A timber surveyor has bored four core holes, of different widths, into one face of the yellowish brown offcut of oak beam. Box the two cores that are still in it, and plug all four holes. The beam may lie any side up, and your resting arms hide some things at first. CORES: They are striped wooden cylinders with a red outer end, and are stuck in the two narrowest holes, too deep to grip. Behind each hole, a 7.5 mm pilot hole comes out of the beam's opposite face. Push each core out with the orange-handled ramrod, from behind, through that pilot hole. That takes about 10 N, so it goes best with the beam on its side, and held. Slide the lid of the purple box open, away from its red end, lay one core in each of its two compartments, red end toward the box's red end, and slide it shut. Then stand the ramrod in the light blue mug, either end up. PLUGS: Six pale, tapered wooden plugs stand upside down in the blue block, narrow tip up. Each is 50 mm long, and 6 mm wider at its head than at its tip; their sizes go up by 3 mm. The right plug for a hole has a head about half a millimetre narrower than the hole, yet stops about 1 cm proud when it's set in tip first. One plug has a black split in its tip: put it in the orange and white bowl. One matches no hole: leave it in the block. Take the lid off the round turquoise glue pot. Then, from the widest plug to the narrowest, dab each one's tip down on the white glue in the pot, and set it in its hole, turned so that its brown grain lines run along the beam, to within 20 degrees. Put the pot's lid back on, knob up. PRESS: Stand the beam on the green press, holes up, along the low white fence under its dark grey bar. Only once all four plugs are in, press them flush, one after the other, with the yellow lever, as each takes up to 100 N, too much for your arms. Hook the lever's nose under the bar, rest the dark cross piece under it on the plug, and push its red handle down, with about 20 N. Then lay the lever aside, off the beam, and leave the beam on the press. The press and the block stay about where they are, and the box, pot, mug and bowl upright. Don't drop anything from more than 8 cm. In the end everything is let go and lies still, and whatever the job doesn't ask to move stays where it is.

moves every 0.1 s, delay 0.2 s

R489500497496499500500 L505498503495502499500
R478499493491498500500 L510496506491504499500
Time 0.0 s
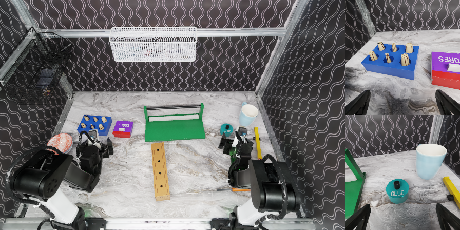C551 R571698379513526596599506485093 L410703376478529593597511519093

R455496487483496499500 L521488514483509498460
R443494482477496499500 L529485520475512496460
R437498479470497498500 L535491518466515496460
R441509473464500497500 L538504511459517497460
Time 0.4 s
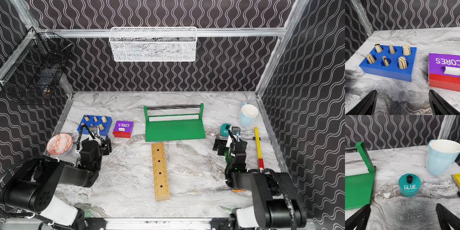C551 R555695377503535594600504495093 L413697382483536592598511514054

R445518467460502494500 L538515502454518498460
R447519463459503493500 L538518498453518498475
R449518462460503492500 L536519495455517497492
R450514462462502492500 L533518492458516497500
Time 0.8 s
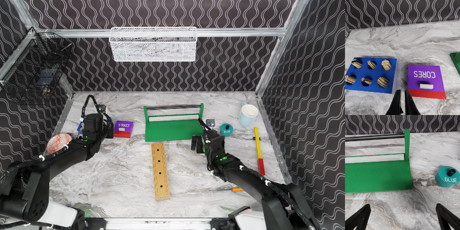C551 R532692373494558582600504505093 L423690391496559580600509498004

R450510461463502491500 L523525486468512498500
R448506461464500492500 L515531482477509499500
R445504460463499493500 L508529480484506500500
R445504458463498493500 L506519487491505500500
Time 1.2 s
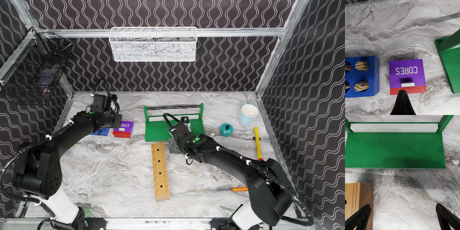C551 R508693365494582557600501510093 L431692394507582557599502484000

R456509460467498493500 L505510493495504500500
R467515462470498493500 L504506495497503500500
R490520468478500493500 L504506495497503501500
R501521477486501494500 L504506495497503501500
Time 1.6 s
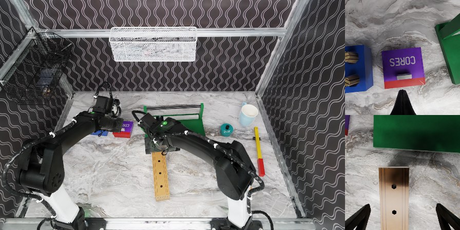C551 R484694357493596527599503516093 L432697392509586550598500482000

R508514483491502495500 L504506495497503501500
R508509488494501496500 L503506496497502501500
R507506490496501496500 L502506496497502500500
R507506491496501495500 L501504497
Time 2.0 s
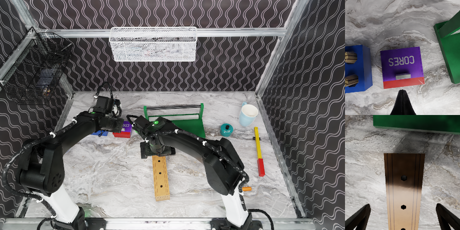C551 R483698354495598518599503515093 L433698391509587549598500481000

R507506492496501495500
R507505492497501495500
R506504493497501496500
R504502495498500497500
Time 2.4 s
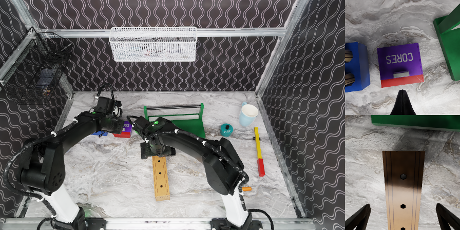C551 R483699353496599516599502515093 L433699390510588547598500479000

R503502498
hold
hold
R499498501
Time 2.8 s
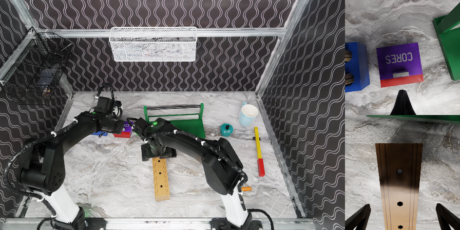C551 R485700351499599514599499514093 L433699390510588547598500479000

R499498502
R499498502
R499498502
R499498501
R499498501
R499498502
R499498501
R499498501
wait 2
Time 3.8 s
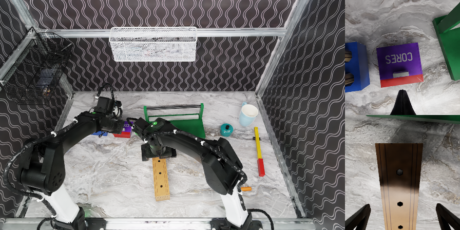C551 R485700351499599514599499514093 L433699390510588547598500479000

R499503500496500500500
R499506500491500499500
R497514499482500498500
R498522496475500497500
R503530494477501497500
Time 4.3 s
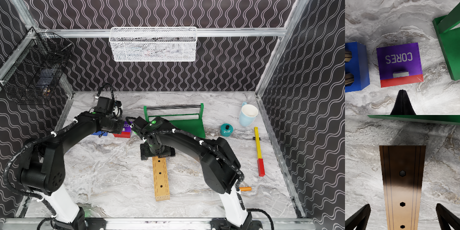C551 R483700352499599512599499514093 L433699390510588547598500479000

R507532489482500497500
R507525486487499499500
R505520489492499500500
R504516492494499500500
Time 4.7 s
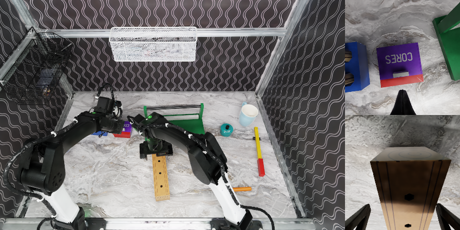C551 R482708354502600495599499513093 L433699390510588547598500479000

R503512494495500500500
R503509495495500500500
R503509495495500500500
R504509495496500500500 L500505502
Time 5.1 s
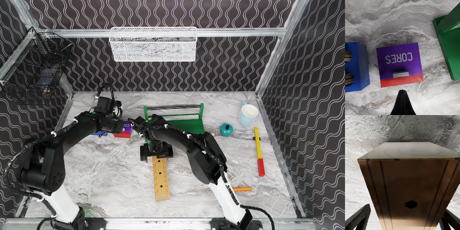C551 R482710352501600493599500514093 L433699390510588547598500479000

R504508495496500500500 L499511502
R504507496496500499460 L499522503
R503504498497500500460 L498534501
R502502499498500500472 L498534502499499501500
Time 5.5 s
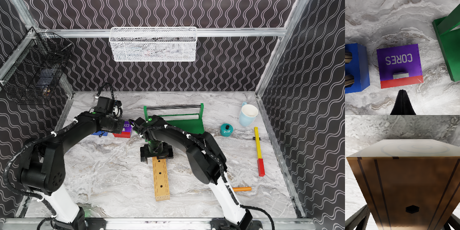C551 R482712351501600491599500514075 L433699391511587548598500479000

R499501500499500501487 L498526506
R499501500500500501487 L497511518
R499501500500500501487 L494503526502498500500
L494498534
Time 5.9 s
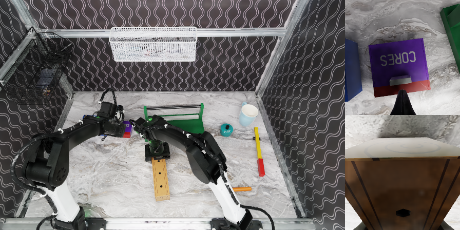C551 R483712351503599490599499514061 L433708391510588546598500479000

L495496537
R499496500 L499498534
R500490499 L502502530
R500474500500500501490 L505507523498502501500
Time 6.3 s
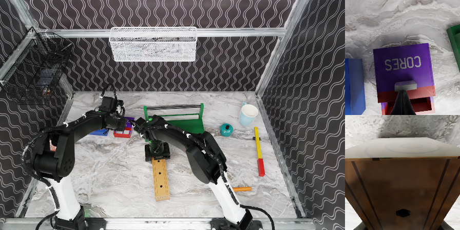C551 R483712351503599490599499514061 L433708401509587548598500481000

R499458500501500502490 L507510517497502501500
R498448500501500504490 L506510509497503501500
R498442498501500506490 L505511502497502501500
R494449496499500515490 L502511498496502501500
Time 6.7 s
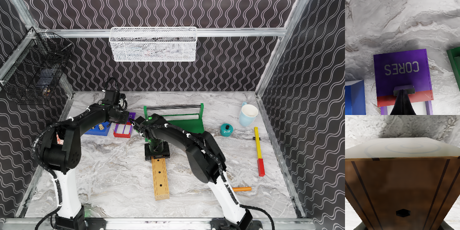C551 R482710352502599490599500514061 L434707411510586550598500481000

R490455495497500523490 L501511497496502501500
R484457496497500532490 L501511497496502501500
R475453499498499539490 L501511496496501501500
R466451502499499544490 L501511496496501501500
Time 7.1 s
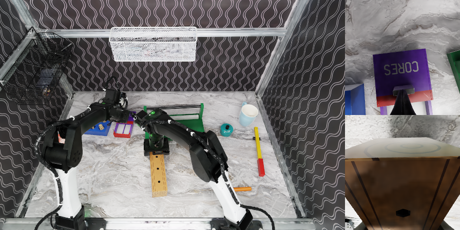C551 R481706353491599486599510512061 L434707412510586550598500481000

R459451503499499548490 L501511495496501501500
R457453503499499547490 L501501494497501500500
R457452503499499546490 L501490493499501500500
R462449503501498538490 L501473489500500498500
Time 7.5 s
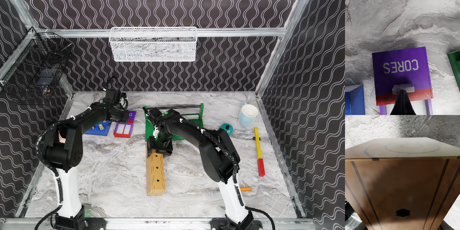C551 R478705354462590480591540507061 L435708412510587549598500480000

R466444503504498532490 L501456487501499497500
R471443502505498525490 L507442471500497491540
R477444500504498521490 L513431458499494485540
R481445499504499518490 L520431443498493480540
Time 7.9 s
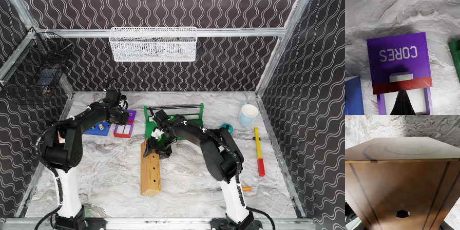C551 R472707354444579477581559505060 L434707407510590543598498480007

R483446498503499516490 L525444429495493477540
R484447498503499515490 L524460423492493476540
R485450498503499514490 L522467423491492476527
R487458499503499512490 L519469426491491476511
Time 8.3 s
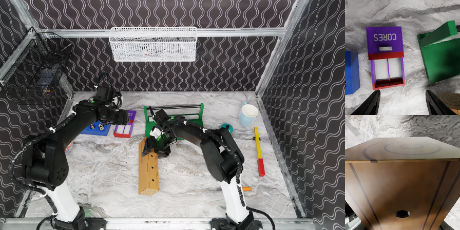C551 R471704354439576478577563505060 L441687388526587542597479485081

R489469500502499509490 L519469428492491476500
R492482502502499506490 L519473427493491475500
R496494501 L520477427493491475500
L521486426492491475500
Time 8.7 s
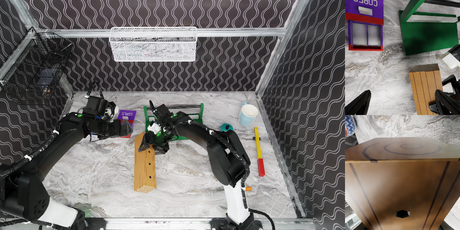C551 R468694354432571479571570507060 L445680368539584538592460493092

R500503500 L522492428492491475500
R500503500 L523505444492492478500
R500503500 L523513461494492481500
R500503500 L521513485497493487500
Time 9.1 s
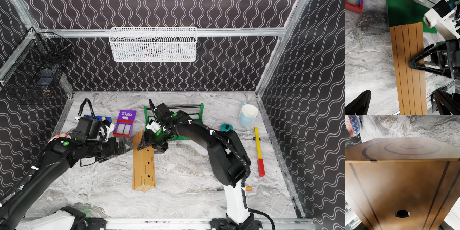C551 R467693355431569479570571507060 L451677344554577535581442502092

R501503499 L518509499500494491500
R501503499 L512498508503494493500
R501503499 L507495510505495495500
R501503499 L502495508504496496500
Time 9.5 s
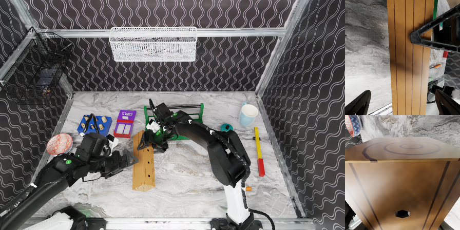C551 R467693355431569480569572508060 L457683335560574531575435509092

R501503499 L501496506504497497500
R501503499 L500497505503497498500
R501503499 L500498504503497498500
R501503499 L500497503503498498500
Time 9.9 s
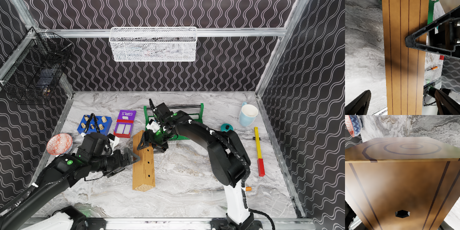C551 R467693355431569480569572508060 L458683337561572533573433510092

R501502499 L500496502503499499500
L500496502
L500498501
hold
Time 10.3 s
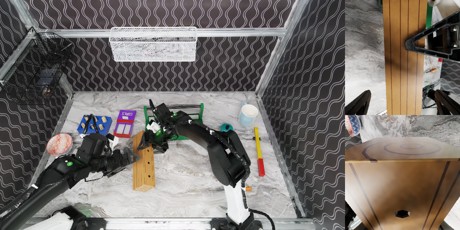C551 R467693355431569480570572507060 L458683337561570536572432510092

hold
hold
L504503500
L508507500
L515516501
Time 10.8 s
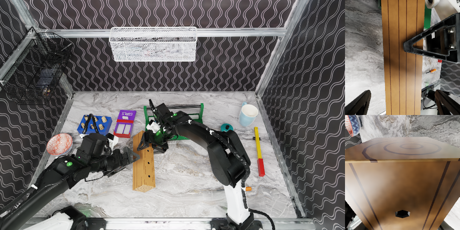C551 R467693355431569479570571507060 L458682338561570537572432509092

L520524503500500500500
L522526506
L521522508
L517513510503497499500
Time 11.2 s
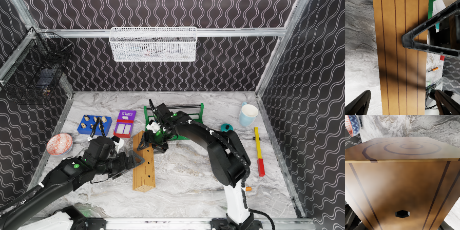C551 R467693355431569479570571507060 L463688336562571534573432508092

L512508510503497498500
L507503508502497499500
L503502506
L501502504500498500460
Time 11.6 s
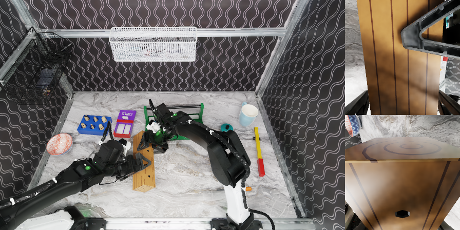C551 R467693355431570480570571507060 L468693338562570536573432507092

L500502503500499500460
L500503502499499500478
L501501502500500499486
L501501502500500499486
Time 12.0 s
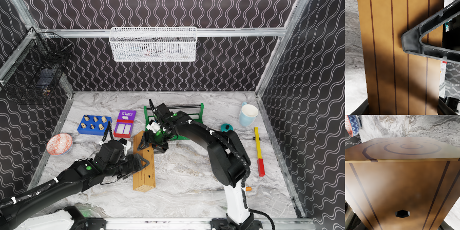C551 R467693355431570480570571507060 L468693338561570537573432508066

L501501501500500500486
hold
hold
hold
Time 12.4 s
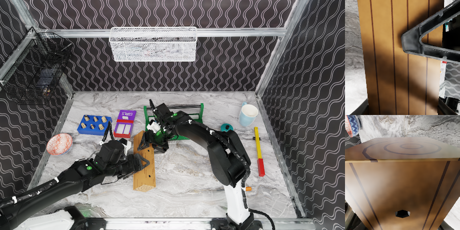C551 R468693355431570480570571508060 L469693338561570537573432508066

hold
R498500499499500500534
R498500499499500500534
R499501500500500499523 L501498501
R502506504 L504487504504500496490
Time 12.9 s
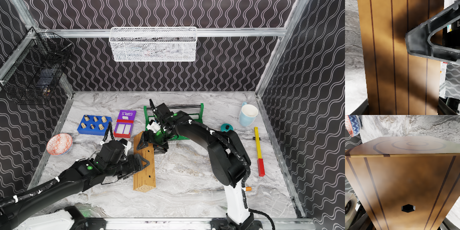C551 R467692354431569479569572507082 L468695338560572536574433509066

R502506505 L504487505504500496490
R502506505 L504487505504500496490
R502506504 L504488504504500496490
R502506504 L505489504504501497490
R508500504501500498500 L505490503503501497490
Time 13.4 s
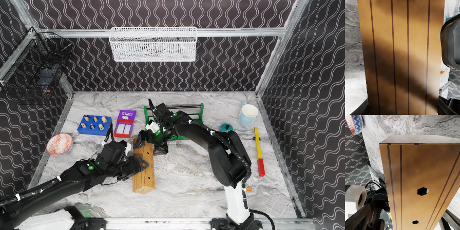C551 R467691354430568479569572508093 L468696338559573535575434511066

R514494504501499498500 L504491503503501497490
R526482503 L502493504502501500490
R537472503 L500495504502501503490
R552473498500498497500 L492501505500501514490
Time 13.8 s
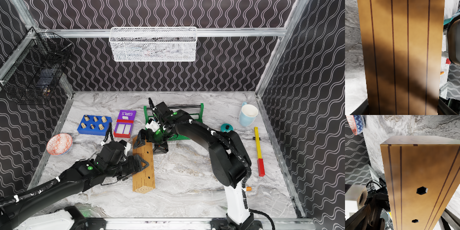C551 R468689355430569479569572509093 L468695338559572536574434511066

R560476492499497497500 L484506506499501524490
R568492482501489492500 L476511508498500533490
R572506474503481488500 L469518506497500538490
R574518465505472485500 L463524502495500542490
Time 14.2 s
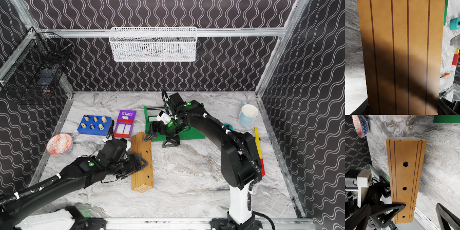C551 R481680358431570482569571511093 L466695339551578535581442511066

R576524461507467482500 L458526500494499544490
R577526458508464481500 L457528499494499542490
R579527456508463481500 L458529498495499539490
R579527457508463480460 L464533497496499531490
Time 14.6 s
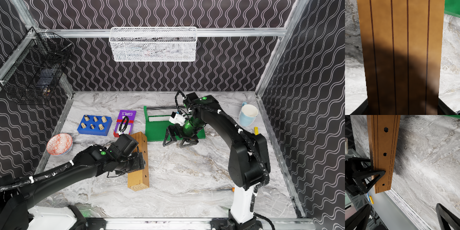C551 R503683353444579476571561536093 L461700342521593531596474512066

R580526459509463480460 L470535495497499523490
R579525461509462480470 L475530495498499517490
R580525461509462480490 L477527495499499514490
R581526462508462479495 L477522493498500514490
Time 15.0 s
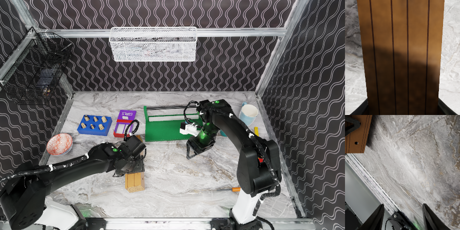C551 R522688345463589474564545562052 L457707342507596529599489513066

R581526462508462478500 L477518493498500514490
R581526465508462478500 L477515492498500514490
R580525466508462478500 L476515492497499514490
R580525467508462478500 L475515490497499514490
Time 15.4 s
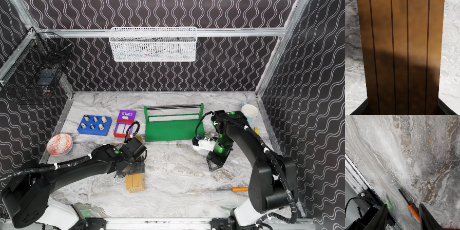C551 R546695335488598482543522587045 L458710343508595530599488512066

R579524468507461477500 L475515490496499515490
R571527471505464478500 L476513490496499513490
R562529474502466480500 L480509492497499511490
R542531481498475485500 L480509492496499510490
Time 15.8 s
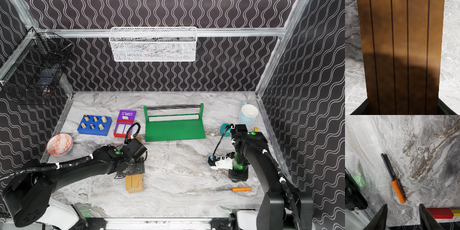C551 R565700329506600496521502598045 L456711343505595530599491512066

R526532486495482489500 L481509491496499510490
R514524490493488493500 L483508490496499509490
R509517489492493494500 L485507491496499507490
R508512487492497495500 L487507491495499505490
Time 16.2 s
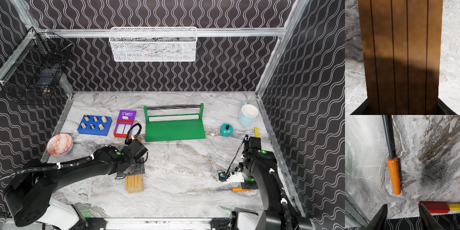C551 R576707326517598506499494600045 L456711343502595531599494511066

R507511484491499496500 L491506491495499503490
R506511482490500496500 L494505491495499501490
R505512480489500497500 L496505492495499501490
R504510482491500497500 L496505492496499500490
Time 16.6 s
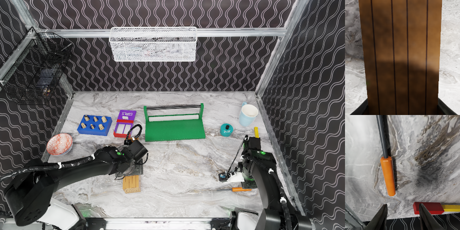C551 R577708328519598509495492600045 L453712343497595532599499511066

R503506486493500498500 L497505492496499500490
R502502491496500499500 L497505492496499500490
R501500495 L497505493496499500490
R500500497 L497505493496499500490
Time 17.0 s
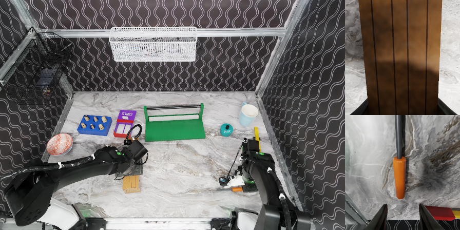C551 R578711324521598502495499600045 L453712343497595532599500511066

L497505493496499500490
L497505493496499500490
L497505493496499500490
L497505493496499500490
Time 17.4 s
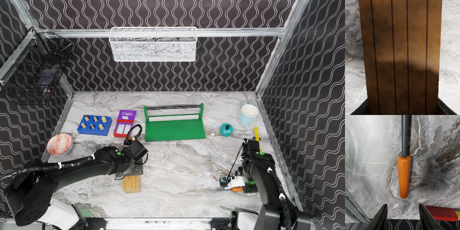C551 R579711323522598500495501600045 L453712343497595532599500511066

L497505493496499500490
R499505501 L497505493496499500490
R499510500 L497504493496499500490
R499520500501501501500 L497505493496499500490
R499526503 L497505493496499500490
R500523506503501501500 L497505493496499500490
R500517510504501500500 L497505493496499500490
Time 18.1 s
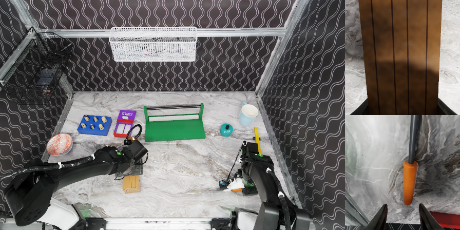C551 R578715321521598498495504600045 L453712343497595532599500511066

R500509512505501500500 L497505493496499500490
R500504510505500500500 L497505493496499500490
R499502508504500500500 L497505493496499500490
R499501507504500500500 L497505493496499500490
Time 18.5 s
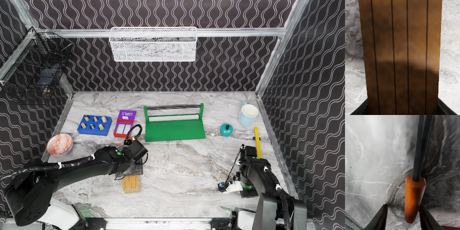C551 R579720321521598497495504600045 L453712343497595532599500511066

R499501506504500500500 L497505493496499500490
R499501506503501500500 L497505493496499500490
R499501505503501501462 L497505493496499500490
R499501503502501501462 L497504493496499500490
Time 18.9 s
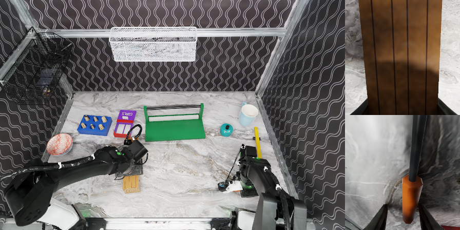C551 R579720321522598498495503600045 L453712343497595532599500511066

R499501501501500501482 L497504493496499500490
R498500500500500501492 L497505493496499500490
R498500500500500501492 L497505493496499500490
R499500500500500501492 L497505493496499500490
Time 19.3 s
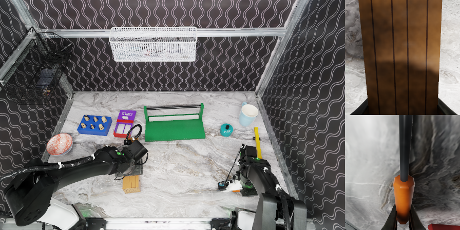C551 R579720322522598500495501600016 L453712343497595532599500511066

L497504493496499500490
L497505493496499500490
R499493501501500500490 L497505493496499500490
R500485503 L497505493496499500490
R495475504 L497505493496499500490
R490467505 L497505493496499500490
R467472507 L497504493496499500490
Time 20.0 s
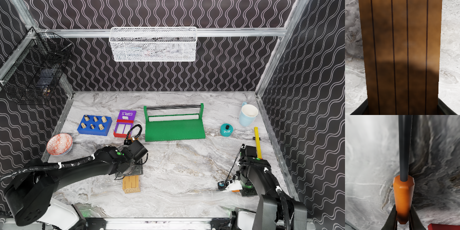C551 R578719323521598501495500600016 L453712343497595532599500511066

R447482505 L497505493496499500490
R432491502496504500490 L497505493496499500490
R429495502496509500490 L497505493496499500490
R429495506499512499490 L497505493496499500490
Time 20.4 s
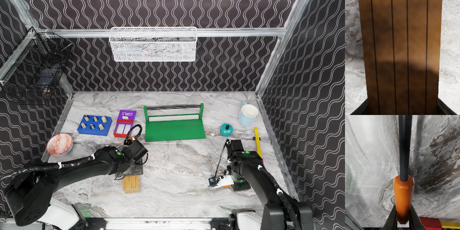C551 R565713326520598504487499599016 L453712343497595532599500511066

R429494509501513499490 L497505493496499500490
R430495511502513499490 L497505493496499500490
R431496512502513499490 L497505493496499500490
R443502511501511498490 L497505493496499500490
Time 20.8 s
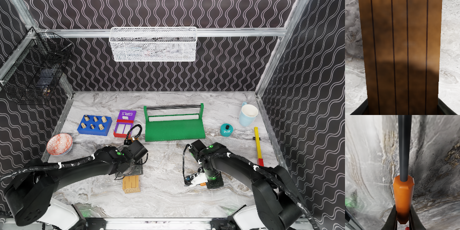C551 R538713329521598500488502599016 L453712343497595532599500511066

R455508509501509498490 L497505493496499500490
R477515505501507498490 L497505493496499500490
R490519504501505499490 L497505493496499500490
R496513504502503500490 L497505493496499500490
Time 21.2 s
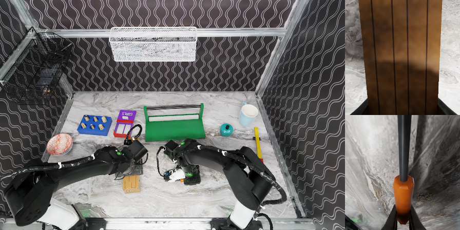C551 R521717331523597499495502600015 L453712343497595532599500511066

R499509502 L497505493496499500490
R500504501 L497505493496499500490
R500502501 L497505493496499500490
L497505493496499500490
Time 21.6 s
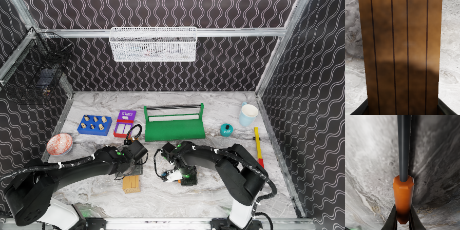C551 R520720332522598500497501600016 L453712343497595532599500511066

L497505493496499500490
L497505493496499500490
L497505493496499500490
L497505493496499500490
L497505493496499500490
L497505493496499500490
L497505493496499500490
L497505493496499500490
L497505493496499500490
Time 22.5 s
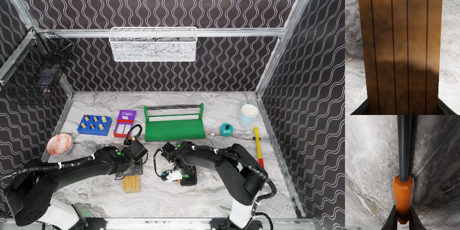C551 R520720332522598500498500600016 L453712343497595532599500511066

L497505493496499500490
R501500499499500499530 L497505493496499500490
R501500499499500499530 L497505493496499500490
R500500500500500500521 L497505493496499500490
R500500500500500500500 L497505493496499500490
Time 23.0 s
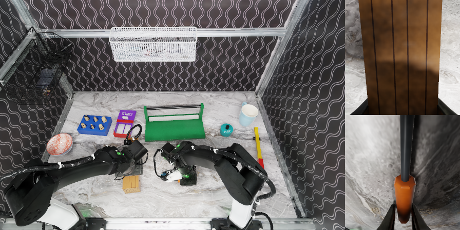C551 R520720332523597499498502600033 L453712343497595532599500511066

L497505493496499500490
L497505493496499500490
L497505493496499500490
R500492502501500502500 L497505493496499500490
R499484503501500503500 L497505493496499500490
R501482505502500513500 L497505493496499500490
R502480507503500522500 L497504493496499500490
R500481508504500533500 L497505493496499500490
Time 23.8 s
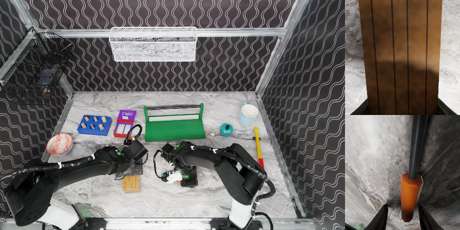C551 R521720331524597498497503600044 L453712343497595532599500511066

R495485507504498540500 L497505493496499500490
R488489507504496544500 L497505493496499500490
R483490507505495546500 L497505493496499500490
R479489508506495547500 L497504493496499500490
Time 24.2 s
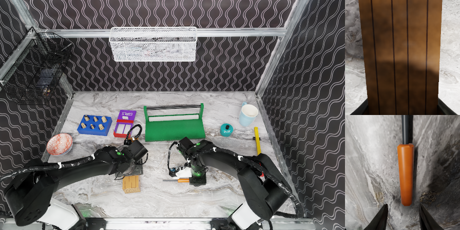C551 R525716331498600497502503600044 L453712343497595532599500511066

R477487508507494548500 L497504493496499500490
R476485509508495549500 L497505493496499500490
R477482509509495550500 L497505493496499500490
R478482509510495546500 L497505493496499500490
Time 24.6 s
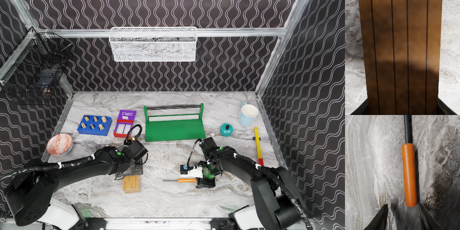C551 R526718329460591495505508600044 L453712343497595532599500511066

R480483509511495542500 L497505493496499500490
R482487509511495531500 L497504493496499500490
R486489509511496522500 L497505493496499500490
R489487510511496515500 L497504493496499500490
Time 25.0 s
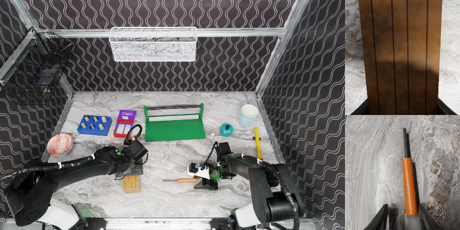C551 R522719329427568495503510599044 L453712343497595532599500511066

R492488510510498510500 L497505493496499500490
R495488508508499508500 L497505493496499500490
R496489507507499507500 L497505493496499500490
R496490505506499506500 L497504493496499500490
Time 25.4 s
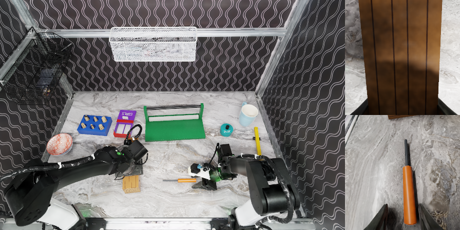C551 R520718330422563496500506600044 L453712343497595532599500511066

R497490505506500506500 L497504493496499500490
R497491505505500505500 L497505493496499500490
R498493504504500503500 L497505493496499500490
R499494503503500502500 L497505493496499500490
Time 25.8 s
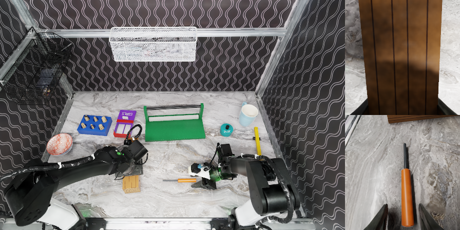C551 R520717331420560498499503600044 L453712343497595532599500511066

R500497502 L497505493496499500490
L497505493496499500490
L497505493496499500490
L497505493496499500490
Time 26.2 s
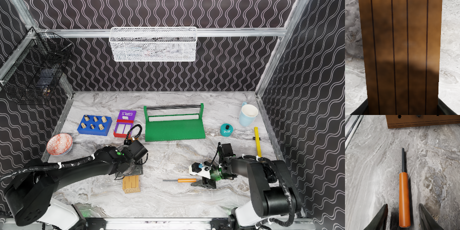C551 R519715332419558499499500600044 L453712343497595532599500511066

R499503500 L497505493496499500490
R497505500 L497505493496499500490
R495509499 L497505493496499500490
R493512499498500498500 L497505493496499500490
R494512498497500498500 L497505493496499500490
R496510499497500498500 L497505493496499500490
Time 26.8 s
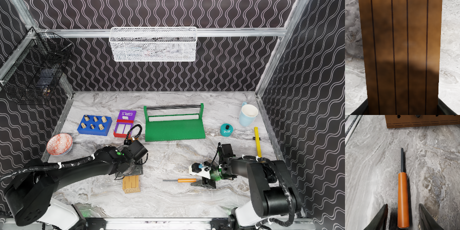C551 R519716332418558500499498600044 L453712343497595532599500511066

R499508500497501498500 L497505493496499500490
R499507499497501498500 L497505493496499500490
R499506498497501498500 L497505493496499500490
R499506497497501498500 L497505493496499500490
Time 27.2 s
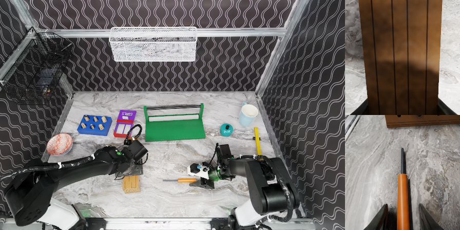C551 R518717332418557500499498600044 L453712343497595532599500511066

R500506497497500497500 L497505493496499500490
R501505499498500497500 L497504493496499500490
R501504500499500498463 L497505493496499500490
R501502501500501498463 L497505493496499500490
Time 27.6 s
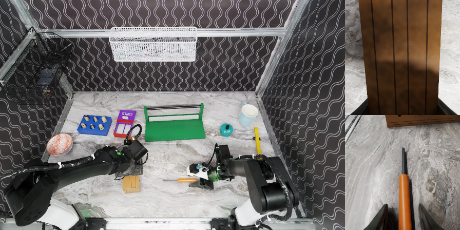C551 R517718332418558499499501600044 L453712343497595532599500511066

R501500501501500499482 L497505493496499500490
R501500501501500499492 L497505493496499500490
R501500501501500499492 L497505493496499500490
R501500501501500499492 L497505493496499500490
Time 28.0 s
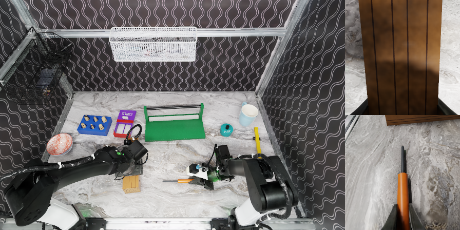C551 R517719332419558498499502600016 L453712343497595532599500511066

L497505493496499500490
L497505493496499500490
R500493504502500499490 L497505493496499500490
R500486506503500500490 L497505493496499500490
R493478508503498500490 L497505493496499500490
R485473509503497502490 L497505493496499500490
R464481507500493503490 L497505493496499500490
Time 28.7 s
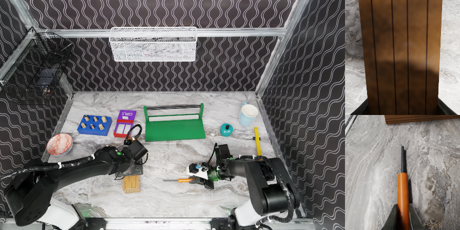C551 R517718332420560500499500600016 L453712343497595532599500511066

R449491504497490503490 L497505493496499500490
R448498501496492504490 L497505493496499500490
R456500503496497504490 L497505493496499500490
R472496506498501504490 L497505493496499500490
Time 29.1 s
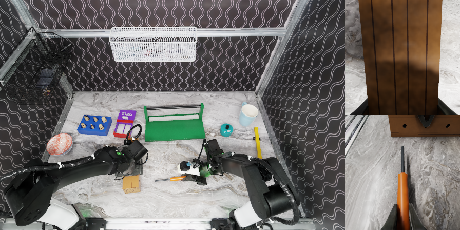C551 R504714332422561489486500599016 L453712343497595532599500511066

R481494508500502504490 L497505493496499500490
R489493510501502504490 L497505493496499500490
R492493508501502504490 L497505493496499500490
R493494506500501504490 L497505493496499500490
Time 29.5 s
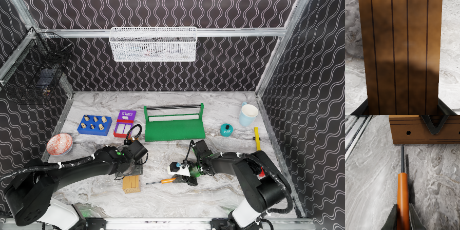C551 R499715331422561488486502599016 L453712343497595532599500511066

R494494505500500504490 L497505493496499500490
R494494504500500504490 L497505493496499500490
R494494504501499504490 L497505493496499500490
R495494504501499504490 L497505493496499500490
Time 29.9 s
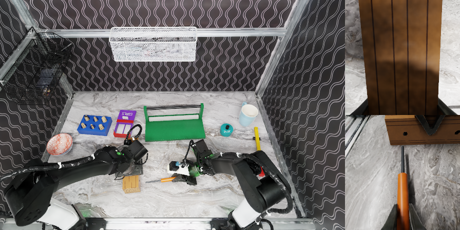C551 R499715332421561489488502599016 L453712343497595532599500511066

R495495502500499504490 L497505493496499500490
R496495500500499503490 L497504493496499500490
R498496498 L497505493496499500490
R498497498 L497505493496499500490
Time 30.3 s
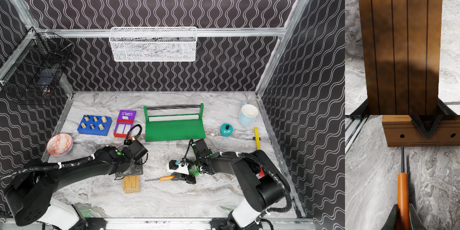C551 R498714334421560490488501599016 L453712343497595532599500511066

R499498498 L497505493496499500490
L497505493496499500490
L497505493496499500490
L497505493496499500490
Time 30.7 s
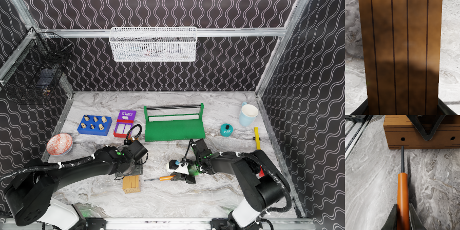C551 R497714333420559489488501599016 L453712343497595532599500511066

L497505493496499500490
R499499500 L497505493496499500490
R497499500 L497505493496499500490
R494498500 L497505493496499500490
R493498501 L497505493496499500490
R493498503 L497505493496499500490
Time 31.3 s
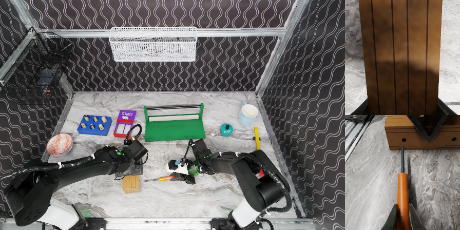C551 R496713333420558489487501599016 L453712343497595532599500511066

R493498504 L497505493496499500490
R493498505 L497505493496499500490
R496500505 L497505493496499500490
R498501506 L497505493496499500490
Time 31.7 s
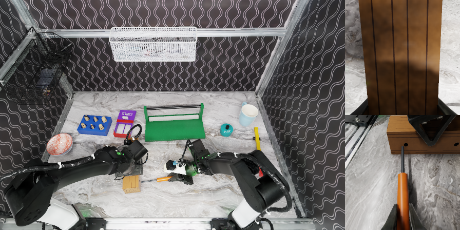C551 R494713332419557487486502599016 L453712343497595532599500511066

R500502506 L497505493496499500490
R501502506 L497505493496499500490
R501503505 L497505493496499500490
R501503505 L497504493496499500490
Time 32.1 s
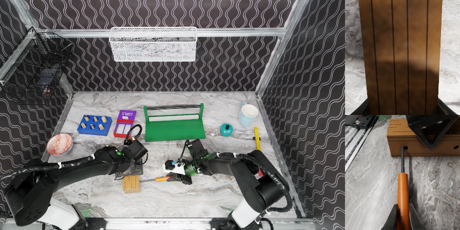C551 R493712332419557487486502599016 L453712343497595532599500511066

R501503505 L497504493496499500490
R501503504 L497504493496499500490
R501502503 L497505493496499500490
R501502501 L497505493496499500490
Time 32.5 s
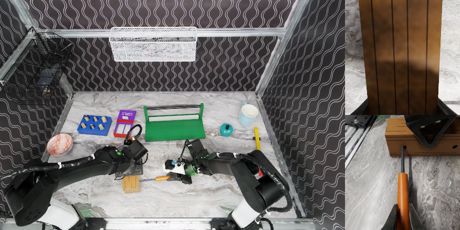C551 R493712333419558489487501599016 L453712343497595532599500511066

L497505493496499500490
L497505493496499500490
L497505493496499500490
L497505493496499500490
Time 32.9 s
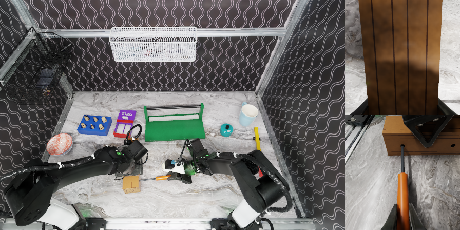C551 R493712333420558490488500599016 L453712343497595532599500511066

L497505493496499500490
L497505493496499500490
L497505493496499500490
R499500499 L497505493496499500490
R498500499 L497505493496499500490
R495500499 L497505493496499500490
R493500499 L497505493496499500490
R493500500 L497505493496499500490
R494499501 L497505493496499500490
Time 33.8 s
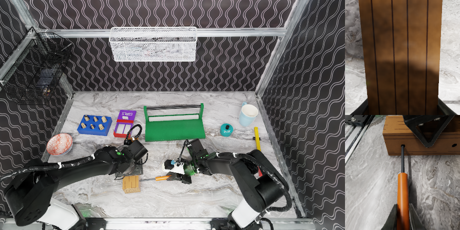C551 R492713333420559489487501599016 L453712343497595532599500511066

R495499501 L497504493496499500490
R497499500 L497504493496499500490
R498499501 L497504493496499500490
L497504493496499500490
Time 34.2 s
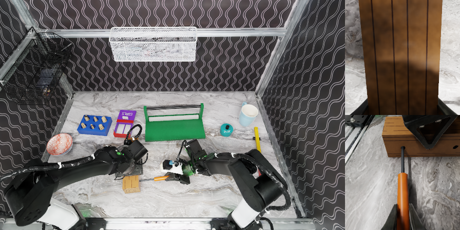C551 R491713333420559489488501599016 L453712343497595532599500511066

L497504493496499500490
L497505493496499500490
L497504493496499500490
L497505493496499500490
L497505493496499500490
L497505493496499500490
L497504493496499500490
L497504493496499500490
L497504493496499500490
R497500500500500500506 L497504493496499500490
R494500499 L497504493496499500490
R488499499 L497504493496499500490
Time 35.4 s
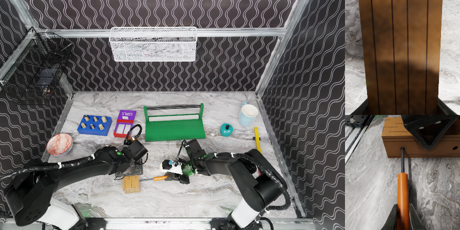C551 R491713333420559489487501599016 L453712343497595532599500511066

R485499498 L497505493496499500490
R488499499 L497505493496499500490
R488499499 L498504493496499500490
R487498500 L500504494497499499490
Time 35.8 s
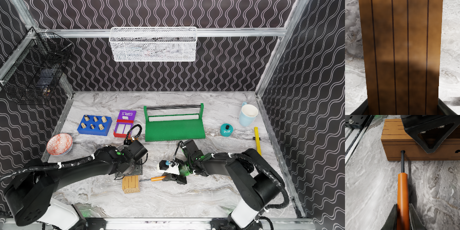C551 R487713332420559489487501599016 L452712342496595531599501511066

R485498500 L501504494497499499490
R486498499 L501504494497499499490
R486498499 L502504494
R486497499 L502504494
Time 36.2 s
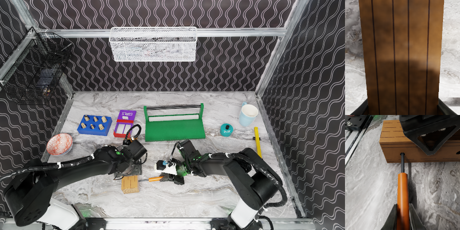C551 R485713332420559489488502599016 L452712342496595531599501512066

R491498500 L502504494
R495498501 L502504494
R497498501 L502504494
R498498501 L502504494
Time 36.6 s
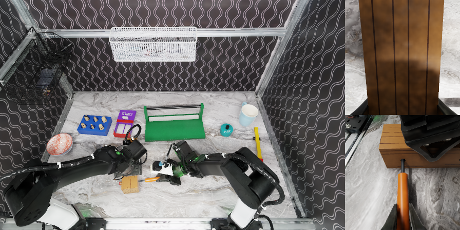C551 R482713331420559489488501599016 L452712342496595531599501512066

R498498501 L502504494
R498498501 L502504494
R499498501 L502504494
R499498501 L502504494
R499498501 L502504494
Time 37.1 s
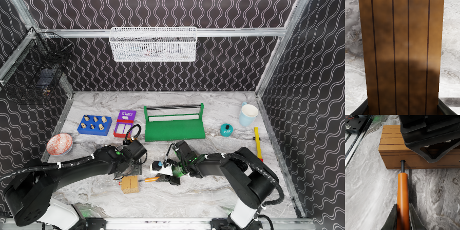C551 R481713331420559489488501599016 L452712342496595531599501512066

R499498501 L502504494
R499498501 L502504494
R499498501 L502504494
R499498501 L502504494
R499498501 L502504494
R498499501 L502504494
R496499501 L502504494
R495498501 L502504494
R495499500 L502504494
R496499500 L502504494
R497499500 L502504494
R498499501 L502504494
R499499500 L502504494
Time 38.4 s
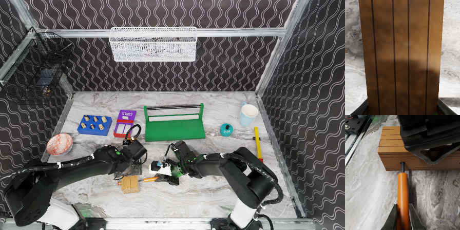C551 R480713331420559490488501599016 L452712342496595531599501512066

L502504494
L502504494
L502504494
L502504494
L502504494
L502504494
L502504494
L502504494
L502504494
R508499500 L502504494
R517499499499499501500 L501504494
R528499498 L502504494
R537498497 L502504494
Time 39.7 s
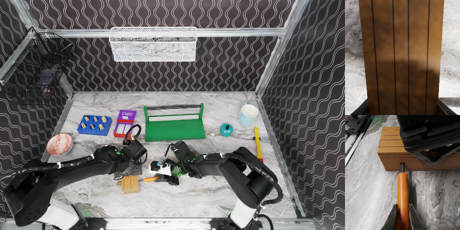C551 R480713332420559489487501599016 L452712342496595530599501512066

R541497496 L502504494
R541498496499499500500 L502504494
R540499496 L502504494
R540500495 L502504494
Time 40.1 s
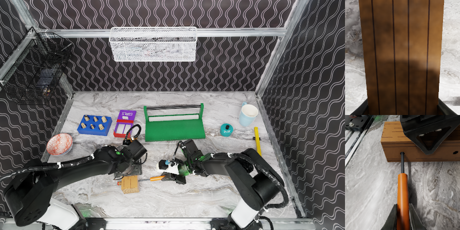C551 R488712333419558489488501599016 L452712342496595531599501512066

R534502500497498499500 L502504494
R527505503495497498500 L502504494
R516505517493496498500 L502504494
R509506528493496498500 L502504494
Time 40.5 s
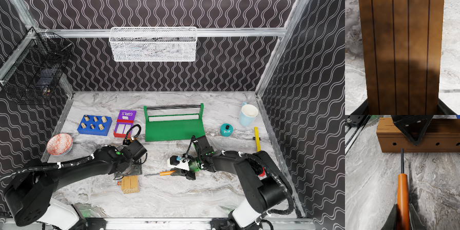C551 R499710339418556494491496599016 L452712342496595531599501512066

R505507533492497497500 L502504494
R505507531491497497500 L502504494
R500508523490497497500 L502504494
R496509516490497496500 L502504494
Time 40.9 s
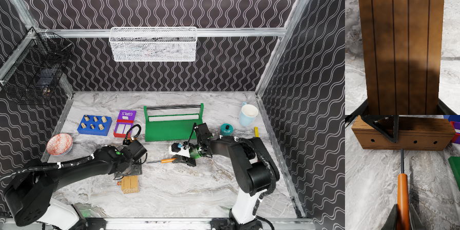C551 R498710354418557495490494599016 L452712342496595531599501512066

R490510499489498496500 L502504494
R487510488489498496500 L502504494
R489511481489499495500 L502504494
R493511484490500495500 L502504494
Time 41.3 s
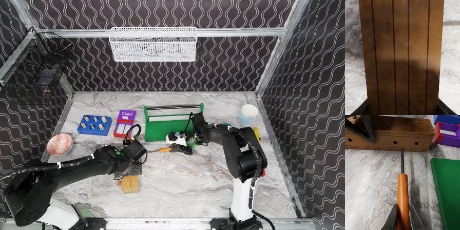C551 R494709365418557494488493599016 L452712342496595531599501512066

R501511489491501495500 L502504494
R505511491492502495500 L502504494
R506511491493502495500 L502504494
R507512490493501495500 L502504494
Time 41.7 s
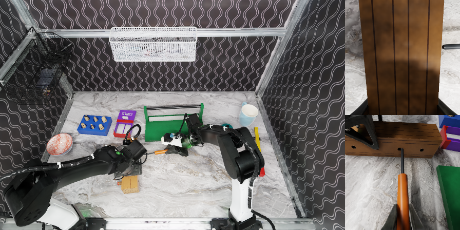C551 R490709363418556491486495599016 L452712342496595531599501512066

R507512489492501495500 L502504494
R508513488492501494500 L502504494
R508512488492501495500 L502504494
R507511489493500495500 L502504494
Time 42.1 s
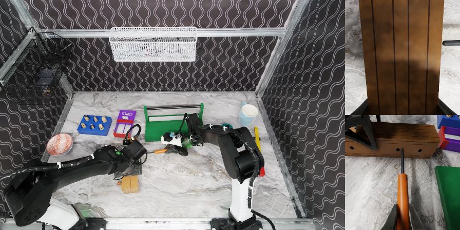C551 R490709364418557492487496599016 L452712342496595531599501512066

R505508491495500497500 L502504494
R504506493496500498500 L502504494
R502503496 L502504494
R501501498 L502504494
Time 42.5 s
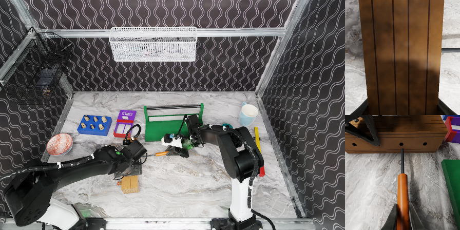C551 R491712362420559489487501599016 L452712342496595531599501512066

L502504494
L502504494
L502504494
L502504494
L502504494
R498499501 L502504494
R497498501 L502504494
R494497502 L502504494
R491496502 L502504494
R490495502 L502504494
R490494504 L502504494
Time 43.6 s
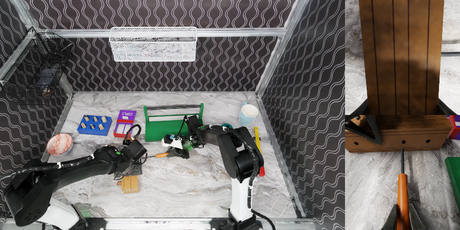C551 R492712360420559488487503599016 L452712342496595530599501512066

R490493506 L502504494
R492493507 L502504494
R493493508 L502504494
R494494508503501501500 L502504494
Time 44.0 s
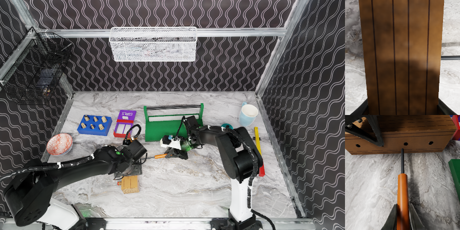C551 R490712359421559487487505599016 L452712342496595530599501512066

R494494508503501501500 L502504494
R494494508503500501500 L502504494
R495494507 L502504494
R495495506 L502504494
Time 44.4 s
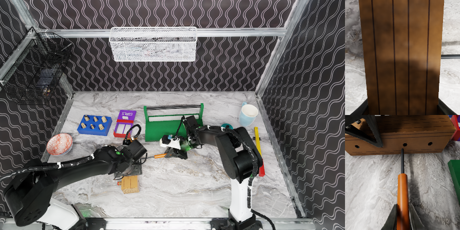C551 R490712360421559487487504599016 L452712342496595530599501512066

R497497503 L502504494
R499499501 L502504494
L502504494
L502504494
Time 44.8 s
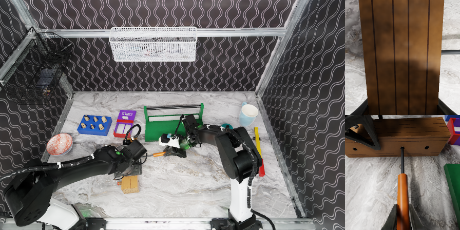C551 R488711361420559488487502599016 L452712342496595530599501512066

L502504494
L502504494
L502504494
L502504494
L502504494
L502504494
R499500500 L502504494
R498500500 L502504494
R496500500 L502504494
R494500500 L502504494
R493500499 L502504494
R493500499 L502504494
R495500499 L502504494
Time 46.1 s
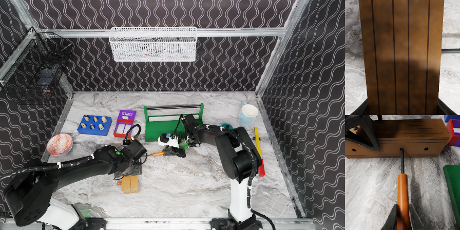C551 R488711361420559488487502599016 L452712342496595530599501512066

R496500500 L502504494
R497499501 L502504494
R498499501 L502504494
R498499500 L502504494
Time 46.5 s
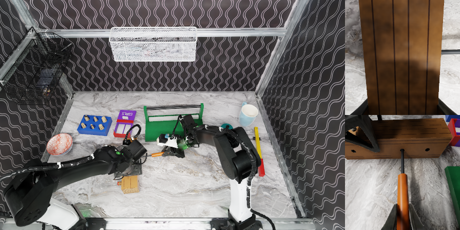C551 R487711361421560488487502599016 L452712342496595530599501512066

R498499500 L502504494
R498499500 L502504494
L502504494
L502504494
L502504494
L502504494
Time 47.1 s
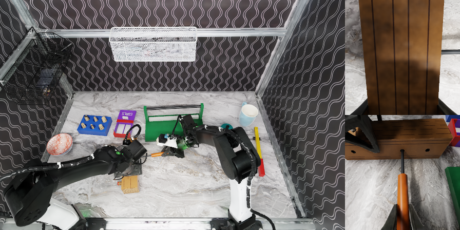C551 R486711361421560488487503599016 L452712342496595530599501512066

L502504494
L502504494
R497499500 L502504494
R494500500 L502504494
R487500499 L502504494
R484501499 L502504494
R487500499 L502504494
R488500500 L502504494
R486500500 L503504495
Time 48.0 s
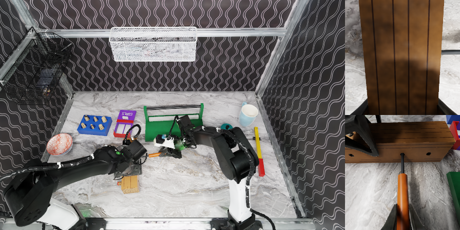C551 R483711360420559488487502599016 L452712342496595530599501513066

R484500500 L503504495497502499490
R484500499 L504504495498502499490
R485500499 L504504495498503499490
R483501499 L505504495498503499490
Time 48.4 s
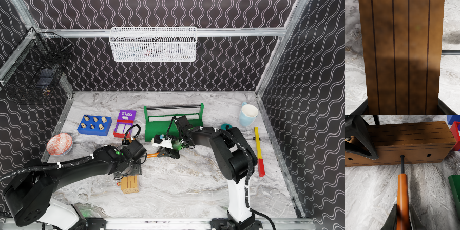C551 R481711360420559488488504599016 L451712342495595530599501515066

R483501500 L505504495498504499490
R489501500 L506504495498504499490
R497500501 L506504495498504499490
L505504495498504499490
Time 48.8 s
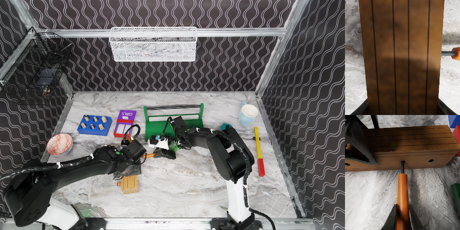C551 R476712360420559488487502599016 L451712342495595530599501516066

L506504495498504499490
L505504495498504499490
L505504495498504499490
L505504495498504499490
L506504495498504499490
L506504495498504499490
L505504495498504499490
L505504495498504499490
L505504495498504499490
L505504495498504499490
R500500500 L505504495498504499490
R498500500 L506504495498504499490
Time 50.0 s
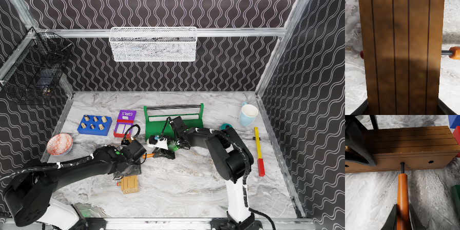C551 R476712360420559488487502599016 L451712342495595530599501516066

R498500500 L506504495498504499490
R497500500 L505504495498504499490
R497500500 L505504495498504499490
R498500500 L506504495498504499490
L506504495498504499490
L505504495498504499490
L505504495498504499490
L505504495498504499490
L506504495498504499490
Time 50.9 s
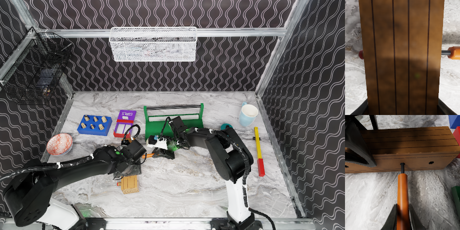C551 R475712360421560488487502599016 L451712342495595530599501516066

L506504495498504499490
L505504495498504499490
L505504495498504499490
L506504495498504499490
L506504495498504499490
L505504495498504499490
R509499500500500500490 L506504495498504499490
R518498499499500501490 L506504495498504499490
R529497499 L505504495498504499490
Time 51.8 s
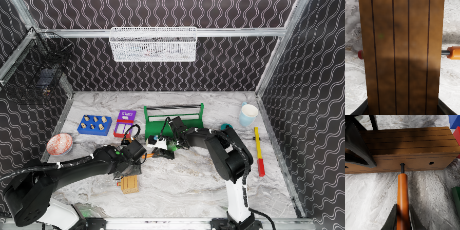C551 R475712360420559488487502599016 L451712342495595530599501516066

R539497498 L505504495498504499490
R544496498 L506504495498504499490
R544495497 L506504495498504499490
R543495497500501499490 L505504495498504499490
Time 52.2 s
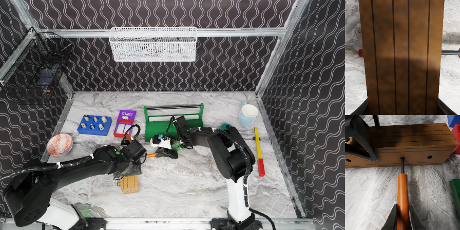C551 R482712361419557487486503599016 L451712342495595530599501516066

R542495497 L505504495498504499490
R543485499501501495490 L505504495498504499528
R542475499502501490490 L505504495498504499528
R549459503504503480490 L508501498499504498519
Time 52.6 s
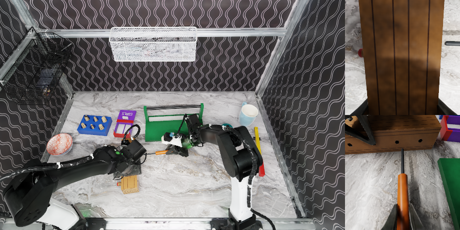C551 R492712364419559491490501600016 L451712342494595529599501516069

R557448508506506472490 L516491510504504495500
R567448507504508467490 L516490512505503495500
R574456502501510463490 L515490513506502495500
R579470498496510461490 L514491513506501495500
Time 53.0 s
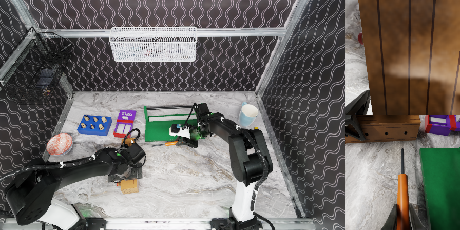C551 R505699372430571502496493600016 L448716338491597523599506515092

R580478496494511460490 L512492511505501496500
R581477497495511460490 L509489508504501496500
R580478499495511460490 L506486506503501497500
R581480502495511459490 L503470503503500497500
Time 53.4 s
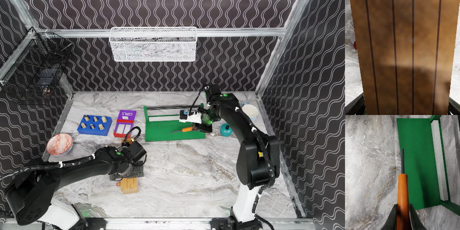C551 R524684381457589517506484598016 L451714340494596526599502513092

R582481503495512459490 L502453502503500497500
R585481503496512459490 L497451498502505497500
R588479503496512460490 L491460493500511498500
R590478504496512460490 L484479485498521501500
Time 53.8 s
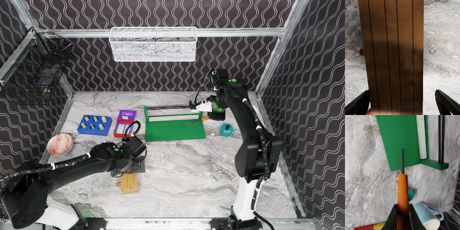C551 R547673390498596527513473595016 L454702343500595531599496512092

R591477506497512459490 L483488484498529502500
R591482506496512459490 L484492483499535501500
R590484506496512459490 L485496480499538502500
R576491503496511464490 L486500479499541503500
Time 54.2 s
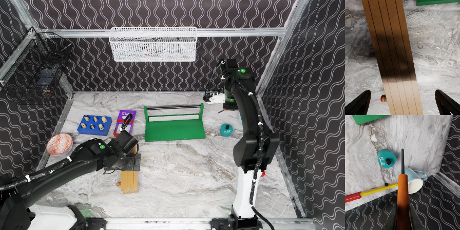C551 R570666398533589531515463591016 L450694340509594532599495488092

R562495502496509470490 L488502479500542503500
R540496498496505479490 L489505479500543502460
R525499495495502485490 L491506480501543501460
R517501492494501490490 L493508481501544500464
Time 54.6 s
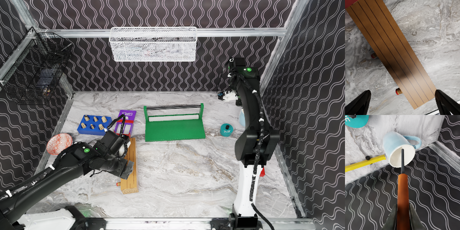C551 R588664403558577528514457589016 L446692335518595527588497452073

R514501490494501492490 L494510482501544500484
R512498489494501493490 L494511481501544499492
R512499488494501494490 L494512481501544498500
R510498489494501495490 L495513480501543497500
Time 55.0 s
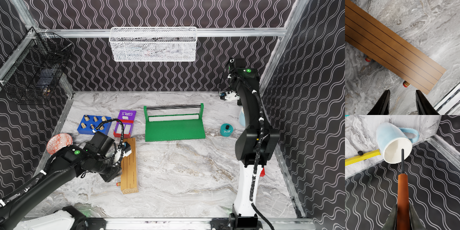C551 R589664403561574528512456589016 L443694332525595521566499425038

R508498490495501496490 L496514480501542496500
R504497493497500498490 L498520483501534496500
R501497496 L500526485500526496500
R499498497 L502525489499517497500
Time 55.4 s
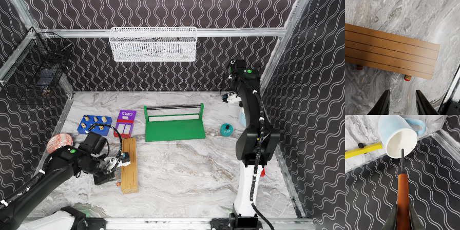C551 R592665401564573524511460591016 L440697329531594511533500406038

R499498498 L504519494499509496500
R499498499 L505509499500504496500
R500497499 L504506499500502496500
R499497499 L503504498499501496500
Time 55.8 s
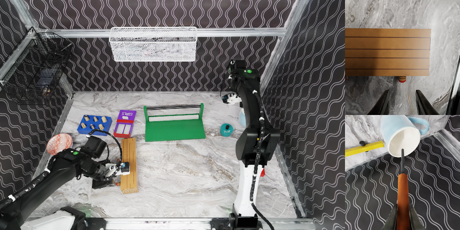C551 R592665401565573523510462592016 L439703326533594505516500401038

R499497499 L503504496498500496500
R499496500 L503505495498500497500
R499497501 L503505495498500497500
R500499501 L502504496498499497500
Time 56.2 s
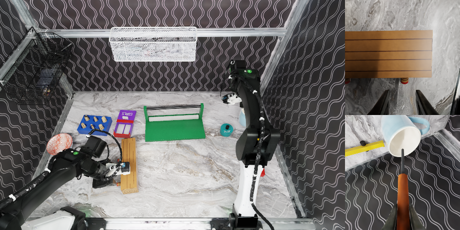C551 R592665400565573523510461592016 L439703327534594506515501401038

L502501498
hold
hold
hold
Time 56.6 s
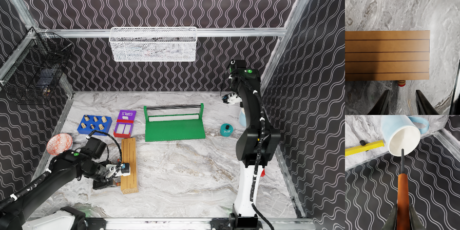C551 R592664400565573523510461592016 L440705325536593504515499401038

hold
hold
R501505505500500501509 L500504501
R503511508 L501509501
R506523515497500502500 L502519501
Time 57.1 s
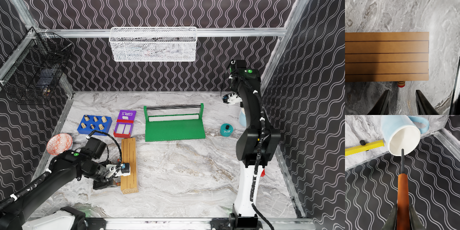C551 R593664400565573523511461592016 L440705325537593504515499401038

R508537522494500502500 L503526502
R507551524492500503500 L503527503
R505563521490499503500 L503522506
R502563516490498503500 L504512507
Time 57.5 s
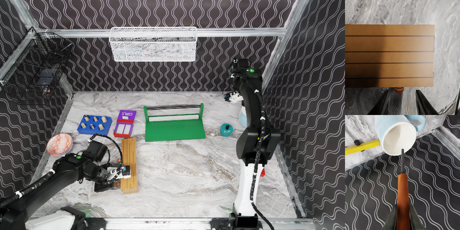C551 R595666403565573523512460591016 L440711324536593503516497401038

R500559514492498503500 L504506507
R499551513494499503500 L503502505
R499546511495499502500 L502502502
R499537507495499502500 L501502500
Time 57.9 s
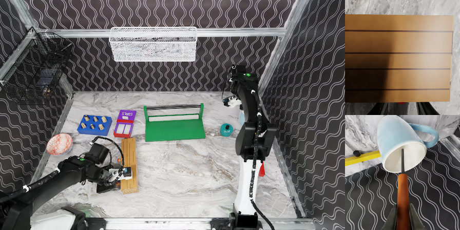C551 R597679407563575519513466593016 L440715326537593505517499401038

R498531504495499501500 L501502499
R499526503495499501530 L501502499
R498526502495499501530
R498525501494499501516
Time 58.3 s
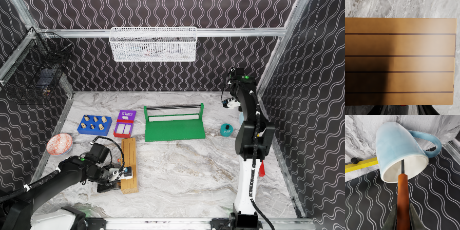C551 R597683409563575519513466593023 L441715326537593505516499401038

R498526501494499501500
R498522501495499501500
R498516500496499501500
R498507500 L499500500500499501495
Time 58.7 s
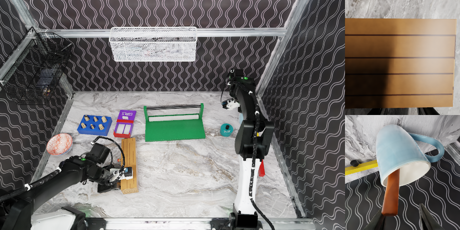C551 R597686409563576517512468594045 L441715326537593505516498401038

L499500500500499501495
L499500500500500501495
L498500501500500501495
L499500500500500501495
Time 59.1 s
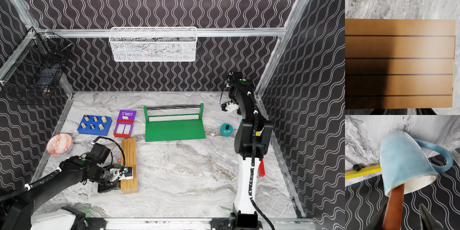C551 R597690409562577516512471595045 L441715326537593504516498401033

L499500500500500500495
L499500500500500500495
L499500500500500500495
L500500500500500500495
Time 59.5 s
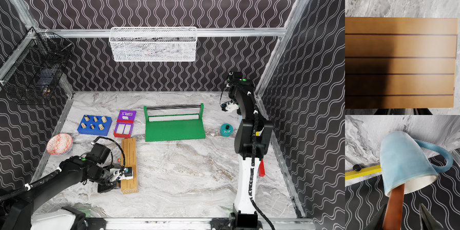C551 R596690409562577516512471595045 L441715326536593505517498401026

L500500500500500500495
L500500500500500500495
L500500500500500500495
L500500500500500500495
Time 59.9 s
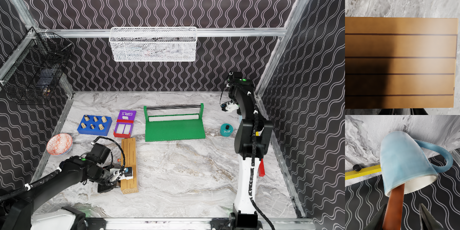C551 R596690409562577516512471595045 L441715326536593505517498401019

L500500500500500500495
L500500500500500500495
L500500500500500500495
R498496500 L500500500500500500509
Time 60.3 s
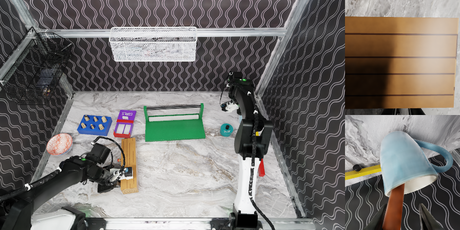C551 R596690409562577516512471595045 L441715326536593505517498401015

R495493500
R486481498501500499500
R478471497501500499500
R475476492501503504500
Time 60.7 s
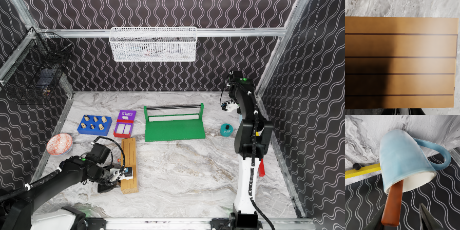C551 R596687409562577517512470595045 L441715326536593505517498401015

R478486487499506510500
R482510479496511520500
R481528476494513529500
R477536476495514535500
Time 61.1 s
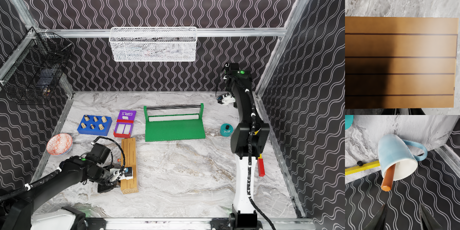C551 R589677410558579521514465593045 L441715326536593505517498401015

R473535480498515537500
R469535484499515538500 L499498501500500503500
R465529486502514539500 L497496501500500506500
R464519491505514538495 L491494502499500513500
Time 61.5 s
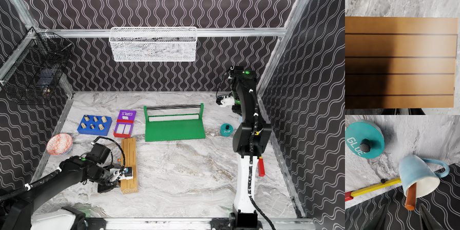C551 R582691402530595507537482591045 L441715326536593505517498401015

R465515493507514538495 L486492502498500519500
R470515500507511530495 L479494500498499518500
R474520502506508523500 L474497497498498515500
R481513507506505515500 L476499496498498511500
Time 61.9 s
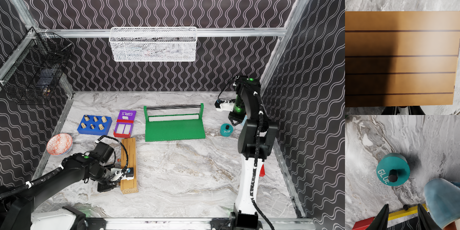C551 R575700398502600504550496586040 L439715326525597503515499401015

R487505507505504509500 L482498497499499508500
R493494507506503506500 L489497500500500504500
R495493503504503504500 L494497501
R496493500503502504500 L496496502
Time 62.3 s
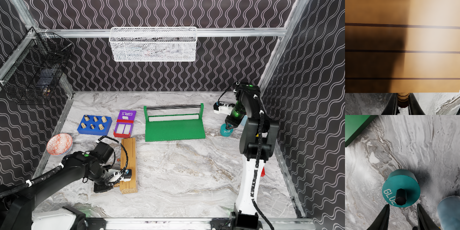C551 R571707399489599506554501584039 L433715324514599500517497401015

R496493498502502503500 L498496502
R496492498501502503500 L498496502
R497492497501502503500 L498496502
R497491498501502503500 L499496503
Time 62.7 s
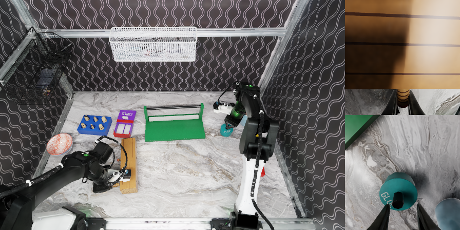C551 R571707400488599507554500584039 L432715324514599500517497402015

R498493498 L500497502
R499495498 L501498502
R500500498 L501499502
R501502498
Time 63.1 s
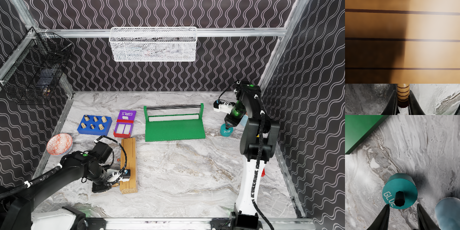C551 R570705400485598510555500583039 L432715324513599500517498401015

R501502498
R500502499
R500502499
hold
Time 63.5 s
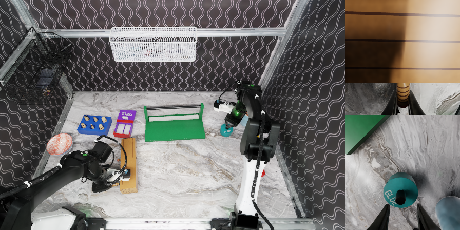C551 R570705399485598509556501583039 L432714325513599501517498401015

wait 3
R499506500 L500493500500500500490
R497510499 L500486500
R496515500 L497471502501495500493
R496517503 L494460502500490500493
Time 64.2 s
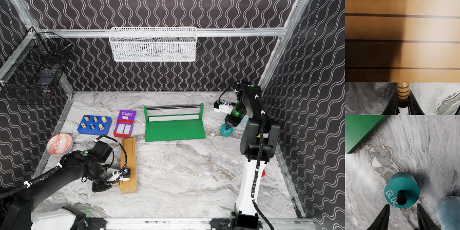C551 R570706398485599508556502583039 L432713325513599501517499401014

R498512506504500499500 L490457518500479500493
R499507508504500499500 L487461531498470499490
R499501508505500499500 L488474547497464499490
R499499508504500499500 L490484556496462499490
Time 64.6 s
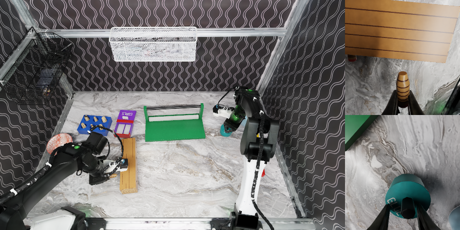C551 R569712397485599505556504583039 L431700331515599507527503404014

R499499506503500499500 L494493562497461498490
R499499506 L495495567499460498490
R499499505 L497499570502459497490
R499499505 L498501573503459497490
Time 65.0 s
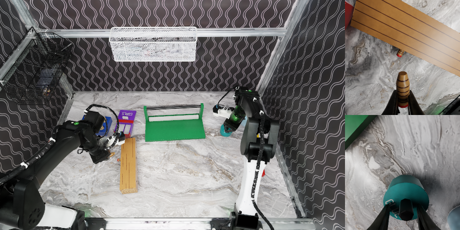C551 R569712397485599507556503583039 L429694353512599510563500422014

R499499504502499499468 L499506574503458497490
R499499503501499499468 L499509576503457498490
R498499501500499499486 L500515573503458498490
R499499500500499499491 L500521569504458498490
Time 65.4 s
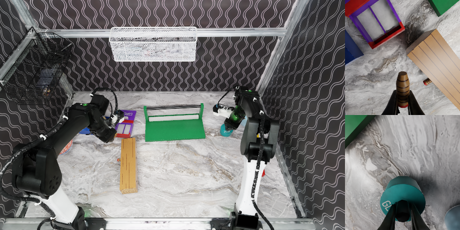C551 R570712398485598509557501582019 L429694373509598515585500447014

R499499500500500499491 L499527550503466498490
R500499500500500500491 L499530534503474499490
L499523518502484499490
L500515512503490499490
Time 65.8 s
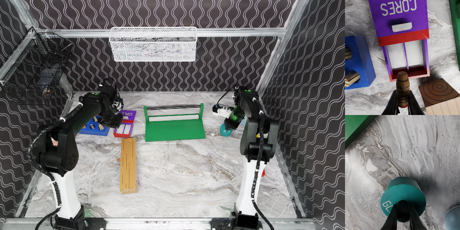C551 R569712399486599509556501583017 L430701393504598520598500479014

R500497500 L500508508503494500490
R500495500 L500507505502496500490
R500484500 L499507502500497500490
R500473501 L499508501
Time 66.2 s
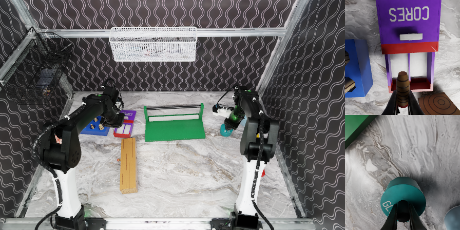C551 R569712399486599509556501583017 L430704396503598522599499488014

R501469496 L499508501
R503472489 L499508501
R505486464499501500490 L499507500
R507495445 L499506500
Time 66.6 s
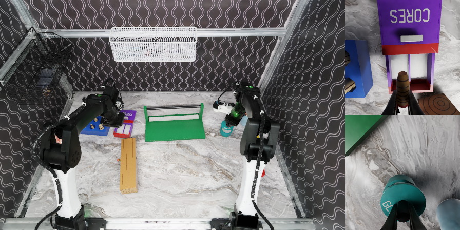C551 R569705399486598510556500583017 L430704396503597522599499489014

R507506432499502500490 L499504499
R510509439503502499490 L499503499
R509520463504502499490 L500502499
R507530481503501499490
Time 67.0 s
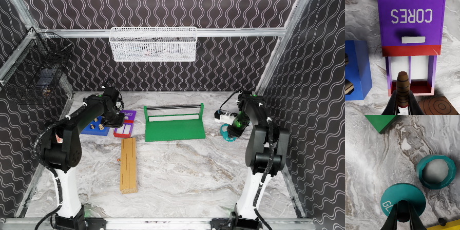C551 R568704379485599505557504582017 L430705397503597522599499490014

R505533500503501499490
R505533506504501499490
R505523507503501499490
R505518506
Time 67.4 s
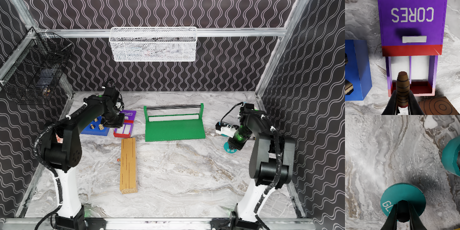C551 R569712370486599508558502581017 L430706396503598522600499490014

R505513504
R504513501
R504513498
R504513496497501500490
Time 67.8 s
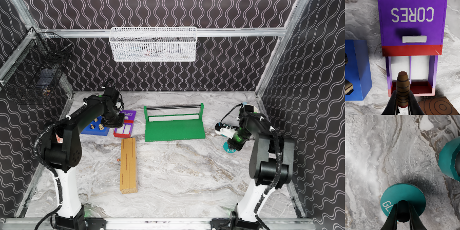C551 R569713372486598511558499581017 L430706396503598522600499490014

R504513496496501501490
R504513496496501501490
R504511496497501500490
R503506498
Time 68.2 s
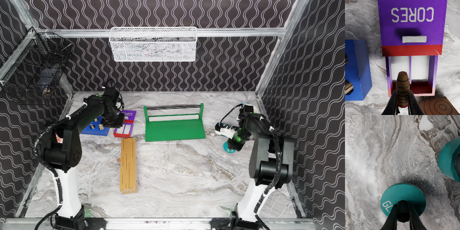C551 R569715372486598510559500581017 L430706396503598522600499490014

R501502499
hold
hold
hold
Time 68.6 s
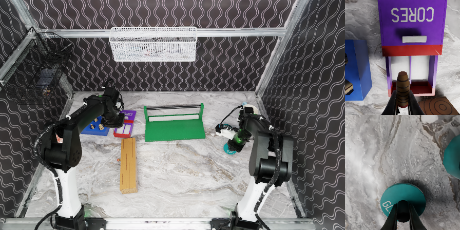C551 R570716371486599510559500581017 L430706396503598522600499490014

hold
hold
R500500499499500500523 L499504500
R500500500499500500523 L499508501
R500500500500500501517 L498513503501499500490
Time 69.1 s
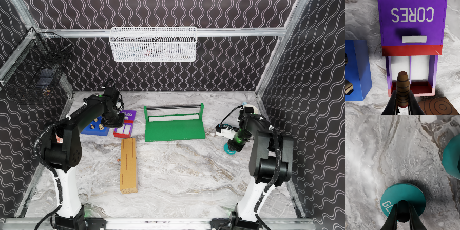C551 R570716372486599510559500581019 L430706396503598522600499490014

L499515506
R500497500 L499510506
R499496501 L499504507
R499484501501499500500 L499500507
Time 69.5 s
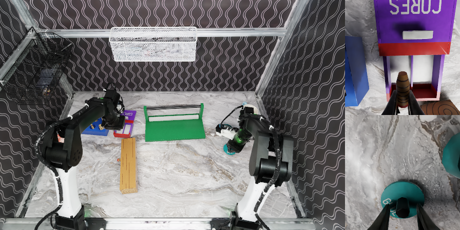C551 R570716371487599510559500580038 L429710396502598520600499490014

R499472503 L499498506
R499467503 L499498505
R499466502502499500500 L499499504
R498473498 L499499503
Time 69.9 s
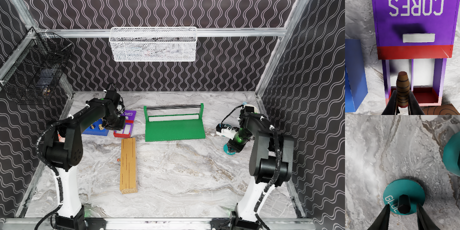C551 R570714371486599508559501580038 L430711396503598521600499490014

R498479498 L498500502
R498483500 L498507501
R498485502 L498513500
R499485504503499500500 L499517500
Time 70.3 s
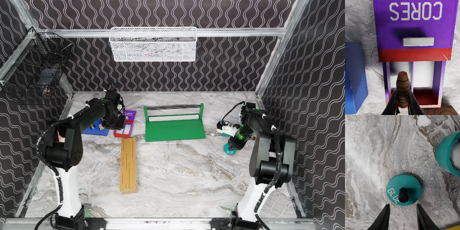C551 R570710371486599507560503580038 L429711397503597523600499491014

R499485504504499500500 L500517501
R499486504504499500500 L500511502
R499491502 L501504503
R498497501 L501500503501500500514
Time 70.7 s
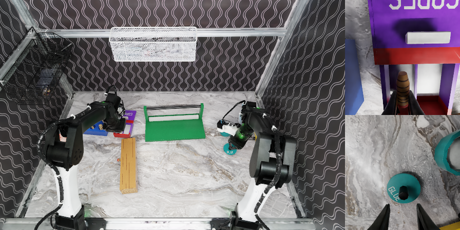C551 R570707371486599509559501580038 L429717396502598522600500491014

R498501501 L501500502501500500506
R499502500
R499502500
R499502500
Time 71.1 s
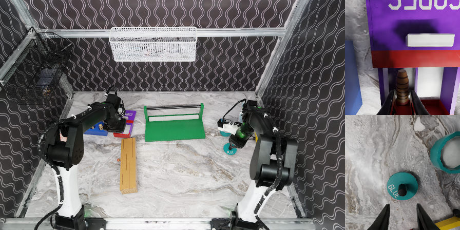C551 R571706371486599510559500581038 L429717397503597523600499491021

R499502500
R499502500
hold
hold
L500493500
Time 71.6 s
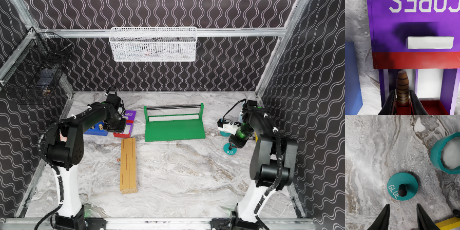C551 R570706372486598510559500581038 L429717397502597523600500491020

L501485501
L501471501501500500500
L501456504503500500500
L503450498503507498514
L504447491503514497514
L506447477503524496508
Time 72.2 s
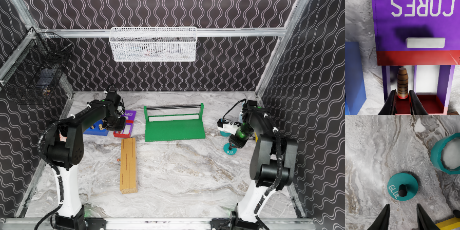C551 R570706372486598510559500581038 L429713398502598522600500491023

L507448468504533495500
L509454460504539495500
L510462453504542495500
L511472452504543496500
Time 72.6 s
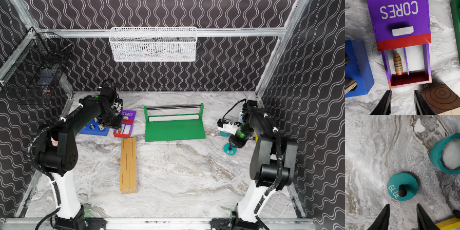C551 R570706372486598510559500581038 L430701392508597522596498472033

L512477452505543495500
L512482453505543495500
L512485453506542495500
L513491453506542495500
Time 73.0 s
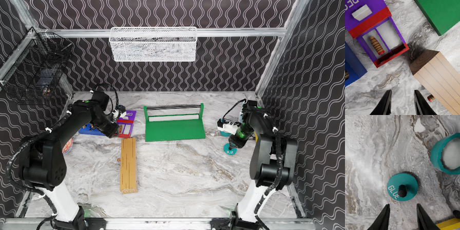C551 R570706372486598510559500581038 L432695376520596518575496434033

L513495453505543494500
L513503457505543494500
L513510459505542493500
L512517470505534493500
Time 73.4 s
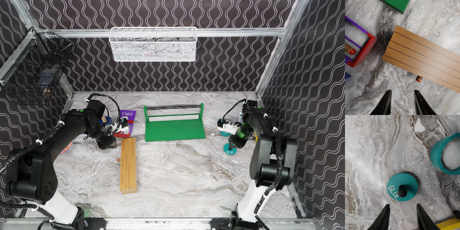C551 R570706372486598510559500581038 L433696363527596511550496413033

L511520482506526493500
L510513495507517493500
L509507501506511494500
L509499504505507494500
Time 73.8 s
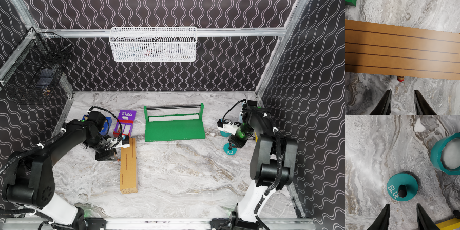C551 R570706372486598510559500581038 L434705353531595502523495403033

L508496502503505495500
L507496499501504495500
L507497497500503495500
L507497497500503495500
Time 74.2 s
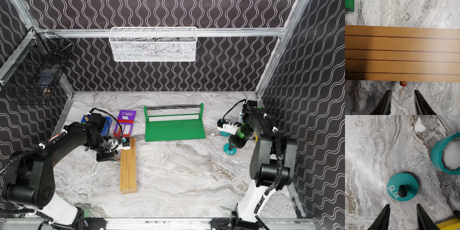C551 R570706372486599510559500581038 L435706354532595505518499402034

L507497496500503495500
L505497497500503496500
L504497498500502497500
L502497499
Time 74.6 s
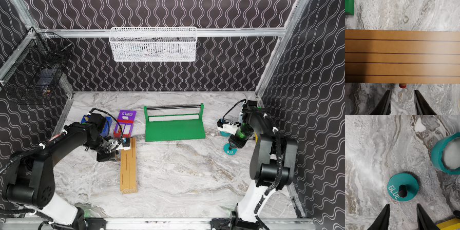C551 R570706372486599510559501581038 L436706354535594504516499401034

L501498499
hold
hold
hold
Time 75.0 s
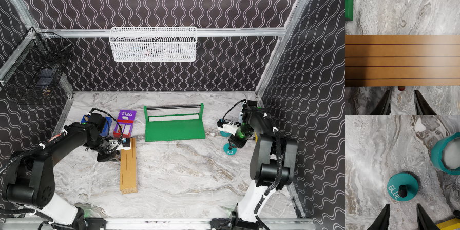C551 R570706372486599510559501581038 L437706354537593504514498401034

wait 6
L499504501501502501500
L500509501501504501500
L500519501501505501500
L500529500500506501500
L500531501500505501500
L500527502500503501500
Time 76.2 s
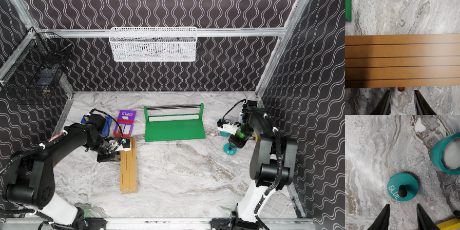C551 R570706372486599510559501581038 L437707353537593504512499401034

L501517504
L501511504
L500509503
L500509501
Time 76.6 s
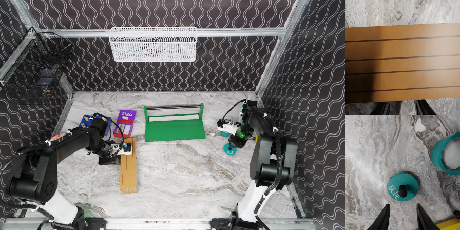C551 R570706372486599510559501581038 L437713353537593503510500400034

L500509499
L500509499
L500508499
L500505499
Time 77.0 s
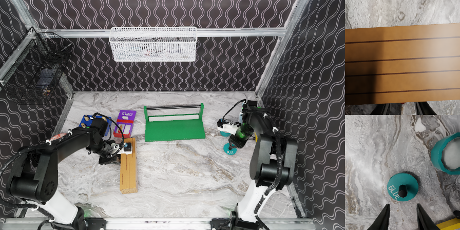C551 R570706372486599510559501581038 L437714354537593503509500400034

L500502500500501500495
L500501500500501500495
L500500500500501500495
L500500500500500500495
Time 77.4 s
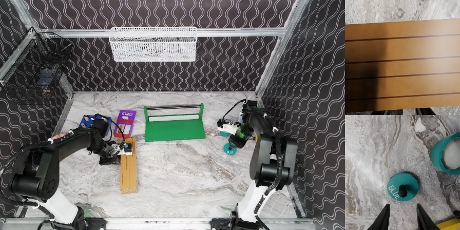C551 R570706372486599510559501581038 L437715354537593503509499400031

L500500500500500500495
L500499500500500500495
L500500500500500500495
L500499500500500500495
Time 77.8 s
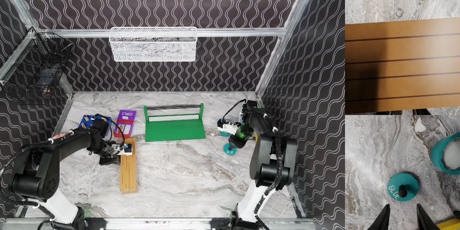C551 R570706372486599510559501581038 L437715354537593502508499400024

L500500500500500500495
L500500500500500500495
L500500500500500500495
L500500500500500500495
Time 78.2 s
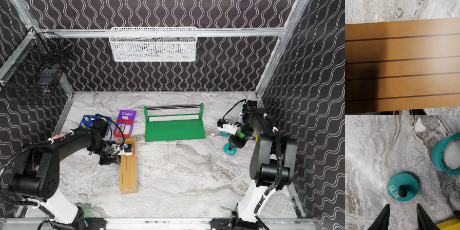C551 R570706372486599510559501581038 L437715354537593502508499400016

L500499500500500500495
L500500499499500500495
L500500499499500500495
L500500500500500500495
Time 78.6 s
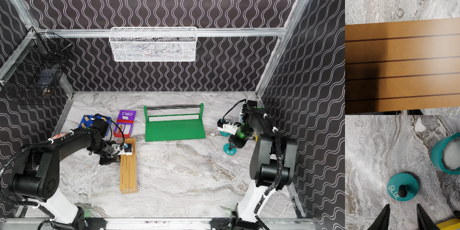C551 R570706372486599510559501581038 L437715354537593503508500400012

L500499500500500500509
hold
L499497500499500504500
L498495500499500509500
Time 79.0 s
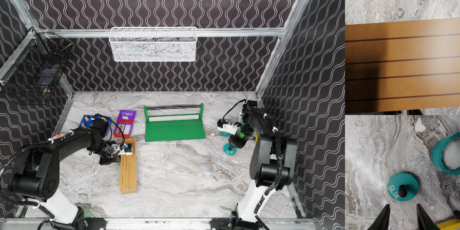C551 R570706372486599510559501581038 L437715354537593503508500400012

L489494500499499513500
L482494499499498515500
L475496497498498512500
L470498496498498510500
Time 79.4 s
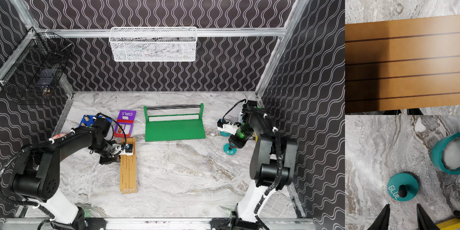C551 R570706372486599510559501581038 L435715354529596502506500400012

L475499496498498507500
L481498498500499505500
L490497499501500503500
L494497500
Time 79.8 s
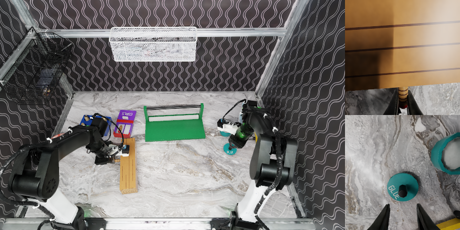C551 R570706372486599510559501581038 L429715353522598499509498400012

L495497501
L496497501
L496497501
L496497501
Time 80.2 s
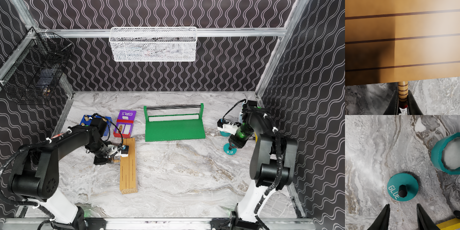C551 R570706372486599510559501581038 L428715352521598499508497400012

L496497500
L497497500
L499497500
hold
hold
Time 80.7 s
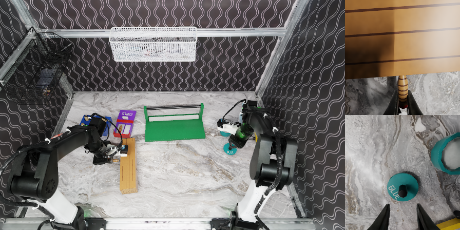C551 R570706372486599510559501581038 L427715353520598500509499400012

hold
hold
L500494499500501500490
L500487499
L500475498500495500494
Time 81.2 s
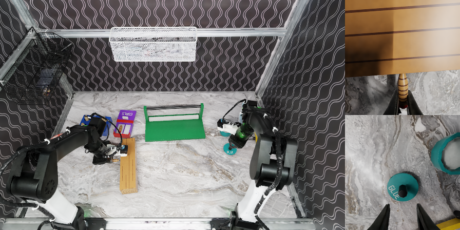C551 R570706372486599510559501581038 L427714353520598500509499400011

L500464499501490500495
L501460504501479500495
L501461505500469499490
L504469513499463499490
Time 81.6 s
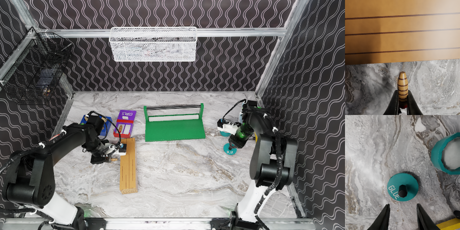C551 R570706372486599510559501581038 L427708351520598502512499401011

L506474520499459499490
L508479529499458499490
L510483535500457499490
L510491538499456499490
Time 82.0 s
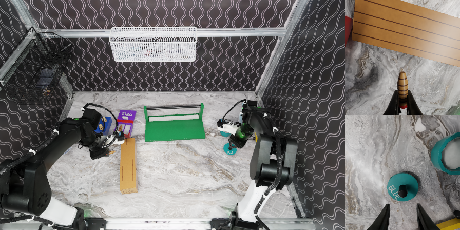C551 R570706372486599510559501581038 L427698355518598509544500410011

L509496539499456499490
L509498540500456499490
L509498542501455499490
L510499544502455500490
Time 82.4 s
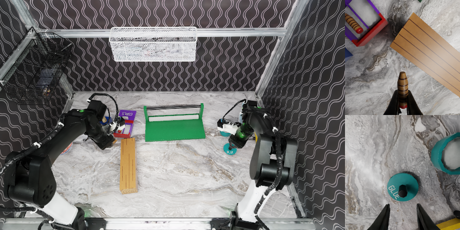C551 R570706372486599510559501581038 L430694364513598513575499434011

L511500545503456500490
L511503544503462500490
L510505543503468500490
L509508542502478500490
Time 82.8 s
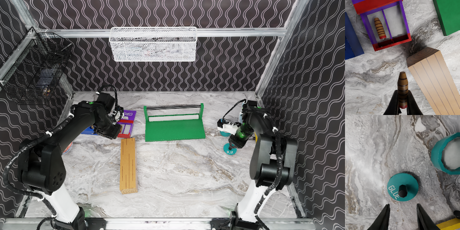C551 R570706372486599510559501581038 L433694377506598518596500472011

L509510540502486500490
L510513538502492500490
L510515536501495500490
L509520530501496500490
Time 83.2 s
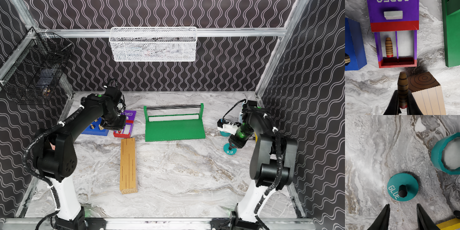C551 R570706372486599510559501581038 L435697387503598519599499488011

L508525525502497501490
L505523516
L505519514503498500490
L505514511503499500490
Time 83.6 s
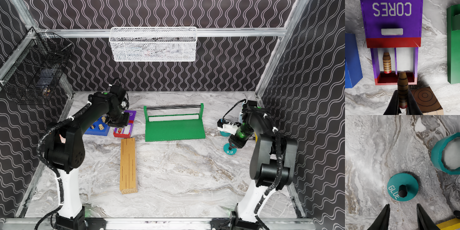C551 R570706372486599510559501581038 L436702394503598518599499490011

L504512509
L504511508
L504510507
L504511506
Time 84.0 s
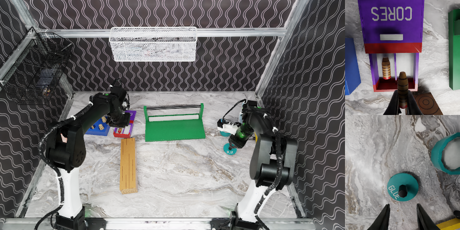C551 R570706372486599510559501581038 L437704395503598520600499490011

L504511506
L503509505
L502505503
L501501502
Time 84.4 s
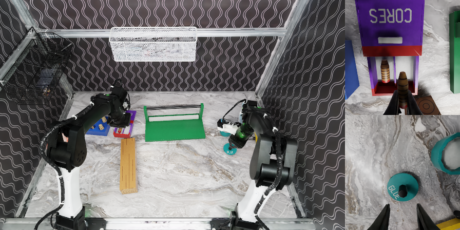C551 R570706372486599510559501581038 L437706396503598520600499490011

L500499502
hold
hold
hold
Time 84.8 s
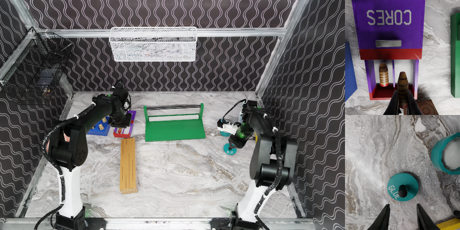C551 R570706372486599510559501581038 L438707397502598520600500491011

L501499499503500500490
L502500498506501499490
L502499498508501499490
L502489502510501498490
L503478509512501498490
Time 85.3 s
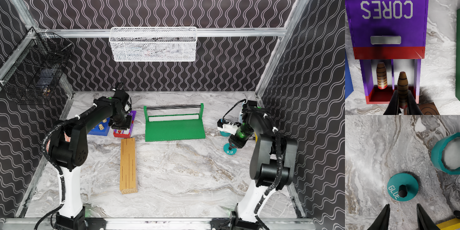C551 R570706372486599510559501581038 L437711395501598519600500491011

L503475511511500498490
L502479508508500498490
L501483505505500499490
L500484503504500499490
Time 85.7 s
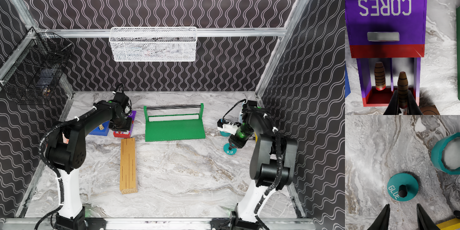C551 R570706372486599510559501581038 L438711396502597525600500490011

L500486502504500499490
L500493501
L499503499
L499517498
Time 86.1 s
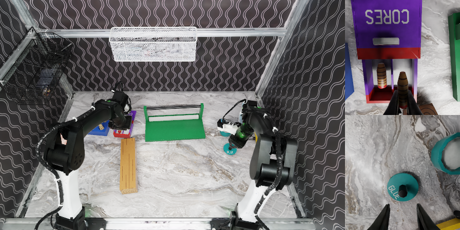C551 R570706372486599510559501581038 L438707396503596528600500490011

L499526499
L500526502
L501525505
L501521505
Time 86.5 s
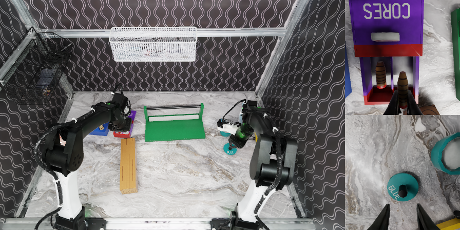C551 R570706372486599510559501581038 L438711395503596529600500490011

L501520503
L500519501497500501514
L500520499496500501506
L499520498496500501500
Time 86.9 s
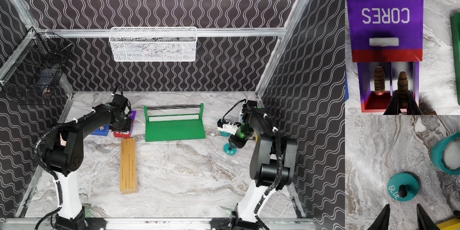C551 R570706372486599510559501581038 L438711397504595532600499490012

L499519498496500501500
L499516498496500501500
L499509498
L500503499
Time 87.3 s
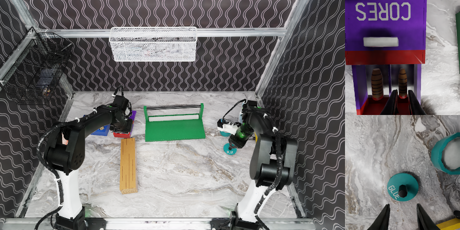C551 R570706372486599510559501581038 L438715396503595530600500490017

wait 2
L500493501
L501487501501500500500
L501473502
L501458504503500499500
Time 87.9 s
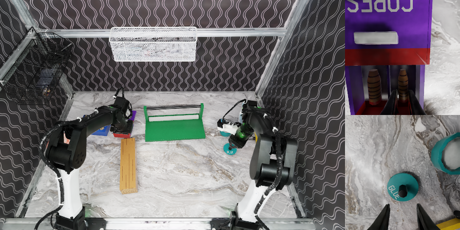C551 R570706372486599510559501581038 L438717396503596528600500490017

L499454508504504499500
L496456508503508499500
L494463512504519501500
L492468517505528503500
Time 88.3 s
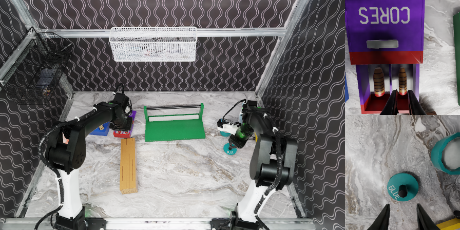C551 R570706372486599510559501581038 L438711397503596529599500489017

L492472521506534504500
L495475523506538505500
L500480523506541506500
L502485521505542507500
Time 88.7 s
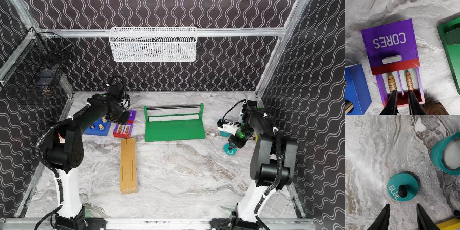C551 R570706372486599510559501581038 L436702403507594533595504468017

L504486519505543507483
L504485519506543507483
L504484519506543507495
L504484519506543506500
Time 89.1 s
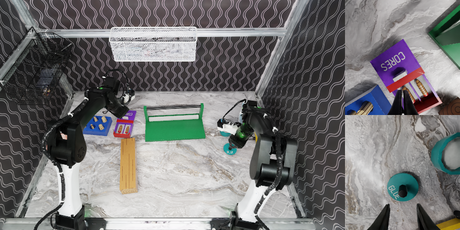C551 R570706372486599510559501581038 L436697412514593535572515432000

L503490516505539505500
L503497512503535505500
L502509503501525503500
L503517499500517501500
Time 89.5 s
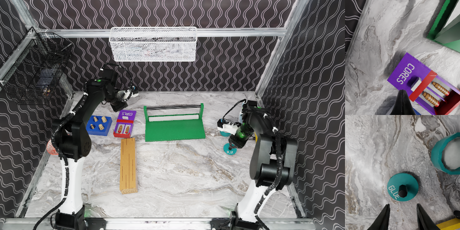C551 R570706372486599510559501581038 L436693420519592535546523414000

L502513495499510499500
L502504499501506498500
L502494503503504497500
L502494503503503497500
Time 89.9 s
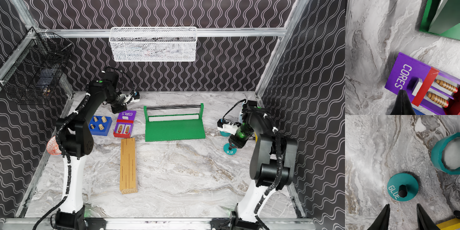C551 R570706372486599510559501581038 L436699419521593530531523408000

L502494501502503497500
L502494501501503497500
L501493501501502497500
L500493501502501498500
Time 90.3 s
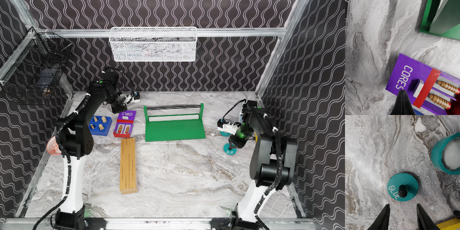C551 R570706372486599510559501581038 L437699419522593530530523407000

L501494501
L501494501
L501495500
L501495499
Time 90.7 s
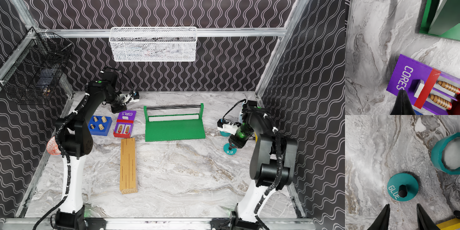C551 R570706372486599510559501581038 L436699420524592531529523407000

L501495499
L500495499
L500494500
L501496500
hold
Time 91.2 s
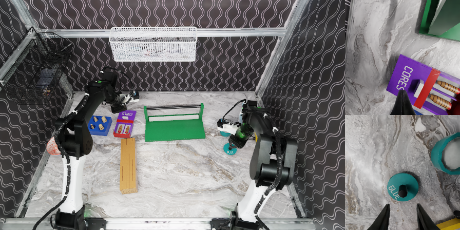C551 R570706371486599510559501581038 L437698420524592531529524407000

hold
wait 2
L499505500
L498508501
L498518501
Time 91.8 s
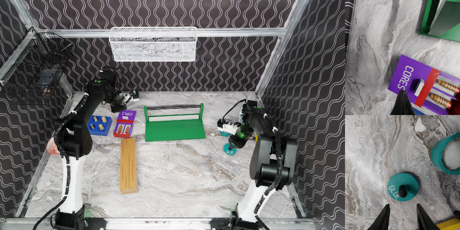C551 R570706371486599510559501581038 L437698420524592532529524408000

L498525503
L498528502
L499525503
L499513497503500499500
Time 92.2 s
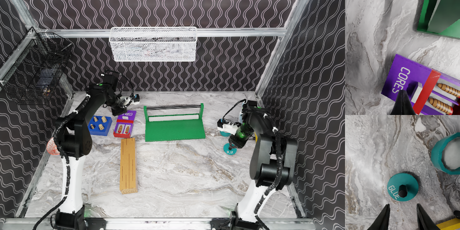C551 R570706371486599510559501581038 L436704419524592530529522407000

L499502491504500499500
L499495482503500499500
L499495477
L500499473
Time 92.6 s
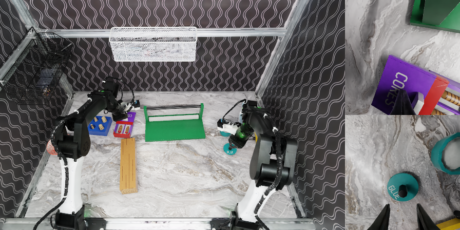C551 R570706371486599510559501581038 L436710415524592530529523407000

L500503471
L498505472
L496506473
L496507478
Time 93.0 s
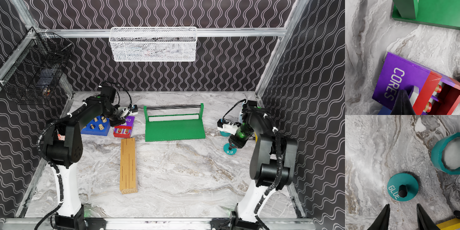C551 R570706371486599510559501581038 L435708405524592532529525408000

L496507483
L497507490
L499507494
L500507496
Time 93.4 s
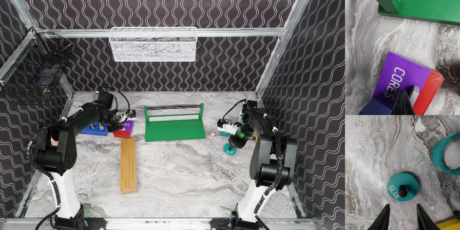C551 R570706371486599510559501581038 L434708399525591534529526408000

L500507496
L500507496497500500500
L500507496497500500500
L500507496
L500507496
L500507496
L500507496
L500506496
L500506496
L499506497
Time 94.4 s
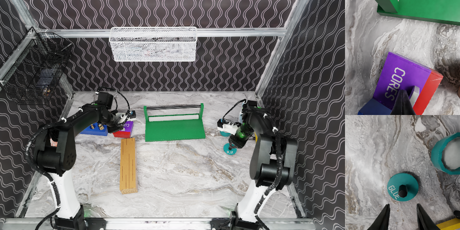C551 R570706371486599510559501581038 L434708399525591534529526408000

L499505498
L499505498
L500505498
L499505498
L499505498
L499504498
L499503497
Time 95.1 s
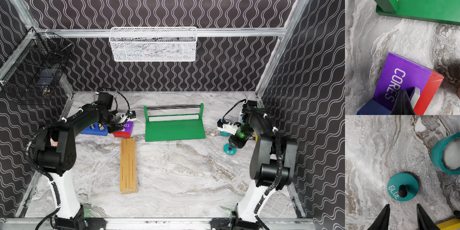C551 R570706371486599510559501581038 L434709399525591533529526408000

L499503497
L499502497
L499502497
L499502497
L499502497
L499502497
L499502497
L499502498
L499502498
L499502498
L499502498
L499501498
L499501498
L499497501
L499492504497500501500
L500478509
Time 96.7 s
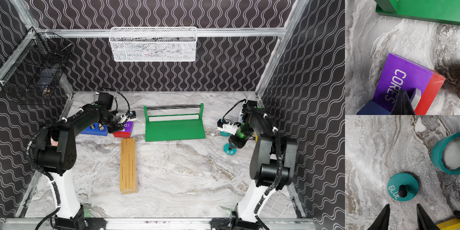C551 R570706371486599510559501581038 L434709399525591533529525408000

L500464515
L504455507504494500540
L509449501508489499540
L514455487510478497540
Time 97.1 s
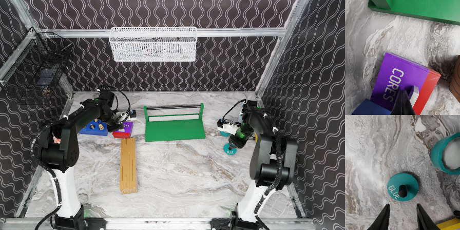C551 R570706371486599510559501581038 L434708397524594523529516406007

L517460474510470496540
L519461472513464494540
L518460479516460493527
L518468473512459491511
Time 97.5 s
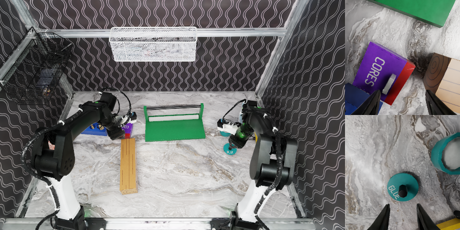C551 R570706371486599510559501581038 L436703383516596523550512414081

L516467480515457491500
L515465484517455490500
L516464485517454490500
L517465484517454489500
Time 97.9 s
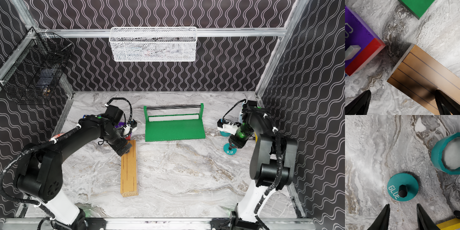C551 R570706371486599510559501581038 L440703366509597522574508433092

L517468481516454489500
L516471476514453489500
L516472474514453489500
L515480480513457489500
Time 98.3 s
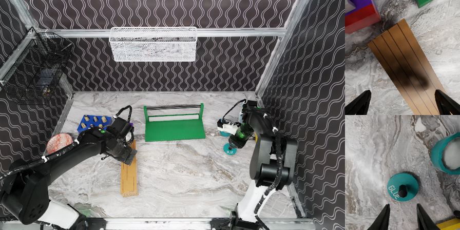C551 R570706371486599510559501581038 L445700352500597526594509466092

L512488486513462490500
L509495500513472491500
L508498510514482491500
L510493518515489491500
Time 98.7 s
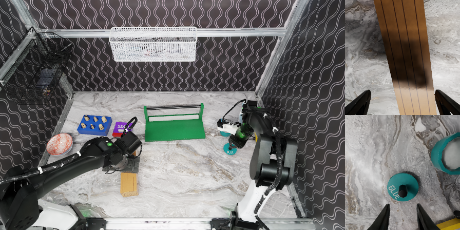C551 R570706371486599510559501581038 L447700339491596525600509500092

L514487522515494491500
L517482524516496491500
L516482523515498491500
L516482523515498492500
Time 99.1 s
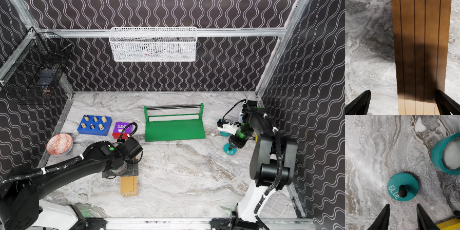C551 R570706371486599510559501581038 L445703337488596524599510511092

L515482522514499492500
L514483520513499492500
L512486517510499493500
L510490512507500495500
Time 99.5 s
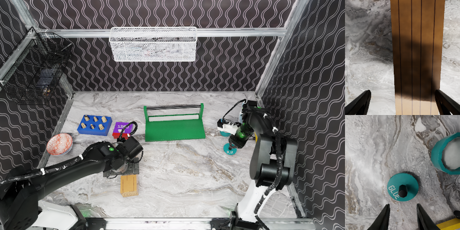C551 R570706371486599510559501581038 L447702340490595530599506513092

L508494508504500497500
L506496505502500498500
L504497503
L502498502
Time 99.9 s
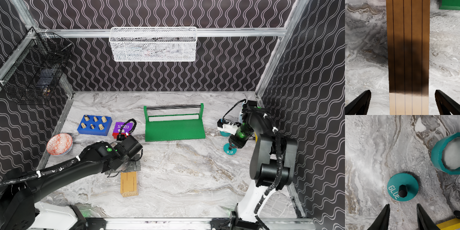C551 R570706371486599510559501581038 L449700342493593535599502513092

hold
hold
hold
L499502499
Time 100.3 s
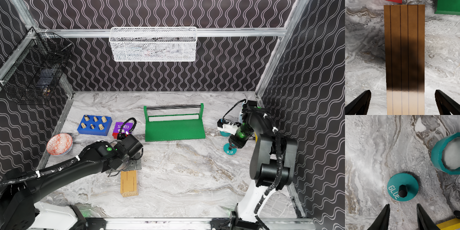C551 R570706371486599510559501581038 L450699343495593537599500514092

L499502499
L499502499
L499502499
L499502499
L500501498
L501506496
L502510494
L504521492
L504531491
L502537493
L501535497
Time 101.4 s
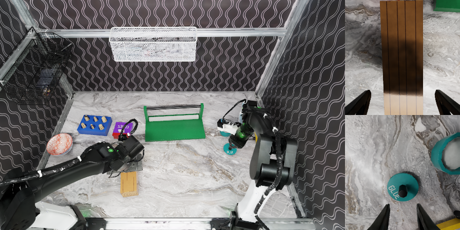C551 R570706371486599510559501581038 L451703341494593536599501513092

L502525501
L502517502502499498500
L502509502502499498460
L500506500502499499460
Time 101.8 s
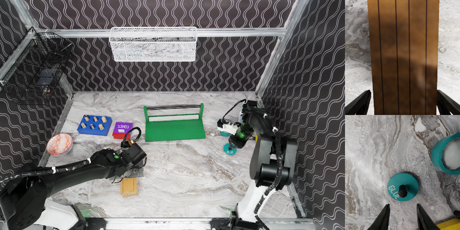C551 R570706371486599510559501581038 L451711341494594535599502513092

L498506498501500500479
L499506498500500500487
L499506498500500500487
L499506498501500500487
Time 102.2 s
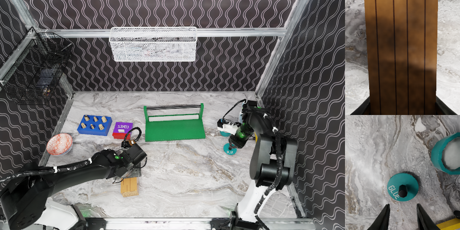C551 R570706371486599510559501581038 L451711341494593536599501514066

L499506498
L499506498
L499506498
L499506498
L499497498500500499490
L500488499
L500473499501500498490
L501458499
L505450504504504499490
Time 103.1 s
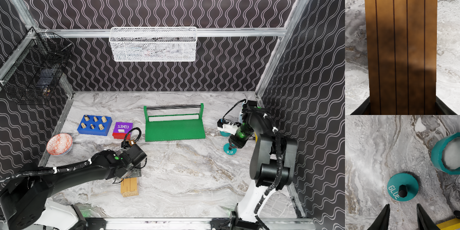C551 R570706371486599510559501581038 L451711341494593536599501513066

L512448511508508500490
L520457519514517504490
L522466522518524509490
L521474525521529513490
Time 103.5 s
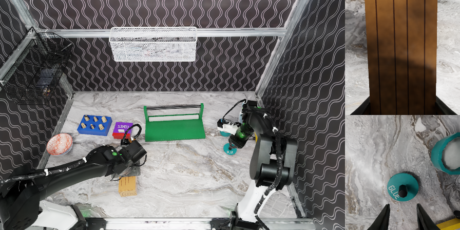C551 R570706371486599510559501581038 L452704339494594534600503509066

L522477530523531514490
L524476534525532513490
L526475536526532513490
R493490501500499503540 L527473536527531513490
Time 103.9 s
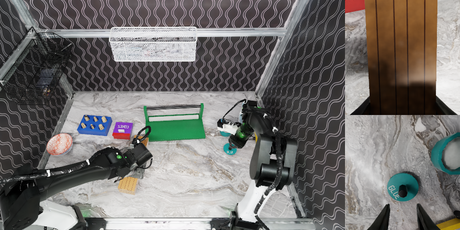C551 R570706371486599510559501581038 L458702342496589545596516477066

R487480502500498506540 L529471537528531512490
R470462504500497514536 L531468538529531510490
R454449506500495520516 L533465539530531509490
R437445504498493524508 L535463539530532508490
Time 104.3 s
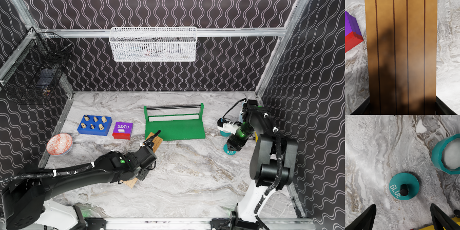C551 R569702372483598510558502581085 L464702346502582557579534449066

R428448500495493527500 L538460539530532507490
R423455496491493528500 L539457539531532506490
R423458495489494529500 L542455539531533504490
R421460496487495529500 L543453538530534503490
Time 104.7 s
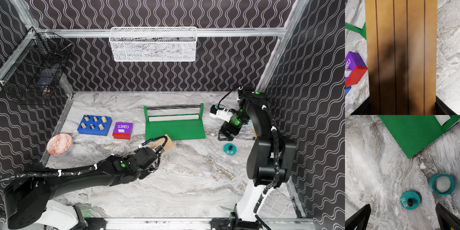C551 R553686376465593510550509586093 L469702351510576565555550433066

R420460497487495528500 L544451538529534502490
R418464497486495528500 L546448538530534500490
R417468497485495527500 L548446537530535499490
R427484495484496525500 L548444536530536498490
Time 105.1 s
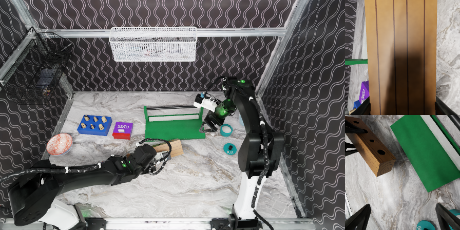C551 R529675378443582500538527588093 L475703356523570568521564426066

R436497494485497522500 L549441534530536497490
R458509490488499516500 L546438532528530494490
R474514490493500512500 L545433530527525490490
R486509494497501508500 L540432527524517487490
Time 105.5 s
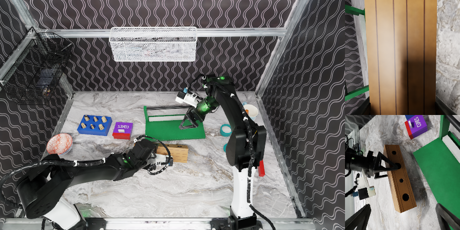C551 R506673376428567485525546585093 L481705361538568563485571431066

R491496499501501507500 L534434523521511484490
R492483502505501507500 L530436522519507483490
R493482500504500506500 L527437523517504482490
R493482498503500506500 L526437523517503482490
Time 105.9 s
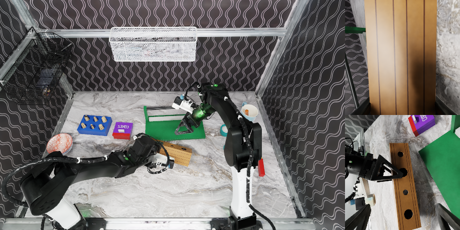C551 R505680375426565482525551582093 L484704362544567561474574438066

R494483497503500505500 L526437523517503482490
R495485497502500505500 L525440522516502482490
R496490497501500503500 L521446519514501483490
R498497498 L515456514512500486490
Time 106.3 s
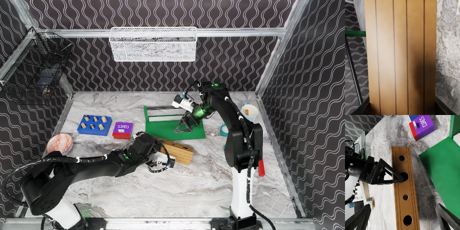C551 R504677375424563483524550583093 L487701364546564561474576440066

R499503499 L510466510510500489490
R500504500 L507473507508500491490
R500504500 L506479506506500493490
R500503501 L504485504505500495490
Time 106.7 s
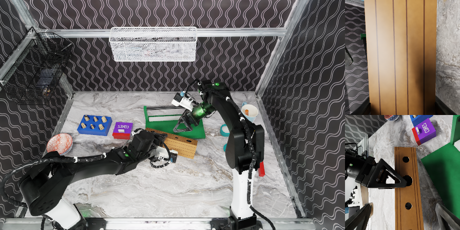C551 R503674375423561484522550584093 L490693367552556565480582446066

R500503501 L503491503503500497490
R500503501 L501496501
R500503501
R500503501
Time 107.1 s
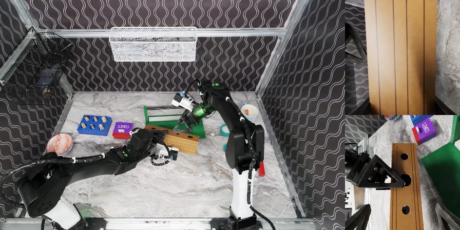C551 R503674375423561484522550584093 L491689368555550567484585450066

R501502501
R501502501
R501503501
R501502501
R500502501
R501502501
R501502501 L499502499
R500502501 L499502500
L499502500
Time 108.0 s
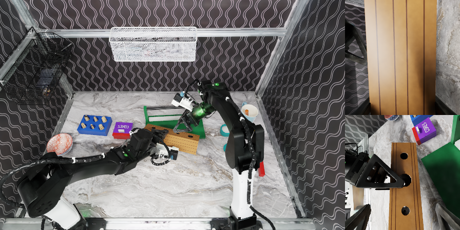C551 R503675375423561484522550583093 L491688368555549568485585450066

L499502500
L499502499
L499502500
R499504499500500501500 L500502499
R498509497 L500502499
R495520491499500502500 L500502499
R493527486499500503500 L500502500
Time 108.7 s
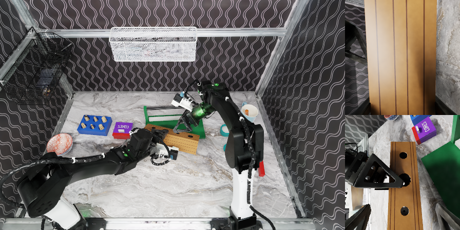C551 R503676375423561483522551583093 L491688368555549568485586450066

R491523484501500504500 L500502499
R490513486505500505500 L500502499
R491500492508500505500
R493495496508501505500 L500502499
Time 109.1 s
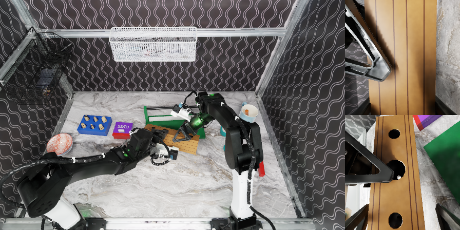C551 R502689369424561478524557579093 L491688368555549568485585450066

R494492497506500505500
R495491497504500504500
R496491496503500504460
R496490495502500504460
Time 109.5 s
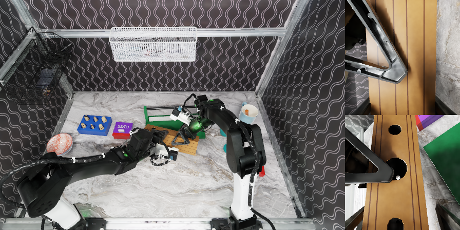C551 R501691369423561482523553581093 L491689368554550567483585450066

R497490495502499503472
R500493499502501502487 L502496503501499497490
R500493499502501502487 L502495503501499497490
R500493499502501502487 L502496502500499497490
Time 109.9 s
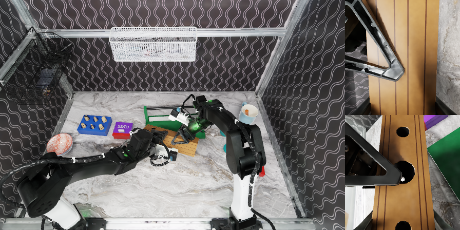C551 R500690367423560481521553582060 L491690368554551567482584450066

R499493500 L501496502500498497490
R499494501 L501497502500498497490
R498495501 L500497502500498497490
R498495501 L500497502500498497490
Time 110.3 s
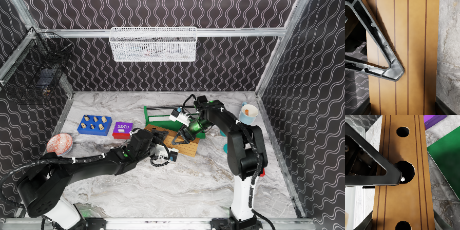C551 R500690367423561482523553582060 L491690368555551566481585450066

R498495501 L500498502499498498528
R498496501 L500498502499498498528
R498496500 L500501500500500500519
R499497499 L499510496498503505500
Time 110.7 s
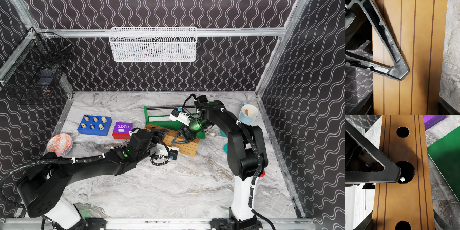C551 R500689367422561483523553582060 L491687369555548569487586451083

R499497499 L500511495499504506500
R499497499 L500511495499504506500
R499497499 L500510496499504506500
R499497499 L499510496498503506500
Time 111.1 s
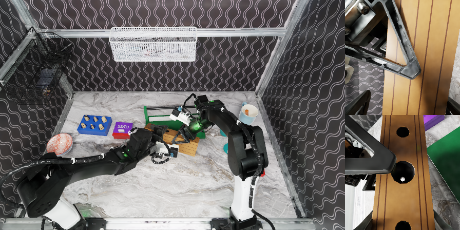C551 R500689368422560483523552582060 L491686370555546570491587451093

R499497499 L496508485497502505500
R499497499 L493507475495501505500
R501499504502498501490 L486499464495499505500
R503502510505496499490 L481496456495497504500
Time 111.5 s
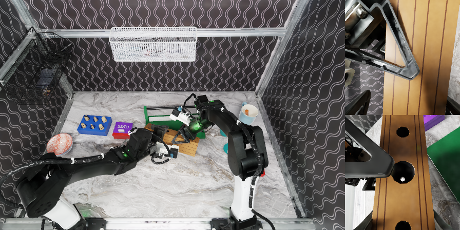C551 R500689367422560483523553582060 L492685369556546569488587452093

R508508529514492497490 L466499473494489499500
R513515547522488495490 L451510495491480496500
R519523561528485494490 L437538514484472496500
R524528564530483492490 L430552525480467495500
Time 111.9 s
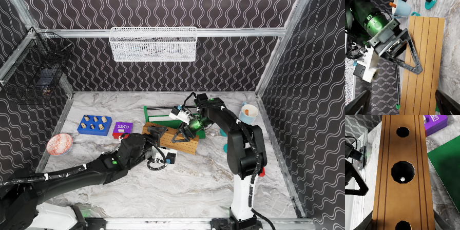C551 R500687370421559483517547587060 L490671358560537571496590456093

R525528559530482491490 L429553527479466492500
R523528554529482491490 L431547526480466488500
R518532536522486493490 L433543525480466487500
R513538522514490494490 L435544525479467486500
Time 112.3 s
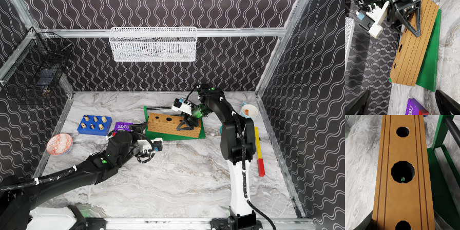C551 R505693392425566491504517598060 L472675367544538581521584449093

R510540510507494494490 L436543525479468486460
R506540506503497495490 L437544524479468486460
R506535504501499496490 L439544524479468485466
R505528504500500496490 L440542523479468484485
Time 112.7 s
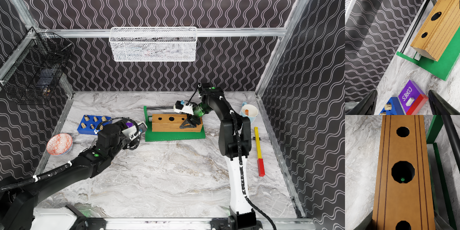C551 R508701398428569494493501600060 L451677379522540589556569455054

R505521505500501496490 L438544522478468484492
R505516505500501496490 L437546520477468483500
R505516504499501496490 L437549518476468483500
R505516502498501496490 L438550516475468482500
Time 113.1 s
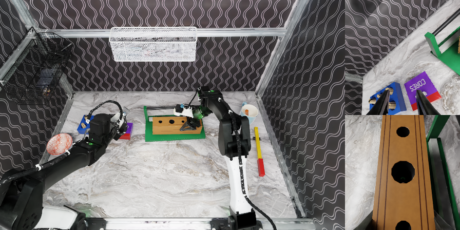C551 R508704398428569494492500600060 L435678390506544590578553469039

R505516502498501496490 L439552514474468481500
R505514502498501497490 L440553512474468480500
R504510502499501497490 L440554510473468480500
R504510502499501497490 L441556508473468479500
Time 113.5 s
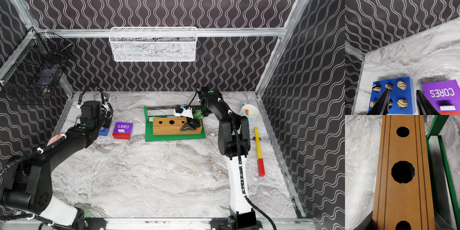C551 R508706398428570494492500600060 L414679403488553584595530495039

R504509502499501497526 L442557506472467479500
R504509502499501498526 L443558503472467478500
R504509501499501498518 L451562497472471479500
R504508498498501497500 L457567491473474481500
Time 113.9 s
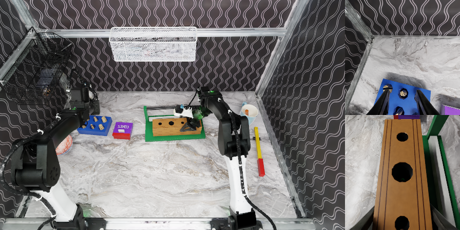C551 R508706400428569495492498600084 L395681415477564573597509523039

R503498498 L475572480474482486500
R502489497499500498500 L488573475477488491500
R501471497 L498565471479494495500
R501456496500500499500 L500555473481496497500
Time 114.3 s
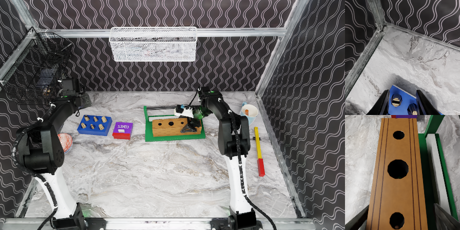C551 R508706400429570496492498600085 L383688420474573564591496541039

R500455491501502497500 L500552473481497498500
R499461484502504495500 L500551473481497499500
R502474469506511490460 L500551473481497499500
R505479458512518486460 L499551473481497499500
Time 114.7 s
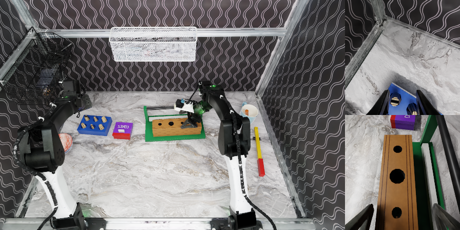C551 R509698400429570496494499600085 L384689420475573563591494542039

R508485456518523483460 L499551473481497499500
R510486469526527482460 L499547473482498499500
R514496481528530481464 L499533477486498500500
R518505484527533480486 L499516485491499500500
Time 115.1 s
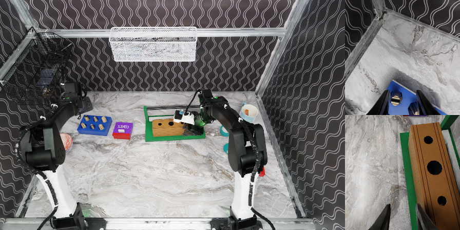C551 R512696381441580506507497600025 L384696418476578558590496543039

R509511502525532481500 L499503492496499501500
R500512518524530482500 L499500496
R490509541520524488500 L500498499
R486508551516519492500 L500498500
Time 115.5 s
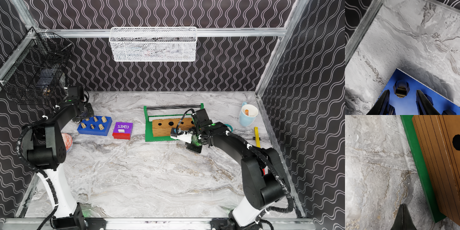C551 R513703370467587536527473592000 L384702413475583550589501545039

R486505550511513496500 L500497501
R484495547511509499500 L500497501
R487485532511505502500 L500497502
R491484519509503502500 L500497502
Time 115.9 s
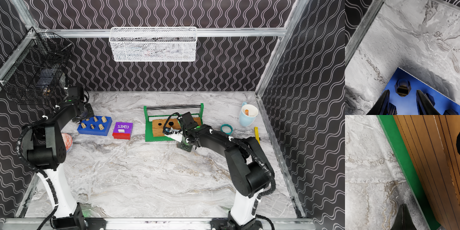C551 R510710379479588543535466587000 L384702413474583549589501545039

R494486510508503501500 L500497501
R495487509507502501500 L500497501
R495487509507502501500 L500497501
R495487509507502501500 L500497501
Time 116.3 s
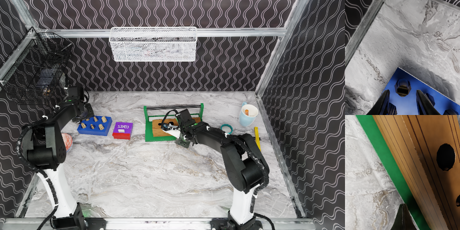C551 R508710384480586546537463585000 L384702413474583549589501545039

R495488507506501501500 L500497501
R497490506504501501500 L500497501
R499492504503501501500 L500497501
R500493503 L500498501
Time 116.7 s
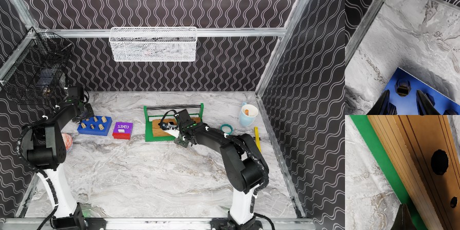C551 R507709385480585549538460584000 L384702413474583549589501545039

R500494502 L501498501
R500495500 L500498501
R500495500 L500498501
R500496500 L500498501
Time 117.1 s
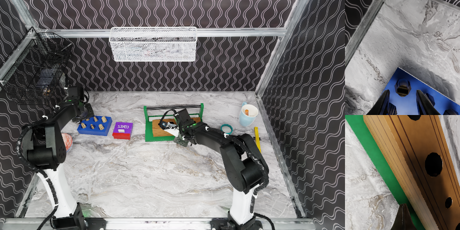C551 R507708386480584551539459583000 L384702413474583549589501545039

R500498500 L501498501
L500498501
L500498501
hold
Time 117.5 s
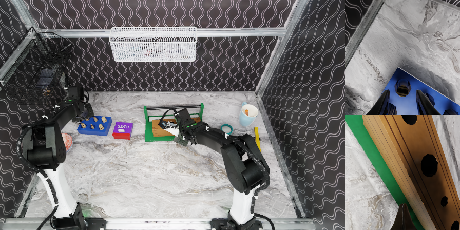C551 R507707386480583552539458582000 L384702413474583549589501545039

R500509496499500499500 L500503501
R500517493498500499500 L499507500
R500522498 L499516500
R500528502497499499500 L499526498
R502527511496499498500 L500528498
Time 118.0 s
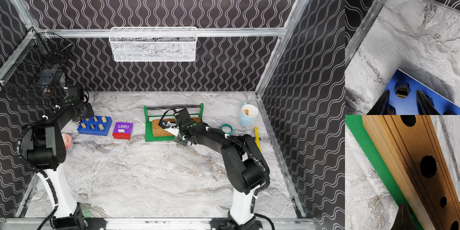C551 R507707386479583552539458582000 L383702414474582551589500545039

R503526519495498498500 L500527499
R502520526496498498500 L500523500
R501513528497498499500 L500522499497500499500
R499512527 L500522497496501499500
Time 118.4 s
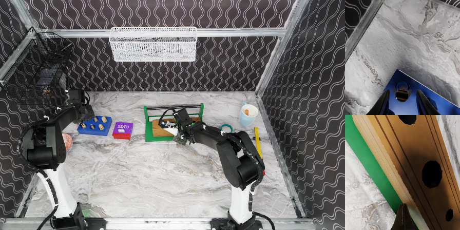C551 R506710390479583551539459582000 L383705414474581552589500545039

R497511526500500499500 L501523496495501499500
R497511521 L500523495495500499500
R498511517501500499500 L500523495495500499500
R500511513 L501520495495500499500
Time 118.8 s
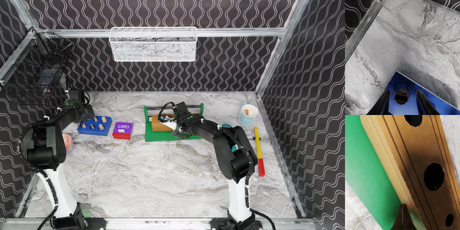C551 R504710398478584550538460583000 L383705414474581553589499545039

R501511511 L500512497497500499500
R501510511 L500504498499500499469
R501510511 L500504498499500499469
R501511511 L500504498499500500484
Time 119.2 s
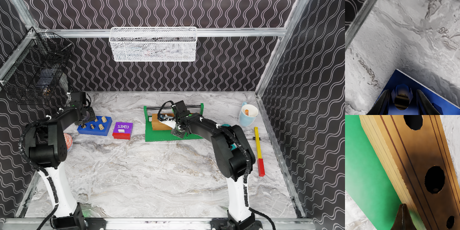C551 R503710398479584550538460584000 L383709414474582551589500545032

R502511511 L499503498499500500491
R502509510 L499503498499500500491
R503505508 L499503498499500500491
R503500507 L499503498
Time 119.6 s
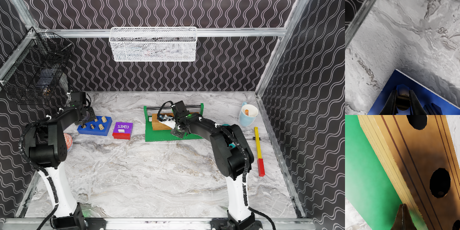C551 R503712399479584549537461584000 L384709414475582551590500545018

R503499506 L500503498
R503498505 L500503497
R502498505 L500502497
R502498505 L500487498
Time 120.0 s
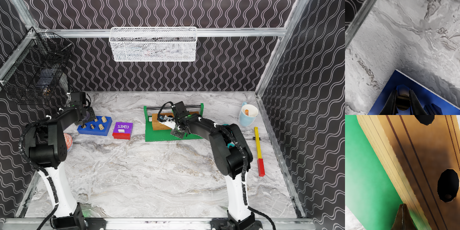C551 R503713399479584549537460584000 L383710414475582551590500545018

R502498505 L500473499500500500490
R502498505 L500459499
R502498505 L500445501
R502498505 L501436501504500501490
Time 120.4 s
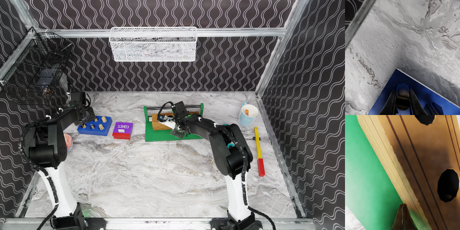C551 R503713399479584549537460584000 L383709413475583550589500545018

R502498505 L503433498506499502490
R502498505 L507440482507492504490
R502498505 L510448467508486505490
R502498505 L508459448508477506490
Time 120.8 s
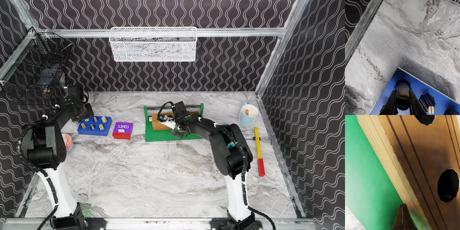C551 R503713399479584549537460584000 L383702412475585547589501545018

R502498505 L507469438508471506490
R502498505 L501473435509466506490
R502498505 L496474435510464507490
R502498505 L491474438511463507490
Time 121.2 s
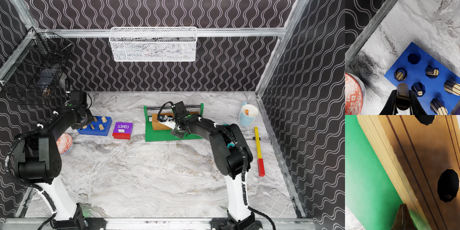C551 R503713399479584549537460584000 L387697394463584541579505561018

R502498505 L488476440511463507490
R502498505 L471477452511469506490
R502498505 L456478462509475505490
R502498505 L447480476508484504490
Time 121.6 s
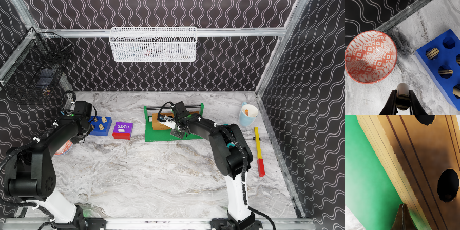C551 R503713399479584549537460584000 L386696375448580529556506583018

R502498505 L444482486506490504490
R502498505 L461492501506497504490
R502498505 L477502514505502504490
R502498505 L489511522505504503490
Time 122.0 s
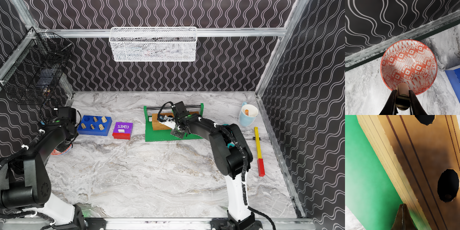C551 R503713399479584549537460584000 L370695365442579520537504593018

R502498505 L493519524504504503490
R502498505 L496517519505503502490
R502498505 L496512515506502503490
R502498505 L496500513506501503490
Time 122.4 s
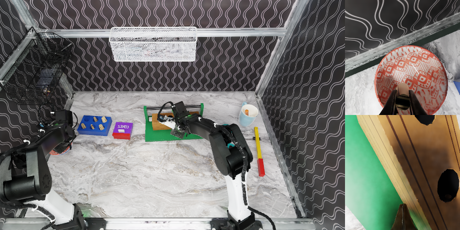C551 R503713399479584549537460584000 L366703368442579520539505592018

R502498505 L496492512506501503490
R502498505 L497490509505500502490
R502498505 L498489507504500502490
R502498505 L498490506503500502490
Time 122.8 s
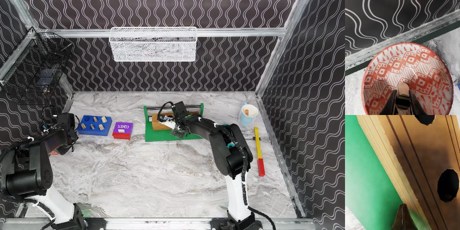C551 R503713399479584549537460584000 L366708370442578522540503592018

R502498505 L498490506503500502490
R502498505 L498490505503500502490
R502498505 L498490505503500502490
R502498505 L498490505502500502490
R502498505 L498491504
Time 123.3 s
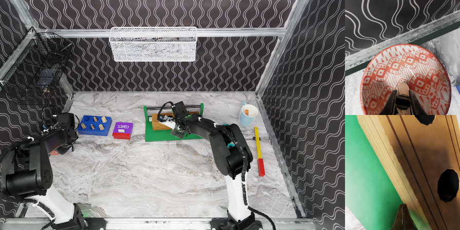C551 R503713399479584549537460584000 L366707370442578523540502592018

R502498505 L498491504
R502498505 L499493502
R502498505 L499495500
R502498505 L500496500
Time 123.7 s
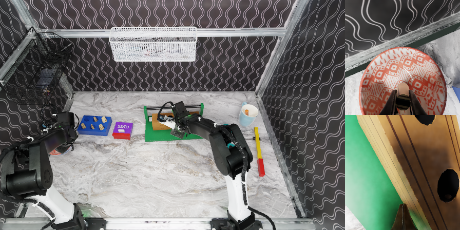C551 R503713399479584549537460584000 L365706371441577524540502592018

R502498505 L500497500
R502498505
R502498505
R502498505
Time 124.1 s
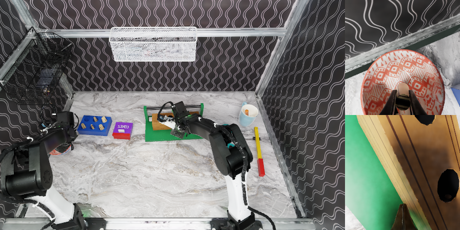C551 R503713399479584549537460584000 L365705371440576525539501592018

R502498505
R501495497503502501500 L501500499500500500520
R500492490503502501500 L501500499500500500520
R502490481503502501500 L500501499500500500514
R503487473
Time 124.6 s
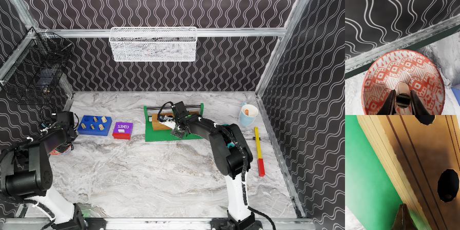C551 R503714399479584550537460584000 L365705371440576524539501592036

R502486473500501500500 L501500500
R499489473497499500500 L501498500
R497495475494498500500 L506480501502500500500
R497502473492498499500 L510461502504500501500
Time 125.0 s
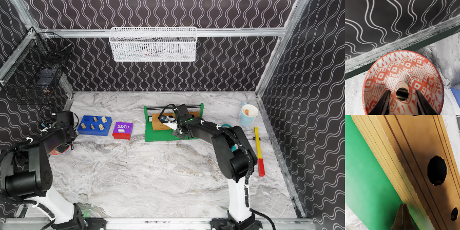C551 R505711399480580556540454579000 L365705371440576524539501592036

R497502473492498499500 L524458505503503499505
R497502472492498499500 L535466505499506496505
R497502473492498499500 L552491510491512492500
R497503474492498499500 L564509515485517489500
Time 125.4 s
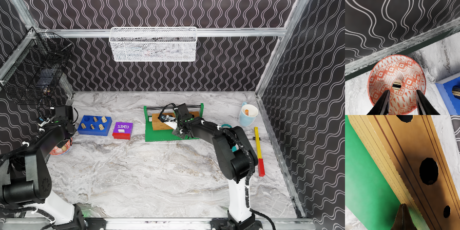C551 R505710399480580557540453579000 L369693374440574530542498591040

R498505478493498499500 L567517528484520487500
R501508484493498499500 L564522537482522486500
R503509489494499499500 L554522545483521485500
R502506494496499499500 L548521551483522485500
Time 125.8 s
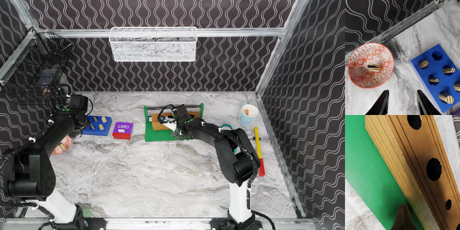C551 R504708395480581555540455580000 L387688383451580535558501581041

R500503497 L542522553483522486500
L539524552483523486500
L530534534484518488500
L522541517486514490500
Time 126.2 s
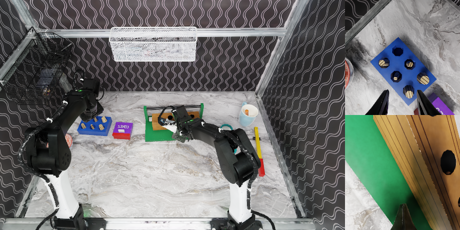C551 R505710393481584551539458582000 L400689404467588535573500568041

L514541499488509493500
L510534496491505495500
R500500502 L508524497494503496500
L507522497495502496500
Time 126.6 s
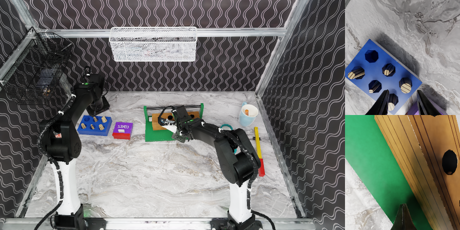C551 R505710392480584551539459583000 L405696412477593530581501558041

L506521497495502496500
L505521497495502497500
L505521497495501497500
L505521497495501497500
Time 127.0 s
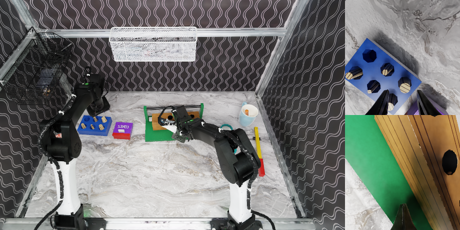C551 R505710392480584551539459583000 L405696412478593530582501557041

L505520497496501497500
L503514498497501498500
L502506499
hold
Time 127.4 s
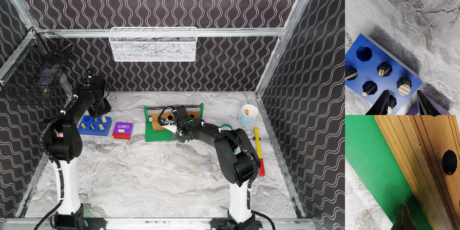C551 R505710392480584551539459582000 L406702411481595526582501557041

L500498502
L500498501
hold
hold
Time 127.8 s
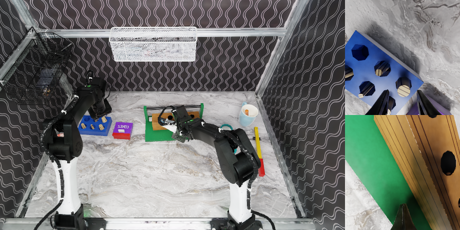C551 R505710393480583551539459582000 L406702411481595526583501556041

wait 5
R499497499498501504540 L500503500
R497494497495503509540 L501508499
R495486494491506518533 L501515499
R494478492486509526509 L501521498
R494471490483511531505 L501516500
R491463488482512534500 L501511501
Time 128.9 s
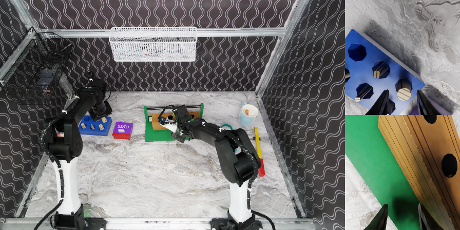C551 R503710392474584548543466584046 L406705411481595526583501556041

R488459485482512536500 L502506502
R486458484481511537500 L501504500
R486460483481511537500 L501504499
R487462482480511537500 L501504498
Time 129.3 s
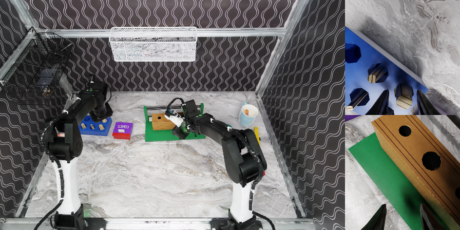C551 R502703390454580539559495580048 L406708411481595527583500556041

R487463481480511538500 L501503498
R487463482480510538500 L501503498
R487462484480510538500 L501503498499499500468
R487459486481510538500 L501503498499499500468
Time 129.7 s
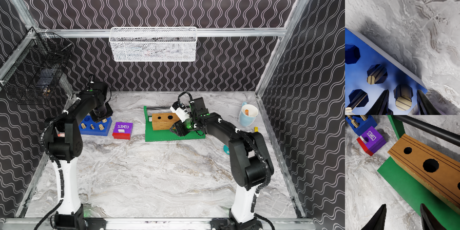C551 R500695387434567533565530570048 L406708411481594527583500556041

R488458486482510538500 L501502499500499500483
R488456487483510539500 L500502499499499500490
R489454488483510539500 L500502499499499500490
R490452490484510539500 L500502499500499500490
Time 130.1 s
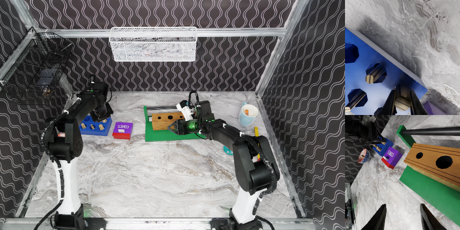C551 R497688383418549530557563552048 L407708411481595527583500556020

R491449492485510539500 L500502499
R492447492486510538500 L500502499
R492446492487510538500 L500498499
R492445490487510539500 L500494499
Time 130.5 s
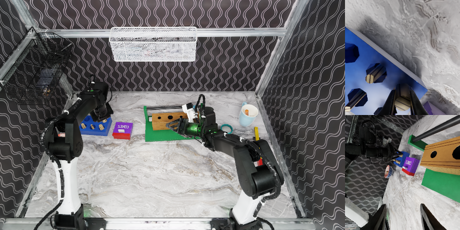C551 R494681381410523536534590527048 L407708411481594527582501557020

R488448491490510534500 L500479499
R486453494492510530500 L500464499501500500490
R484462498496508521500 L500455500
R484474500498507514500 L500453499500501500490
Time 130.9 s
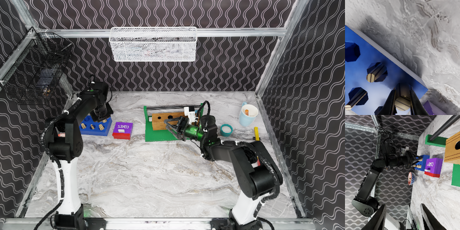C551 R490672378409504540509599512048 L407707411481595526582501557020

R492485503499506508500 L503453494500500497490
R497491505500505505500 L506453489500499493490
R502493506501505503500 L517458479499498483490
R502493505502504503500 L527455472500498473490
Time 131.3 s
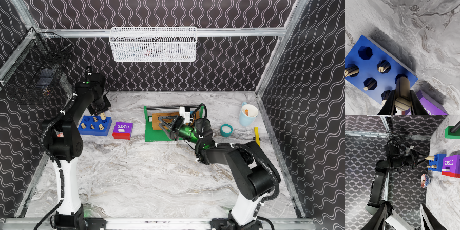C551 R485666376410494544497600508048 L407694411482595527582499557020

R501493504502503503500 L538447472504498466490
R501493503502503502500 L543439473508498461490
R501494502502502502500 L551443472508500459490
R500495501 L559450473506502458490
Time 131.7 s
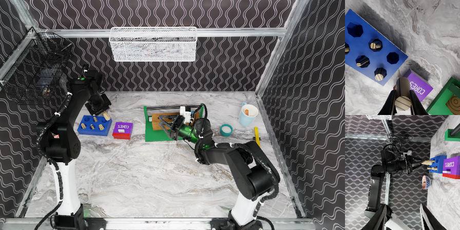C551 R485665377411493546496600508048 L417686404506597525578480559020

R499496500 L566456474506504457490
R499498500 L569457475506505456490
L569456474507504456490
L569452476509504455490
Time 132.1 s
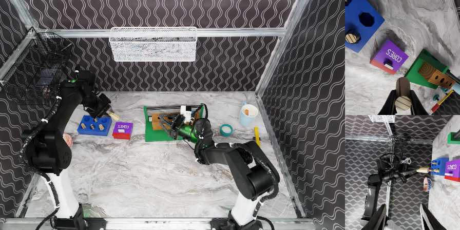C551 R485664377412491546495599510048 L431679394540588525564453561020

L568450476510503455490
L566449478511502454490
L564448479512502454490
L562446480512502454490
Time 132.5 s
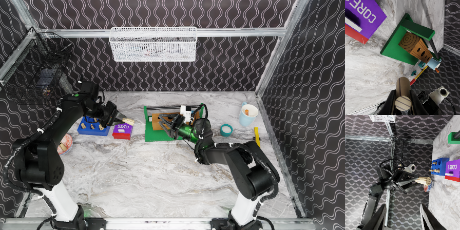C551 R485664378412491546495599510048 L450676383569567526541433562020

L550445487513503461490
L538444494514503468490
L523446501515503477490
L512452502514503484490
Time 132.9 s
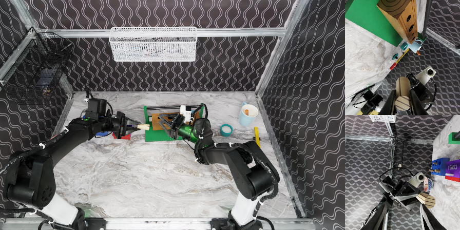C551 R485664378412491546495599510048 L464674376585543529517424563020

L507458500512504490490
L505464497511504493490
L504469495510504494490
L503470495510505495490
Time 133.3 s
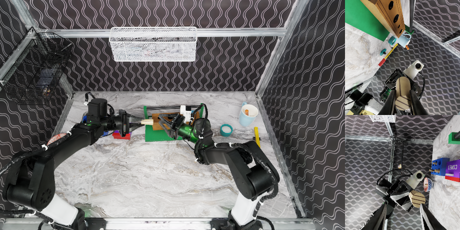C551 R485664378412491546495599510048 L468669378589532532507421560020

L503474495509504496490
L502484497506503497490
L501492500503501499490
L500497501
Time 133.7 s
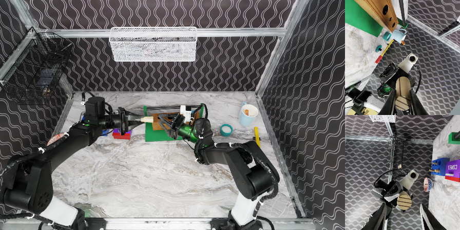C551 R485664378412491546495599510048 L469663377591526531505416555020

hold
hold
hold
hold
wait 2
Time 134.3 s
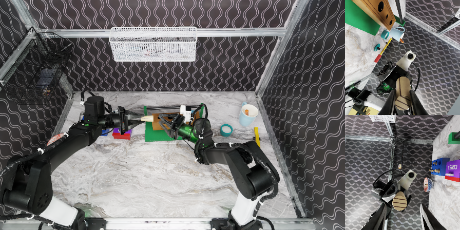C551 R485664378412491546495599510048 L469662377592524531505415553020

hold
hold
hold
hold
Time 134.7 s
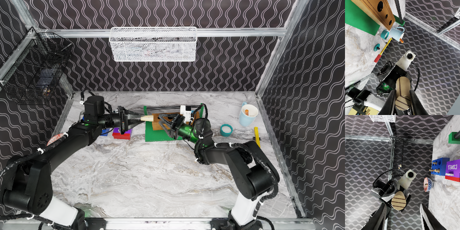C551 R485664378412491546495599510048 L469661377592525531505415553020

hold
hold
R496498500498499500500
R491495501497498501500
R482493500495497501500
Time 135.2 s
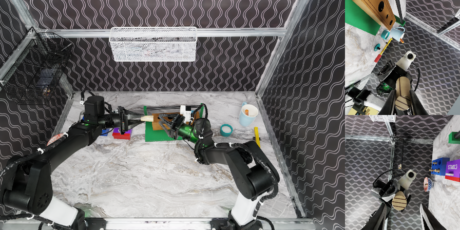C551 R485664378412491546495599510048 L469662377592525531505416554020

R473493498495496501500
R473498498495497501500
R478502500496500500500
R488505502496502500500
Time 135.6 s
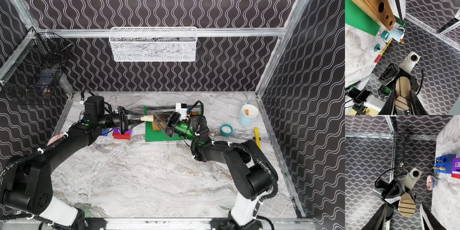C551 R479660377410490542493599508048 L469662377592525531505416554020

R494503503497503500500
R498501504498503500500
R499500503499503500500
R499500502
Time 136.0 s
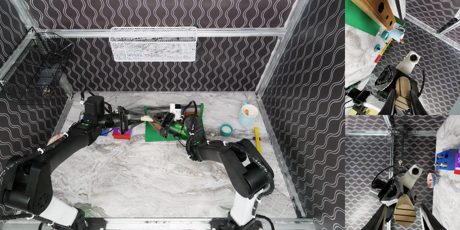C551 R475661377409492541493600505048 L469662377592525531505416553020

hold
hold
hold
R501499501500501500466
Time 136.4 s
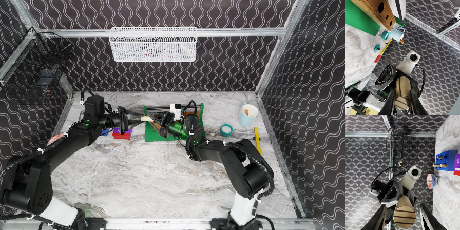C551 R475661377410492542493600504048 L469662377592525531505416553020

R501499501500501500466
R500499500500500500482
R501498500501500501490
R501498500501500501490
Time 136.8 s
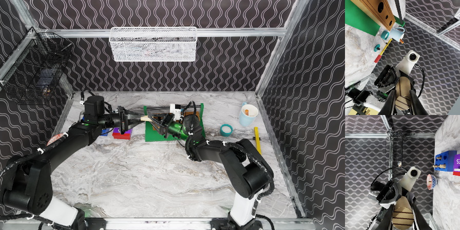C551 R475662378410493543494600504025 L469662377592525531505415553020

R501498500501500501490
hold
hold
hold
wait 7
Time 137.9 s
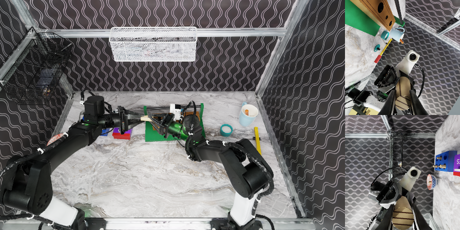C551 R474662378410492543494600504025 L469662377592525531505415553020

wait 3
L500500500500500500518
L500500500500500500518
L500501500500500500513
R499505500
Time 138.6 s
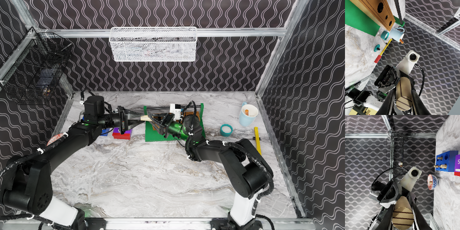C551 R475660377410490543491599506025 L469661377592525531505415553036

R499507500497500497490
R499507500497500497490
R500507501497500497490
R500505500
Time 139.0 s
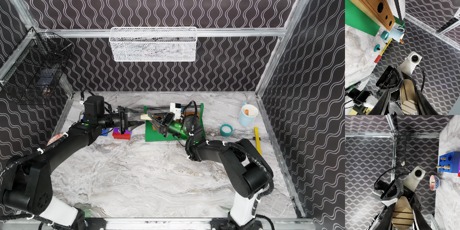C551 R475660377410489543491599506025 L469661377592525531505415553037

R501502500 L499501500
R503500499 L497502501
R514496499502500500490 L485501502
R525493497504500501490 L473500502500499501500
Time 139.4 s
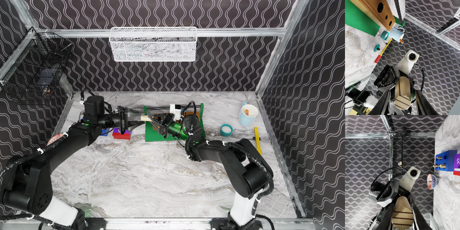C551 R474662378410493543493600503025 L469661377592525531505415553037

R539496500505500494490 L462505506501500506500
R546496503507499488490 L459507507502503511500
R552501505508497478490 L461515508505509520500
R555512505506496470490 L461529508504513528500
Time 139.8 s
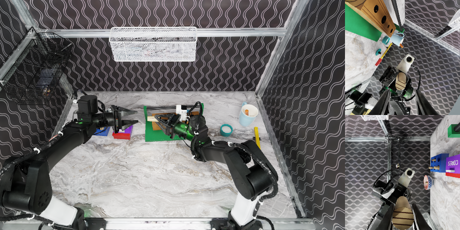C551 R483663379411496546497600503025 L460662380589527535506415552037

R556526507503495464490 L460545503501515533500
R556533507500494462490 L459553497500516536500
R556543505497494460490 L459551493500516537500
R557549501495494459490 L459546493501517538500
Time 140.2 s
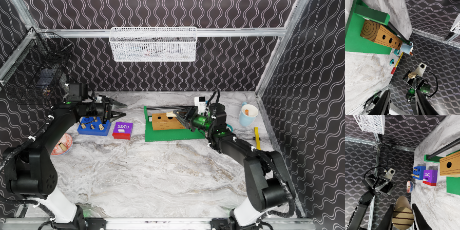C551 R503664386415516550524596510025 L447663388583545533531414541037

R557549499494493459490 L459543495502516538500
R558552499493494459490 L459542498503516537500
R561551499493494459490 L458541500503515537500
R562547499494495459490 L456540504503514537500
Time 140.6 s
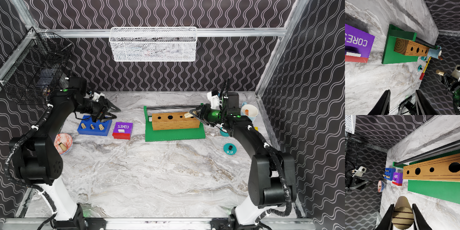C551 R524673392429550550563577512025 L435673391563572528568431526037

R565542501495495459490 L453539507504513538500
R567539503496496459490 L451538510504513538500
R569537505497496459490 L449538512505513539500
R571535507497497459490 L448537516506513539500
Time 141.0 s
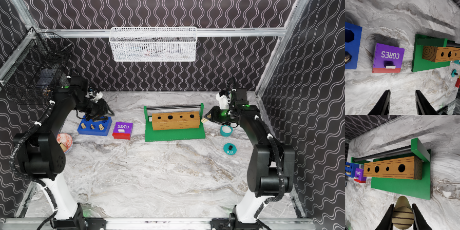C551 R541683394450572548585551512025 L425681393542587528587454514037

R564534509498497463490 L453538515506511535500
R558532512498498468490 L459544511503509530500
R539529512499498478490 L471544505500506521500
R523524514499499486490 L481539503499503513500
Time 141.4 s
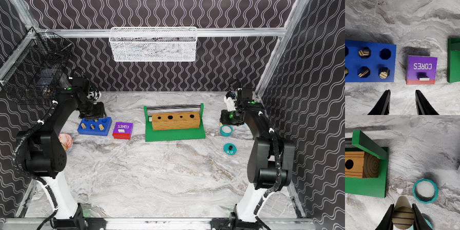C551 R561693396480586547598515514025 L413689398514593533599485500037

R511515511500499493490 L489529501498502508500
R505509507500500497490 L492521500497501505500
R503505505 L494517498497501503500
R501504504 L496516495496500503500
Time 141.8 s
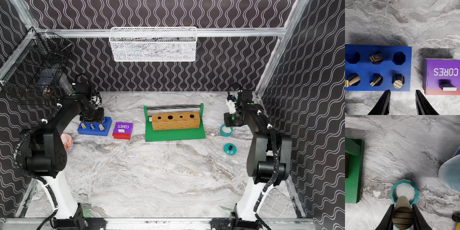C551 R568699399492589546599501516025 L408696400504593535600497496037

R501505502 L496516494495500502500
R500505502 L496516493495500502500
R500505501 L497515493495500501500
R500504501 L498512494496500501500
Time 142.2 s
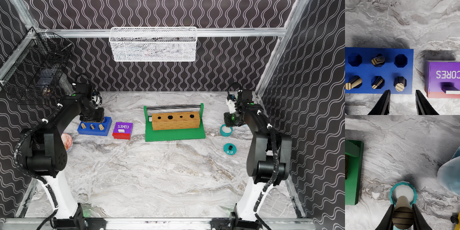C551 R569699400493588547599500516025 L408697400503593536600499496037

L498506497
L499501499
R501498501
R501498501
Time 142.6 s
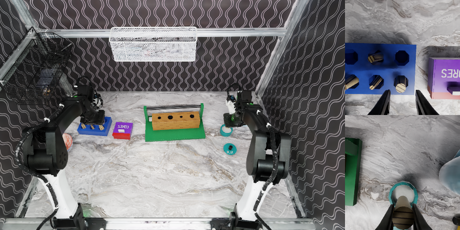C551 R569701400492589545599500516025 L407700399502594533600500496037

hold
hold
hold
hold
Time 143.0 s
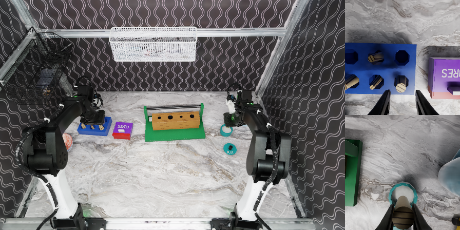C551 R569700400492588546599500516025 L407700399502595533600500496037

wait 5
R499505500
R500509501
R500519501498500500490
R499527501
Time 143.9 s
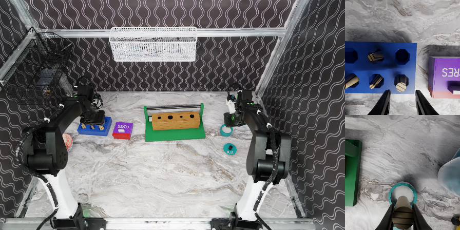C551 R569700400493588546599500516025 L407700399502595532600500496037

R499529497
R499527493
R499520492
R500515494
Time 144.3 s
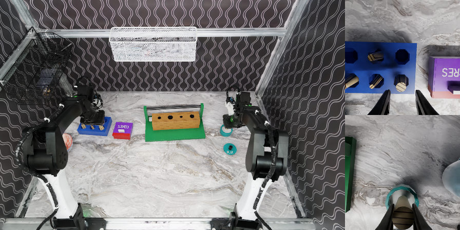C551 R569706401492589545599500516025 L407700399502595532600500496037

R500510495
R500510494
R499510493
R499510492497500500490
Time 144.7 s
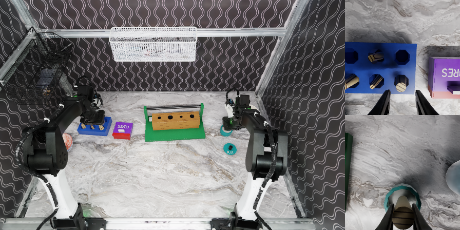C551 R569708401493588546599500516025 L407700399502595532600500496037

R499510492497500500490
R499510492497500500490
R499510492497500500490
R499510492496500500490
R499510492496500500490
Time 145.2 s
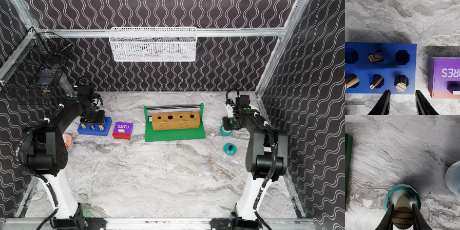C551 R569708401493588547599500516025 L407700399502595532600500496037

R499510492496500500490
R499510492496500500490
R499510492496500500490
R499510492496500500490
R499504494496500500490
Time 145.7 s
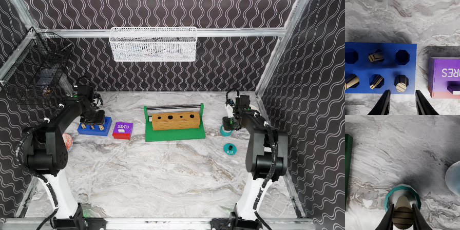C551 R569708401493588547599500516025 L407700399502595532600500496037

R499498496496500500490
R500489499496500500490
R500481503496500500490
R500481505
R500482506
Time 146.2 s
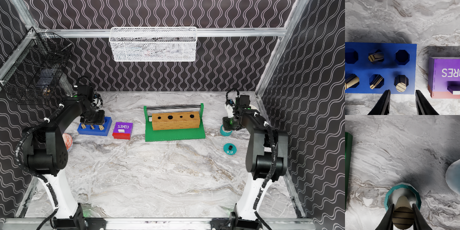C551 R569708400493589545599500516025 L407700399502595532600500496037

R499488503
R499490503
R499489505
R499488507
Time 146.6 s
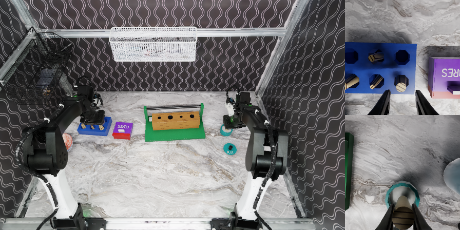C551 R569706400493590542599501515025 L407700399502595532600500496037

R499489507
R499492505
R499488501
R499482499
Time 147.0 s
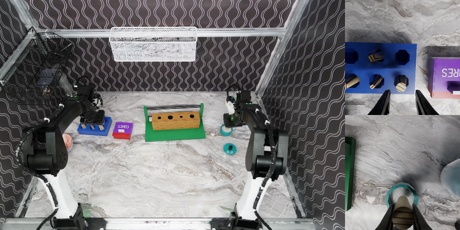C551 R569704401493590544599500515025 L407700399502595532600500496037

R487467500
R475455501
R454452502
R437453502
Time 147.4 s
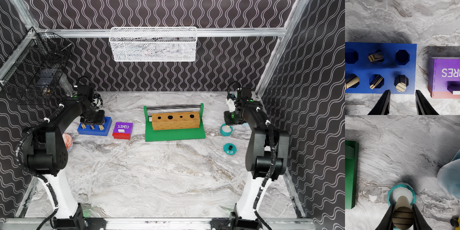C551 R569700402494590543599500515025 L407700399502595532600500496037

R429462501
R429470500499504500490
R432481502498506500490
R433493503496506499490
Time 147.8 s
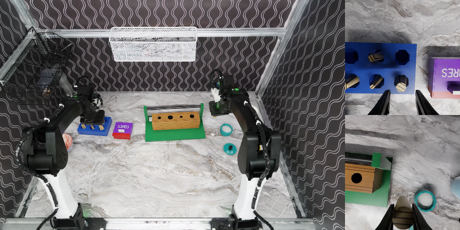C551 R547684405491588546598500520025 L407700399502595532600500496037

R433501503495506499490
R433502503496506499490
R434506504497507499490
R435510504497507498490
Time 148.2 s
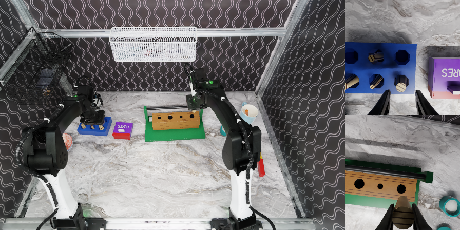C551 R518679409491589545598500520025 L407700399502595532600500496037

R449521502497506498490
R463530498496506497490
R487527494496505496490
R498514499499505497490
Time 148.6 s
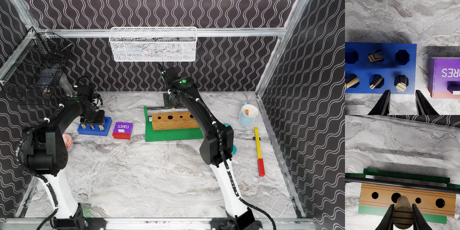C551 R498682411490588546598501518025 L407700399502595532600500496037

R505503501501504498490
R504500502502503499490
R504499502
R503497503
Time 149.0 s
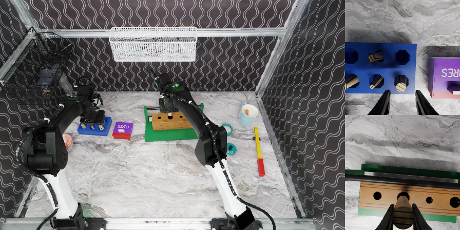C551 R495688409494591542599499516025 L407700399502595532600500496037

R502492504503502500490
R502492504503502500490
R502492503503501500490
R501494502
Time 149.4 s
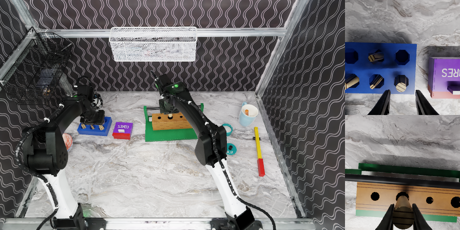C551 R495689409495591542599499515025 L407700399502595532600500496037

R501495501
R501496500
R501496499
R500494499
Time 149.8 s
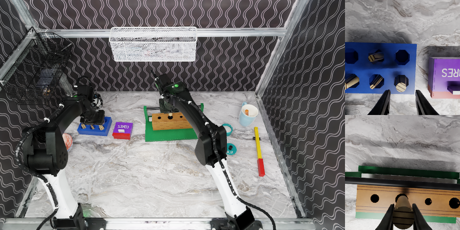C551 R496689410496590543599498514025 L407700399502595532600500496037

R500493500
R500495500
R500497500
hold
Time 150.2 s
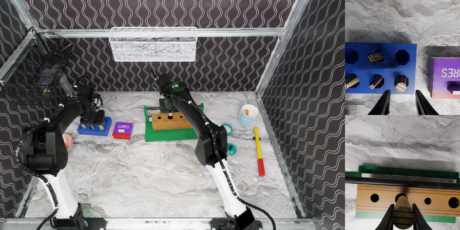C551 R496688410495590544599498514025 L407700399502595532600500496037

hold
R500501499
R499504499
R499507498
R498510498
R497510499
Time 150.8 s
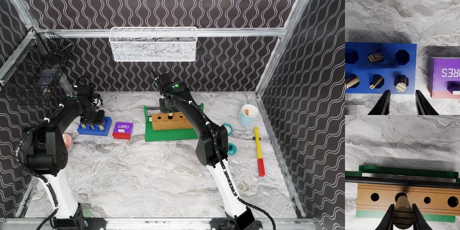C551 R496688409495590544599498514025 L407700399502595532600500496037

R497507501
R498504502
R498503501
R499504500
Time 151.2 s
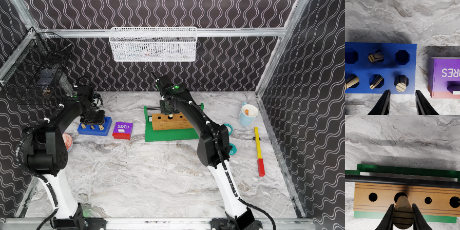C551 R496690409495590544599498514025 L407700399502595532600500496037

R499503500
R500503500
hold
hold
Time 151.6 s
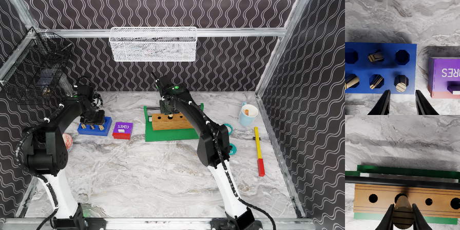C551 R496690410495590544599498514025 L407700399502595532600500496037

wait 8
R499502499
R498503498
R498503498
R497503498
R497500499
R497500499
R497500499
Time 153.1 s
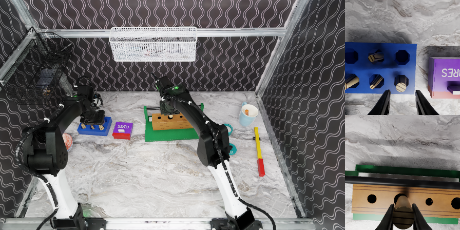C551 R496691409496590544599498514025 L407700399502595532600500496037

R497500498
R497499498
R497499498
R498497499
R499496500
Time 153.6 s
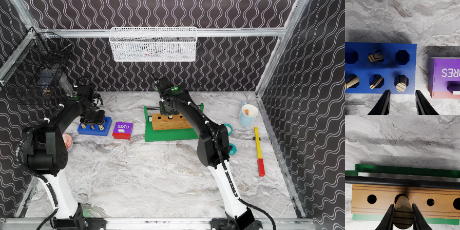C551 R496692409496590543599498514025 L407700399502595532600500496037

R501496501
R501496501
R501496501
R501497501
R501497501
R500498501 L499505500
R500500501 L498509500
R500508501 L498518499
R500515501 L498527498
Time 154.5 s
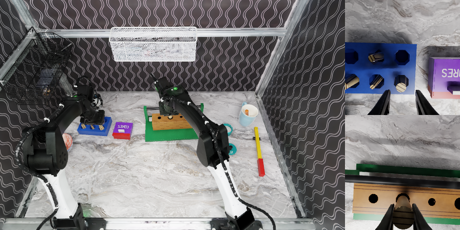C551 R495692409496590543599498514025 L407700399502594533600500496037

R501522500 L499530495
R500525502 L499527497
R499519503 L499518498
R499512503 L499511499
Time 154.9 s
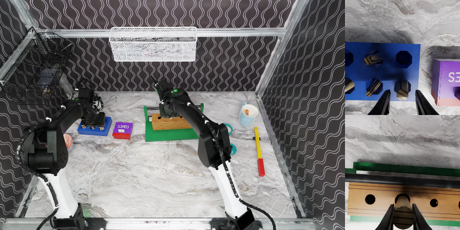C551 R496695408496590543599498514025 L407705399501594533600500496037

R500506503501501501522 L500509497
R500504502500501501522 L500509496
R501504500500501500515 L500509495
R501505499 L500510494
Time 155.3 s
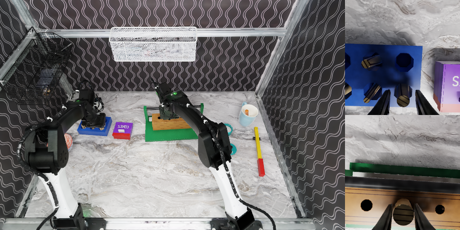C551 R495698409495590544599498514038 L406706400501594534600500496037

R502505500 L500509494
R501505499 L500506496
R501504499 L500502499
R501503500
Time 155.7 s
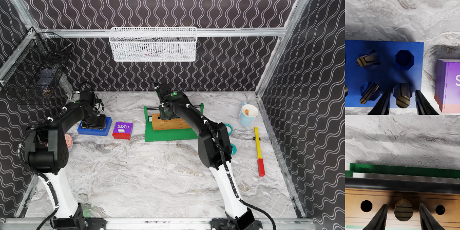C551 R495699409495589544599499514046 L406708399502595533600500496037

R501501500
R501499500
R501492500498500499500 L500500500500500500470
R501485499497500499500 L500500500500500500470
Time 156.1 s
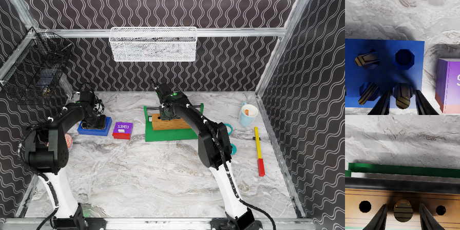C551 R495699409495590544599498513046 L406709399502595532600500496037

R503476499497500504500 L500500500500500500486
R506481496496500508500 L500500500500500500491
R507496485491499518500 L500500500500500500491
R507493480492498528500 L500500500500500500491
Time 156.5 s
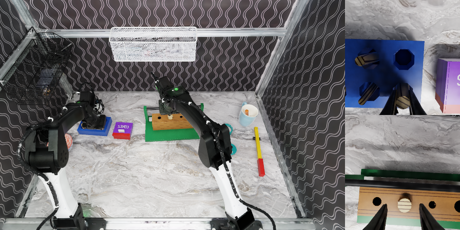C551 R495690410493588548599501513046 L406709399502595532600500496018

R501486479495498537500 L500499500
R490478485499497542500 L500498500
R479478487501495544500 L500485501
R475482487501494545500 L500471502502500500490
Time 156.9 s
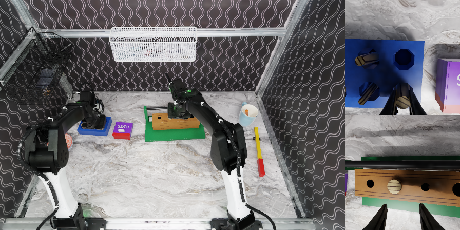C551 R502690402476589539597522509046 L406709399502595532600500496018

R475484484500493545500 L500457502
R476481484500493545500 L500447502503500500490
R477475485501493545500 L502444498503500499490
R478471485502493545500 L504442496503499497490
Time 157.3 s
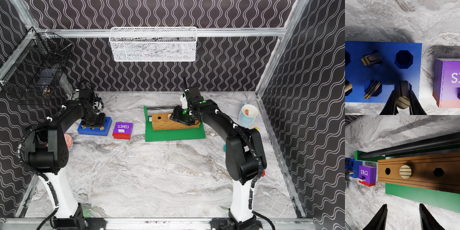C551 R500689395445575537582557506046 L406705399502595532600500496018

R481469484503492545500 L521450489501498488490
R484469483503492545500 L537460483498496479490
R487467483504492545500 L552470478496494470490
R488465483504493545500 L560473479496493465490
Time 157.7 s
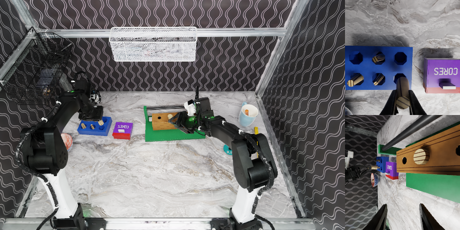C551 R498688388420549535554584503046 L409693399506594532600495496018

R483464486506493537500 L564473480497492462490
R477468489507493530500 L564474478497492460490
R477479493506493519500 L560474481497491459490
R477489492504494511500 L557473485497491459490
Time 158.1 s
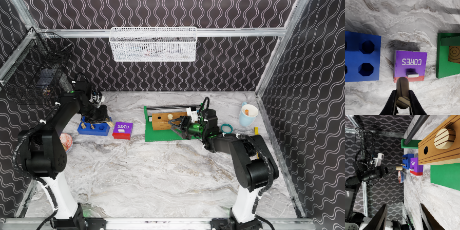C551 R495683384408517535519598501046 L423691394533590528594465504018

R485495494503495506500 L556472488498491459490
R491502497502496503500 L557472489499491459490
R495507499501497501500 L558469490499491459490
R495510499501497500500 L558466493500490458490
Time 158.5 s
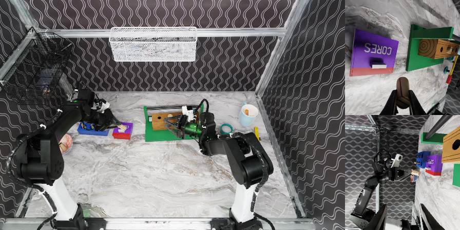C551 R490676382406504533506600506046 L437691388560575528574435518018

R496511499500497500500 L559461495502491457490
R495512499500497499500 L559457495503491456490
R496510499500497499500 L558452496504491456490
R497505499 L557447497505491456490
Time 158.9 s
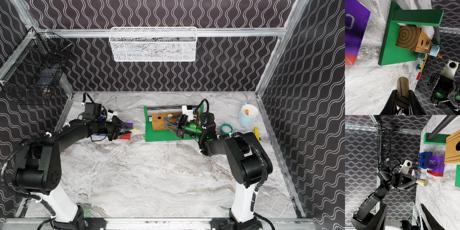C551 R490677382406503533505600506046 L453692382579553532543416531018

R498499498 L548445499507493461490
R498497499 L540448500507494465490
R499497500 L524459502506495475490
R499498501 L510464506506495484490
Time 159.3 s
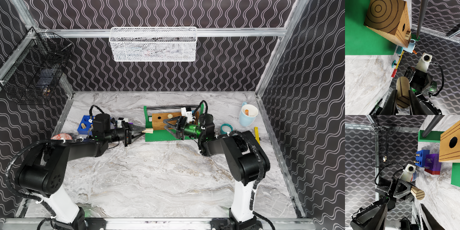C551 R489679382405504531505600505046 L468688379589525539510407536018

R500498502 L503468506507496490490
R500498502 L502477504506498494490
L502482502505499496490
L502486501504499497490
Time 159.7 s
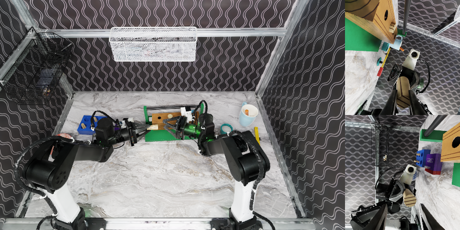C551 R489679382405503531505600507046 L473682380590511542495406534018

L502488501503499497490
L501491501503499498490
L500493500
L501496499
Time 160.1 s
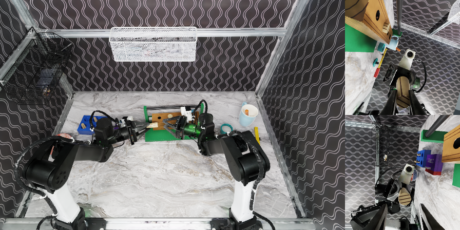C551 R489678382405503531505600507046 L472679380590507544492406532018

L501498499
L501498499
L501498499
L500498499
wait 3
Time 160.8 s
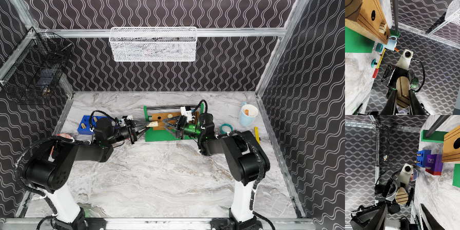C551 R489678382405503531505600507046 L472678381590506544492405531018

hold
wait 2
R495500501499499501500
R490498502498498502500
R480497501498497502500
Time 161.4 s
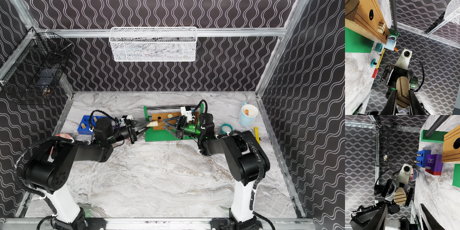C551 R489678382405503531505600507046 L472678380590506544492405530018

R472496498498496503500
R472496496498497502500
R477498497
R487498500
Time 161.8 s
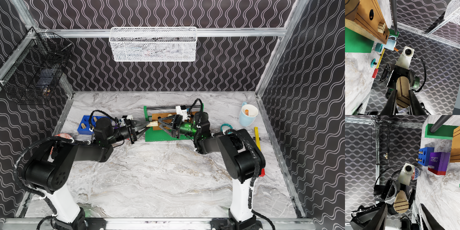C551 R483678382403502526504600506046 L472678380590506544492405530018

R494499503498503501500
R498501504498503501500
R499501503498503501500
R499500502
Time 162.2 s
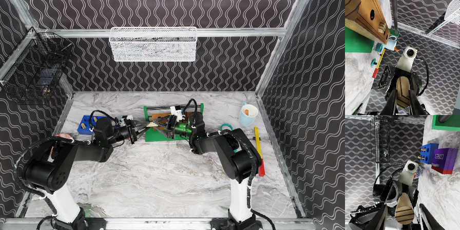C551 R478678381403501525503600506046 L472678380590506544492405531018

R499498501
R499498500
hold
R500499499501500500466
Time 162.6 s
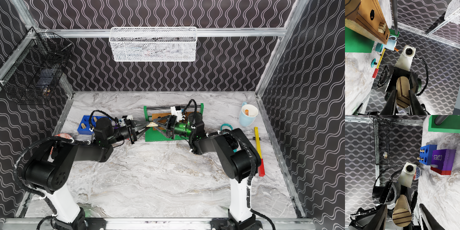C551 R478678382404502527503600504046 L472678380590506544492405531018

R500499499500500500466
R500500499500500500482
R500500499500500500490
R500500499500500500490
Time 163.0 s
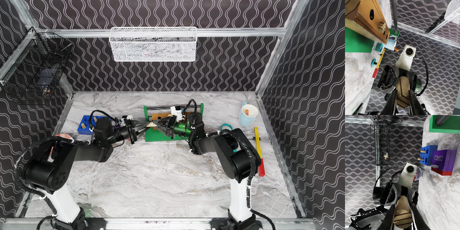C551 R478678382404501527502600504022 L472678380590506544492405531018

R500500499500500500490
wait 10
L500501500499500500518
L500500500500500500518
L500500500500500500513
hold
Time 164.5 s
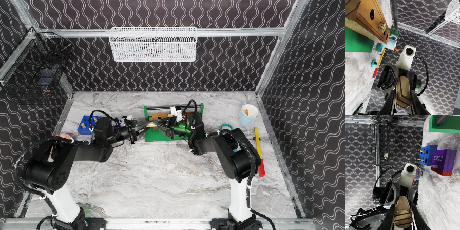C551 R478678382404501527502600504022 L472678380590506544492405531034

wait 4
R502499501 L499500500
R504499501 L498499500
R515498501 L486495499502500500500
R525497500501499500490 L475491497504500500500
R540495504503500493490 L462492501503500505500
R547492506505500487490 L456494507502500511500
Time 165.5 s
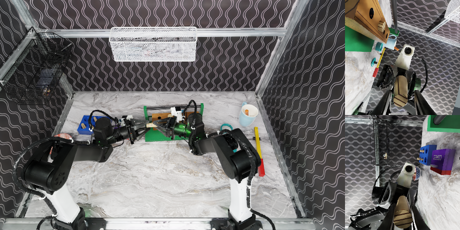C551 R479679382404502528503600503022 L471677380590506543492405530034

R555496507505500477490 L453504515498499521500
R559506507504500469490 L453513522494498529500
R562518507500500463490 L451525523489499535500
R564529504496500460490 L450539517484499539500
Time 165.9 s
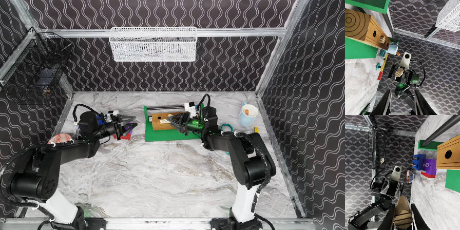C551 R498675388408515535520598509022 L454672386586517549505403525034

R564540498492500458490 L448547512481499540500
R567544495490500457490 L447554509479498541500
R567541493491500458490 L447555506479498541500
R566540493491500458490 L447550505480498542500
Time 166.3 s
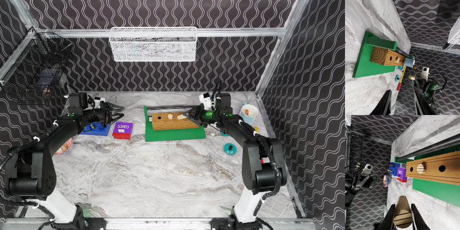C551 R515678394419542540550586510022 L441673395574544550532410530034

R566540494490500459490 L445543507482498542500
R568535497491501459490 L443538510483498542500
R571531500493502459490 L439536511483497542500
R574528501494502459490 L436535512484496542500
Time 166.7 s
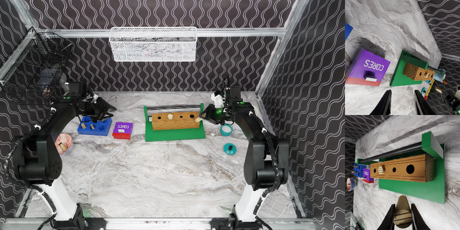C551 R535685396444571542580560506022 L427681401550574545562433541034

R574527503494502460490 L434533511484496542500
R573525505494503461490 L432531511484496542500
R557527506495502469490 L437531509485496538500
R542528506495502477490 L442533506486496535500
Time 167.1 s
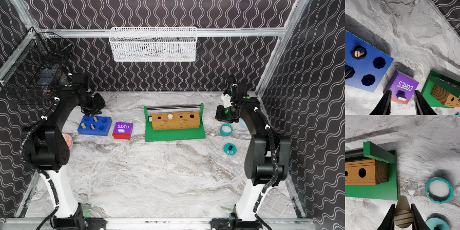C551 R558691399482588543598519502022 L410688410513591539582469548034

R525523506496501487490 L457536498488496525500
R515519505497500493490 L470536495491497517500
R509513502497500497490 L481527494493498510500
R506510500497500498490 L486522495494498507500
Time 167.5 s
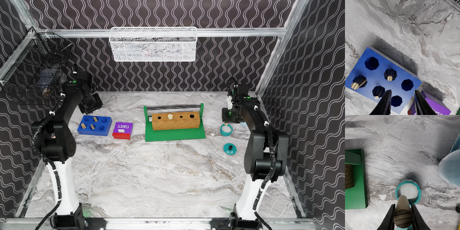C551 R567697401497591542600503501022 L400694413490594532586491551034

R505510498496501499490 L489515497496498505500
R504510498496501500490 L490515497496498504500
R504510498496501500490 L491516496495498504500
R503510498496500500490 L491516495495498503500
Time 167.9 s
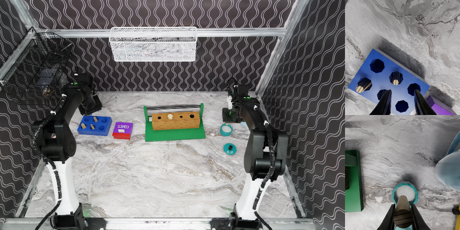C551 R568697402499590543600500501022 L398696413486594531586495551034

R503508498497500500490 L493515495495499503500
R502503498 L494512495495499502500
R501499498 L497507496497499501500
L499502497
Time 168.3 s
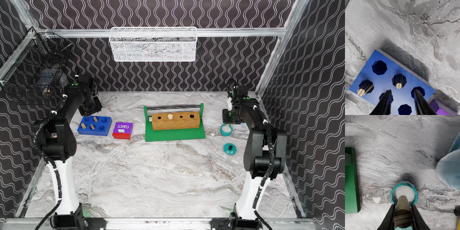C551 R569700402499591540600500501022 L396699413484594529585499552034

L500499498
L500498499
R500498501 L501498499
L501498500
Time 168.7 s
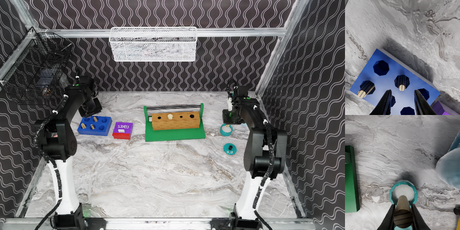C551 R569700401499592540600500501022 L395700412483595527585501552034

L501498500
L500498501
L500498501
L501498501
L500498501
L500498501
R500504500499500500490 L501498501
R500509501 L500498501
R500519501498500500490 L500498501
R501529501497500500490 L501498501
R500532499496500500490 L501498501
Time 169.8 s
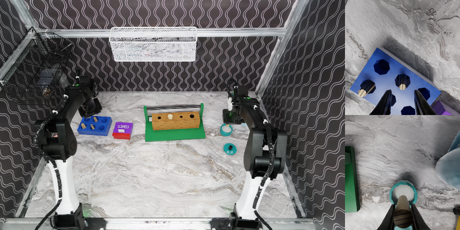C551 R569700401499592540600500501022 L395701412483595526585501552034

R500532495496500500490 L501498501
R500525493 L500498501
R500520493
R500515495 L500498501
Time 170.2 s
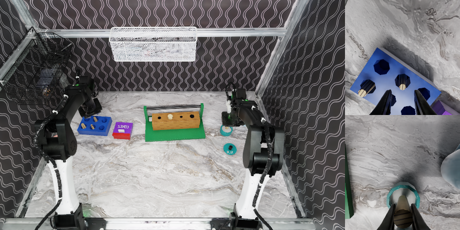C551 R569706401499593537600500501022 L395701412483595526585501552034

R500511496 L500498501
R500509497 L500498501
R500509496 L500498501
R500509495 L500498501
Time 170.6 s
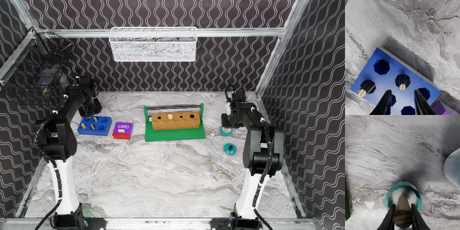C551 R569708401499593537600500501022 L395701412483595526585501552034

R500510495
R500509495
R500509495
R500509495
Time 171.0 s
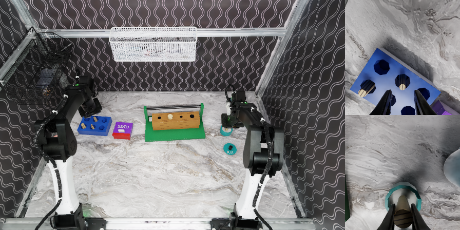C551 R569708401499592538600500501022 L395700412483595527585501552034

R500509495
R500509495
R500509495
R500509495
R500503497
R500497498
R500489500
R500481503
R500480504
R500483504
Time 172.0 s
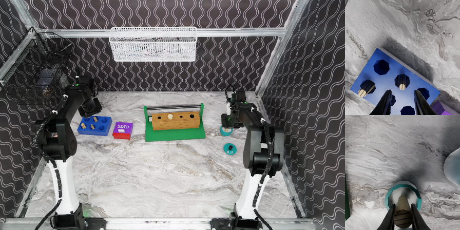C551 R569708401499593537600500501022 L395700412483595527585501552034

R500490501
R500493500
R500492502
R500492504
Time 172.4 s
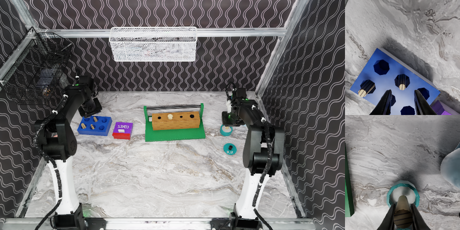C551 R569705401499593536600501501023 L395700412483595527585501552034

R500491504
R500492504
R499488501
R498484499
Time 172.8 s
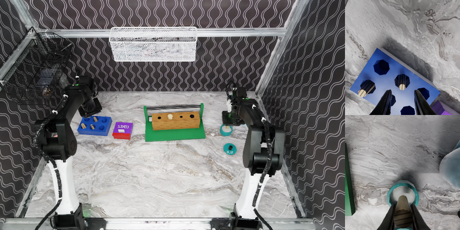C551 R569704402499593536600500501023 L395700412483595527585501552034

R482474501500502500490
R467466504501504500490
R446465508500507501490
R431468509499509501490
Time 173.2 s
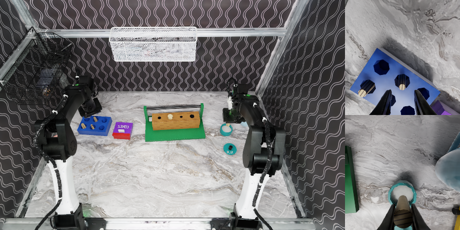C551 R568699403500593537600500500023 L395700412483595527585501552034

R428477509498511501490
R431486506496514501490
R437493504495515501490
R441494504495516500490
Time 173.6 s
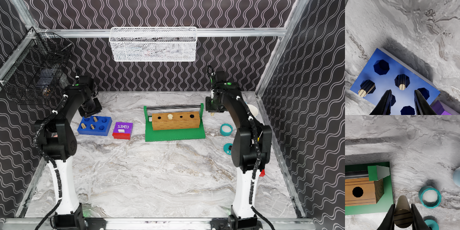C551 R545686409500592540600500498023 L395700412483595527585501552034

R459505499496514499490
R474515495496512499490
R494519489495509498490
R502515495497508498490
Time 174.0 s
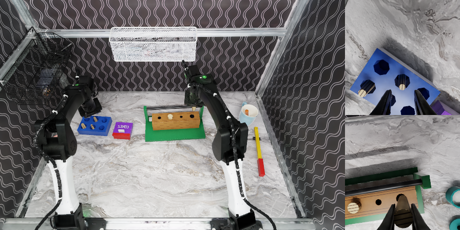C551 R524684413502592539600502490023 L395700412483595527585501552034

R503511497498505498490
R502508498499504499490
R502508498499503499490
R501508498499503499490
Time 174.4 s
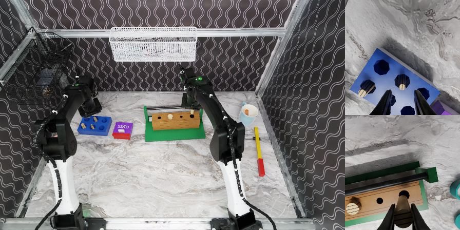C551 R523687411505593537599501485023 L395700412483595527585501552034

R501506499
R500504500
R501503500
hold
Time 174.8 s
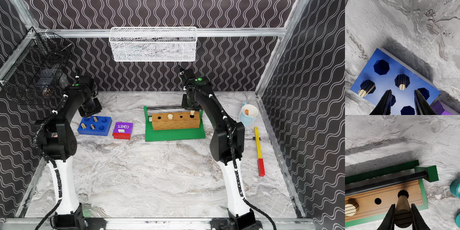C551 R524688411506593535599500484023 L395700412483595527585501552034

hold
R500497501
R500497501
R500497500
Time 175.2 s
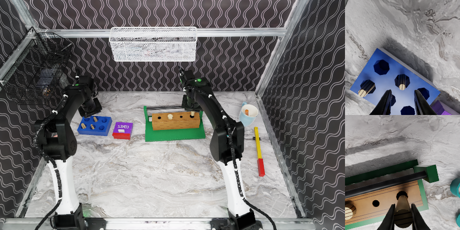C551 R524689411507593535598499482023 L395700412483595527585501552034

R500497500
R499497500
R499497500
R499499500 L500505500
R499502501 L499509500
R499507501 L499518500
R499512500 L499527499
R499516499 L499528498
R499515501 L499522500
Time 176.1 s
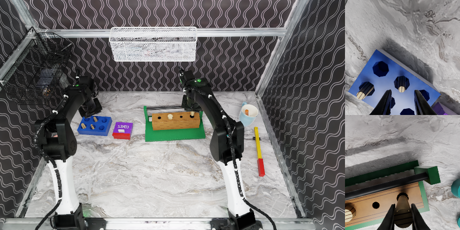C551 R524692411508594534598499482023 L395703412483595527585501552034

R499511502 L500515502
R499508502503500501490 L500512501
R500500502504500501490 L500511499
R500499502503500501490 L500511497
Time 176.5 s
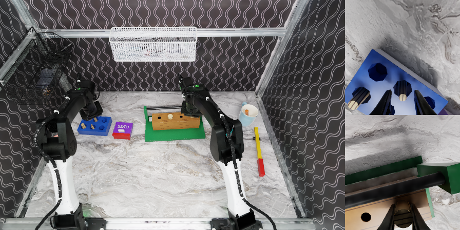C551 R524700410508594533598498482023 L395706412483594528585500553034

R500499502502500500522 L500512496
R500499502502500500522 L500510497
R500499500501499500515 L500506499
L500504500
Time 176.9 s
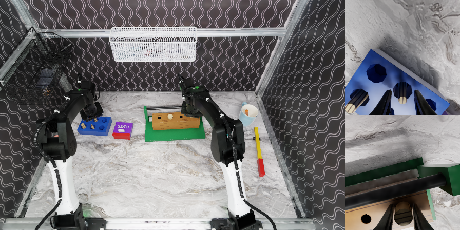C551 R524700411507593535598499482035 L395707412483595528585500553034

L500504499
L500504499
L500503499
L500503499
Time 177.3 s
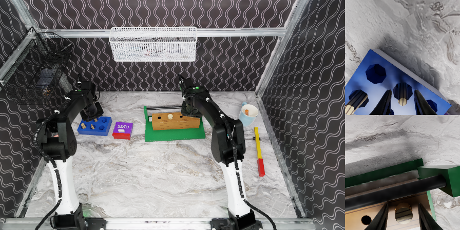C551 R524700411507593536598500482043 L395708412483595528585500553034

R500498499 L500503499499501500465
R500497499 L501502499499501500465
R500489498498500499500 L501502499499501500487
R500482498497500499500 L500502499499501500489
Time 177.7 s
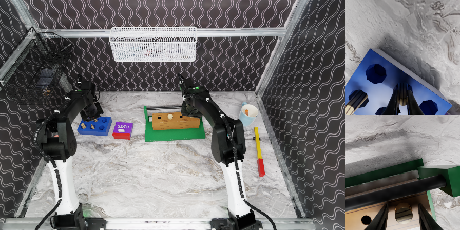C551 R524700411507593536598500482043 L395708412483595528585500553011

R500474498496501504500 L500502499499501500489
R499477497493502508500 L500502499499500500489
R492491488487504518500 L500501499
R487501482481505526500 L500499499
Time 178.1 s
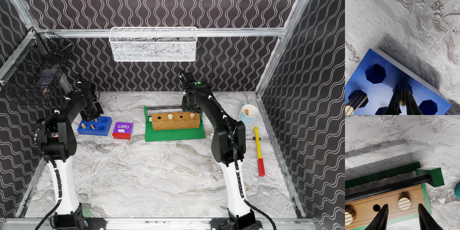C551 R523689412505592539598502482043 L395708412483595528585500552011

R481505475478507532500 L500486500500500500490
R472502475477507536500 L500472500
R465498474477506537500 L500461500
R460492475477506538500 L500456501
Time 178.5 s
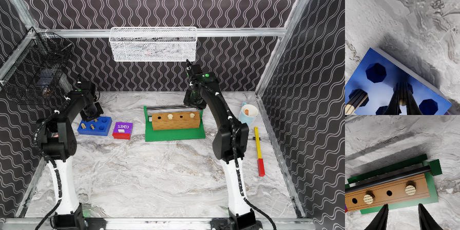C551 R521683408483595528594524475043 L395706411483595526585501552011

R459491475477505538500 L500458497
R460490475475505537500 L500460495
R460488476475504537500 L513458492502501496490
R461485476474504537500 L525458489505502492490
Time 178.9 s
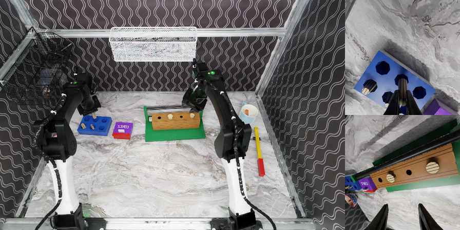C551 R512678402454587514580548464043 L395693413483594529585499552011

R462485477473504537500 L547464480510505483490
R463481478473504538500 L563458475519506476490
R465472480475503538500 L574454474526506471490
R466462481478503539500 L575451484532506469490
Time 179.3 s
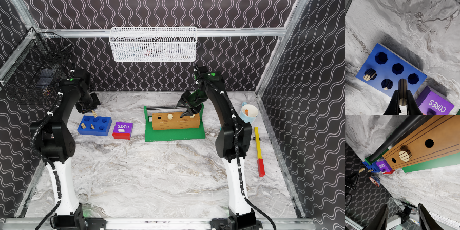C551 R503677396433574499564557448043 L400690408492595529586492551011

R466459482483502533500 L571454493533505468490
R465461481487501528500 L568460495533504467490
R469466487493500520500 L567461495533504467490
R472473488496499515500 L568457494533504467490
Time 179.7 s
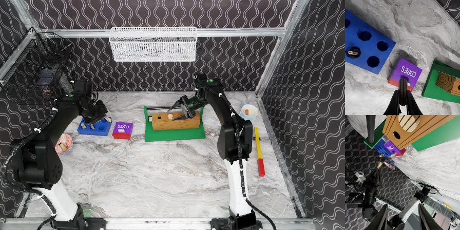C551 R495674390415552489544558432043 L421683395518587547582461541011

R480478493498499511500 L569450496535505466490
R489483496498499509500 L570444496536505465490
R493485498499499508500 L571441493537505464490
R494486497499498507500 L572437490537505463490
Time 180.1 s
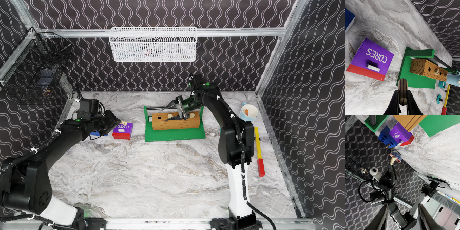C551 R489670388410543489538560429043 L442683387544564564566429526011

R495487496498498506500 L570432488537505462490
R495487495498498506500 L567428487538504462490
R495488496499498506500 L550429492534501467490
R496490497500498504500 L535436495528500472490
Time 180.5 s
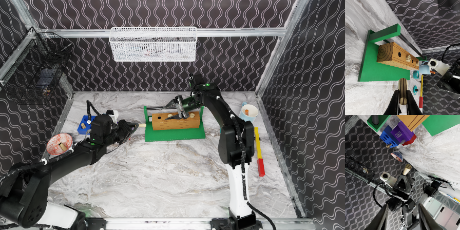C551 R489669388409541489536560428043 L464679380562533571544410503011

R497492498500498503500 L516445500521498479490
R498494499 L505453502517497484490
R499498499 L501463501512498489490
R500503499 L501472499509499492490
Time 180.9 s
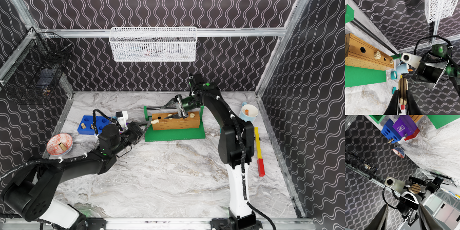C551 R488667387408537487535561429043 L473671379567511574529405488011

R500505499 L501476498508500493490
R500505500 L502478498507500494490
R500505500 L502480498506500495490
R500505501 L502485498505500496490
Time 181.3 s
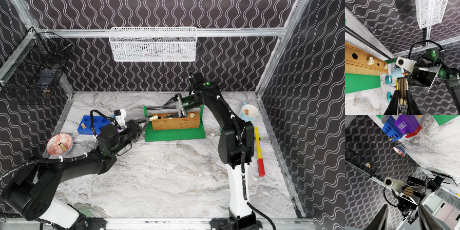C551 R487665387408537487535561429043 L473667380565505575525405484011

R501505501 L501489498504501497490
R500504501 L500492499503500498490
R500504501 L500496499
R500504501
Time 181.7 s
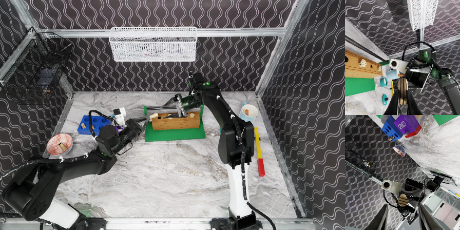C551 R487665387408537487535562429043 L473664379566499575522404480011

R500504501
R500504501
R500504501
R500504501
R500504501
R496502500501500498500
R492500499502500496500
R483498495502500495500
R476495492503500494500
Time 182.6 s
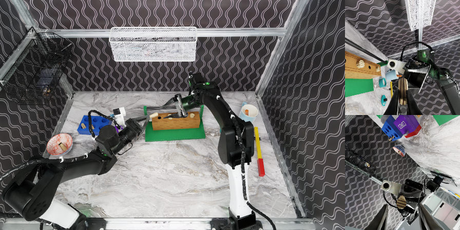C551 R487666386408537486535562430043 L473663379566498575521404479011

R477494493503501496500
R482492495504502498500
R492491499503503499500
R499487501504504500500
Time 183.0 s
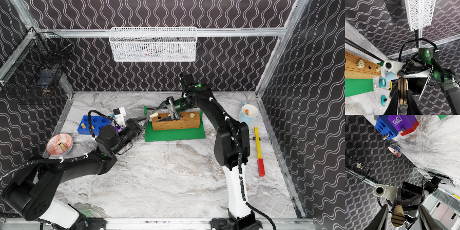C551 R478668382411541483541559431043 L473663379566498575521404479011

R501483502505503500500
R502483501505503500500
R502483501505502501500
R502482500505502501500
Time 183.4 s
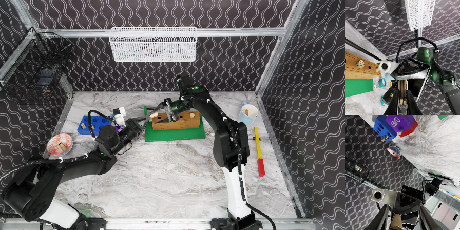C551 R477669382411542484540558429043 L473663379566498576521404479011

R502482500505502501500
R502484499504501501500
R501491500503501500465
R500499501500500500465
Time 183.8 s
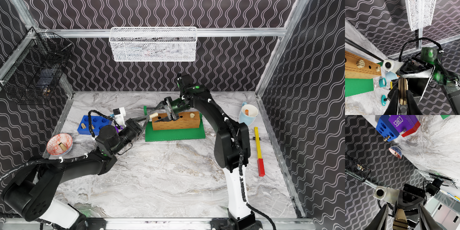C551 R478666382410542486539560431043 L473663379566498576521404479011

R500503501499500499483
R500503502500500500493
R500503502500500500493
R500503502500500500493
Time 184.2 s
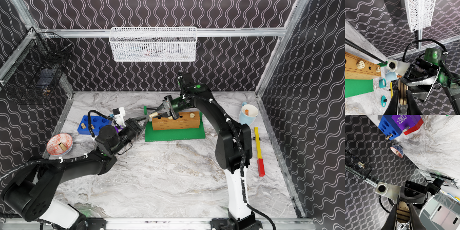C551 R478664382410542487539561431016 L473663379565498576521404479011

R500503502
R500503502
R500503502
R500502502
R500502502
R500502502
R500502502
R500502501
R499502501
R499502501
R500502501
R500502501
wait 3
L501500499500501500518
L501500499500501500518
L501499499500501500515
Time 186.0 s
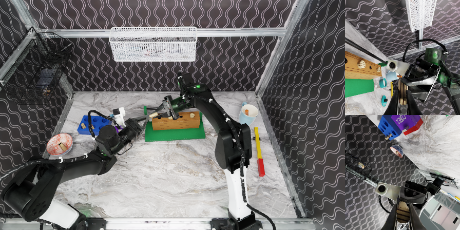C551 R478665382410542487539561431016 L473663379565499576521404480013

L497499502
R501499498 L496499504
R501499498 L495498504
R501499498 L495498504
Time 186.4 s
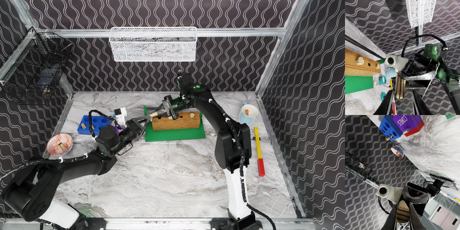C551 R477665383410542487539562432016 L474663378568499574521404479028

R501499498 L496499504
R502499498 L496498502
R502499500 L496497501
R512499507 L486494496
R521500514499501501490 L476492491
R536507517502500495490 L466493491500500504500
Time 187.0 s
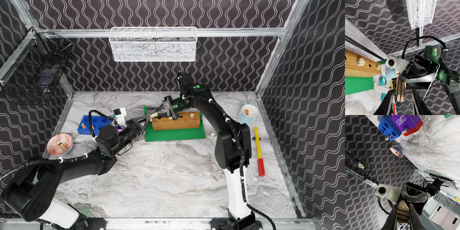C551 R478665383410542487539562432016 L474663378567499575521404480028

R547514514504499489490 L464496493498500510500
R556520507509495480490 L465508500491501519500
R564526499512493472490 L466520505484502527500
R569529494514491467490 L466532512478502532500
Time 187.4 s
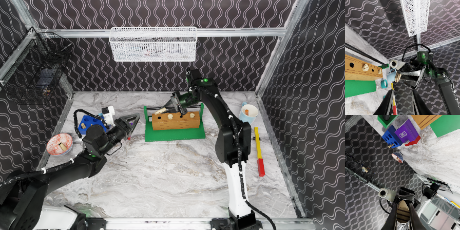C551 R490667391414550492543564436016 L460658377563502578528406480028

R572530492516490465490 L465540513474502534500
R571532495517490464490 L463548508471502535500
R571529499520490464490 L462553506469501535500
R571522500523490465490 L462553503468501535500
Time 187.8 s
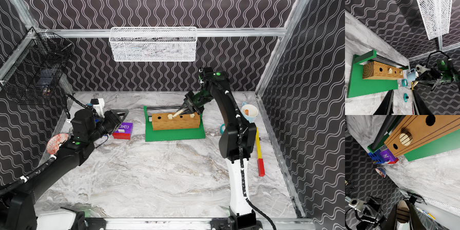C551 R510676392433574496565556449016 L448661384555532577555417496028

R571514505527490466490 L460549501469501535500
R571510511530490467490 L458545500471500535500
R571511516531490467490 L456542499472500535500
R572513520532491468490 L453540499472499536500
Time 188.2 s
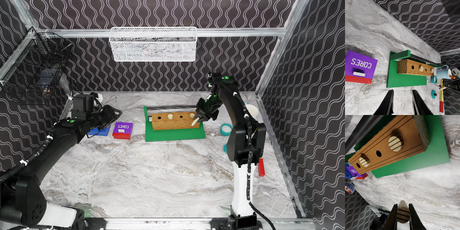C551 R531685390460592505585539466016 L437671389538566565579440515028

R574513523533491468490 L450537500472498536500
R574511526534491469490 L447534500473498535500
R573507529536491469490 L446532499474498533500
R561504532532493475490 L445530498479498525500
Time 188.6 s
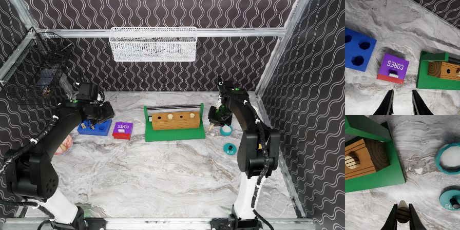C551 R549694391482596522595523481016 L427678393516585551592469525028

R548503534528495480490 L446529499484498518500
R530496534522497486490 L447527500488499511500
R518493527516498491490 L451524506492500507500
R510489519511500495490 L456523509494500504500
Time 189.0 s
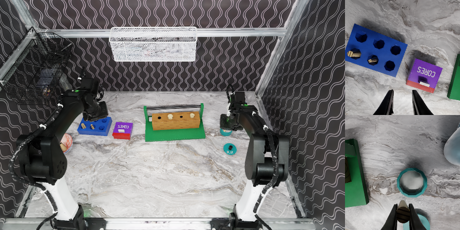C551 R566702395499591542600505492016 L412685396495593537595494529028

R508492512508501497490 L459523512496501502500
R508495507505502497490 L470527511497501501500
R507496505504503498490 L480531509
R507497504503503498490 L492528505
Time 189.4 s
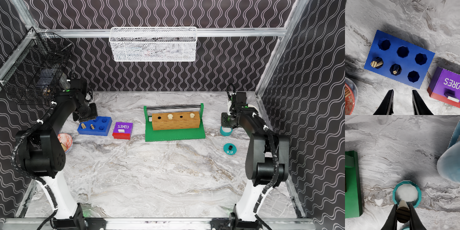C551 R567700400501587550600502496016 L396692399489594532595500531028

R507497504503503498490 L498527500497501499500
R506498503503503499490 L499523497496501499500
R504499501 L499518497496500499500
R502499500 L499516496496500498500
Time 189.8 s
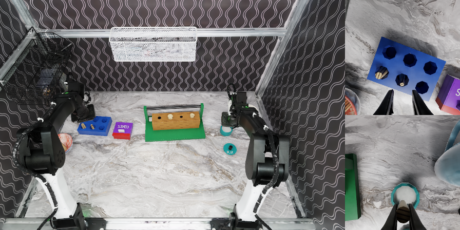C551 R568700401502586551600500495016 L394696401489593534596500529028

R500497500 L499516495495499498500
R500496501 L499517494495499498500
R500497500 L499517493495499498500
R500497500 L499515494495499499500
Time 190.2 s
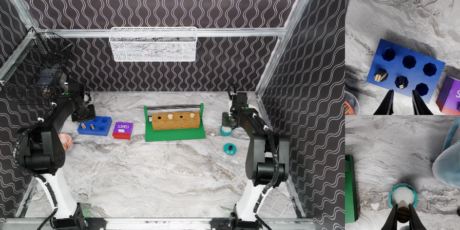C551 R569701401504585552600500493016 L394696401489593535596500529028

R500497500 L499509496496499499500
R499497500 L500503498
R499497500 L500499498
R500497500 L500496499
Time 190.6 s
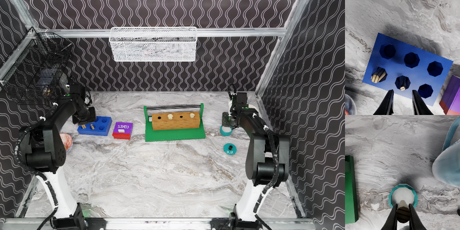C551 R569701401504585552600500493016 L394701400490595531596500529028

R500497500 L500496500
R499498500 L500496501
L500496502
L500496502
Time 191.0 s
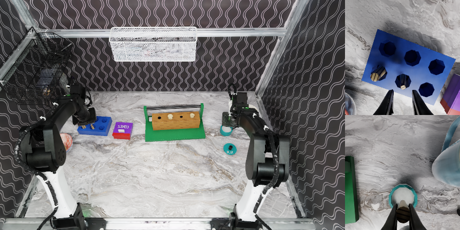C551 R569700401504585553600500493016 L394701399490595530596501529028

L500496502
L500497501
L500498501
hold
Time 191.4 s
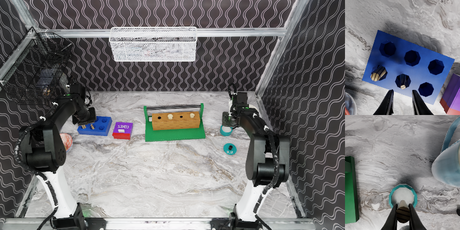C551 R569700401504585553600500493016 L394700400490595530596501529028

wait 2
R500504500
R500509500501499500490
R500519500503499499490
R500527501505499499490
R500526501506499499490
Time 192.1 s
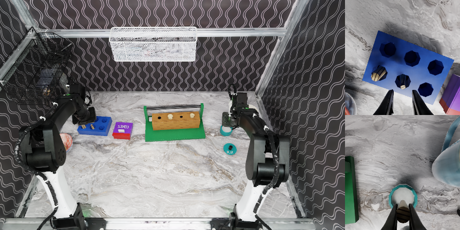C551 R569701401504585553600500493016 L394700400490595530596500529028

R501519505507499499490
R501512506506500499490
R501510504505500499490
R501511500
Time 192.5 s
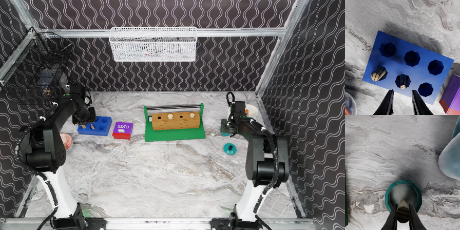C551 R569709399504583555600500493016 L394700400490595530596500529028

R500511498
R500511498
R501511497
R501511497
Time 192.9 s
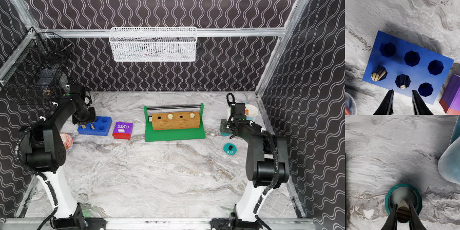C551 R569709400504580559600500493016 L394700400490595530596500529028

R500511497
R500511497497499500490
R501511496497500500490
R500511496496500500490
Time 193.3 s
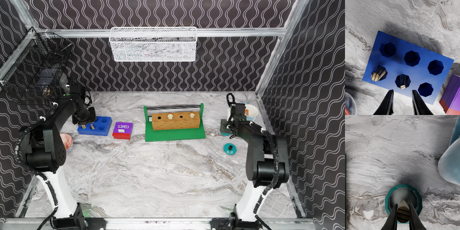C551 R569709400504580560600500493016 L394700400490595530596500529028

R500510496496500500490
R500510496496500500490
R500510496496500500490
R500510496496500500490
R500510496496500500490
R500510496496500500490
R500504497496500500490
R500498498496500500490
R500489500496500500490
R500481502497500500490
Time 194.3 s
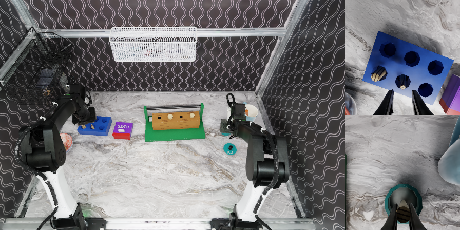C551 R569709400504580560600500493016 L394700400490595530596500529028

R500481502
R500481503
R500481506
R500481508504500500490
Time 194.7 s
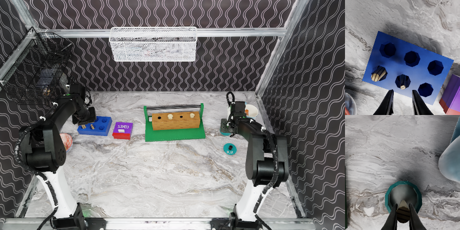C551 R569709399504583555600500493016 L394700400490595530596500529028

R501481508504500500490
R500481508504500500490
R500481509505500499490
R500484508504500500490
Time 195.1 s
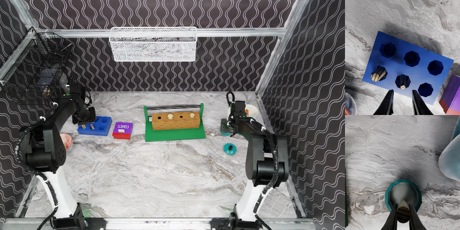C551 R569708399504584554600500493016 L394700400490595530596500529028

R499480504504499500490
R498474502503499500490
R482466501503497500490
R466459502503495500490
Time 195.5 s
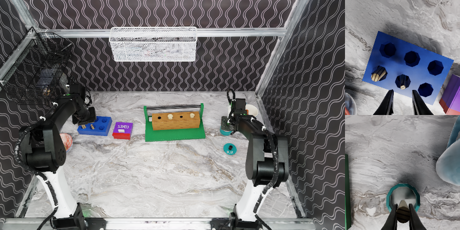C551 R569706400504583555600500493016 L394700400490595530596500529028

R444458503502493500490
R430463503501491500490
R426470502500492500490
R429477500499493500490
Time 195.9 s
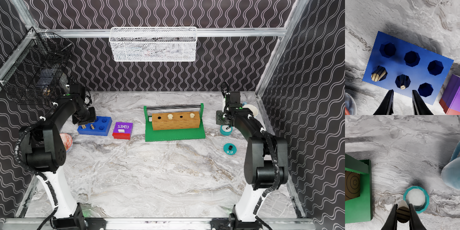C551 R558694403500581558600499500016 L394700400490595530596500529028

R431485501498494500490
R431494502496494500490
R430504502495494499490
R430507502495494499490
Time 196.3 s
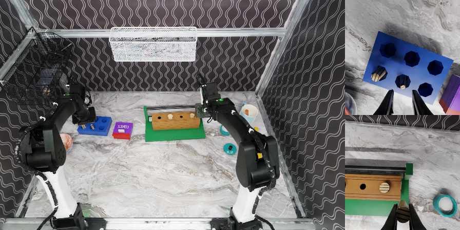C551 R529682405491579560599500514016 L394700400490595531596500529028

R429509503496494499490
R429510504497494499490
R430512504498494499490
R430514503497494498490
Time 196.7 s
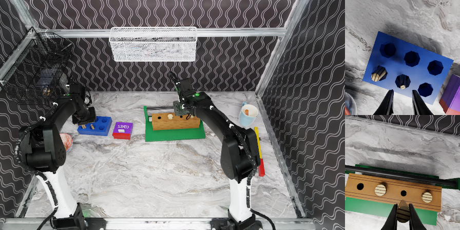C551 R503682407485580558597500525016 L394700400490595531596500529028

R447520502497496498490
R463526500497498498490
R486528497497500497490
R496523500498501498490
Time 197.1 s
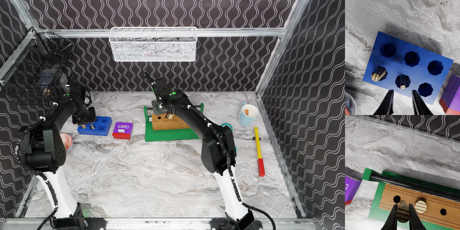C551 R482685408480581556594501533016 L394700400490595531596500529028

R499515502
R500513502
R500513502
R500513502
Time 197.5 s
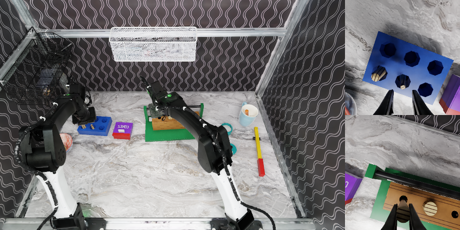C551 R481687407481582555594500534016 L394700400490595531596500529028

R500513502
R499513502
R500511501
R500508502
R500505501
R499503501
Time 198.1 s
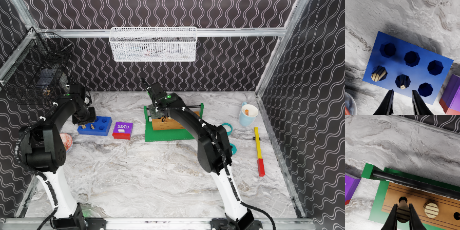C551 R481689407481582555595500533016 L394700400490595531596500529028

hold
hold
hold
hold
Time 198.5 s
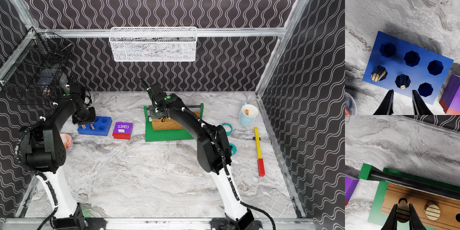C551 R481690408482582555595500532016 L394700400490595530596500529028

R501502499 L500504500
R501504499 L500509500
R501509498 L500517500
R500510499 L500522502
R499512500 L500521503
R499511501 L500518505
R499510501 L500513505
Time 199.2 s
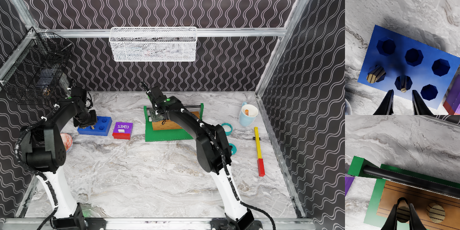C551 R482696407483583553595499532016 L394705399490595530596501529028

R499507501 L500511504
L500510503
L500510501
R501500499500500500522 L501510501
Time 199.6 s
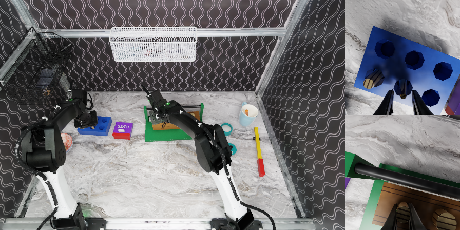C551 R481700407482582554595499532016 L394706400490594532596500529028

R501500499500500500522 L501510500
R501500498500500500517 L501510500
R500500497 L501510500
R501500496 L500509499
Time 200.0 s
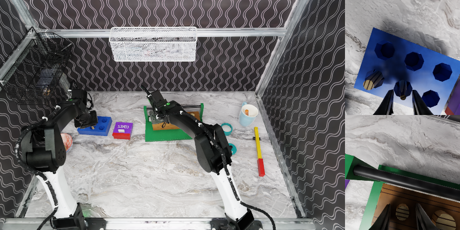C551 R481700408482581556595499532037 L394706400490594532596500529028

R501500496 L500504500
R501500496
R502500497
R502496497 L500499500501500500471
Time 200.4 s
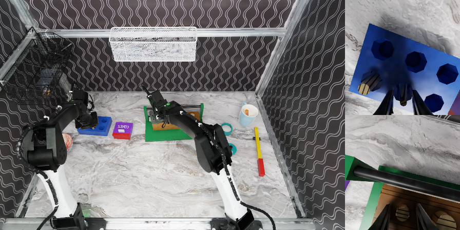C551 R481700408482581556595499532037 L394709400490595530596500529028

R501492496 L500499500501500500471
R501480496 L500499500501500500490
R502467496 L500500500500500500492
R505460498497500508500 L500499500500500500492
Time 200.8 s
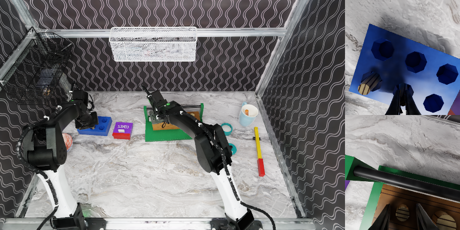C551 R482700408482581555595499531037 L394709400490595531596500529008

R506457502497500516500 L500500500500500500492
R507461497493500526500 L500499499
R508459495492500533500 L500498500
R502459491490499538500 L500484500501500500492
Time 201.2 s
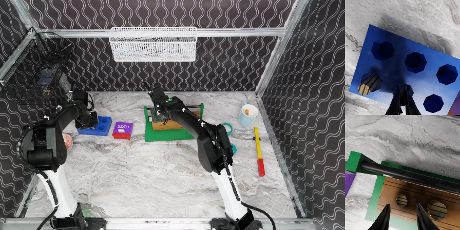C551 R483695406479584549595506531037 L394709400490595531596500529008

R493458490491498541500 L500471501502500500492
R486458490492497542500 L500457501
R484460488492496542500 L500444502504500500492
R484458489493496542500 L503439500505500499492
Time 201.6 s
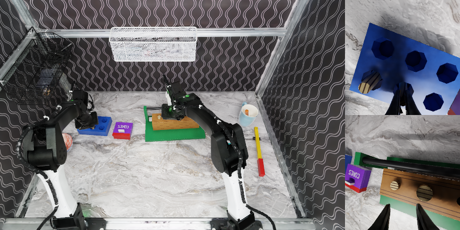C551 R490691402456582538590538523037 L394708400490595530596501529008

R484455490493496543500 L505441496504500498492
R486453491494496543500 L524451491504500490492
R487450491494496543500 L542460488506501482492
R489448491495496543500 L557466483508503472492
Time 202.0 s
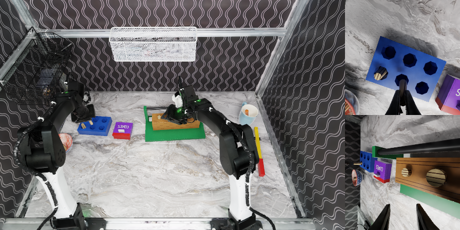C551 R489689396431567527571569511037 L395695401491594533596498530008

R492446492496496543500 L568467481510504466492
R494443492496497544500 L570467483512504462492
R497441492497497544500 L569466487514504461492
R494440492500496540500 L569465491515504460492
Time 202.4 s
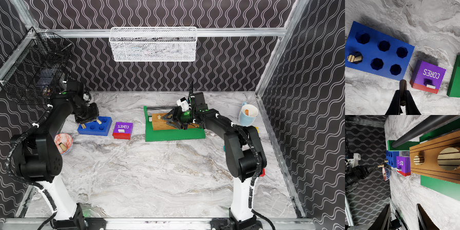C551 R489685391412542521542591494037 L409688395514591538592474528008

R491439492503496536500 L568464493515504460492
R483444494507496526500 L567461495516504459492
R479457494508496517500 L566459496517504459492
R481472496508496510500 L566456497519503459492
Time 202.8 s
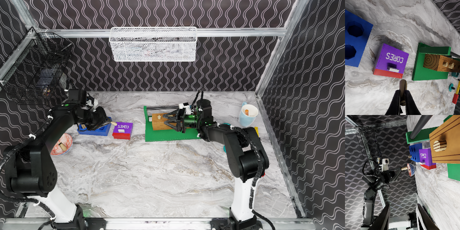C551 R489677389403512521508598482037 L428685389545577545577441525008

R486484498507497506500 L567451498520503458492
R494490502506499504500 L567446498521503458492
R497492503506500503500 L566440498523503457492
R497492503507500502500 L559437499523503461492
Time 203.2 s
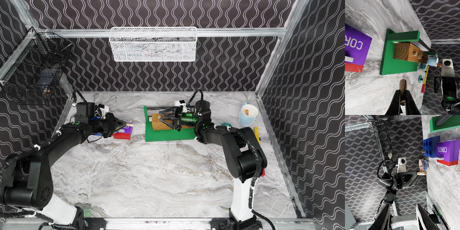C551 R484670387402502518499599483037 L447683385568552551550416519008

R497493502507499502500 L551436499522502463492
R497494502506499501500 L532445503519501473492
R497495502505499501500 L514459504514500483492
R497494501504499501500 L503466505511499490492
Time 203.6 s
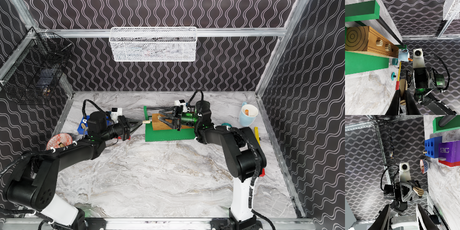C551 R484670387402501518498599485037 L466675382582520554519402507008

R498493501504500501500 L500474505509499494492
R499495501 L499481504508499497492
R499497501 L499484504507499498492
L499488503506499499492
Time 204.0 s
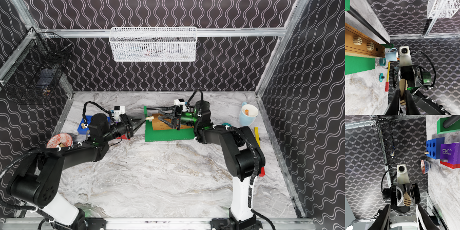C551 R484669387402499518497599488037 L468669382583508555509400501008

L499491502504499499492
L500493502
L500496502
L500497501
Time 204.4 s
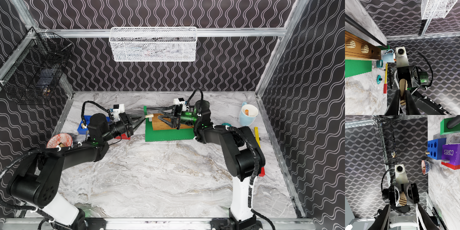C551 R483668387402499518497599490037 L468667383583505556508400497008

L500497501
L500498501
L500498501
hold
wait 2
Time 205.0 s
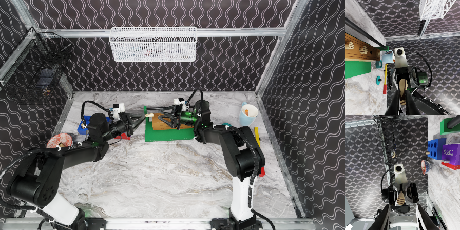C551 R483668387402499518497599490037 L468666383583504556508400496008

hold
hold
R496499500499498500500
R491496500500496500500
R482494499500495501500
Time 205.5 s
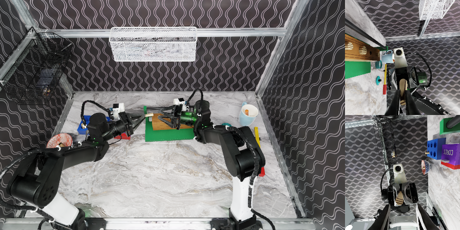C551 R483668387402499518497599489037 L468666383583504556508400496008

R476494497500494501500
R476499494499495500500
R480501494498497500500
R489502498
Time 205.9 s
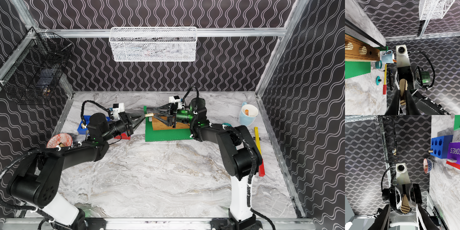C551 R477666387401498513496600492037 L468666383583504556508400496008

R495502502
R499502505
R500502505
R500502505
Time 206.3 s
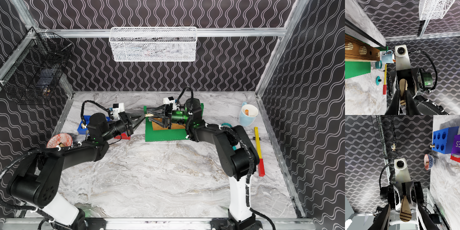C551 R473666384400498510497600491037 L468666383583504556508400496008

R500502505
R500502504
R500501502
R500500501499501500469
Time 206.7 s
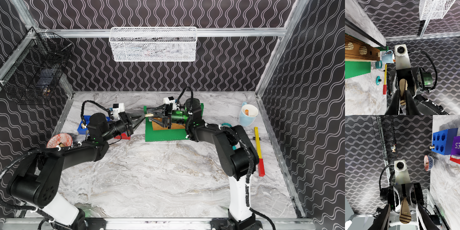C551 R473666385401498511497600491037 L468666383583504556508400496008

R500500500499500500469
R500500500499500500486
R500499500500500500494
R500499500500500500494
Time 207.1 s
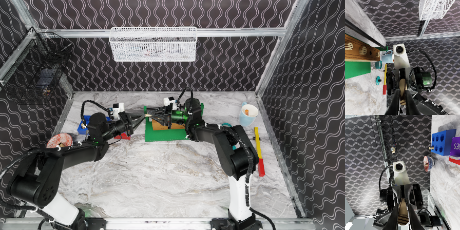C551 R473666386401498512497599489013 L468666383583504556508400496008

R500499500500500500494
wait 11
L500500499500501500518
L500500499500501500518
L500500499500501500514
hold
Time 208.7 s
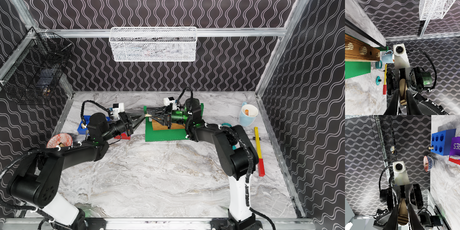C551 R473666386401498512497599489013 L468666383583504556508400496018

hold
hold
hold
hold
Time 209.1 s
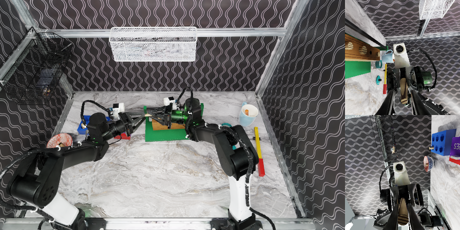C551 R473666386401498512497599489013 L468666383583504556508400496025

R502500499 L499499500
R503500500 L498498500
R515501502 L487496497
R526502504 L477493494501500500500
R540501505504500494490 L466494485
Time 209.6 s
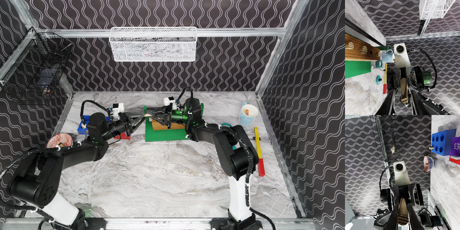C551 R473666386401498512497599489013 L468666383583504555508400496025

R550500505507500488490 L463498476
R559505503509501478490 L470503472
R563509501510501470490 L477504474499503500500
R565522499507500465490 L490503481499503500500
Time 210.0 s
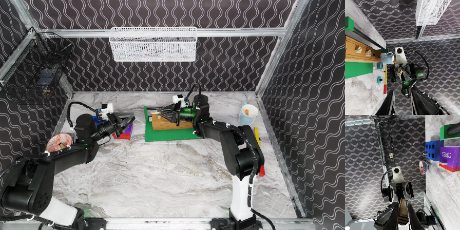C551 R485668391401505517503600491013 L456664381581503558507400495025

R567539495503500461490 L497503487499503500500
R571551491499500457490 L502504492498503500500
R575553488498500456490 L501505494
R574552487497499456490 L501505495
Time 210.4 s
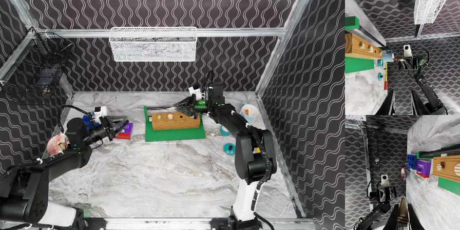C551 R506668397410534526536593503013 L451664376583503556507400495025

R569553484496498457490 L500504496
R567551485496498459490 L500504497
R567545489497499460490 L500502498
R571540494499500460490
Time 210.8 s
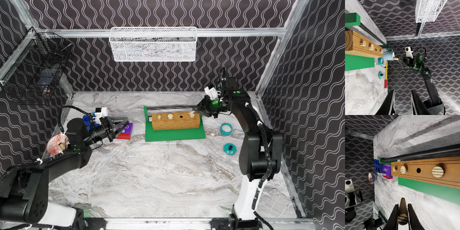C551 R525677398429564531568573505013 L452664376583504555507400496025

R573536498501501460490
R575535500501502461490
R577533501502502461490
R570535502501502465490
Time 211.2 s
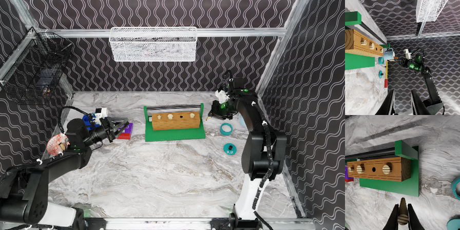C551 R545685399460584535591541505013 L452665375583504555507400496025

R562536503501502468490
R541531505501501478490
R525530506500500487490
R513523504499500494490
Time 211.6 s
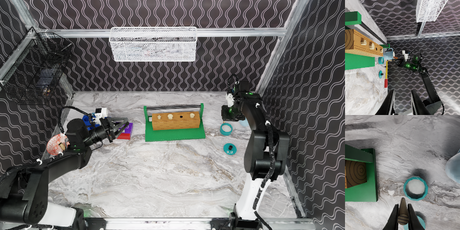C551 R565693400491591540600508503013 L452665375583504555507400496025

R508520500497500497490
R505516496496500499490
R504515494496500500490
R503515494496500500490
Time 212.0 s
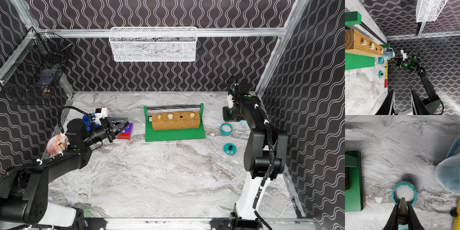C551 R568696403498591542600500504013 L452665375583504555507400496025

R503515494496500501490
R503514494496500501490
R502510495497500501490
R500505497
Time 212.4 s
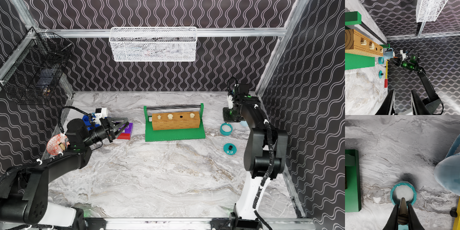C551 R569698402499591541600500504013 L452665375583504555507400496025

R498501499
R498500500
hold
R499504500499500500490
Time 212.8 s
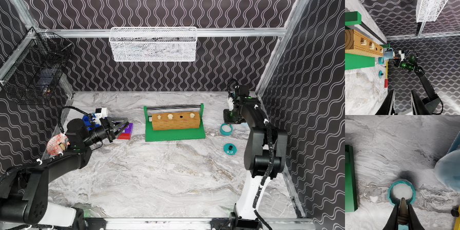C551 R570700402499592539600500504013 L452665375583504555507400496025

R498509501
R498519502497500500490
R498526502496500500490
R498526500496500500490
R498522497
R498513497
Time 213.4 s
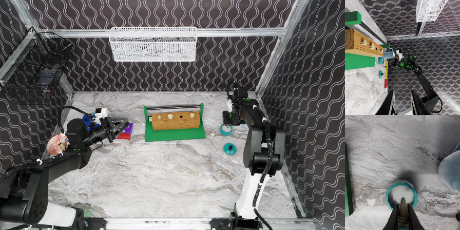C551 R570707401498594535600500504013 L452665375583504555507400496025

R498510497
R498510497
R498510497
R498510497
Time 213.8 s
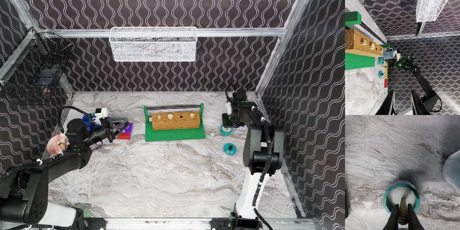C551 R570708401498593537600500504013 L452665375583504555507400496025

R498510496
R497510496
R498510496
R498510495497500500490
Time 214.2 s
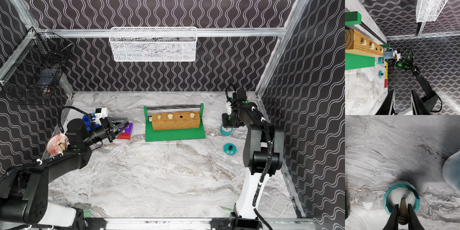C551 R570708402499593537600500504013 L452665375583504555507400496025

R499510495497500500490
R499510495497500500490
R498510495497500500490
R498510495497500500490
R498510495497500500490
R499510495497500500490
R499504497497500500490
R499498498497500500490
R499489500497500500490
R500481502497500500490
R500481503
R500483502
R499489500
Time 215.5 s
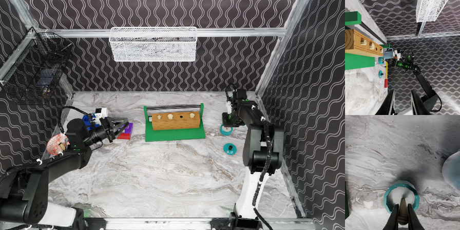C551 R570706402498593536600500504013 L452665375583504555507400496025

R499492499
R500491501
R500491502
R500490503
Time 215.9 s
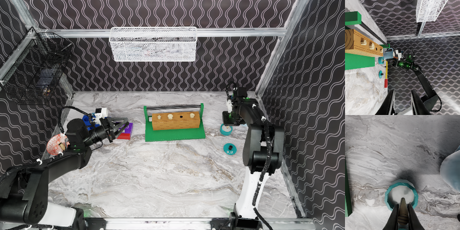C551 R570706402498594534600500504013 L452665375583504555507400496025

R500491503
R499486501
R499482498
R487468499500498500490
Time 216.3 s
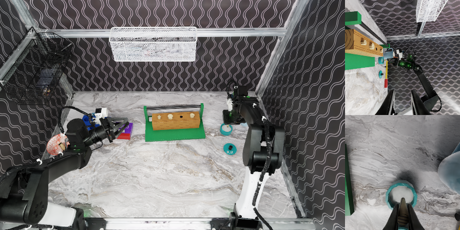C551 R570704402498594535600500504013 L452665375583504555507400496025

R476455500500496500490
R454451502500494501490
R439456502499492501490
R430471499496492501490
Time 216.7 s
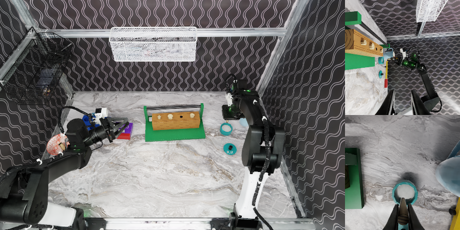C551 R566693405497593536600500507013 L452665375583504555507400496025

R428484499494493501490
R429495499493495500490
R430499500494496500490
R431504500495496500490
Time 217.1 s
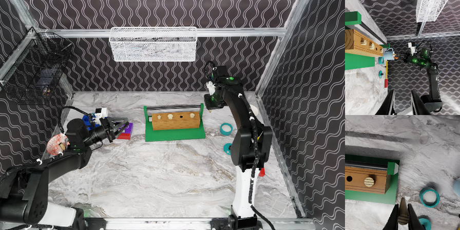C551 R538680409490592538598501522013 L452665375583504555507400496025

R432510501496496500490
R447522500496498499490
R461532499496499499490
R483528497496501498490
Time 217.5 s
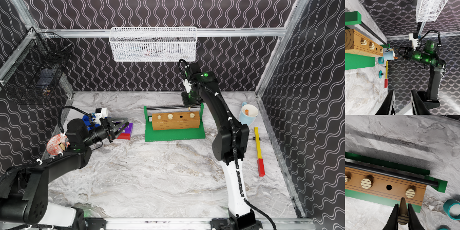C551 R513681411486592536595503531013 L452665375583504555507400496025

R495519501499502499490
R501510505501503500490
R502505505501503500490
R501498505503503500490
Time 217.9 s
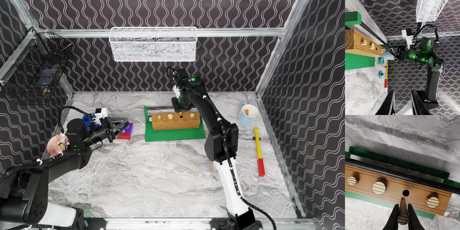C551 R508689409487594530594503533013 L452665375583504555507400496025

R502497505503503501490
R501497505503503501490
R502497504502503500490
R502495503
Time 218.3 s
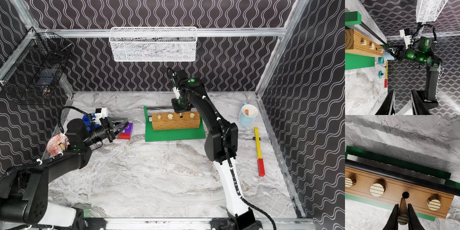C551 R508690409487594531595503532013 L452665375583504555507400496025

R502495502
R501495502
R500495501
R500495500
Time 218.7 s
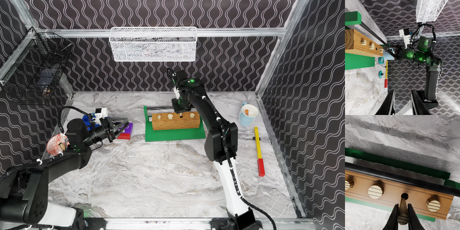C551 R509690410488594532595502530013 L452665375583504555507400496025

R500495500
R500495500
R500496500
R500496500
R501497500
R502499501
R502499501
R503501500
R503502499
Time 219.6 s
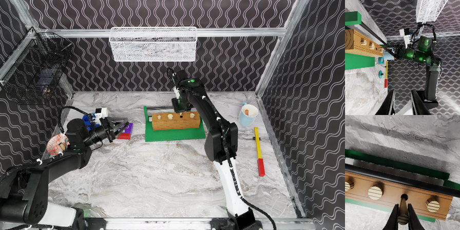C551 R509690410488594532595502530013 L452665375583504555507400496025

R503503499
R502503499
R502503499
R502503499
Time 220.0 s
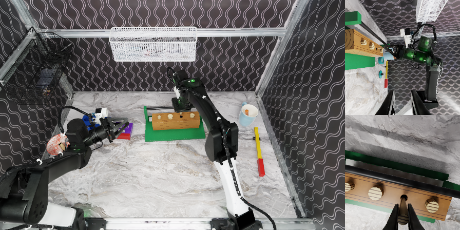C551 R509690410488594533595502530013 L452665375583504555507400496025

R501501499
hold
hold
hold
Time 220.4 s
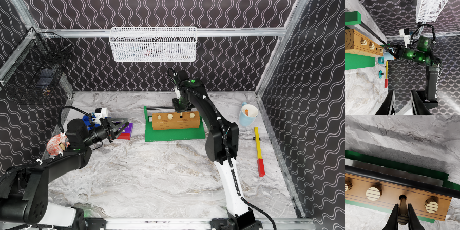C551 R509690410488594533596502530013 L452665375583504555507400496025

R500502499
R500504498
R500509499
R499513501
R498519502
R498523503
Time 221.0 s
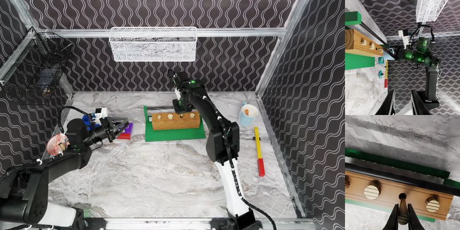C551 R510692409489594532595502530013 L452665375583504555507400496025

R498526503
R498530504
R498530504
R498522503
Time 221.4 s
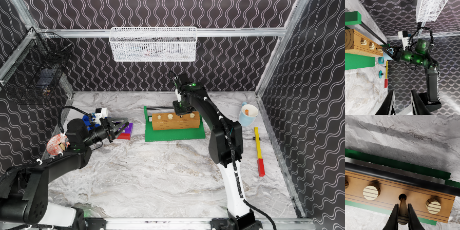C551 R510694409487593535595502530013 L452665375583504555507400496025

R498518502498500500522
R499518501497500500522
R499518501497500499517
R499515501
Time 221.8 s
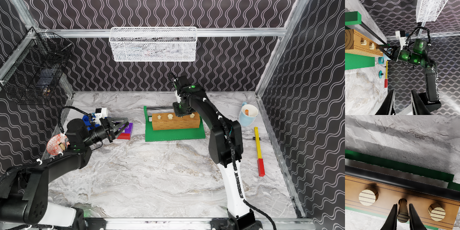C551 R510696410487593535595502530025 L452665375583504555507400496025

R499515501
R499514501
R499512500
R499506500
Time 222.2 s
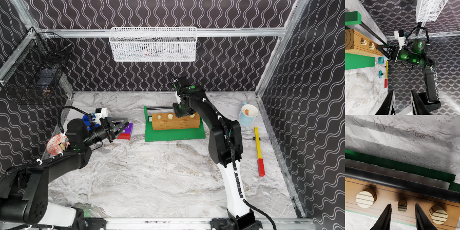C551 R510698410488593534595502530034 L452665375583504555507400496025

R499497500
R499493499498500500500
R500482499
R500473497497500499500
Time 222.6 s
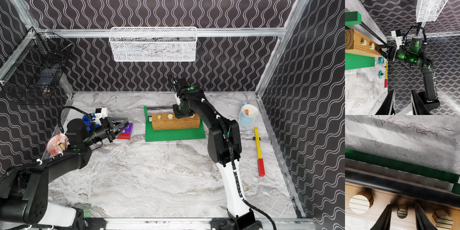C551 R509700410488594533595502530034 L452665375583504555507400496025

R510466492497502499505
R520464487497503499505
R541482472494507499500
R557491462493510500500
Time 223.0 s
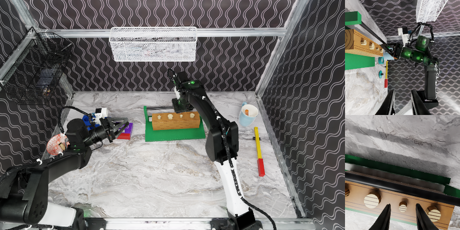C551 R509692412487593535596502529037 L452665375583504555507400496025

R564493454494512501500
R560486461500512502500
R554489465503511502500
R551496463501510502500
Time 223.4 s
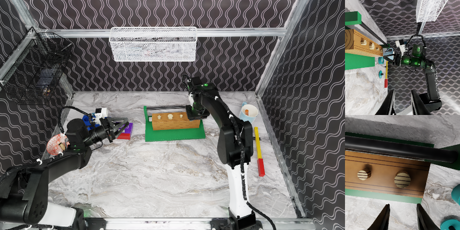C551 R528695399494597522598501519038 L452665375583504555507400496025

R552502462500510501500
R554503463500510500500
R556503462499510499500
R557503462499510499500
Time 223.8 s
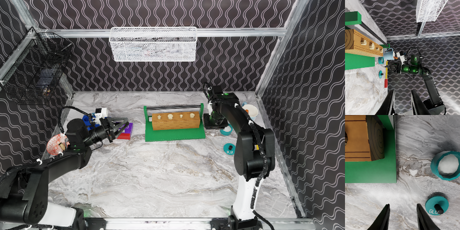C551 R548698386497598519600502505038 L452665375583504555507400496025

R548508467499508499500
R539513471499506499500
R520514483
R507514491
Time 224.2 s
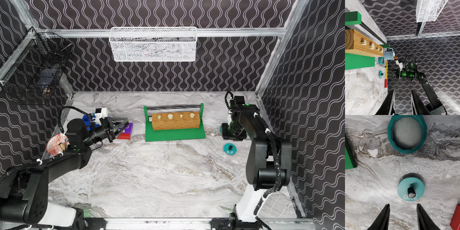C551 R567703374501599515600500491038 L452665375583504555507400496025

R500505498503498499500
R499499499503498500500
R499495499
R498495497
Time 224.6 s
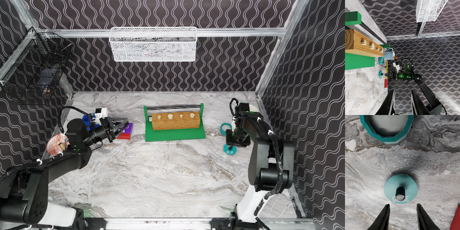C551 R571709372502599514599500489038 L452665375583504555507400496025

R498495495
R498495494
R498495494
R499495496
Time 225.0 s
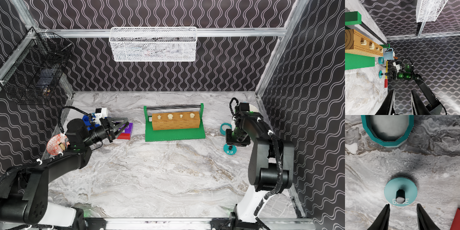C551 R571709372502599516599500490038 L452665375583504555507400496025

R499497497
R499500497
R499501498
hold
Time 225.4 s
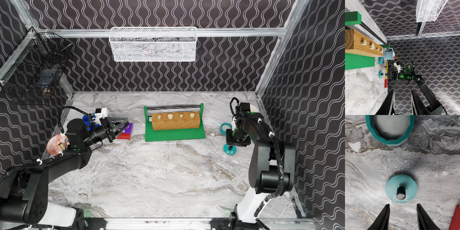C551 R570707371501599516600500491038 L452665375583504555507400496025

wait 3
R499505501
R498510503
R497520504
R497528506
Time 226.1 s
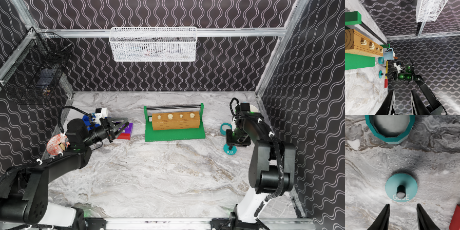C551 R570708371501599516600500491038 L452665375583504555507400496025

R498529506
R498526507
R498516508
R498510508
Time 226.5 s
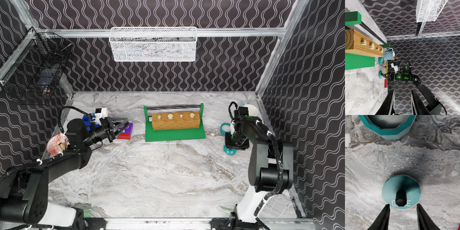C551 R570714370501599515600500491038 L452665375583504555507400496025

R498508506
R498508504
R499507502
R500505500
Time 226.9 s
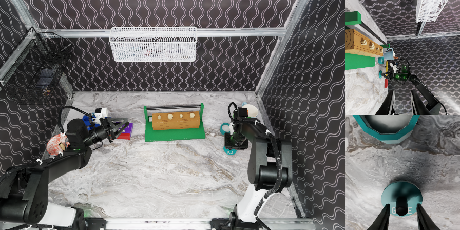C551 R570715372501599516600500491038 L452665375583504555507400496025

hold
hold
R500500500499500499469
R500500500499500499469
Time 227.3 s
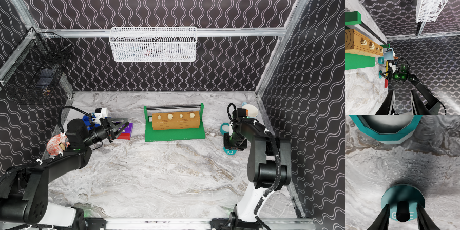C551 R570717372501599516600500490038 L452665375583504555507400496025

R500500500499500500485
R500500500500500500492
R500500500500500500492
R500500500500500500492
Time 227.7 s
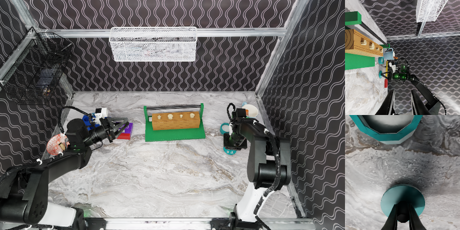C551 R569717372502599516600500490016 L452665375583504555507400496025

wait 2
R500488501
R501477503502500500490
R501463503
R501452504504500500490
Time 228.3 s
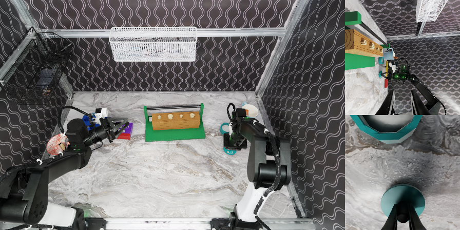C551 R569716372501599515600500490016 L452665375583504555507400496025

R499450506503500500490
R497451508503499500490
R495465526501498500490
R493479541499497500490
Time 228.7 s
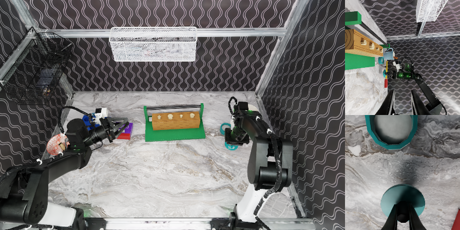C551 R570707374502599516600500490016 L452665375583504555507400496025

R496496549
R500508544
R503508525
R503502515
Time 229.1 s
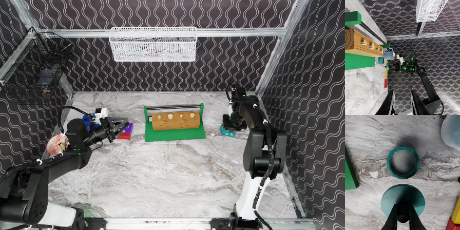C551 R568702389501599517600500493016 L452665375583504555507400496025

R503496506
R502493504
R502492504
R502493503
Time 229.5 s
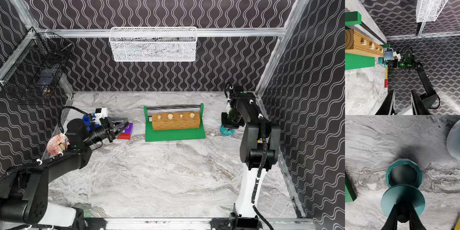C551 R568706394501599514600500493016 L452665375583504555507400496025

R502493503
R502493503
R502493503
R502494502
R501496501
R501498500
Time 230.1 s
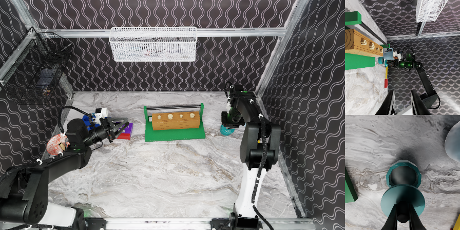C551 R568704394501599515600500493016 L452665375583504555507400496025

R500498500
R500498500
R500498500
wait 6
R501497506
R502495512
R504498518
R504508520
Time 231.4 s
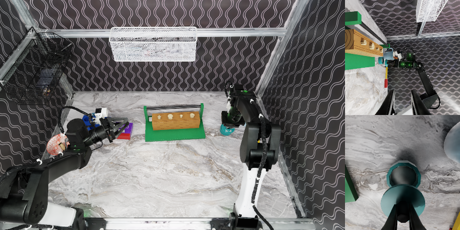C551 R568702396501599517600500493016 L452665375583504555507400496025

R503525509495501500490
R503533501494501500490
R502528497495501500490
R502523498496501500490
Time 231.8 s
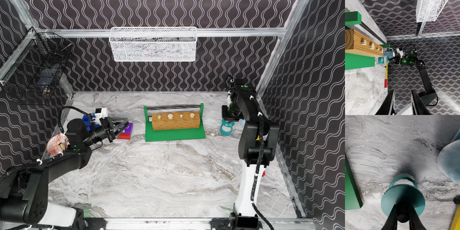C551 R569702402501598519600500494016 L452665375583504555507400496025

R502520499497501500490
R502519499497501500490
R502519498497501500490
R502519498496501500490
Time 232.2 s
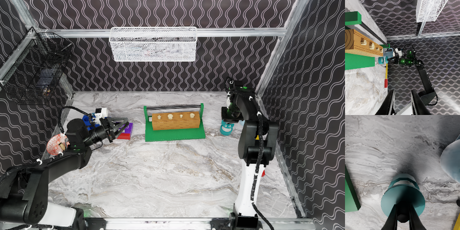C551 R569703401501598518600500494016 L452665375583504555507400496025

R502518497496501500490
R502515498497501500490
R502511498
R502506499
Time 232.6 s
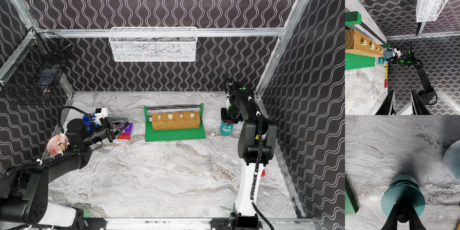C551 R569707401501599516600500494016 L452665375583504555507400496025

R501506501
R500509501
R500507501
R500505501
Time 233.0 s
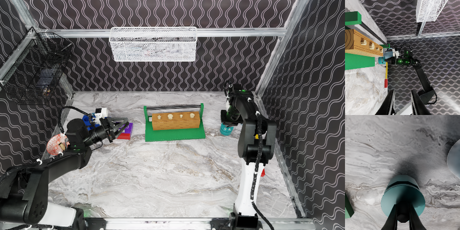C551 R569709401501599515600500493016 L452665375583504555507400496025

R500502501
hold
hold
hold
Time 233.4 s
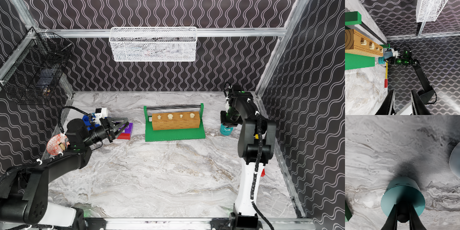C551 R569711401501599516600500493016 L452665375583504555507400496025

hold
R500501499499500501524 L501505501504500504500
R500501499499500501524 L502510503508501507500
R500501499499500500517 L505520507517503514500
L507528510523505519500
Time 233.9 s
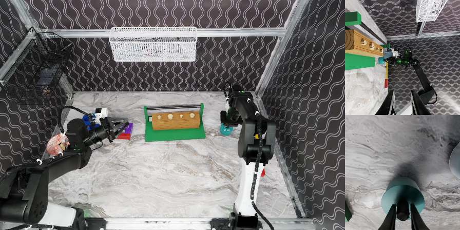C551 R569711401501599516600500493029 L452665375583504555508400495025

R499498500 L509531511529507523500
R499496500 L510527511534508524500
R499481501501500500500 L511522511537510525495
R499465502503500500500 L513521511539511526495
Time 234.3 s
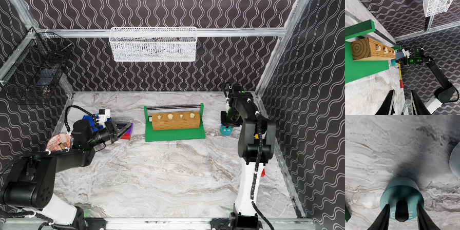C551 R570712400501599515600500493038 L452678379583511554527406478025

R502456497506500500500 L513521511539511526500
R506454489508501499500 L513524511538511526500
R514462467514502499508 L512526511537511526500
R522468451520503498508 L512527511537510527500
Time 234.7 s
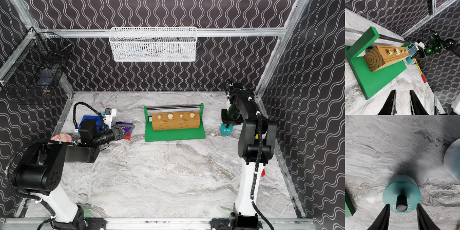C551 R570706400501599516600500493038 L455687383585516551545427449021

R528476442526502497505 L512527512536510526500
R532477453533501496500 L511529512535509526500
R535482461536500495500 L508523510527507521500
R538485464536499494500 L506517507521505516500
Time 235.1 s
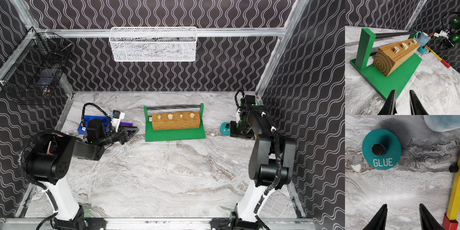C551 R578703374503596527599501486046 L458696386585521548553460425021

R541489463530497494500 L504507504513503510500
R543491461525495494500 L504504503508502506500
R540494464519493494500 L504502502504502503500
R534498464513490494500 L504502502503502502500
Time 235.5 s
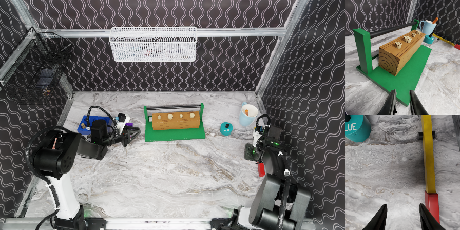C551 R592705354508587548598503479046 L458700387584524549554478419021

R518504480510488494500 L504502501
R507510493508488495500 L504502501
R497507505507489495500 L504501500
R499502509506492496500 L503501500
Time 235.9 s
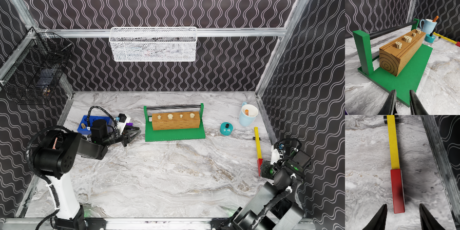C551 R602709342508584554598503480046 L458700388584524549554481418021

R503495509506495496500
R503493509506496496500
R502493507505497497500
R501494506505497497500
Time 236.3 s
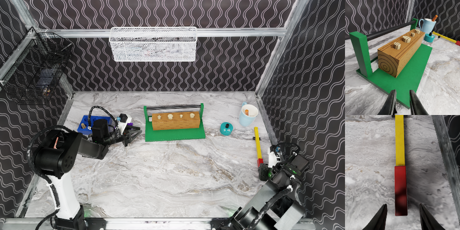C551 R601711342506583555599502485046 L459701388584524549553482417021

R501495506504497498500
R501495505503498498500
R501496503503499498500
R500497502
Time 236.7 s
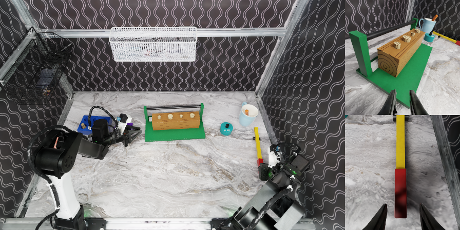C551 R601710343506582558599501487046 L459701388584524549553482417021

R500497501
R500498501
hold
hold
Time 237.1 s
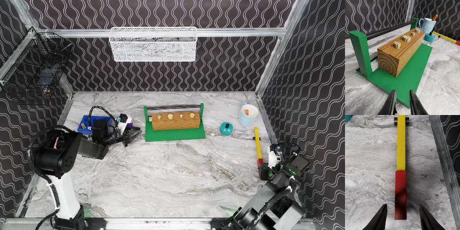C551 R601710344507580559599501488046 L459701388584524548553482417021

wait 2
R498504499
R497509498
R496518498
R497525498500501501500
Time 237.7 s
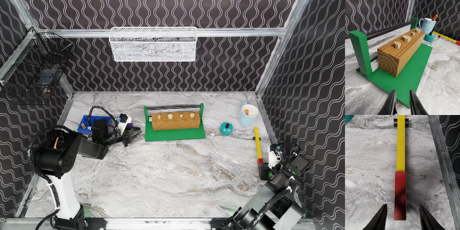C551 R601710344507580559599500488046 L459701388584524548553482417021

R499524500
R501521502
R503511504
R504505504
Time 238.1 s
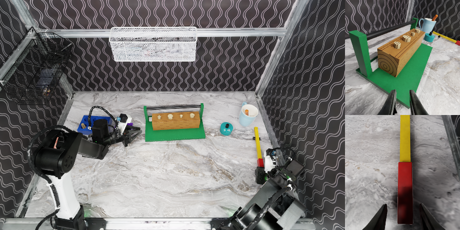C551 R599717342506581558599501488046 L459701388584524548553482417021

R503503503
R501503501
R499504500
R499504499
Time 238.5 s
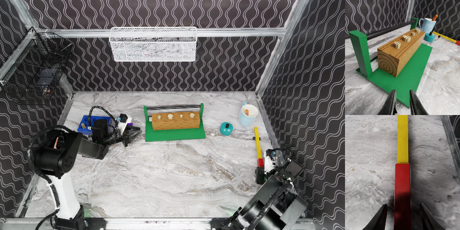C551 R600718343508580560599500487046 L459701388584524548553482417021

R499504499499501501463
R499503499499501501463
R499501500500501500481
R499501500499500500490
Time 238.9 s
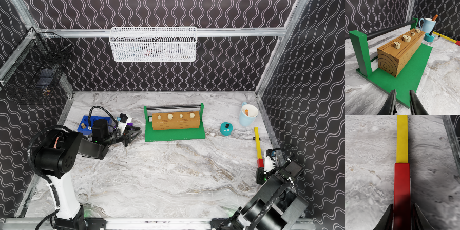C551 R600719343508580560599501487020 L459701388584524548553482417021

R499501500499500500490
R499501499499500500490
hold
hold
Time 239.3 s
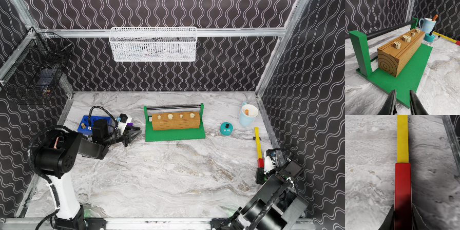C551 R600719343508580560599501486020 L459701388584524548553482417021

R500501499
R500500499
R502489499500500499490
R504478499501499498490
R504466495
R506456493502499496490
R500448482500498495490
R492446470498497495490
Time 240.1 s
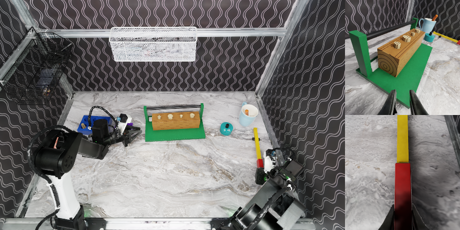C551 R599715341506581558599502486020 L459701388584524548553482417021

R473447464494496497490
R456450463491494500490
R442452469489494502490
R436453475488494503490
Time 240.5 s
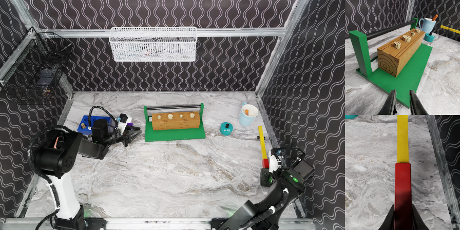C551 R596700333511582556599497486020 L459701388584524548553482417021

R435457480487497504490
R439460483487502504490
R443461489487506503490
R448462495488511502490
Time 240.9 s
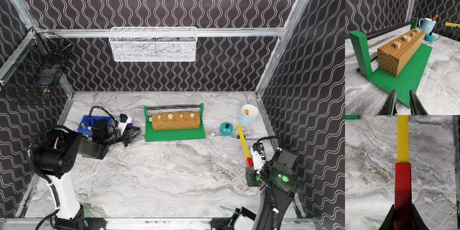C551 R573686328502588548600496504020 L459701388584524548553482417021

R451462506489514500490
R453462515492517499490
R452464525494516498490
R451465531496514499490
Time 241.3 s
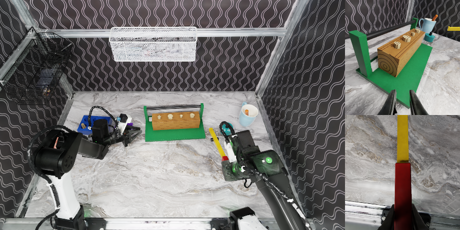C551 R547674327496596528599500515020 L459701388584524548553482417021

R453469540497511499490
R454473546497507500490
R464484552496504500490
R471494555495501500490
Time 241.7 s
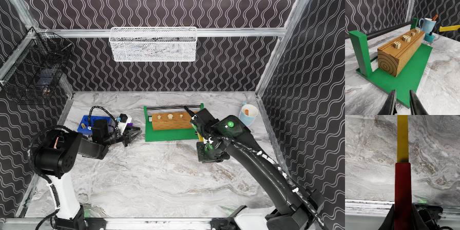C551 R528667339500598518600499508020 L459701388584524548553482417021

R484502546497500501490
R495504539
R503499523
R502493516503499502490
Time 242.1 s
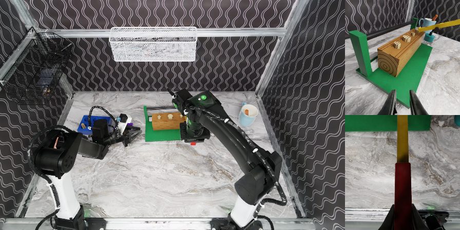C551 R519669353501599512600498506020 L459701388584524548553482417021

R502491511503499502490
R502491509503499502490
R503491507503499501490
R503491507503499501490
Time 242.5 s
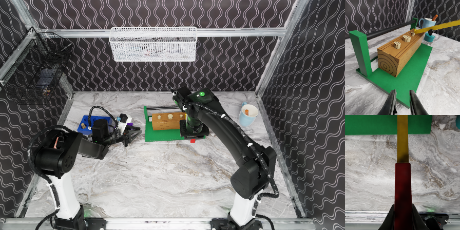C551 R519671357501599511600499506020 L459701388584524548553482417021

R503491507503499501490
R503491507503499501490
R503493505503500501490
R502496502
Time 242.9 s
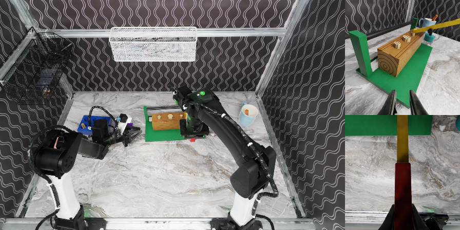C551 R519670358500599512600500507020 L459701388584524548553482417021

R501498501
R501498500
R501498500
R501498500
R501498500
R501498500
R501498500
hold
R501498500
hold
R503502500
R505506500501500499490
R505510505
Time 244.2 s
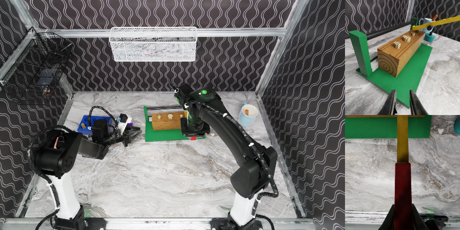C551 R519669358499599513600500507020 L459701388584524548553482417021

R503512510
R501510511
R499511512
R497511512
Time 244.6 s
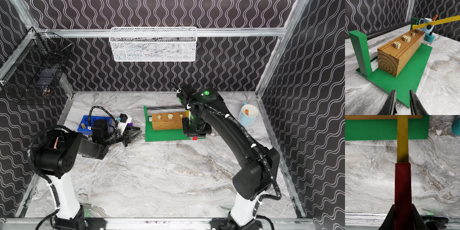C551 R521669360498599515600501506020 L459701388584524548553482417021

R497512513
R496512514
R496511514
R496509514
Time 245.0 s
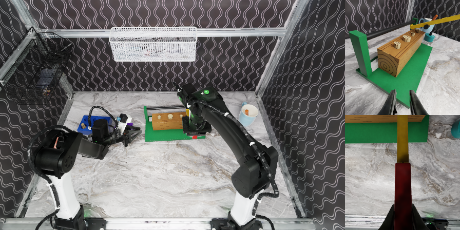C551 R521671361499599515600500506020 L459701388584524548553482417021

R497509512
R497508510
R497508507
R497508506
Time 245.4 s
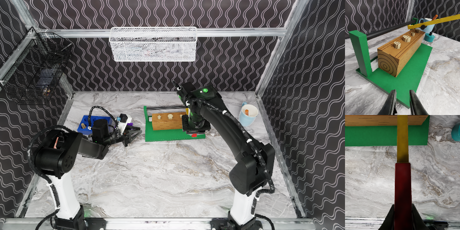C551 R521671364499599515600500506020 L459701388584524548553482417021

R497508506
R497508506
R497507505
R498504503
hold
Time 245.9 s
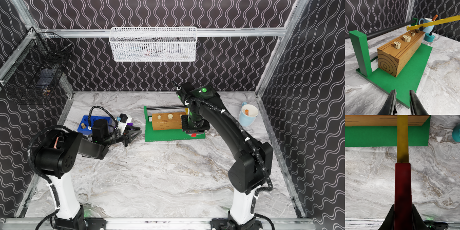C551 R520673365500599514600499507020 L459701388584524548553482417021

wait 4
R501497501502500500490
R501494503504500500490
R501494504505500501490
R500494505505500501490
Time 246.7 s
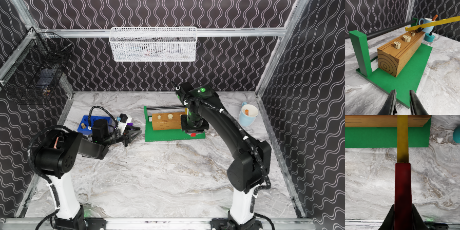C551 R520673366500599514600499507020 L459701388584524548553482417021

R499494504504500501490
R500495501503500501490
R505496502503500501490
R509498503504500501490
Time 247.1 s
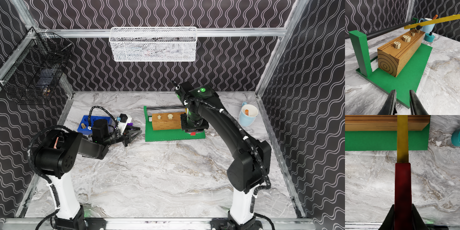C551 R520673367500599516600499507020 L459701388584524548553482417021

R517504503506500501490
R524509502509500501490
R520510500511500502490
R512509501513500502490
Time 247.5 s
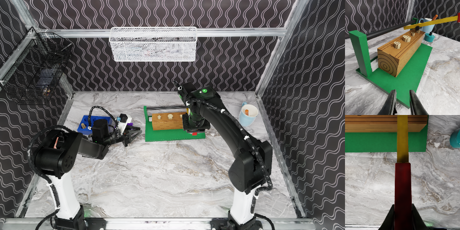C551 R523676368500598518600498507020 L459701388584524548553482417021

R504506504511500502490
R500502505508500502490
R499498505506500502490
R499497503504500501490
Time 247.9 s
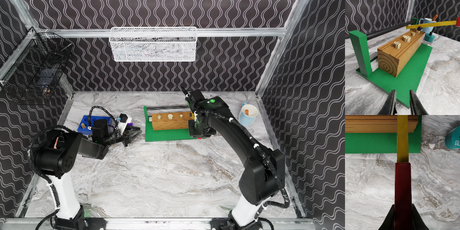C551 R527679367500597525600499507020 L459701388584524548553482417020

R500497501503500501490
R500497500
R500497500
R500497500
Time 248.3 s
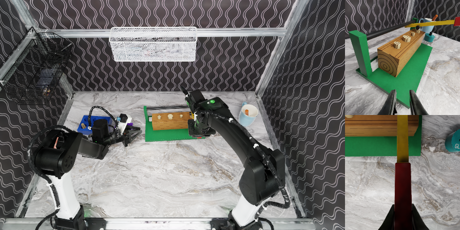C551 R527680368499596527600499507020 L459701388584524548553482417020

R500496500
R499496501
R499497502
R499497502
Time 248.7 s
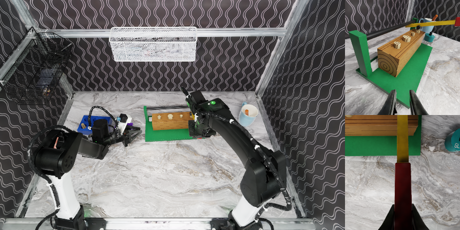C551 R527680367499596527600499507020 L459701388584524548553482417020

R500497502
R500501501503500501490
R500504500504500501490
R499507500505500501490
R499509502505500500490
R499510503505500500490
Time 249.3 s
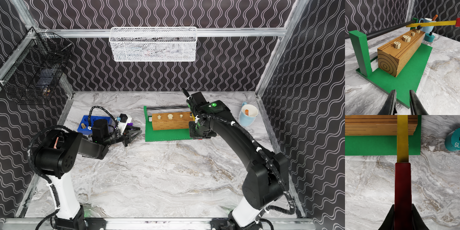C551 R528681366498596529600500507020 L459701388584524548553482417020

R498510503505500500490
R497509502504500500490
R497508502503500500490
R497507502
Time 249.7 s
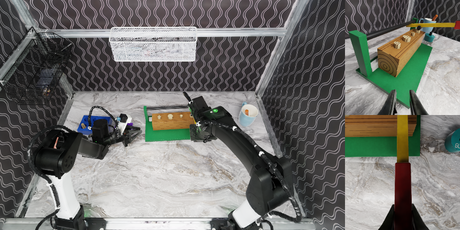C551 R528683366498594534600500507020 L459701388584524548553482417020

R497506502
R497505502
R497504501
R497504501
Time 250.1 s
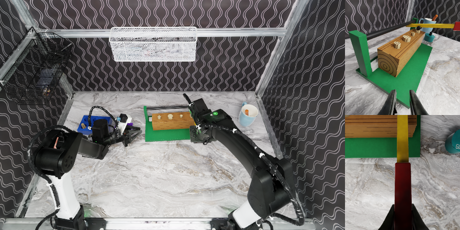C551 R528684366498593535600500507020 L459701388584524548553482417020

R497504501
R497504501
R497503501
R497503501
R498503501
R498503501
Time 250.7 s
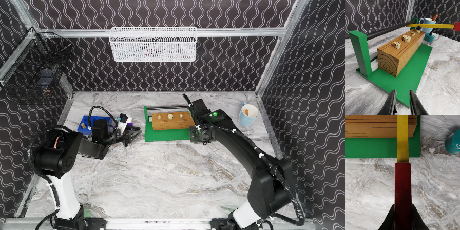C551 R528684366498593536600500506020 L459701388584524548553482417020

R498503501
R498502501
R498502501
R499502501
R499502501
R499502501
R499502501
R499502501
R499505501502499500490
R498507500503499500490
R499512499505499500490
R499515499507499500490
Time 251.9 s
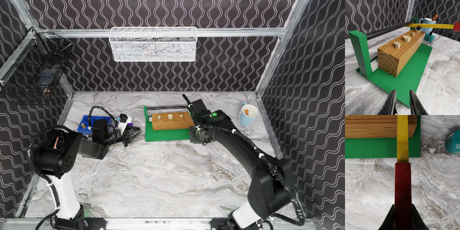C551 R528685366498593537600500506020 L459701388584524548553482417020

R499518499509499500490
R499519499509499500490
R498521499509499500490
R498523499508499499490
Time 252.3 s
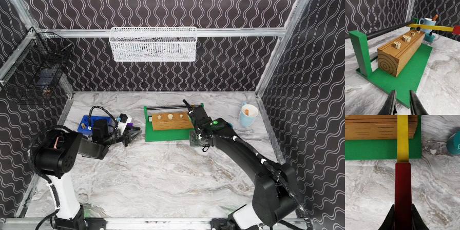C551 R528688365497590544600500506020 L459701388584524548553482417020

R498525499507499499490
R498526499506499499490
R498525499504499499490
R499524500
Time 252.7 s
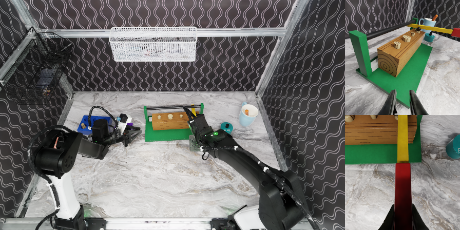C551 R528691365497584555600500505020 L459701388584524548553482417020

R499524500500499499490
R499525500500498499490
R499524500
R499524500
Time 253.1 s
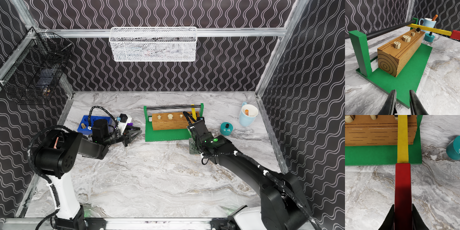C551 R528693365497581558600500505020 L459701388584524548553482417020

R499524500497498499490
R499524500497498499490
R499522500497498499490
R499520501497498499490
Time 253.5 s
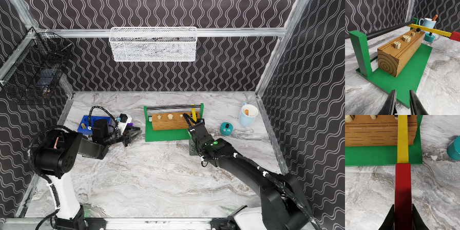C551 R528695365497580560600500505020 L459701388584524548553482417020

R499519501497498499490
R499519501497498499490
R499518501497498499490
R499518501497498499490
R499518501497498499490
R499518501497498499490
R499518500496498499490
R499518501496498499490
R499518501496498499490
R499518501497498499490
R499517500497498499490
R499517500497498499490
R499516501500498499490
R499516501503498499490
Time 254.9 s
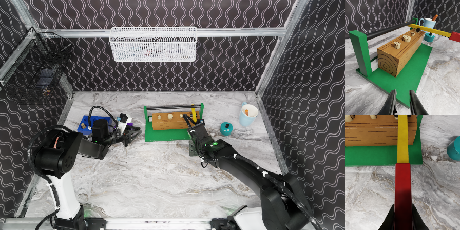C551 R527695364497579561600500505020 L459701388584524548553482417020

R500515502504498500490
R500513502505498499490
R500510502503498499490
R500508502
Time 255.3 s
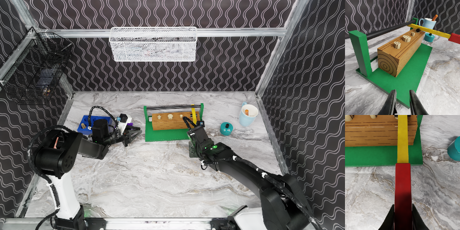C551 R528697364497577564600500505020 L459701388584524548553482417020

R500506502
R500505502
R500505502
R500505502
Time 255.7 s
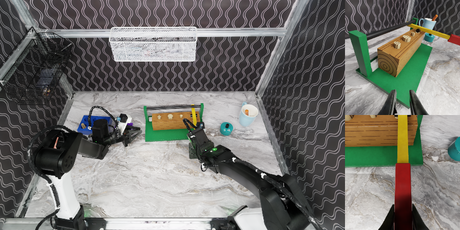C551 R528698364497576565600500505020 L459701388584524548553482417020

R500505502
R500505502
R500505502
R500505502
R500505502
R500505502
R500505502
R500499502499498499490
R500492502497498499490
R500488501496498499490
R499483501496498499490
R500485499497498500490
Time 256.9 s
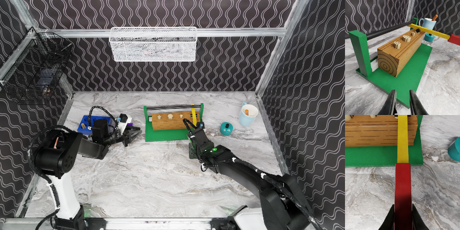C551 R527698365497577564600499506020 L459701388584524548553482417020

R502487498
R503489499
R503489499
R503490499
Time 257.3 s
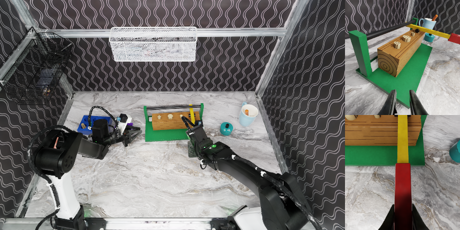C551 R526696365496578562600499508020 L459701388584524548553482417020

R503490499
R503491500
R503492500
R503488501496501500490
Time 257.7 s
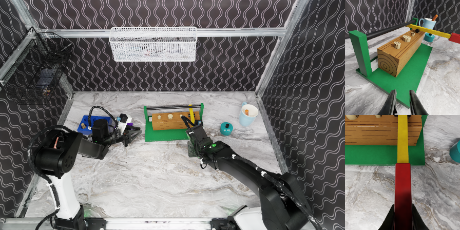C551 R526696364496579561600499508020 L459701388584524548553482417020

R502483502492501500490
R500472505484501499490
R499467509479501499490
R499464511477501498490
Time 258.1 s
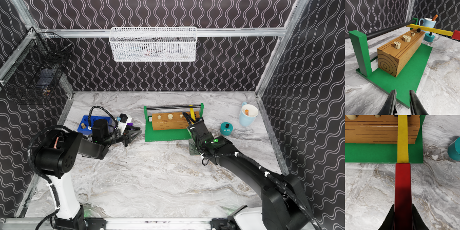C551 R527690364496584554600499508020 L459701388584524548553482417020

R500465509477501498490
R495471506481500498490
R489477505486500498490
R475488502494500499490
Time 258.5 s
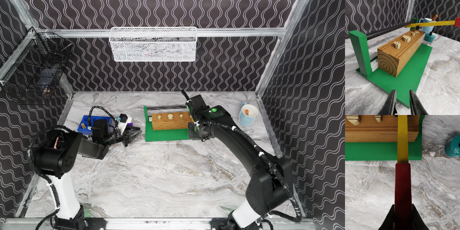C551 R526678368498595531600500507020 L459701388584524548553482417020

R464496501500500500490
R458505500506499500490
R461512502510500500490
R477517504511503499490
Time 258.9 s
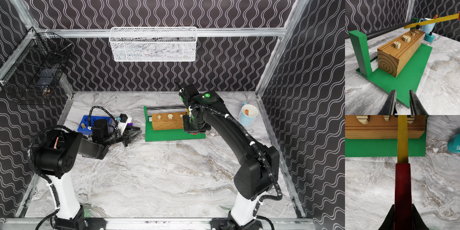C551 R517673367497596526600501509020 L459701388584524548553482417020

R489519505512504499490
R499512503509505499490
R502504502506504499490
R502502502504503499490
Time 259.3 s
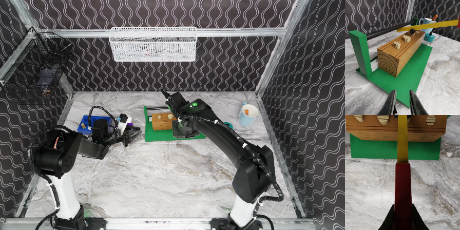C551 R511678367496594534600500510020 L459701388584524548553482417020

R502502502504503499490
R502502503504503499490
R502502502503502498490
R502501502503502498490
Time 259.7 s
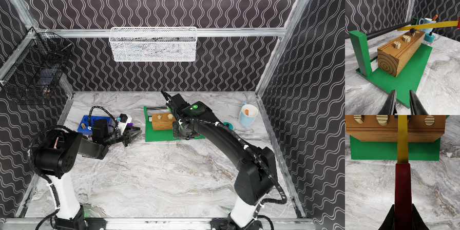C551 R511679367496594535600501509020 L459701388584524548553482417020

R502500502503502498490
R502499502
R502498502
R502498502
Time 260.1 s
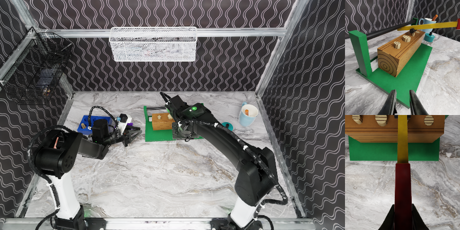C551 R511679367497593536600500508020 L459701388584524548553482417020

R502498502
R502498502
R501498502
R501498502
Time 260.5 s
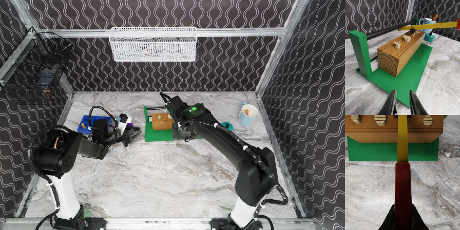C551 R511680367498593537600499507020 L459701388584524548553482417020

R501501501502500500490
R501505500504500500490
R500508500505500501490
R498509500505500501490
R496509501505500502490
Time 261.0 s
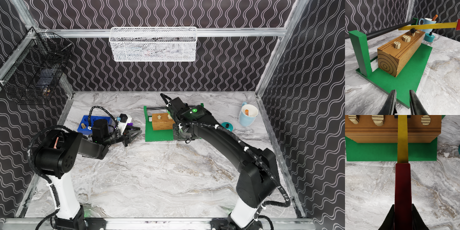C551 R512680366499592538600498507020 L459701388584524548553482417020

R495510501505500502490
R496509501504499501490
R495508501503499501490
R495508501503499501490
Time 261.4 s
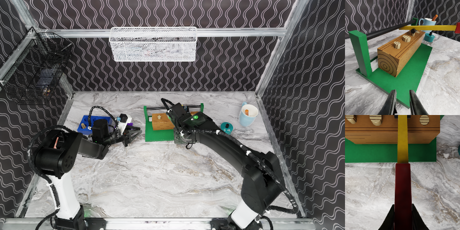C551 R513683366499590543600498506020 L459701388584524548553482417020

R496507501
R496505502
R496504502
R496504502
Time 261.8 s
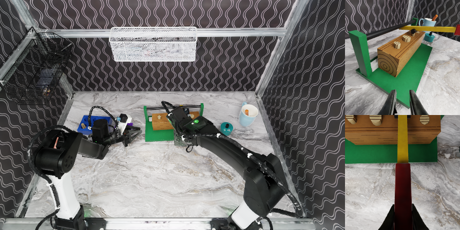C551 R513685365498589546600499506020 L459701388584524548553482417020

R496504502
R496504502
R496503502
R496503502
R497503502
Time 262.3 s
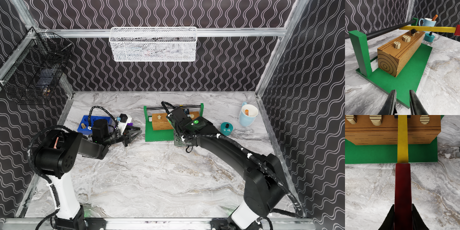C551 R512685365499589546600499505020 L459701388584524548553482417020

R497503502
R497503502
R497503503
R497502502
R497502502
R497502502
R497502502
R497502502
R497502502
R497502502
R498502502
R498502502
R498504502501499501490
R498507501
R498512500504499501490
R498516499506499501490
R498520499507499501490
R498522499507499500490
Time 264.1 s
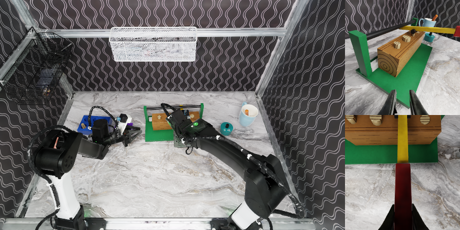C551 R512686365498587549600499506020 L459701388584524548553482417020

R497524499506499500490
R497527499505499500490
R497525499
R497527499501499500490
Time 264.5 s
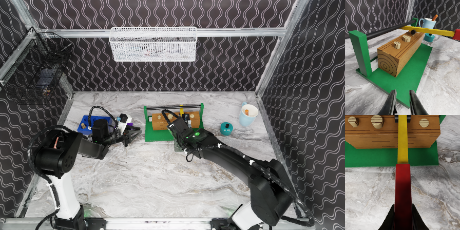C551 R513689365497581559600499506020 L459701388584524548553482417020

R498529499
R498531499499498500490
R498529499497498500490
R497530498496498499490
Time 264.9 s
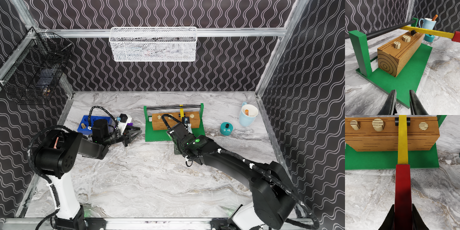C551 R512691364497578563600499505020 L459701388584524548553482417020

R497532498495498499490
R497534498495498499490
R497532499494497500490
R498531499493497500490
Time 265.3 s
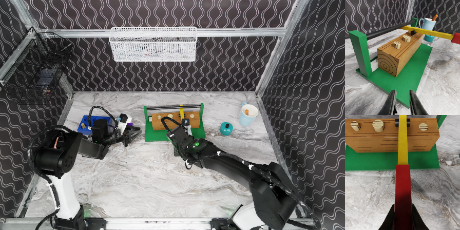C551 R512692364498575566600499505020 L459701388584524548553482417020

R498530499493497500490
R498529499493497500490
R498528499493497500490
R498528499492497500490
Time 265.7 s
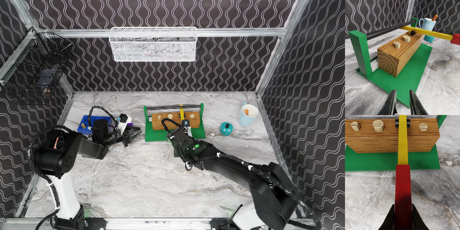C551 R512693364497574567600499505020 L459701388584524548553482417020

R498527499492497500490
R498527499492497500490
R498527499492497500490
R498527499492497500490
R498527499492497500490
R498527499492497500490
R498527499492497500490
R498527499492497500490
R498527499492497500490
R498527499492497500490
R500500500500500500490
hold
R500499500
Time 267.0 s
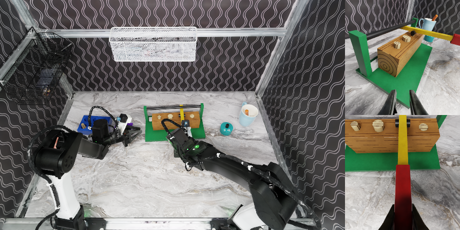C551 R512693364498574568600499505020 L459701388584524548553482417020

hold
R502501501498500499490
R502503501497500499490
R501506501495499499490
R501509500493499499490
R500510500492498499490
R500513499491498499490
R500516499490498499490
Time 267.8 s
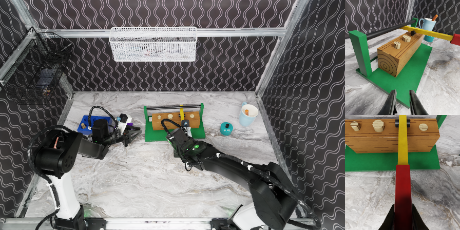C551 R512693364498574567600499505020 L459701388584524548553482417020

R500516499490498499490
R500517499490497499490
R501517499490497500490
R501517498490497500490
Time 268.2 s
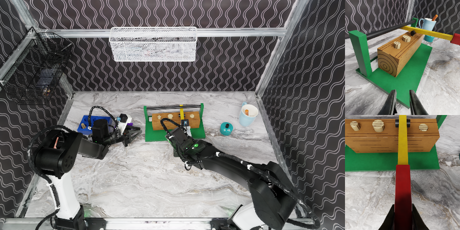C551 R512692364499574567600498505020 L459701388584524548553482417020

R500517498490497500490
R500517498490497500490
R500517498490497500490
R501517498490497500490
R500517498490497500490
R500517498490497500490
R501517498490497500490
R501517498490497500490
R500517498490497500490
R500517498490497500490
R501517498490497500490
R501516500493497500490
R501516501496497500490
R501516502497497500490
R501515503498497500490
R501514503498498500490
R501513503497498500490
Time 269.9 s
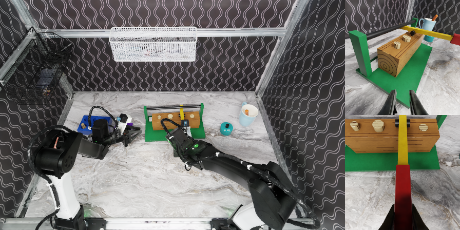C551 R512693364498574567600498505020 L459701388584524548553482417020

R501513503497498499490
R501512503497498499490
R501512503497498499490
R501513503497498499490
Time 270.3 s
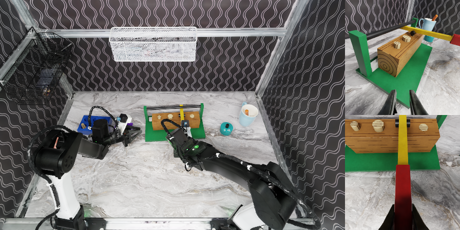C551 R512693364498573568600498505020 L459701388584524548553482417020

R501512503497498499490
R501512503497498499490
R501512503497498499490
R501512503497498499490
R501512503497498499490
R501512503497498499490
R501512503497498499490
R501515504498498499490
R501518505
R501523507500498500490
R501528509501498500490
R501532510502498499490
R500533511502498499490
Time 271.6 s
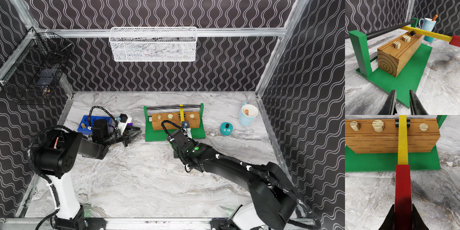C551 R512694364497572570600499505020 L459701388584524548553482417020

R500528512
R500524512500498500490
R501521511
R502514508498497499490
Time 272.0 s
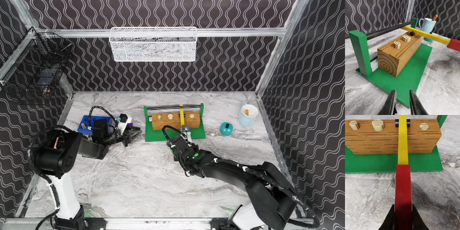C551 R512698365497567574600499504020 L459701388584524548553482417020

R502511504496497499490
R503509503495497499490
R503507502495497499490
R503507502495497499490
R503507502495497499490
R503507502495497498490
R503507502495497499490
R503507502495497498490
R503507502495497498490
R503507502495497499490
R503507502495497499490
R503507502495497499490
R503507502495497498490
R503507502495497499490
R503507502495497499490
R503507502495497499490
R503502502494496498490
R502496502493496498490
R502492502492495498490
R502489502491494498490
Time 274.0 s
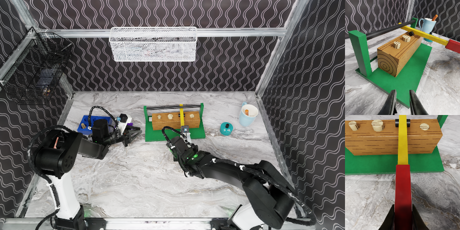C551 R512699365498566575600499504020 L459701388584524548553482417020

R501491502493495499490
R500494499494496501490
R499495497495498502490
R499496497495498503490
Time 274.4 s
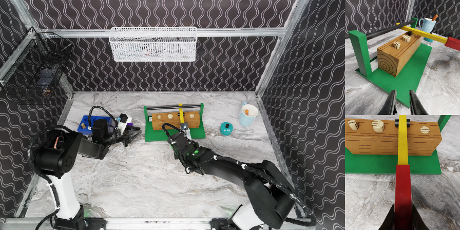C551 R513697367498568573600495507020 L459701388584524548553482417020

R499496497495498503490
R499496497495498503490
R499496497495498503490
R498497497495499503490
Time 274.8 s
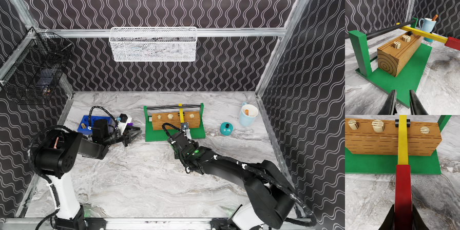C551 R513697367498569573600495508020 L459701388584524548553482417020

R499493496491500502490
R501489495488501501490
R503480498481502500490
R504474499476502499490
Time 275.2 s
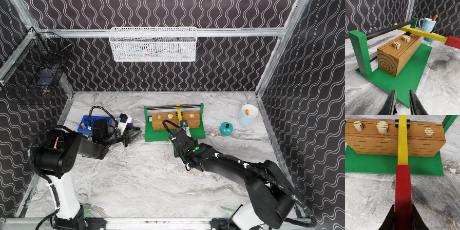C551 R511695367495572569599497511020 L459701388584524548553482417020

R503470501473503499490
R505469500473503498490
R501473498477503498490
R496477496481503498490
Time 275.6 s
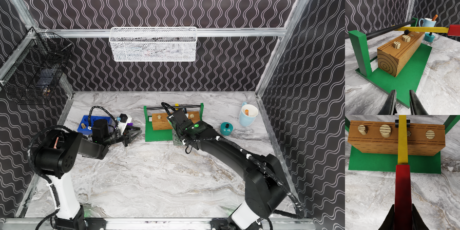C551 R510683371495587549599499512020 L459701388584524548553482417020

R483487491490503498490
R471495489497503499490
R469506486504503499490
R473514486508504499490
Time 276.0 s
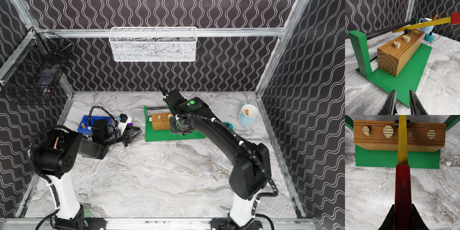C551 R507676372496592538599500512020 L459701388584524548553482417020

R489518492508506498490
R503517495507507498490
R510509494504507498490
R512505492501506497490
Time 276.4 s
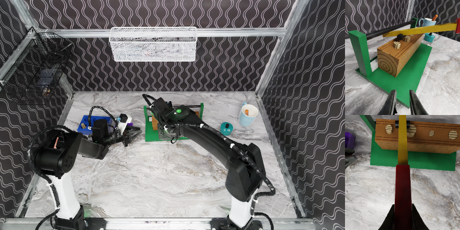C551 R496679369493589545599501514020 L459701388584524548553482417020

R512504493500506497490
R512503493500506497490
R512503493500506496490
R512504493500506496490
R512503493500506496490
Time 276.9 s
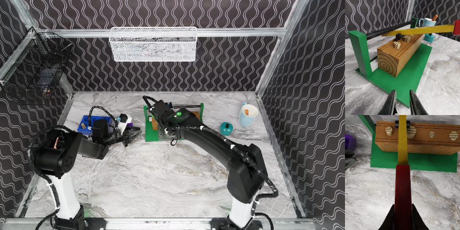C551 R496680369492588546599501514020 L459701388584524548553482417020

R513502493499505496490
R514501494499504496490
R514501494498504496490
R512501495498503496490
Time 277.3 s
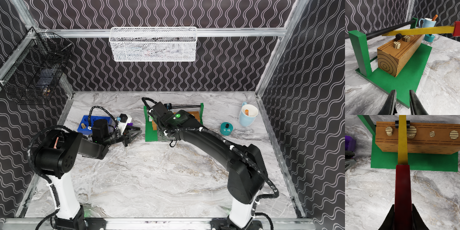C551 R495680369493588547599501512020 L459701388584524548553482417020

R500503499
R493505502499497501490
R492504502499496502490
R491504502499496502490
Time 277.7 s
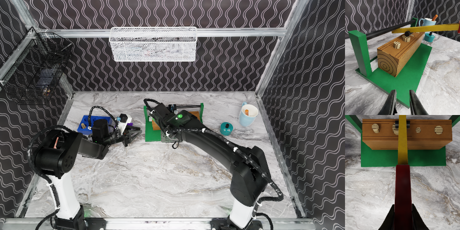C551 R501679367500588547600497506020 L459701388584524548553482417020

R492504502499497502490
R492504501499497502490
R493504501499497502490
R495504501
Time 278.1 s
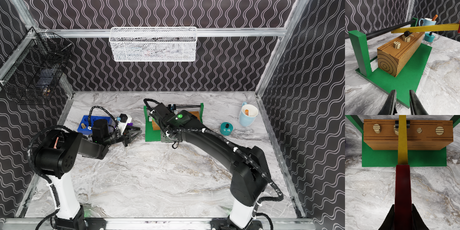C551 R500679367499588547600497508020 L459701388584524548553482417020

R497504501
R499504501
R501504500
R502503499
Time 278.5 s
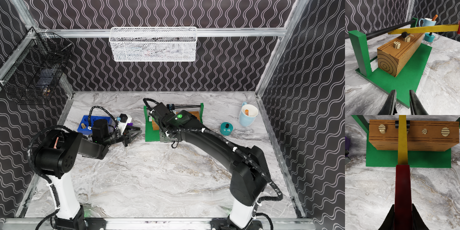C551 R498680367496588547600499510020 L459701388584524548553482417020

R503502499
R502501499
R502501499
R502501499
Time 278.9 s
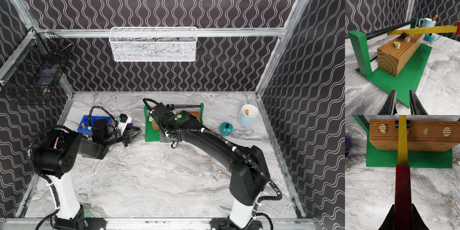C551 R498680368496588547600499510020 L459701388584524548553482417020

R502501499
R502501499
R501501499
R501501498
R501501498
R501501499
R501501498
R501505498501501499490
R502509498502501499490
R502514497504500499490
R503516494504500499490
R504516494504500498490
R504516495503501497490
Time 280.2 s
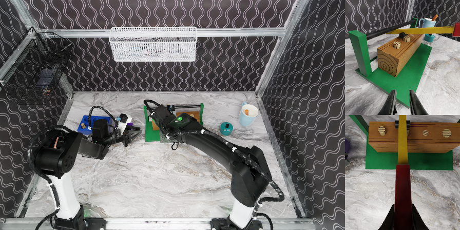C551 R498682368495586550600500509020 L459701388584524548553482417020

R504516495502501497490
R504517496502501497490
R504518496502501497490
R504519496502501497490
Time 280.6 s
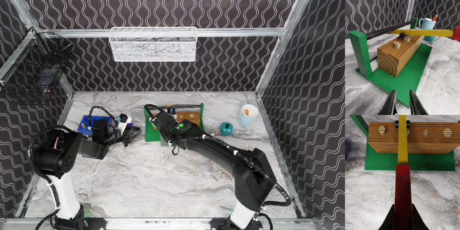C551 R498684367494584555600501510020 L459701388584524548553482417020

R503517496501501497490
R503514497500501497490
R503513497499500497490
R503512497498500497490
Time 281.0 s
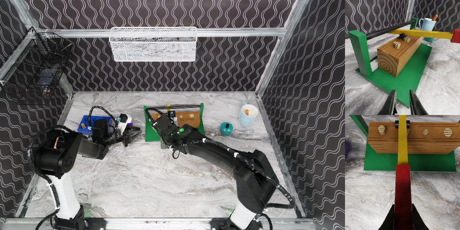C551 R498686367494581558600500510020 L459701388584524548553482417020

R503512497498500497490
R502512497498500497490
R502512497498500497490
R502512497498500497490
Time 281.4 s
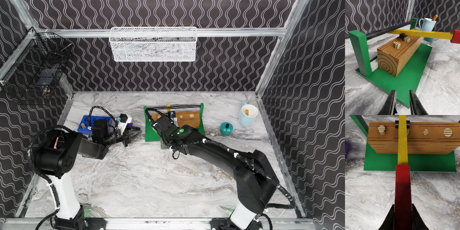C551 R498686367494581558600500510020 L459701388584524548553482417020

R502512497498500497490
R503512497498500497490
R502512497498500497490
R502512497498500497490
R503512497498500497490
R503512497498500497490
R503511497498500497490
R502511497498500497490
R502511497498500497490
R503514496498500497490
R503518496499500497490
R503525495500500497490
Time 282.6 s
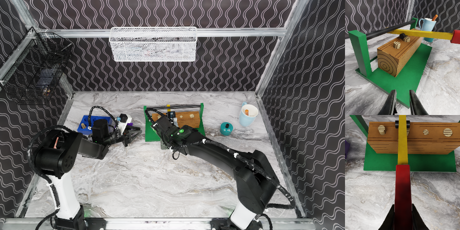C551 R498687367494581558600500510020 L459701388584524548553482417020

R503531494501500497490
R503536494501500497490
R503540493502501497490
R503544494501500497490
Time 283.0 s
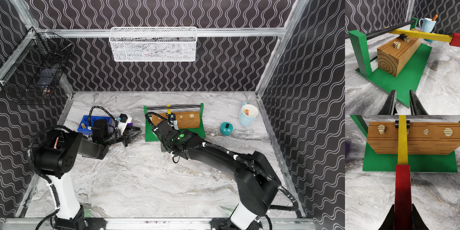C551 R498689366494578562600500510020 L459701388584524548553482417020

R504546494501500497490
R504549495500500497490
R504551495500500497490
R504546495497500497490
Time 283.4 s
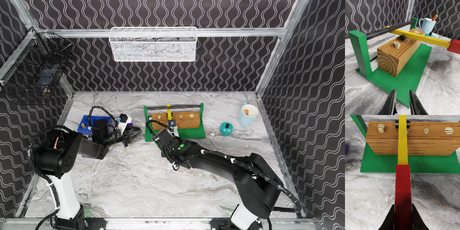C551 R498694365493572570600500509020 L459701388584524548553482417020

R504545496495500497490
R505544496494500496490
R506539496493500497490
R506534496492499497490
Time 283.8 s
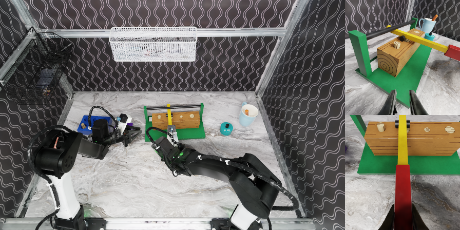C551 R498698365494566575600500509020 L459701388584524548553482417020

R507526496492499496490
R506519497493499496490
R506518497493499496490
R506517497493499496490
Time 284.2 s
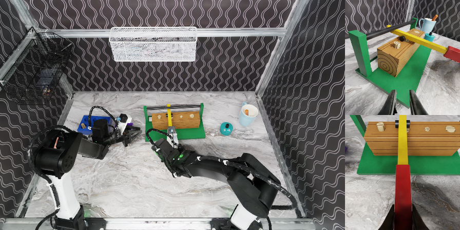C551 R498699365494565576600500508020 L459701388584524548553482417020

R506517497493499497490
R506517497493499497490
R506517497493499497490
R506517497493499497490
R506517497493499497490
R506517497493499497490
R506517497493499497490
R506517497493499496490
R506517497493499497490
R506517497493499497490
R506517497493499497490
R506517497493499497490
R506517497493499497490
R505511498493499497490
R505504499492499496490
R504497501492499496490
R503490502492499497490
R502492501493499497490
R501495499495499498490
R501498499497499498490
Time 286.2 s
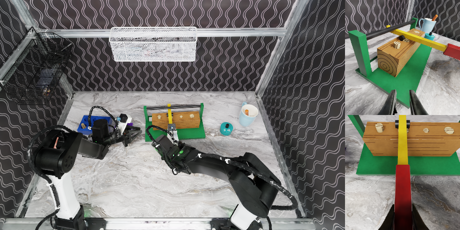C551 R498697366495568573600499508020 L459701388584524548553482417020

R501499499497499499490
R501499499497499499490
R501499499497499499490
hold
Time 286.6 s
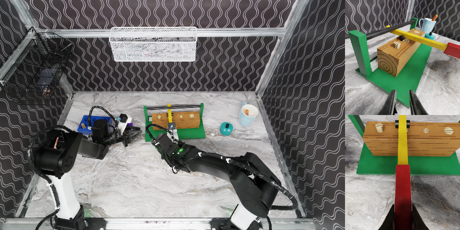C551 R499697366495569572600498508020 L459701388584524548553482417020

hold
R500498499496500499490
R500495499494500499490
R500485500486500499490
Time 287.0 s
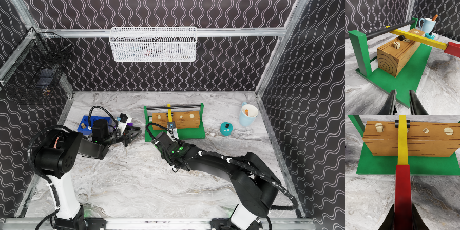C551 R499696366495570571600498509020 L459701388584524548553482417020

R500477501480500498490
R500471502477500499490
R500470501476500499490
R499470499477500499490
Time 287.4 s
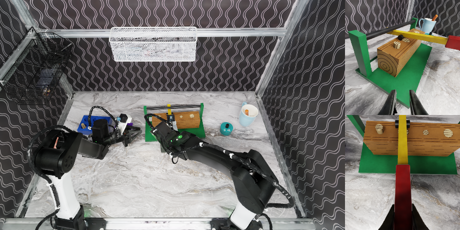C551 R498690368496579561600497509020 L459701388584524548553482417020

R498469499479499499490
R488476495486499499490
R479483492493499499490
R469493488500500500490
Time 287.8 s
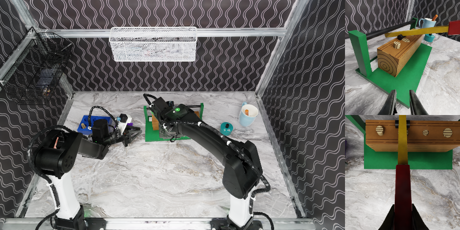C551 R497679371498592539600499508020 L459701388584524548553482417020

R459498488506500501490
R465505487510500502490
R473510489512500502490
R481509494510500504490
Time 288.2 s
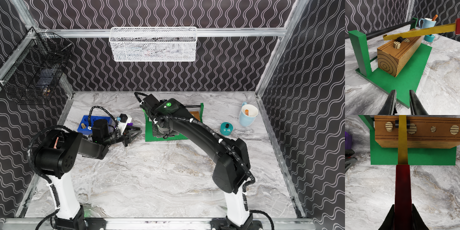C551 R491678369500592538600496509020 L459701388584524548553482417020

R485502495507499505490
R486497496505498506490
R485496495503497506490
R486495495503497506490
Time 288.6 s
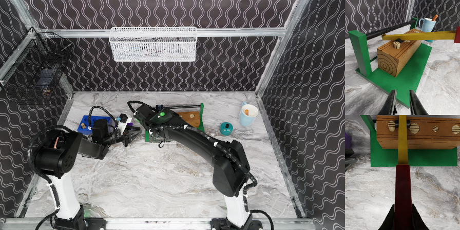C551 R489682367503589545600493506020 L459701388584524548553482417020

R486495495503497505490
R486495495503497506490
R486494496502497505490
R487493497502497505490
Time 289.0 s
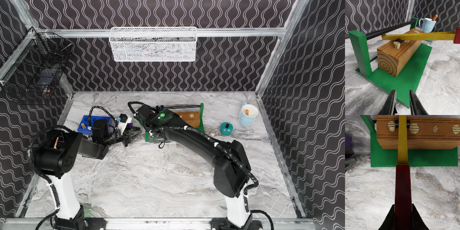C551 R489682367503589546600493506020 L459701388584524548553482417020

R488493498502497505490
R488493498502497505490
R489493499502497504490
R491493502501498504490
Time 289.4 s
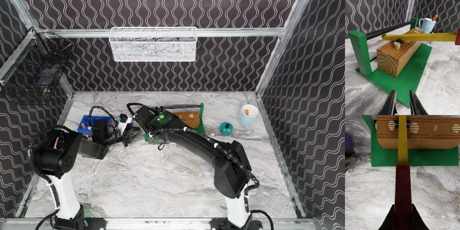C551 R488682366502588547600494506020 L459701388584524548553482417020

R494494504502499503490
R497494505
R497494505
R498494505
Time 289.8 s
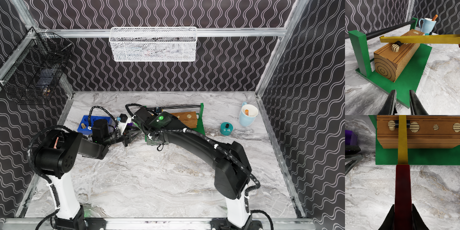C551 R487682365500589546600496508020 L459701388584524548553482417020

R499495505
R499495504
R500495504
R500495504
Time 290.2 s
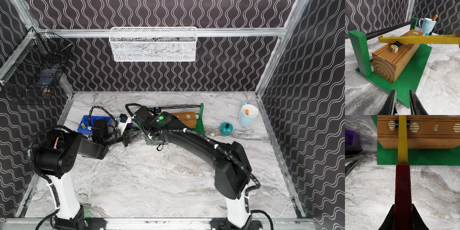C551 R486682365499589546600497509020 L459701388584524548553482417020

R501496504
R501497503
R502498503
R502498503
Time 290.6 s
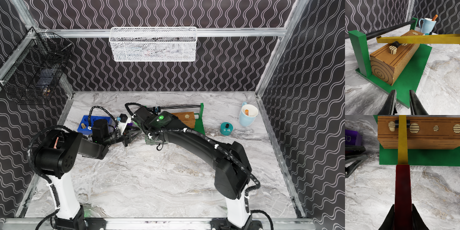C551 R485681365497589546599498510020 L459701388584524548553482417020

R502498503
R502498503
R502498503
R502498503
R502498503
R502499503
R502499502
R502500501
R502500501
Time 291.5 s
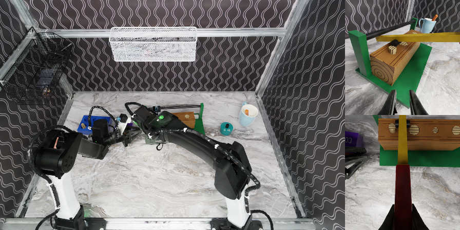C551 R485681366497588547600498510020 L459701388584524548553482417020

R503501500
R506502499
R506502498
R503502498
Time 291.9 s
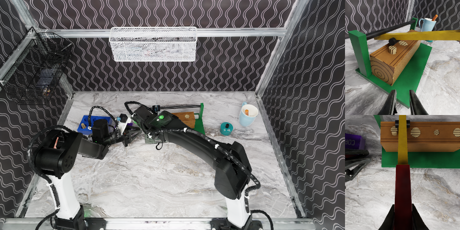C551 R484680366496588548600500510020 L459701388584524548553482417020

R500501497
R494500496499502498490
R488498495499502497490
R485500497500502497490
R485503500501503497490
R492506502501503497490
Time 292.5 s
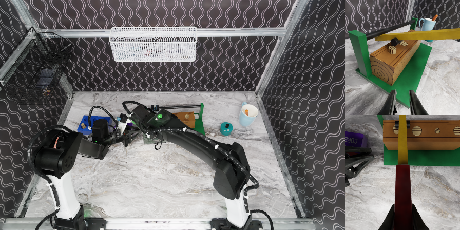C551 R482678364495589546600500510020 L459701388584524548553482417020

R497508504501503496490
R500509504502502496490
R500509505502502496490
R500510505502502496490
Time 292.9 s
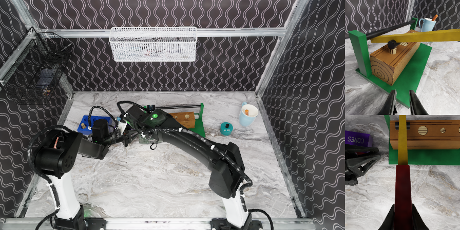C551 R479677363495589546600501510020 L459701388584524548553482417020

R500509505502502496490
R501509505502502496490
R501508504501502496490
R503505502500502497490
R503503500
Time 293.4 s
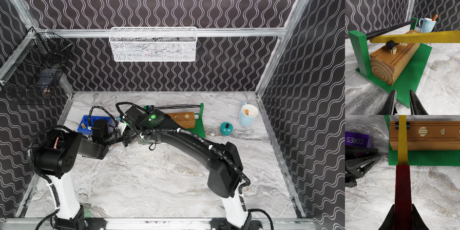C551 R478678364496588547600499509020 L459701388584524548553482417020

R504502498
R504501498
R504501498
R504501498
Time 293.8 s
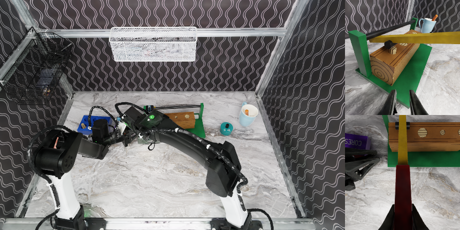C551 R478679365498588548600498508020 L459701388584524548553482417020

R503501498
R503501498
R502502499
R501502499
R501502499
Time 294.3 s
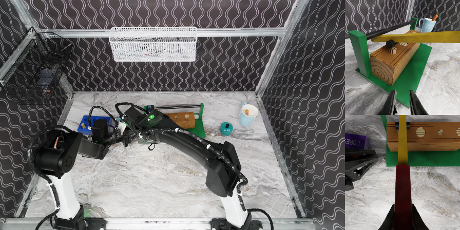C551 R479679365499588548600497507020 L459701388584524548553482417020

R501502499
R500502499
R500502499
R500502499
R500502499
R500502498
R499503498
R498503498500499500490
R497507497502500500490
R496511496504500500490
R497516494507500501490
R497515492507499502490
R499511491505498502490
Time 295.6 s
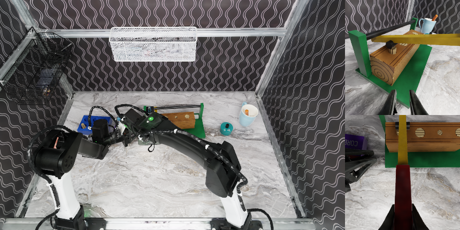C551 R479681365501586551600496506020 L459701388584524548553482417020

R500510492503498501490
R500511492503497499490
R500512492503497498490
R500513492503497498490
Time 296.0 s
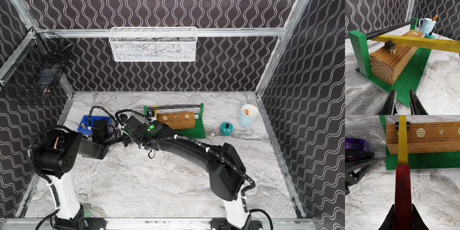C551 R478684365498583556600499505020 L459701388584524548553482417020

R500513493502497498490
R501513493502497498490
R500513493501497497490
R500512493501497497490
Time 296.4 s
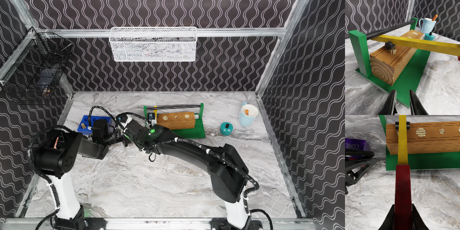C551 R479686364498581559600500505020 L459701388584524548553482417020

R500511494500497497490
R500511494500497497490
R500510494500497497490
R501510494500497497490
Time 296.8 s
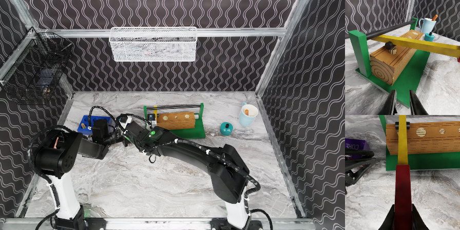C551 R479686364498580560600500505020 L459701388584524548553482417020

R500510494499497497490
R500509494499497497490
R500508495498497497490
R501507495498497497490
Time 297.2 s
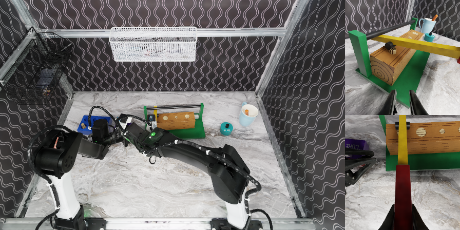C551 R479687364497579561600500505020 L459701388584524548553481417020

R501506495498497497490
R501506495497497497490
R501505495497497497490
R501505495497497497490
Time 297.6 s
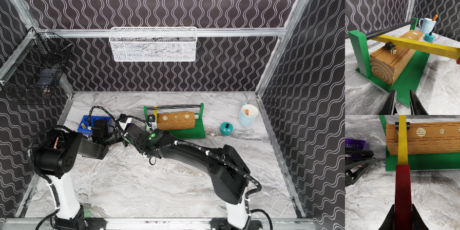C551 R479687364498578562600499505020 L459701388584524548553481417020

R500505495497497498490
R500505495497497498490
R500505496497498498490
R501505496497498498490
R500505496497498498490
R500505496497498498490
R500504496498498498490
R499504496498498498490
R499504497498498499490
R499504497498498499490
R499504497
R500503498
R500503498
R500503498
R500503498
R500503498
R500503498
R500503498
R500503498
R499503498
R499503498
R499506497
R499510496
R499518495501499500490
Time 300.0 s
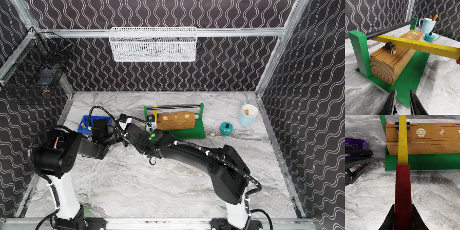C551 R479687364498578562600498506020 L459701388584524548553481417020

R499525494
R498532493502500500490
R497537492
R497541492501500499490
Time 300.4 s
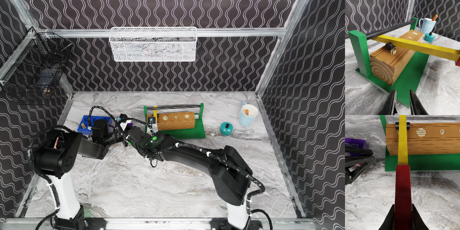C551 R479689363497576565600499506020 L459701388584524548553481417020

R497546492500500499490
R498550492499500499490
R498553492498500498490
R498556493497500498490
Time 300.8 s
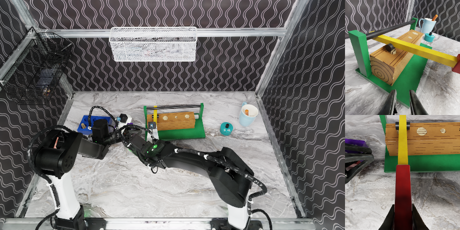C551 R479694363496570571600499506020 L459701388584524548553481417020

R498559493496500498490
R498553493495500499490
R499550494493499499490
R499539494492499499490
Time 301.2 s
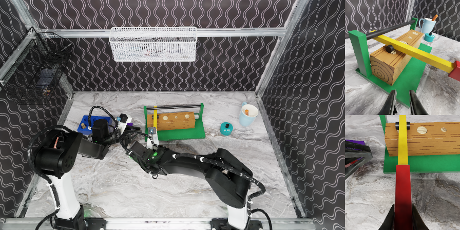C551 R479697362497565576600499505020 L459701388584524548553481417020

R500529495491499499490
R500519496493499499490
R500511497495499499490
R500511497495499498490
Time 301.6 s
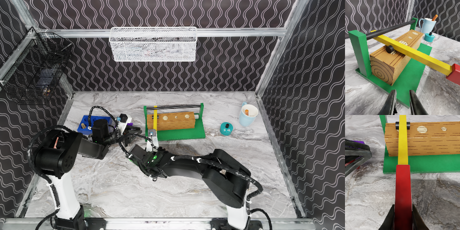C551 R479699362497563577600499505020 L459701388584524548553481417020

R500509498496499498490
R500509498496499498490
R500509498496499498490
R500509498496499498490
R500509498496499498490
R500509498496499498490
R500509498496499498490
R500509498496499498490
R500509498496499499490
R500509498496499498490
R500509498496499498490
R500509498496499499490
R500509498496499499490
R500509498496499498490
R503506502490500499508
R506503505484501500500
R508494508473501499500
R509483512466504501508
R505469509465506503500
R504456508469508505500
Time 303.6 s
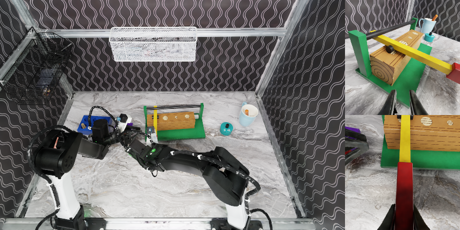C551 R480699362499576565599492511022 L459701388584524548553481417020

R502454498483510508500
R503457489494513509500
R507465483502514507500
R505463486509515509500
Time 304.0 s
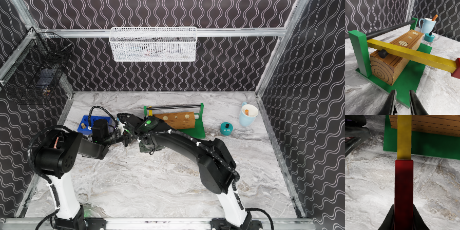C551 R479694360501595533598492519021 L459701388584524548553481417020

R504461491511516510500
R504461491511516510500
R500460509514518513500
R501460522516520514500
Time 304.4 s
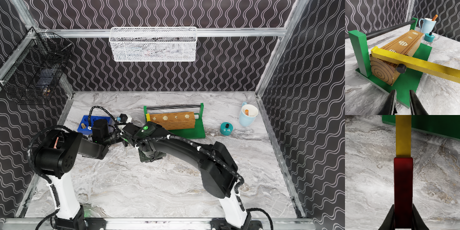C551 R480694348506597525596488525020 L459701388584524548553481417020

R501460529517522515500
R500460530517522515500
R500460530517522515500
R500460530517522515500
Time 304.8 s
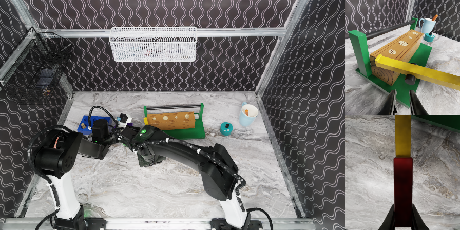C551 R480694344506597523595488527020 L459701388584524548553481417020

R499462528517520514500
R499467527516519513500
R500476524513516509500
R500488518509513505500
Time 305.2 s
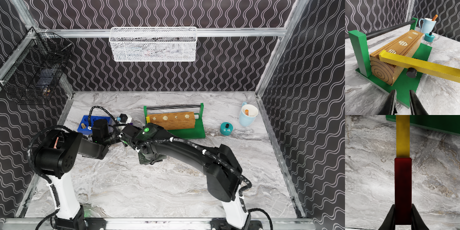C551 R480689346501596527597493522020 L459701388584524548553481417020

R500497511506510502500
R501502505503508501500
R501503502501505500500
R500504500
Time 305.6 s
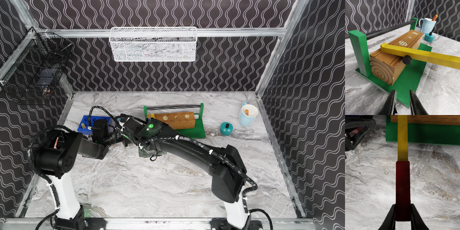C551 R480684351498593536599498512020 L459701388584524548553481417020

R500504499
R500505498
R500505498
R500505498
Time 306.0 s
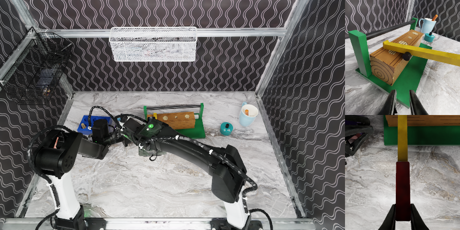C551 R480683352499593538600498507020 L459701388584524548553481417020

R500505498
R500505498
R500504498
R500504499
R501503499
R501502499
R500500498
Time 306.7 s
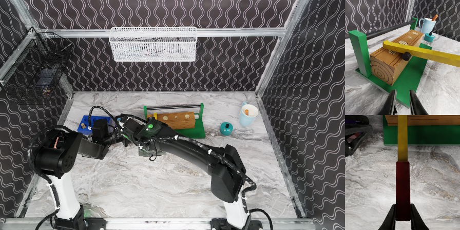C551 R480684352499593537600498507020 L459701388584524548553481417020

R500500498
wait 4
R500500499500500500490 L494495492497496503500
L488489483495493506500
L476480466491486513500
R500500499501500501490 L466474456489480518500
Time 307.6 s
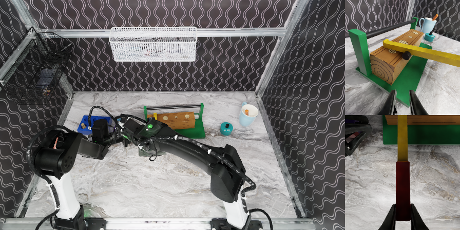C551 R480684352500593537600497508020 L459701387583526549554480418020

R500502495504500501490 L459485447485476523500
R501503492507500502490 L456503443480474525500
R502506485508500502490 L453523439474473527500
R501505480508500503490 L449532436471472528500
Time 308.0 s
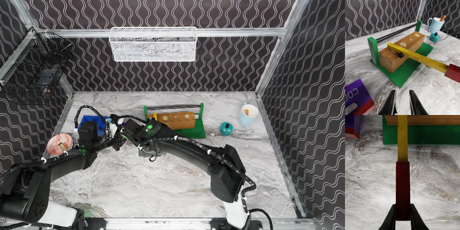C551 R480686352500592540600496508020 L449684372566539564573487432020

R500505478507501504490 L448531436471472527500
R500507477507501504490 L448529437472472526500
R500505482506502504490 L457524452477477521500
R501503485505502504490 L466516467483483516500
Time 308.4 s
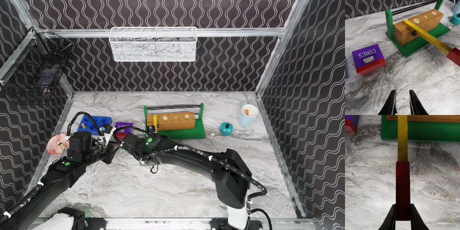C551 R481689346501589545599494509020 L440686356543561566587492451020

R500499491503502504490 L476510483489488511500
R501497494502501503490 L485506491494492507500
R501495496501501503490 L491500496497495504500
R501495496501501503490 L495497499499497502500
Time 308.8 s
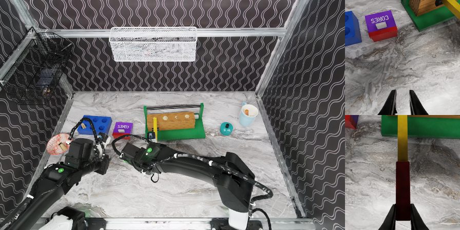C551 R481692343501587549599494509020 L432691346524576560594498465020

R501495496501501503490 L496496500
R501495496501501503490 L497495501
R501495497501501503490 L498495501
R500495499 L498497501
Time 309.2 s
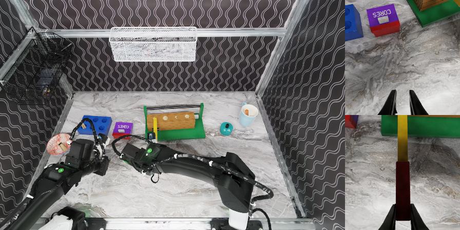C551 R482692342500587549600495508020 L431691345521578559594499467020

R499495501
R498496502
R498497502
R498498502
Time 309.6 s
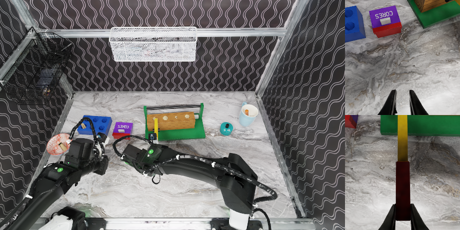C551 R482691341500587549600496508020 L430690345520578559595500468020

R498498502
R498498502
R498498502
R499498501
R499499501
hold
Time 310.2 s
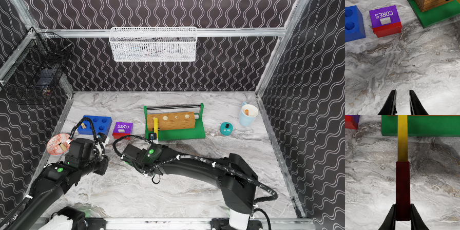C551 R482691341499587549600497507020 L430690345520578559595500468020

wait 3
R503494500501494500490
R507488499501489500490
R519489496501479500490
R529492494501470500490
R534509493501464500490
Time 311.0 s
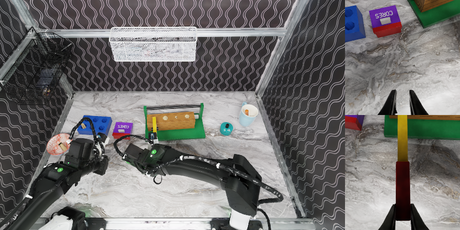C551 R483689341495586550599498513020 L430690345520578559595500468020

R530520494501460500490
R519532494501457502490
R510537495502455503490
R500538496502455505490
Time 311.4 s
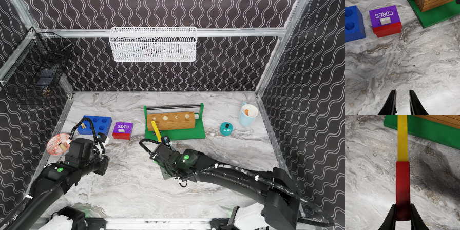C551 R499691338482586547591497541020 L430690345520578559595500468020

R493536497503455507490
R484533499503463508490
R480531500504471509490
R477526501503480509490
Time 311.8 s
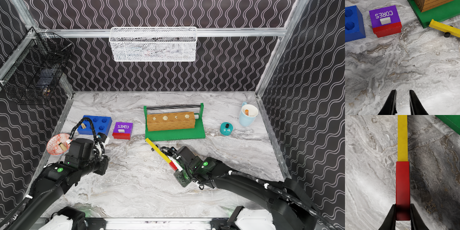C551 R508706336469588536571496570020 L430690345520578559595500468020

R479525503502487509490
R485518501500491506490
R490513498498494504490
R494510495497495503490
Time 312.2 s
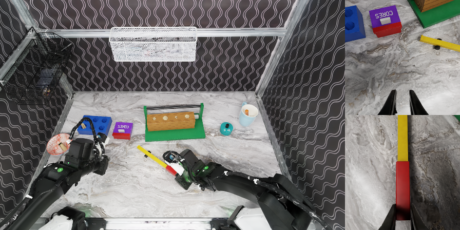C551 R504714337459584535559495581020 L430690345520578559595500468020

R495510494496496503490
R495509494496496502490
R495509494495496502490
R496508494496496502490
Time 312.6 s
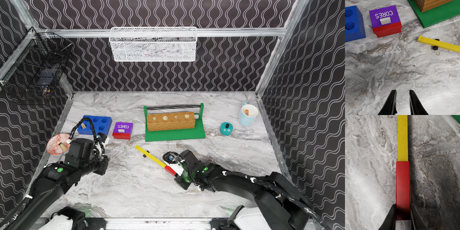C551 R504714337457583535558495582020 L430690345520578559595500468020

R498507494496497501490
R501506494497498499490
R502505495497499499490
R503504496
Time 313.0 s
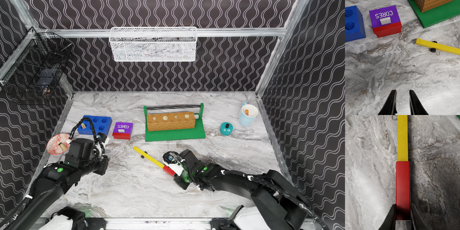C551 R502715337454583533556498583020 L430690345520578559595500468020

R503504496
R504504497
R504504497
R504504497
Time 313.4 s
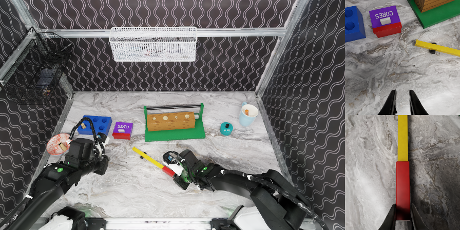C551 R502715337453583532555499583020 L430690345520578559595500468020

R504504497
R504504497
R504504497
R503504497
R503504497
R503504497499500498527
R503504497499500498527
R501500500500500499519
R493490508504501503500
R490487511506501505500
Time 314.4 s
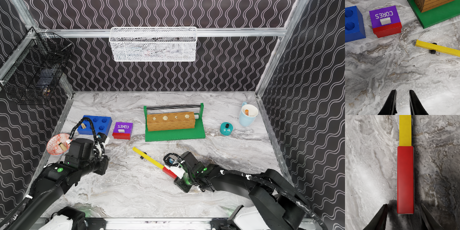C551 R505719333459587526555501584046 L430690345520578559595500468020

R490487511506501505500
R491488511505501505500
R492489510504501504500
R494490508503501503500
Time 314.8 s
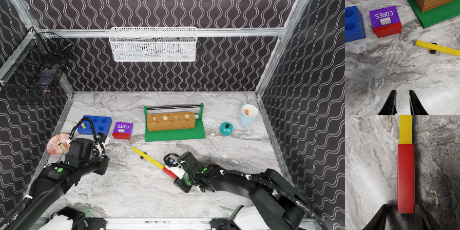C551 R504719334457586528555500584046 L430690345520578559595500468020

R495490506503500502500
R498492503
R498478502502500501500
R499464502502500502500
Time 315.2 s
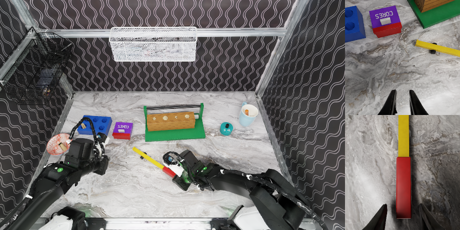C551 R502716336455584530555500584046 L430690345520578559595500468020

R513459499501506501500
R529464493498511498500
R552476487496519497500
R567482486495526497500
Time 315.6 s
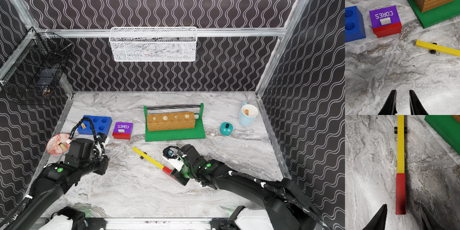C551 R502700338450578538557497582046 L430690345520578559595500468020

R564487488496525498500
R556496487494522497500
R538512487491514495500
R523519489490508494500
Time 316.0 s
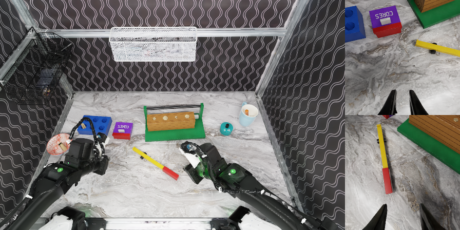C551 R516688338455573551573498568046 L430690345520578559595500468020

R512519491492504495500
R509516494494503496500
R507514495495503496500
R507514495495502496500
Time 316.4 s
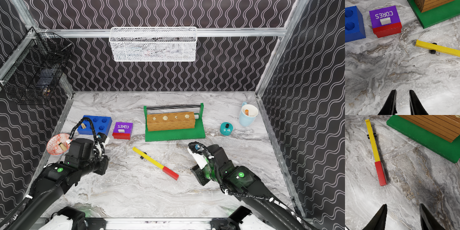C551 R522689336460576551578499563046 L430690345520578559595500468020

R506513496496502497500
R504510496497501498500
R502505498
R501501500
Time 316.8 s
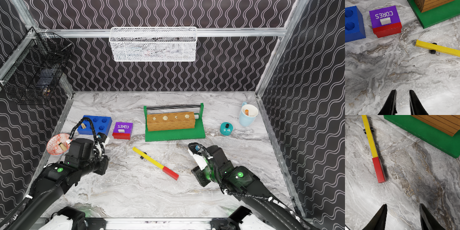C551 R523691335462578550579499561046 L430690345520578559595500468020

hold
hold
hold
hold
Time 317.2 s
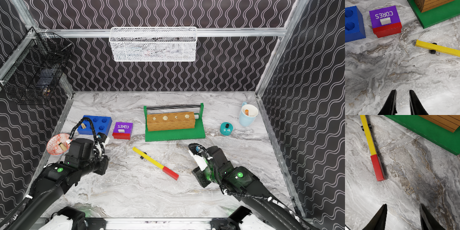C551 R524692335463579549579499561046 L430690345520578559595500468020

hold
hold
hold
hold
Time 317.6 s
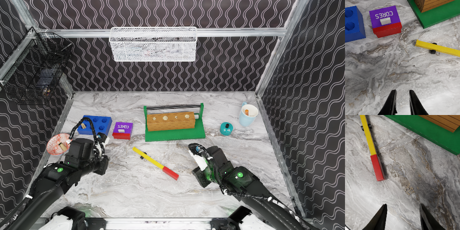C551 R524692335463579549579499561046 L430690345520578559595500468020

hold
hold
hold
hold
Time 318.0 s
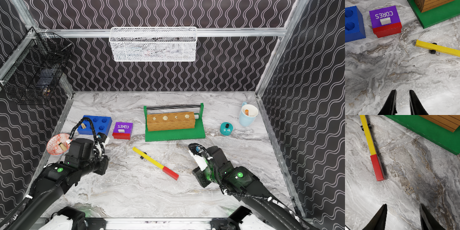C551 R524692335464579549579499561046 L430690345520578559595500468020

hold
hold
hold
hold
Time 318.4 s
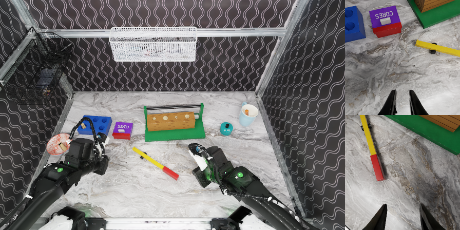C551 R524692335464579549579499561046 L430690345520578559595500468020

done
